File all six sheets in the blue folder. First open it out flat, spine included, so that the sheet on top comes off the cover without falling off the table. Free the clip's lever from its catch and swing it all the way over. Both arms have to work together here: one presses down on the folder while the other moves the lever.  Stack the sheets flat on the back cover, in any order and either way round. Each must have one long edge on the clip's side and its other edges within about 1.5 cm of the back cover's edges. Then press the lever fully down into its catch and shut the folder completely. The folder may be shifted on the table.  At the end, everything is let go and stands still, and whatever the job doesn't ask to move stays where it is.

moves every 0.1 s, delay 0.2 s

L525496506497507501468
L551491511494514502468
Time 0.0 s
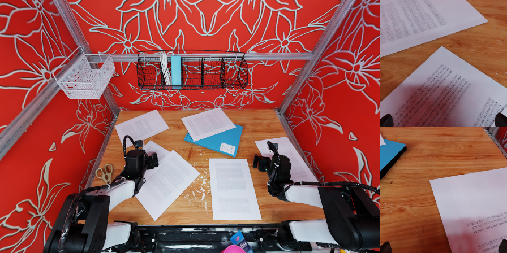C551 R597689354517548586598490486096 L442687355495555583599495509096

L572485518491520502460
L575483520490520503466
R483494518488501507460 L572490516488520504460
R467488536477502514460 L571497512486520505463
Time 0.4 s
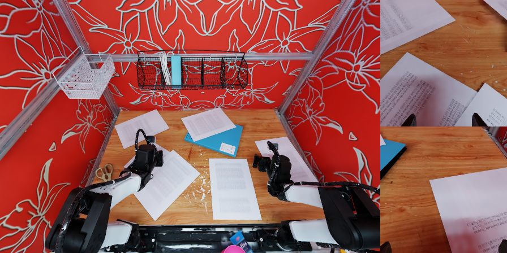C551 R597689354517548586598490486096 L459683359507559581600497493045

R452481554469506519473 L571506510487520506477
R449490552462510520493 L573510510488521506500
R450517536452514517500 L575515510489523505500
R453532525447516514500 L576516511489523505500
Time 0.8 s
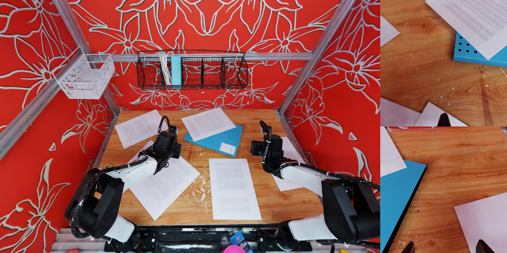C551 R583677376509562578599503486051 L486681366521568570596500470000

R457534517448518510500 L571515510490523504500
R460531512451519507500 L567515508491523504500
R476529493463515503500 L546517503493517503500
R489527476473510500500 L528519499495510502500
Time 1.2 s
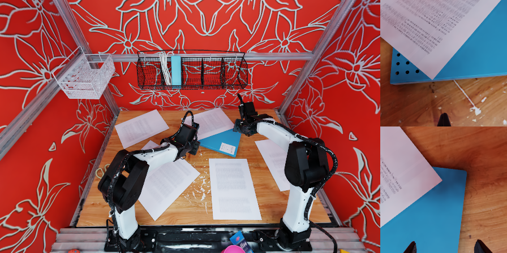C551 R568682395507587549596508473051 L506685371531574559588501452000

R502520461479506498500 L512514495496505501500
R502505475488504499500 L508506497498503500500
R500499488494502500500 L507500499499503499500
R499498493497502500500 L507500499499503499500
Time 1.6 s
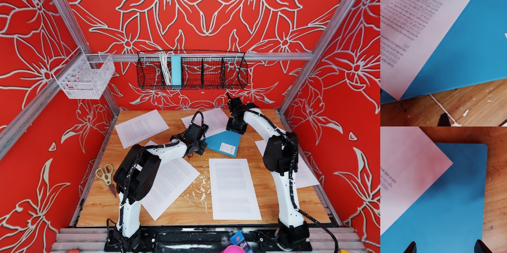C551 R564690393509596526593501463051 L514690371534578553583501445000

R499499494 L507500499499503499500
R499500494 L507500499499503499500
R498499495 L506500499
R498499497 L505500499
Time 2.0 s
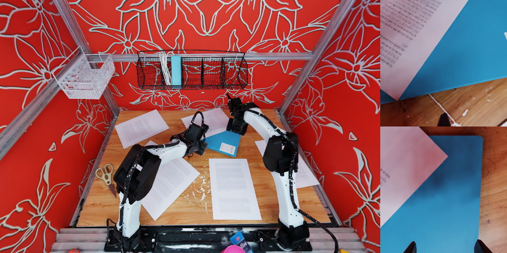C551 R564690392510597524592500461051 L514690371535578552583501444000

R498499499 L503500499
hold
hold
hold
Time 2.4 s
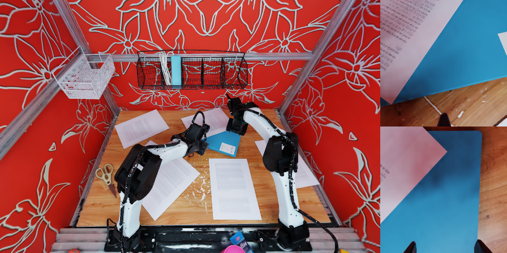C551 R564689391510597523592500461051 L516690371536578551582500442000

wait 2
R498509499 L500508499501500500500
R496517498 L501517497502500499500
R496523498 L501524498
R497525498 L500529498
R499521500500500501500 L500524502
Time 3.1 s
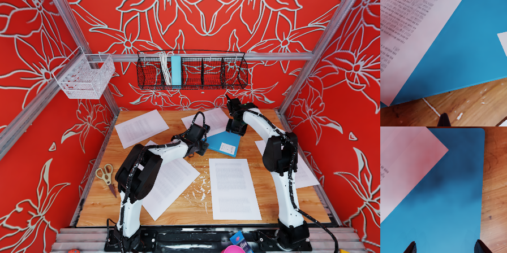C551 R563693390510597522592499461051 L516693370537578551581500442000

R500519501500500501500 L501517504
R500520498498500500500 L502508507
R501521495496500500500 L502504509
R501517495496503500500 L499502514502498499500
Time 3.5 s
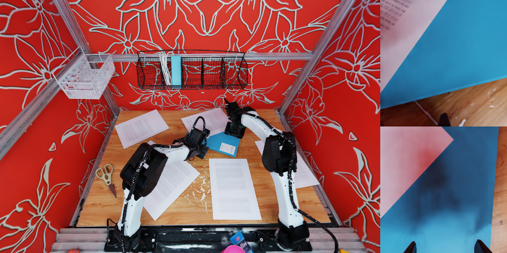C551 R562697390509597522592500462051 L517700371536578551581500442000

R499512495496506500500 L497498520502497499500
R498511495496512501500 L492496526503495498500
R496511495495516501500 L486496530502494499500
R494511492494521501500 L481499533501493499500
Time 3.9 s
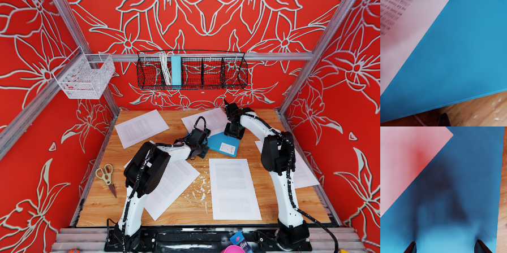C551 R562699390510597520591500459051 L518701373537578551581500442000

R494512488492524501500 L482499537502492499500
R496512482490526502500 L486498536502493499500
R498512477489528502500 L490498534502494499500
R500513472489529502500 L494497532502495499500
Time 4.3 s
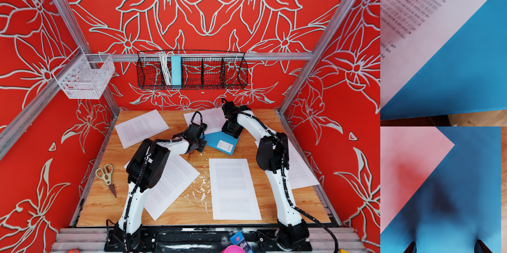C551 R559698393511598519582502442051 L514701383534577554585500447000

R501513470489529503500 L496497531502496499500
R501513468489529503500 L500498528502497500500
R501513465488529504500 L503497527502498499500
R501514461488529505500 L509497524
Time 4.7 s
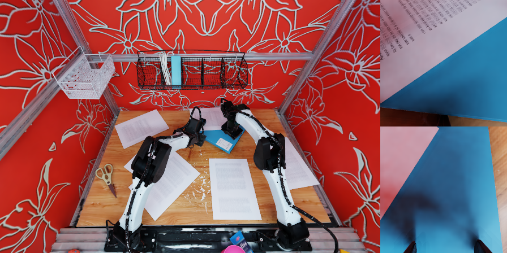C551 R559698391512598514563503422050 L514701393532576556587500450000

R502514458487529506500 L512496523503499499500
R503514456487529506500 L517495520503500499500
R503514458489529506500 L520495518503501499500
R505514461490526506500 L521495514503501499500
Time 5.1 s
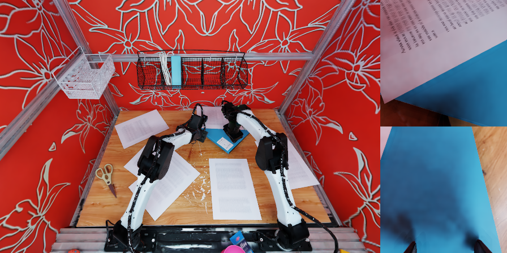C551 R560698385512599509540503409050 L517701399532576556587500450000

R506514464491524506500 L523496508503502499500
R506514469492520505500 L520498503
R505514471492517504500 L517499502501502500500
R504515475492511503500 L510499502
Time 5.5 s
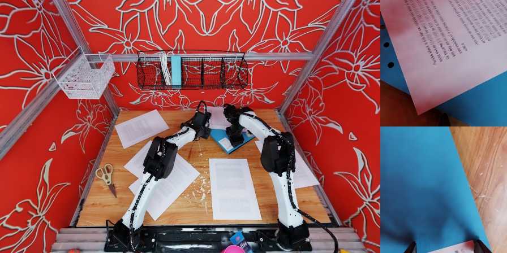C551 R560698378508600504518503402050 L524701404534574557586500449000

R504515478491507502500 L505499502
R503508483493504501500 L498500500
R503502486495503501500 L495500500501499500500
R503498486495502501500 L491497500
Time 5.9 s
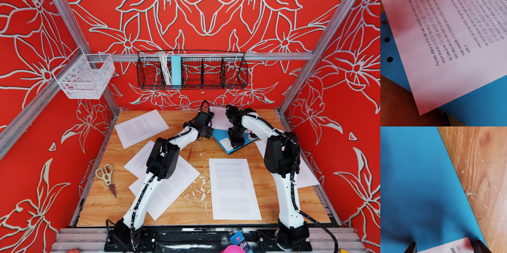C551 R561698376505600504507504400050 L527700405535574557585500448000

R503494486495502501500 L487495500501498500500
R503489486495501501500 L487483501502498499500
R503483486495501500500 L486476498
R504474490497501500500 L484464498501497500500
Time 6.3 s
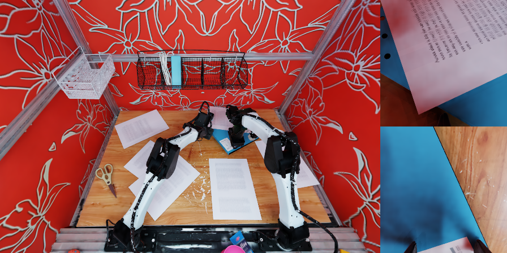C551 R561698375504600502506502400050 L526702404535574557585500447000

R504467493 L484451500501497499500
R504474492 L487453501502497499500
R505482490 L491457503503498498500
R506490489497500499500 L494465504504498498500
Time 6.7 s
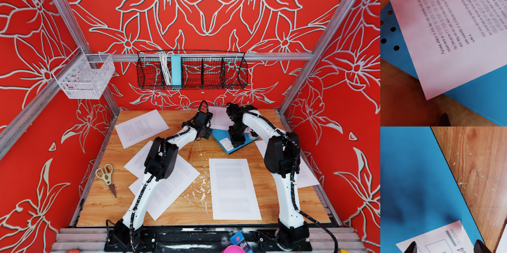C551 R560692375503600502505502400050 L524698403533576555586500448000

R505491490 L494470504504498498500
R505491492 L494471505504498498500
R505491493 L495470505504498498500
R504491494 L495473505504498498500
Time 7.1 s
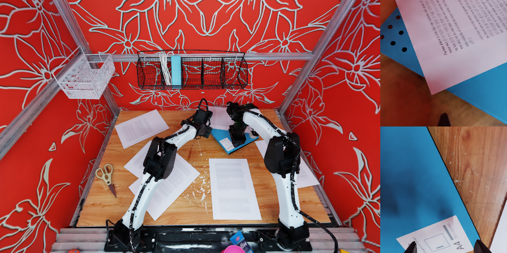C551 R560691374504600500505500400050 L523696402533577555586500448000

R503491495 L496479505504499498500
R502492497 L498490503
R501495498
R501500498 L500507500
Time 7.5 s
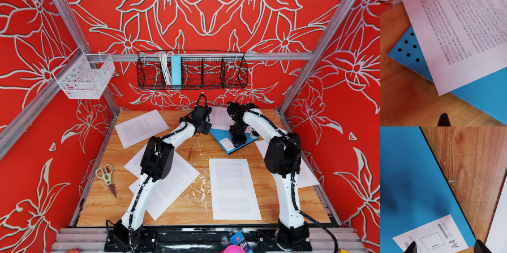C551 R561690373504600499505499400050 L522688404534574558586500449000

R501503498 L501508500
R501504499 L501508500
R500503501 L500508500
R500502501 L500508499
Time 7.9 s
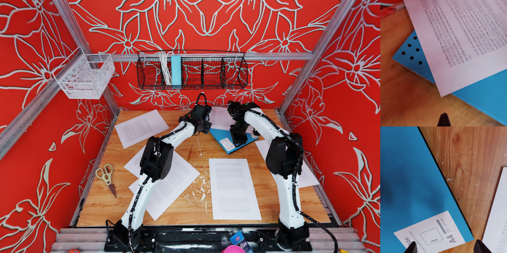C551 R561688372504600500505500400050 L522687404534573559586500449000

R500502501 L500508499
R500502501 L500507499
R500502501 L500506499
R500502501 L500506499
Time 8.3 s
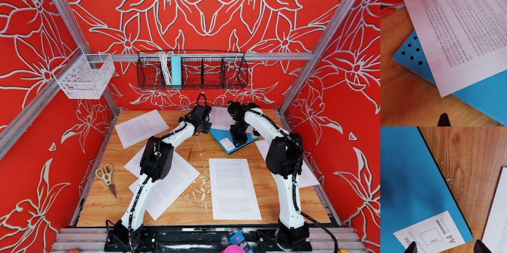C551 R561688372504600500505500400050 L522688404534573559586500449000

R500502501 L500506499
R500502501 L501505499
L500505499
L500505500
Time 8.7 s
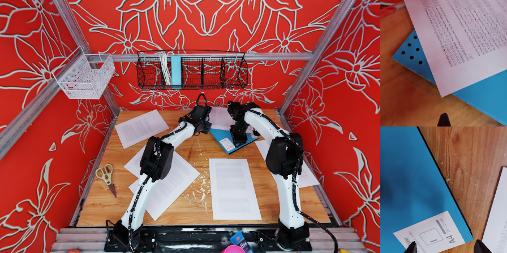C551 R561688372504600500505500400050 L522688404534573559586501449000

L500504500
L500504500
L500504500
L500503500
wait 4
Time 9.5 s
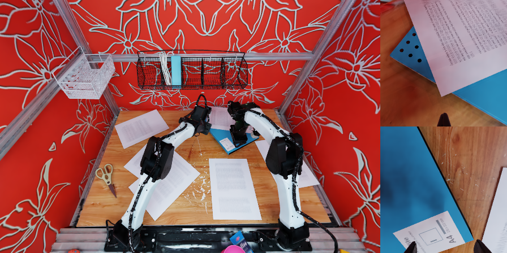C551 R561688372504600500506500400050 L522689404534574559586501449000

R507478501507498507489 L481486487498497501540
R515455501513496514489 L461472474497495503540
R520446501519494518491 L444458462496493504540
R519437506526493519500 L437431465500492502540
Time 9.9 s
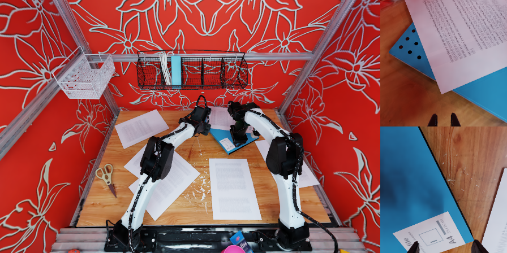C551 R562689372502600500507500400043 L520692401532576556586501450026

R513451508528491518500 L436425466502492500540
R507470509527489517500 L435438461501492501530
R504487511526488514500 L433460454497493502514
R503492514527489513500 L432473451495493503505
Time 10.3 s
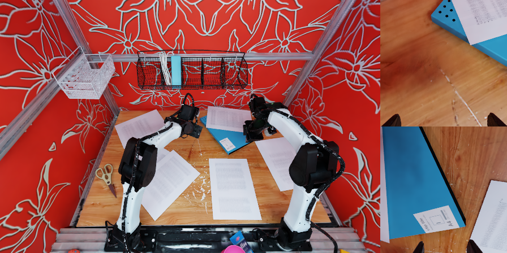C551 R572675370487598518508519402037 L501678390525579556590502457086

R506491517529489511500 L431479450494493503500
R506488520532489510500 L432479448495494502500
R507489521534489509500 L433480447495495501500
R507491521536488507500 L435483446495496500500
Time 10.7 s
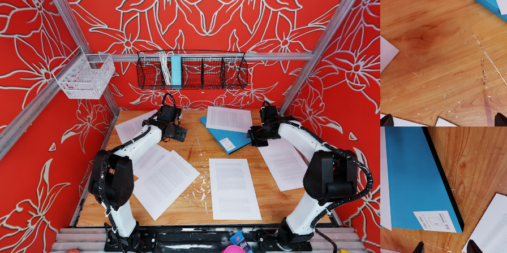C551 R576680368474591533513537408037 L475669375516582555594504467095

R508494521538487505500 L437486446494496499500
R509494523541487504500 L439490444494497499500
R510494524544486502500 L440492443494497499500
R510493526547486500500 L442494442494498498500
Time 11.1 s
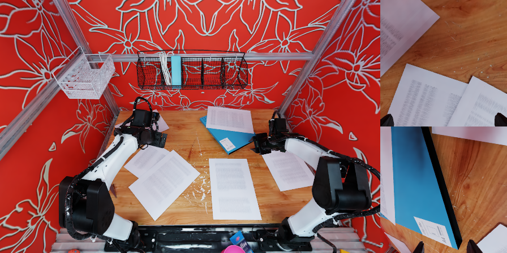C551 R580687367467582547517554417037 L454665363510584554597504476095

R505491528541488499500 L443495442495499498500
R501492529533490499500 L445496443495500497500
R496492526524492499500 L470499457496503497500
R495492521519494500500 L496501473497506497500
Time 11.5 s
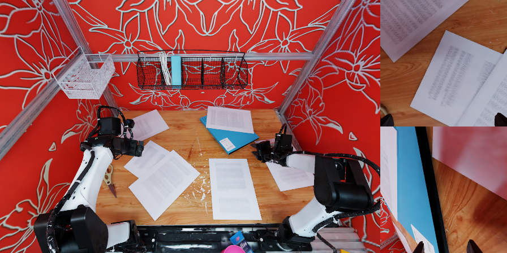C551 R584696370462565565522575438037 L426661346503585552599504488095

R495493517515495500500 L515503486498508496500
R494495514512496500500 L515502490498506496500
R494493510510496500500 L512500491499505496500
R495491508509497501500 L512500492499504496500
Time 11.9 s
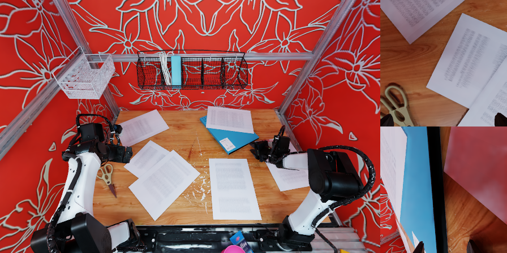C551 R584699374460560569524580445037 L422662342504586550599504487095

R496491505508497501500 L510499493500503497500
R496491504507497501500 L506499495
R496491503506497501500 L503500497
R496491503506497501500
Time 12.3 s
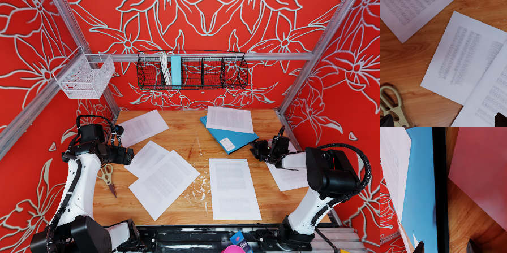C551 R584699375460558571525581447037 L425661340508586550599501483095

R496492503506497501500
R497493503505498500500
R499495503504499500500
R500497502
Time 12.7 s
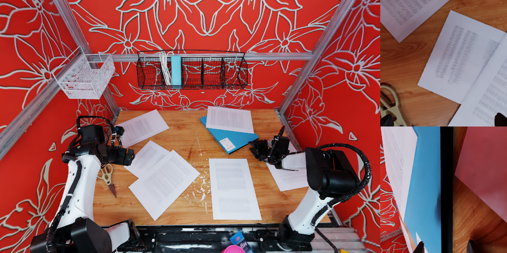C551 R583698376458555572525583451037 L425661339509586550598500483095

hold
hold
hold
hold
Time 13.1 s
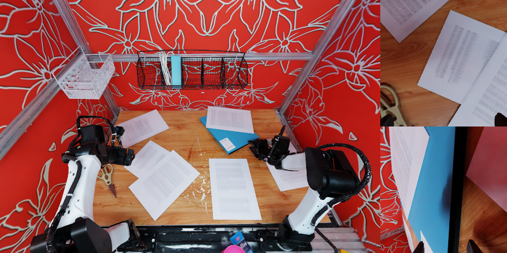C551 R583696376458553574525585453037 L425662339509586549598500483095

R499503501
R497505504500501499500
R496504508
R494501512
R496497512
R497495514
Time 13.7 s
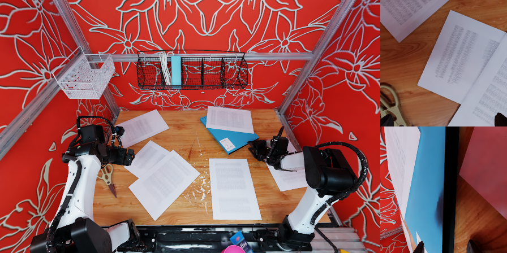C551 R582699376457554573526584453037 L425662339509586549598500483095

R498495515
R498495516500503500500
R498495516500503500500
R498495515500503500500
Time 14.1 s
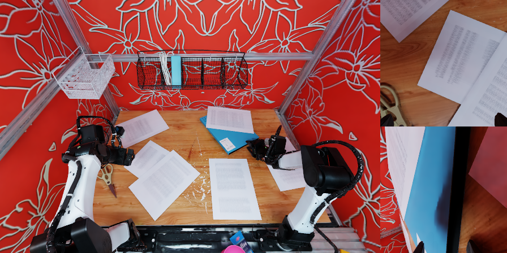C551 R581699378457554573527584453037 L425662339509586549598500483095

R497495515500503500500
R498495513500503500500
R499496511499503500500
R501495509
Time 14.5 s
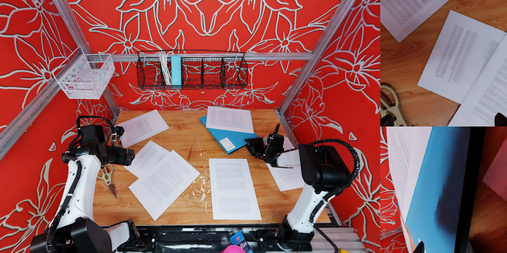C551 R579699381458553573527585454037 L425662339509586550598500483095

R501496508
R501496508
R501495508
R500496507
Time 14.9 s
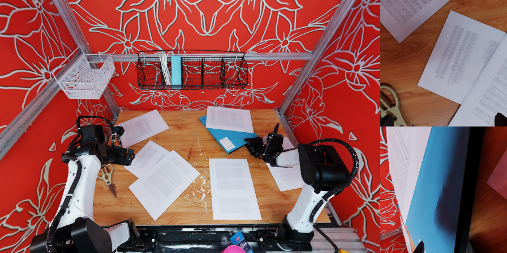C551 R579699381458554573527584453037 L425661340509586550598500483095

R500498504
hold
hold
hold
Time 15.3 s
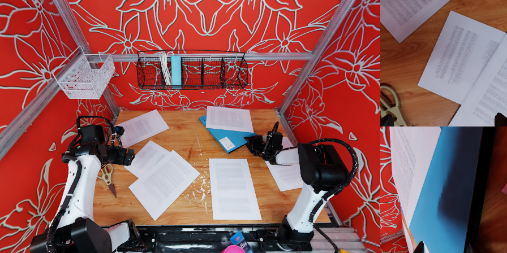C551 R579698383459554574526584453037 L425661340509586550598500483095

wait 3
R501498500501499500500
R501496500501498500500
R500496503
R498496506
R497496505
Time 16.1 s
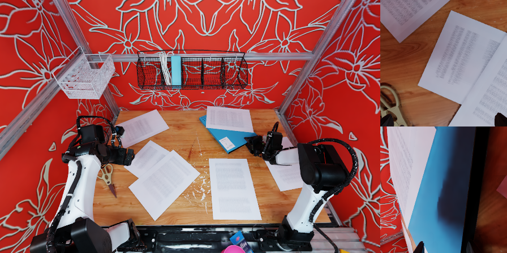C551 R579698383460554574525584452037 L425662340508586550598500483095

R498499502
R498499500
R498499500
R498499500
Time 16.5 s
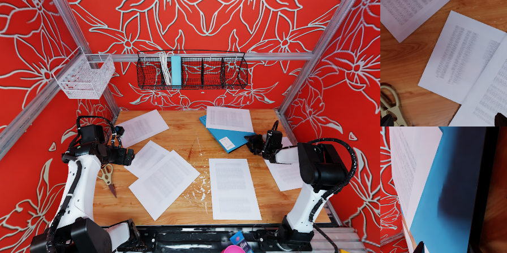C551 R579697385459554574525584452037 L425662340508586550598500483095

R498499500
R498498500
R498498500
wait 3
R499492499505494499500
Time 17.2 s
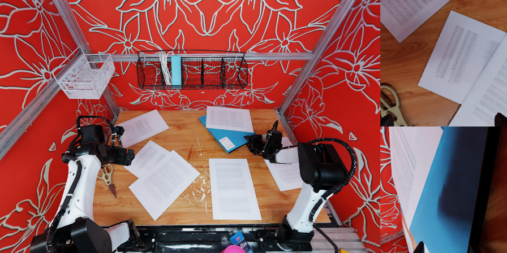C551 R579697385459554573526584453037 L425662340508586550598500483095

R498486497511490497500
R497480495516486496494
R497475494520485495494
R497472493523484494492
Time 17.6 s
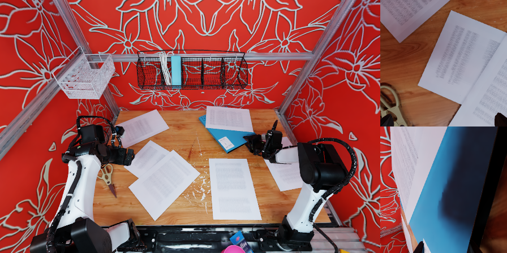C551 R578697384455552572530585457035 L425662340508586550598500483095

R495469493526484493495
R494466492528486492492
R492464492530488491494
R492464492531490490491
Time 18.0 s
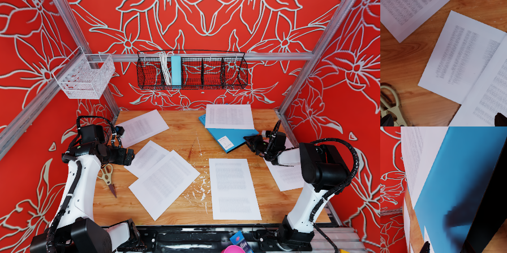C551 R576693383446543572539589476026 L425662340508586550598500483095

R492462492532493489493
R492461492532494488490
R492461492532496487494
R488460492532497486495
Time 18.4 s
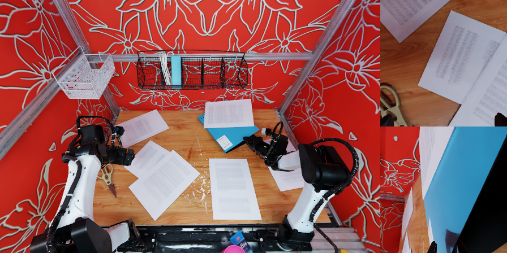C551 R574688381442530575547588501013 L425662340508586550598500483095

R486460490532498485500
R485459489529499482495
R485461488527501479500
R485466487524503477500
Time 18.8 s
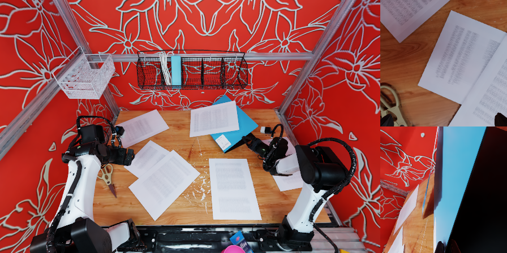C551 R569680378439517578557577528004 L425662340508586550598500483095

R487474488521505475500
R488477487519506475500
R487479486518506475500
R486482486518506475499
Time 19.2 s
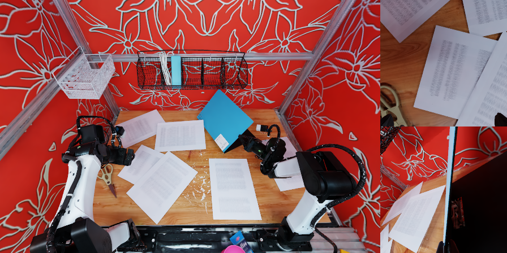C551 R561672374440514579571556543002 L425662340508586550598500483095

R486485486518506475499
R485487485517506475499
R486490484517506475499
R488493485516506477499
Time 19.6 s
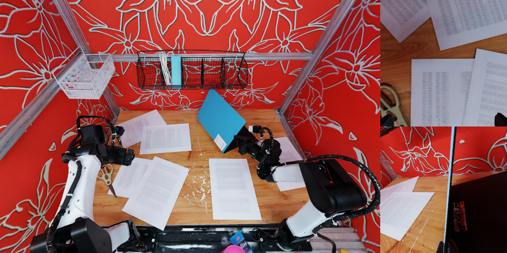C551 R553668370444515581581530551002 L425662340508586550598500483095

R491495487514506480499
R495497489512506483499
R501497492509506488499
R504498493507506490499
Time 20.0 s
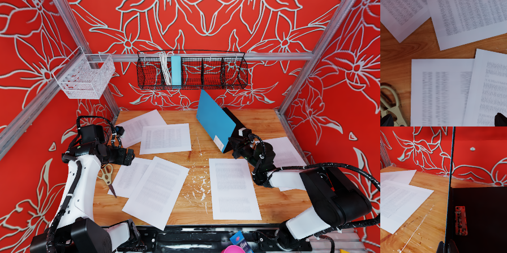C551 R547667366446516583584508554002 L425662340508586550598500483095

R505499494507506491499
R504499493507506491499
R504499493507506492499
R505499494507506492499
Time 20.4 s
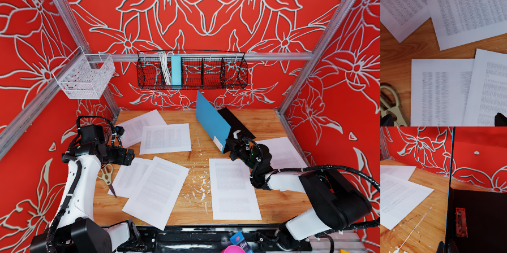C551 R543667364447516583584496554002 L425662340508586550598500483095

R505499494506506492499
R507499495505506494499
R510499496504506496499
R512499497503506498499
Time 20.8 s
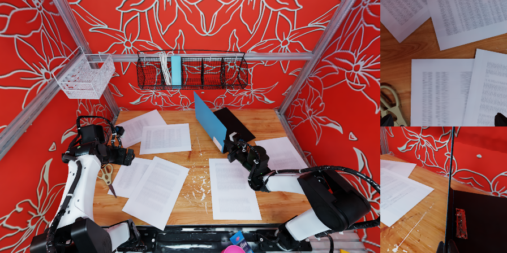C551 R541667363448516584583487554002 L425662340508586550598500483095

R513498498503506499499
R513498498503506499499
R513498498502506499499
R511498499502506500499
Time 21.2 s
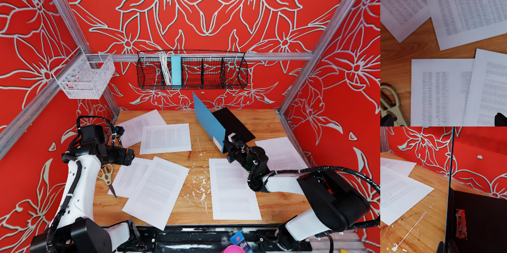C551 R540667362448516584583485554002 L425662340508586550598500483095

R507498500501504501499
R503498500
R501497500
R499498500
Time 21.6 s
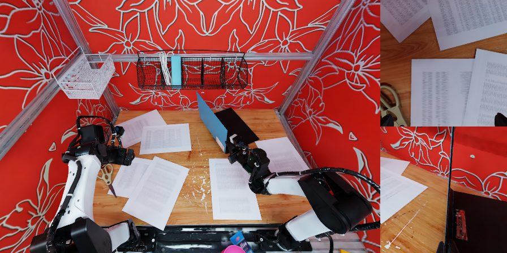C551 R543667362452515587585482550002 L425662340508586550598500483095

R499498500
R499498500
R499498500
R499498500
R498498500
R499498500
R499498500
R499498500
R499498500
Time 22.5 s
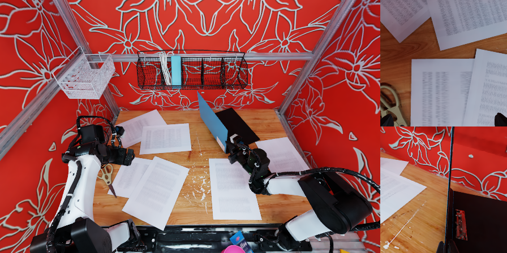C551 R543667362453515587585483549002 L425662340508586550598500483095

R499498500
R499498500500500500514
R499498500500500500508
R499498500500500500505
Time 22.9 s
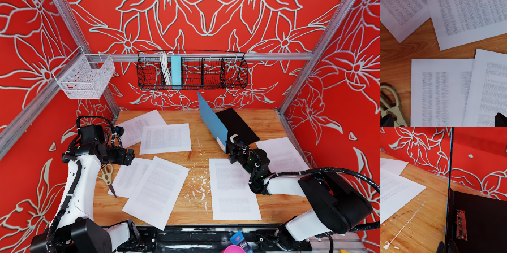C551 R543667362453515587586483549003 L425662340508586550598500483095

hold
hold
hold
hold
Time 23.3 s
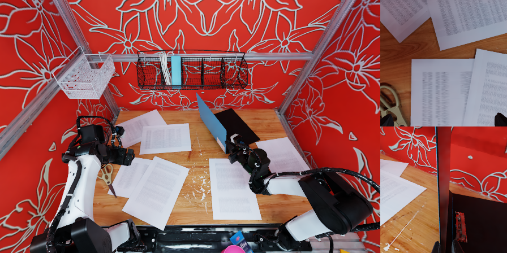C551 R543667362453514587586483549009 L425662340508586550598500483095

R500502503499503499500
R499503505499506499500
R498503507499508499500
R497504509499510500500
R499504509499508500491
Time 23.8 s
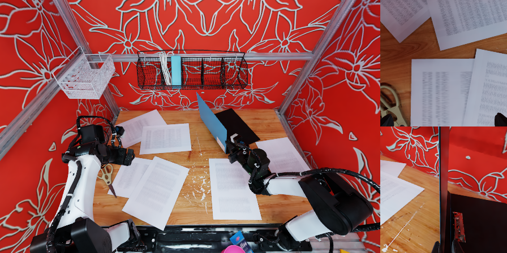C551 R543666362455514588587483547009 L425662340508586550598500483095

R500506508498506500491
R501507506498503499500
R501507506499503499500
R500507506
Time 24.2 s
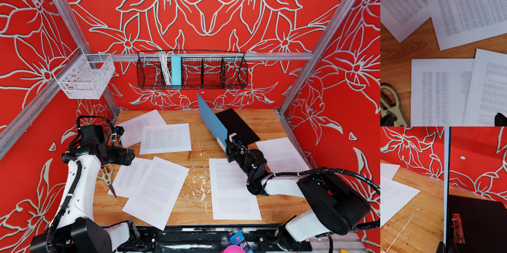C551 R543666363460513591589484542003 L425662340508586550598500483095

R489508508500505496499
R478508508501507493499
R470509506501508490499
R469510505502509489499
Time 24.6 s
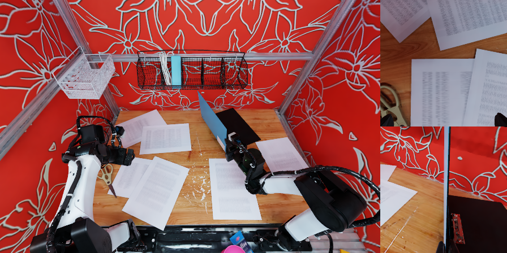C551 R541666365464512592591482538003 L425662340508586550598500483095

R470511504502510487499
R471511504502511486499
R472512500501512486499
R473512497501512485499
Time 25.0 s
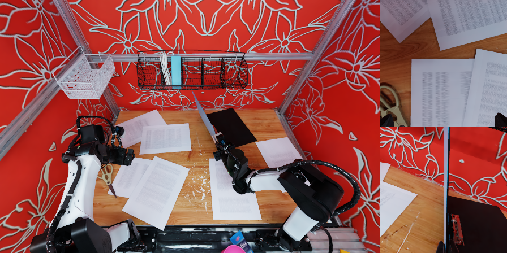C551 R530667366472512595591473530003 L425662340508586550598500483095

R474513493501513484499
R475514490500513483499
R477515488500513483499
R479515487500513483499
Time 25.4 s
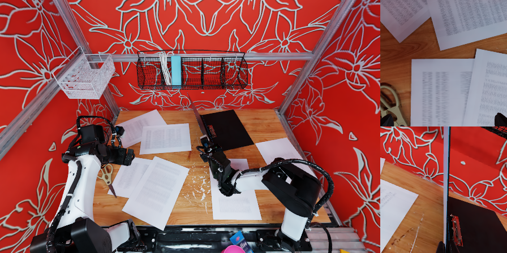C551 R518668365483511598590461520003 L425662340508586550598500483095

R482519490500510479499
R483522494501508474499
R486525497497504472514
R488526498493502470507
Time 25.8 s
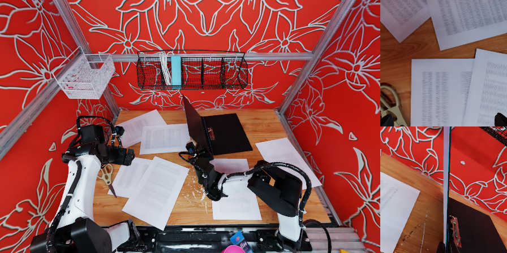C551 R509671361493510599585448511003 L425662340508586550598500483095

R490527498488501470506
R490528498486499469500
R490532497484497469506
R492538496482496468505
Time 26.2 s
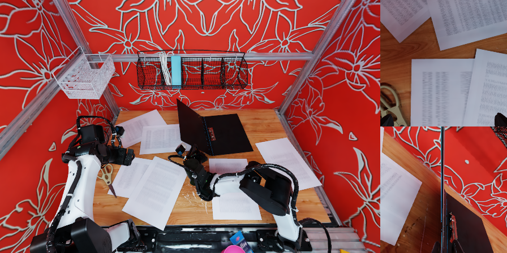C551 R503674361498516599570430513011 L425662340508586550598500483095

R493541495481495468506
R493542495480494468500
R494543494479492468506
R495543494478491469500
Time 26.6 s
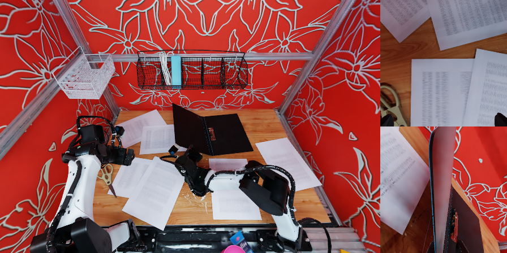C551 R499679362501527596555419522017 L425662340508586550598500483095

R497541494479488471506
R499539494479486472500
R500536494480482475505
R499532496481479478500
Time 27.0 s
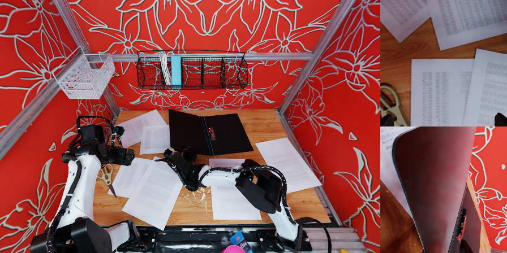C551 R495686361501542591534414539025 L425662340508586550598500483095

R502528494483480482500
R502523492486482485500
R503517486489487489500
R505512482492492491500
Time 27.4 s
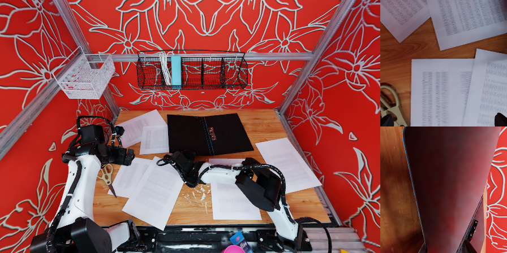C551 R494693361493556583510418556028 L425662340508586550598500483095

R507510480494495493500
R509506484495497494500
R508503484496497495500
R507499484497497497500
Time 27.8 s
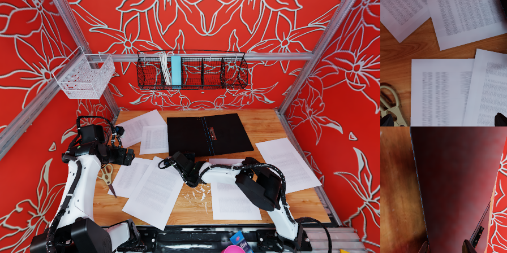C551 R494697358492560580504420560029 L425662340508586550598500483095

R508498483497498497500
R507498482498498497500
R505496484498498498500
R507497487
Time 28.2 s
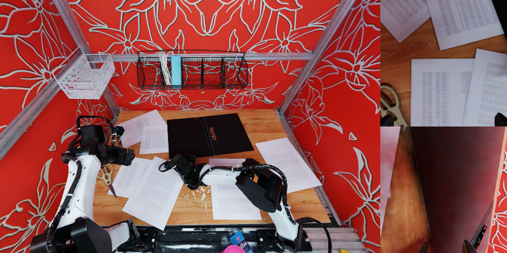C551 R494697356492560579502421561029 L425662340508586550598500483095

R508497491
R508497493
R508497493
R508497494
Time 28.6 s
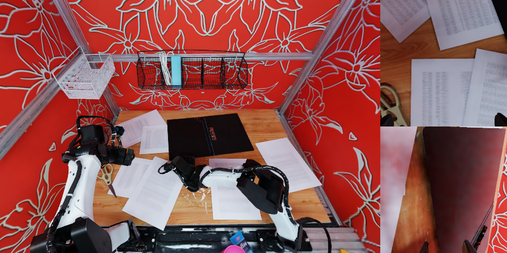C551 R494697354491561579501421561029 L425662340508586550598500483095

R508497494
R506497494
R504499496
R503502497
R502504497
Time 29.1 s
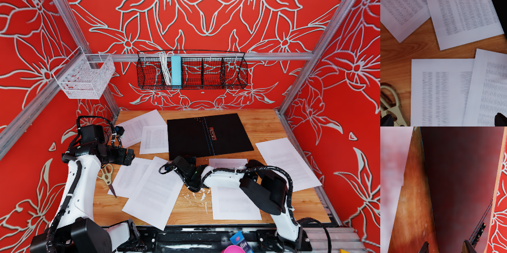C551 R495695353491561579501421561029 L425662340508586550598500483095

R501504498
R500502499
hold
hold
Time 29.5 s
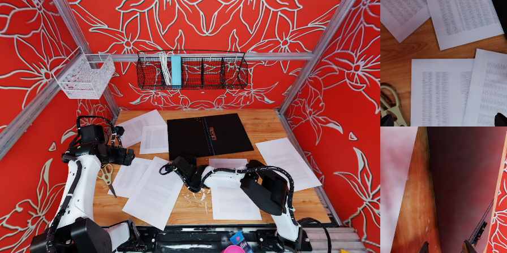C551 R496696352492562578500421562029 L425662340508586550598500483095

R500487498
R500473497
R502461498500501501500
R502454502500502503500
R511460516498511514500
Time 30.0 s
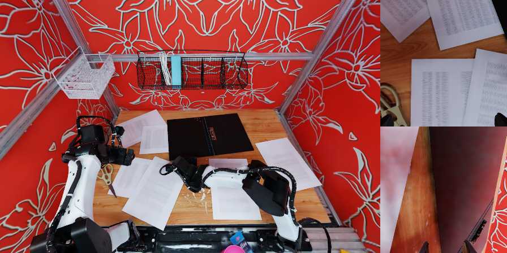C551 R497694351493563578498422563029 L425662340508586550598500483095

R521472529496520524500
R532484539493526531500
R537489546492530535500
R535492545492530538500 L520507516495501500495
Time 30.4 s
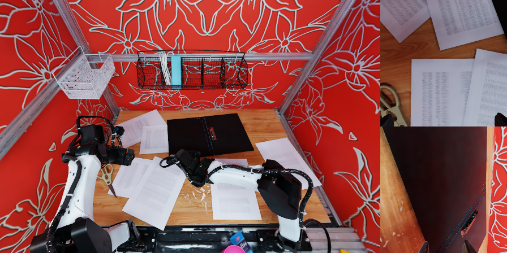C551 R501683354493563577515424564029 L425662340508586550598500483095

R530492542492529540500 L540515531491503500495
R528494541494529541500 L555520544489504500492
R527495543496529542500 L554517549490501501495
R526496545498530543500 L550514550491499502492
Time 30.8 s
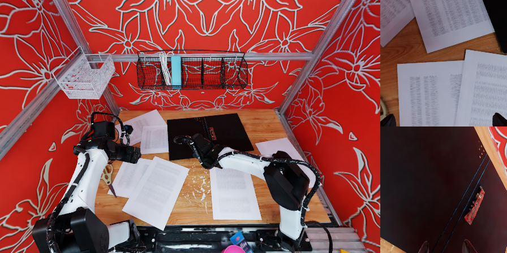C551 R516684368497568573558442557029 L434666344512590542597498476090

R524499546500530544500 L550513551491498502494
R521504543500529542500 L551519547491498503500
R518510541500527540500 L551525542491499504500
R509519531500518528500 L550530538491500504500
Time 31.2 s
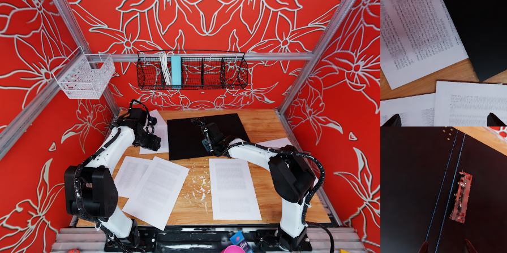C551 R528684380495570572590472534029 L454673361514594531595496470081

R503526523500510518500 L549532538491500505500
R497521515500503510500 L548532537491500506500
R495514510501501506500 L548532536490501506500
R495510508501500504500 L536531523491500506500
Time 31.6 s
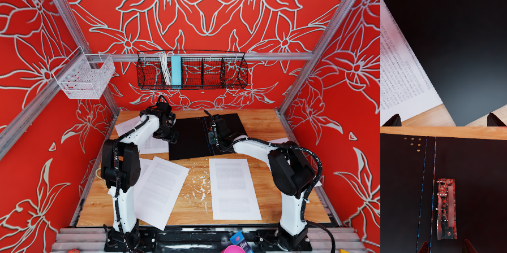C551 R533687388493569572599496514029 L473683377512597523594497466081

R496510507 L522532511492500505500
R497510507 L504529496492498505500
R498511507 L498524495495498504500
R498510506 L496518496497498503500
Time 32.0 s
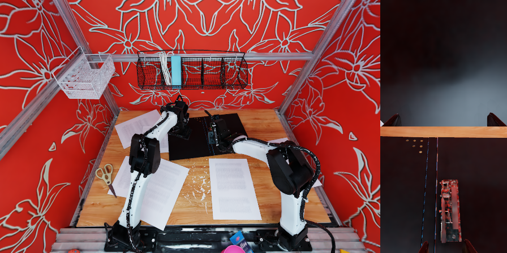C551 R532687389491568573599499513029 L487695387509598517593497463081

R499506504 L496518497498498502500
R500500503 L496515497498498502500
R501496503 L497511497498498502500
R501497502 L497510497498498502500
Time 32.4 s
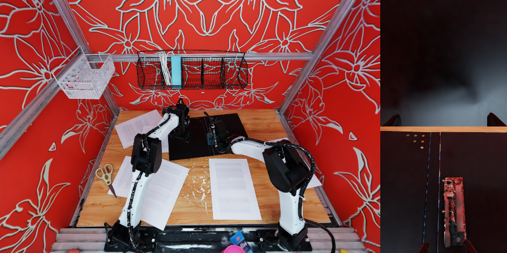C551 R531691389490568572599500514029 L487699386508598515593498463081

R501498501 L496512496497499503500
L495515494496499503500
L494517492495499503500
L495516492495499503500
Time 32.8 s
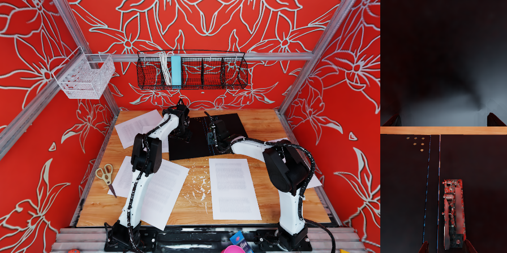C551 R532690390490568573599500514029 L487699387509598516593498464081

L496514493495499503500
L496512494496499503500
L495512495496499503500
L495512495496499503500
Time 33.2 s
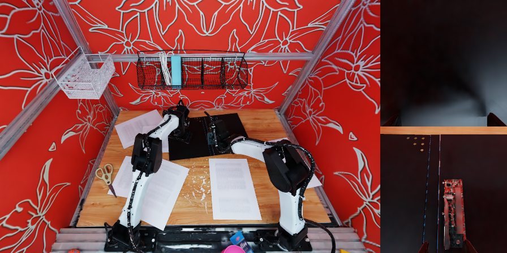C551 R532690390490568573599500514029 L487700386508599515593498464081

L495512494496499503500
L496511494496499502500
L497511494496499502500
L497510494496499502500
L498510494496499501500
L499509494496499500500
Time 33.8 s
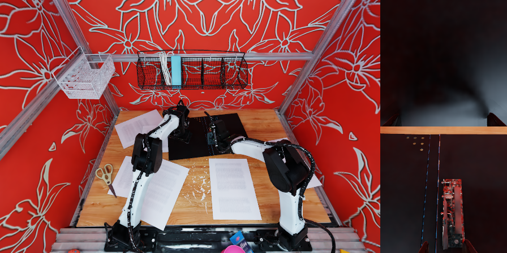C551 R532690390490568573599500514029 L486701387506599516593500464081

L499509493496500500500
L500509493496500500500
L500509493497500500500
L500509493497500500500
L499509493497500500500
L499509493496500500500
L499509493496500500500
L500509493497500500500
L500509493497500500500
L500509493496500500500
R500508501 L499509493496500500500
R500515502 L499509493496500500500
R499516502 L499509493497500500500
R499521502 L500509493497500500500
R500523501 L500509493496500500500
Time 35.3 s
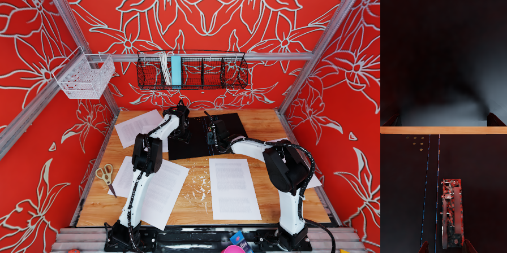C551 R532690390490568573599500514029 L486701387506599516593500464081

R500520501 L500509493496500500500
R501520500 L500508493496500500500
R501521499 L500509493496500500500
R502522498 L499509493496500500500
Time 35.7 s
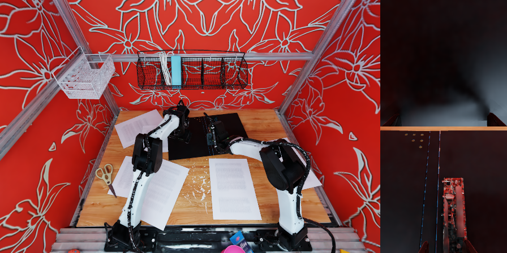C551 R531693391489567573599501514029 L486701387506599516593500464081

R502524497 L499509493497500500500
R503525496 L500509493497500500500
R503526495 L500509493497500500500
R504525494 L499509493496500500500
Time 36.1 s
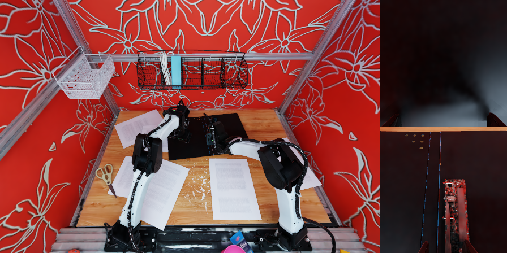C551 R530695392489566574599501514029 L486701387506599516593500464081

R504522495 L499509493496500500500
R503519495 L500508493496500500500
R503518495 L500508493496500500500
R503518495 L500509493496500500500
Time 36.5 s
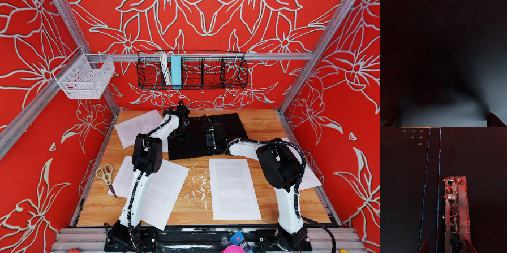C551 R531696392489567574599501514029 L486701387506599516593500464081

R503518495 L499508493497500500500
R503517495 L499509493497500500500
R502511496 L500509493496500500500
R501503499 L500509493496500500500
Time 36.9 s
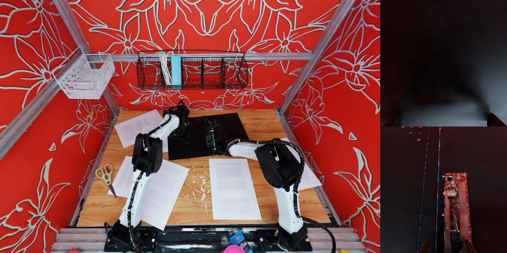C551 R531699391489567573599501514029 L486701387506599516593500464081

R500498500 L500509493496500499500
L499508493496500499500
L500509493496500499500
L501509493496500499500
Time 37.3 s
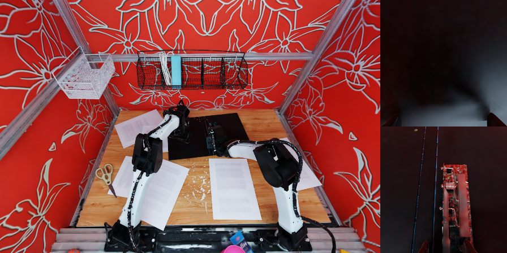C551 R531701390490568573599500514029 L486701387506599516593500464081

L501508493496500499500
L501509493496500499500
L501509493496500499500
L501509493496500499500
L501508493496500499500
L501508493496500499500
R500499500501501500488 L501509493496500499500
R500498500501501500488 L501508493496500499500
R500498500501500500494 L501508493496500499500
R499498500 L501509493496500499500
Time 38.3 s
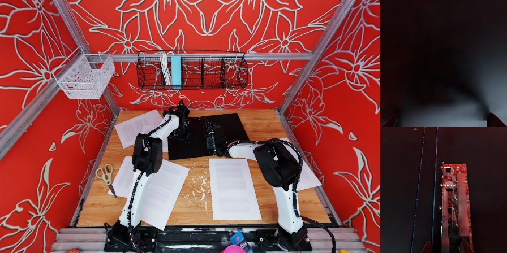C551 R532701390490568573599500514021 L486701387506599516593500464081

L501509493496500499500
L501509493496500499500
R499498500500500500492 L501509493496500499500
R499498500500500500492 L501509493496500499500
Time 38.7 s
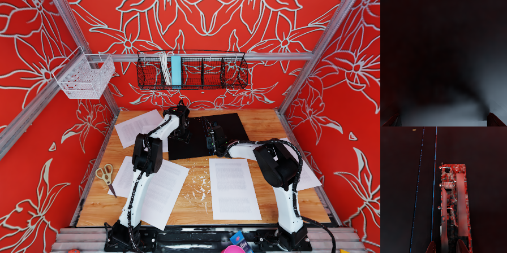C551 R532701390490567573599500513017 L486701387506599516593500464081

L501509493496500499500
L501508493496500499500
L502508493496500499500
L501509493496500499500
R500499500500500501488 L501509493496500499500
L501508493496500499500
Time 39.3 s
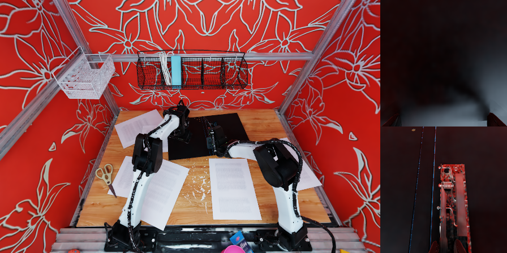C551 R532701390490567573599500513013 L486701387505599516593501464081

R501499500500500500494 L501509493496500499500
R500500500500500500494 L501509493496500499500
R500499500500500500494 L501509493496500499500
R500500500 L501508493496500499500
L501508493496500499500
L501509493496500499500
L501509493496500499500
R500494500493500499494 L501509493496500499500
R500489501487500498494 L501509493496500499500
R500484502480500497494 L501509493496500499500
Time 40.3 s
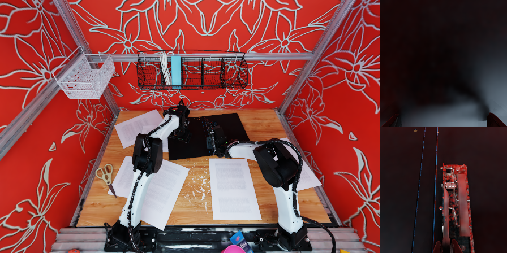C551 R531701390490567573599500513007 L486701387505599516593501464081

R499482503476499497494 L501508493496500499500
R498483506475499498494 L500509493497500499500
R497483508475499499494 L500509494497500500500
R497483509476500499494 L499509494497501500500
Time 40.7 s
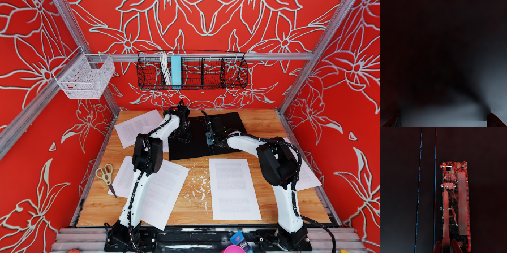C551 R532697391494581558599498513007 L486701387506599515594500465081

R497483509476500499494 L499509493496501500500
R498487506484501500494 L499509492496501500500
R500491501492501501494 L500509490495501500500
R503493495496502501494 L501509489495502500500
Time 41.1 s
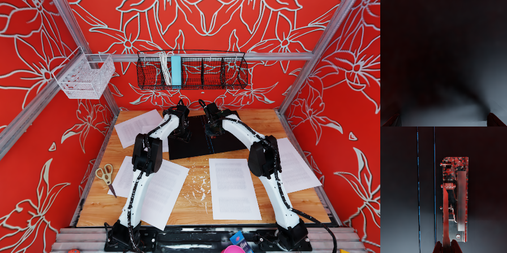C551 R530693395496594535599498515007 L485701388506598517594500466081

R502492497 L501509489495502500500
R500493501 L500509491496501500500
R499493503 L500509491496501500500
R499494503 L500509491496501500500
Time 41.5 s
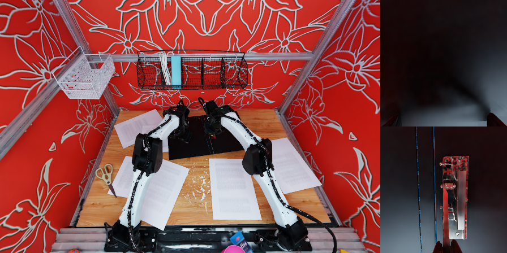C551 R531693393498596529599498513007 L486701387506599516594500465081

R499494504 L500509491496501500500
R499495504 L500509491496501500500
R499495504 L500509491496501500500
R499495504 L500509491496501500500
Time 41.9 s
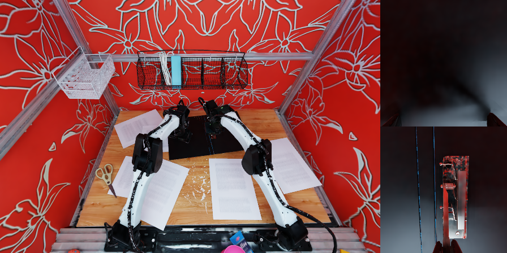C551 R531692393498596528599498513007 L486701387506599516594500465081

R498495504 L500509492496501500500
R498495504 L499509492496501500500
R498495504 L499509492496501500500
R498495504 L500509492496501500500
R498496504 L499509491496501500500
R498497503 L499509491496501500500
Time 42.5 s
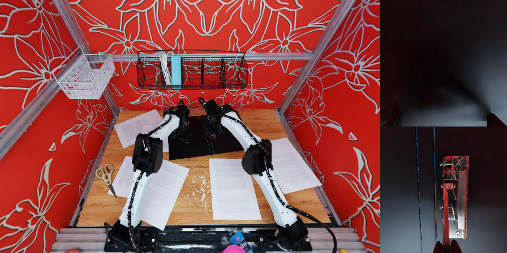C551 R531692393498596528599499513007 L486701387506598516594500465081

R498498503 L499509491496501501500
R498499503 L498510491496502501500
R498499503 L498510491496502501500
R498499502 L498510491496501501500
R498499502 L498510491496501501500
R498499502 L498510491496502501500
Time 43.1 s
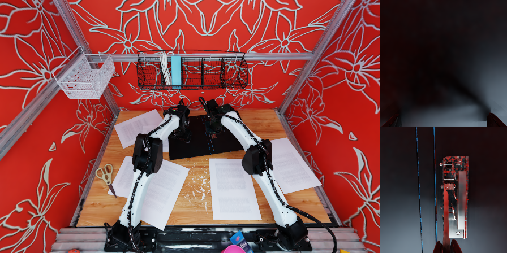C551 R531692394498596529599499513007 L487700388506598516594500466081

R498499502 L498510491496502501500
R498499501 L498510491496502501500
R498499501 L498510491496502501500
R498500501 L498510491496502501500
L498510491496502501500
L498510490496502501500
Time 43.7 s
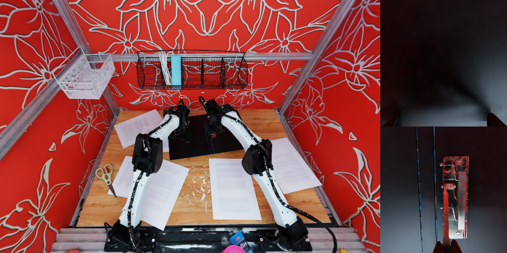C551 R531692394497596529599499513007 L487700388507598517594499466081

L499510490496502501500
R499499499 L499510490495502501500
R500498498 L498509490495502501500
R500498499 L498509490495502501500
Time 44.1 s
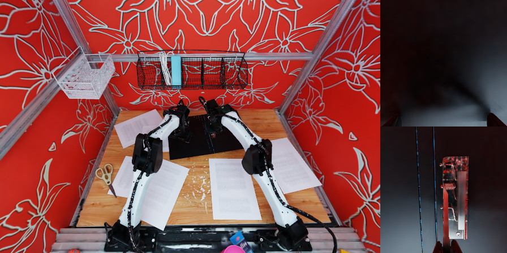C551 R531692395497595530599499514007 L486701388506598517594500466081

R500498499 L498509490495502501500
R501497499 L499509490495502501500
R502497499 L499509490495502501500
R501493505504501500509 L499509490495502501500
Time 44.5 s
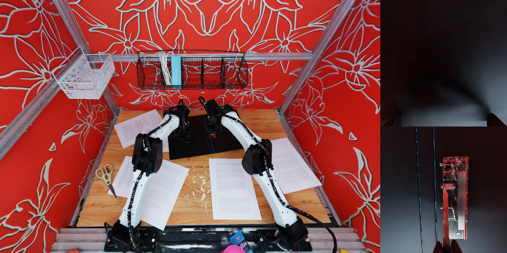C551 R531692395496595530599499514007 L486701388506598517594500466081

R500488511507501501500 L499509490495502501500
R499485518510501501500 L498509490495502501500
R499485520512501501500 L499508491496502500500
R500494520510500500500 L500508491496502499500
R499497521511500500500 L501508490496502499500
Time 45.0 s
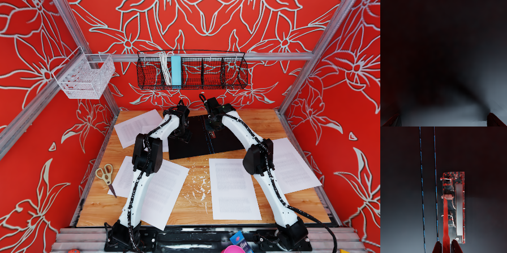C551 R530688399494592539599501513008 L486701388505598517594501466081

R499499525511499500500 L501508490495502499500
R499502526510499499500 L501508490495502499500
R499505527510499499500 L501508489495502500500
R499510530510499498500 L501508489495503500500
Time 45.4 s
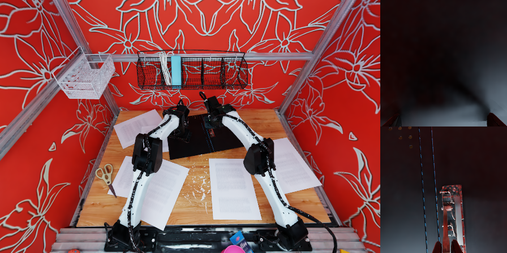C551 R529686404492589546599502512008 L485701388505598517594501467081

R500519531509499498500 L501509489495503500500
R500524533509499498500 L500509489495502500500
R502529530509500497500 L500509489495502500500
R504535527508500497500 L500508489495502500500
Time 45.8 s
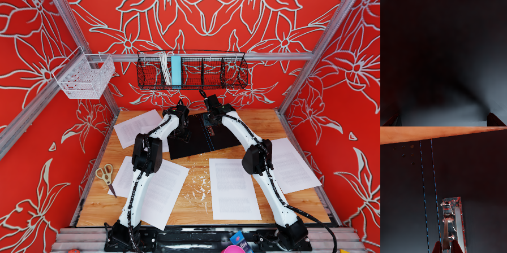C551 R526685411490584554599504514008 L485701388505598517594501467081

R505541524507501496500 L500508489495502500500
R506545517504501496509 L500508489495501500500
R509546509501500495500 L501508489495501499500
R510544502497500494500 L501508489495501499500
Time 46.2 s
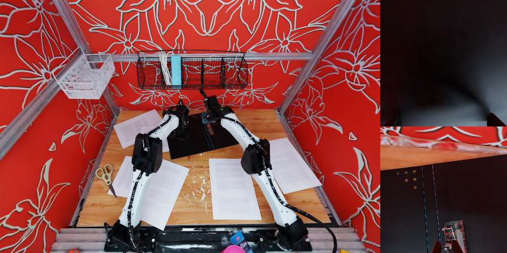C551 R525686418488576564599505514009 L485701388505598517594501466081

R512545497495500493500 L501508489495501499500
R512546494493500493500 L501508489495501499500
R513549494494500493500 L501508489495501499500
R513550492493501493500 L501508489495501499500
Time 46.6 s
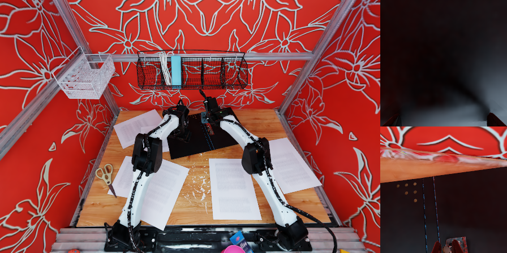C551 R524687422486571569599506514009 L485701388505598517594501466081

R513552492493501492500 L501508489495501499500
R514551490491501492500 L501508489495501499500
R514550489490501491500 L501508489495501499500
R515549487489501491500 L501508489494501499500
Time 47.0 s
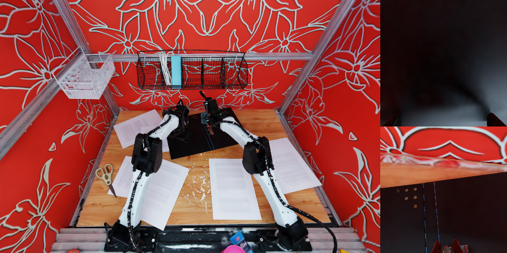C551 R523688424485567572599506514009 L485701388505598518594501466081

R515549487488501491500 L501508489494501499500
R515549487488501491500 L501508489494501499500
R515548486488501491500 L501508489494501500500
R514547486488501491500 L501508489494501499500
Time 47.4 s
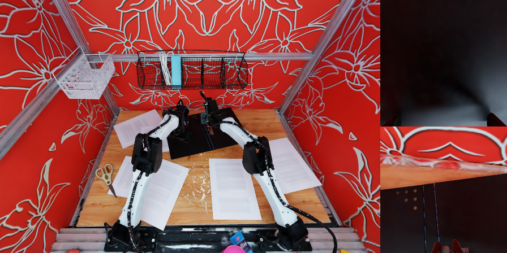C551 R523688424485567573599506514009 L485701388505598518594501466081

R514546487489501492500 L501508489494501499500
R512542487489500493500 L501508490495500499500
R509537489490500494500 L501508490495500499500
R505524493493500497500 L501508491495500499500
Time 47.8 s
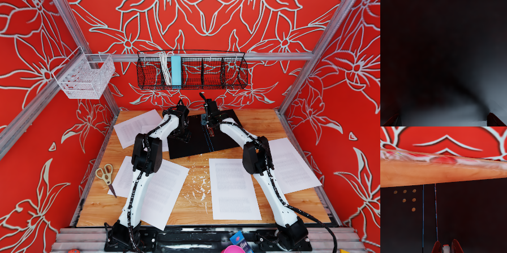C551 R525692423488569571599503513008 L485701388505598517594501465081

R500507498 L500508491495500499500
R498493501 L500508492495499500500
R497492502 L500508492495499500500
R497493502 L500508492495499500500
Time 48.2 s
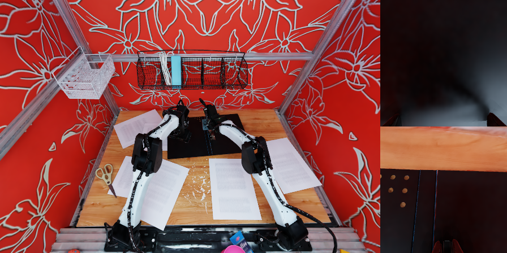C551 R528702420492576565599500513008 L485701388506598517593501464081

R497493502 L500508492496499499500
R497493503 L500508492496499499500
R497493503 L500508492496499499500
R497494503 L500508492496499499500
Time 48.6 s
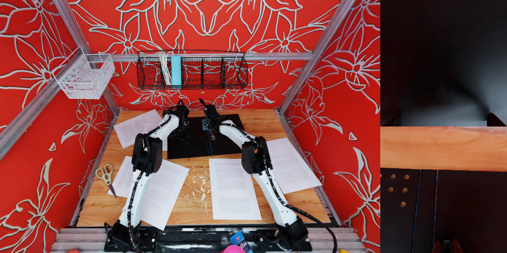C551 R528702419492576564599499513008 L485701388505599516593501464081

R497494503 L500508492496499499500
R497494503 L500508492496499499500
R497494503502499501490 L500505494497500500500
R497494503 L500501495
R497494503502499501494 L500498497498500500500
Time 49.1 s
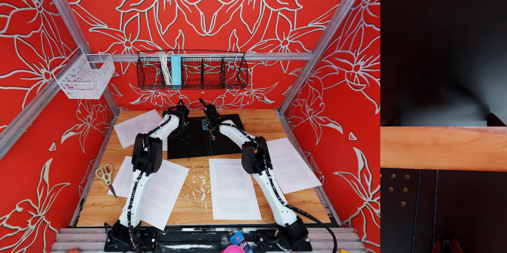C551 R528702419492576564599499513008 L485701388505599516593501464081

R498494503502500501494 L500494499499500500500
R498495503502500501494 L500491499
R498495503 L499488500
R498495503502500501516 L499485500
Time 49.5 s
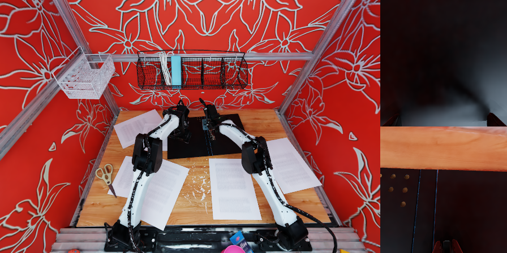C551 R528702419492576564599499513007 L485701387505599516593501464081

R498495503502500501516 L500481501
R499495503502500501513 L500472502
L501462505504500499500
R502500498499500499500 L502452508506500498500
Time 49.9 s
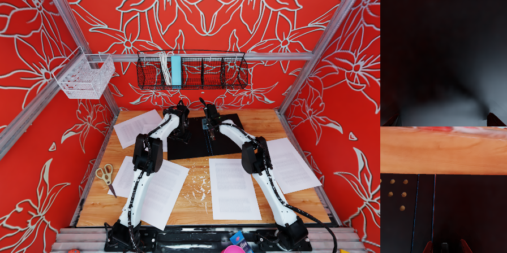C551 R527700420491575565599500513022 L485701386504599511593500464081

R503500496498500498500 L502443511509500498500
R504494496497501498500 L502445515511500498500
R504487495497501498500 L502453515512500498500
R504478494 L501463514511500498500
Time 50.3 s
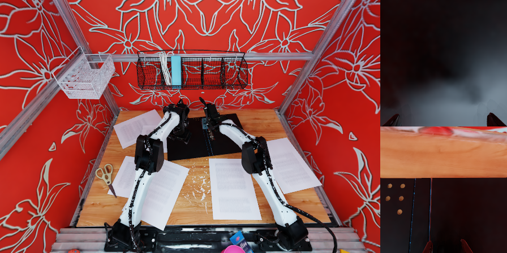C551 R527700420491575566599500513022 L485697384504600506593499464081

R505480491497501498500 L501468515511500498500
R506482489496501497500 L502468516512500498500
R506480489496501498500 L503468517512500498500
R504474492 L502468517512500498500
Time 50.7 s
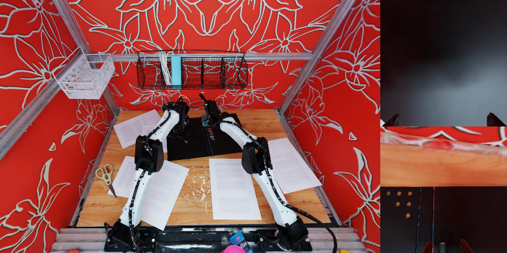C551 R527694421491575566599501513022 L485694383504600505593498464081

R503474493 L501469516511500498500
R504479492 L500475511509500499500
R504485491497501498500 L500479508507500499500
R505489490497500498500 L500485505505500500500
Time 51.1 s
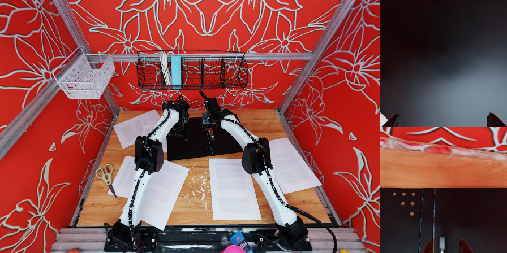C551 R527688420491575566599501513022 L485691385505599510593499464081

R504486492 L500494503
R504489492498501498500
R504489492 L500504500
R503488494 L500505499
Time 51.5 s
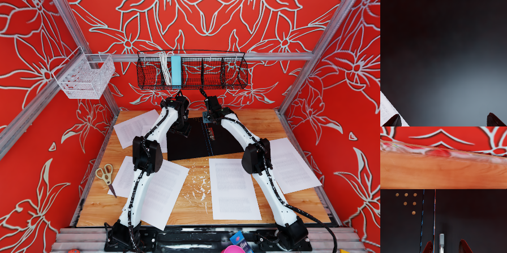C551 R527686419491575565599500513022 L485685387505599516593501464081

R503490494 L500505499
R503492495 L500505499
R503495494 L500505499
R503495494 L500505499
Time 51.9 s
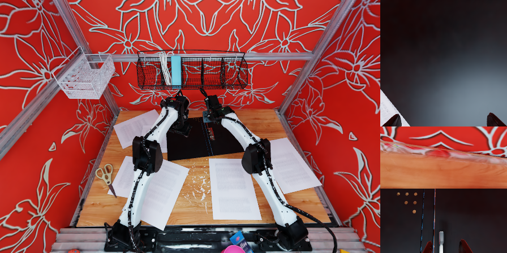C551 R527684419491575565599500514022 L485685387505599516593501464081

R502494495 L500505499
R502494496 L500505499
R501493497 L500505499
R501492499 L500505499
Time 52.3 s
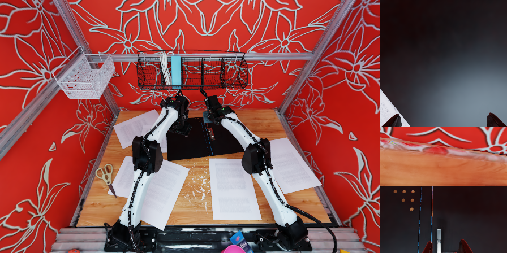C551 R528685418493577564599499513022 L485685387505599516593501464081

R500491500 L500505499
R500494500 L499505499
L500505499
R500503499 L500505499
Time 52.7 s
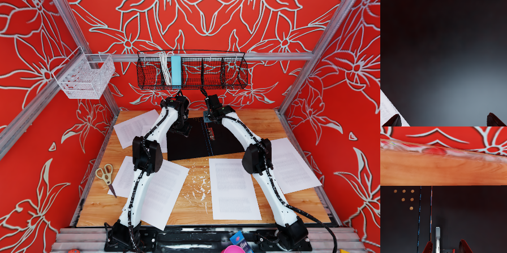C551 R528683418493576565599499513022 L485685387505599516593501464081

R500503500 L500504499
R499503500 L500504499
L500504499
L500502499
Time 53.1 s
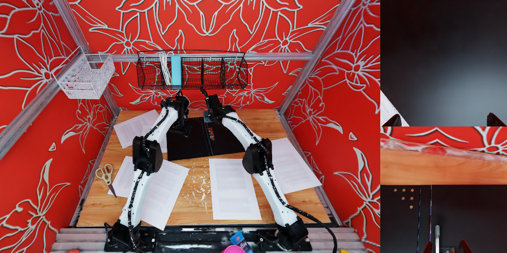C551 R529683418493577564599499513022 L485685387505599516593501464081

hold
hold
hold
R504483482497500501535 L487483489501499499508
R508465463495501501535 L474465479502497498508
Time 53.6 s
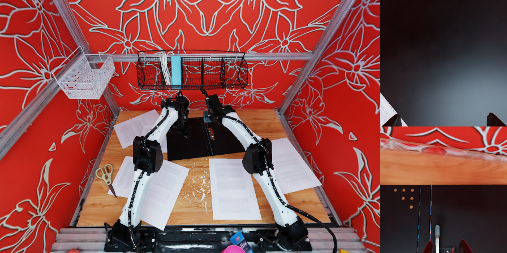C551 R529683418493577564599499513022 L485686387505599516593501464081

R512449447493501502540 L465445471504496497512
R510433443495501504535 L462420479512496494508
R507444440494501504529 L462422481515496492500
R508469435490501502512 L464439477514497492500
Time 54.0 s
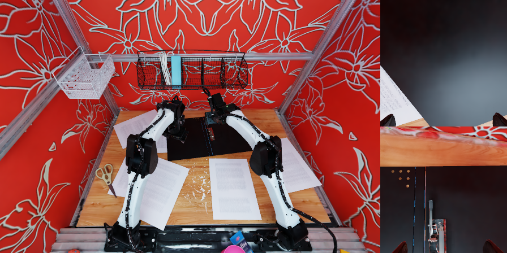C551 R533674407495580559599498511075 L477684378502600509594501467093

R509497432486501500500 L466459474511498493500
R510510431485501499500 L467468475511498494500
R511515433486502499500 L466473476513498494500
R511514435488502500500 L465474476514498494500
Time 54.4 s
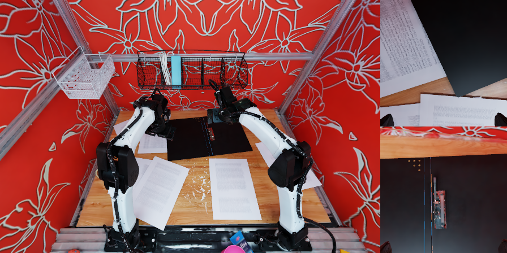C551 R536657389493582557600502510096 L463669368506598518596499473095

R510515437490502501500 L462475474516498495500
R510519438490503501500 L460478474517499495500
R510525438490503500500 L455481471519499496500
R510529437491503500500 L452483470520499497500
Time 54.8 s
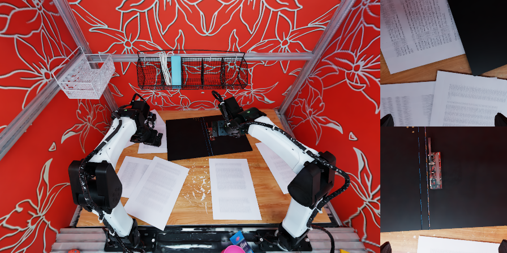C551 R541659366495587548600502507096 L448666355508596525598497479095

R511532436491503499500 L449485468522499499500
R512533436492504499500 L448486467524500500500
R513535438493505499500 L468486482520503500500
R514539437493506499500 L488485499515506501500
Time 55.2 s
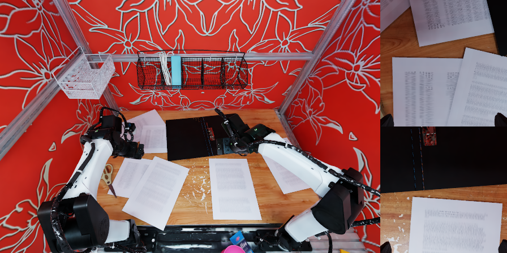C551 R545667345495591541600502506096 L428666340507592539599497488095

R514541442494506498500 L505485512511508501500
R513542447494506498500 L506489511509506500500
R510537464496506498500 L505490509507505499500
R507533479497505498500 L504490508507504499500
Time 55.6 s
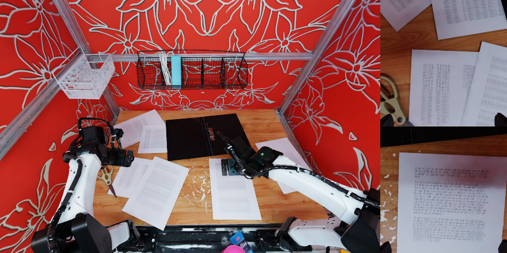C551 R549675327496593536600503504096 L424665338507589545599499487095

R505523492498504498500 L503492506505503500500
R504516496498502498500 L502493504504501500500
R503511497498501497500 L501494502
R505511495498501497500 L501496501
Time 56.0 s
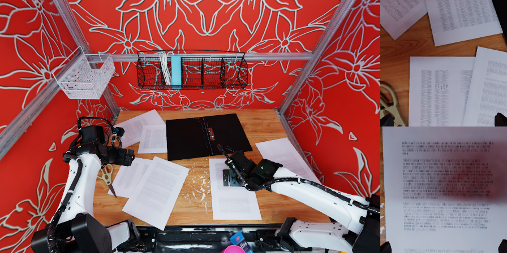C551 R550682320497594535600503500096 L425664340509587548599499483095

R506512494497501496500 L500498500
R506512494497501496500
R505510495497500496500
R504508496498500497500
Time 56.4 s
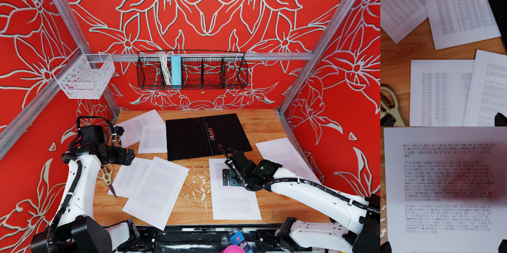C551 R550682320497593536600504499096 L425662340509586550599499483095

R503507497498500497500
R503506497498500498500
R501503498
hold
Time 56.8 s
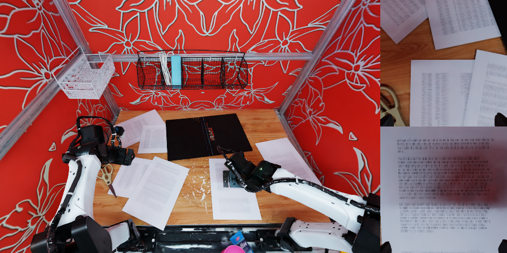C551 R551684319499594534600502499096 L425662340509586550599499483095

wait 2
R500515500
R500529500
R499530501
R495526504
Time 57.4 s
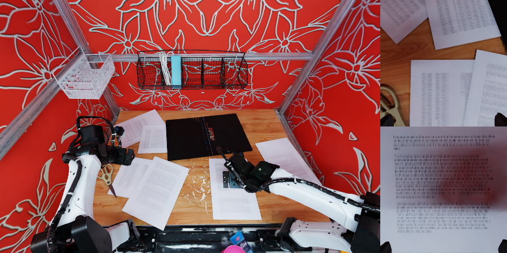C551 R552689318501595532600500499096 L425662340509586550599499483095

R490518509504500504500
R490517509504500504500
R492515506503500503500
R494511505502500503500
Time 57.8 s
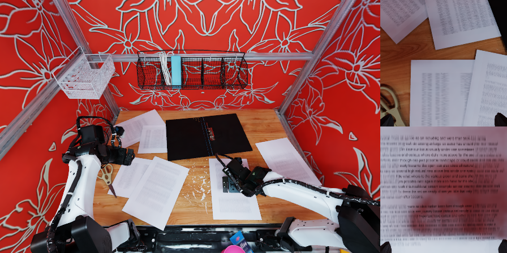C551 R553697317503595531600498499096 L425662340509586550599499483095

R495508504502500503500
R495506504
R496506502500500502500
R497506500
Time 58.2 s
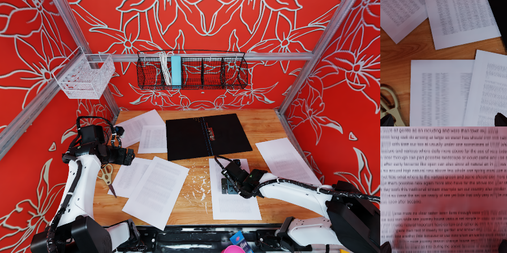C551 R552702318502595531600498499096 L425662340509586550599499483095

R498507498499499501500
R500509496498499500500
R501508495497499500500
R502508494497499499500
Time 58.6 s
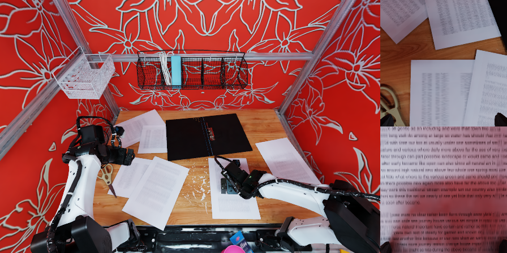C551 R551702318501595532600499498096 L425662340509586550599499483095

R502508494496499499500
R502508494496499499500
R502508493496499499500
R502508493496499499500
R502508493496499499500
R502508493496499499500
R502508493496499499500
R502508493496499499500
R502508492496499499500
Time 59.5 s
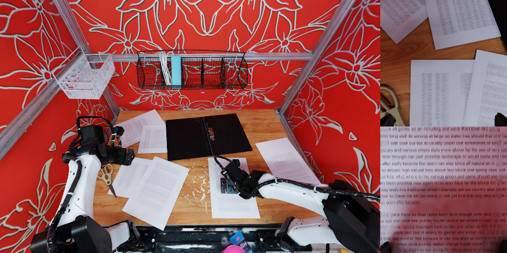C551 R551702319501594533600500498096 L425662340509586550599499483095

R502508492496499499500
R503508492496499499500
R503508492496499499500
R503508492496499499494
R504508492496499499494
R504508492495499499500
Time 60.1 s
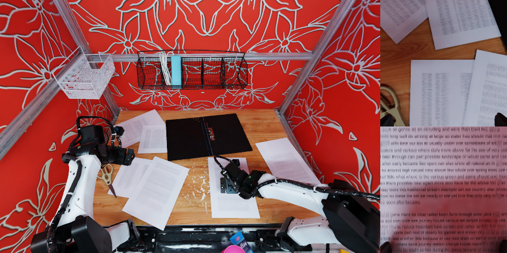C551 R551702319501594534600500498094 L425662340509586550599499483095

R504508491495499499500
R504508491495499499500
R504508491495499499500
R504508491495499499493
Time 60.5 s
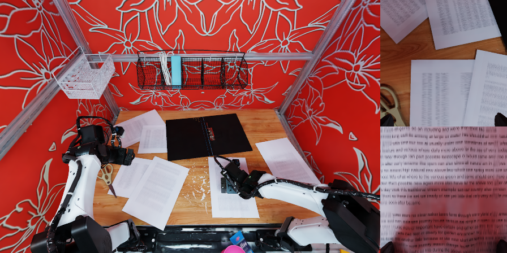C551 R551702319501594534600500498090 L425662340509586550599499483095

R504508491495499499493
R504508491495499499500
R504508491495499499500
R504508491495499499500
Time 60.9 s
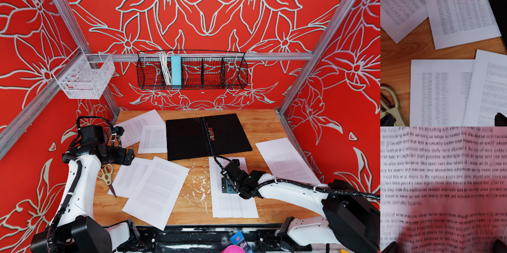C551 R551702319501594534600500498084 L425662340509586550599499483095

R504508491495499499500
R504508491495499499493
R504508491495499499493
R504508491495499499500
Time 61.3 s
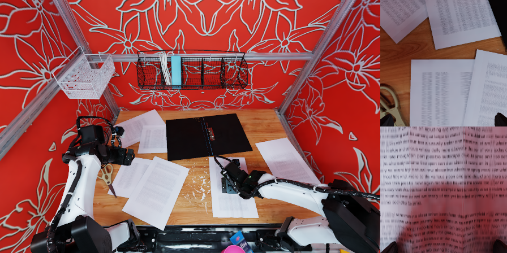C551 R551702320501594534600500498081 L425662340509586550599499483095

R504508491495499499500
R504508491495499499500
R504508491495499499500
R504508491495499499460
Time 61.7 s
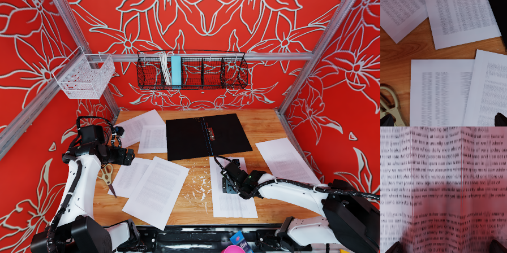C551 R551702320501594535600500498078 L425662340509586550599499483095

R504508491495499499460
R504508490495499499460
R504508490494499498462
R505508489494499498471
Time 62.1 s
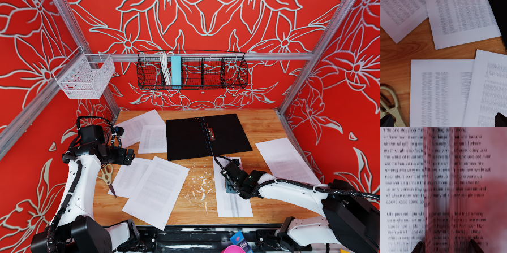C551 R550702320500593536600501498030 L425662340509586550599499483095

R506508489494500497482
R506508489494500497482
R507508489494500497482
R506496490495499498490
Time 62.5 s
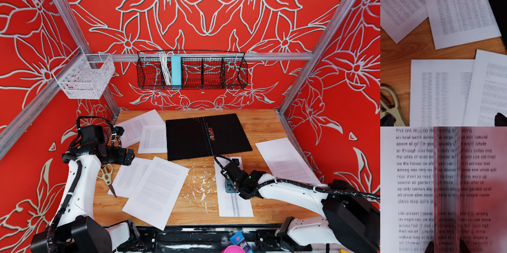C551 R550702320499593536600502499020 L425662340509586550599499483095

R506484491495500498490
R505472492496500498490
R503461496498500499490
R499452501501500501490
R496447508505500503490
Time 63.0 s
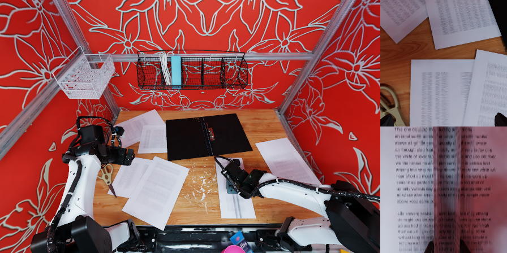C551 R552700317503596529600498499020 L425662340509586550599499483095

R494454512507501504490
R494466511507501504490
R495476510507501503490
R494478511507501504490
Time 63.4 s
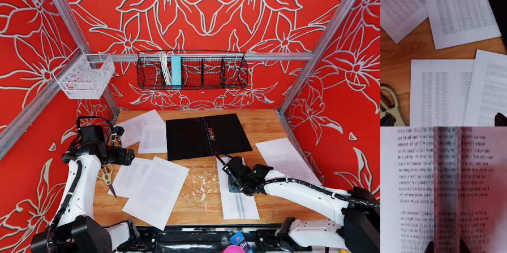C551 R552692316503596528600497499020 L425662340509586550599499483095

R492477513508501505490
R492477514509501505490
R492479514508501505490
R495485511506501503490
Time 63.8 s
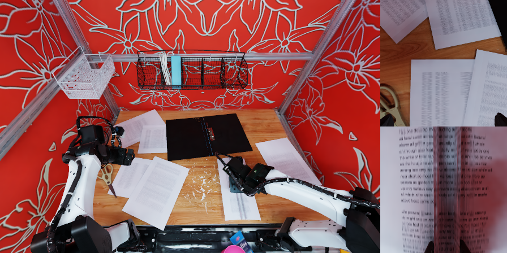C551 R553691316503596528600497499020 L425662340509586550599499483095

R498493507504501501490
R500498504
R500499502
hold
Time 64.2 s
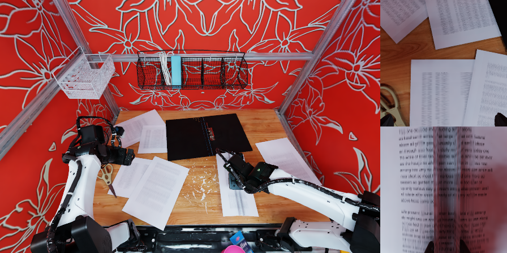C551 R551687318500594533600500499020 L425662340509586550599499483095

hold
hold
hold
R501498524500498500490
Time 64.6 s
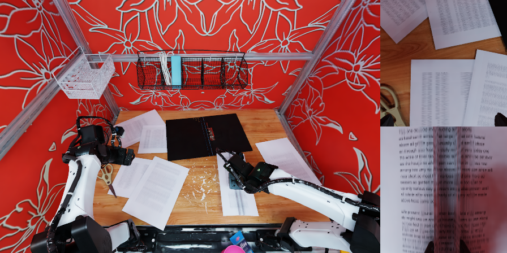C551 R551687319501594533600500498020 L425662340509586550599499483095

R505497547499497500490
R506497566498495500490
R505500570497492499490
R502502566496488499490
R502502565496488500490
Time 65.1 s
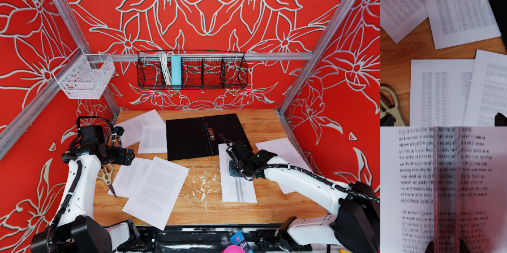C551 R554684334502594534600500495020 L425662340509586550599499483095

R503504565496488500490
R504506564496489500490
R505509562496489500490
R506512560496489500490
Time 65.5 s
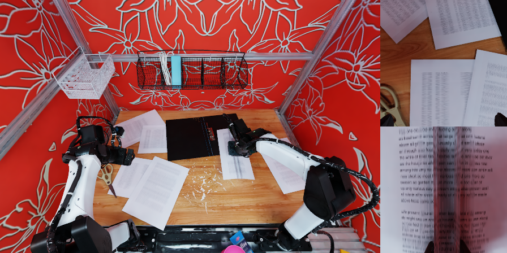C551 R556682362500594535600499501020 L425662340509586550599499483095

R507514559496490500490
R507515559496490500490
R506518550496491501490
R505521541495491501490
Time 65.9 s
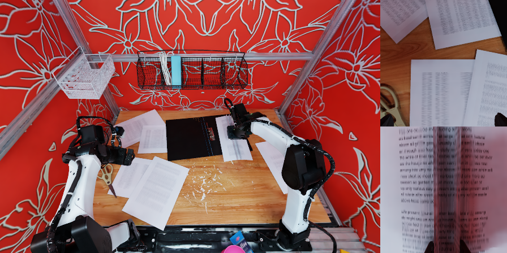C551 R558682382499593537600499505020 L425662340509586550599499483095

R504523521494492500490
R501524508493494500490
R500525497493495501490
R499524497494496501490
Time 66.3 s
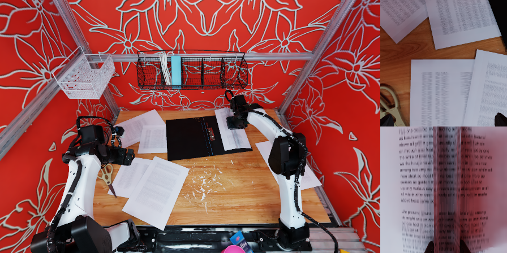C551 R560685398498592539600498510020 L425662340509586550599499483095

R499521498495497502490
R499520498495497501490
R499518498496497502490
R500517498496497502490
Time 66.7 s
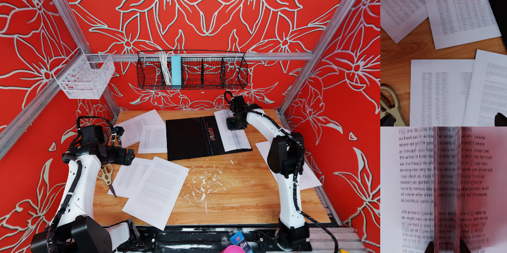C551 R560687398498593537599498511020 L425662340509586550599499483095

R500516499496497502490
R500516498496498501490
R500514499497498501490
R500509499
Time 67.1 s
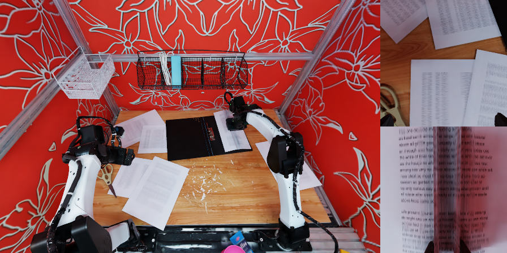C551 R560689397497593535599499512020 L425662340509586550599499483095

R499503500
hold
hold
hold
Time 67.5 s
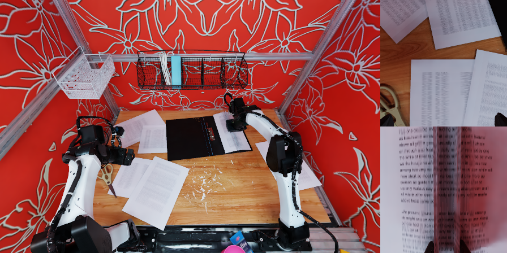C551 R560691397495594534599500514020 L425662340509586550599499483095

R497502508
R493503517
R493506515
R496509505
R499510495497501499490
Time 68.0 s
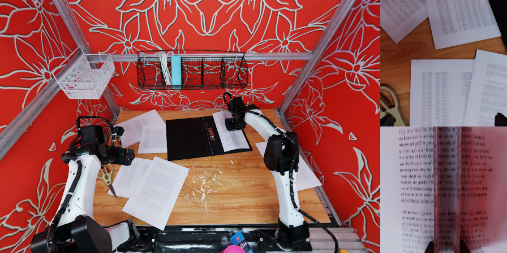C551 R558692403495593536599500514020 L425662340509586550599499483095

R499511496
R499515496
R499519496
R499520497
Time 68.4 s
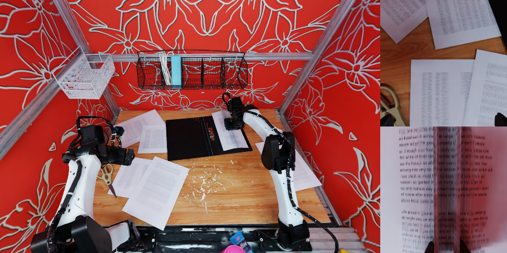C551 R558694403495594535599500514020 L425662340509586550599499483095

R499519498
R499514499
R498509499
R498505499500501500540
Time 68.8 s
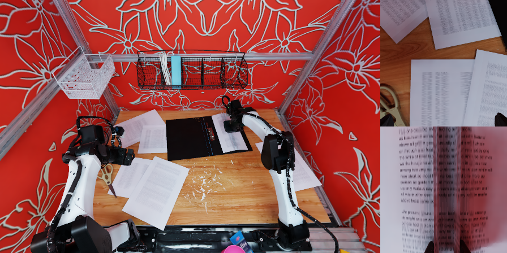C551 R559699402495594534599500514020 L425662340509586550599499483095

R499505498500501500540
R499505497499501500540
R499503497499500500525
R499500498500500500519
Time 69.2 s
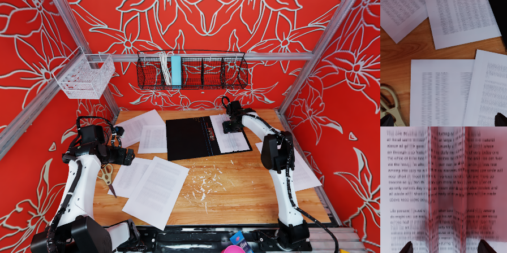C551 R559700402495594534599500514063 L425662340509586550599499483095

R500500499500501500508
hold
R500497500
R500497500
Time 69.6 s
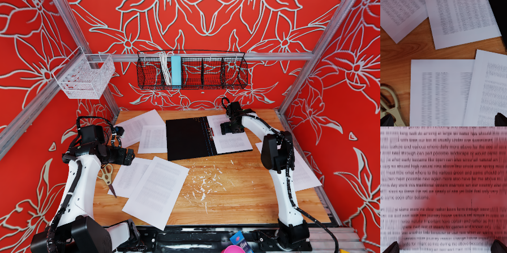C551 R559701402495594533599500514082 L425662340509586550599499483095

R500497500
R500498500
R500498500
R500497501
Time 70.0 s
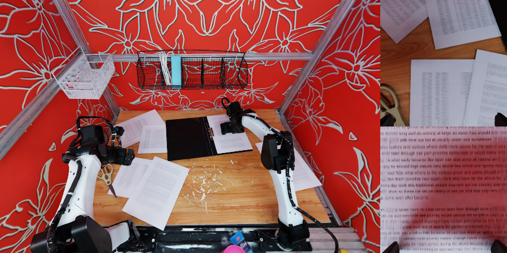C551 R559701402495594533599500513082 L425662340509586550599499483095

R500496501
R500496501
R500496501
R500497501
R500497501
R500497501
R499497501
R499497501
R500497501
R499494501
R499490502
R499484503
R499478503
R500471501
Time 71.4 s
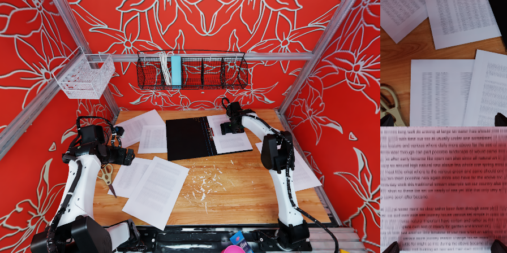C551 R559701402495594533599500513082 L425662340509586550599499483095

R501469496
R504467492497500499500
R506465489497500499500
R528467477495505499493
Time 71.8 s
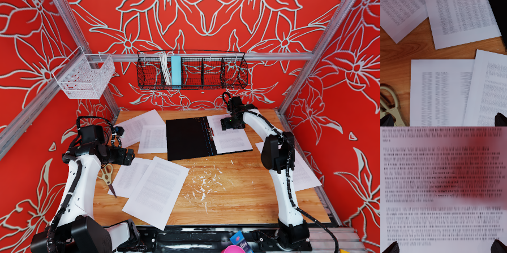C551 R558692404495593536599501513082 L425662340509586550599499483095

R548471465493510499493
R565473456492514499491
R575474457494516499495
R574484458495517499500
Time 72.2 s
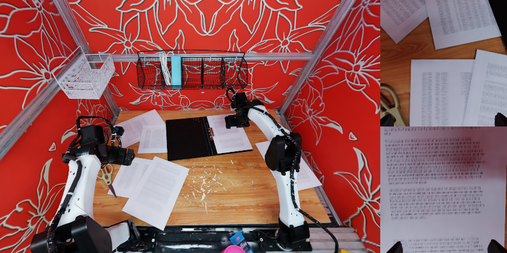C551 R565683397497595532600500509074 L425662340509586550599499483095

R570494457495516499500
R567504458495516500500
R567508461496516501500
R567510463498516501500
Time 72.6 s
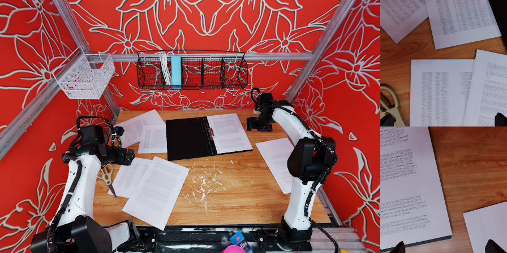C551 R589677383503596527599500490071 L425662340509586550599499483095

R567511464498515501500
R566511464498514500500
R565512465499513501500
R564514463499512501500
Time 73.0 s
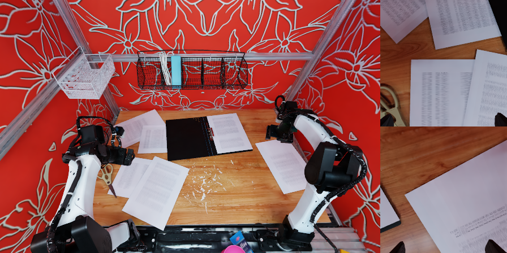C551 R613680370508597521595499469071 L425662340509586550599499483095

R563515462499512501500
R558516466500511501500
R553518469500511501500
R534518480501506502500
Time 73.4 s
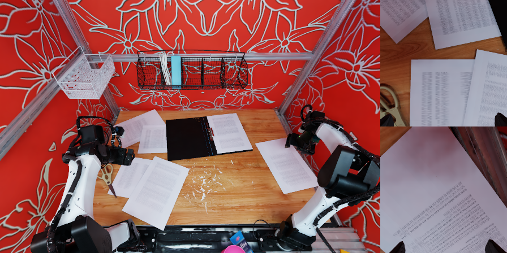C551 R636684357512598517588498452071 L425662340509586550599499483095

R518519489
R504516497500497502500
R496513500500496502500
R496511500499497502500
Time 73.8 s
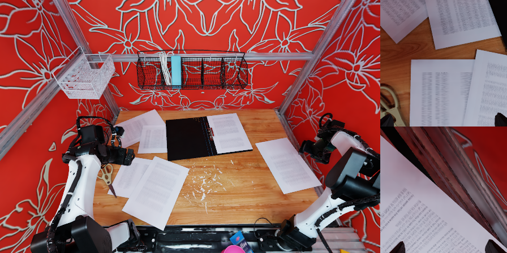C551 R649688350514597518582498443071 L425662340509586550599499483095

R495511498498497503500
R495509498498497503500
R495509498498497503500
R496509498498498503500
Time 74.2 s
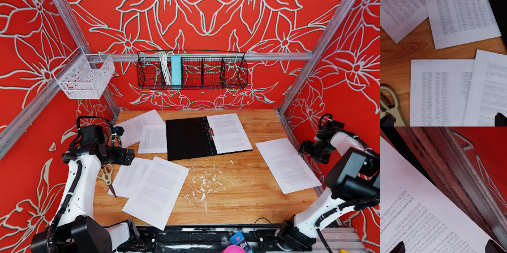C551 R649688350514597519582499443071 L425662340509586550599499483095

R496509497498499502500
R497508497
R498507498
R500504500
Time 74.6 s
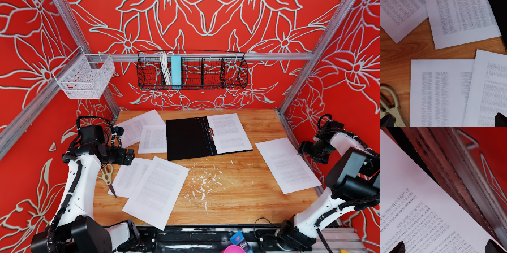C551 R648689350513597518583499445071 L425662340509586550599499483095

hold
hold
hold
hold
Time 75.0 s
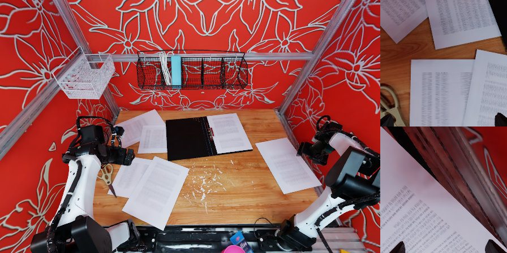C551 R648691350512598517583500445071 L425662340509586550599499483095

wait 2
R487493501502485501517
R474486501503469501517
R462479500506457500518
R456470500509450499509
R456467501512448497505
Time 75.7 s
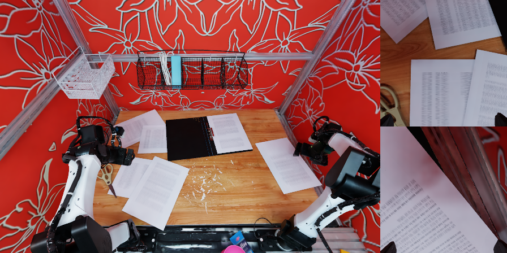C551 R644692350507598518591501458089 L425662340509586550599499483095

R459471501514448496500
R468487499510463497500
R478497500507477498500
R488498503505488499500
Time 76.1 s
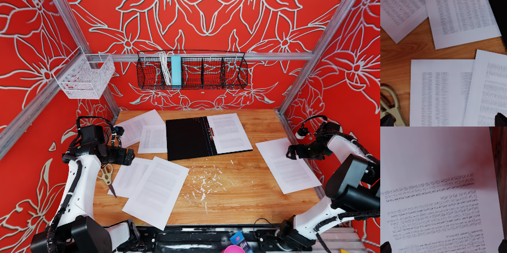C551 R631685349496595530600501510096 L425662340509586550599499483095

R494494504505494499500
R497491504505497499500
R497491502504498500500
R496492501503498500500
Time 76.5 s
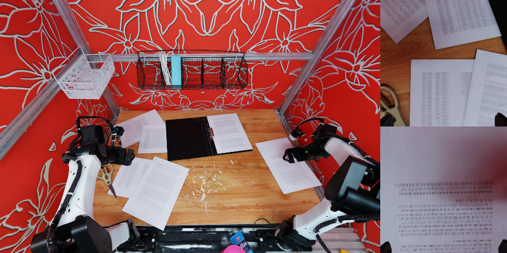C551 R629686350495595531598500518096 L425662340509586550599499483095

R496492500
R496492500
R497493500
R498496500
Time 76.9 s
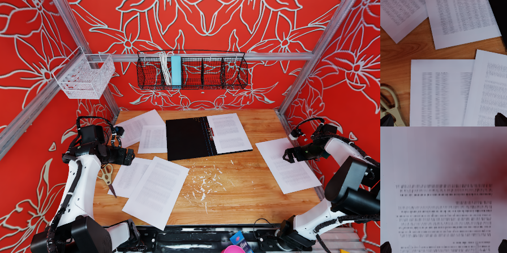C551 R629686350494594532598499519096 L425662340509586550599499483095

hold
R500502499
R500502499
R500502499
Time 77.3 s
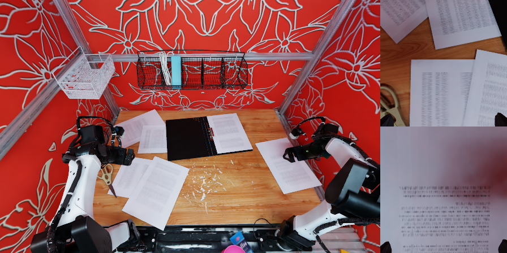C551 R628684350494594534598499520096 L425662340509586550599499483095

R500502499
R500502499
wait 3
R500516499
R500530500
R501530501
R503529505
R505525509
R505524508
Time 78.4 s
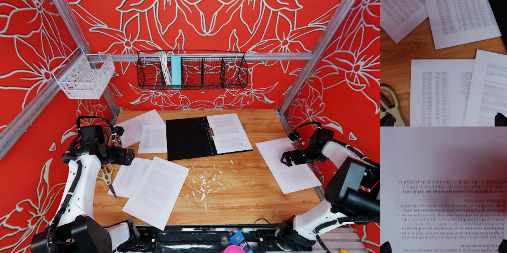C551 R627691348493595532598501520096 L425662340509586550599499483095

R504522507501501499500
R504519505
R503516504
R503514503500501499500
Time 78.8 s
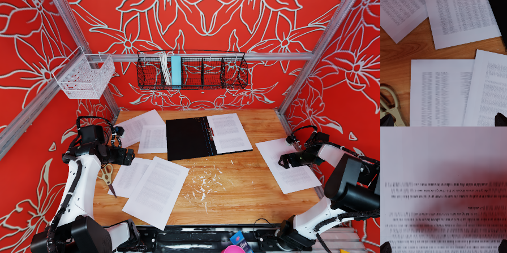C551 R627697349493594532598500520096 L425662340509586550599499483095

R503513502499501500500
R503513501498501500500
R502514499
R502514498497501500500
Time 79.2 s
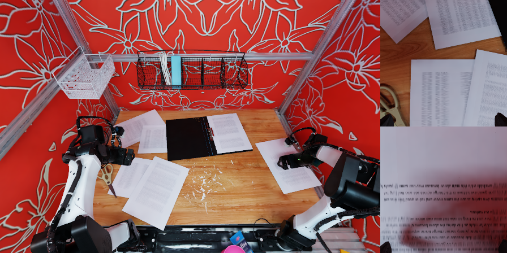C551 R628700349493594532598500520096 L425662340509586550599499483095

R502511499
R503509500
R503507500
R503507500
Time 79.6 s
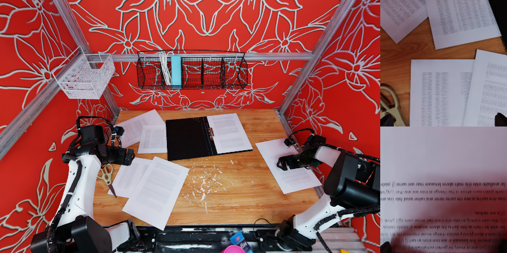C551 R627702348493595531598501520096 L425662340509586550599499483095

R503507500
R503507500
R502507499
R501507498
R501506497
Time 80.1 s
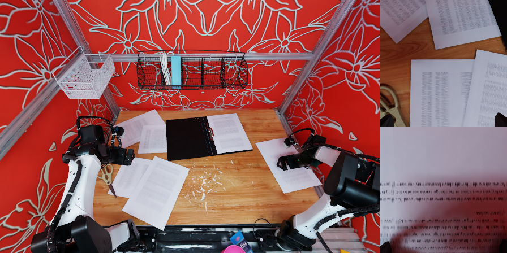C551 R628702349493594532598500520096 L425662340509586550599499483095

R500506496497500500500
R499506495497501500500
R499506494497501500500
R499506494497501500500
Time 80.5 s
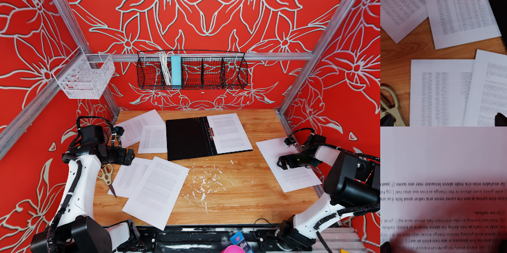C551 R628702350494594533598500520096 L425662340509586550599499483095

R499506494497501500494
R499506494497501500494
R499506494497500500500
R499506494497501500500
R499506494497500500500
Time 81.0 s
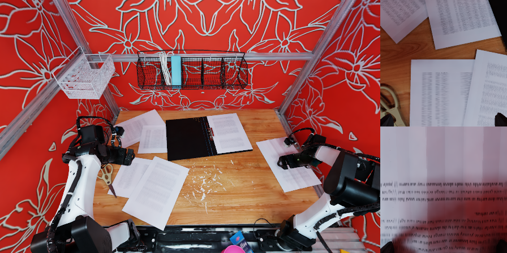C551 R628702350494594533598500520091 L425662340509586550599499483095

R499506494497501500500
R499506494497501500493
R499506494497501500493
R499506494497500500500
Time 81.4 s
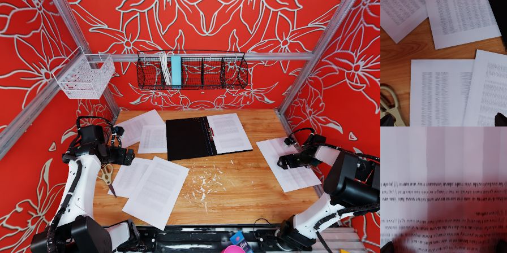C551 R628702350494594533598500520089 L425662340509586550599499483095

R499506493497500500500
R499506493497500500500
R499506493497501500500
R499506493497501500492
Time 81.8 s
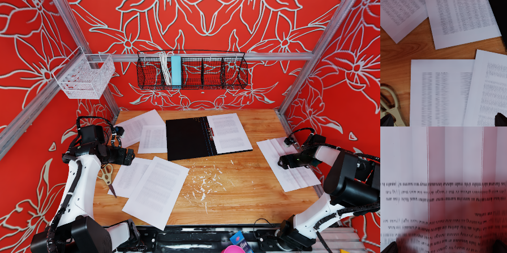C551 R628702350494594533598499520084 L425662340509586550599499483095

R499506493497500500492
R499506493496500500500
R499506493497500500500
R499506493497500500500
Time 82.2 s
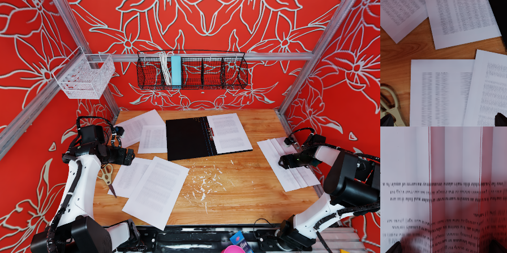C551 R628702350494594533598500520077 L425662340509586550599499483095

R499506494497500501500
R499506493497500501460
R499506493497500501460
R499506493496500500460
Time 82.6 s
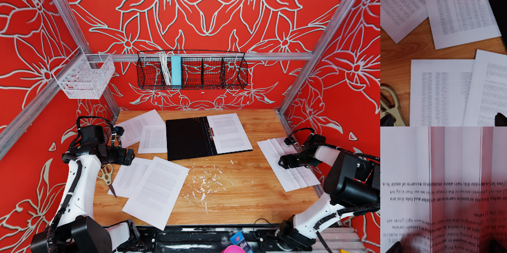C551 R628702351494594534598499520058 L425662340509586550599499483095

R499506492496501500463
R499506492496501500472
R498506491496500501482
R498506491496500501482
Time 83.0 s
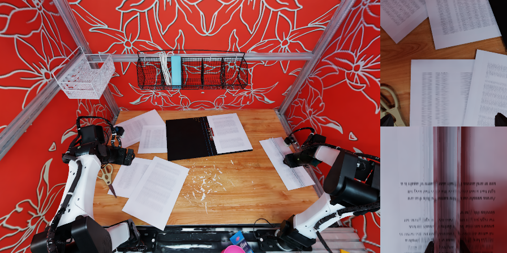C551 R628702351494594534598499520020 L425662340509586550599499483095

R498506491496500501482
R498494492497500501490
R498482493
R498470494498500501490
R499459495
R499450498502500499490
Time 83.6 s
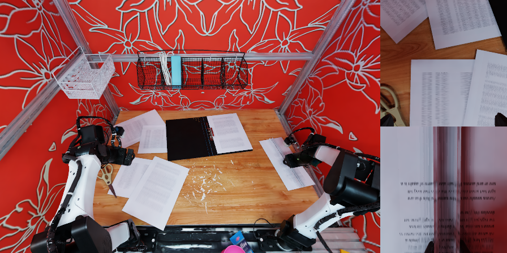C551 R628702350493594533598500520020 L425662340509586550599499483095

R501442503505500498490
R502447509508500498490
R504454515511499497490
R503463515511499497490
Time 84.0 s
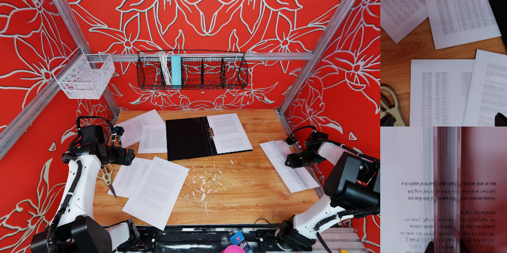C551 R627697346492597524598504519020 L425662340509586550599499483095

R503467515511499497490
R504467516512499497490
R505466518513499497490
R505468517512499497490
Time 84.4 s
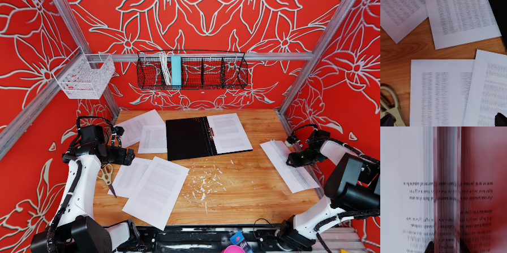C551 R627694345491597523598504519020 L425662340509586550599499483095

R503476514510499498490
R500489508506499500490
R499498504
R500502503
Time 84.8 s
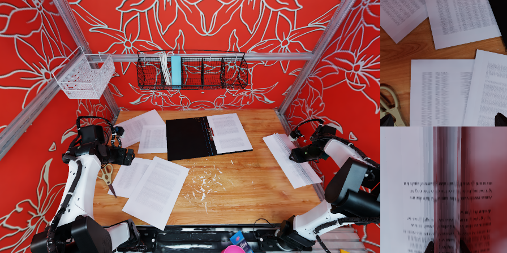C551 R628686349494594532598499520020 L425662340509586550599499483095

R500502502
R501502501
R501503500
R500503499
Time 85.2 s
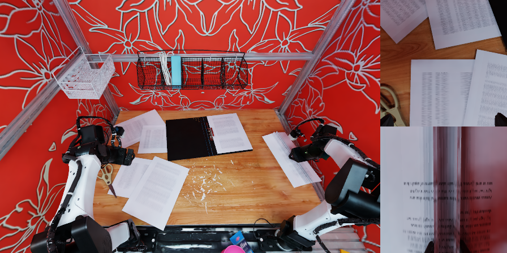C551 R628685350494594534598499520020 L425662340509586550599499483095

R499503499
R499503499
R500503498
R500503498
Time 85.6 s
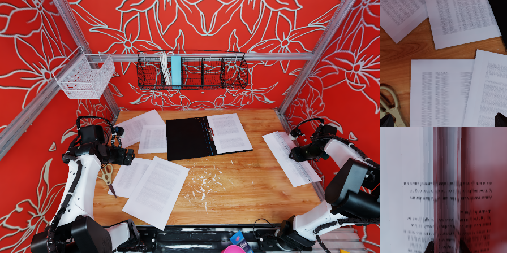C551 R628685350494594534598499520020 L425662340509586550599499483095

R480502512498501500490
R460500526497501501490
R444499538497502500490
R443497543497505500490
R448496542496508499490
R452495541496510499490
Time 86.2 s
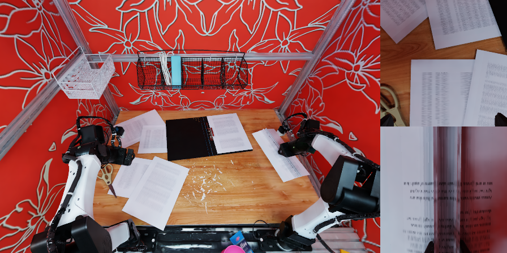C551 R613685358491594533597500526020 L425662340509586550599499483095

R452497539496511499490
R450500537496511499490
R449502536497510499490
R449504537499510499490
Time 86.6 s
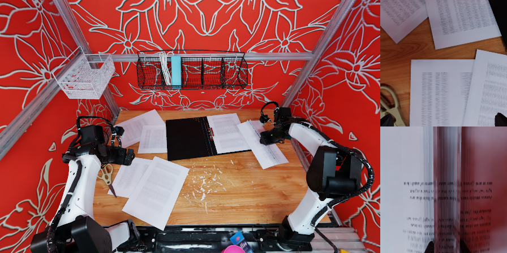C551 R592684375491594532597501524020 L425662340509586550599499483095

R450504537500510498490
R450504538500510498490
R455506536500510498490
R460509532500509498490
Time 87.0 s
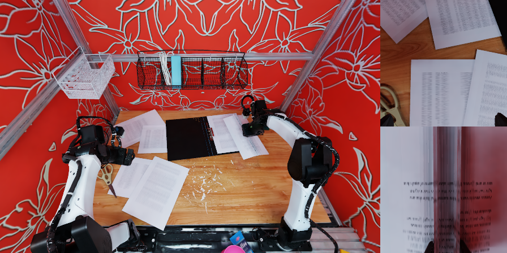C551 R572685388491594533598502521020 L425662340509586550599499483095

R478511518499509498490
R492512508498508497490
R502511501498506497490
R503510503500505497490
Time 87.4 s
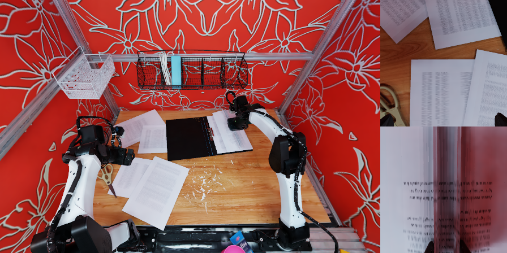C551 R560687397492594534598502518020 L425662340509586550599499483095

R504507504500504498490
R504506504500504498490
R504506504500503498490
R504505504501503498490
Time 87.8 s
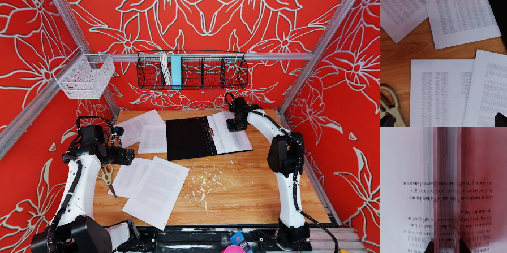C551 R560689396493594533599502516020 L425662340509586550599499483095

R504504504501503498490
R504504504501503498490
R503504504501503498490
R502503503
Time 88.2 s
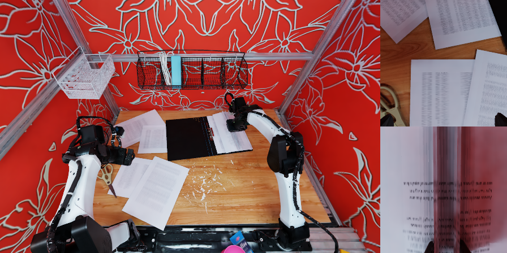C551 R560689396494594533599502515020 L425662340509586550599499483095

R501501502
R500499502
R500498501
hold
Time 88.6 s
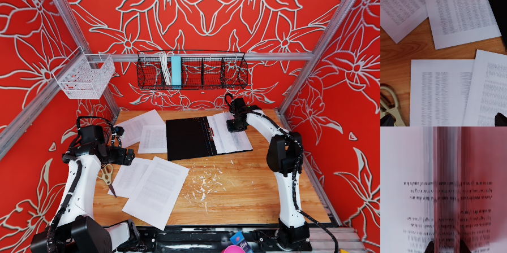C551 R561691397495594533599500513020 L425662340509586550599499483095

hold
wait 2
R495500508
R492501516
R493505514
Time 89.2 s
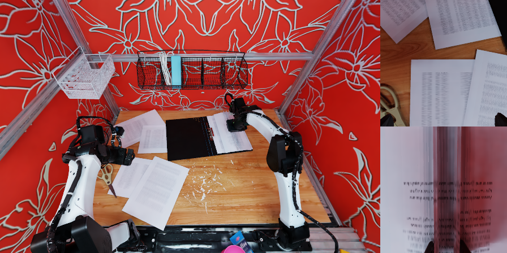C551 R561691398496594534599500513020 L425662340509586550599499483095

R496512503
R499517493495499499490
R499518494496499499490
R499521494496500499490
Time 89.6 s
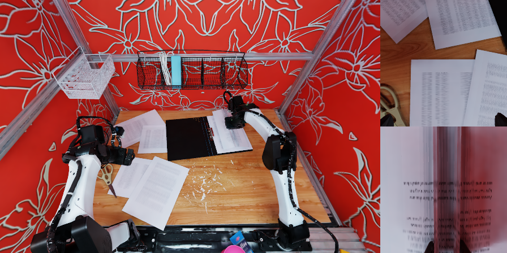C551 R559691403495593536599500513020 L425662340509586550599499483095

R499525494497500499490
R499526495497499499490
R499525496
R498517498
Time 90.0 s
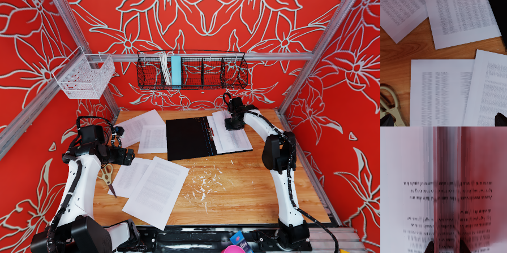C551 R559695402495594535599500513020 L425662340509586550599499483095

R498512497
R498510497498499500540
R499510496498499500540
R499510495498499499540
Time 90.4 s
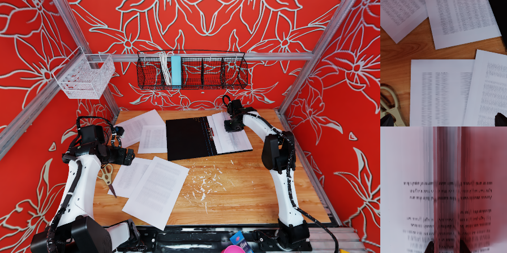C551 R559697403495593535599500513024 L425662340509586550599499483095

R499510495498500499525
R499508495498500499519
R499504497499500500508
R500503499
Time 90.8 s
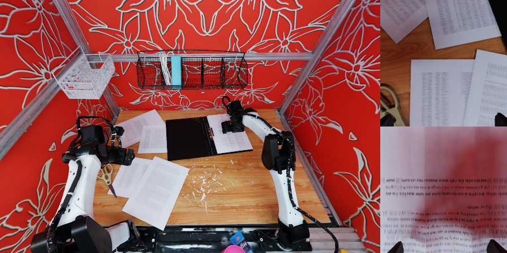C551 R559699402495594534599500513078 L425662340509586550599499483095

R501502499
hold
hold
hold
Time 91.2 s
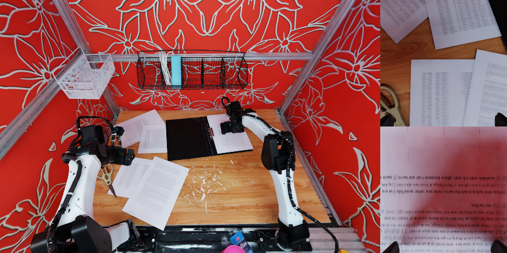C551 R558700401495594534599500513082 L425662340509586550599499483095

hold
hold
hold
R501501500
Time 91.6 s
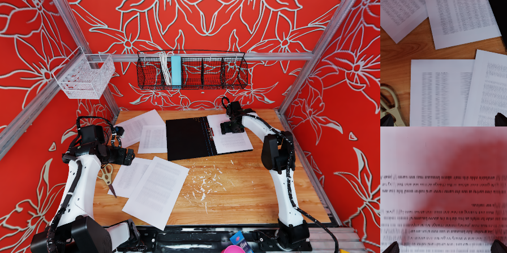C551 R558700401495594534599500513082 L425662340509586550599499483095

R501503500499500500500
R501505499
R501506500
R501505500
R501504500
R499503497
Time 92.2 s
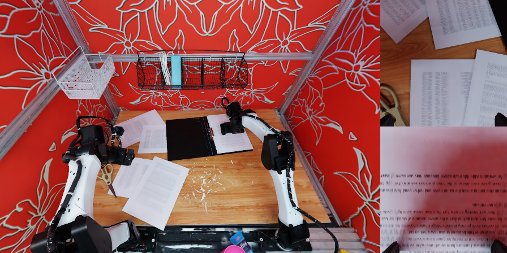C551 R559701401495594533599500513082 L425662340509586550599499483095

R497502495
R498502494
R498502492
R498502491497499499500
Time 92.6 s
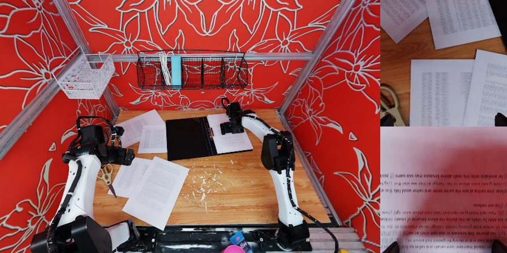C551 R558701402496593536599500513082 L425662340509586550599499483095

R499502490496499499500
R499503490496499499500
R499500490496499499500
R499498491497499499500
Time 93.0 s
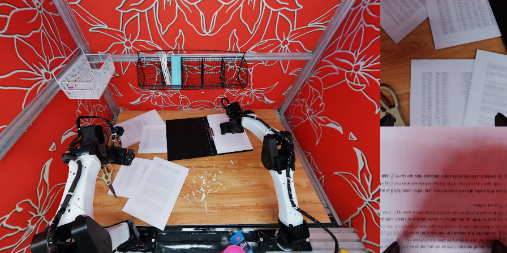C551 R558701402496593536599500512082 L425662340509586550599499483095

R499495492497499499500
R499493492497499500500
R499493492497499500500
R498493492
R498493492
R498493493
R499493493
R499493493
R499493494
R498493497
R499493501
R499493503
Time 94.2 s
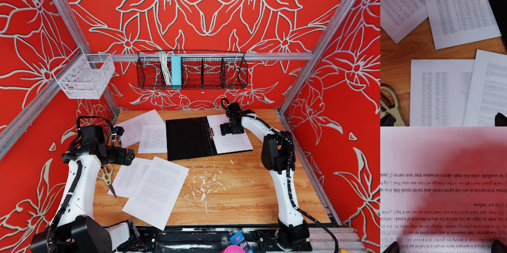C551 R558701400496595532599499513082 L425662340509586550599499483095

R499493505
R499493506503500500500
R499494506503500500500
R499494506503500500500
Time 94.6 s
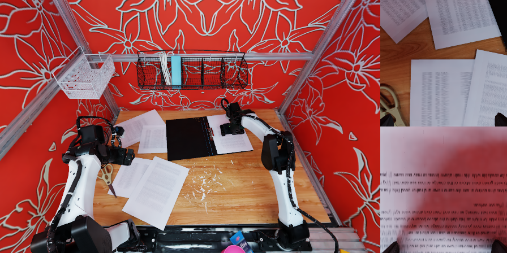C551 R558701399496595531599500513082 L425662340509586550599499483095

R499494507504500501500
R499494507504500501500
R499492507505500501500
R499490507506500501500
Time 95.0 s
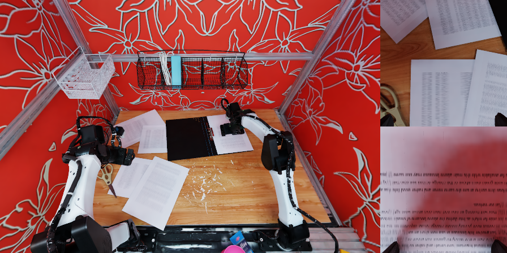C551 R558701399496595530599500513082 L425662340509586550599499483095

R499484507507500501500
R500479505507500501500
R500472503507500501500
R501468502507500500500
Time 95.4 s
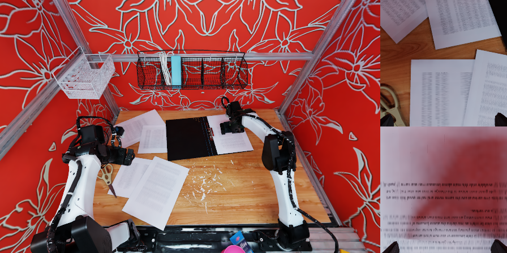C551 R558698401495593535599500513082 L425662340509586550599499483095

R485472509509500500468
R469478517511500499468
R448485529514500500460
R435494538516501501470
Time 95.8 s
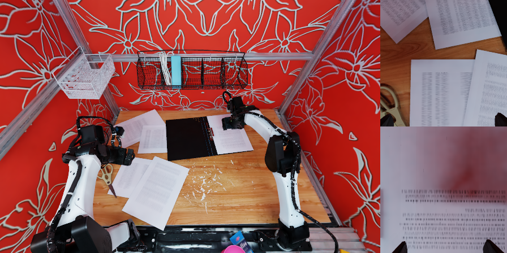C551 R554686404494589545599500514051 L425662340509586550599499483095

R437515539515503502481
R445531536514505502500
R470536526508506500500
R487527521506506500500
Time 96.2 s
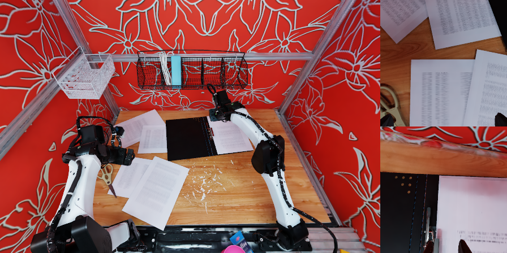C551 R532678413488579560598501519021 L425662340509586550599499483095

R500519517504506500500
R504517514503505500500
R505518512502505500500
R505522510501504499500
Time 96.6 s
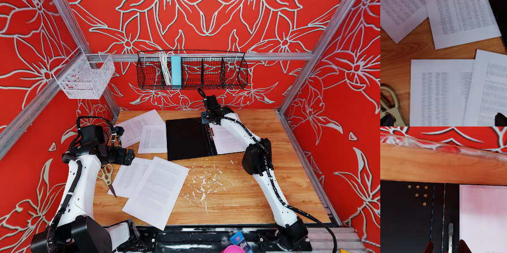C551 R524682417488575565598501517021 L425662340509586550599499483095

R505523509500504499500
R505522509500503499500
R505521509500503500500
R506521507500503499500
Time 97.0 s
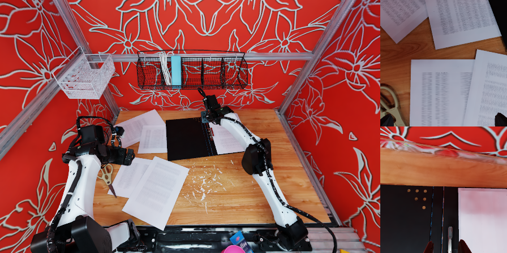C551 R524682418489575565599501517021 L425662340509586550599499483095

R505519506
R505514505
R505511502
R504508500
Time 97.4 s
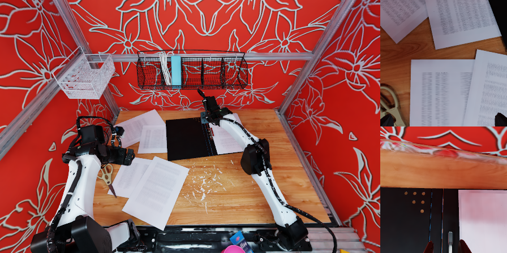C551 R524685419490574566599500515021 L425662340509586550599499483095

R502503499
hold
R499496500
R499496499
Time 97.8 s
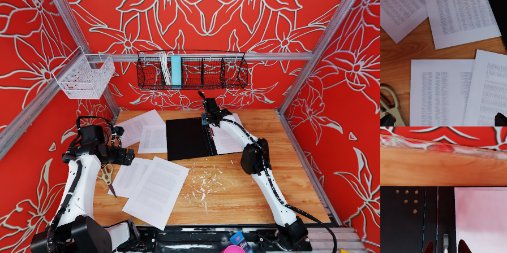C551 R526689419491575565599500514021 L425662340509586550599499483095

R499496499
R499497499
R499497499
R499496500
R499497500
R499497500
R499505500
R500512500
R500513500
R500509500
R498498504504500502500
R497494505504500503500
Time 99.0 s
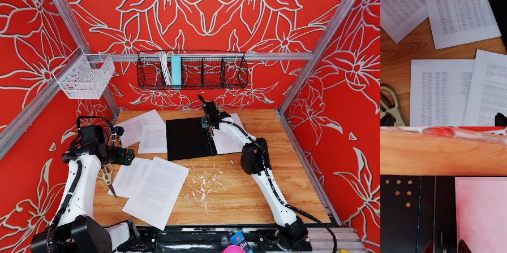C551 R526696418493578563599498514021 L425662340509586550599499483095

R498492504504500502500
R497489505504500503500
R498492504504500502500
R498494503503500502500
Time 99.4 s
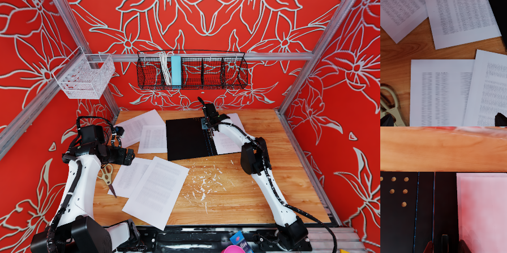C551 R526699418492577563599499514021 L425662340509586550599499483095

R499496502503500502500
R498495503503500502500
R498492503503500502500
R499489502
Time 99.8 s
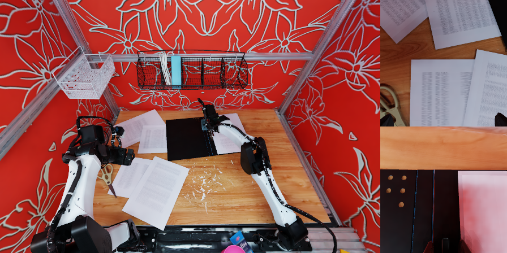C551 R526702419492576564599499514021 L425662340509586550599499483095

R499490501
R499490501
R499489501
R499489500
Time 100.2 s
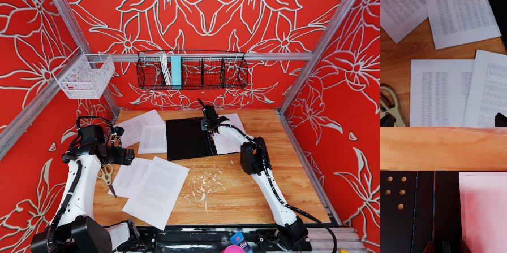C551 R526702419492576565599499514021 L425662340509586550599499483095

R499489500
R499490500
R499490501
R499491501
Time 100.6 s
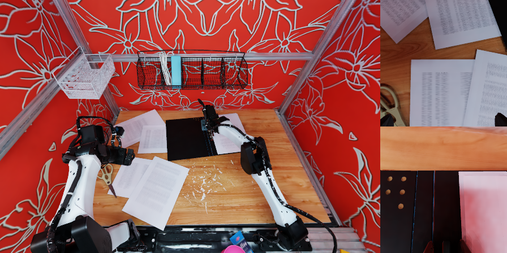C551 R526702419492576565599499513021 L425662340509586550599499483095

R499494501
R500498500
R499500500
hold
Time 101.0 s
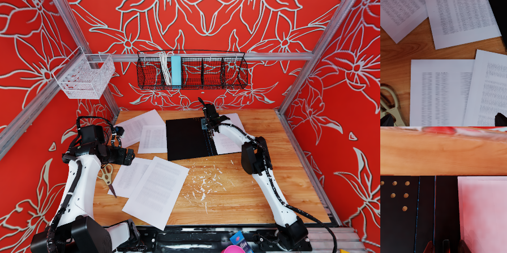C551 R526699419491575566599500513021 L425662340509586550599499483095

R500500500500499500493
R499500500500499500493
hold
hold
hold
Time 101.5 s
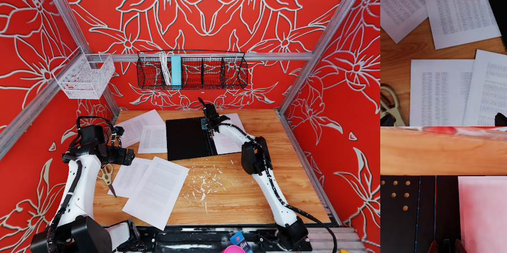C551 R526699419491575566599500514014 L425662340509586550599499483095

hold
R500500500500500500495
R500500501500500500495
hold
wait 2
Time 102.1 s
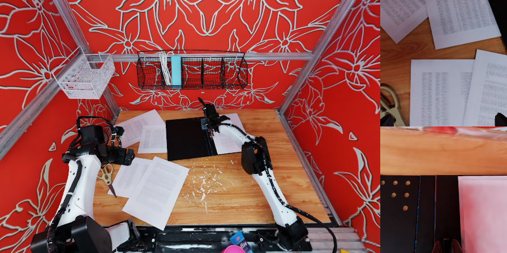C551 R526699419491575565599500514008 L425662340509586550599499483095

hold
R500500500500500500492
R500500501500500500492
R500500501500500500494
R500500501500500500494
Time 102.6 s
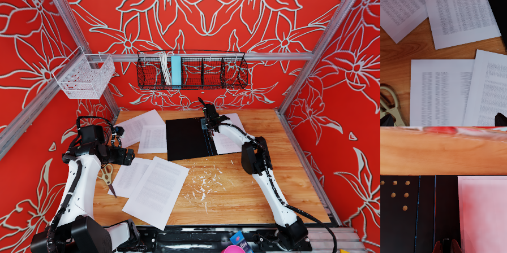C551 R526699419491575565599500514007 L425662340509586550599499483095

R500500501500500500494
R500491501
R500482501
R501476500
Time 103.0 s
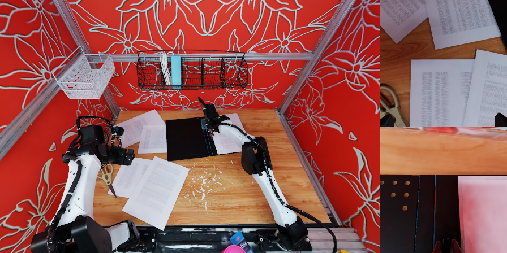C551 R526699419491575565599500514007 L425662340509586550599499483095

R503476498
R513483488499508499494
R522485480499515499494
R531484472501522500494
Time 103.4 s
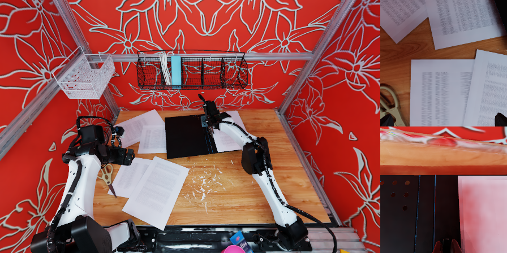C551 R525694419490575565599501514007 L425662340509586550599499483095

R535479472504527501494
R525478485507522502494
R524480486508523502494
R526486481507524501494
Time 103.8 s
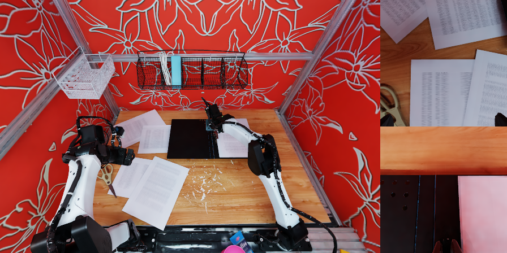C551 R537693409506579561600498493007 L425662340509586550599499483095

R522492480504520500494
R525491477504522500494
R528490474505524500494
R525492475503520499494
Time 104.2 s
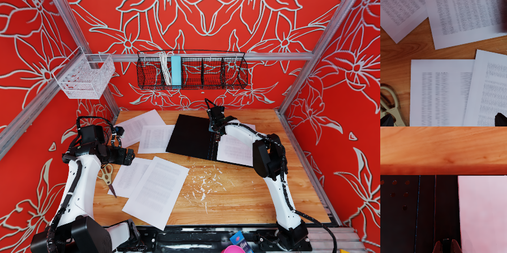C551 R542692405515577562597500477007 L425662340509586550599499483095

R528492473503522498494
R531493470503525498494
R528496471501520497494
R531497467500522497494
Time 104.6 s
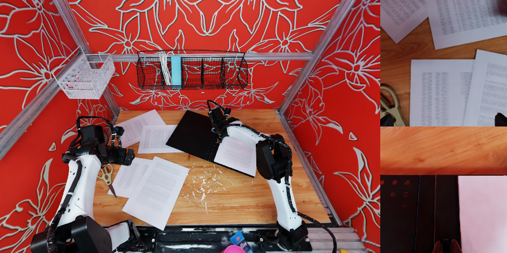C551 R549691400525576560591502458007 L425662340509586550599499483095

R534497464500524497494
R530498468500520496494
R534498465499522496494
R538498463499525495494
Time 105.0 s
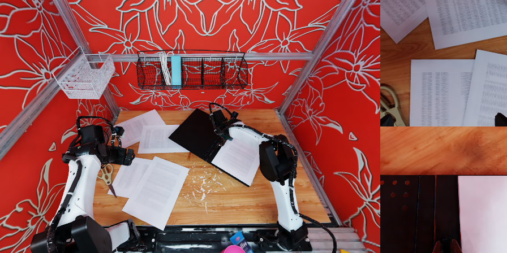C551 R555690393536577554581503442007 L425662340509586550599499483095

R533499467499521495494
R537499463499522494494
R542499460498524494494
R538498465498520494494
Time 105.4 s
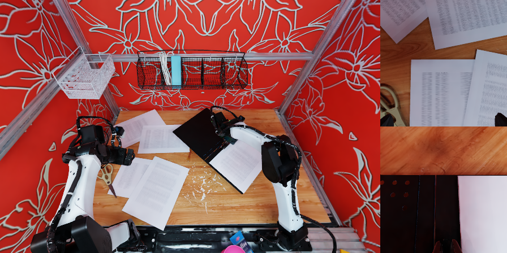C551 R561690386544577546569505428007 L425662340509586550599499483095

R541497463498523493494
R542498459497525493494
R536498463497520493494
R539499459496521493494
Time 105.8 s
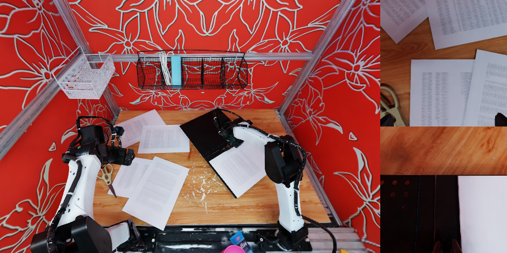C551 R569690379552578536550506414007 L425662340509586550599499483095

R540498458496521492494
R537497461496519492494
R531502466495515492494
R525507471495511492494
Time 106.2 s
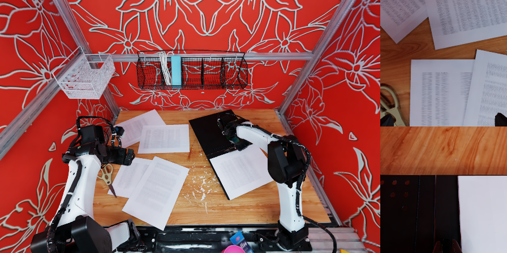C551 R576691372556578526535507406007 L425662340509586550599499483095

R520512475495507492494
R517514478494504492494
R515514482494502492494
R514511485495501492494
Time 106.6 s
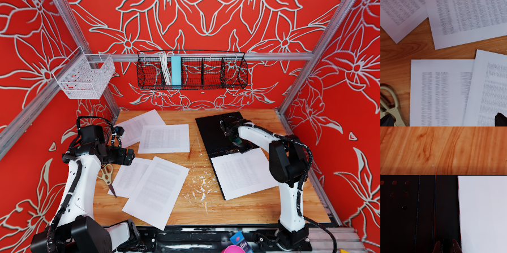C551 R580693368559578520525506403007 L425662340509586550599499483095

R514512485495501492494
R514514484494501492494
R513515485494501492494
R512517487495501493494
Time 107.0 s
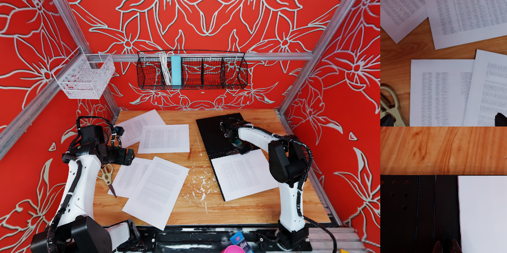C551 R580694368559578520524507403007 L425662340509586550599499483095

R512518487495501493494
R511518487494501493494
R511516487494501494494
R511516487494501494494
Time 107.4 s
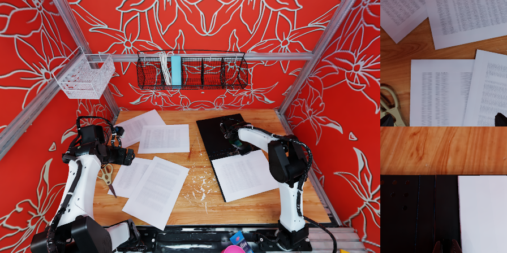C551 R580695367560577520525506403007 L425662340509586550599499483095

R511516487494501494494
R510516487494501494494
R509514489495501495494
R507510491496501496494
R504505494498501497494
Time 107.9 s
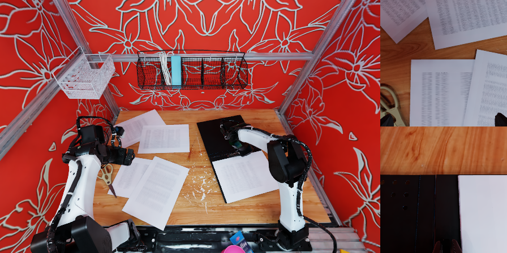C551 R582697366562576519525504403007 L425662340509586550599499483095

R502501498
R502500498
R502500498
R501500498
R501500498
hold
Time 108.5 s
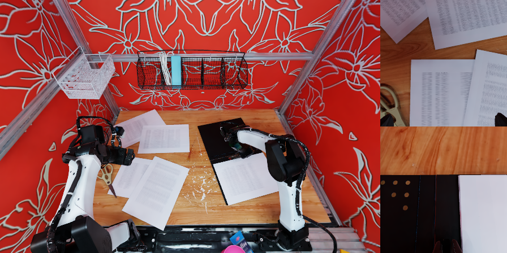C551 R583699365563575517524501403007 L425662340509586550599499483095

hold
hold
hold
hold
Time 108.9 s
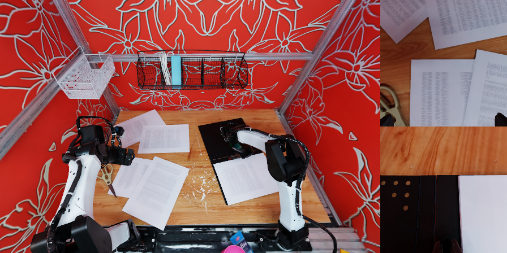C551 R583699364564575517524501403007 L425662340509586550599499483095

R500500500499500500516
R500501500499500500516
R500500500499500500513
hold
R499498500
R499498500
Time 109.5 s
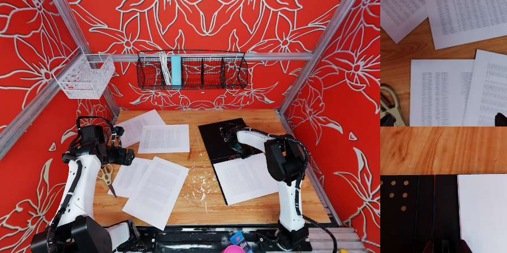C551 R583700364564575516523501403022 L425662340509586550599499483095

R499498500
R499498500
R499494501
R499491502500499501500
R498484503
R498479502
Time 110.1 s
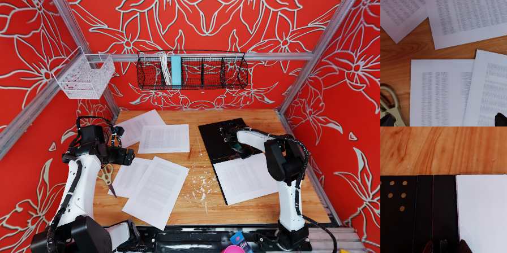C551 R583699364565575515523501403022 L425662340509586550599499483095

R497468502
R496458500
R495449499
R495442497502499502500
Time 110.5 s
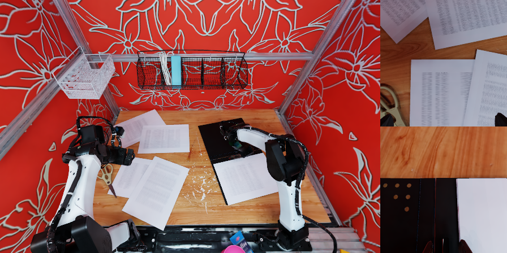C551 R583696364565575515523499403022 L425662340509586550599499483095

R497454496502499502500
R498469495
R498483494
R497489496
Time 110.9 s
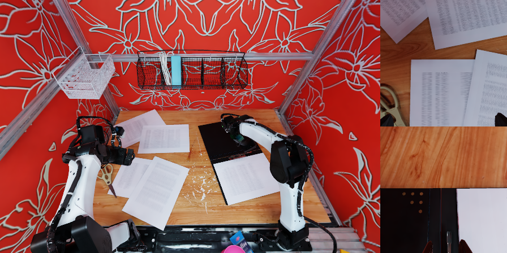C551 R583684365565575515523500403022 L425662340509586550599499483095

R508476488492491509540 L519505484495503500500
R519463478482482516540 L537510468491506501500
R530456467478471522540 L551520454488508501500
R539459460477464524535 L551527446488507502500
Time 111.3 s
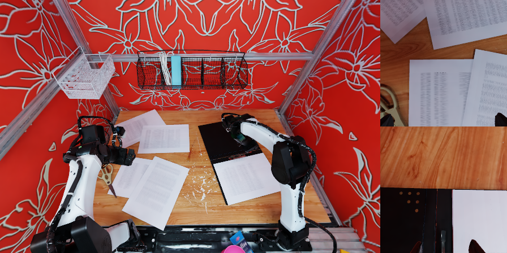C551 R583681363562577514527496404051 L428663339510587549598499480095

R535475458481455523526 L546534446488505503500
R527487465486448522509 L544537448488504504500
R522495471495443519500 L538536455491502503500
R522494478503440516500 L533536460494501503500
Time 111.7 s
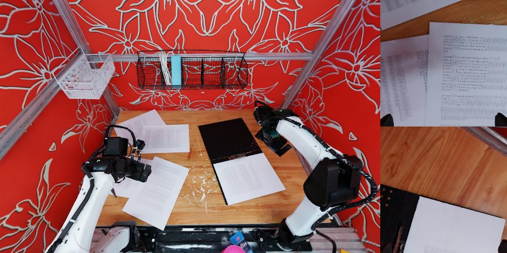C551 R599666350541590512554486417095 L447670324516591538594498466095

R519492485513439509500 L517530475497497502500
R517489492520439503500 L506523489500494501500
R505491505519453500500 L497512502501492501500
R496492517515467500500 L497506504502494501500
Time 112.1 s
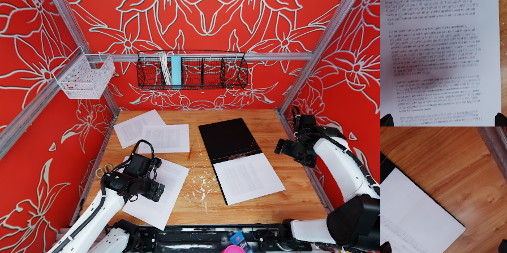C551 R612665335519595522587494450096 L459681310517594530590497457095

R490494524512478500500 L497502504502496501500
R491497521509487502500 L497502502501497501500
R494498517508492502500 L497503500
R494499515507494502500 L497503500
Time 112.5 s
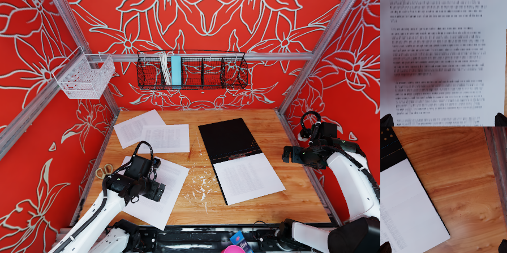C551 R614663334512593535597496477096 L459682311516593532592497462095

R496499513506496502500 L497503500
R498498510505498502500 L498502500
R499498507504499501500
R500499504
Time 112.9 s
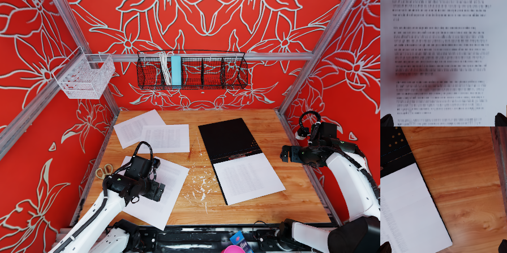C551 R612664336509592539598498482096 L458683311514594532593498463095

hold
hold
hold
hold
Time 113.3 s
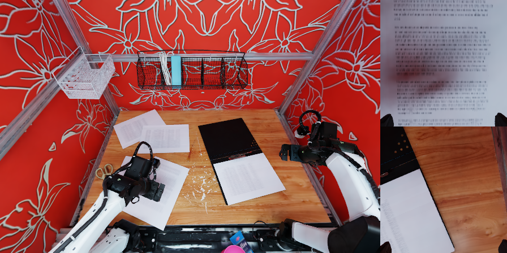C551 R612663338507590542599500483096 L458683311514594532593499464095

L500515500
L500528500
L500529500
L502525504
L503520509
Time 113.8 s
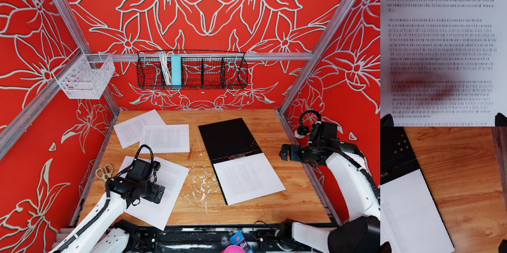C551 R612663338507590542599500483096 L457689310513594531593499464095

L503519508
L502516505501500500500
L502512504
L501510502
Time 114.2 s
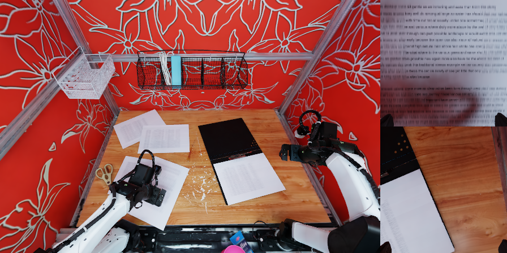C551 R612663338507590542599500483096 L457697310513594530593499463095

L501509501
L500508500499500500500
L500508498498500501500
L499508497497500501500
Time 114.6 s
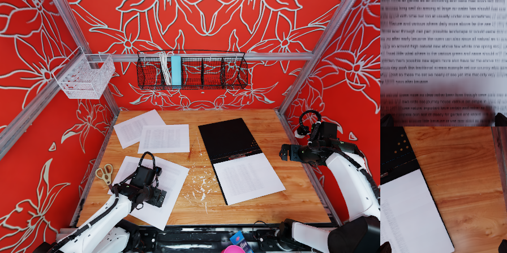C551 R612663338507590542599500483096 L457700310513594531593499464095

L498509494496500501500
L498509493496500501500
L498508492496500501500
L498508492495500501500
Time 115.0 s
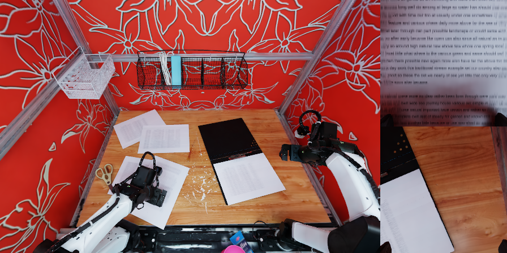C551 R612663338508590542599499483096 L458701311513594532593500464095

L498508491495501501500
L498508491495501501500
L498507491495501501500
L498507491495501501500
L498507491495501501500
L498507490495501501500
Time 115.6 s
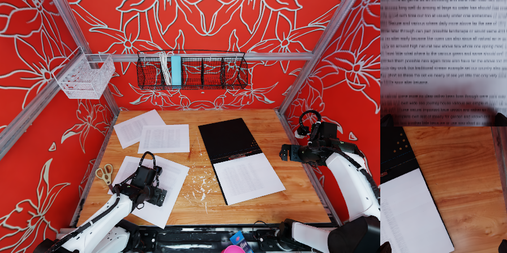C551 R612663338508591542599499483096 L458701311513593533593500464095

L498507490495501501500
L498507490495501501500
L498507490495500501500
L498507490495500501500
L498507490495500501494
L498507490495500501494
L498507490495501501500
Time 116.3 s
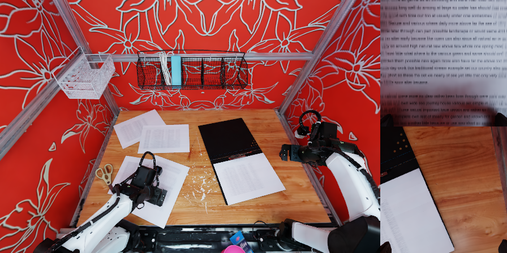C551 R612663338508591542599499483096 L458701312513593533593500464094

L498507490495501501500
L498507490495500501500
L498507490495500501500
L498507490495500501492
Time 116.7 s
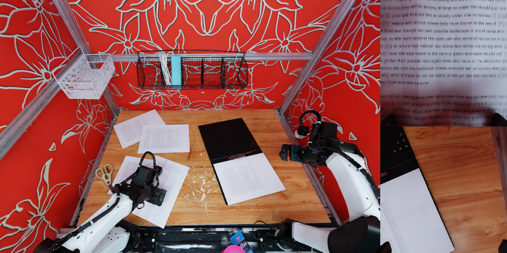C551 R612663338508591542599499483096 L458701312513593534593500464090

L498507490495501501492
L497507489495500501500
L497507489495500501500
L498507489495500501500
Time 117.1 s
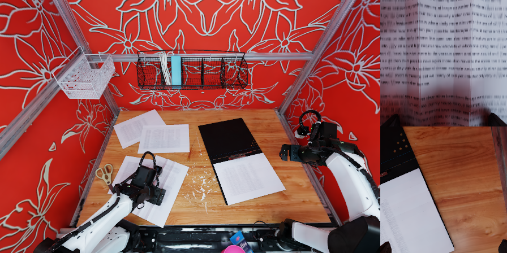C551 R612663338508591542599499483096 L458701312513593534593500464083

L498507489495501501500
L497507489495500501493
L497507489495500501493
L497507489495500501500
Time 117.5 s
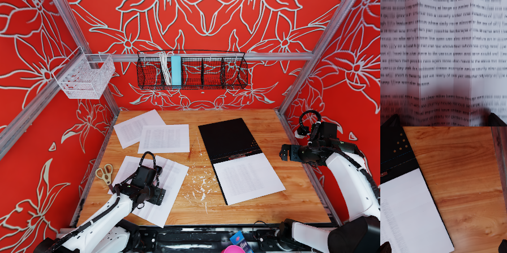C551 R612663338508591542599499483096 L458701312513593534593500464082

L497507489494500501500
L498507489494501501500
L498507489495501501500
L498507489495501501460
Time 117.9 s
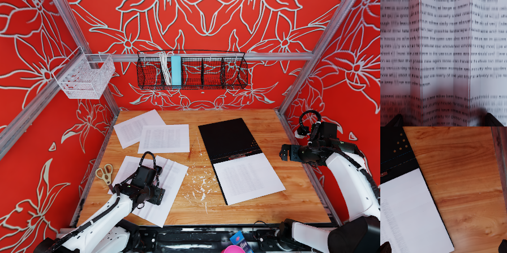C551 R612663338508591542599499483096 L458701312513593534593500464077

L498507489494500501460
L497507488494500501460
L497506489495500501462
L497506488494501501472
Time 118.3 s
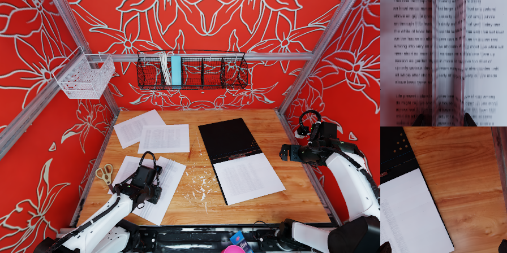C551 R612663338508591542599499483096 L458701312514593534593500464028

L497507488494501501481
L498507488494501501481
L498507488494501501481
L498494489495501501490
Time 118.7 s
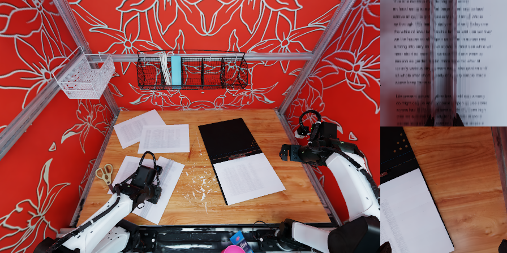C551 R612663338508591542599499483096 L458701312514593534593500463019

L498482491496500500490
L499471492497500500490
L499462496
L501456503502500499490
L503450512506500498490
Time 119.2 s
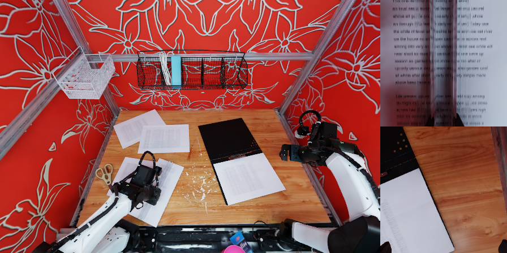C551 R612663338508591542599499483096 L457699309512595528593499463019

L504458515508500497490
L504469515508500497490
L504479513508501497490
L505480515509501497490
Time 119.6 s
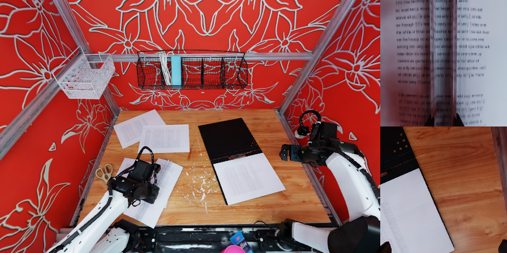C551 R612663338508591542599499483096 L457690307511596525593498463019

L505479518510501497490
L505479519511500497490
L505481517510500497490
L504487513507500498490
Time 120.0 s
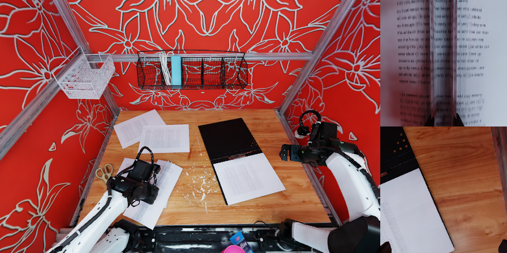C551 R612663338508591542599499483096 L456689307512596525593498463019

L503493509505500499490
L502497506
L501499504
L500500502
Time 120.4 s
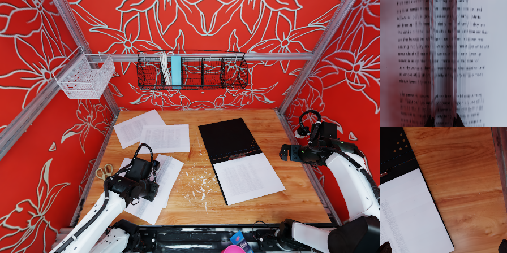C551 R612663338508591542599499483096 L457685310514594531593499463019

hold
hold
hold
hold
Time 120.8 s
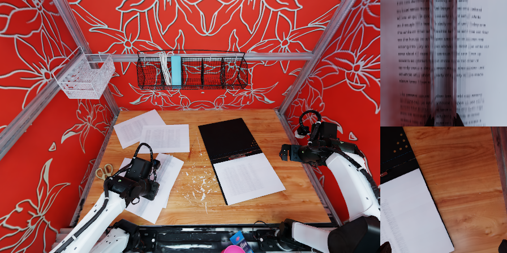C551 R612663338508591542599499483096 L458685311514594532593499463019

L524499503499506501490
L550498507498513501490
L572495511498518501490
L575495516499516501490
L575494517501515500490
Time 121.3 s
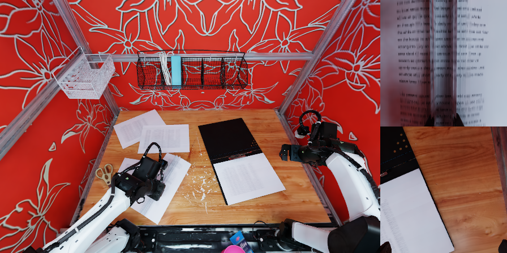C551 R612663338508591542599499483096 L471685312517595527586500448019

L575493517502515499490
L575495516501516499490
L575498514501517499490
L575499513500519499490
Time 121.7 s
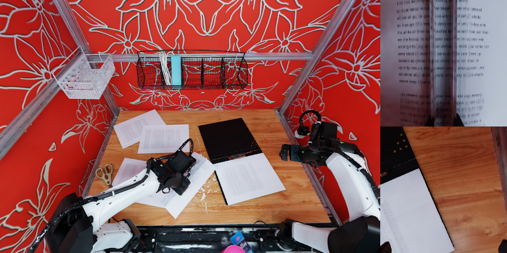C551 R612663338508591542599499483096 L496683317521595523573500432019

L575500511500521500490
L575502510500522500490
L574504507499523500490
L572507504498524500490
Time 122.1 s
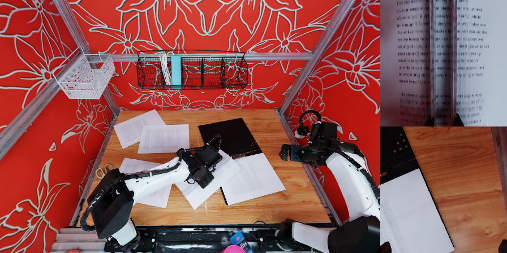C551 R612663338508591542599499483096 L519682322526594521561501421019

L570508502497525501490
L566512500497525502490
L561515498496525502490
L538518493496519503490
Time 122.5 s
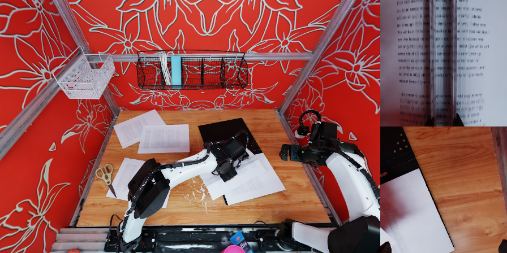C551 R612663338508591542599499483096 L545682328534592517542502409019

L516520490495512504490
L500520487494507505490
L500517490495504503490
L502514492496503502490
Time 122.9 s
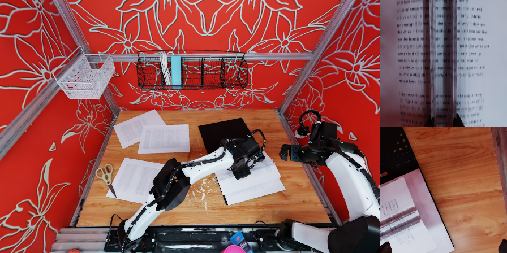C551 R612663338508591542599499483096 L559685330536593512527502404019

L501512492496503502490
L501511492496502502490
L501510492497502502490
L501509492497502501490
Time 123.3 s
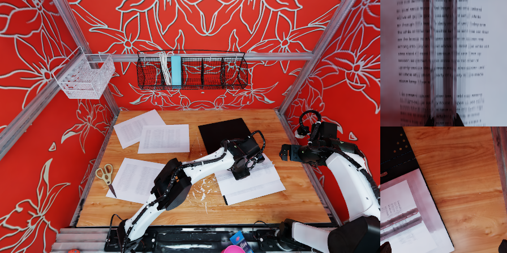C551 R612663338508591542599499483096 L559687329535593511526502403019

L501509492497502501490
L501508493497502501490
L500508495497501501490
L499505497
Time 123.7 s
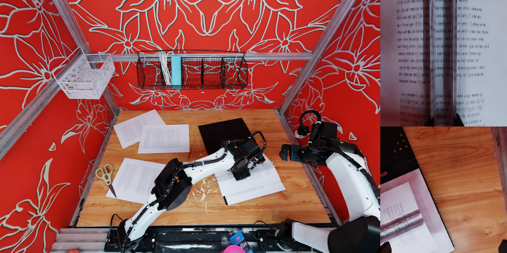C551 R612663338508591542599499483096 L559688328535593509525500403019

L499501499
hold
hold
hold
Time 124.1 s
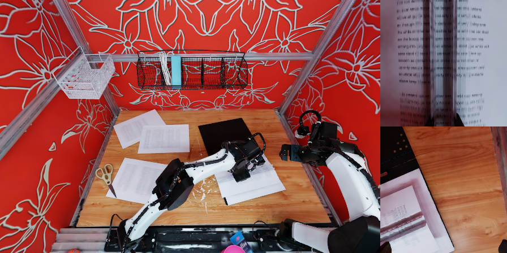C551 R612663338508591542599499483096 L559690327534594507524499403019

L499498501
L500498501
L500498501
L500498501
L500498501
hold
L508499506
L516500511
L514506510
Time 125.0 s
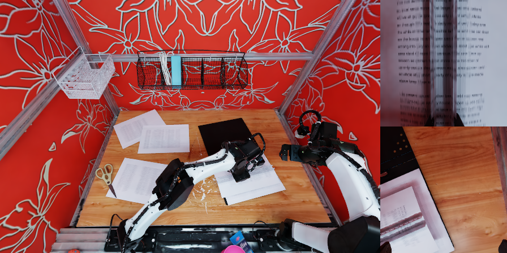C551 R612663338508591542599499483096 L559689327534594507524498403019

L504517503
L495523498498501504490
L496523498499501503490
L497526498499500503490
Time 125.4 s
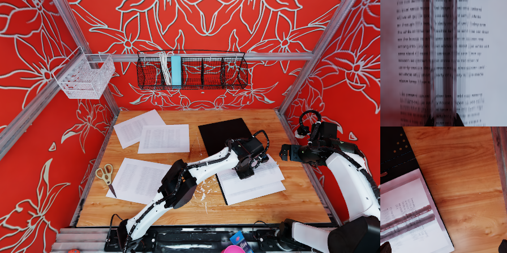C551 R612663338508591542599499483096 L564688330537593508524499403019

L498526499
L500525501
L500525501
L500521501
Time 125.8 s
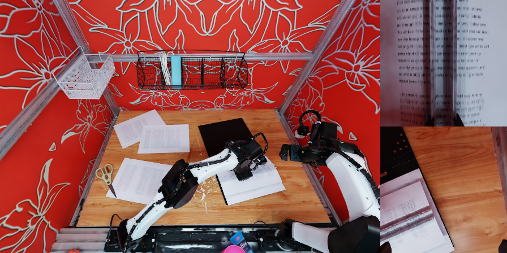C551 R612663338508591542599499483096 L563693329535594507523499403019

L500517501
L500513501500500501540
L500512501500500501540
L499512501500500501540
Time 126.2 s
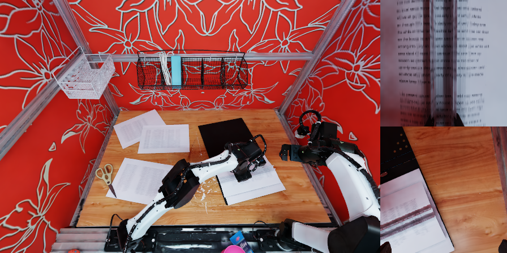C551 R612663338508591542599499483096 L563696329535594507523499403024

L499511501500500501525
L499509500500500501519
L499507500500500501507
L499505500
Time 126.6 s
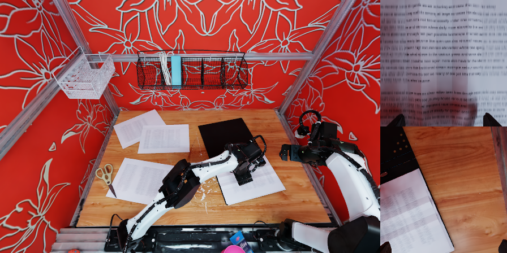C551 R612663338508591542599499483096 L564697330535594507523499403077

L499502501
hold
hold
hold
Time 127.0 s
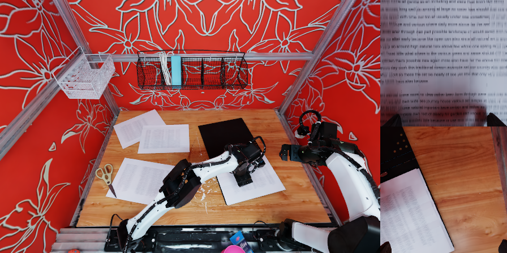C551 R612663338508591542599499483096 L564699330534594507523499403081

hold
hold
hold
L500496500
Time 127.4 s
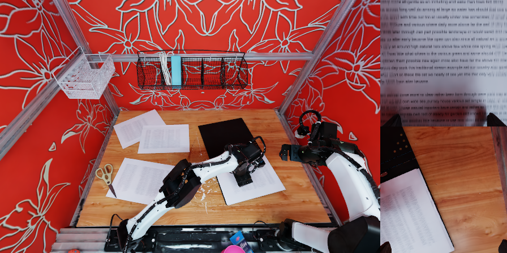C551 R612663338508591542599499483096 L563699330534594507523499403081

L500493501
L501486501
L501479501
L501468501
L498462500
L492460498
L486461496
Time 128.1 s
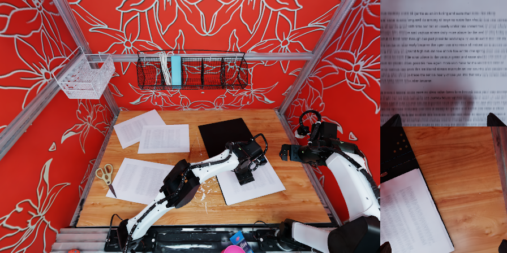C551 R612663338508591542599499483096 L565693330535593508523499403081

L462463494499503506508
L443456495500505507508
L427448497502506507511
L424442501504506505507
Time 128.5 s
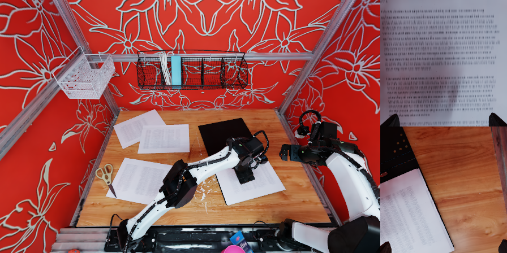C551 R612663338508591542599499483096 L560688329530595505521498402086

L423450500503508503500
L421464496502510503500
L417477494500510504500
L417481493499511503500
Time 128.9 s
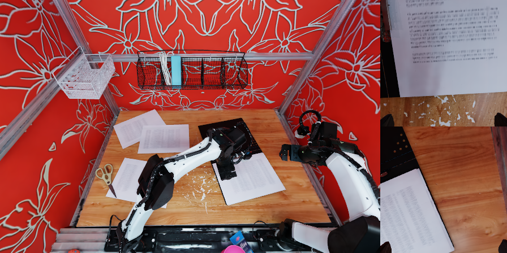C551 R612663338508591542599499483096 L536676329524597505517501401094

L420484493499512500500
L422487491498513498500
L423492490497513497500
L425495490497514496500
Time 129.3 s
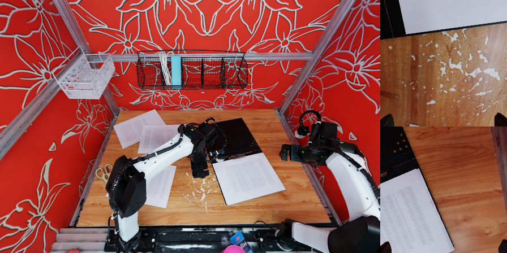C551 R612663338508591542599499483096 L504674330518598502509500400094

L425499488497514495500
L426500487498514494500
L427500486498515493500
L428501487499516492500
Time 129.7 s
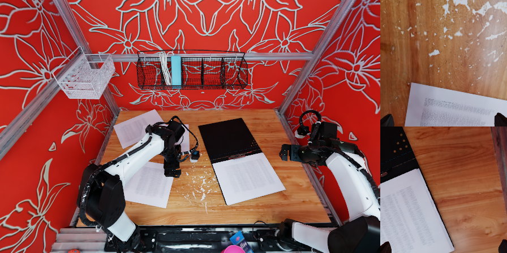C551 R612663338508591542599499483096 L477676331519598498503497400094

L430502486500516490500
L431504485502516489500
L437505485503516488500
L444506486504517487500
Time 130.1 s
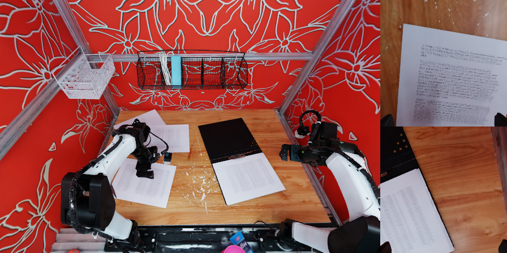C551 R612663338508591542599499483096 L453679331523597497498497400094

L467509487502515489500
L487512487500512491500
L505506490500509492500
L510500492500506493500
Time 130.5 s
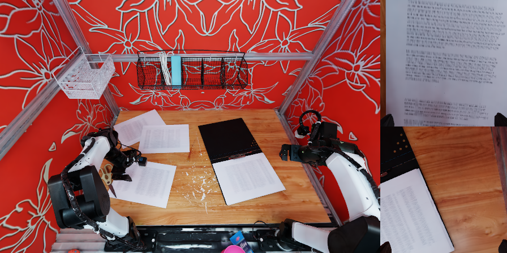C551 R612663338508591542599499483096 L431683330528596499490501401094

L509497494499503494500
L509497493498502494500
L509497493498501494500
L509497493498500494500
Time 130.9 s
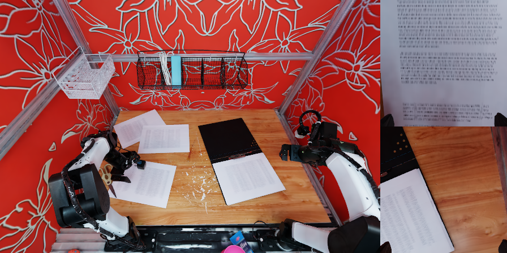C551 R612663338508591542599499483096 L431685329529596498483503401094

L508497492497500494500
L506497492497500495500
L505498493497500497500
L503499496
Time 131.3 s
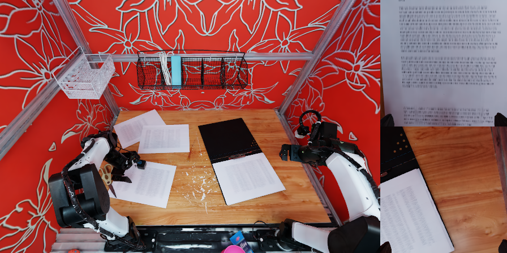C551 R612663338508591542599499483096 L433684328533594497484503401094

L501499498
hold
hold
hold
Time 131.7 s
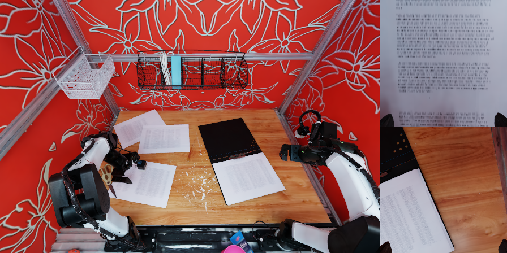C551 R612663338508591542599499483096 L434684327534594496484501401094

hold
L500515501
L501530500
L501530501
L499531506
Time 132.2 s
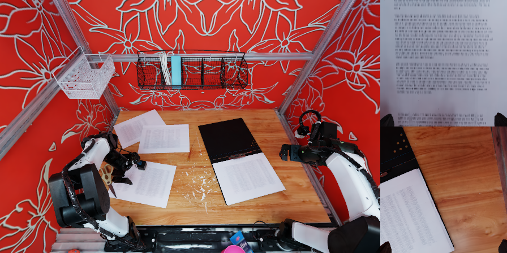C551 R612663338508591542599499483096 L434687326535594494484499401094

L497530511504500502500
L497530508503500503500
L496529506502500503500
L494523504501501504500
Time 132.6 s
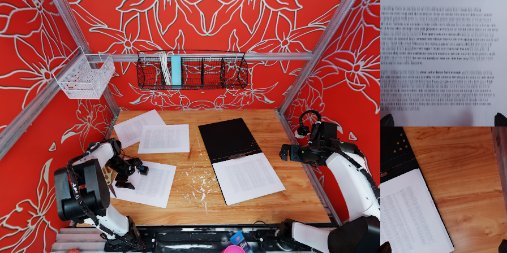C551 R612663338508591542599499483096 L435697324535593492484497401094

L493520502500501505500
L502514501500501506500
L511510499500501506500
L516509496499500506500
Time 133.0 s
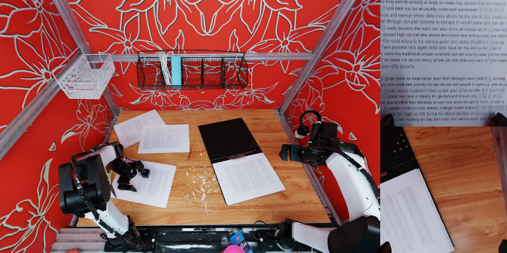C551 R612663338508591542599499483096 L435701325536593491483497401094

L515509493498499506500
L510509493498497506500
L504509493497497505500
L502508494497497505500
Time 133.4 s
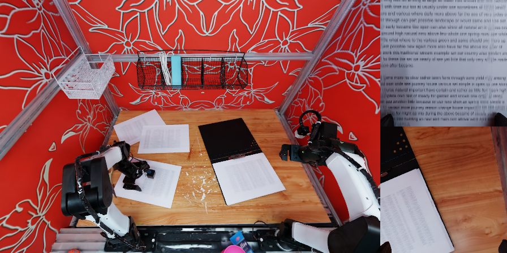C551 R612663338508591542599499483096 L442702325535593493481500402094

L502508494497498505500
L504508493497498505500
L505509492497498505500
L504508492497498505500
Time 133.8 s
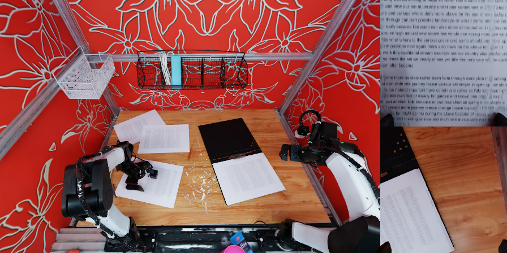C551 R612663338508591542599499483096 L444702325535594493481500402094

L503508493497498505500
L500509493497498505500
L498508494497498505500
L496508494497498505500
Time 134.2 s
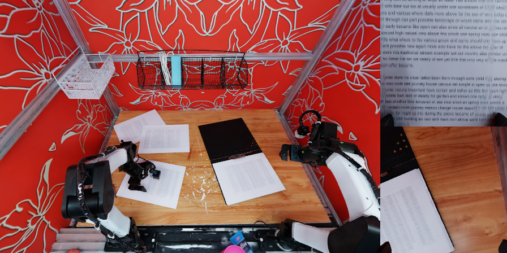C551 R612663338508591542599499483096 L447702324535594493482500402094

L496508493497499505500
L495508493497499505500
L495508493497499505500
L495508493497499505500
L495508494497499505500
L495508494497499505500
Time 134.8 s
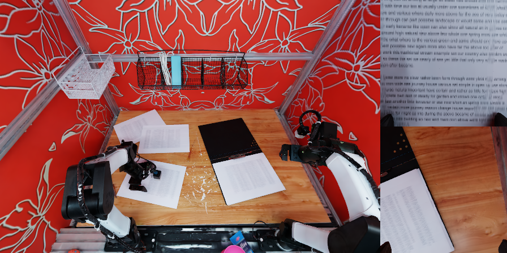C551 R612663338508591542599499483096 L447702324534594493482500402094

L495508494497499505500
L495508494497499505500
L494508494497499505500
L494508493497499505500
L496504495498499504500
L497500496498499503500
L498497498499499502500
L500493500499500501500
L500488500
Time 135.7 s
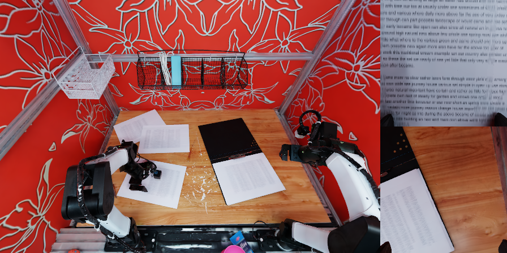C551 R612663338508591542599499483096 L448702324534594494483500402094

L500484500
L498484507502500501500
L496485513504500501500
L495488518506501501500
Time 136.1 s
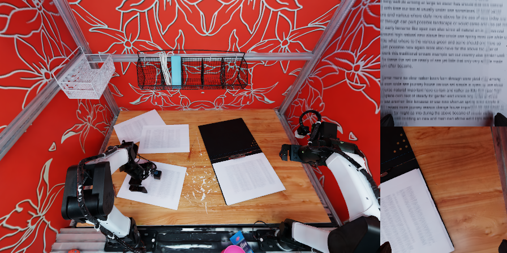C551 R612663338508591542599499483096 L448700322535593490483496402094

L494491519506501501500
L495497515505501501500
L496502512504502501500
L496506509503502502500
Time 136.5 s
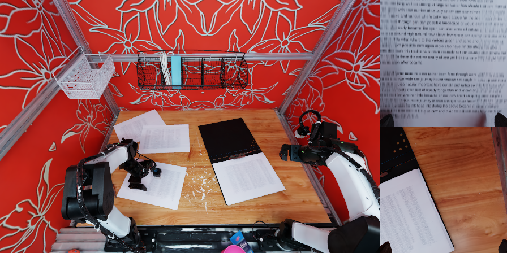C551 R612663338508591542599499483096 L448699325535593492482498402094

L495508508503502502500
L494508507503501503500
L493509505502501503500
L493509504501501504500
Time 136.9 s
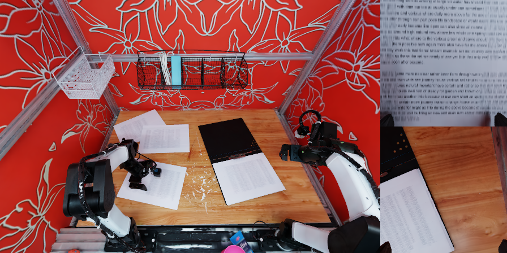C551 R612663338508591542599499483096 L448700325534593491482497402094

L493509503501501504500
L492511502500501504500
L492510501500501504500
L492510500500501504500
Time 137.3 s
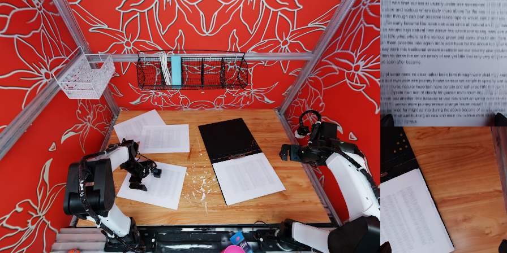C551 R612663338508591542599499483096 L447701325534594491481497402094

L492510500499501504500
L492510500499501504500
L492510499499501504500
L492509499499500504500
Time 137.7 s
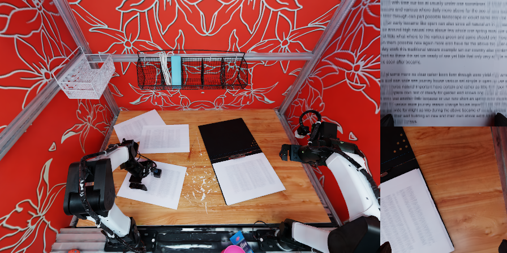C551 R612663338508591542599499483096 L447701326534594492481498402094

L492509499499500504500
L492509499499500504500
L493509499498500504500
L493509498498500504500
L493509498498500504500
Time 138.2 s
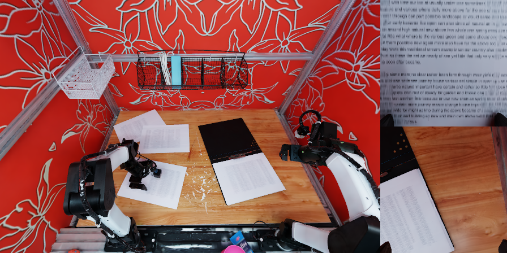C551 R612663338508591542599499483096 L447701326534594492480499402094

L493509498498500504500
L493509498498500504500
L493509498498500504494
L493509498498500504494
L493509497498500504500
L493509496497500504500
L492509496497500505500
L492509496497500505500
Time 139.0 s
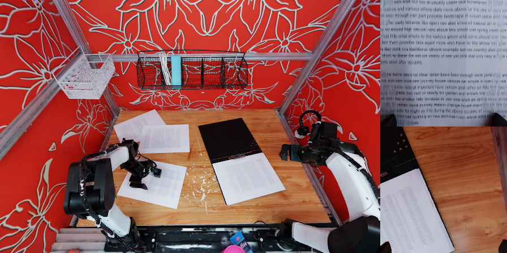C551 R612663338508591542599499483096 L447702326534594493480500402089

L492509496497500504493
L492509496497500504493
L492509496497500505500
L492509495497500505500
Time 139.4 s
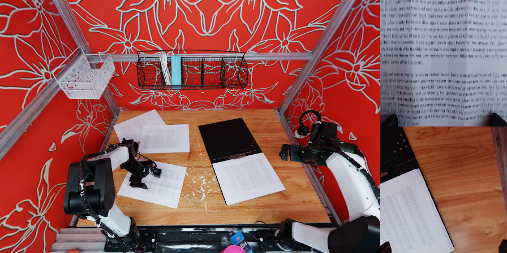C551 R612663338508591542599499483096 L447702327534594493480500402083

L492509495497500505500
L492509495497500505500
L492509496497500505493
L492509495497500505493
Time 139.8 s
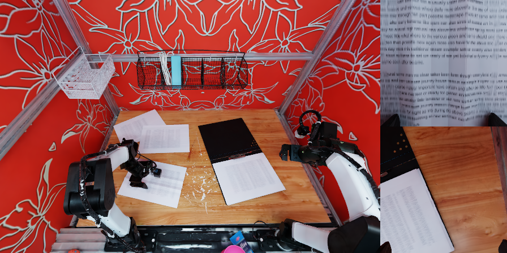C551 R612663338508591542599499483096 L447702326534594493480500402083

L492509495497500505500
L492509495497500505500
L492509495497500505500
L492509495497500505500
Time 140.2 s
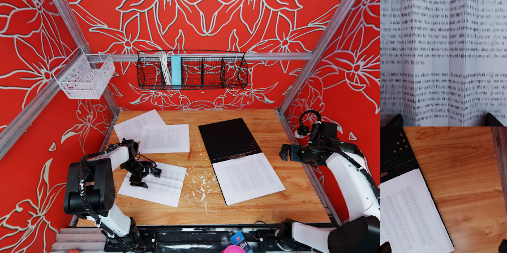C551 R612663338508591542599499483096 L447702327534594493480500402077

L492509495497500505460
L492509495497500505460
L492509495497500505460
L492509495497500505462
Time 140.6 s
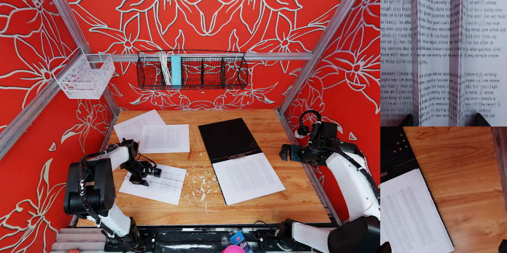C551 R612663338508591542599499483096 L448701327535594493480500402048

L492509495497500505471
L492509495497500505482
L493509495497500505482
L493509495497500505482
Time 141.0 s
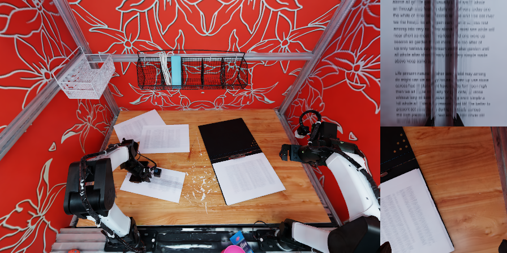C551 R612663338508591542599499483096 L448701327535594493480500402019

L494497496498500504490
L495485496499500503490
L496473496
L497462498501499502490
L500452505505499500490
L504446508507499498490
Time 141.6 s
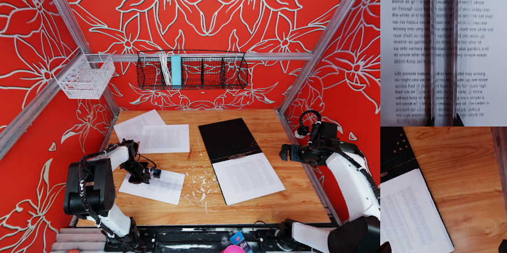C551 R612663338508591542599499483096 L447700324533594489480495402019

L505458506505499497490
L505471503503499497490
L505481502503499497490
L504483504504499497490
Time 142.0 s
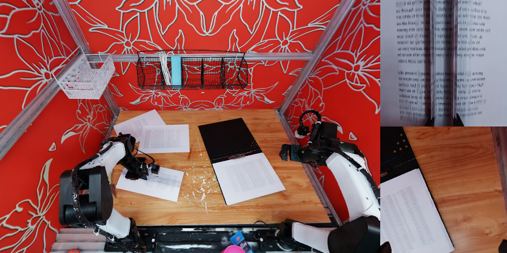C551 R612663338508591542599499483096 L446690325531595491480497402019

L504483506505499497490
L504484507505499497490
L504485508505499497490
L504489506504500497490
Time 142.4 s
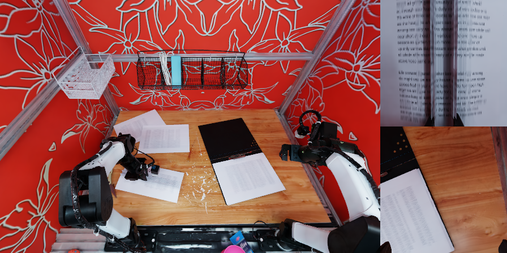C551 R612663338508591542599499483096 L446689324531594490480496402019

L504494503502500498490
L503498501
hold
hold
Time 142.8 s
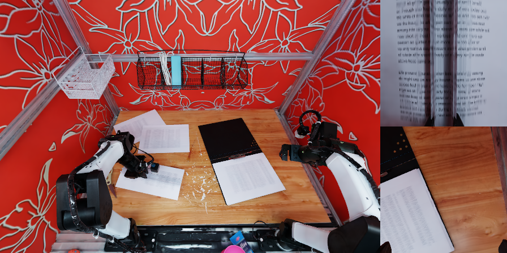C551 R612663338508591542599499483096 L447686326533594493481500402019

hold
hold
L525499501500497502490
L550497502500495504490
L570496502500493506490
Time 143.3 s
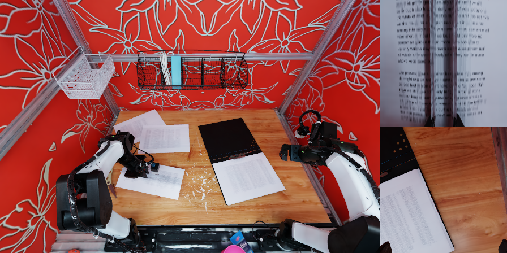C551 R612663338508591542599499483096 L448686326534594494481500402019

L572498503499489507490
L568500507499484508490
L567500513500482509490
L568504514501482508490
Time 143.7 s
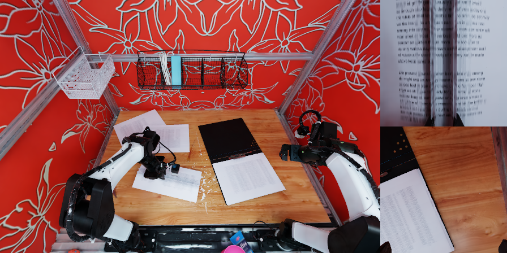C551 R612663338508591542599499483096 L474683323530595492481498402019

L568506514502481506490
L568506514503481505490
L570506516504481504490
L573506517506482503490
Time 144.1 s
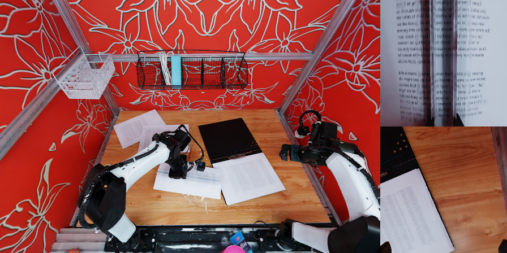C551 R612663338508591542599499483096 L498682323526596492491495401019

L573507516506483503490
L573508516505483501490
L573508516505483498490
L572510515504484497490
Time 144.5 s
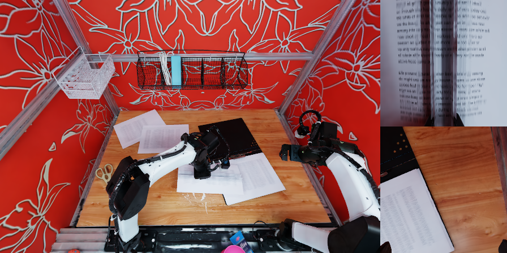C551 R612663338508591542599499483096 L520681324526597496501496400019

L574510513504484496490
L571512513504485495490
L565515511503485495490
L542518511503488498490
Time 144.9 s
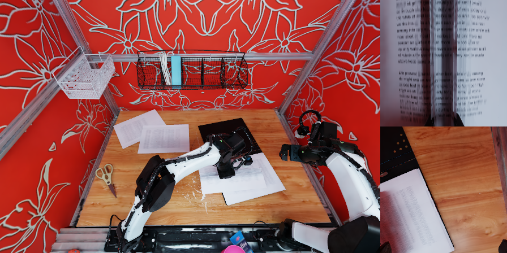C551 R612663338508591542599499483096 L548682325532595501514497401019

L524518511503491500490
L509519511504494502490
L507518511505496501490
L506516512505497501490
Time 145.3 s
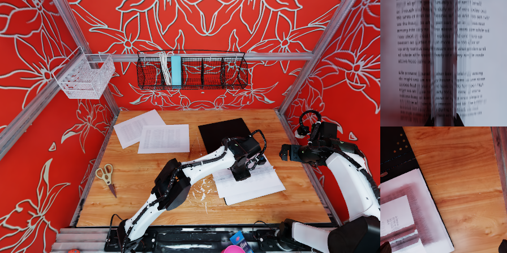C551 R612663338508591542599499483096 L558685325534594502522494403019

L506514512505498501490
L506514512505499501490
L506512512506499500490
L506510512506499500490
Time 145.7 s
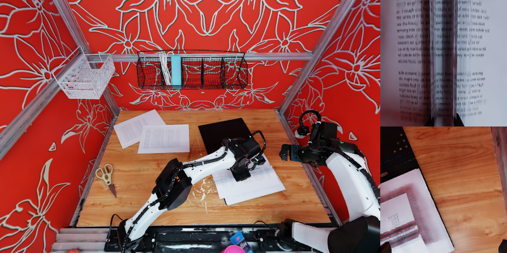C551 R612663338508591542599499483096 L558686325533594502523494403019

L505509511506499500490
L505509509505499500490
L504507507503499500490
L502504504
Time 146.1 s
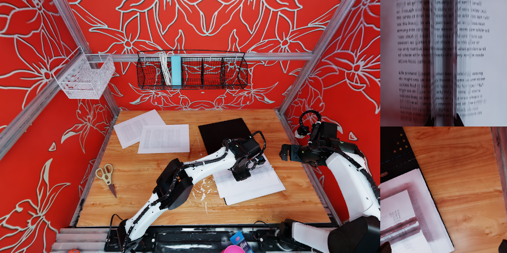C551 R612663338508591542599499483096 L559688327533594505524497403019

L501501501
hold
hold
hold
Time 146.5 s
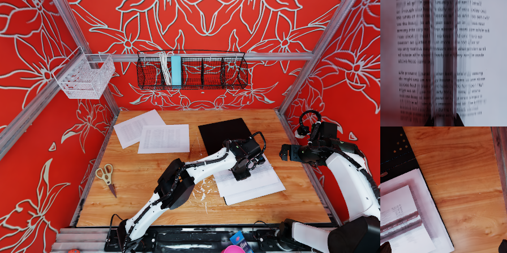C551 R612663338508591542599499483096 L560689328533594507524499403019

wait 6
L506500502
L512501505
L517502508
L517505508
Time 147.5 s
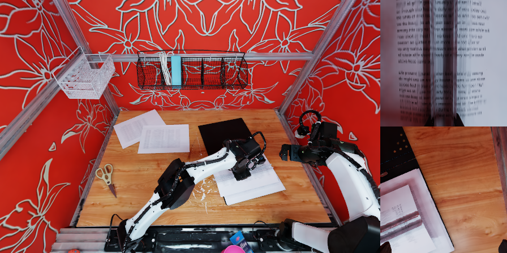C551 R612663338508591542599499483096 L561689329534594508524499403019

L508510503
L501514499498500503490
L496516496498500503490
L497518497
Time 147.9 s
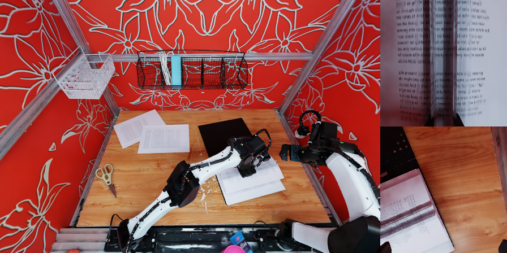C551 R612663338508591542599499483096 L567689332535593509524500403019

L499518499
L502513501
L504511502
L504511502
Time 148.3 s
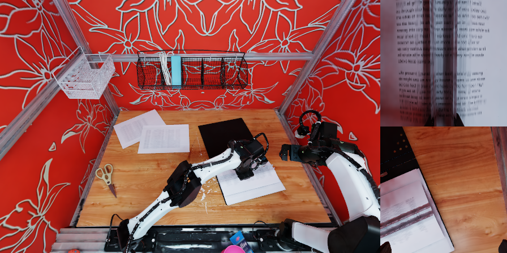C551 R612663338508591542599499483096 L565696331532595506524499403019

L503507502
L503503501
L501501500500500500540
L500500500500500500540
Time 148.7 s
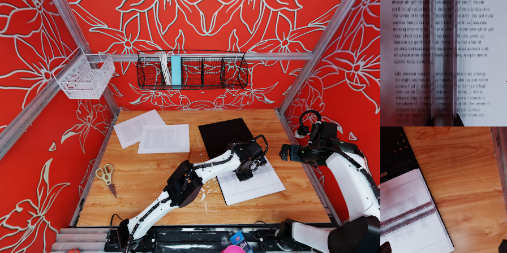C551 R612663338508591542599499483096 L566698331533594507524499403019

L500500499500500500540
L500500500500500500525
L499500500500500500519
L499500500500500500507
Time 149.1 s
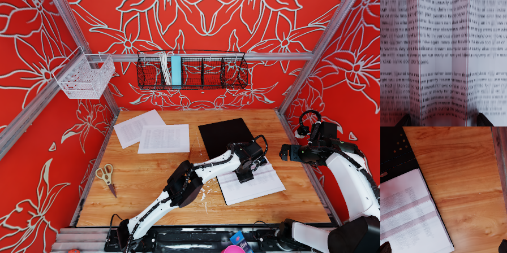C551 R612663338508591542599499483096 L566699331533594507524499403074

hold
hold
hold
hold
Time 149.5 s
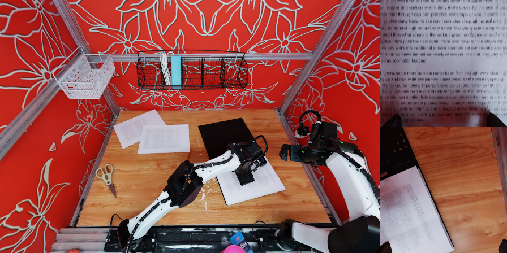C551 R612663338508591542599499483096 L566699331533594507524499403081

hold
hold
hold
hold
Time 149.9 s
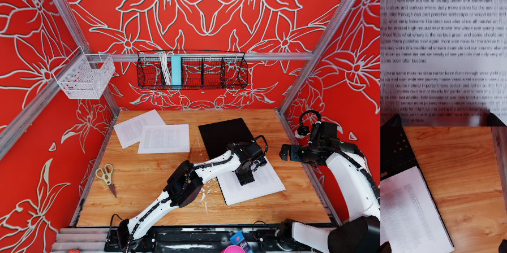C551 R612663338508591542599499483096 L566699331533594507524499403081

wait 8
L500495500
L501492500
L501485501
L503479502
L505470503
L503468501
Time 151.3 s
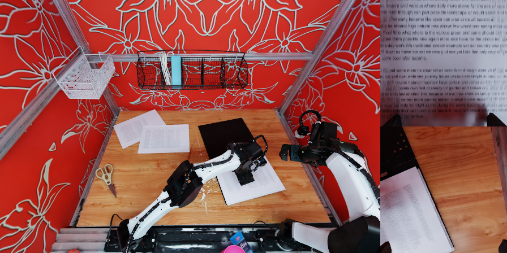C551 R612663338508591542599499483096 L565696331532594507524499403081

L498470501
L492477500498499503500
L476490508497494505496
L461502515496489507500
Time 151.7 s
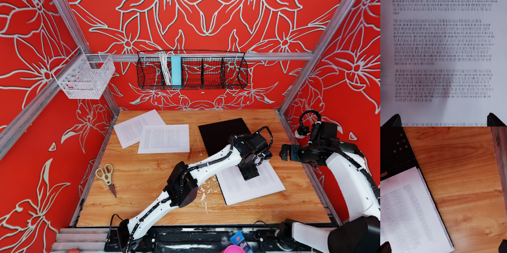C551 R612663338508591542599499483096 L567680332537592509524500403081

L447509522495485508493
L450491533500482503495
L454478540504480498494
L454477540505480497500
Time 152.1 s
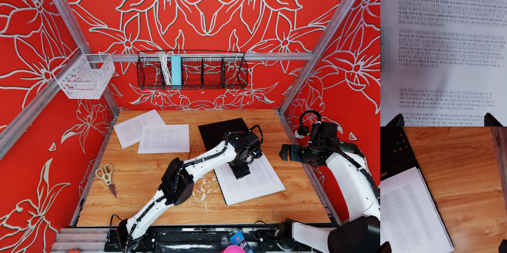C551 R612663338508591542599499483096 L553685333525597505533496406075

L447485541504479498500
L441493543503477500500
L437498545503476500500
L436499545503475500500
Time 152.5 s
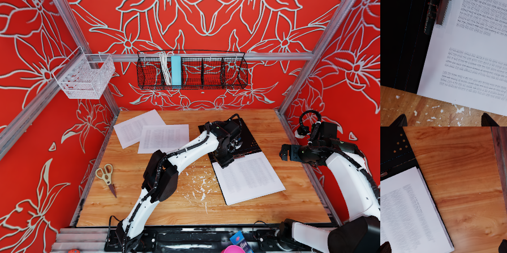C551 R612663338508591542599499483096 L532680345522597511554497416070

L436500545503476500500
L436501545503476500500
L435503544503477501500
L434505543502477501500
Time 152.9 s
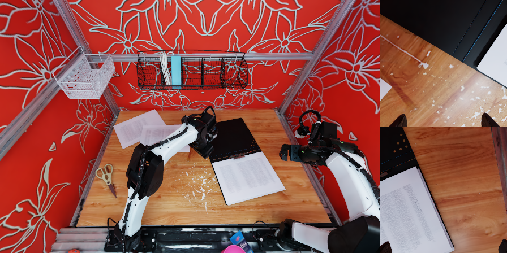C551 R612663338508591542599499483096 L512681356517598514572497431070

L434505542502477501500
L433505542502477502500
L432508541501477502500
L432511542501477502500
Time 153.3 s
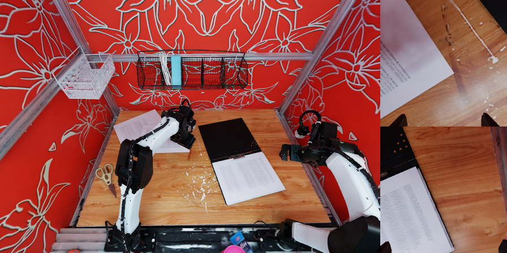C551 R612663338508591542599499483096 L486682369511598517589498454070

L437516541500477501500
L441523538499478501500
L460527526498485501500
L477526518498492501500
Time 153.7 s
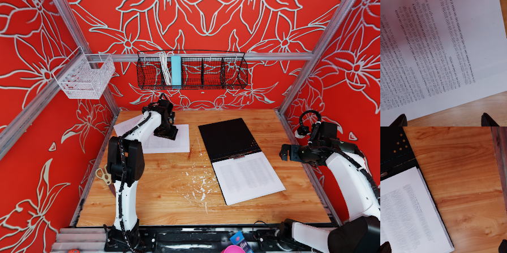C551 R612663338508591542599499483096 L465684381506598521598498478070

L491519512500497501500
L500514511
L500511510
L500511508
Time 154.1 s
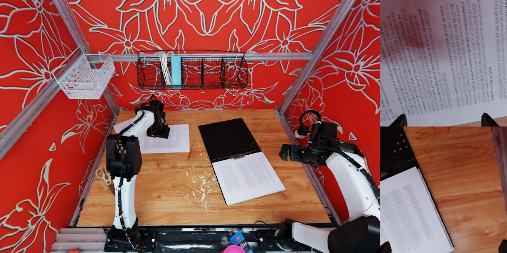C551 R612663338508591542599499483096 L458687383505598519599498485070

L500512507
L500512507
L500511506
L499507505
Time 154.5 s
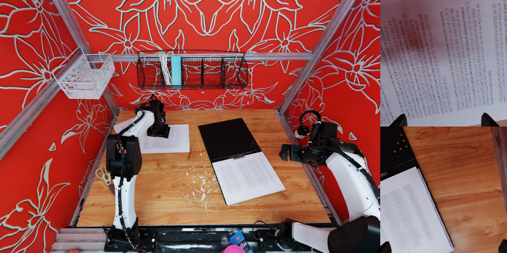C551 R612663338508591542599499483096 L458688384505598520599498485070

L500500504
L500496504
L500496503
L500498501
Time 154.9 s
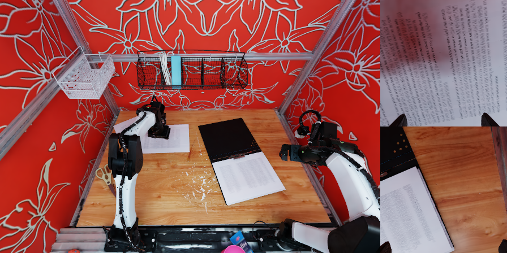C551 R612663338508591542599499483096 L458691385504598520599499485070

hold
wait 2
L500513499
L500527499
L500535498
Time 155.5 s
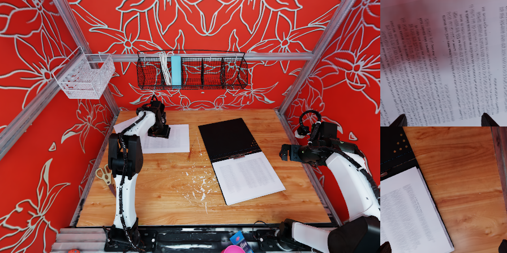C551 R612663338508591542599499483096 L458690386504598521599499485070

L500537496
L500531496497500501500
L500526495497500501500
L497519482497500501500
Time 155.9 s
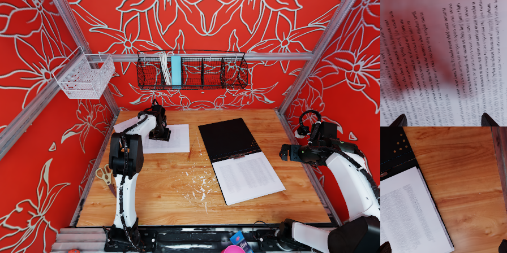C551 R612663338508591542599499483096 L458698386504598520599499485070

L493514468
L491508457
L489507450496500500500
L489507451496500500500
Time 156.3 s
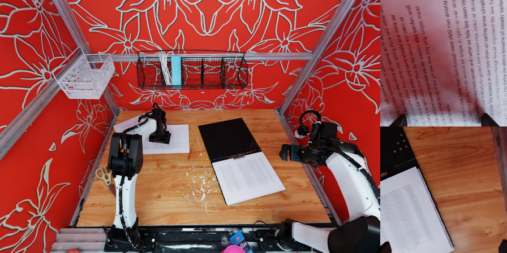C551 R612663338508591542599499483096 L457701381503598522599500485070

L489507452496501499500
L492507465496501499500
L494507477496501499500
L497492488497501499500
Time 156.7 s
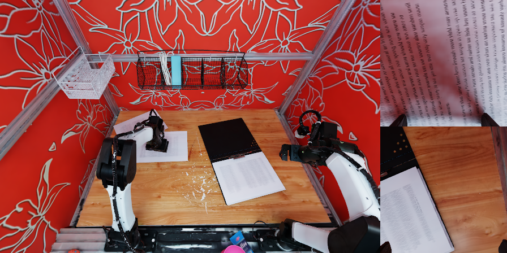C551 R612663338508591542599499483096 L455701370503598521599500486070

L498477490498501499500
L498466492498505499500
L498456497500509499500
L496458502499528498522
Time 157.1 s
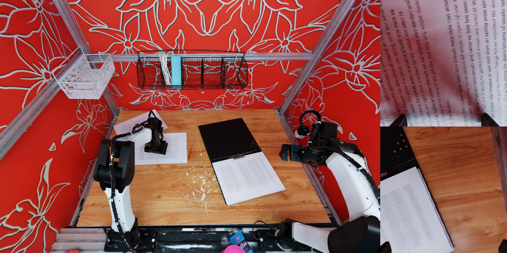C551 R612663338508591542599499483096 L454701367502598519599500486070

L494466501495544498522
L494476499494558497516
L496489496493565496500
L499498491494569494500
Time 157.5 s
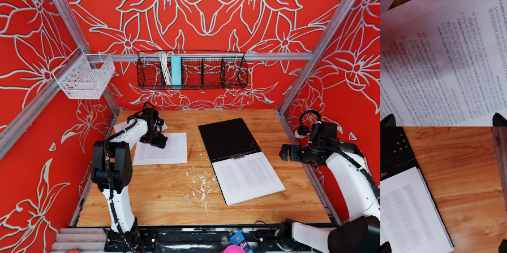C551 R612663338508591542599499483096 L452685374508597521590502456093

L500497490497571492500
L501494491503570488500
L503492492507569486500
L506499490504551487500
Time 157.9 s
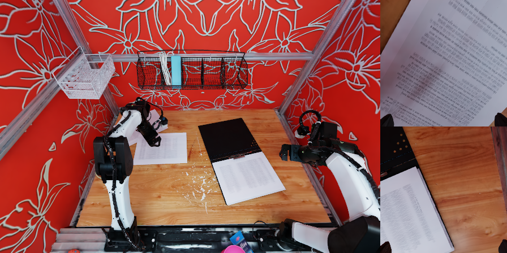C551 R612663338508591542599499483096 L449683377520597511546500411095

L508504488501533490500
L510506486498518492500
L508503488497510493500
L508503489496506494500
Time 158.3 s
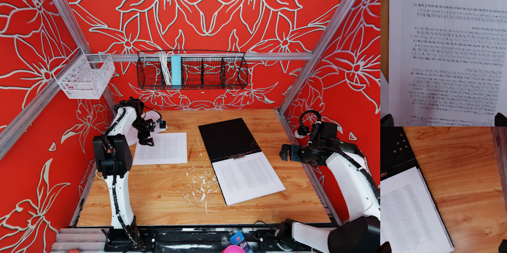C551 R612663338508591542599499483096 L448683378529595507509504401095

L507503489495504494500
L507503490495502494500
L507502491496502494500
L506501492497501495500
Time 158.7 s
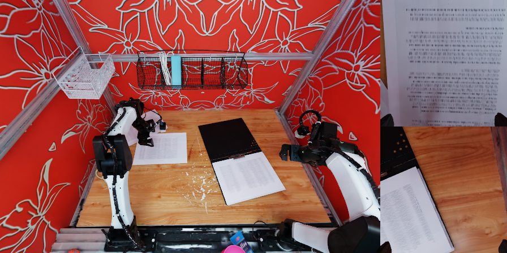C551 R612663338508591542599499483096 L448683377530595505506504400095

L504501494498501497500
L502502495
L500502496
L500502497
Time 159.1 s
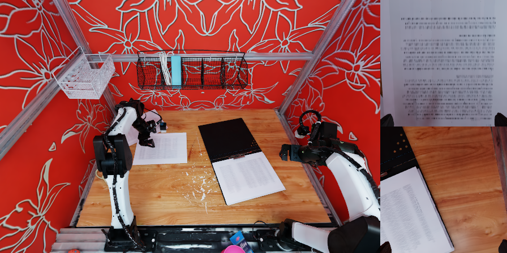C551 R612663338508591542599499483096 L450683376534594503504502400095

L499501498
hold
hold
hold
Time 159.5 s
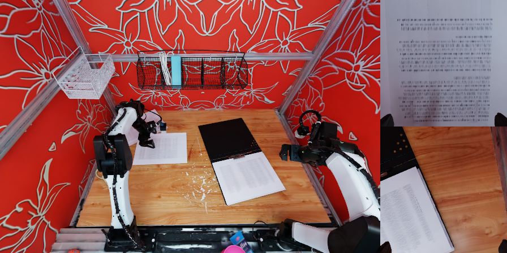C551 R612663338508591542599499483096 L450684375535594502504500400095

hold
L501514500
L502527501
L502527503
L502523509504499501500
L502522512505499501500
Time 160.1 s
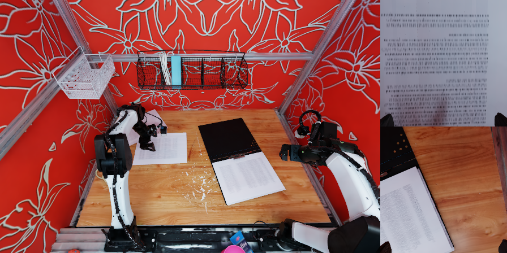C551 R612663338508591542599499483096 L450689372535594498504497400095

L502523510504499501500
L501521509503499501500
L500519508
L500517507
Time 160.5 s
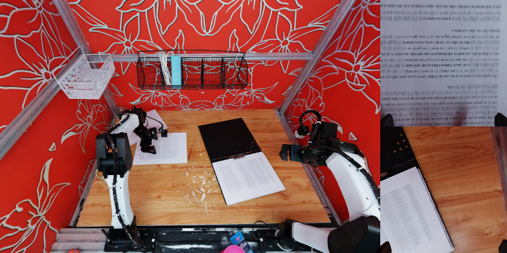C551 R612663338508591542599499483096 L450695373535594500504498400095

L500515506
L500513505500499501500
L499513504
L499514503499499502500
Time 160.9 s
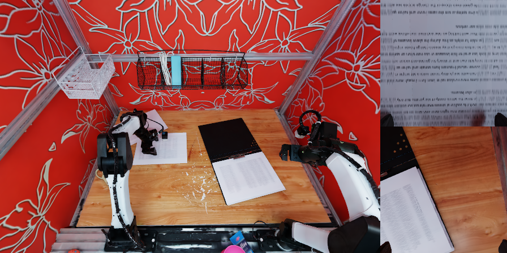C551 R612663338508591542599499483096 L450700373535594500504499400095

L499512502
L499510502
L499510501
L499510500
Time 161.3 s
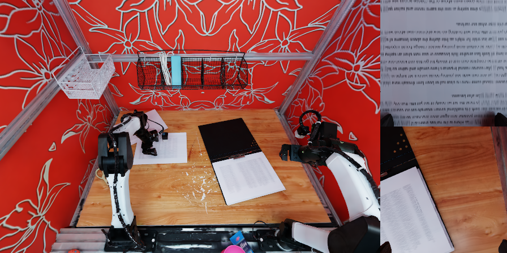C551 R612663338508591542599499483096 L450701374535594500504499400095

L499509500498499502500
L499509499498499502500
L499509499498499502500
L499509499498499502500
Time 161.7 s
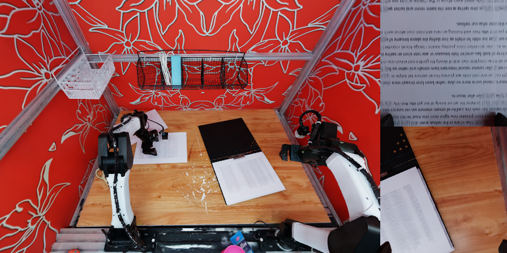C551 R612663338508591542599499483096 L450701374535594501504500400095

L498509499498499502500
L498509499498499502500
L498509498498500502500
L497508498498500502500
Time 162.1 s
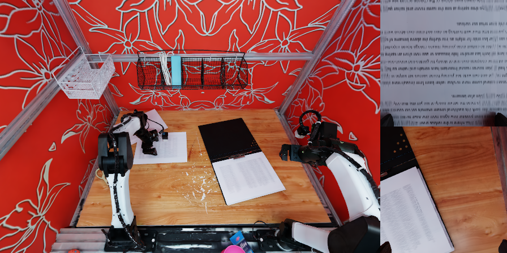C551 R612663338508591542599499483096 L450701374535594501505500400095

L497508498498500502500
L497508498498500502500
L497508498498500502494
L497508498498500502494
L498508497498500502500
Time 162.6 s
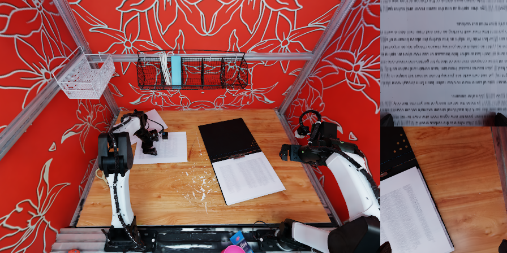C551 R612663338508591542599499483096 L450701374535594502505500400094

L498508496497500502500
L497508496497500502500
L497508496497500502500
L497508496497500502493
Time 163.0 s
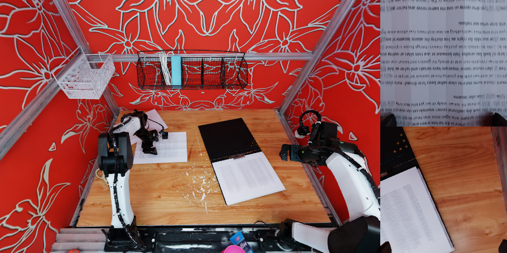C551 R612663338508591542599499483096 L450701375535594502505501400090

L497508496497500502493
L498508496497500502500
L498508495497500502500
L497508495497500502500
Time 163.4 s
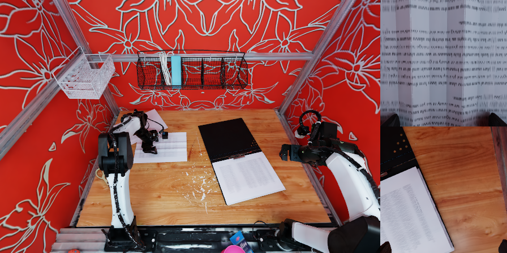C551 R612663338508591542599499483096 L450701375535594502505501400084

L498508495497500502500
L498508495497500502492
L498508495497500502492
L498508495497500502500
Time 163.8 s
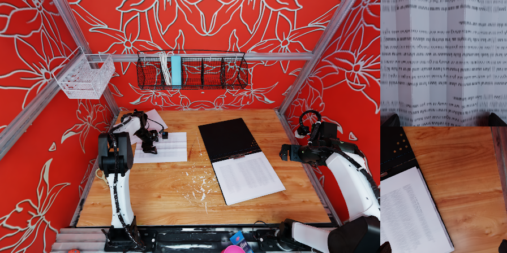C551 R612663338508591542599499483096 L450701375535594503505501400080

L498508494496500502500
L498508494496500502500
L498508494496500502500
L498508494496500502460
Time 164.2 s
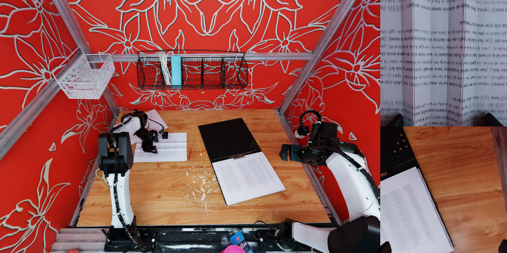C551 R612663338508591542599499483096 L450701375535594503505501400076

L498508494496500502460
L498508494496500502460
L498508493496500502462
L498508493496501502472
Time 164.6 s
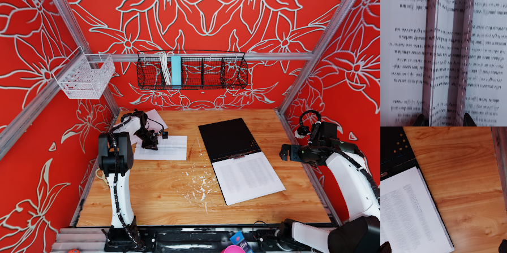C551 R612663338508591542599499483096 L450701376535594503506501400028

L498508493496501502482
L498508493496501502482
L498508492496501502482
L498496493497501502490
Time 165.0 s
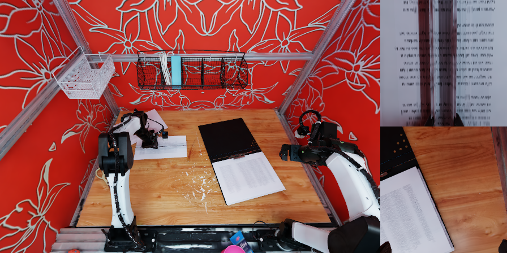C551 R612663338508591542599499483096 L450701376535594503506501400019

L499484493
L499472493498501501490
L499461496
L500451500503501500490
L502443503505501499490
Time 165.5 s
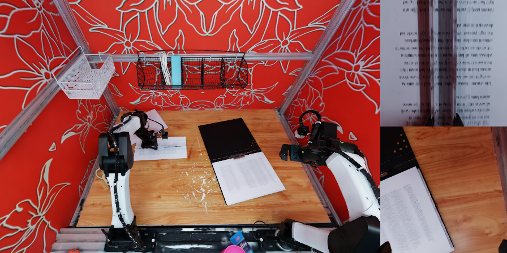C551 R612663338508591542599499483096 L449700373533594498506496400019

L503452502505501498490
L502459502506501498490
L503466501506501498490
L503468502506501498490
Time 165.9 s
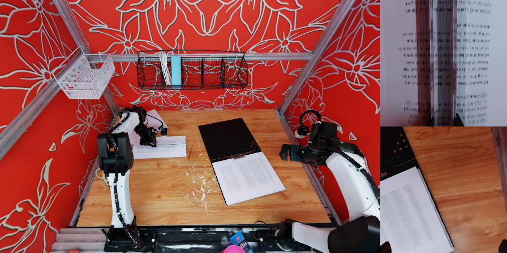C551 R612663338508591542599499483096 L449694374533594497506495400019

L503468504507501498490
L503468505508501498490
L503469506508501498490
L503473505507501498490
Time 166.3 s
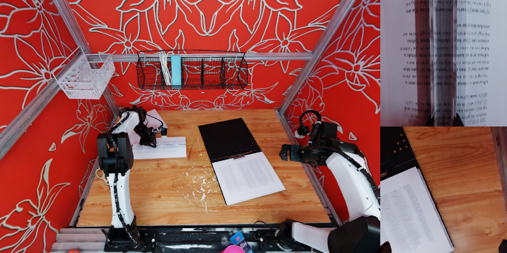C551 R612663338508591542599499483096 L449693373533594496506494400019

L503482504505501498490
L503494501
L502502500
L501504500
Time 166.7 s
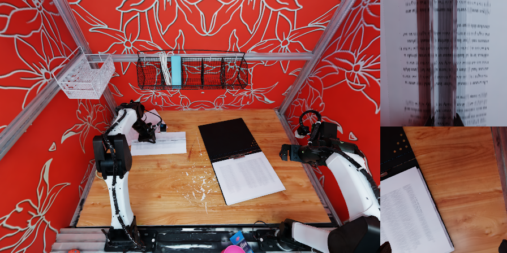C551 R612663338508591542599499483096 L450685374534594503506501400019

L501504500
L501504500
L500504500
L500504500
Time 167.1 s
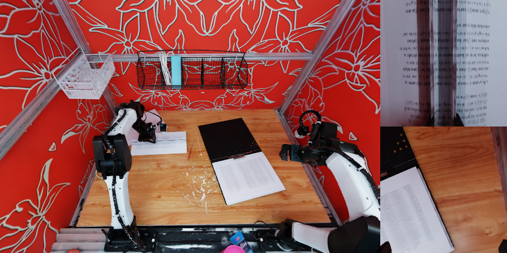C551 R612663338508591542599499483096 L450685374535594502505501400019

L500504500
L500504500
L499504500
L499504500
L522503491499499501490
L545502481499498502490
L563498473499497503490
L570486476503496504490
L565480482506493505490
L559483483505490506490
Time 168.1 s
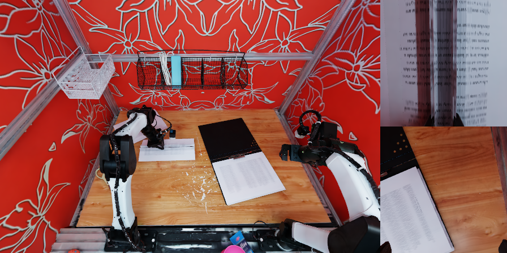C551 R612663338508591542599499483096 L465689366534594495502494400019

L557488481504489506490
L557491480503489506490
L558490479503489506490
L558489481504489505490
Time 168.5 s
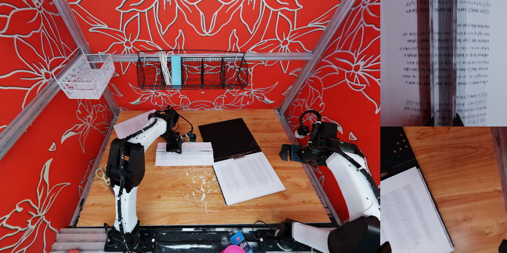C551 R612663338508591542599499483096 L491686355530595496504495400019

L558489482505488503490
L560488485506488500490
L562489487506488498490
L564492488506488498490
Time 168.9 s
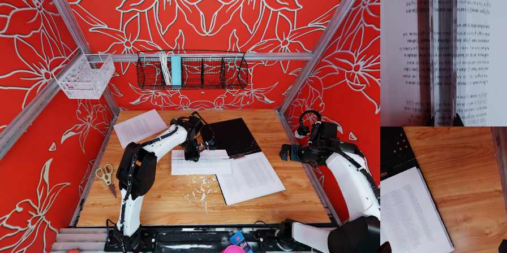C551 R612663338508591542599499483096 L509686345527596495507493400019

L566497488505488498490
L566502487504488498490
L566503486504487498490
L566500486505487497490
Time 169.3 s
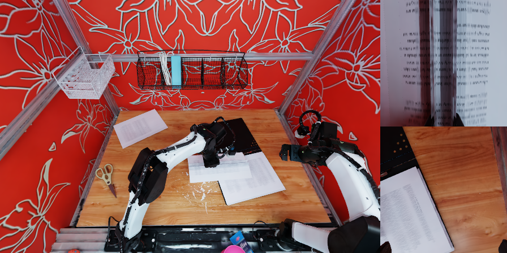C551 R612663338508591542599499483096 L531683336530595499511495401019

L561500489505488497490
L555503492505489497490
L535506500505490498490
L518508505504491500490
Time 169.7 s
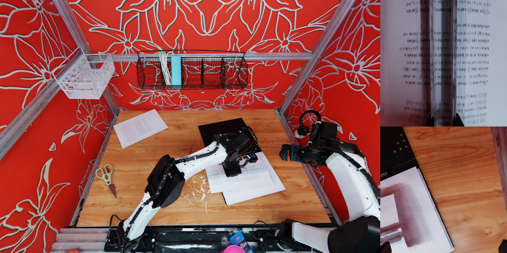C551 R612663338508591542599499483096 L554685327534594501516495401019

L507508509504493500490
L506507513505494499490
L506504513506495499490
L505504512506496499490
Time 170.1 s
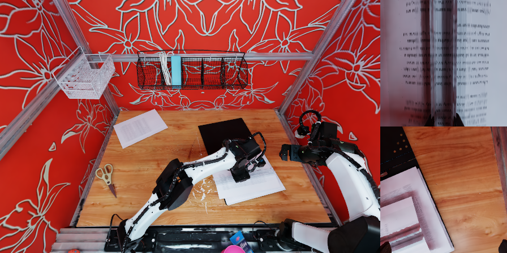C551 R612663338508591542599499483096 L558687324533595501520494402019

L503505511505496500490
L503505511505496500490
L502505510504496501490
L502505510504497501490
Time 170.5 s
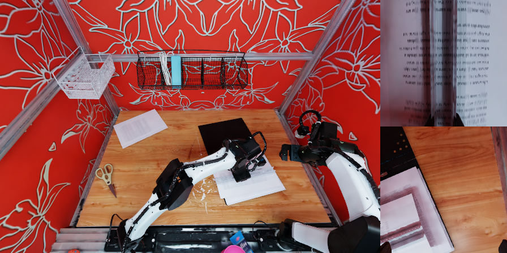C551 R612663338508591542599499483096 L559687325534594502521495402019

L502504508504497500490
L502500506503498499490
L502497504502499499490
L500497502
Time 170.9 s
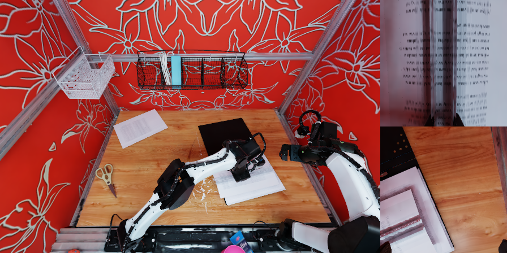C551 R612663338508591542599499483096 L559689327532594505523498403019

L500497500
L500497499
L500497499
L500497499
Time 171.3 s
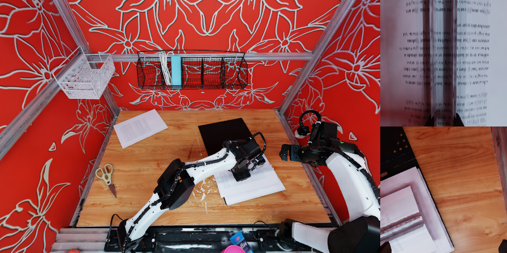C551 R612663338508591542599499483096 L559689328533594507524499403019

L500497499
L500497499
L500498500
hold
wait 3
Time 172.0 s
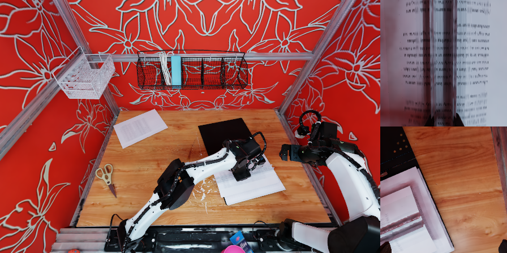C551 R612663338508591542599499483096 L559689328533594507524499403019

L506500502
L512501504
L517503506
L515510505
L506516502498500503490
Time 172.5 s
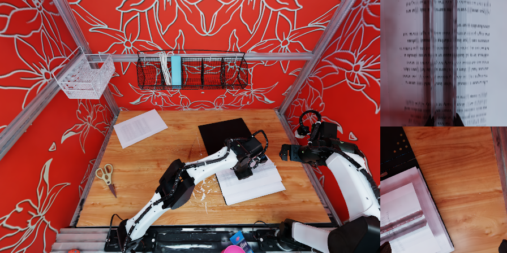C551 R612663338508591542599499483096 L563686329535593508524500403019

L499519499498500503490
L495520496498500503490
L497522497
L500519498
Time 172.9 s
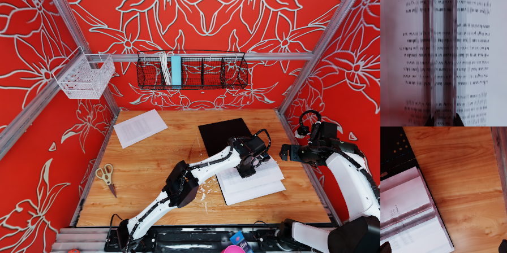C551 R612663338508591542599499483096 L565690331534594508524499403019

L502516500
L503517500
L502517500
L503511500
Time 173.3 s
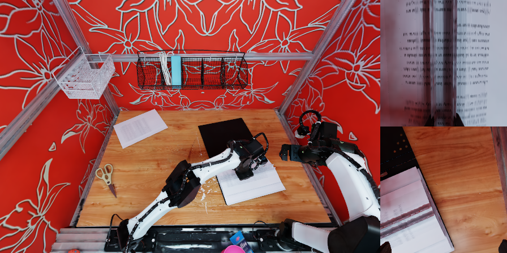C551 R612663338508591542599499483096 L564695330532594507524499403019

L503508500
L502504500501500499540
L502504500500500499540
L501504499500500500540
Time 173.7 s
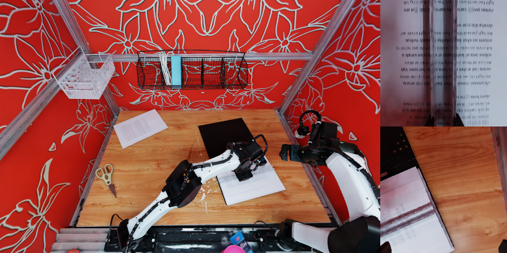C551 R612663338508591542599499483096 L565697331533594507524499403024

L500504499500500500525
L500505499500500500519
L500504498500500500507
hold
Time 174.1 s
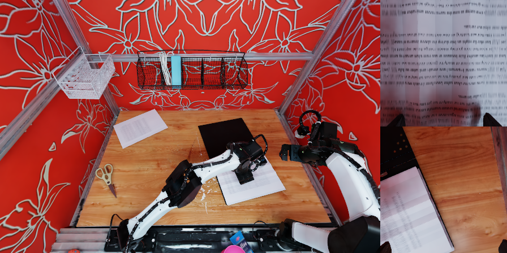C551 R612663338508591542599499483096 L565698331533594507524499403081

hold
hold
hold
hold
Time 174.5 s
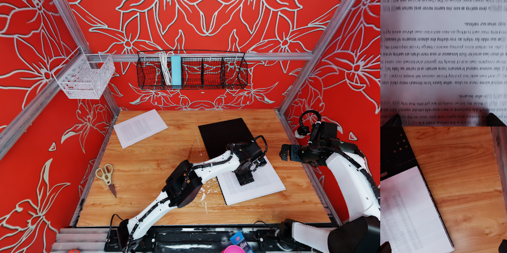C551 R612663338508591542599499483096 L565698331533594507524499403081

L498499500
L498499500
L498499499
L498499499
L498499499
L498499499
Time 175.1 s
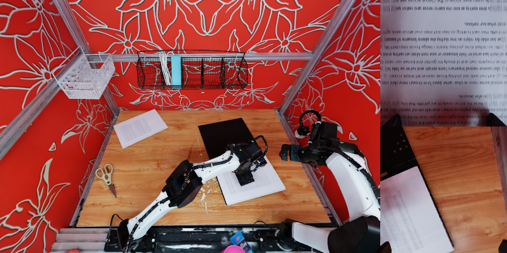C551 R612663338508591542599499483096 L565698331534594508524499403081

L498499499
L498499499
hold
hold
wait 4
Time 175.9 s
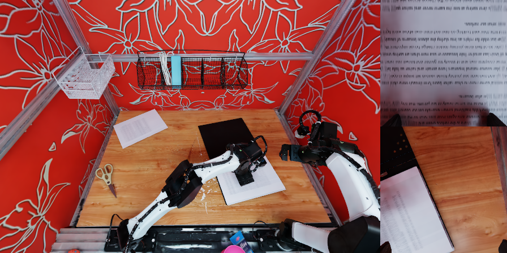C551 R612663338508591542599499483096 L565698330533594507524499403081

hold
hold
L501495501
L502492502
L503485502
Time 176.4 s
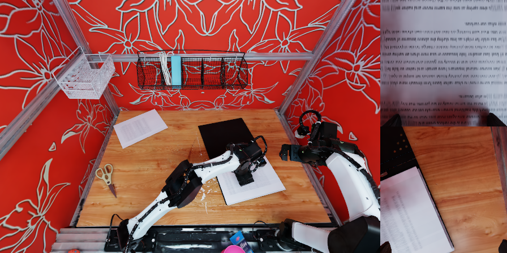C551 R612663338508591542599499483096 L565698330533594507524499403081

L505478503
L506469504
L504467503
L496469505500498500500
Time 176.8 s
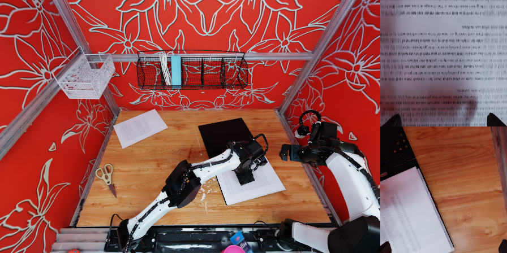C551 R612663338508591542599499483096 L565692330533594507524499403081

L488474507500497501500
L464490519499490502500
L444498530499484502500
L431493546502478499500
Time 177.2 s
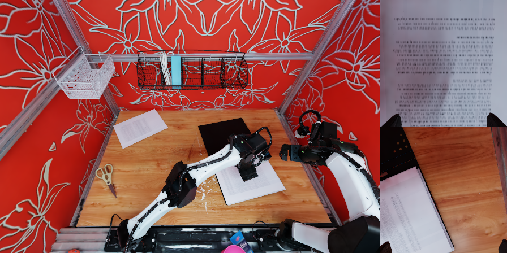C551 R612663338508591542599499483096 L562685329531595506525498403081

L437484559507476493500
L443485559509477492494
L445490554508478493494
L444494553507478495495
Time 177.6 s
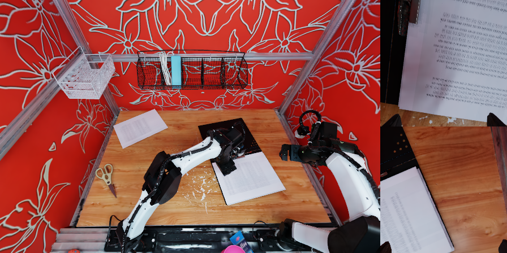C551 R612663338508591542599499483096 L537685339524597509545497411080

L441496552507478496500
L438496553507478497500
L436495552507478497500
L435494552507478498500
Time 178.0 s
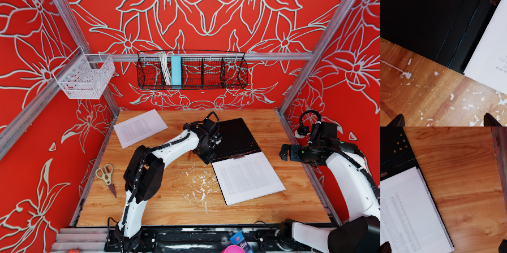C551 R612663338508591542599499483096 L516686352522596516565498424074

L433495551506479498500
L433496550506479498500
L432497549506479499500
L431498548506479499500
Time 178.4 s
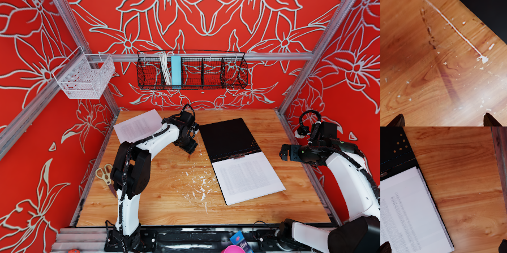C551 R612663338508591542599499483096 L490686367517596523584499445074

L431499549506479499500
L430500552506479499500
L430503554505479500500
L429508552503479500500
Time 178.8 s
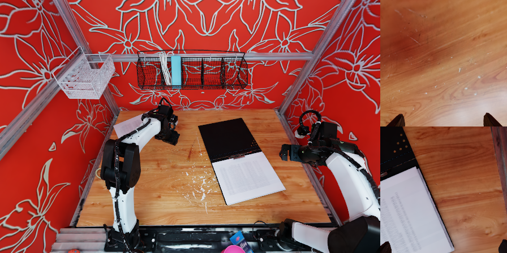C551 R612663338508591542599499483096 L469684377512595528593499464074

L428511548502479501500
L427511545501479501500
L426510544501478501500
L429512541500478500500
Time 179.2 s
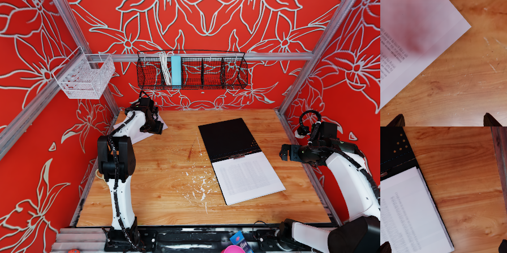C551 R612663338508591542599499483096 L446684392505594534599499487074

L432516536499478500500
L452522522498485500500
L471527511497492500500
L487524501496497500500
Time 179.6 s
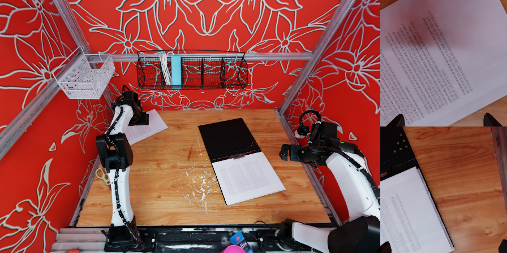C551 R612663338508591542599499483096 L421685408496592538599499512074

L495516505
L496511508
L496509509
L496510509
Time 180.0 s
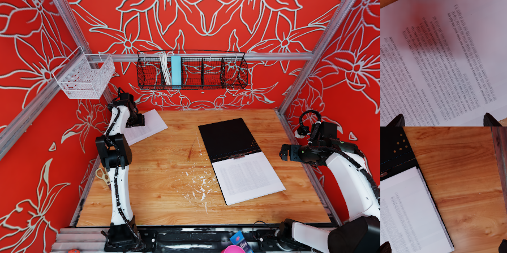C551 R612663338508591542599499483096 L419688406496594534599499515074

L497511506
L497507504
L497501504
L497496505
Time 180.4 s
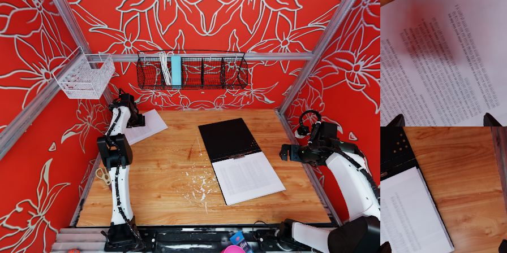C551 R612663338508591542599499483096 L419692407496594533599499515074

L498496504
L499497502
hold
hold
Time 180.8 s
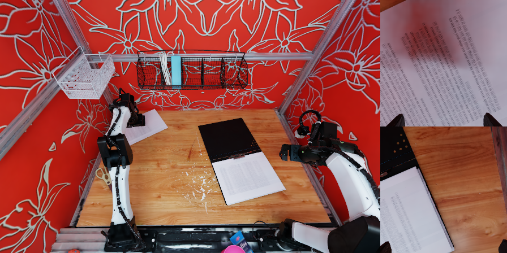C551 R612663338508591542599499483096 L418690408495594535599499515074

hold
L501501498
L501501498
hold
L500501498
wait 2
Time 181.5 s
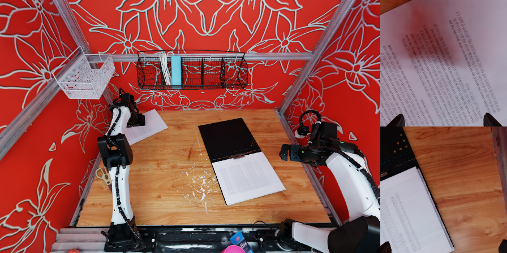C551 R612663338508591542599499483096 L418691408495594535599500515074

hold
hold
hold
hold
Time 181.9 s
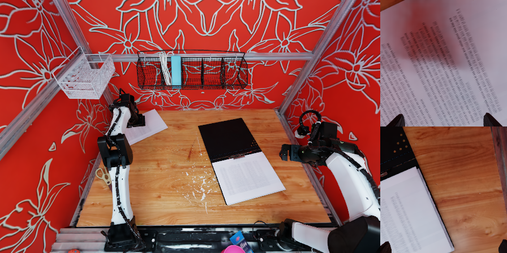C551 R612663338508591542599499483096 L418691408495594534599500515074

L500512501
L499525502
L499529502
L499522506
L499514508504500501500
L499511506503500500500
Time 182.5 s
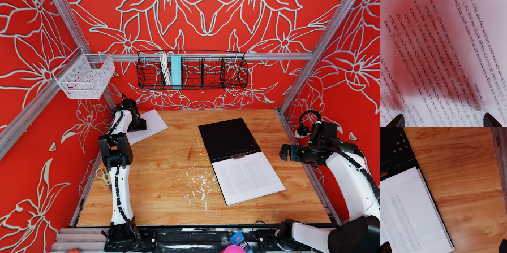C551 R612663338508591542599499483096 L419700406496595531599500515074

L506511486498500500500
L514511469495500499500
L519511455492500498500
L522510452491499498500
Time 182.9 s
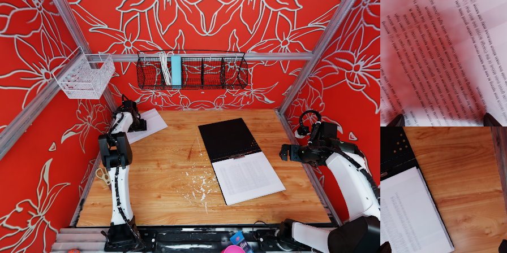C551 R612663338508591542599499483096 L418702407495593536599500515074

L524510453491499498500
L524510453491499498500
L523510452491499498500
L522509452491499498500
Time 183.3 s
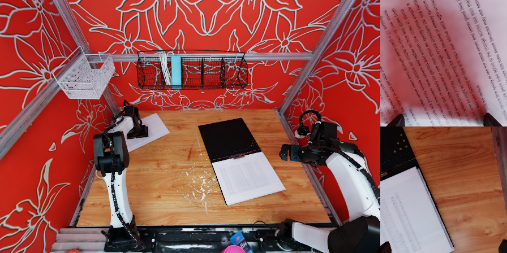C551 R612663338508591542599499483096 L424702394495595531599500515074

L522509451491499498500
L522509450490499498500
L523509450490499498500
L523508449490499498500
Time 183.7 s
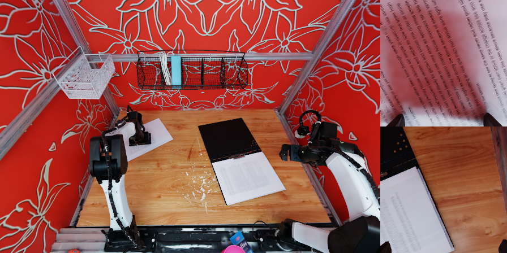C551 R612663338508591542599499483096 L431702379496596526599500514074

L516508462492499499500
L509508475493498499500
L503495488495498499500
L502482491496498499500
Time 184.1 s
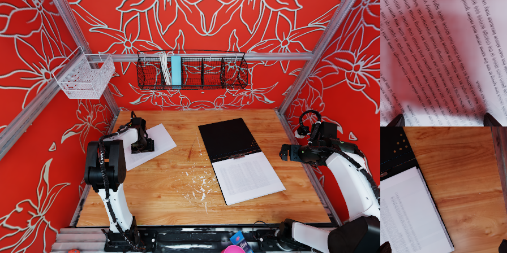C551 R612663338508591542599499483096 L436702369497597523599500514074

L501471493496499499500
L501460498499499500500
L497458505500517499516
L494462506498534498516
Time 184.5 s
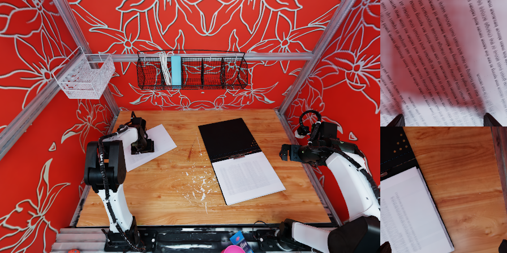C551 R612663338508591542599499483096 L436699367497598519599500514074

L493471506498549497514
L491480504498556496506
L495492502499560495500
L499497501501563494500
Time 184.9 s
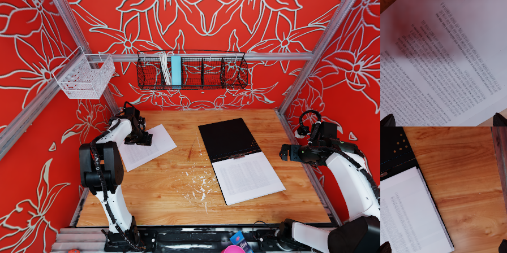C551 R612663338508591542599499483096 L431685373504597523598501480095

L502496502505561493500
L503494503509559492500
L506498501507542493500
L508504499504527494500
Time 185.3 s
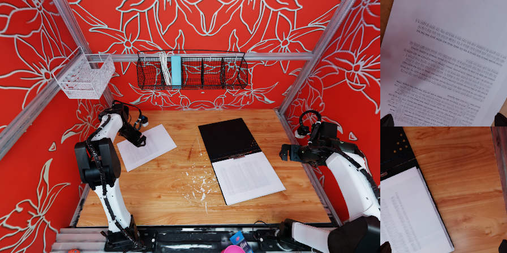C551 R612663338508591542599499483096 L428683375517596521577500436095

L510505497501515494500
L510505498499508494500
L510505498498505494500
L509506497497503495500
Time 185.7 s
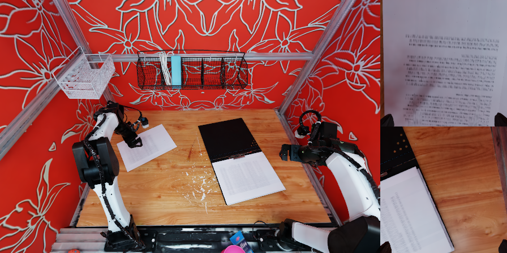C551 R612663338508591542599499483096 L427683375524595521557504418095

L508505497497503495500
L508505497497502495500
L507504498498501495500
L505500500499501497500
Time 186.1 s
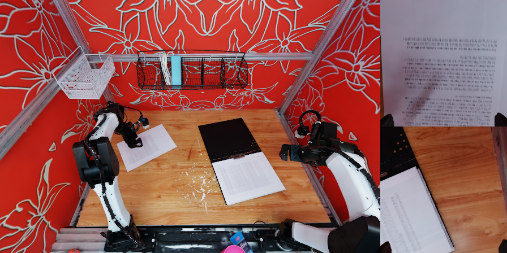C551 R612663338508591542599499483096 L428684375526595520555502417095

L502497501
L501498501
hold
hold
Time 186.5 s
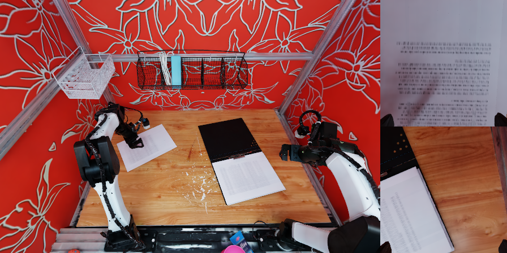C551 R612663338508591542599499483096 L429684375528594519554500416095

hold
L500516501
L500529503
L500531502499501500500
L499533503
L499528504
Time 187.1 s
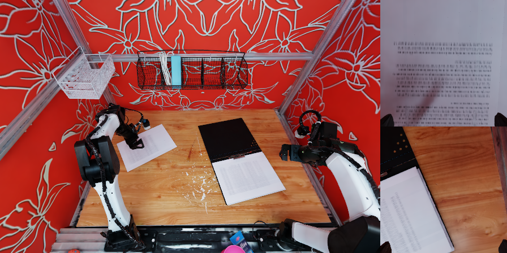C551 R612663338508591542599499483096 L429687375529594518554499416095

L499525504
L499523503
L499520502
L499517500
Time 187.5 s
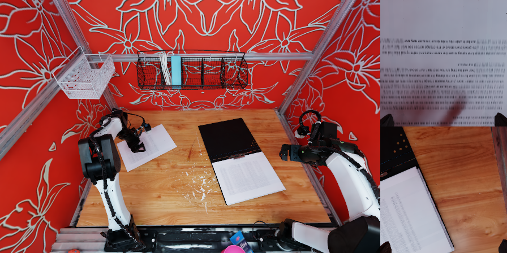C551 R612663338508591542599499483096 L429696375529594517554498416095

L499515500
L499514499500500501500
L500514498499500501500
L500515496498500501500
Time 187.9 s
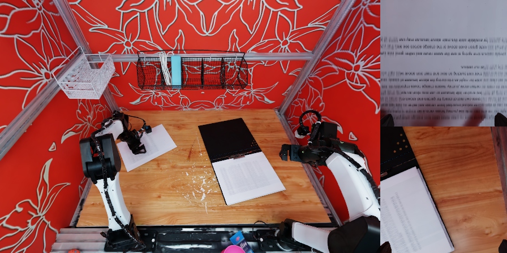C551 R612663338508591542599499483096 L429700375529594517554499416095

L499514495
L498512496
L498510496
L499510495
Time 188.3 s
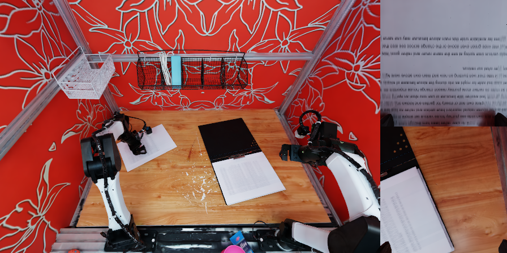C551 R612663338508591542599499483096 L429701376529594517554499416095

L499510495497500501500
L499510495497500501500
L499510495497500501500
L499509495
L499509495497500501500
L499509494497499501500
L499509494497499501500
L499509494497499501500
L499509494497500501500
L499509494497500501500
L499509494497500501494
L499509493497499501494
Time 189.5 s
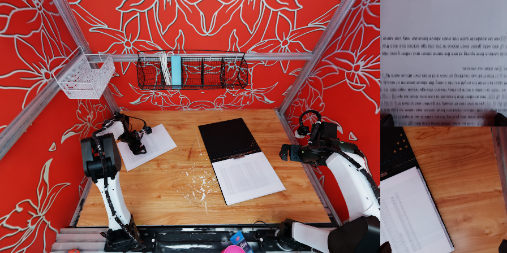C551 R612663338508591542599499483096 L429702376529594518553500415095

L499509493496499501500
L498509493496499501500
L498509493496499501500
L498509494497500501500
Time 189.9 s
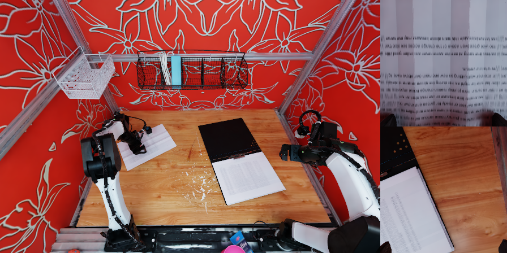C551 R612663338508591542599499483096 L429702376529594518553500415090

L499509494497500501493
L499509494497500501493
L499509494496500502500
L498509494496499502500
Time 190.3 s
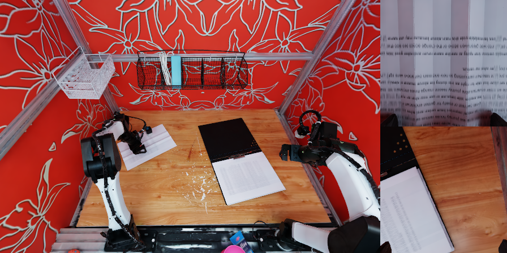C551 R612663338508591542599499483096 L429702376529594519553500415085

L498509494496499502500
L497509494497499502500
L497509494497499502493
L497509494497499502493
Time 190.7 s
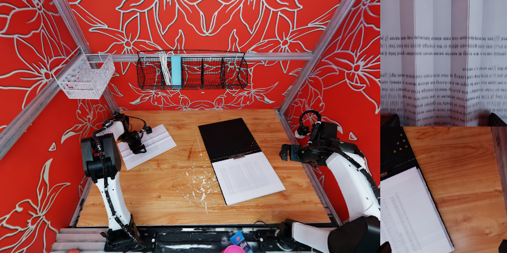C551 R612663338508591542599499483096 L429702376530594519553500415083

L497509493496499502500
L497509492496499502500
L497509492496499502500
L497509493496500502500
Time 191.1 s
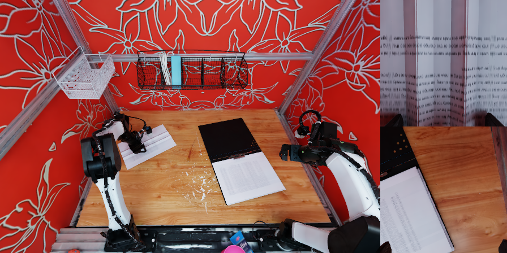C551 R612663338508591542599499483096 L429702376530594519553500415077

L497509493496500502460
L497509493496499502460
L497509493496499503460
L497509493496499503462
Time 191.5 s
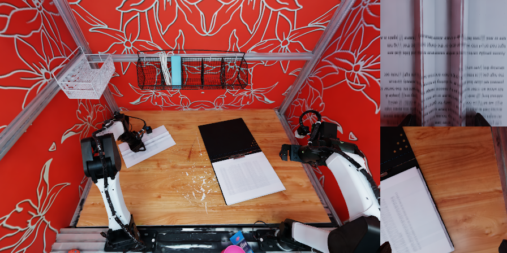C551 R612663338508591542599499483096 L430701377530593519553500415048

L497509493496499503471
L496509492496499502481
L496509492496499502481
L496509492496499502481
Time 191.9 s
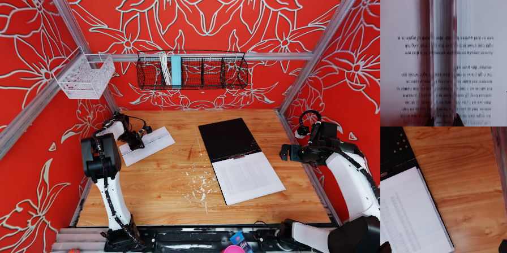C551 R612663338508591542599499483096 L430701377530593519553500415019

L497497493496500502490
L497485494497500502490
L497473495497500502490
L497462497498499502490
L497452501501500502490
L499445506504500501490
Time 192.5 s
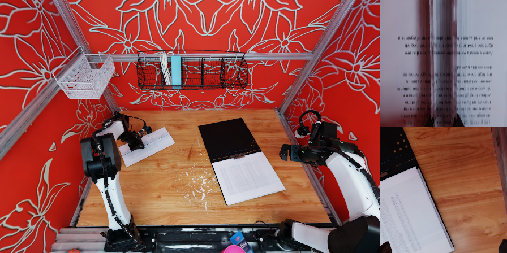C551 R612663338508591542599499483096 L429700375529594515553497415019

L500450508506500500490
L501458507507500499490
L501466506507500499490
L501467508508500500490
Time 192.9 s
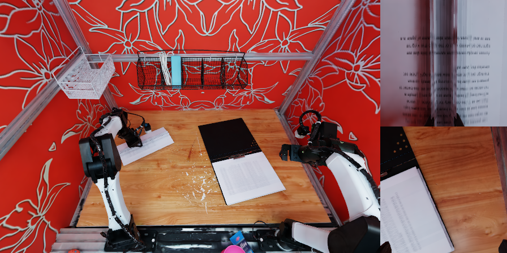C551 R612663338508591542599499483096 L428694374528595512553495416019

L501467510509500500490
L501467510509500500490
L500468510509500500490
L501471509508500500490
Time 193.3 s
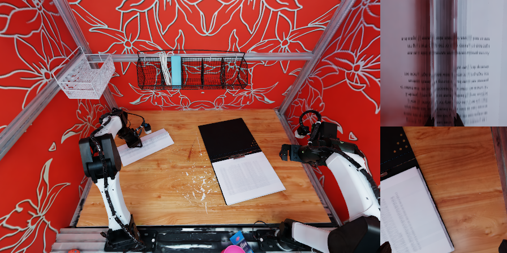C551 R612663338508591542599499483096 L429694374529595511553494416019

L502481506506500499490
L502494503
L502503500
L502505500
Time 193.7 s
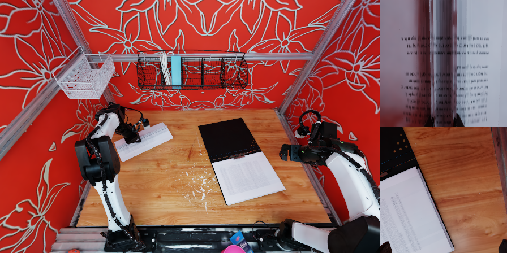C551 R612663338508591542599499483096 L428685376527594519554502416019

L502505500
L501505500
L501506499
L500506499
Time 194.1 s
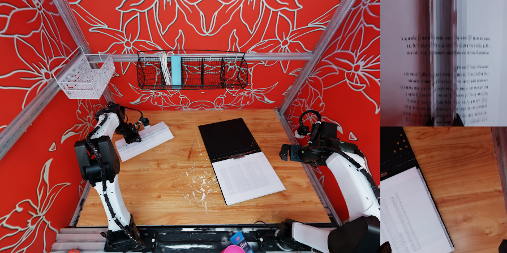C551 R612663338508591542599499483096 L429685376529594520553501415019

L500506499
L500506498
L501506498
L525505489498502500490
L548503481498504501490
L567496476499505502490
L574481481504505503490
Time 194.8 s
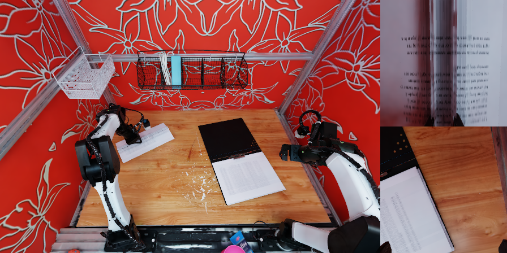C551 R612663338508591542599499483096 L434690372531594514552496415019

L568474486507502504490
L562479485506500504490
L561485483504499505490
L562488482503500505490
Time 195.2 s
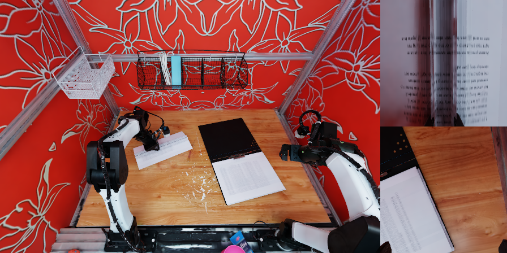C551 R612663338508591542599499483096 L458687364532594509543494410019

L563487482504499505490
L563486482504499504490
L562486482505498503490
L563486483505498502490
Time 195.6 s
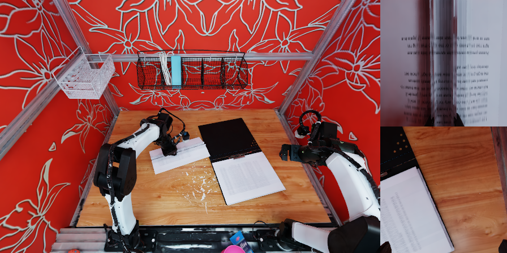C551 R612663338508591542599499483096 L484686354529595505536494407019

L564486486506498501490
L567486488507498499490
L569489490507498499490
L569495490505498499490
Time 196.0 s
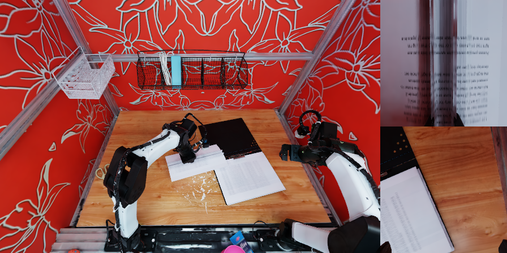C551 R612663338508591542599499483096 L507684343529596504531494405019

L569497489505498499490
L570496489505498499490
L570494488506498498490
L571494487506499498490
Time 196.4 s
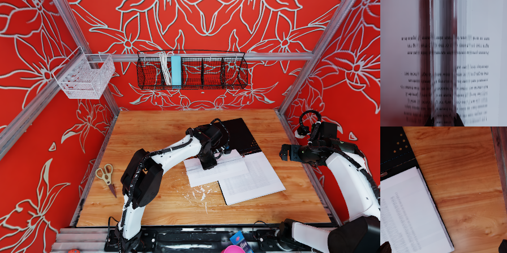C551 R612663338508591542599499483096 L527685336531595503526494404019

L564497487505499499490
L559501488504499500490
L538504495504497501490
L519505500503496502490
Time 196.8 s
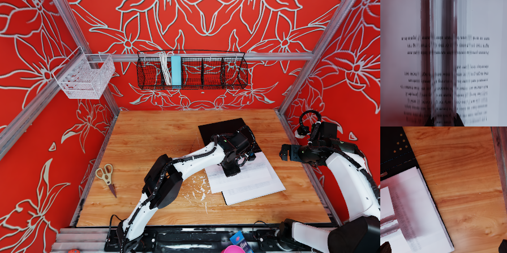C551 R612663338508591542599499483096 L551685329534594503521496402019

L504505505503495502490
L503504510504496501490
L503501511505496500490
L503500511505497500490
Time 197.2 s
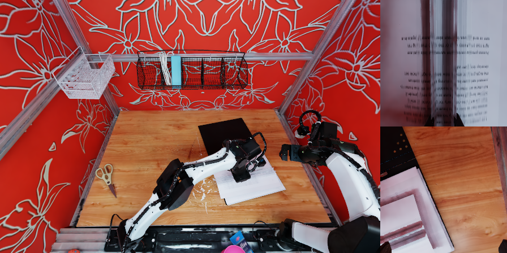C551 R612663338508591542599499483096 L559688325533594502520495402019

L504499511505497499490
L504498510505497499490
L504498510505497499490
L504498510505497499490
L503498509505498499490
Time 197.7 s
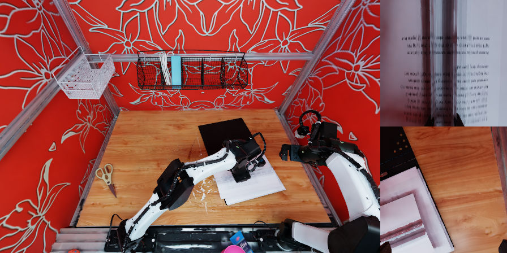C551 R612663338508591542599499483096 L559689325533595503522495403019

L503499507504499499490
L502499504
L501499502
hold
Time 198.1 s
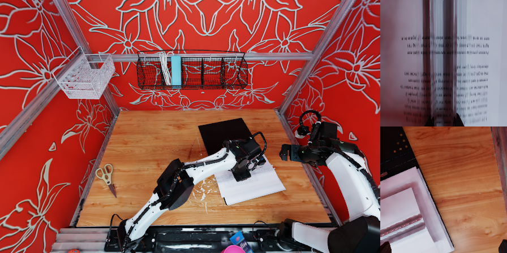C551 R612663338508591542599499483096 L560688327533594507523499403019

hold
hold
L505501501
L510501504
L514502506
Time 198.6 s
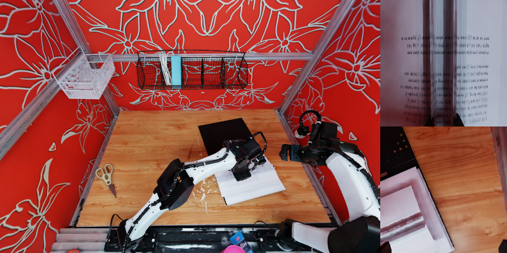C551 R612663338508591542599499483096 L560688328533594508523500403019

L513501506
L506504502
L500507499498500502490
L495510496498500503490
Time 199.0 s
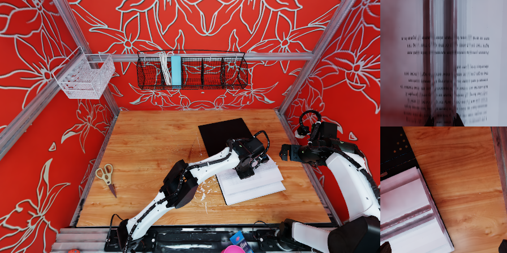C551 R612663338508591542599499483096 L566689331535593509524500403019

L496513497
L496517497
L497518498
L499517499
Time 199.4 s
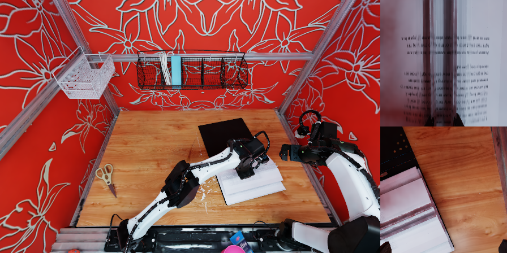C551 R612663338508591542599499483096 L565692331534594508524500403019

L500516500
L500511500
L500508500
L500505499499500500540
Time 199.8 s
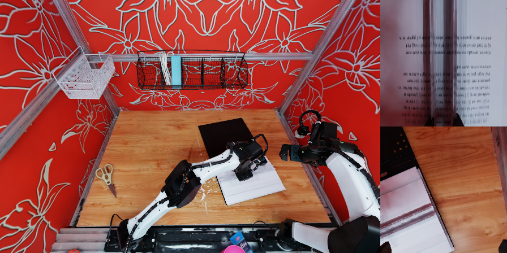C551 R612663338508591542599499483096 L565696330533594508524500403019

L499504499499500500540
L499504499499500501540
L498505498499500501525
L498504498499500501519
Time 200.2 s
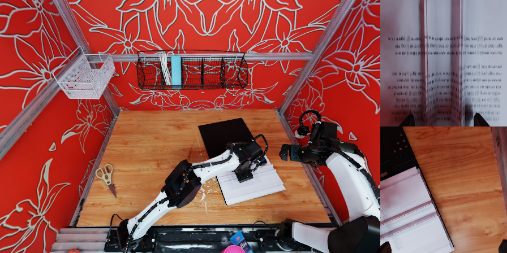C551 R612663338508591542599499483096 L565697331534594508524500403060

L499502498499500501507
hold
hold
hold
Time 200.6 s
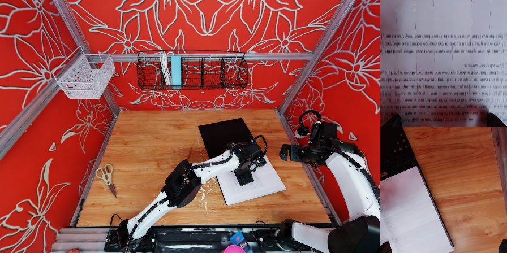C551 R612663338508591542599499483096 L565698330533594507524499403081

hold
hold
hold
hold
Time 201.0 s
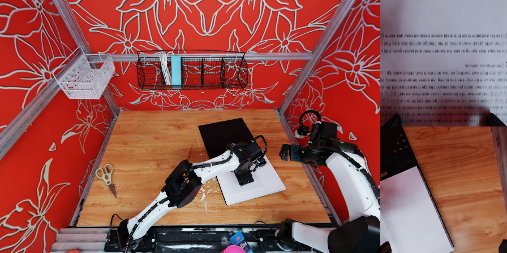C551 R612663338508591542599499483096 L564698330533594507524499403081

L501495500
L501492501
L502485501
L502480501
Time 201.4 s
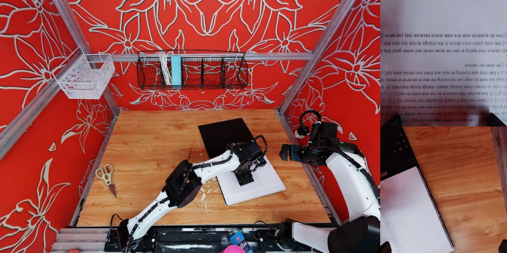C551 R612663338508591542599499483096 L564697330532594507524499403081

L500473499
L497468498
L491463499499500500483
L486461502499500499483
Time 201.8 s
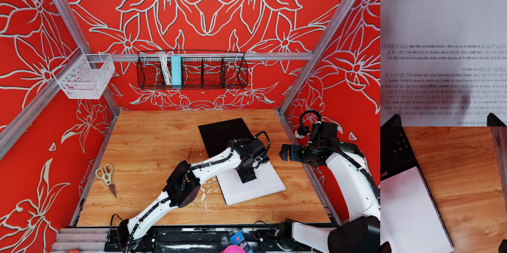C551 R612663338508591542599499483096 L566690331534594508524500403081

L474461510498500495460
L464454520498499490460
L463452526500499486466
L474450528505500480486
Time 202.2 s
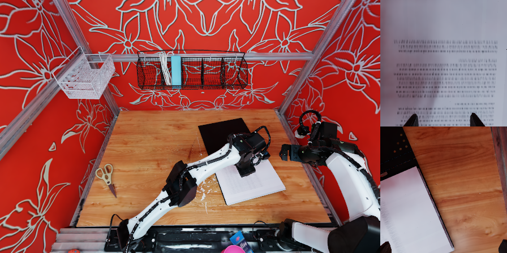C551 R612663338508591542599499483096 L559684332532595504526495403030

L485464523507503479495
L488480519507504480500
L491491519507505480500
L490494521509505479500
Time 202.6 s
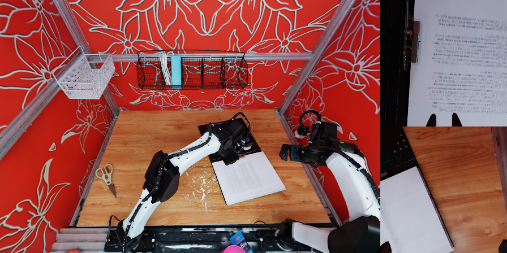C551 R612663338508591542599499483096 L548677340541591506530492405017

R490508509495510509460 L486496529511504477500
R479516518489519518460 L484496532514504476500
R470522527485527526460 L483500535517504474500
R466522528483532529460 L482504536519505472500
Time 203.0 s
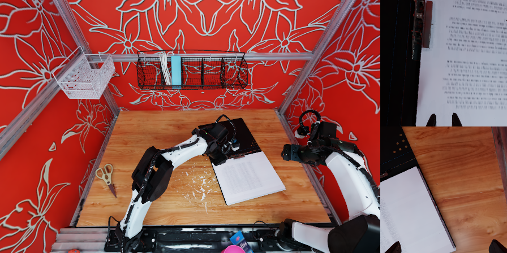C551 R610665340505593537597504477057 L538688346552585506530488405017

R464520525482537528469 L489504532519506474500
R463518524480539526488 L496501529520506477500
R461519523478540524500 L508496521518507482500
R461521521475540523500 L512502512514507487500
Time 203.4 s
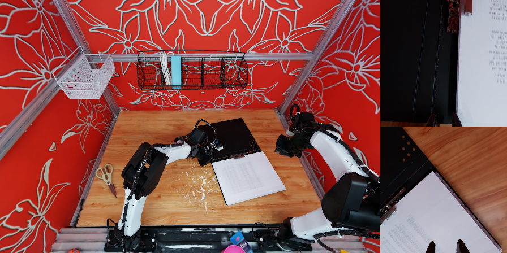C551 R602672350492597523585519451018 L528698354564576512530490405017

R462521519473541520500 L512507504509506491500
R462521517471541517500 L508508501506505494500
R466519512472538514500 L506502499505504495500
R471518506472535512500 L503502497504503496500
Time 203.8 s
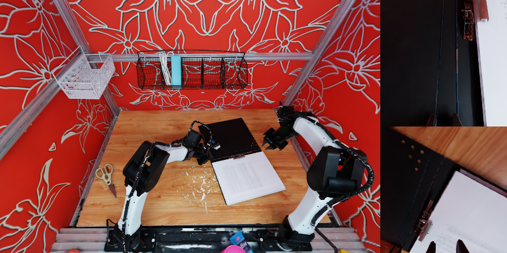C551 R591681362477597507552519417017 L530701359572567518527497404017

R479515498479525509500 L500506495502503498500
R485512494485516506500 L499509494501502500500
R489509490490508504500 L497512493
R491510491492504503500 L495515492499501502500
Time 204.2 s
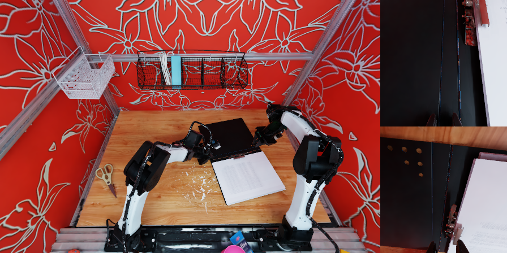C551 R585686367469595498527507404017 L530701359573566519527498404017

R493510491493502502500 L495515492
R493510491493501502500 L495515492
R494509491493501502500 L495515492
R494509491493500502500 L495515492
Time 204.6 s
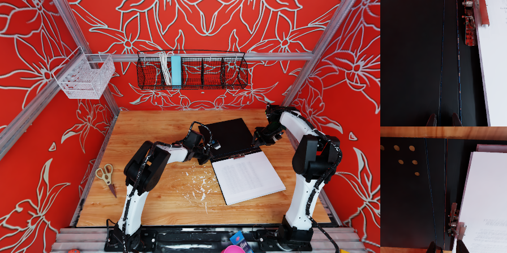C551 R584686367468595498523506403017 L530701359573565519527498404017

R494509491494500502500 L495515492498501502500
R494508491494500501500 L495515492497501503500
R495506491495500501500 L495514492496501503500
R497504492495500501500 L495514492496500504500
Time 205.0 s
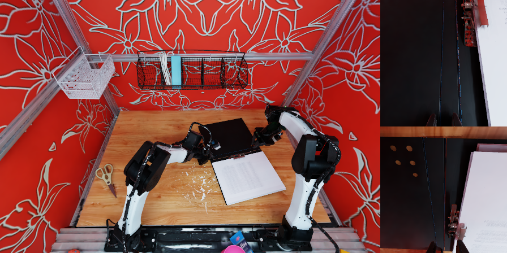C551 R583688367467594497523505403017 L531701359574564520526501403017

R499503492496500501500 L495514492496500504500
R500502494497500500500 L494514492496500504500
R501501496 L495514492495500504500
L495514492495500504500
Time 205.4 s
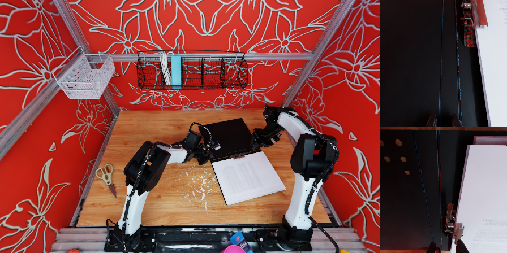C551 R582688365467594494523502403017 L531701359575564520525501403017

L494514492495500504500
L495514492495500504500
L495514492495500504500
L494514492495500504500
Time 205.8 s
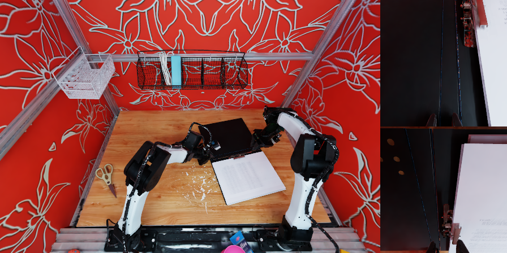C551 R582689364467594492523500403017 L531701359575563520525501403017

L494514492495500504500
L495514492495500504500
L495514492495500504500
L494514492495500504500
L494514492495500504500
R501507501 L495514492495500504500
R501513501 L494514492495500504500
R501517502 L495514492495500504500
R501516505 L494514492495500504500
R501515507503500500500 L494514492495500504500
R501514508 L494514492495500504500
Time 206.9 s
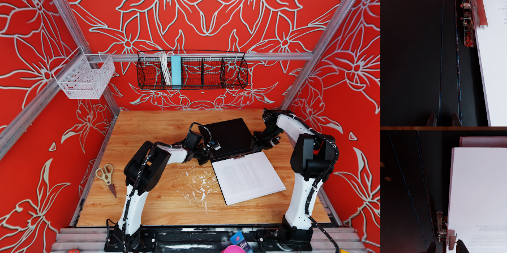C551 R582692362466594490523498403017 L531701359575563520525501403017

R501510507 L494514492495500504500
R501511507 L494514492495500504500
R500512506 L495514492495500504500
R500515505 L494514492495500504500
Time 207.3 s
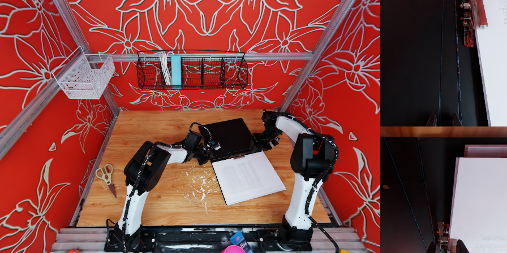C551 R582695363467594492523500403017 L531701359575563520525501403017

R500515504 L494514492495500504500
R500512505 L494514492495500504500
R500508506 L494514492495500504500
R500506506 L494514492495500504500
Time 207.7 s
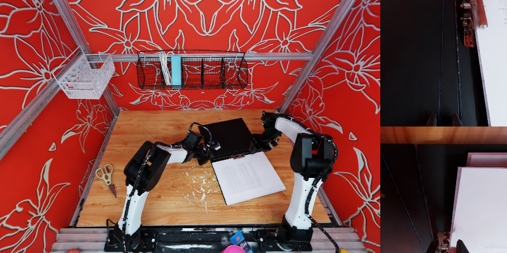C551 R582697363467594492523500403017 L531701359575563520525501403017

R500505505 L494514492495500504500
R501505505 L495514492495500504500
R501504504 L494514492495500504500
R500502503 L495514492495500504500
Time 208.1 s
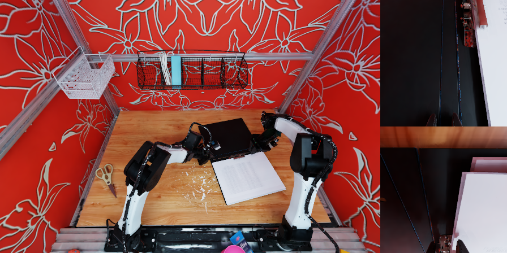C551 R582698363467594492523500403017 L531701359575563520525501403017

R500500502 L495514492495500504500
R500499502 L494514492495500504500
L494514492495500504500
L494514492495500504500
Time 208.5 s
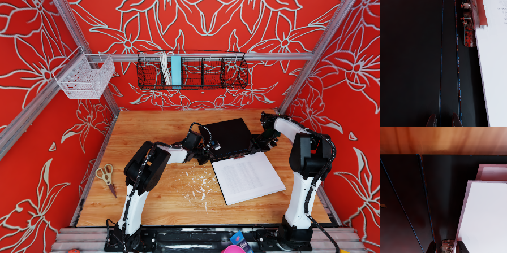C551 R582699364467594492523500403017 L531701359575563520525501403016

L494514492495500504500
L494514492495500504500
R500499501500500500495 L495514492495500504500
R500499501500500500495 L494514492495500504500
L494514492495500504500
L494514492495500504500
L495514492495500504500
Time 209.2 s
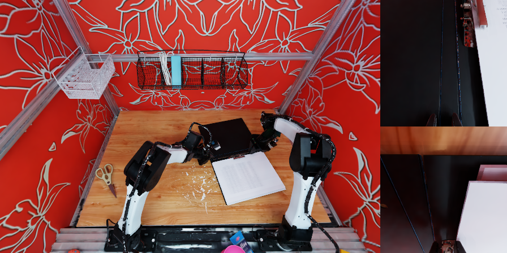C551 R582699364467594492523500403013 L531701359575563520525501403016

L495514492495500504500
L494514492495500504500
L494514492495500504500
L495514492495500504500
L495514492495500504500
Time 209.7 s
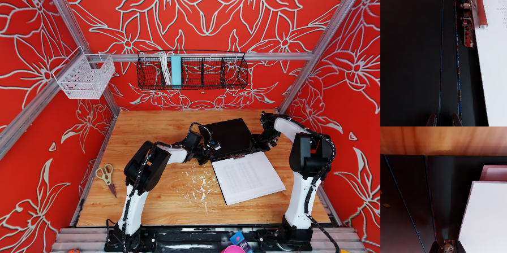C551 R582699364467594493523501403013 L531701359575563520525501403016

L495514492495500504500
R500500499500500500495 L494514492495500504500
R499500499500500500495 L494514492495500504500
L494514492495500504500
L494514492495500504500
L495513493496500504500
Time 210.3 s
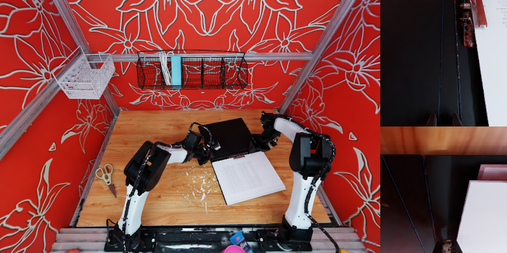C551 R582699364467594493523501403008 L531701359575563520525501403016

L495513493496500504500
R500500499500500500495 L495513493496500504500
R500500499500500500495 L495513493496500504500
R500500499500500500495 L495513493496500504500
R500500499500500500507 L495513493496500504500
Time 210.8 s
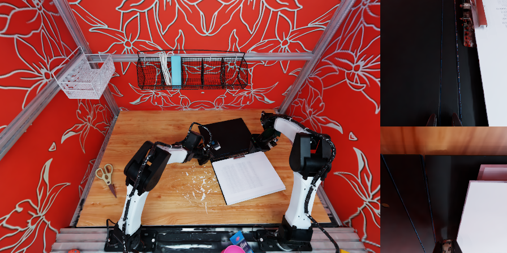C551 R582699364467594493523501403007 L531701359575563520525501403016

L495513493496500504500
R500497499502501492500 L495513493496500504500
R499493498504501485500 L495513493496500504500
R498490498505501478500 L495513493496500504500
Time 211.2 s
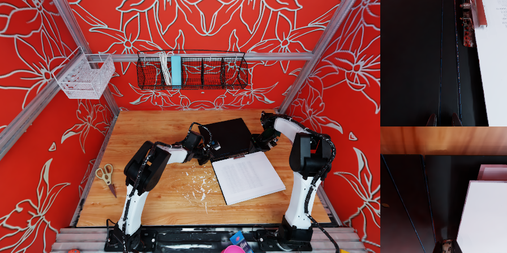C551 R582699364467594493523501403007 L531701359575563520525501403016

R497487498506501474500 L495513493495500503500
R497487497506501472500 L495513493495499503500
R496487497507502473500 L495513493495500504500
R496488497507502473500 L495513493495499504500
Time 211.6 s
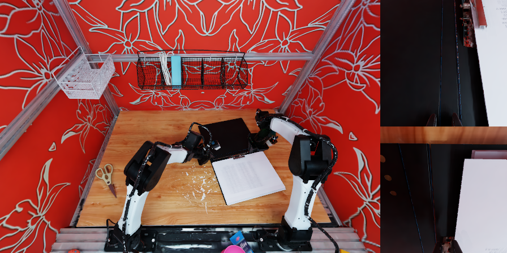C551 R582696364486599497524500403007 L531701359575563520525502403016

R495488497507502473500 L495513493496499504500
R495489497507502473500 L495513493495499504500
R494489496507502474500 L495513493495499504500
R493490496506502476500 L495513493495499504500
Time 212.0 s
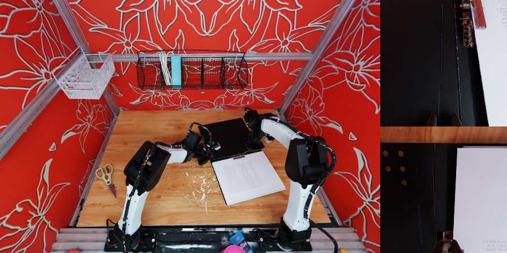C551 R580693364513599504524500403007 L531701359575563520525502403016

R492490496506502478500 L495513493496499504500
R489490495503502488500 L495513493496499504500
R485489495501502498500 L495513493496499504500
R480490495499502505500 L495513494495499504500
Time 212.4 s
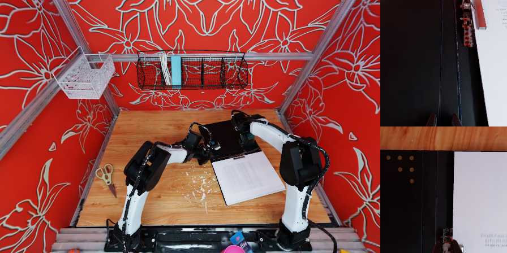C551 R578690363536593510524501403007 L531701359575563520525501403016

R474489495498501510500 L495513494495499504500
R469490496498500512500 L494513494496499504500
R463493495498499515500 L494513494496499504500
R466495496499498513500 L494513494496499504500
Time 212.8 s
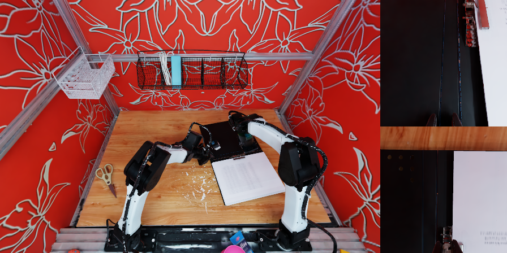C551 R577688361537592508521500402008 L531701359575563520524501403016

R467497497499498513500 L494513494496499504500
R466498497498498514500 L495513494496499504500
R464499496498498515500 L494513494496499504500
R465500497498498514500 L494513494496499504500
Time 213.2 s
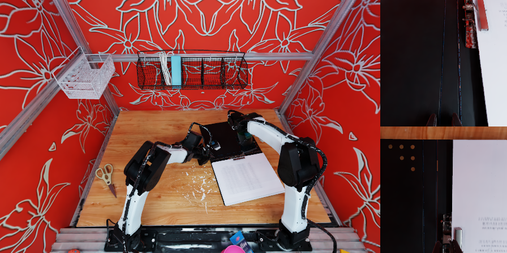C551 R574687360533594506521499402008 L531701359575563519524501403016

R464501496498498515500 L494513494496499504500
R462503496498497515500 L494513494496499504500
R461505496498497516500 L494513494496499504500
R460506495498497517500 L494513494496499504500
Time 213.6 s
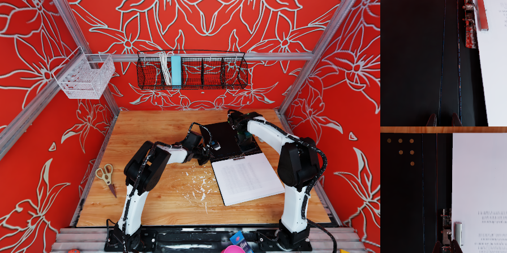C551 R572687360530595505520499402008 L531701359575563519524501403016

R460507495498497517500 L494513494496499504500
R461507496498498517500 L494514494495499505500
R462507496498498516500 L494514494495499505500
R463507496498497515500 L495513494496499504500
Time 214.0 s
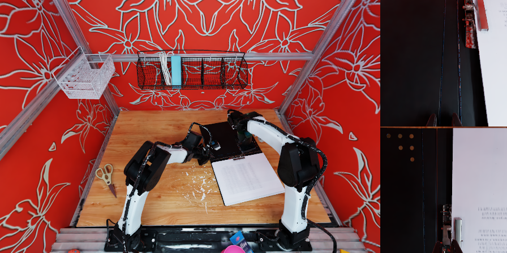C551 R571687360529596505521499402008 L531701359575563519524501403016

R465508496498497514500 L495513495496499504500
R466508497498498514500 L495513495496499504500
R468508497498498514500 L495513495496499504500
R469508497498498513500 L495513495496499504500
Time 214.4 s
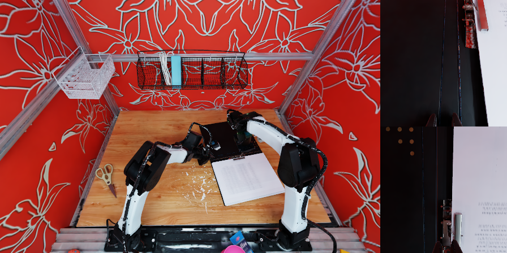C551 R569687359526596505521500402008 L531701359575563519524501403016

R470508497498498512500 L495513495496499504500
R471508498498498512500 L495513495496499504500
R472508498498498511500 L495513495496499504500
R473508499499498511500 L495513495496499504500
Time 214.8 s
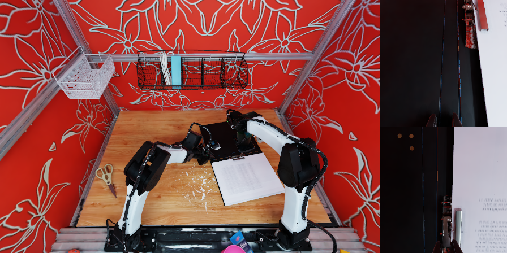C551 R568687359525597505521500402007 L531701359575563519524501403016

R474508499499498511500 L495513495496499504500
R475508499499499510500 L495513495496499504500
R476508498499499510500 L495513495496499504500
R476508498498499510500 L495513495496499504500
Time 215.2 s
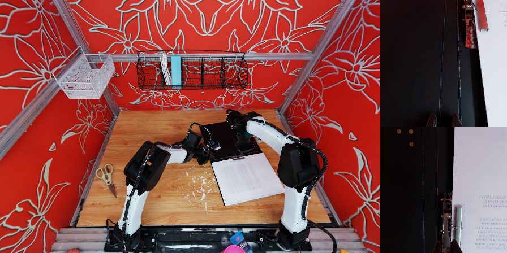C551 R568687359523597505522500402007 L531701359575563519524501403016

R477508498499499509500 L495513495496499504500
R477507498499499509500 L495513495496499504500
R477508499499499509500 L495513495496499504500
R478507499499499509500 L495513495496499504500
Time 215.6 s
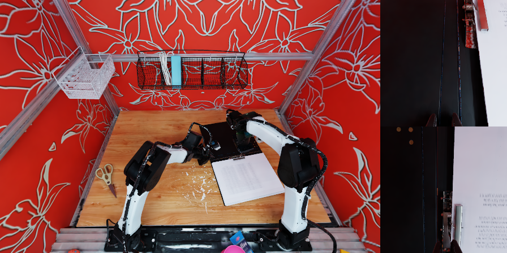C551 R567687359523597505522500402007 L531701359575563519524501403016

R479507499499499509500 L495513495496499504500
R480507499499499508500 L495513495496499504500
R481507499499499508500 L495513495496499504500
R482507499499499508500 L495513495496499504500
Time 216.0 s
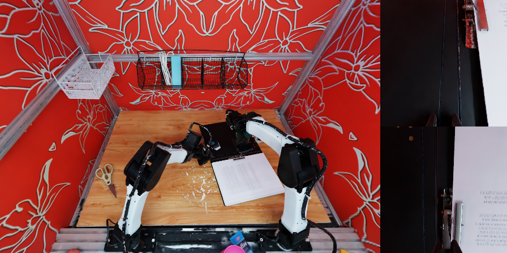C551 R566687359522597505522500402007 L531701359575563519524501403016

R483507499499499507500 L495513495496499504500
R484507499499499507500 L495513495496499504500
R485507500499499507500 L495513495496499504500
R485506500499499506500 L495513495496499504500
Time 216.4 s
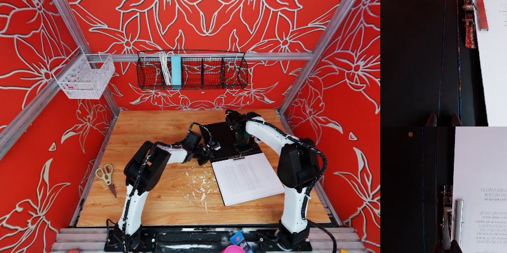C551 R565687359521598505522500402007 L531701359575563519524501403016

R486506500499499506500 L495513495496499504500
R488506500499499505500 L495513495496499504500
R489506500499499505500 L495513495496499504500
R490505501500499504500 L495513495496499504500
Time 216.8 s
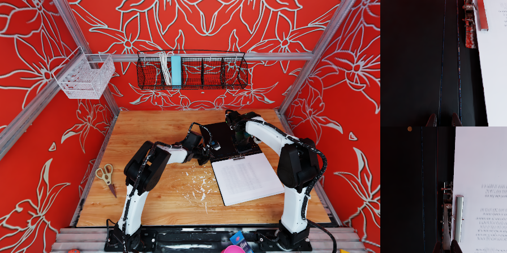C551 R564687358519598504522500402007 L531701359575563519524501403016

R492505501 L495513495496499504500
R495505502 L495513495496499504500
R498503502 L495513495496499504500
R501502503 L495513495496499504500
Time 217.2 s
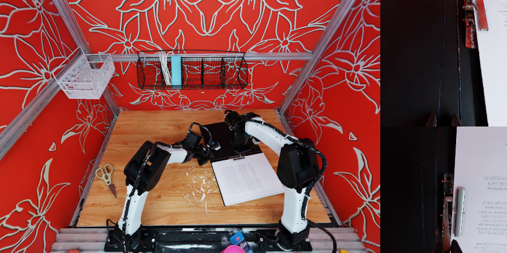C551 R561688358514599503523500403008 L531701359575563519524501403016

R504501504 L495513495496499504500
R507500504501501497500 L495513495496499504500
R508499504502501496500 L495513495496499504500
R509498504502501496500 L495513495496499504500
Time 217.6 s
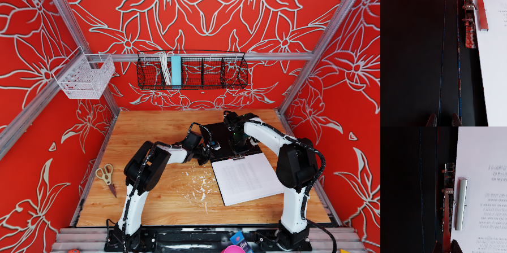C551 R559689357511599502523500403007 L531701359575563519524501403016

R508499504502501496500 L495513495496499504500
R503502502501502498500 L495513495496499504500
R499505500501503499500 L495513495496499504500
R495509499500504501500 L495513495496499504500
R492512497500503502500 L495513495496499504500
R490516497499502504500 L495513495496499504500
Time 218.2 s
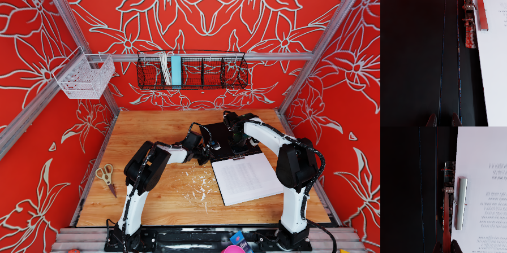C551 R559689357511599502522500402007 L531701359575563519524501403016

R490518497499502505500 L495513494496499504500
R491520498498502505500 L495513495496499504500
R492521498498501505500 L495513494496499504500
R495521498498501504500 L494513495496499504500
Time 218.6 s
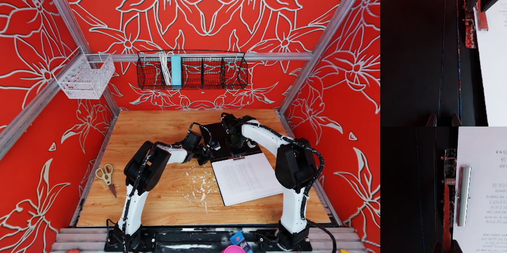C551 R555693357507600503521501402008 L531701359575563519524501403016

R497519499498501504500 L495513495496499504500
R501512499 L495513494496499504500
R503510500 L495513495496499504500
R504508500499500501500 L495513495496499504500
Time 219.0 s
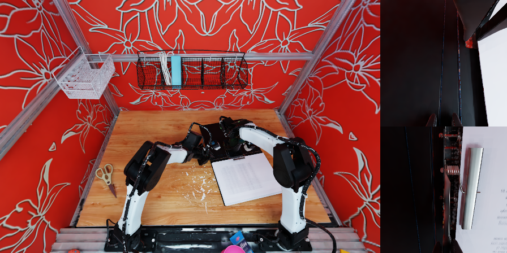C551 R552698356502600501521501402008 L531701359575563519524501403016

R504508500 L494513494496499504500
R505509500499500501500 L495513495496499504500
R506509500 L495513495496499504500
R506508500499500502500 L495513495496499504500
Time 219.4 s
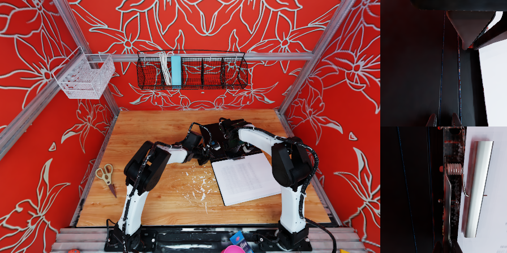C551 R551701356500600500521500402008 L531701359575563519524501403016

R507503500 L494513495496499504500
R507502500 L495513495496499504500
R507502500 L495513495496499504500
R507502500 L494513495496499504500
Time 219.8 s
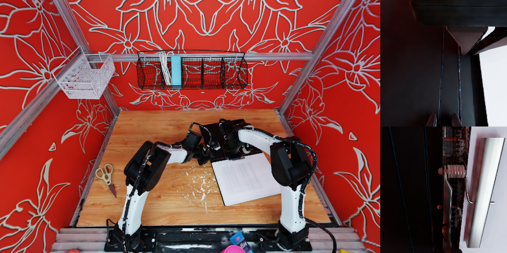C551 R551702356499600500520500402007 L531701359575563519524501403016

R507502500 L495513495496499504500
R507502500 L495513494496499504500
R507502500 L495513495496499504500
R507502500 L495513495496499504500
R507502500 L495513495496499504500
R507502500 L494513495496499504500
R507502500 L494513495496499504500
R507502500 L495513495496499504500
R507502500 L495513495496499504500
R507502500500500499514 L495513495496499504500
R507502500500500499505 L495513495496499504500
R507502499 L495513495496499504500
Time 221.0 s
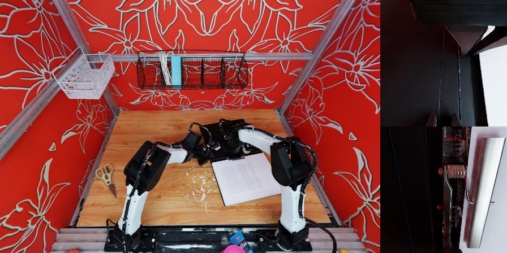C551 R551702356498600500520500402009 L531701359575563519524501403016

R508502496498500498495 L494513495496499504500
R508502498 L494513495496499504500
R508502498 L495513495496499504500
R507502498 L495513495496499504500
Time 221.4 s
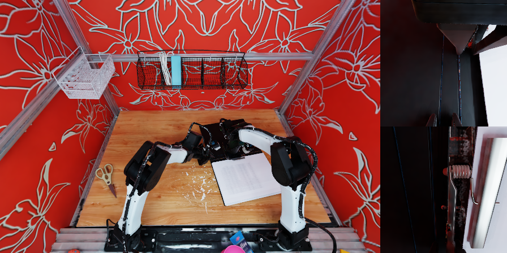C551 R551702356498600500520501402013 L531701359575563519524501403016

R508502498 L495513495496499504500
R508502498 L495513495496499504500
R508502498 L495513495496499504500
R508502498 L495513495496499504500
R507502498 L495513495496499504500
R508502498 L495513495496499504500
R508502498 L495513495496499504500
R508502498 L495513495496499504500
R508502498 L494513494496499504500
R507502498 L494513495496499504500
R508502498 L495513495496499504500
R508502498 L495513495496499504500
R508502498 L494513495496499504500
R508503498 L496508496496499503500
R507504498 L497503498497499502500
R508505498 L498499500498499501500
R507506498 L499495502499499500500
R507506498 L499491502
R508506498 L499487502
R508506498 L499482501
R508506498 L500476501
R508506498 L498467504498498500500
R508506498 L497458507497496499500
R507506498 L493456521487487497505
R508506498 L492454534479478494505
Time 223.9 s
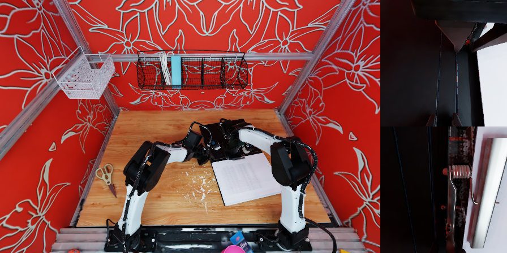C551 R551702356498600500520501402013 L530701357573567516524496403016

R508506498 L489452549473470492508
R508506498 L488456554471466490505
R507506498 L488465549467466490507
R507506498 L490468545466466489505
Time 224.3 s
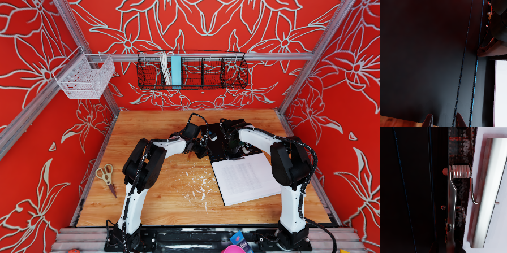C551 R551702356498600500520501402013 L526696366569571515544476413024

R508506498 L491469545466465488500
R507506498 L491469545467465487500
R508506498 L490471545468464486500
R508506498 L490472545468464486500
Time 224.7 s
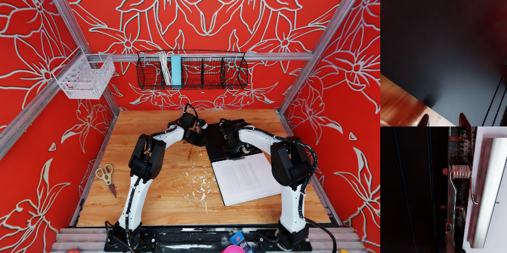C551 R551702356498600500520501402013 L520697379565575513569449449029

R508506498 L492475540471466486500
R508506498 L494476536473468487500
R507506498 L498482525483478489500
R508506498 L501489519492487492500
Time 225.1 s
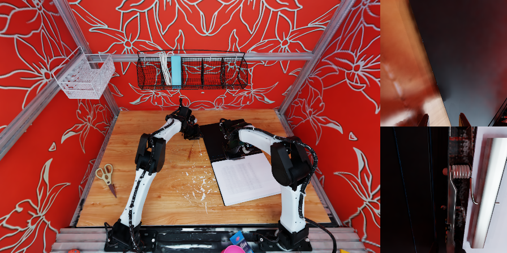C551 R551702356498600500520501402013 L515699392565575511576435497029

R508506498 L501494512498494494500
R507506498 L502500511501496496500
R508506498 L501504510502497498500
R508506498 L500508509503497499500
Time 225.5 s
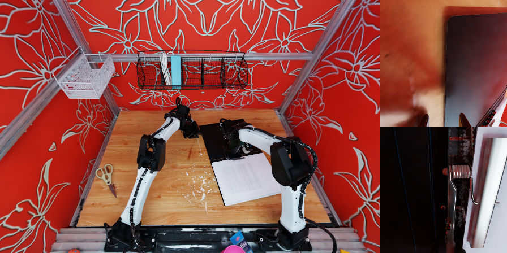C551 R551702356498600500520501402013 L515699395568572510571431516029

R508506498 L499508509503498500500
R507506498 L498508508502497501500
R507506498 L495508508502497503500
R508506498 L495508508502497503500
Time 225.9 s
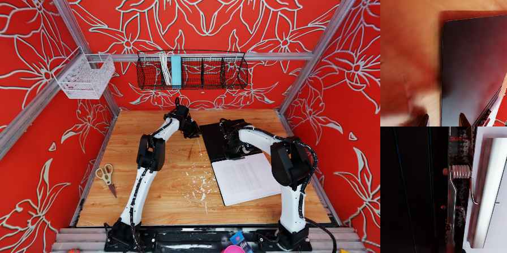C551 R551702356498600500520501402013 L516699396571569511568428515029

R508506498 L495508508502497503500
R507506498 L495508508502497503500
R508506498 L496508507502497503500
R508506498 L496508507502497503500
R507506498 L496508507501497503500
R507506498 L495508506501497503500
R508506498 L495508506501497503500
R508506498 L496508506501497503500
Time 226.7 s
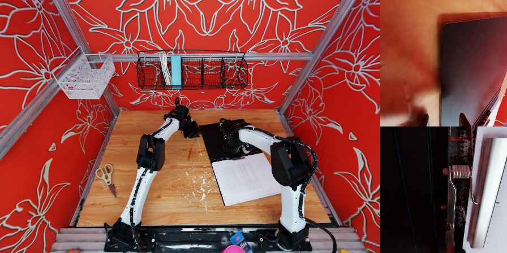C551 R551702356498600500520501402013 L516699396571569511568428515029

R508506498 L496508505501497503500
R508506498 L496508505501497503500
R507506498 L495508506501498503500
R507506498 L495508504501498503500
R507506498 L496508503500498503500
R508506498 L496508503500498504500
R508506498 L496508503500498504500
R508506498 L496508503500498504500
R507506498 L499507504501498503500
R507506498 L503506505501498503500
R508506498 L507505507501498503500
R508506498 L511504507501498502500
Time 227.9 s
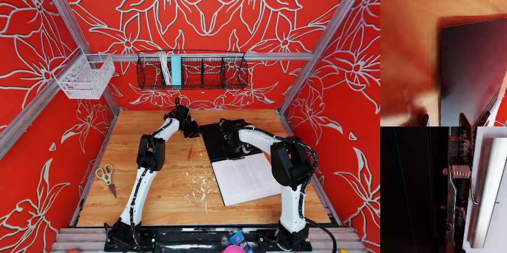C551 R551702356498600500520501402013 L516699397571569512567428515029

R507506498 L513504504
R508506498 L515504501
R507506498 L514504500
R507506498 L513504498
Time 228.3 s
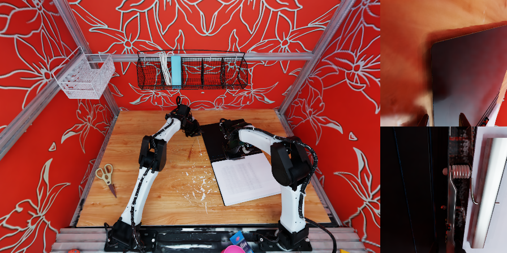C551 R551702356498600500520501402013 L518699400571569515567427514029

R508506498 L508501495
R508506498 L507498494498501500500
R508506498 L507493494499501499500
R508506498 L506487494500501497500
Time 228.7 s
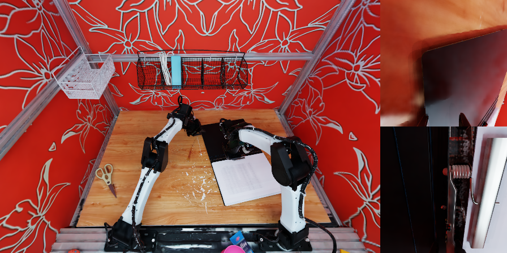C551 R551702356498600501520501402013 L520699401570569516567428515029

R507506498 L508487494501501491500
R507506498 L510486495502501485500
R508506498 L514487496504502479500
R507506498 L517487497505503475500
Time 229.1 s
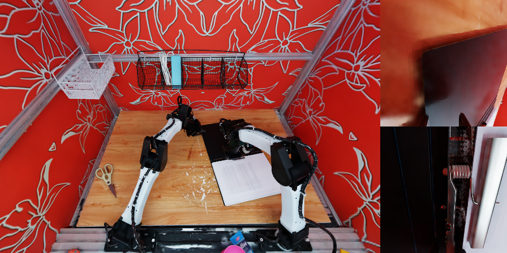C551 R551702356498600501520501402013 L520699401573567517565425515029

R508506498 L517488497504503480500
R508506498 L517489497503503487500
R507506498 L515490496501502494500
R507506498 L513490495500503496500
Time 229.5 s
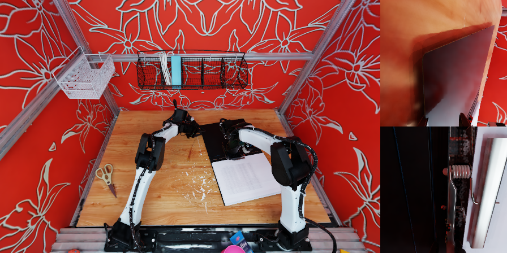C551 R551702356498600501520501402013 L520698401584550520548413512029

R507506498 L512490495500503497500
R507506498 L512490495501503497500
R507506498 L511490495501503497500
R507506498 L509491496501503498500
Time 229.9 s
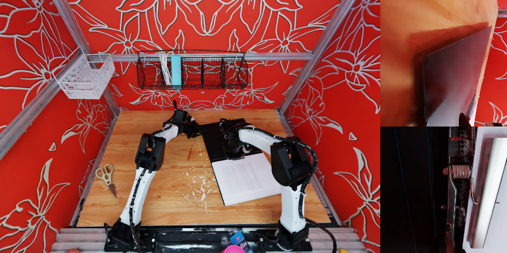C551 R551702356498600501520501402013 L521698401585549520547413513029

R507506498 L505491498501502498500
R508506498 L501491500
R507506497 L499491502
R507506497 L499491502
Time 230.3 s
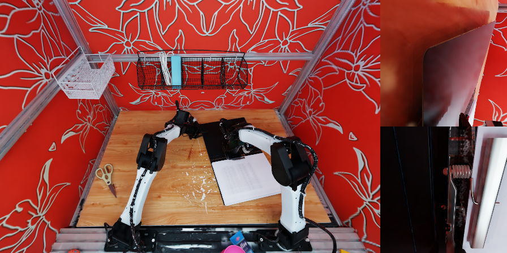C551 R551702356498600501520501402013 L524698400585549518547413512029

R507506497 L499491502
R508506497 L499491502
R507506497 L499492502
R507506497 L499492503
R508506498 L499492503
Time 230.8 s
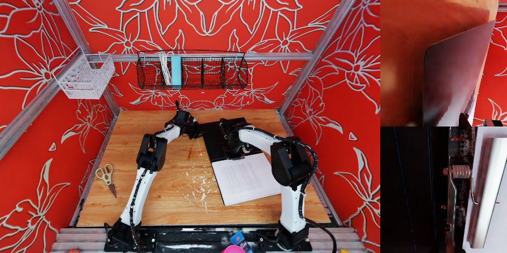C551 R551702356498600501520501402013 L524698399586549517547413513029

R508506497 L499492503
R507506498 L499492504
R507503498 L499492503
R508500499499500499500 L500492503
R507497499 L501492503
R507494500500500500500 L501492502
R508490500 L501493502
R507486500 L501493502
R507478500 L499492501508502495500
R507471499 L497491499514504490500
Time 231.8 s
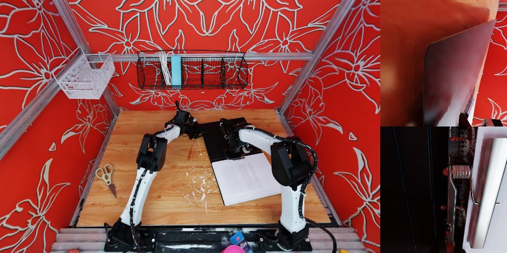C551 R551702356497600500520501402013 L524698399586548517547413513029

R507458499 L496491496519506486494
R507446498 L495488496522506485494
R519438492501496499533 L497481497523505484486
R532435483501492498533 L499478497523503483489
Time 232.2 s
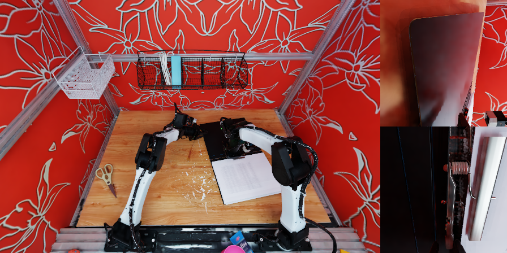C551 R550699358497600501520502402012 L523698397592536517537407500024

R555435469501485497540 L500476497523502484488
R569436461502480497540 L500475496523501484493
R579443452503475495540 L501473495524501486490
R579448451503472493522 L501471493525501488495
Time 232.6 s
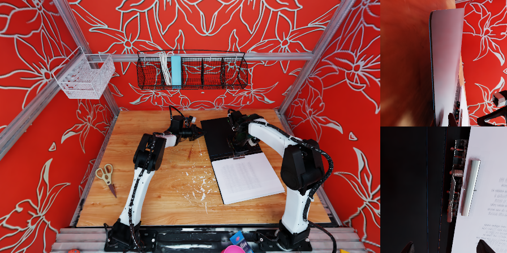C551 R561684357495600507528508404074 L523692396597518519521404481005

R575453451504470492507 L501472490526500492500
R573456452504468490500 L501473487527498496500
R573458451503468488500 L501470485528497499500
R572459451502468487500 L503461484531497502498
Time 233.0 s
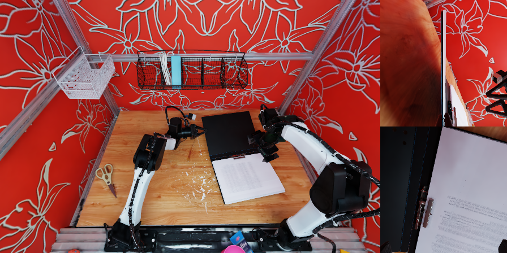C551 R583673348496599513545513412095 L524686394598505518511408463003

R570460450500467485500 L504466489525497502498
R568462449499467485500 L504476495518497501498
R565461449499467483500 L502487500511496500498
R563457451500467482500 L500493502506495500498
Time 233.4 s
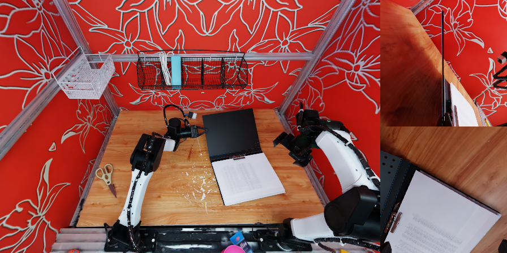C551 R608662338503598519565513425095 L524678389599502517511418444002

R539463464501473486500 L499492502505495499498
R515471476500480490500 L499492502505495499498
R496481485499486495500 L499490503505496499498
R492484487499491497500 L500490504504496499498
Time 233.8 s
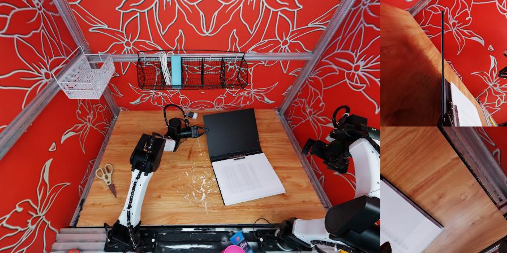C551 R629655328513597522581503441095 L524678388599502517512420441002

R493483488500495498500 L500491504503497499498
R493483488500496498500 L499492502503498499498
R494485489 L500493500
R495490491 L500495499
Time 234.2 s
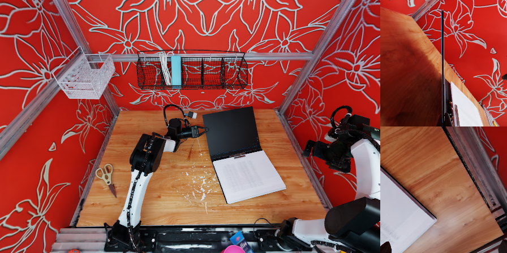C551 R628654327513597522586500448095 L524678389598502521514422440002

R497496494 L500497499
R499501497
R501502500
R501502501
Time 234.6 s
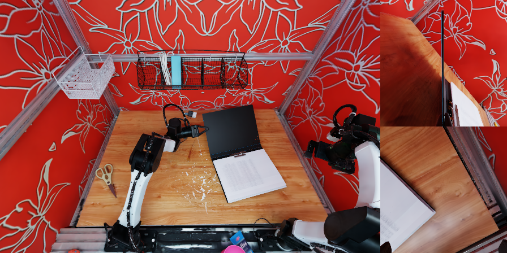C551 R627650324514596523587499450096 L524676389598501522514423438002

R501501502
R501501502
R501501502
R501501502
R501501502
R501501502
R501501502
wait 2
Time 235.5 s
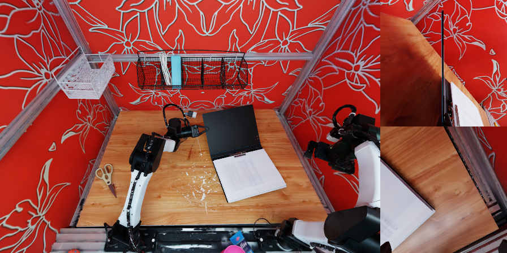C551 R627651324513597522587499450096 L524676389598501522514423438002

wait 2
L502495493507501502498
L503490487515501503498
L504483480522500505498
L507479475527500505498
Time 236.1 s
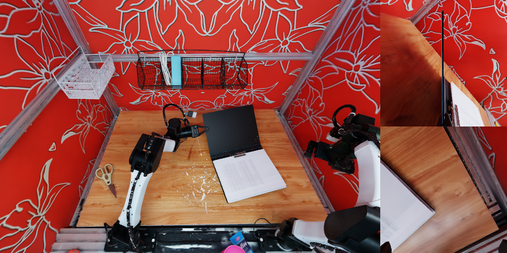C551 R627651324514597522587499450096 L524676388598501521514424436002

L508480474529499506498
L508482475530498506498
L506487476530497506498
L506491476530497506498
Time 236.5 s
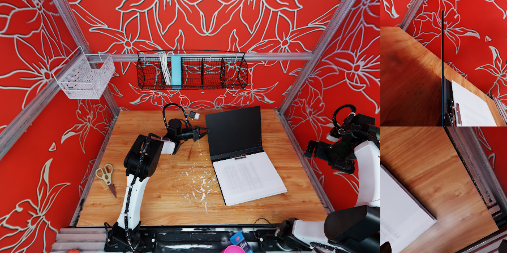C551 R627651325514596522587499450096 L526667378598500518515445418002

L506493476530496506498
L506495475530496506498
L507496474531496506498
L507497474531496506498
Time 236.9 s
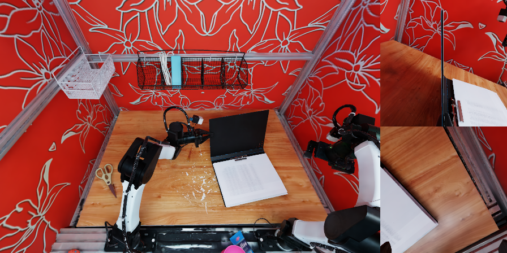C551 R627651325514596522587499450096 L528664369598501518517467407002

L507500475531496505498
L507502475531496505498
L506505476531496505498
L506506476532495505498
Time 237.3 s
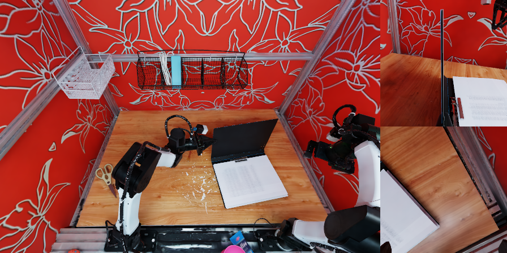C551 R627651325514596522587499450096 L531662358599501517517494402002

L506509476532495505498
L506512477531495506498
L506516479531495506498
L506518480531495506498
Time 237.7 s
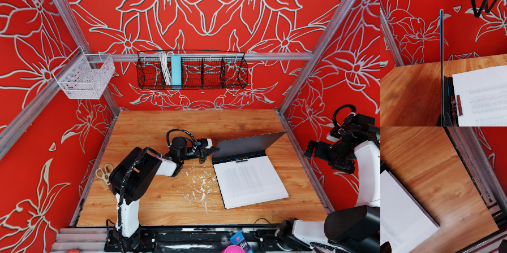C551 R627651325514596522587499450096 L533663347599500517516523404002

L505522481531495506498
L505524482530494506498
L504527484530494506514
L504530485530494507500
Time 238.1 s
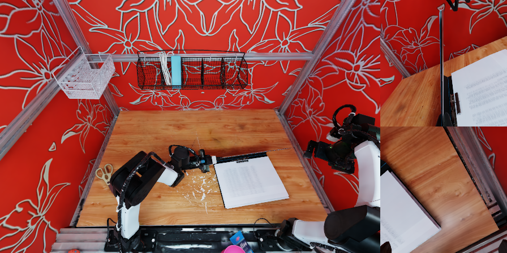C551 R627651325514596522587499450096 L536667336599500516513553416002

L504535488529495510500
L503546489524494515493
L502552492521495519500
L501556493519495522500
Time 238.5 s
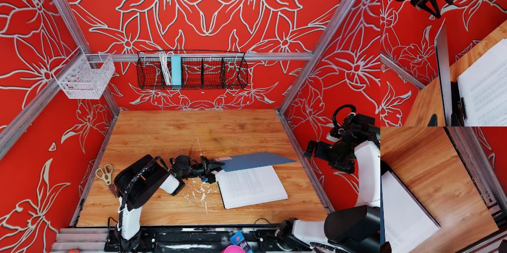C551 R627651325514596522587499450096 L537668329599497516512575435013

L500559495518496524509
L499559496516497525509
L498552499510497522506
L496551499508497521505
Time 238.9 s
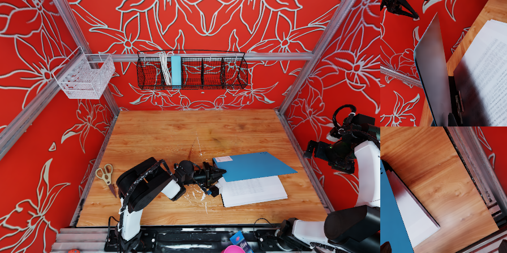C551 R627651325514596522587499450096 L539675324598506517502590456012

L495548500506497520500
L495545499506498520500
L495542500503498518500
L495538500503498517500
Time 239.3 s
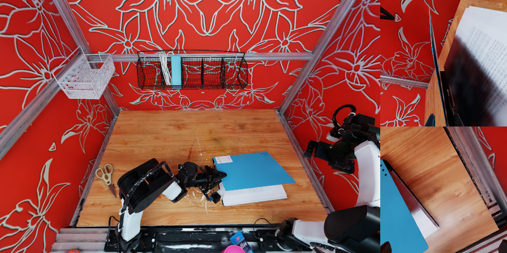C551 R627651325514596522587499450096 L540682323597516517490594468019

L495536501502498516500
L496534501502498516500
L496533501502498516500
L497531502502498515500
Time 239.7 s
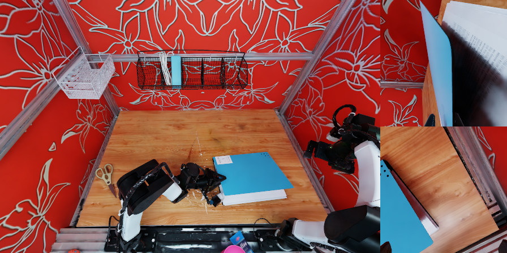C551 R627651325514596522587499450096 L539687322595526518479595475019

L497527503500498512500
L497523504499498510500
L497520505498498508500
L497519505498497507500
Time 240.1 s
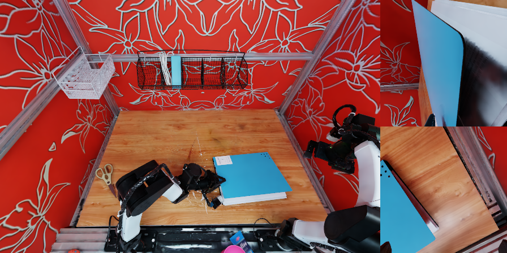C551 R627651325514596522587499450096 L539690321593531518473594479019

L497518505497497507500
L497517504497497506500
L498515502497498505500
L498512501498499503500
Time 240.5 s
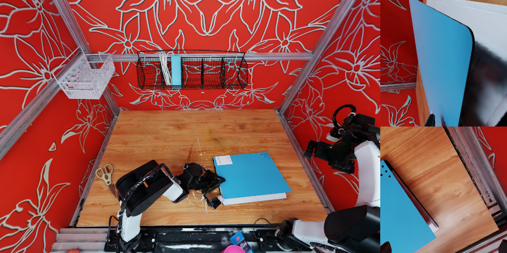C551 R627651325514596522587499450096 L539691322592534519470593479019

L498510500
L499508499
L500504499
hold
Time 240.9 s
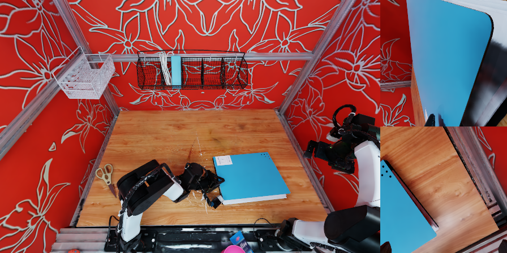C551 R627651325514596522587499450096 L538694322591537519467592477019

hold
hold
L494499498
L487499497
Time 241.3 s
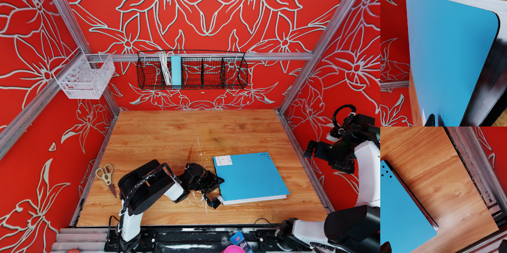C551 R627651325514596522587499450096 L538695322590538519467591476019

L482499494
L478498492
L477496491
L479492491501502498500
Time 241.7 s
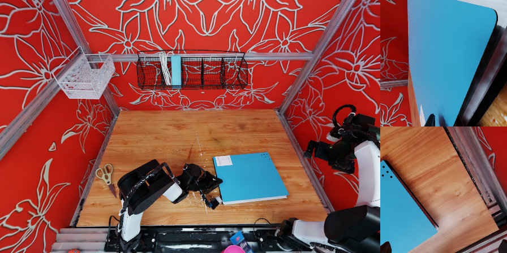C551 R627651325514596522587499450096 L534697322590539520466591475019

L478483490502503497500
L475477490502503497500
L473470489502504500510
L473469487502505505510
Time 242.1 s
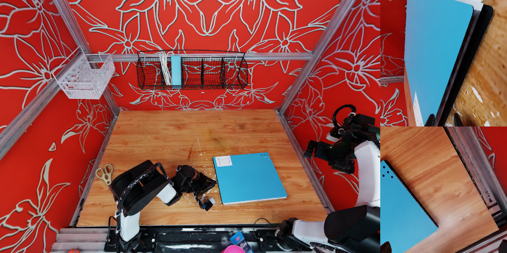C551 R627651325514596522587499450096 L527695321590539521466591476019

L474469484501506513526
L473473481499507519521
L473477482497507523540
L472480483496507525540
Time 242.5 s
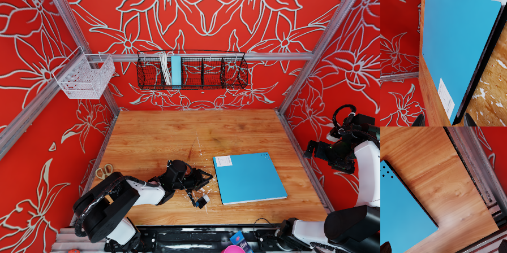C551 R627651325514596522587499450096 L521681321589539523464592483043

L475499483493505521533
L479514484492503516513
L483523486492501512500
L488516490495501507500
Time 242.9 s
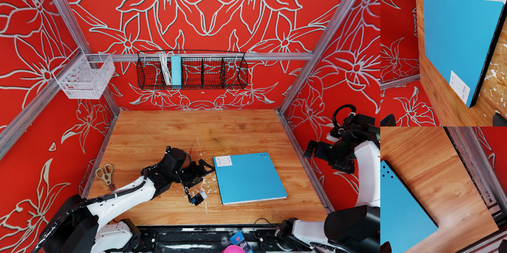C551 R627651325514596522587499450096 L517669319584551520450586489093

L492509493497500504500
L494506495497500503500
L495504495
L497502497
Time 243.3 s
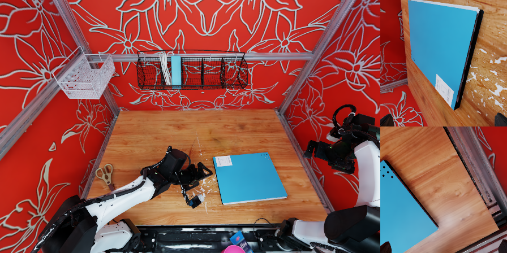C551 R627651325514596522587499450096 L515673317580558517444581485095

L498500498
hold
hold
hold
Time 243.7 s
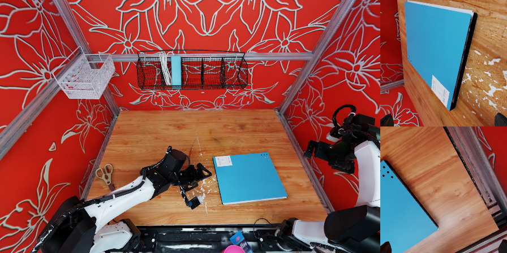C551 R627651325514596522587499450096 L514673316579559516443581484095

hold
hold
hold
hold
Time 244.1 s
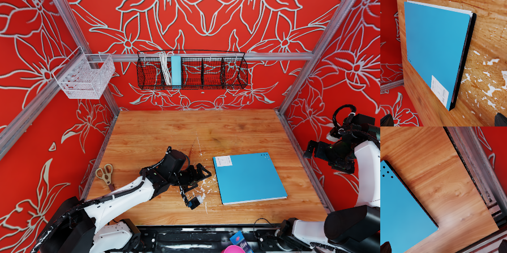C551 R627651325514596522587499450096 L514674316579559516443581484095

hold
hold
hold
hold
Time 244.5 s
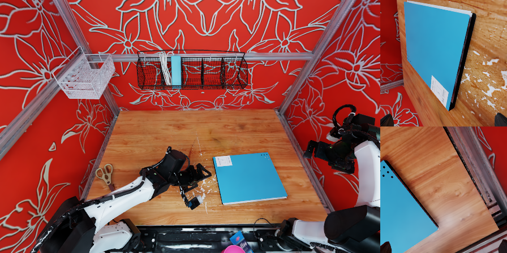C551 R627651325514596522587499450096 L514674316579559516443581484095

hold
hold
hold
hold
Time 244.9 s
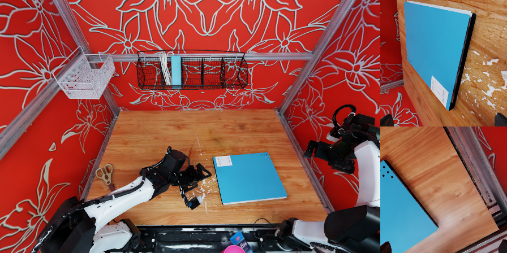C551 R627651325514596522587499450096 L514674316579559516443581484095

hold
hold
hold
hold
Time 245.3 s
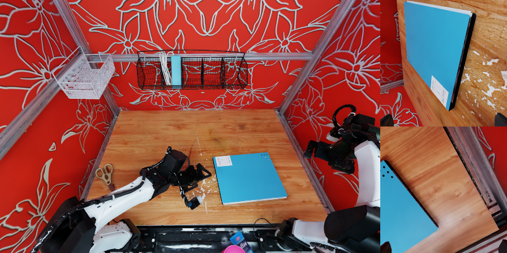C551 R627651325514596522587499450096 L514674316579559516443581484095

done
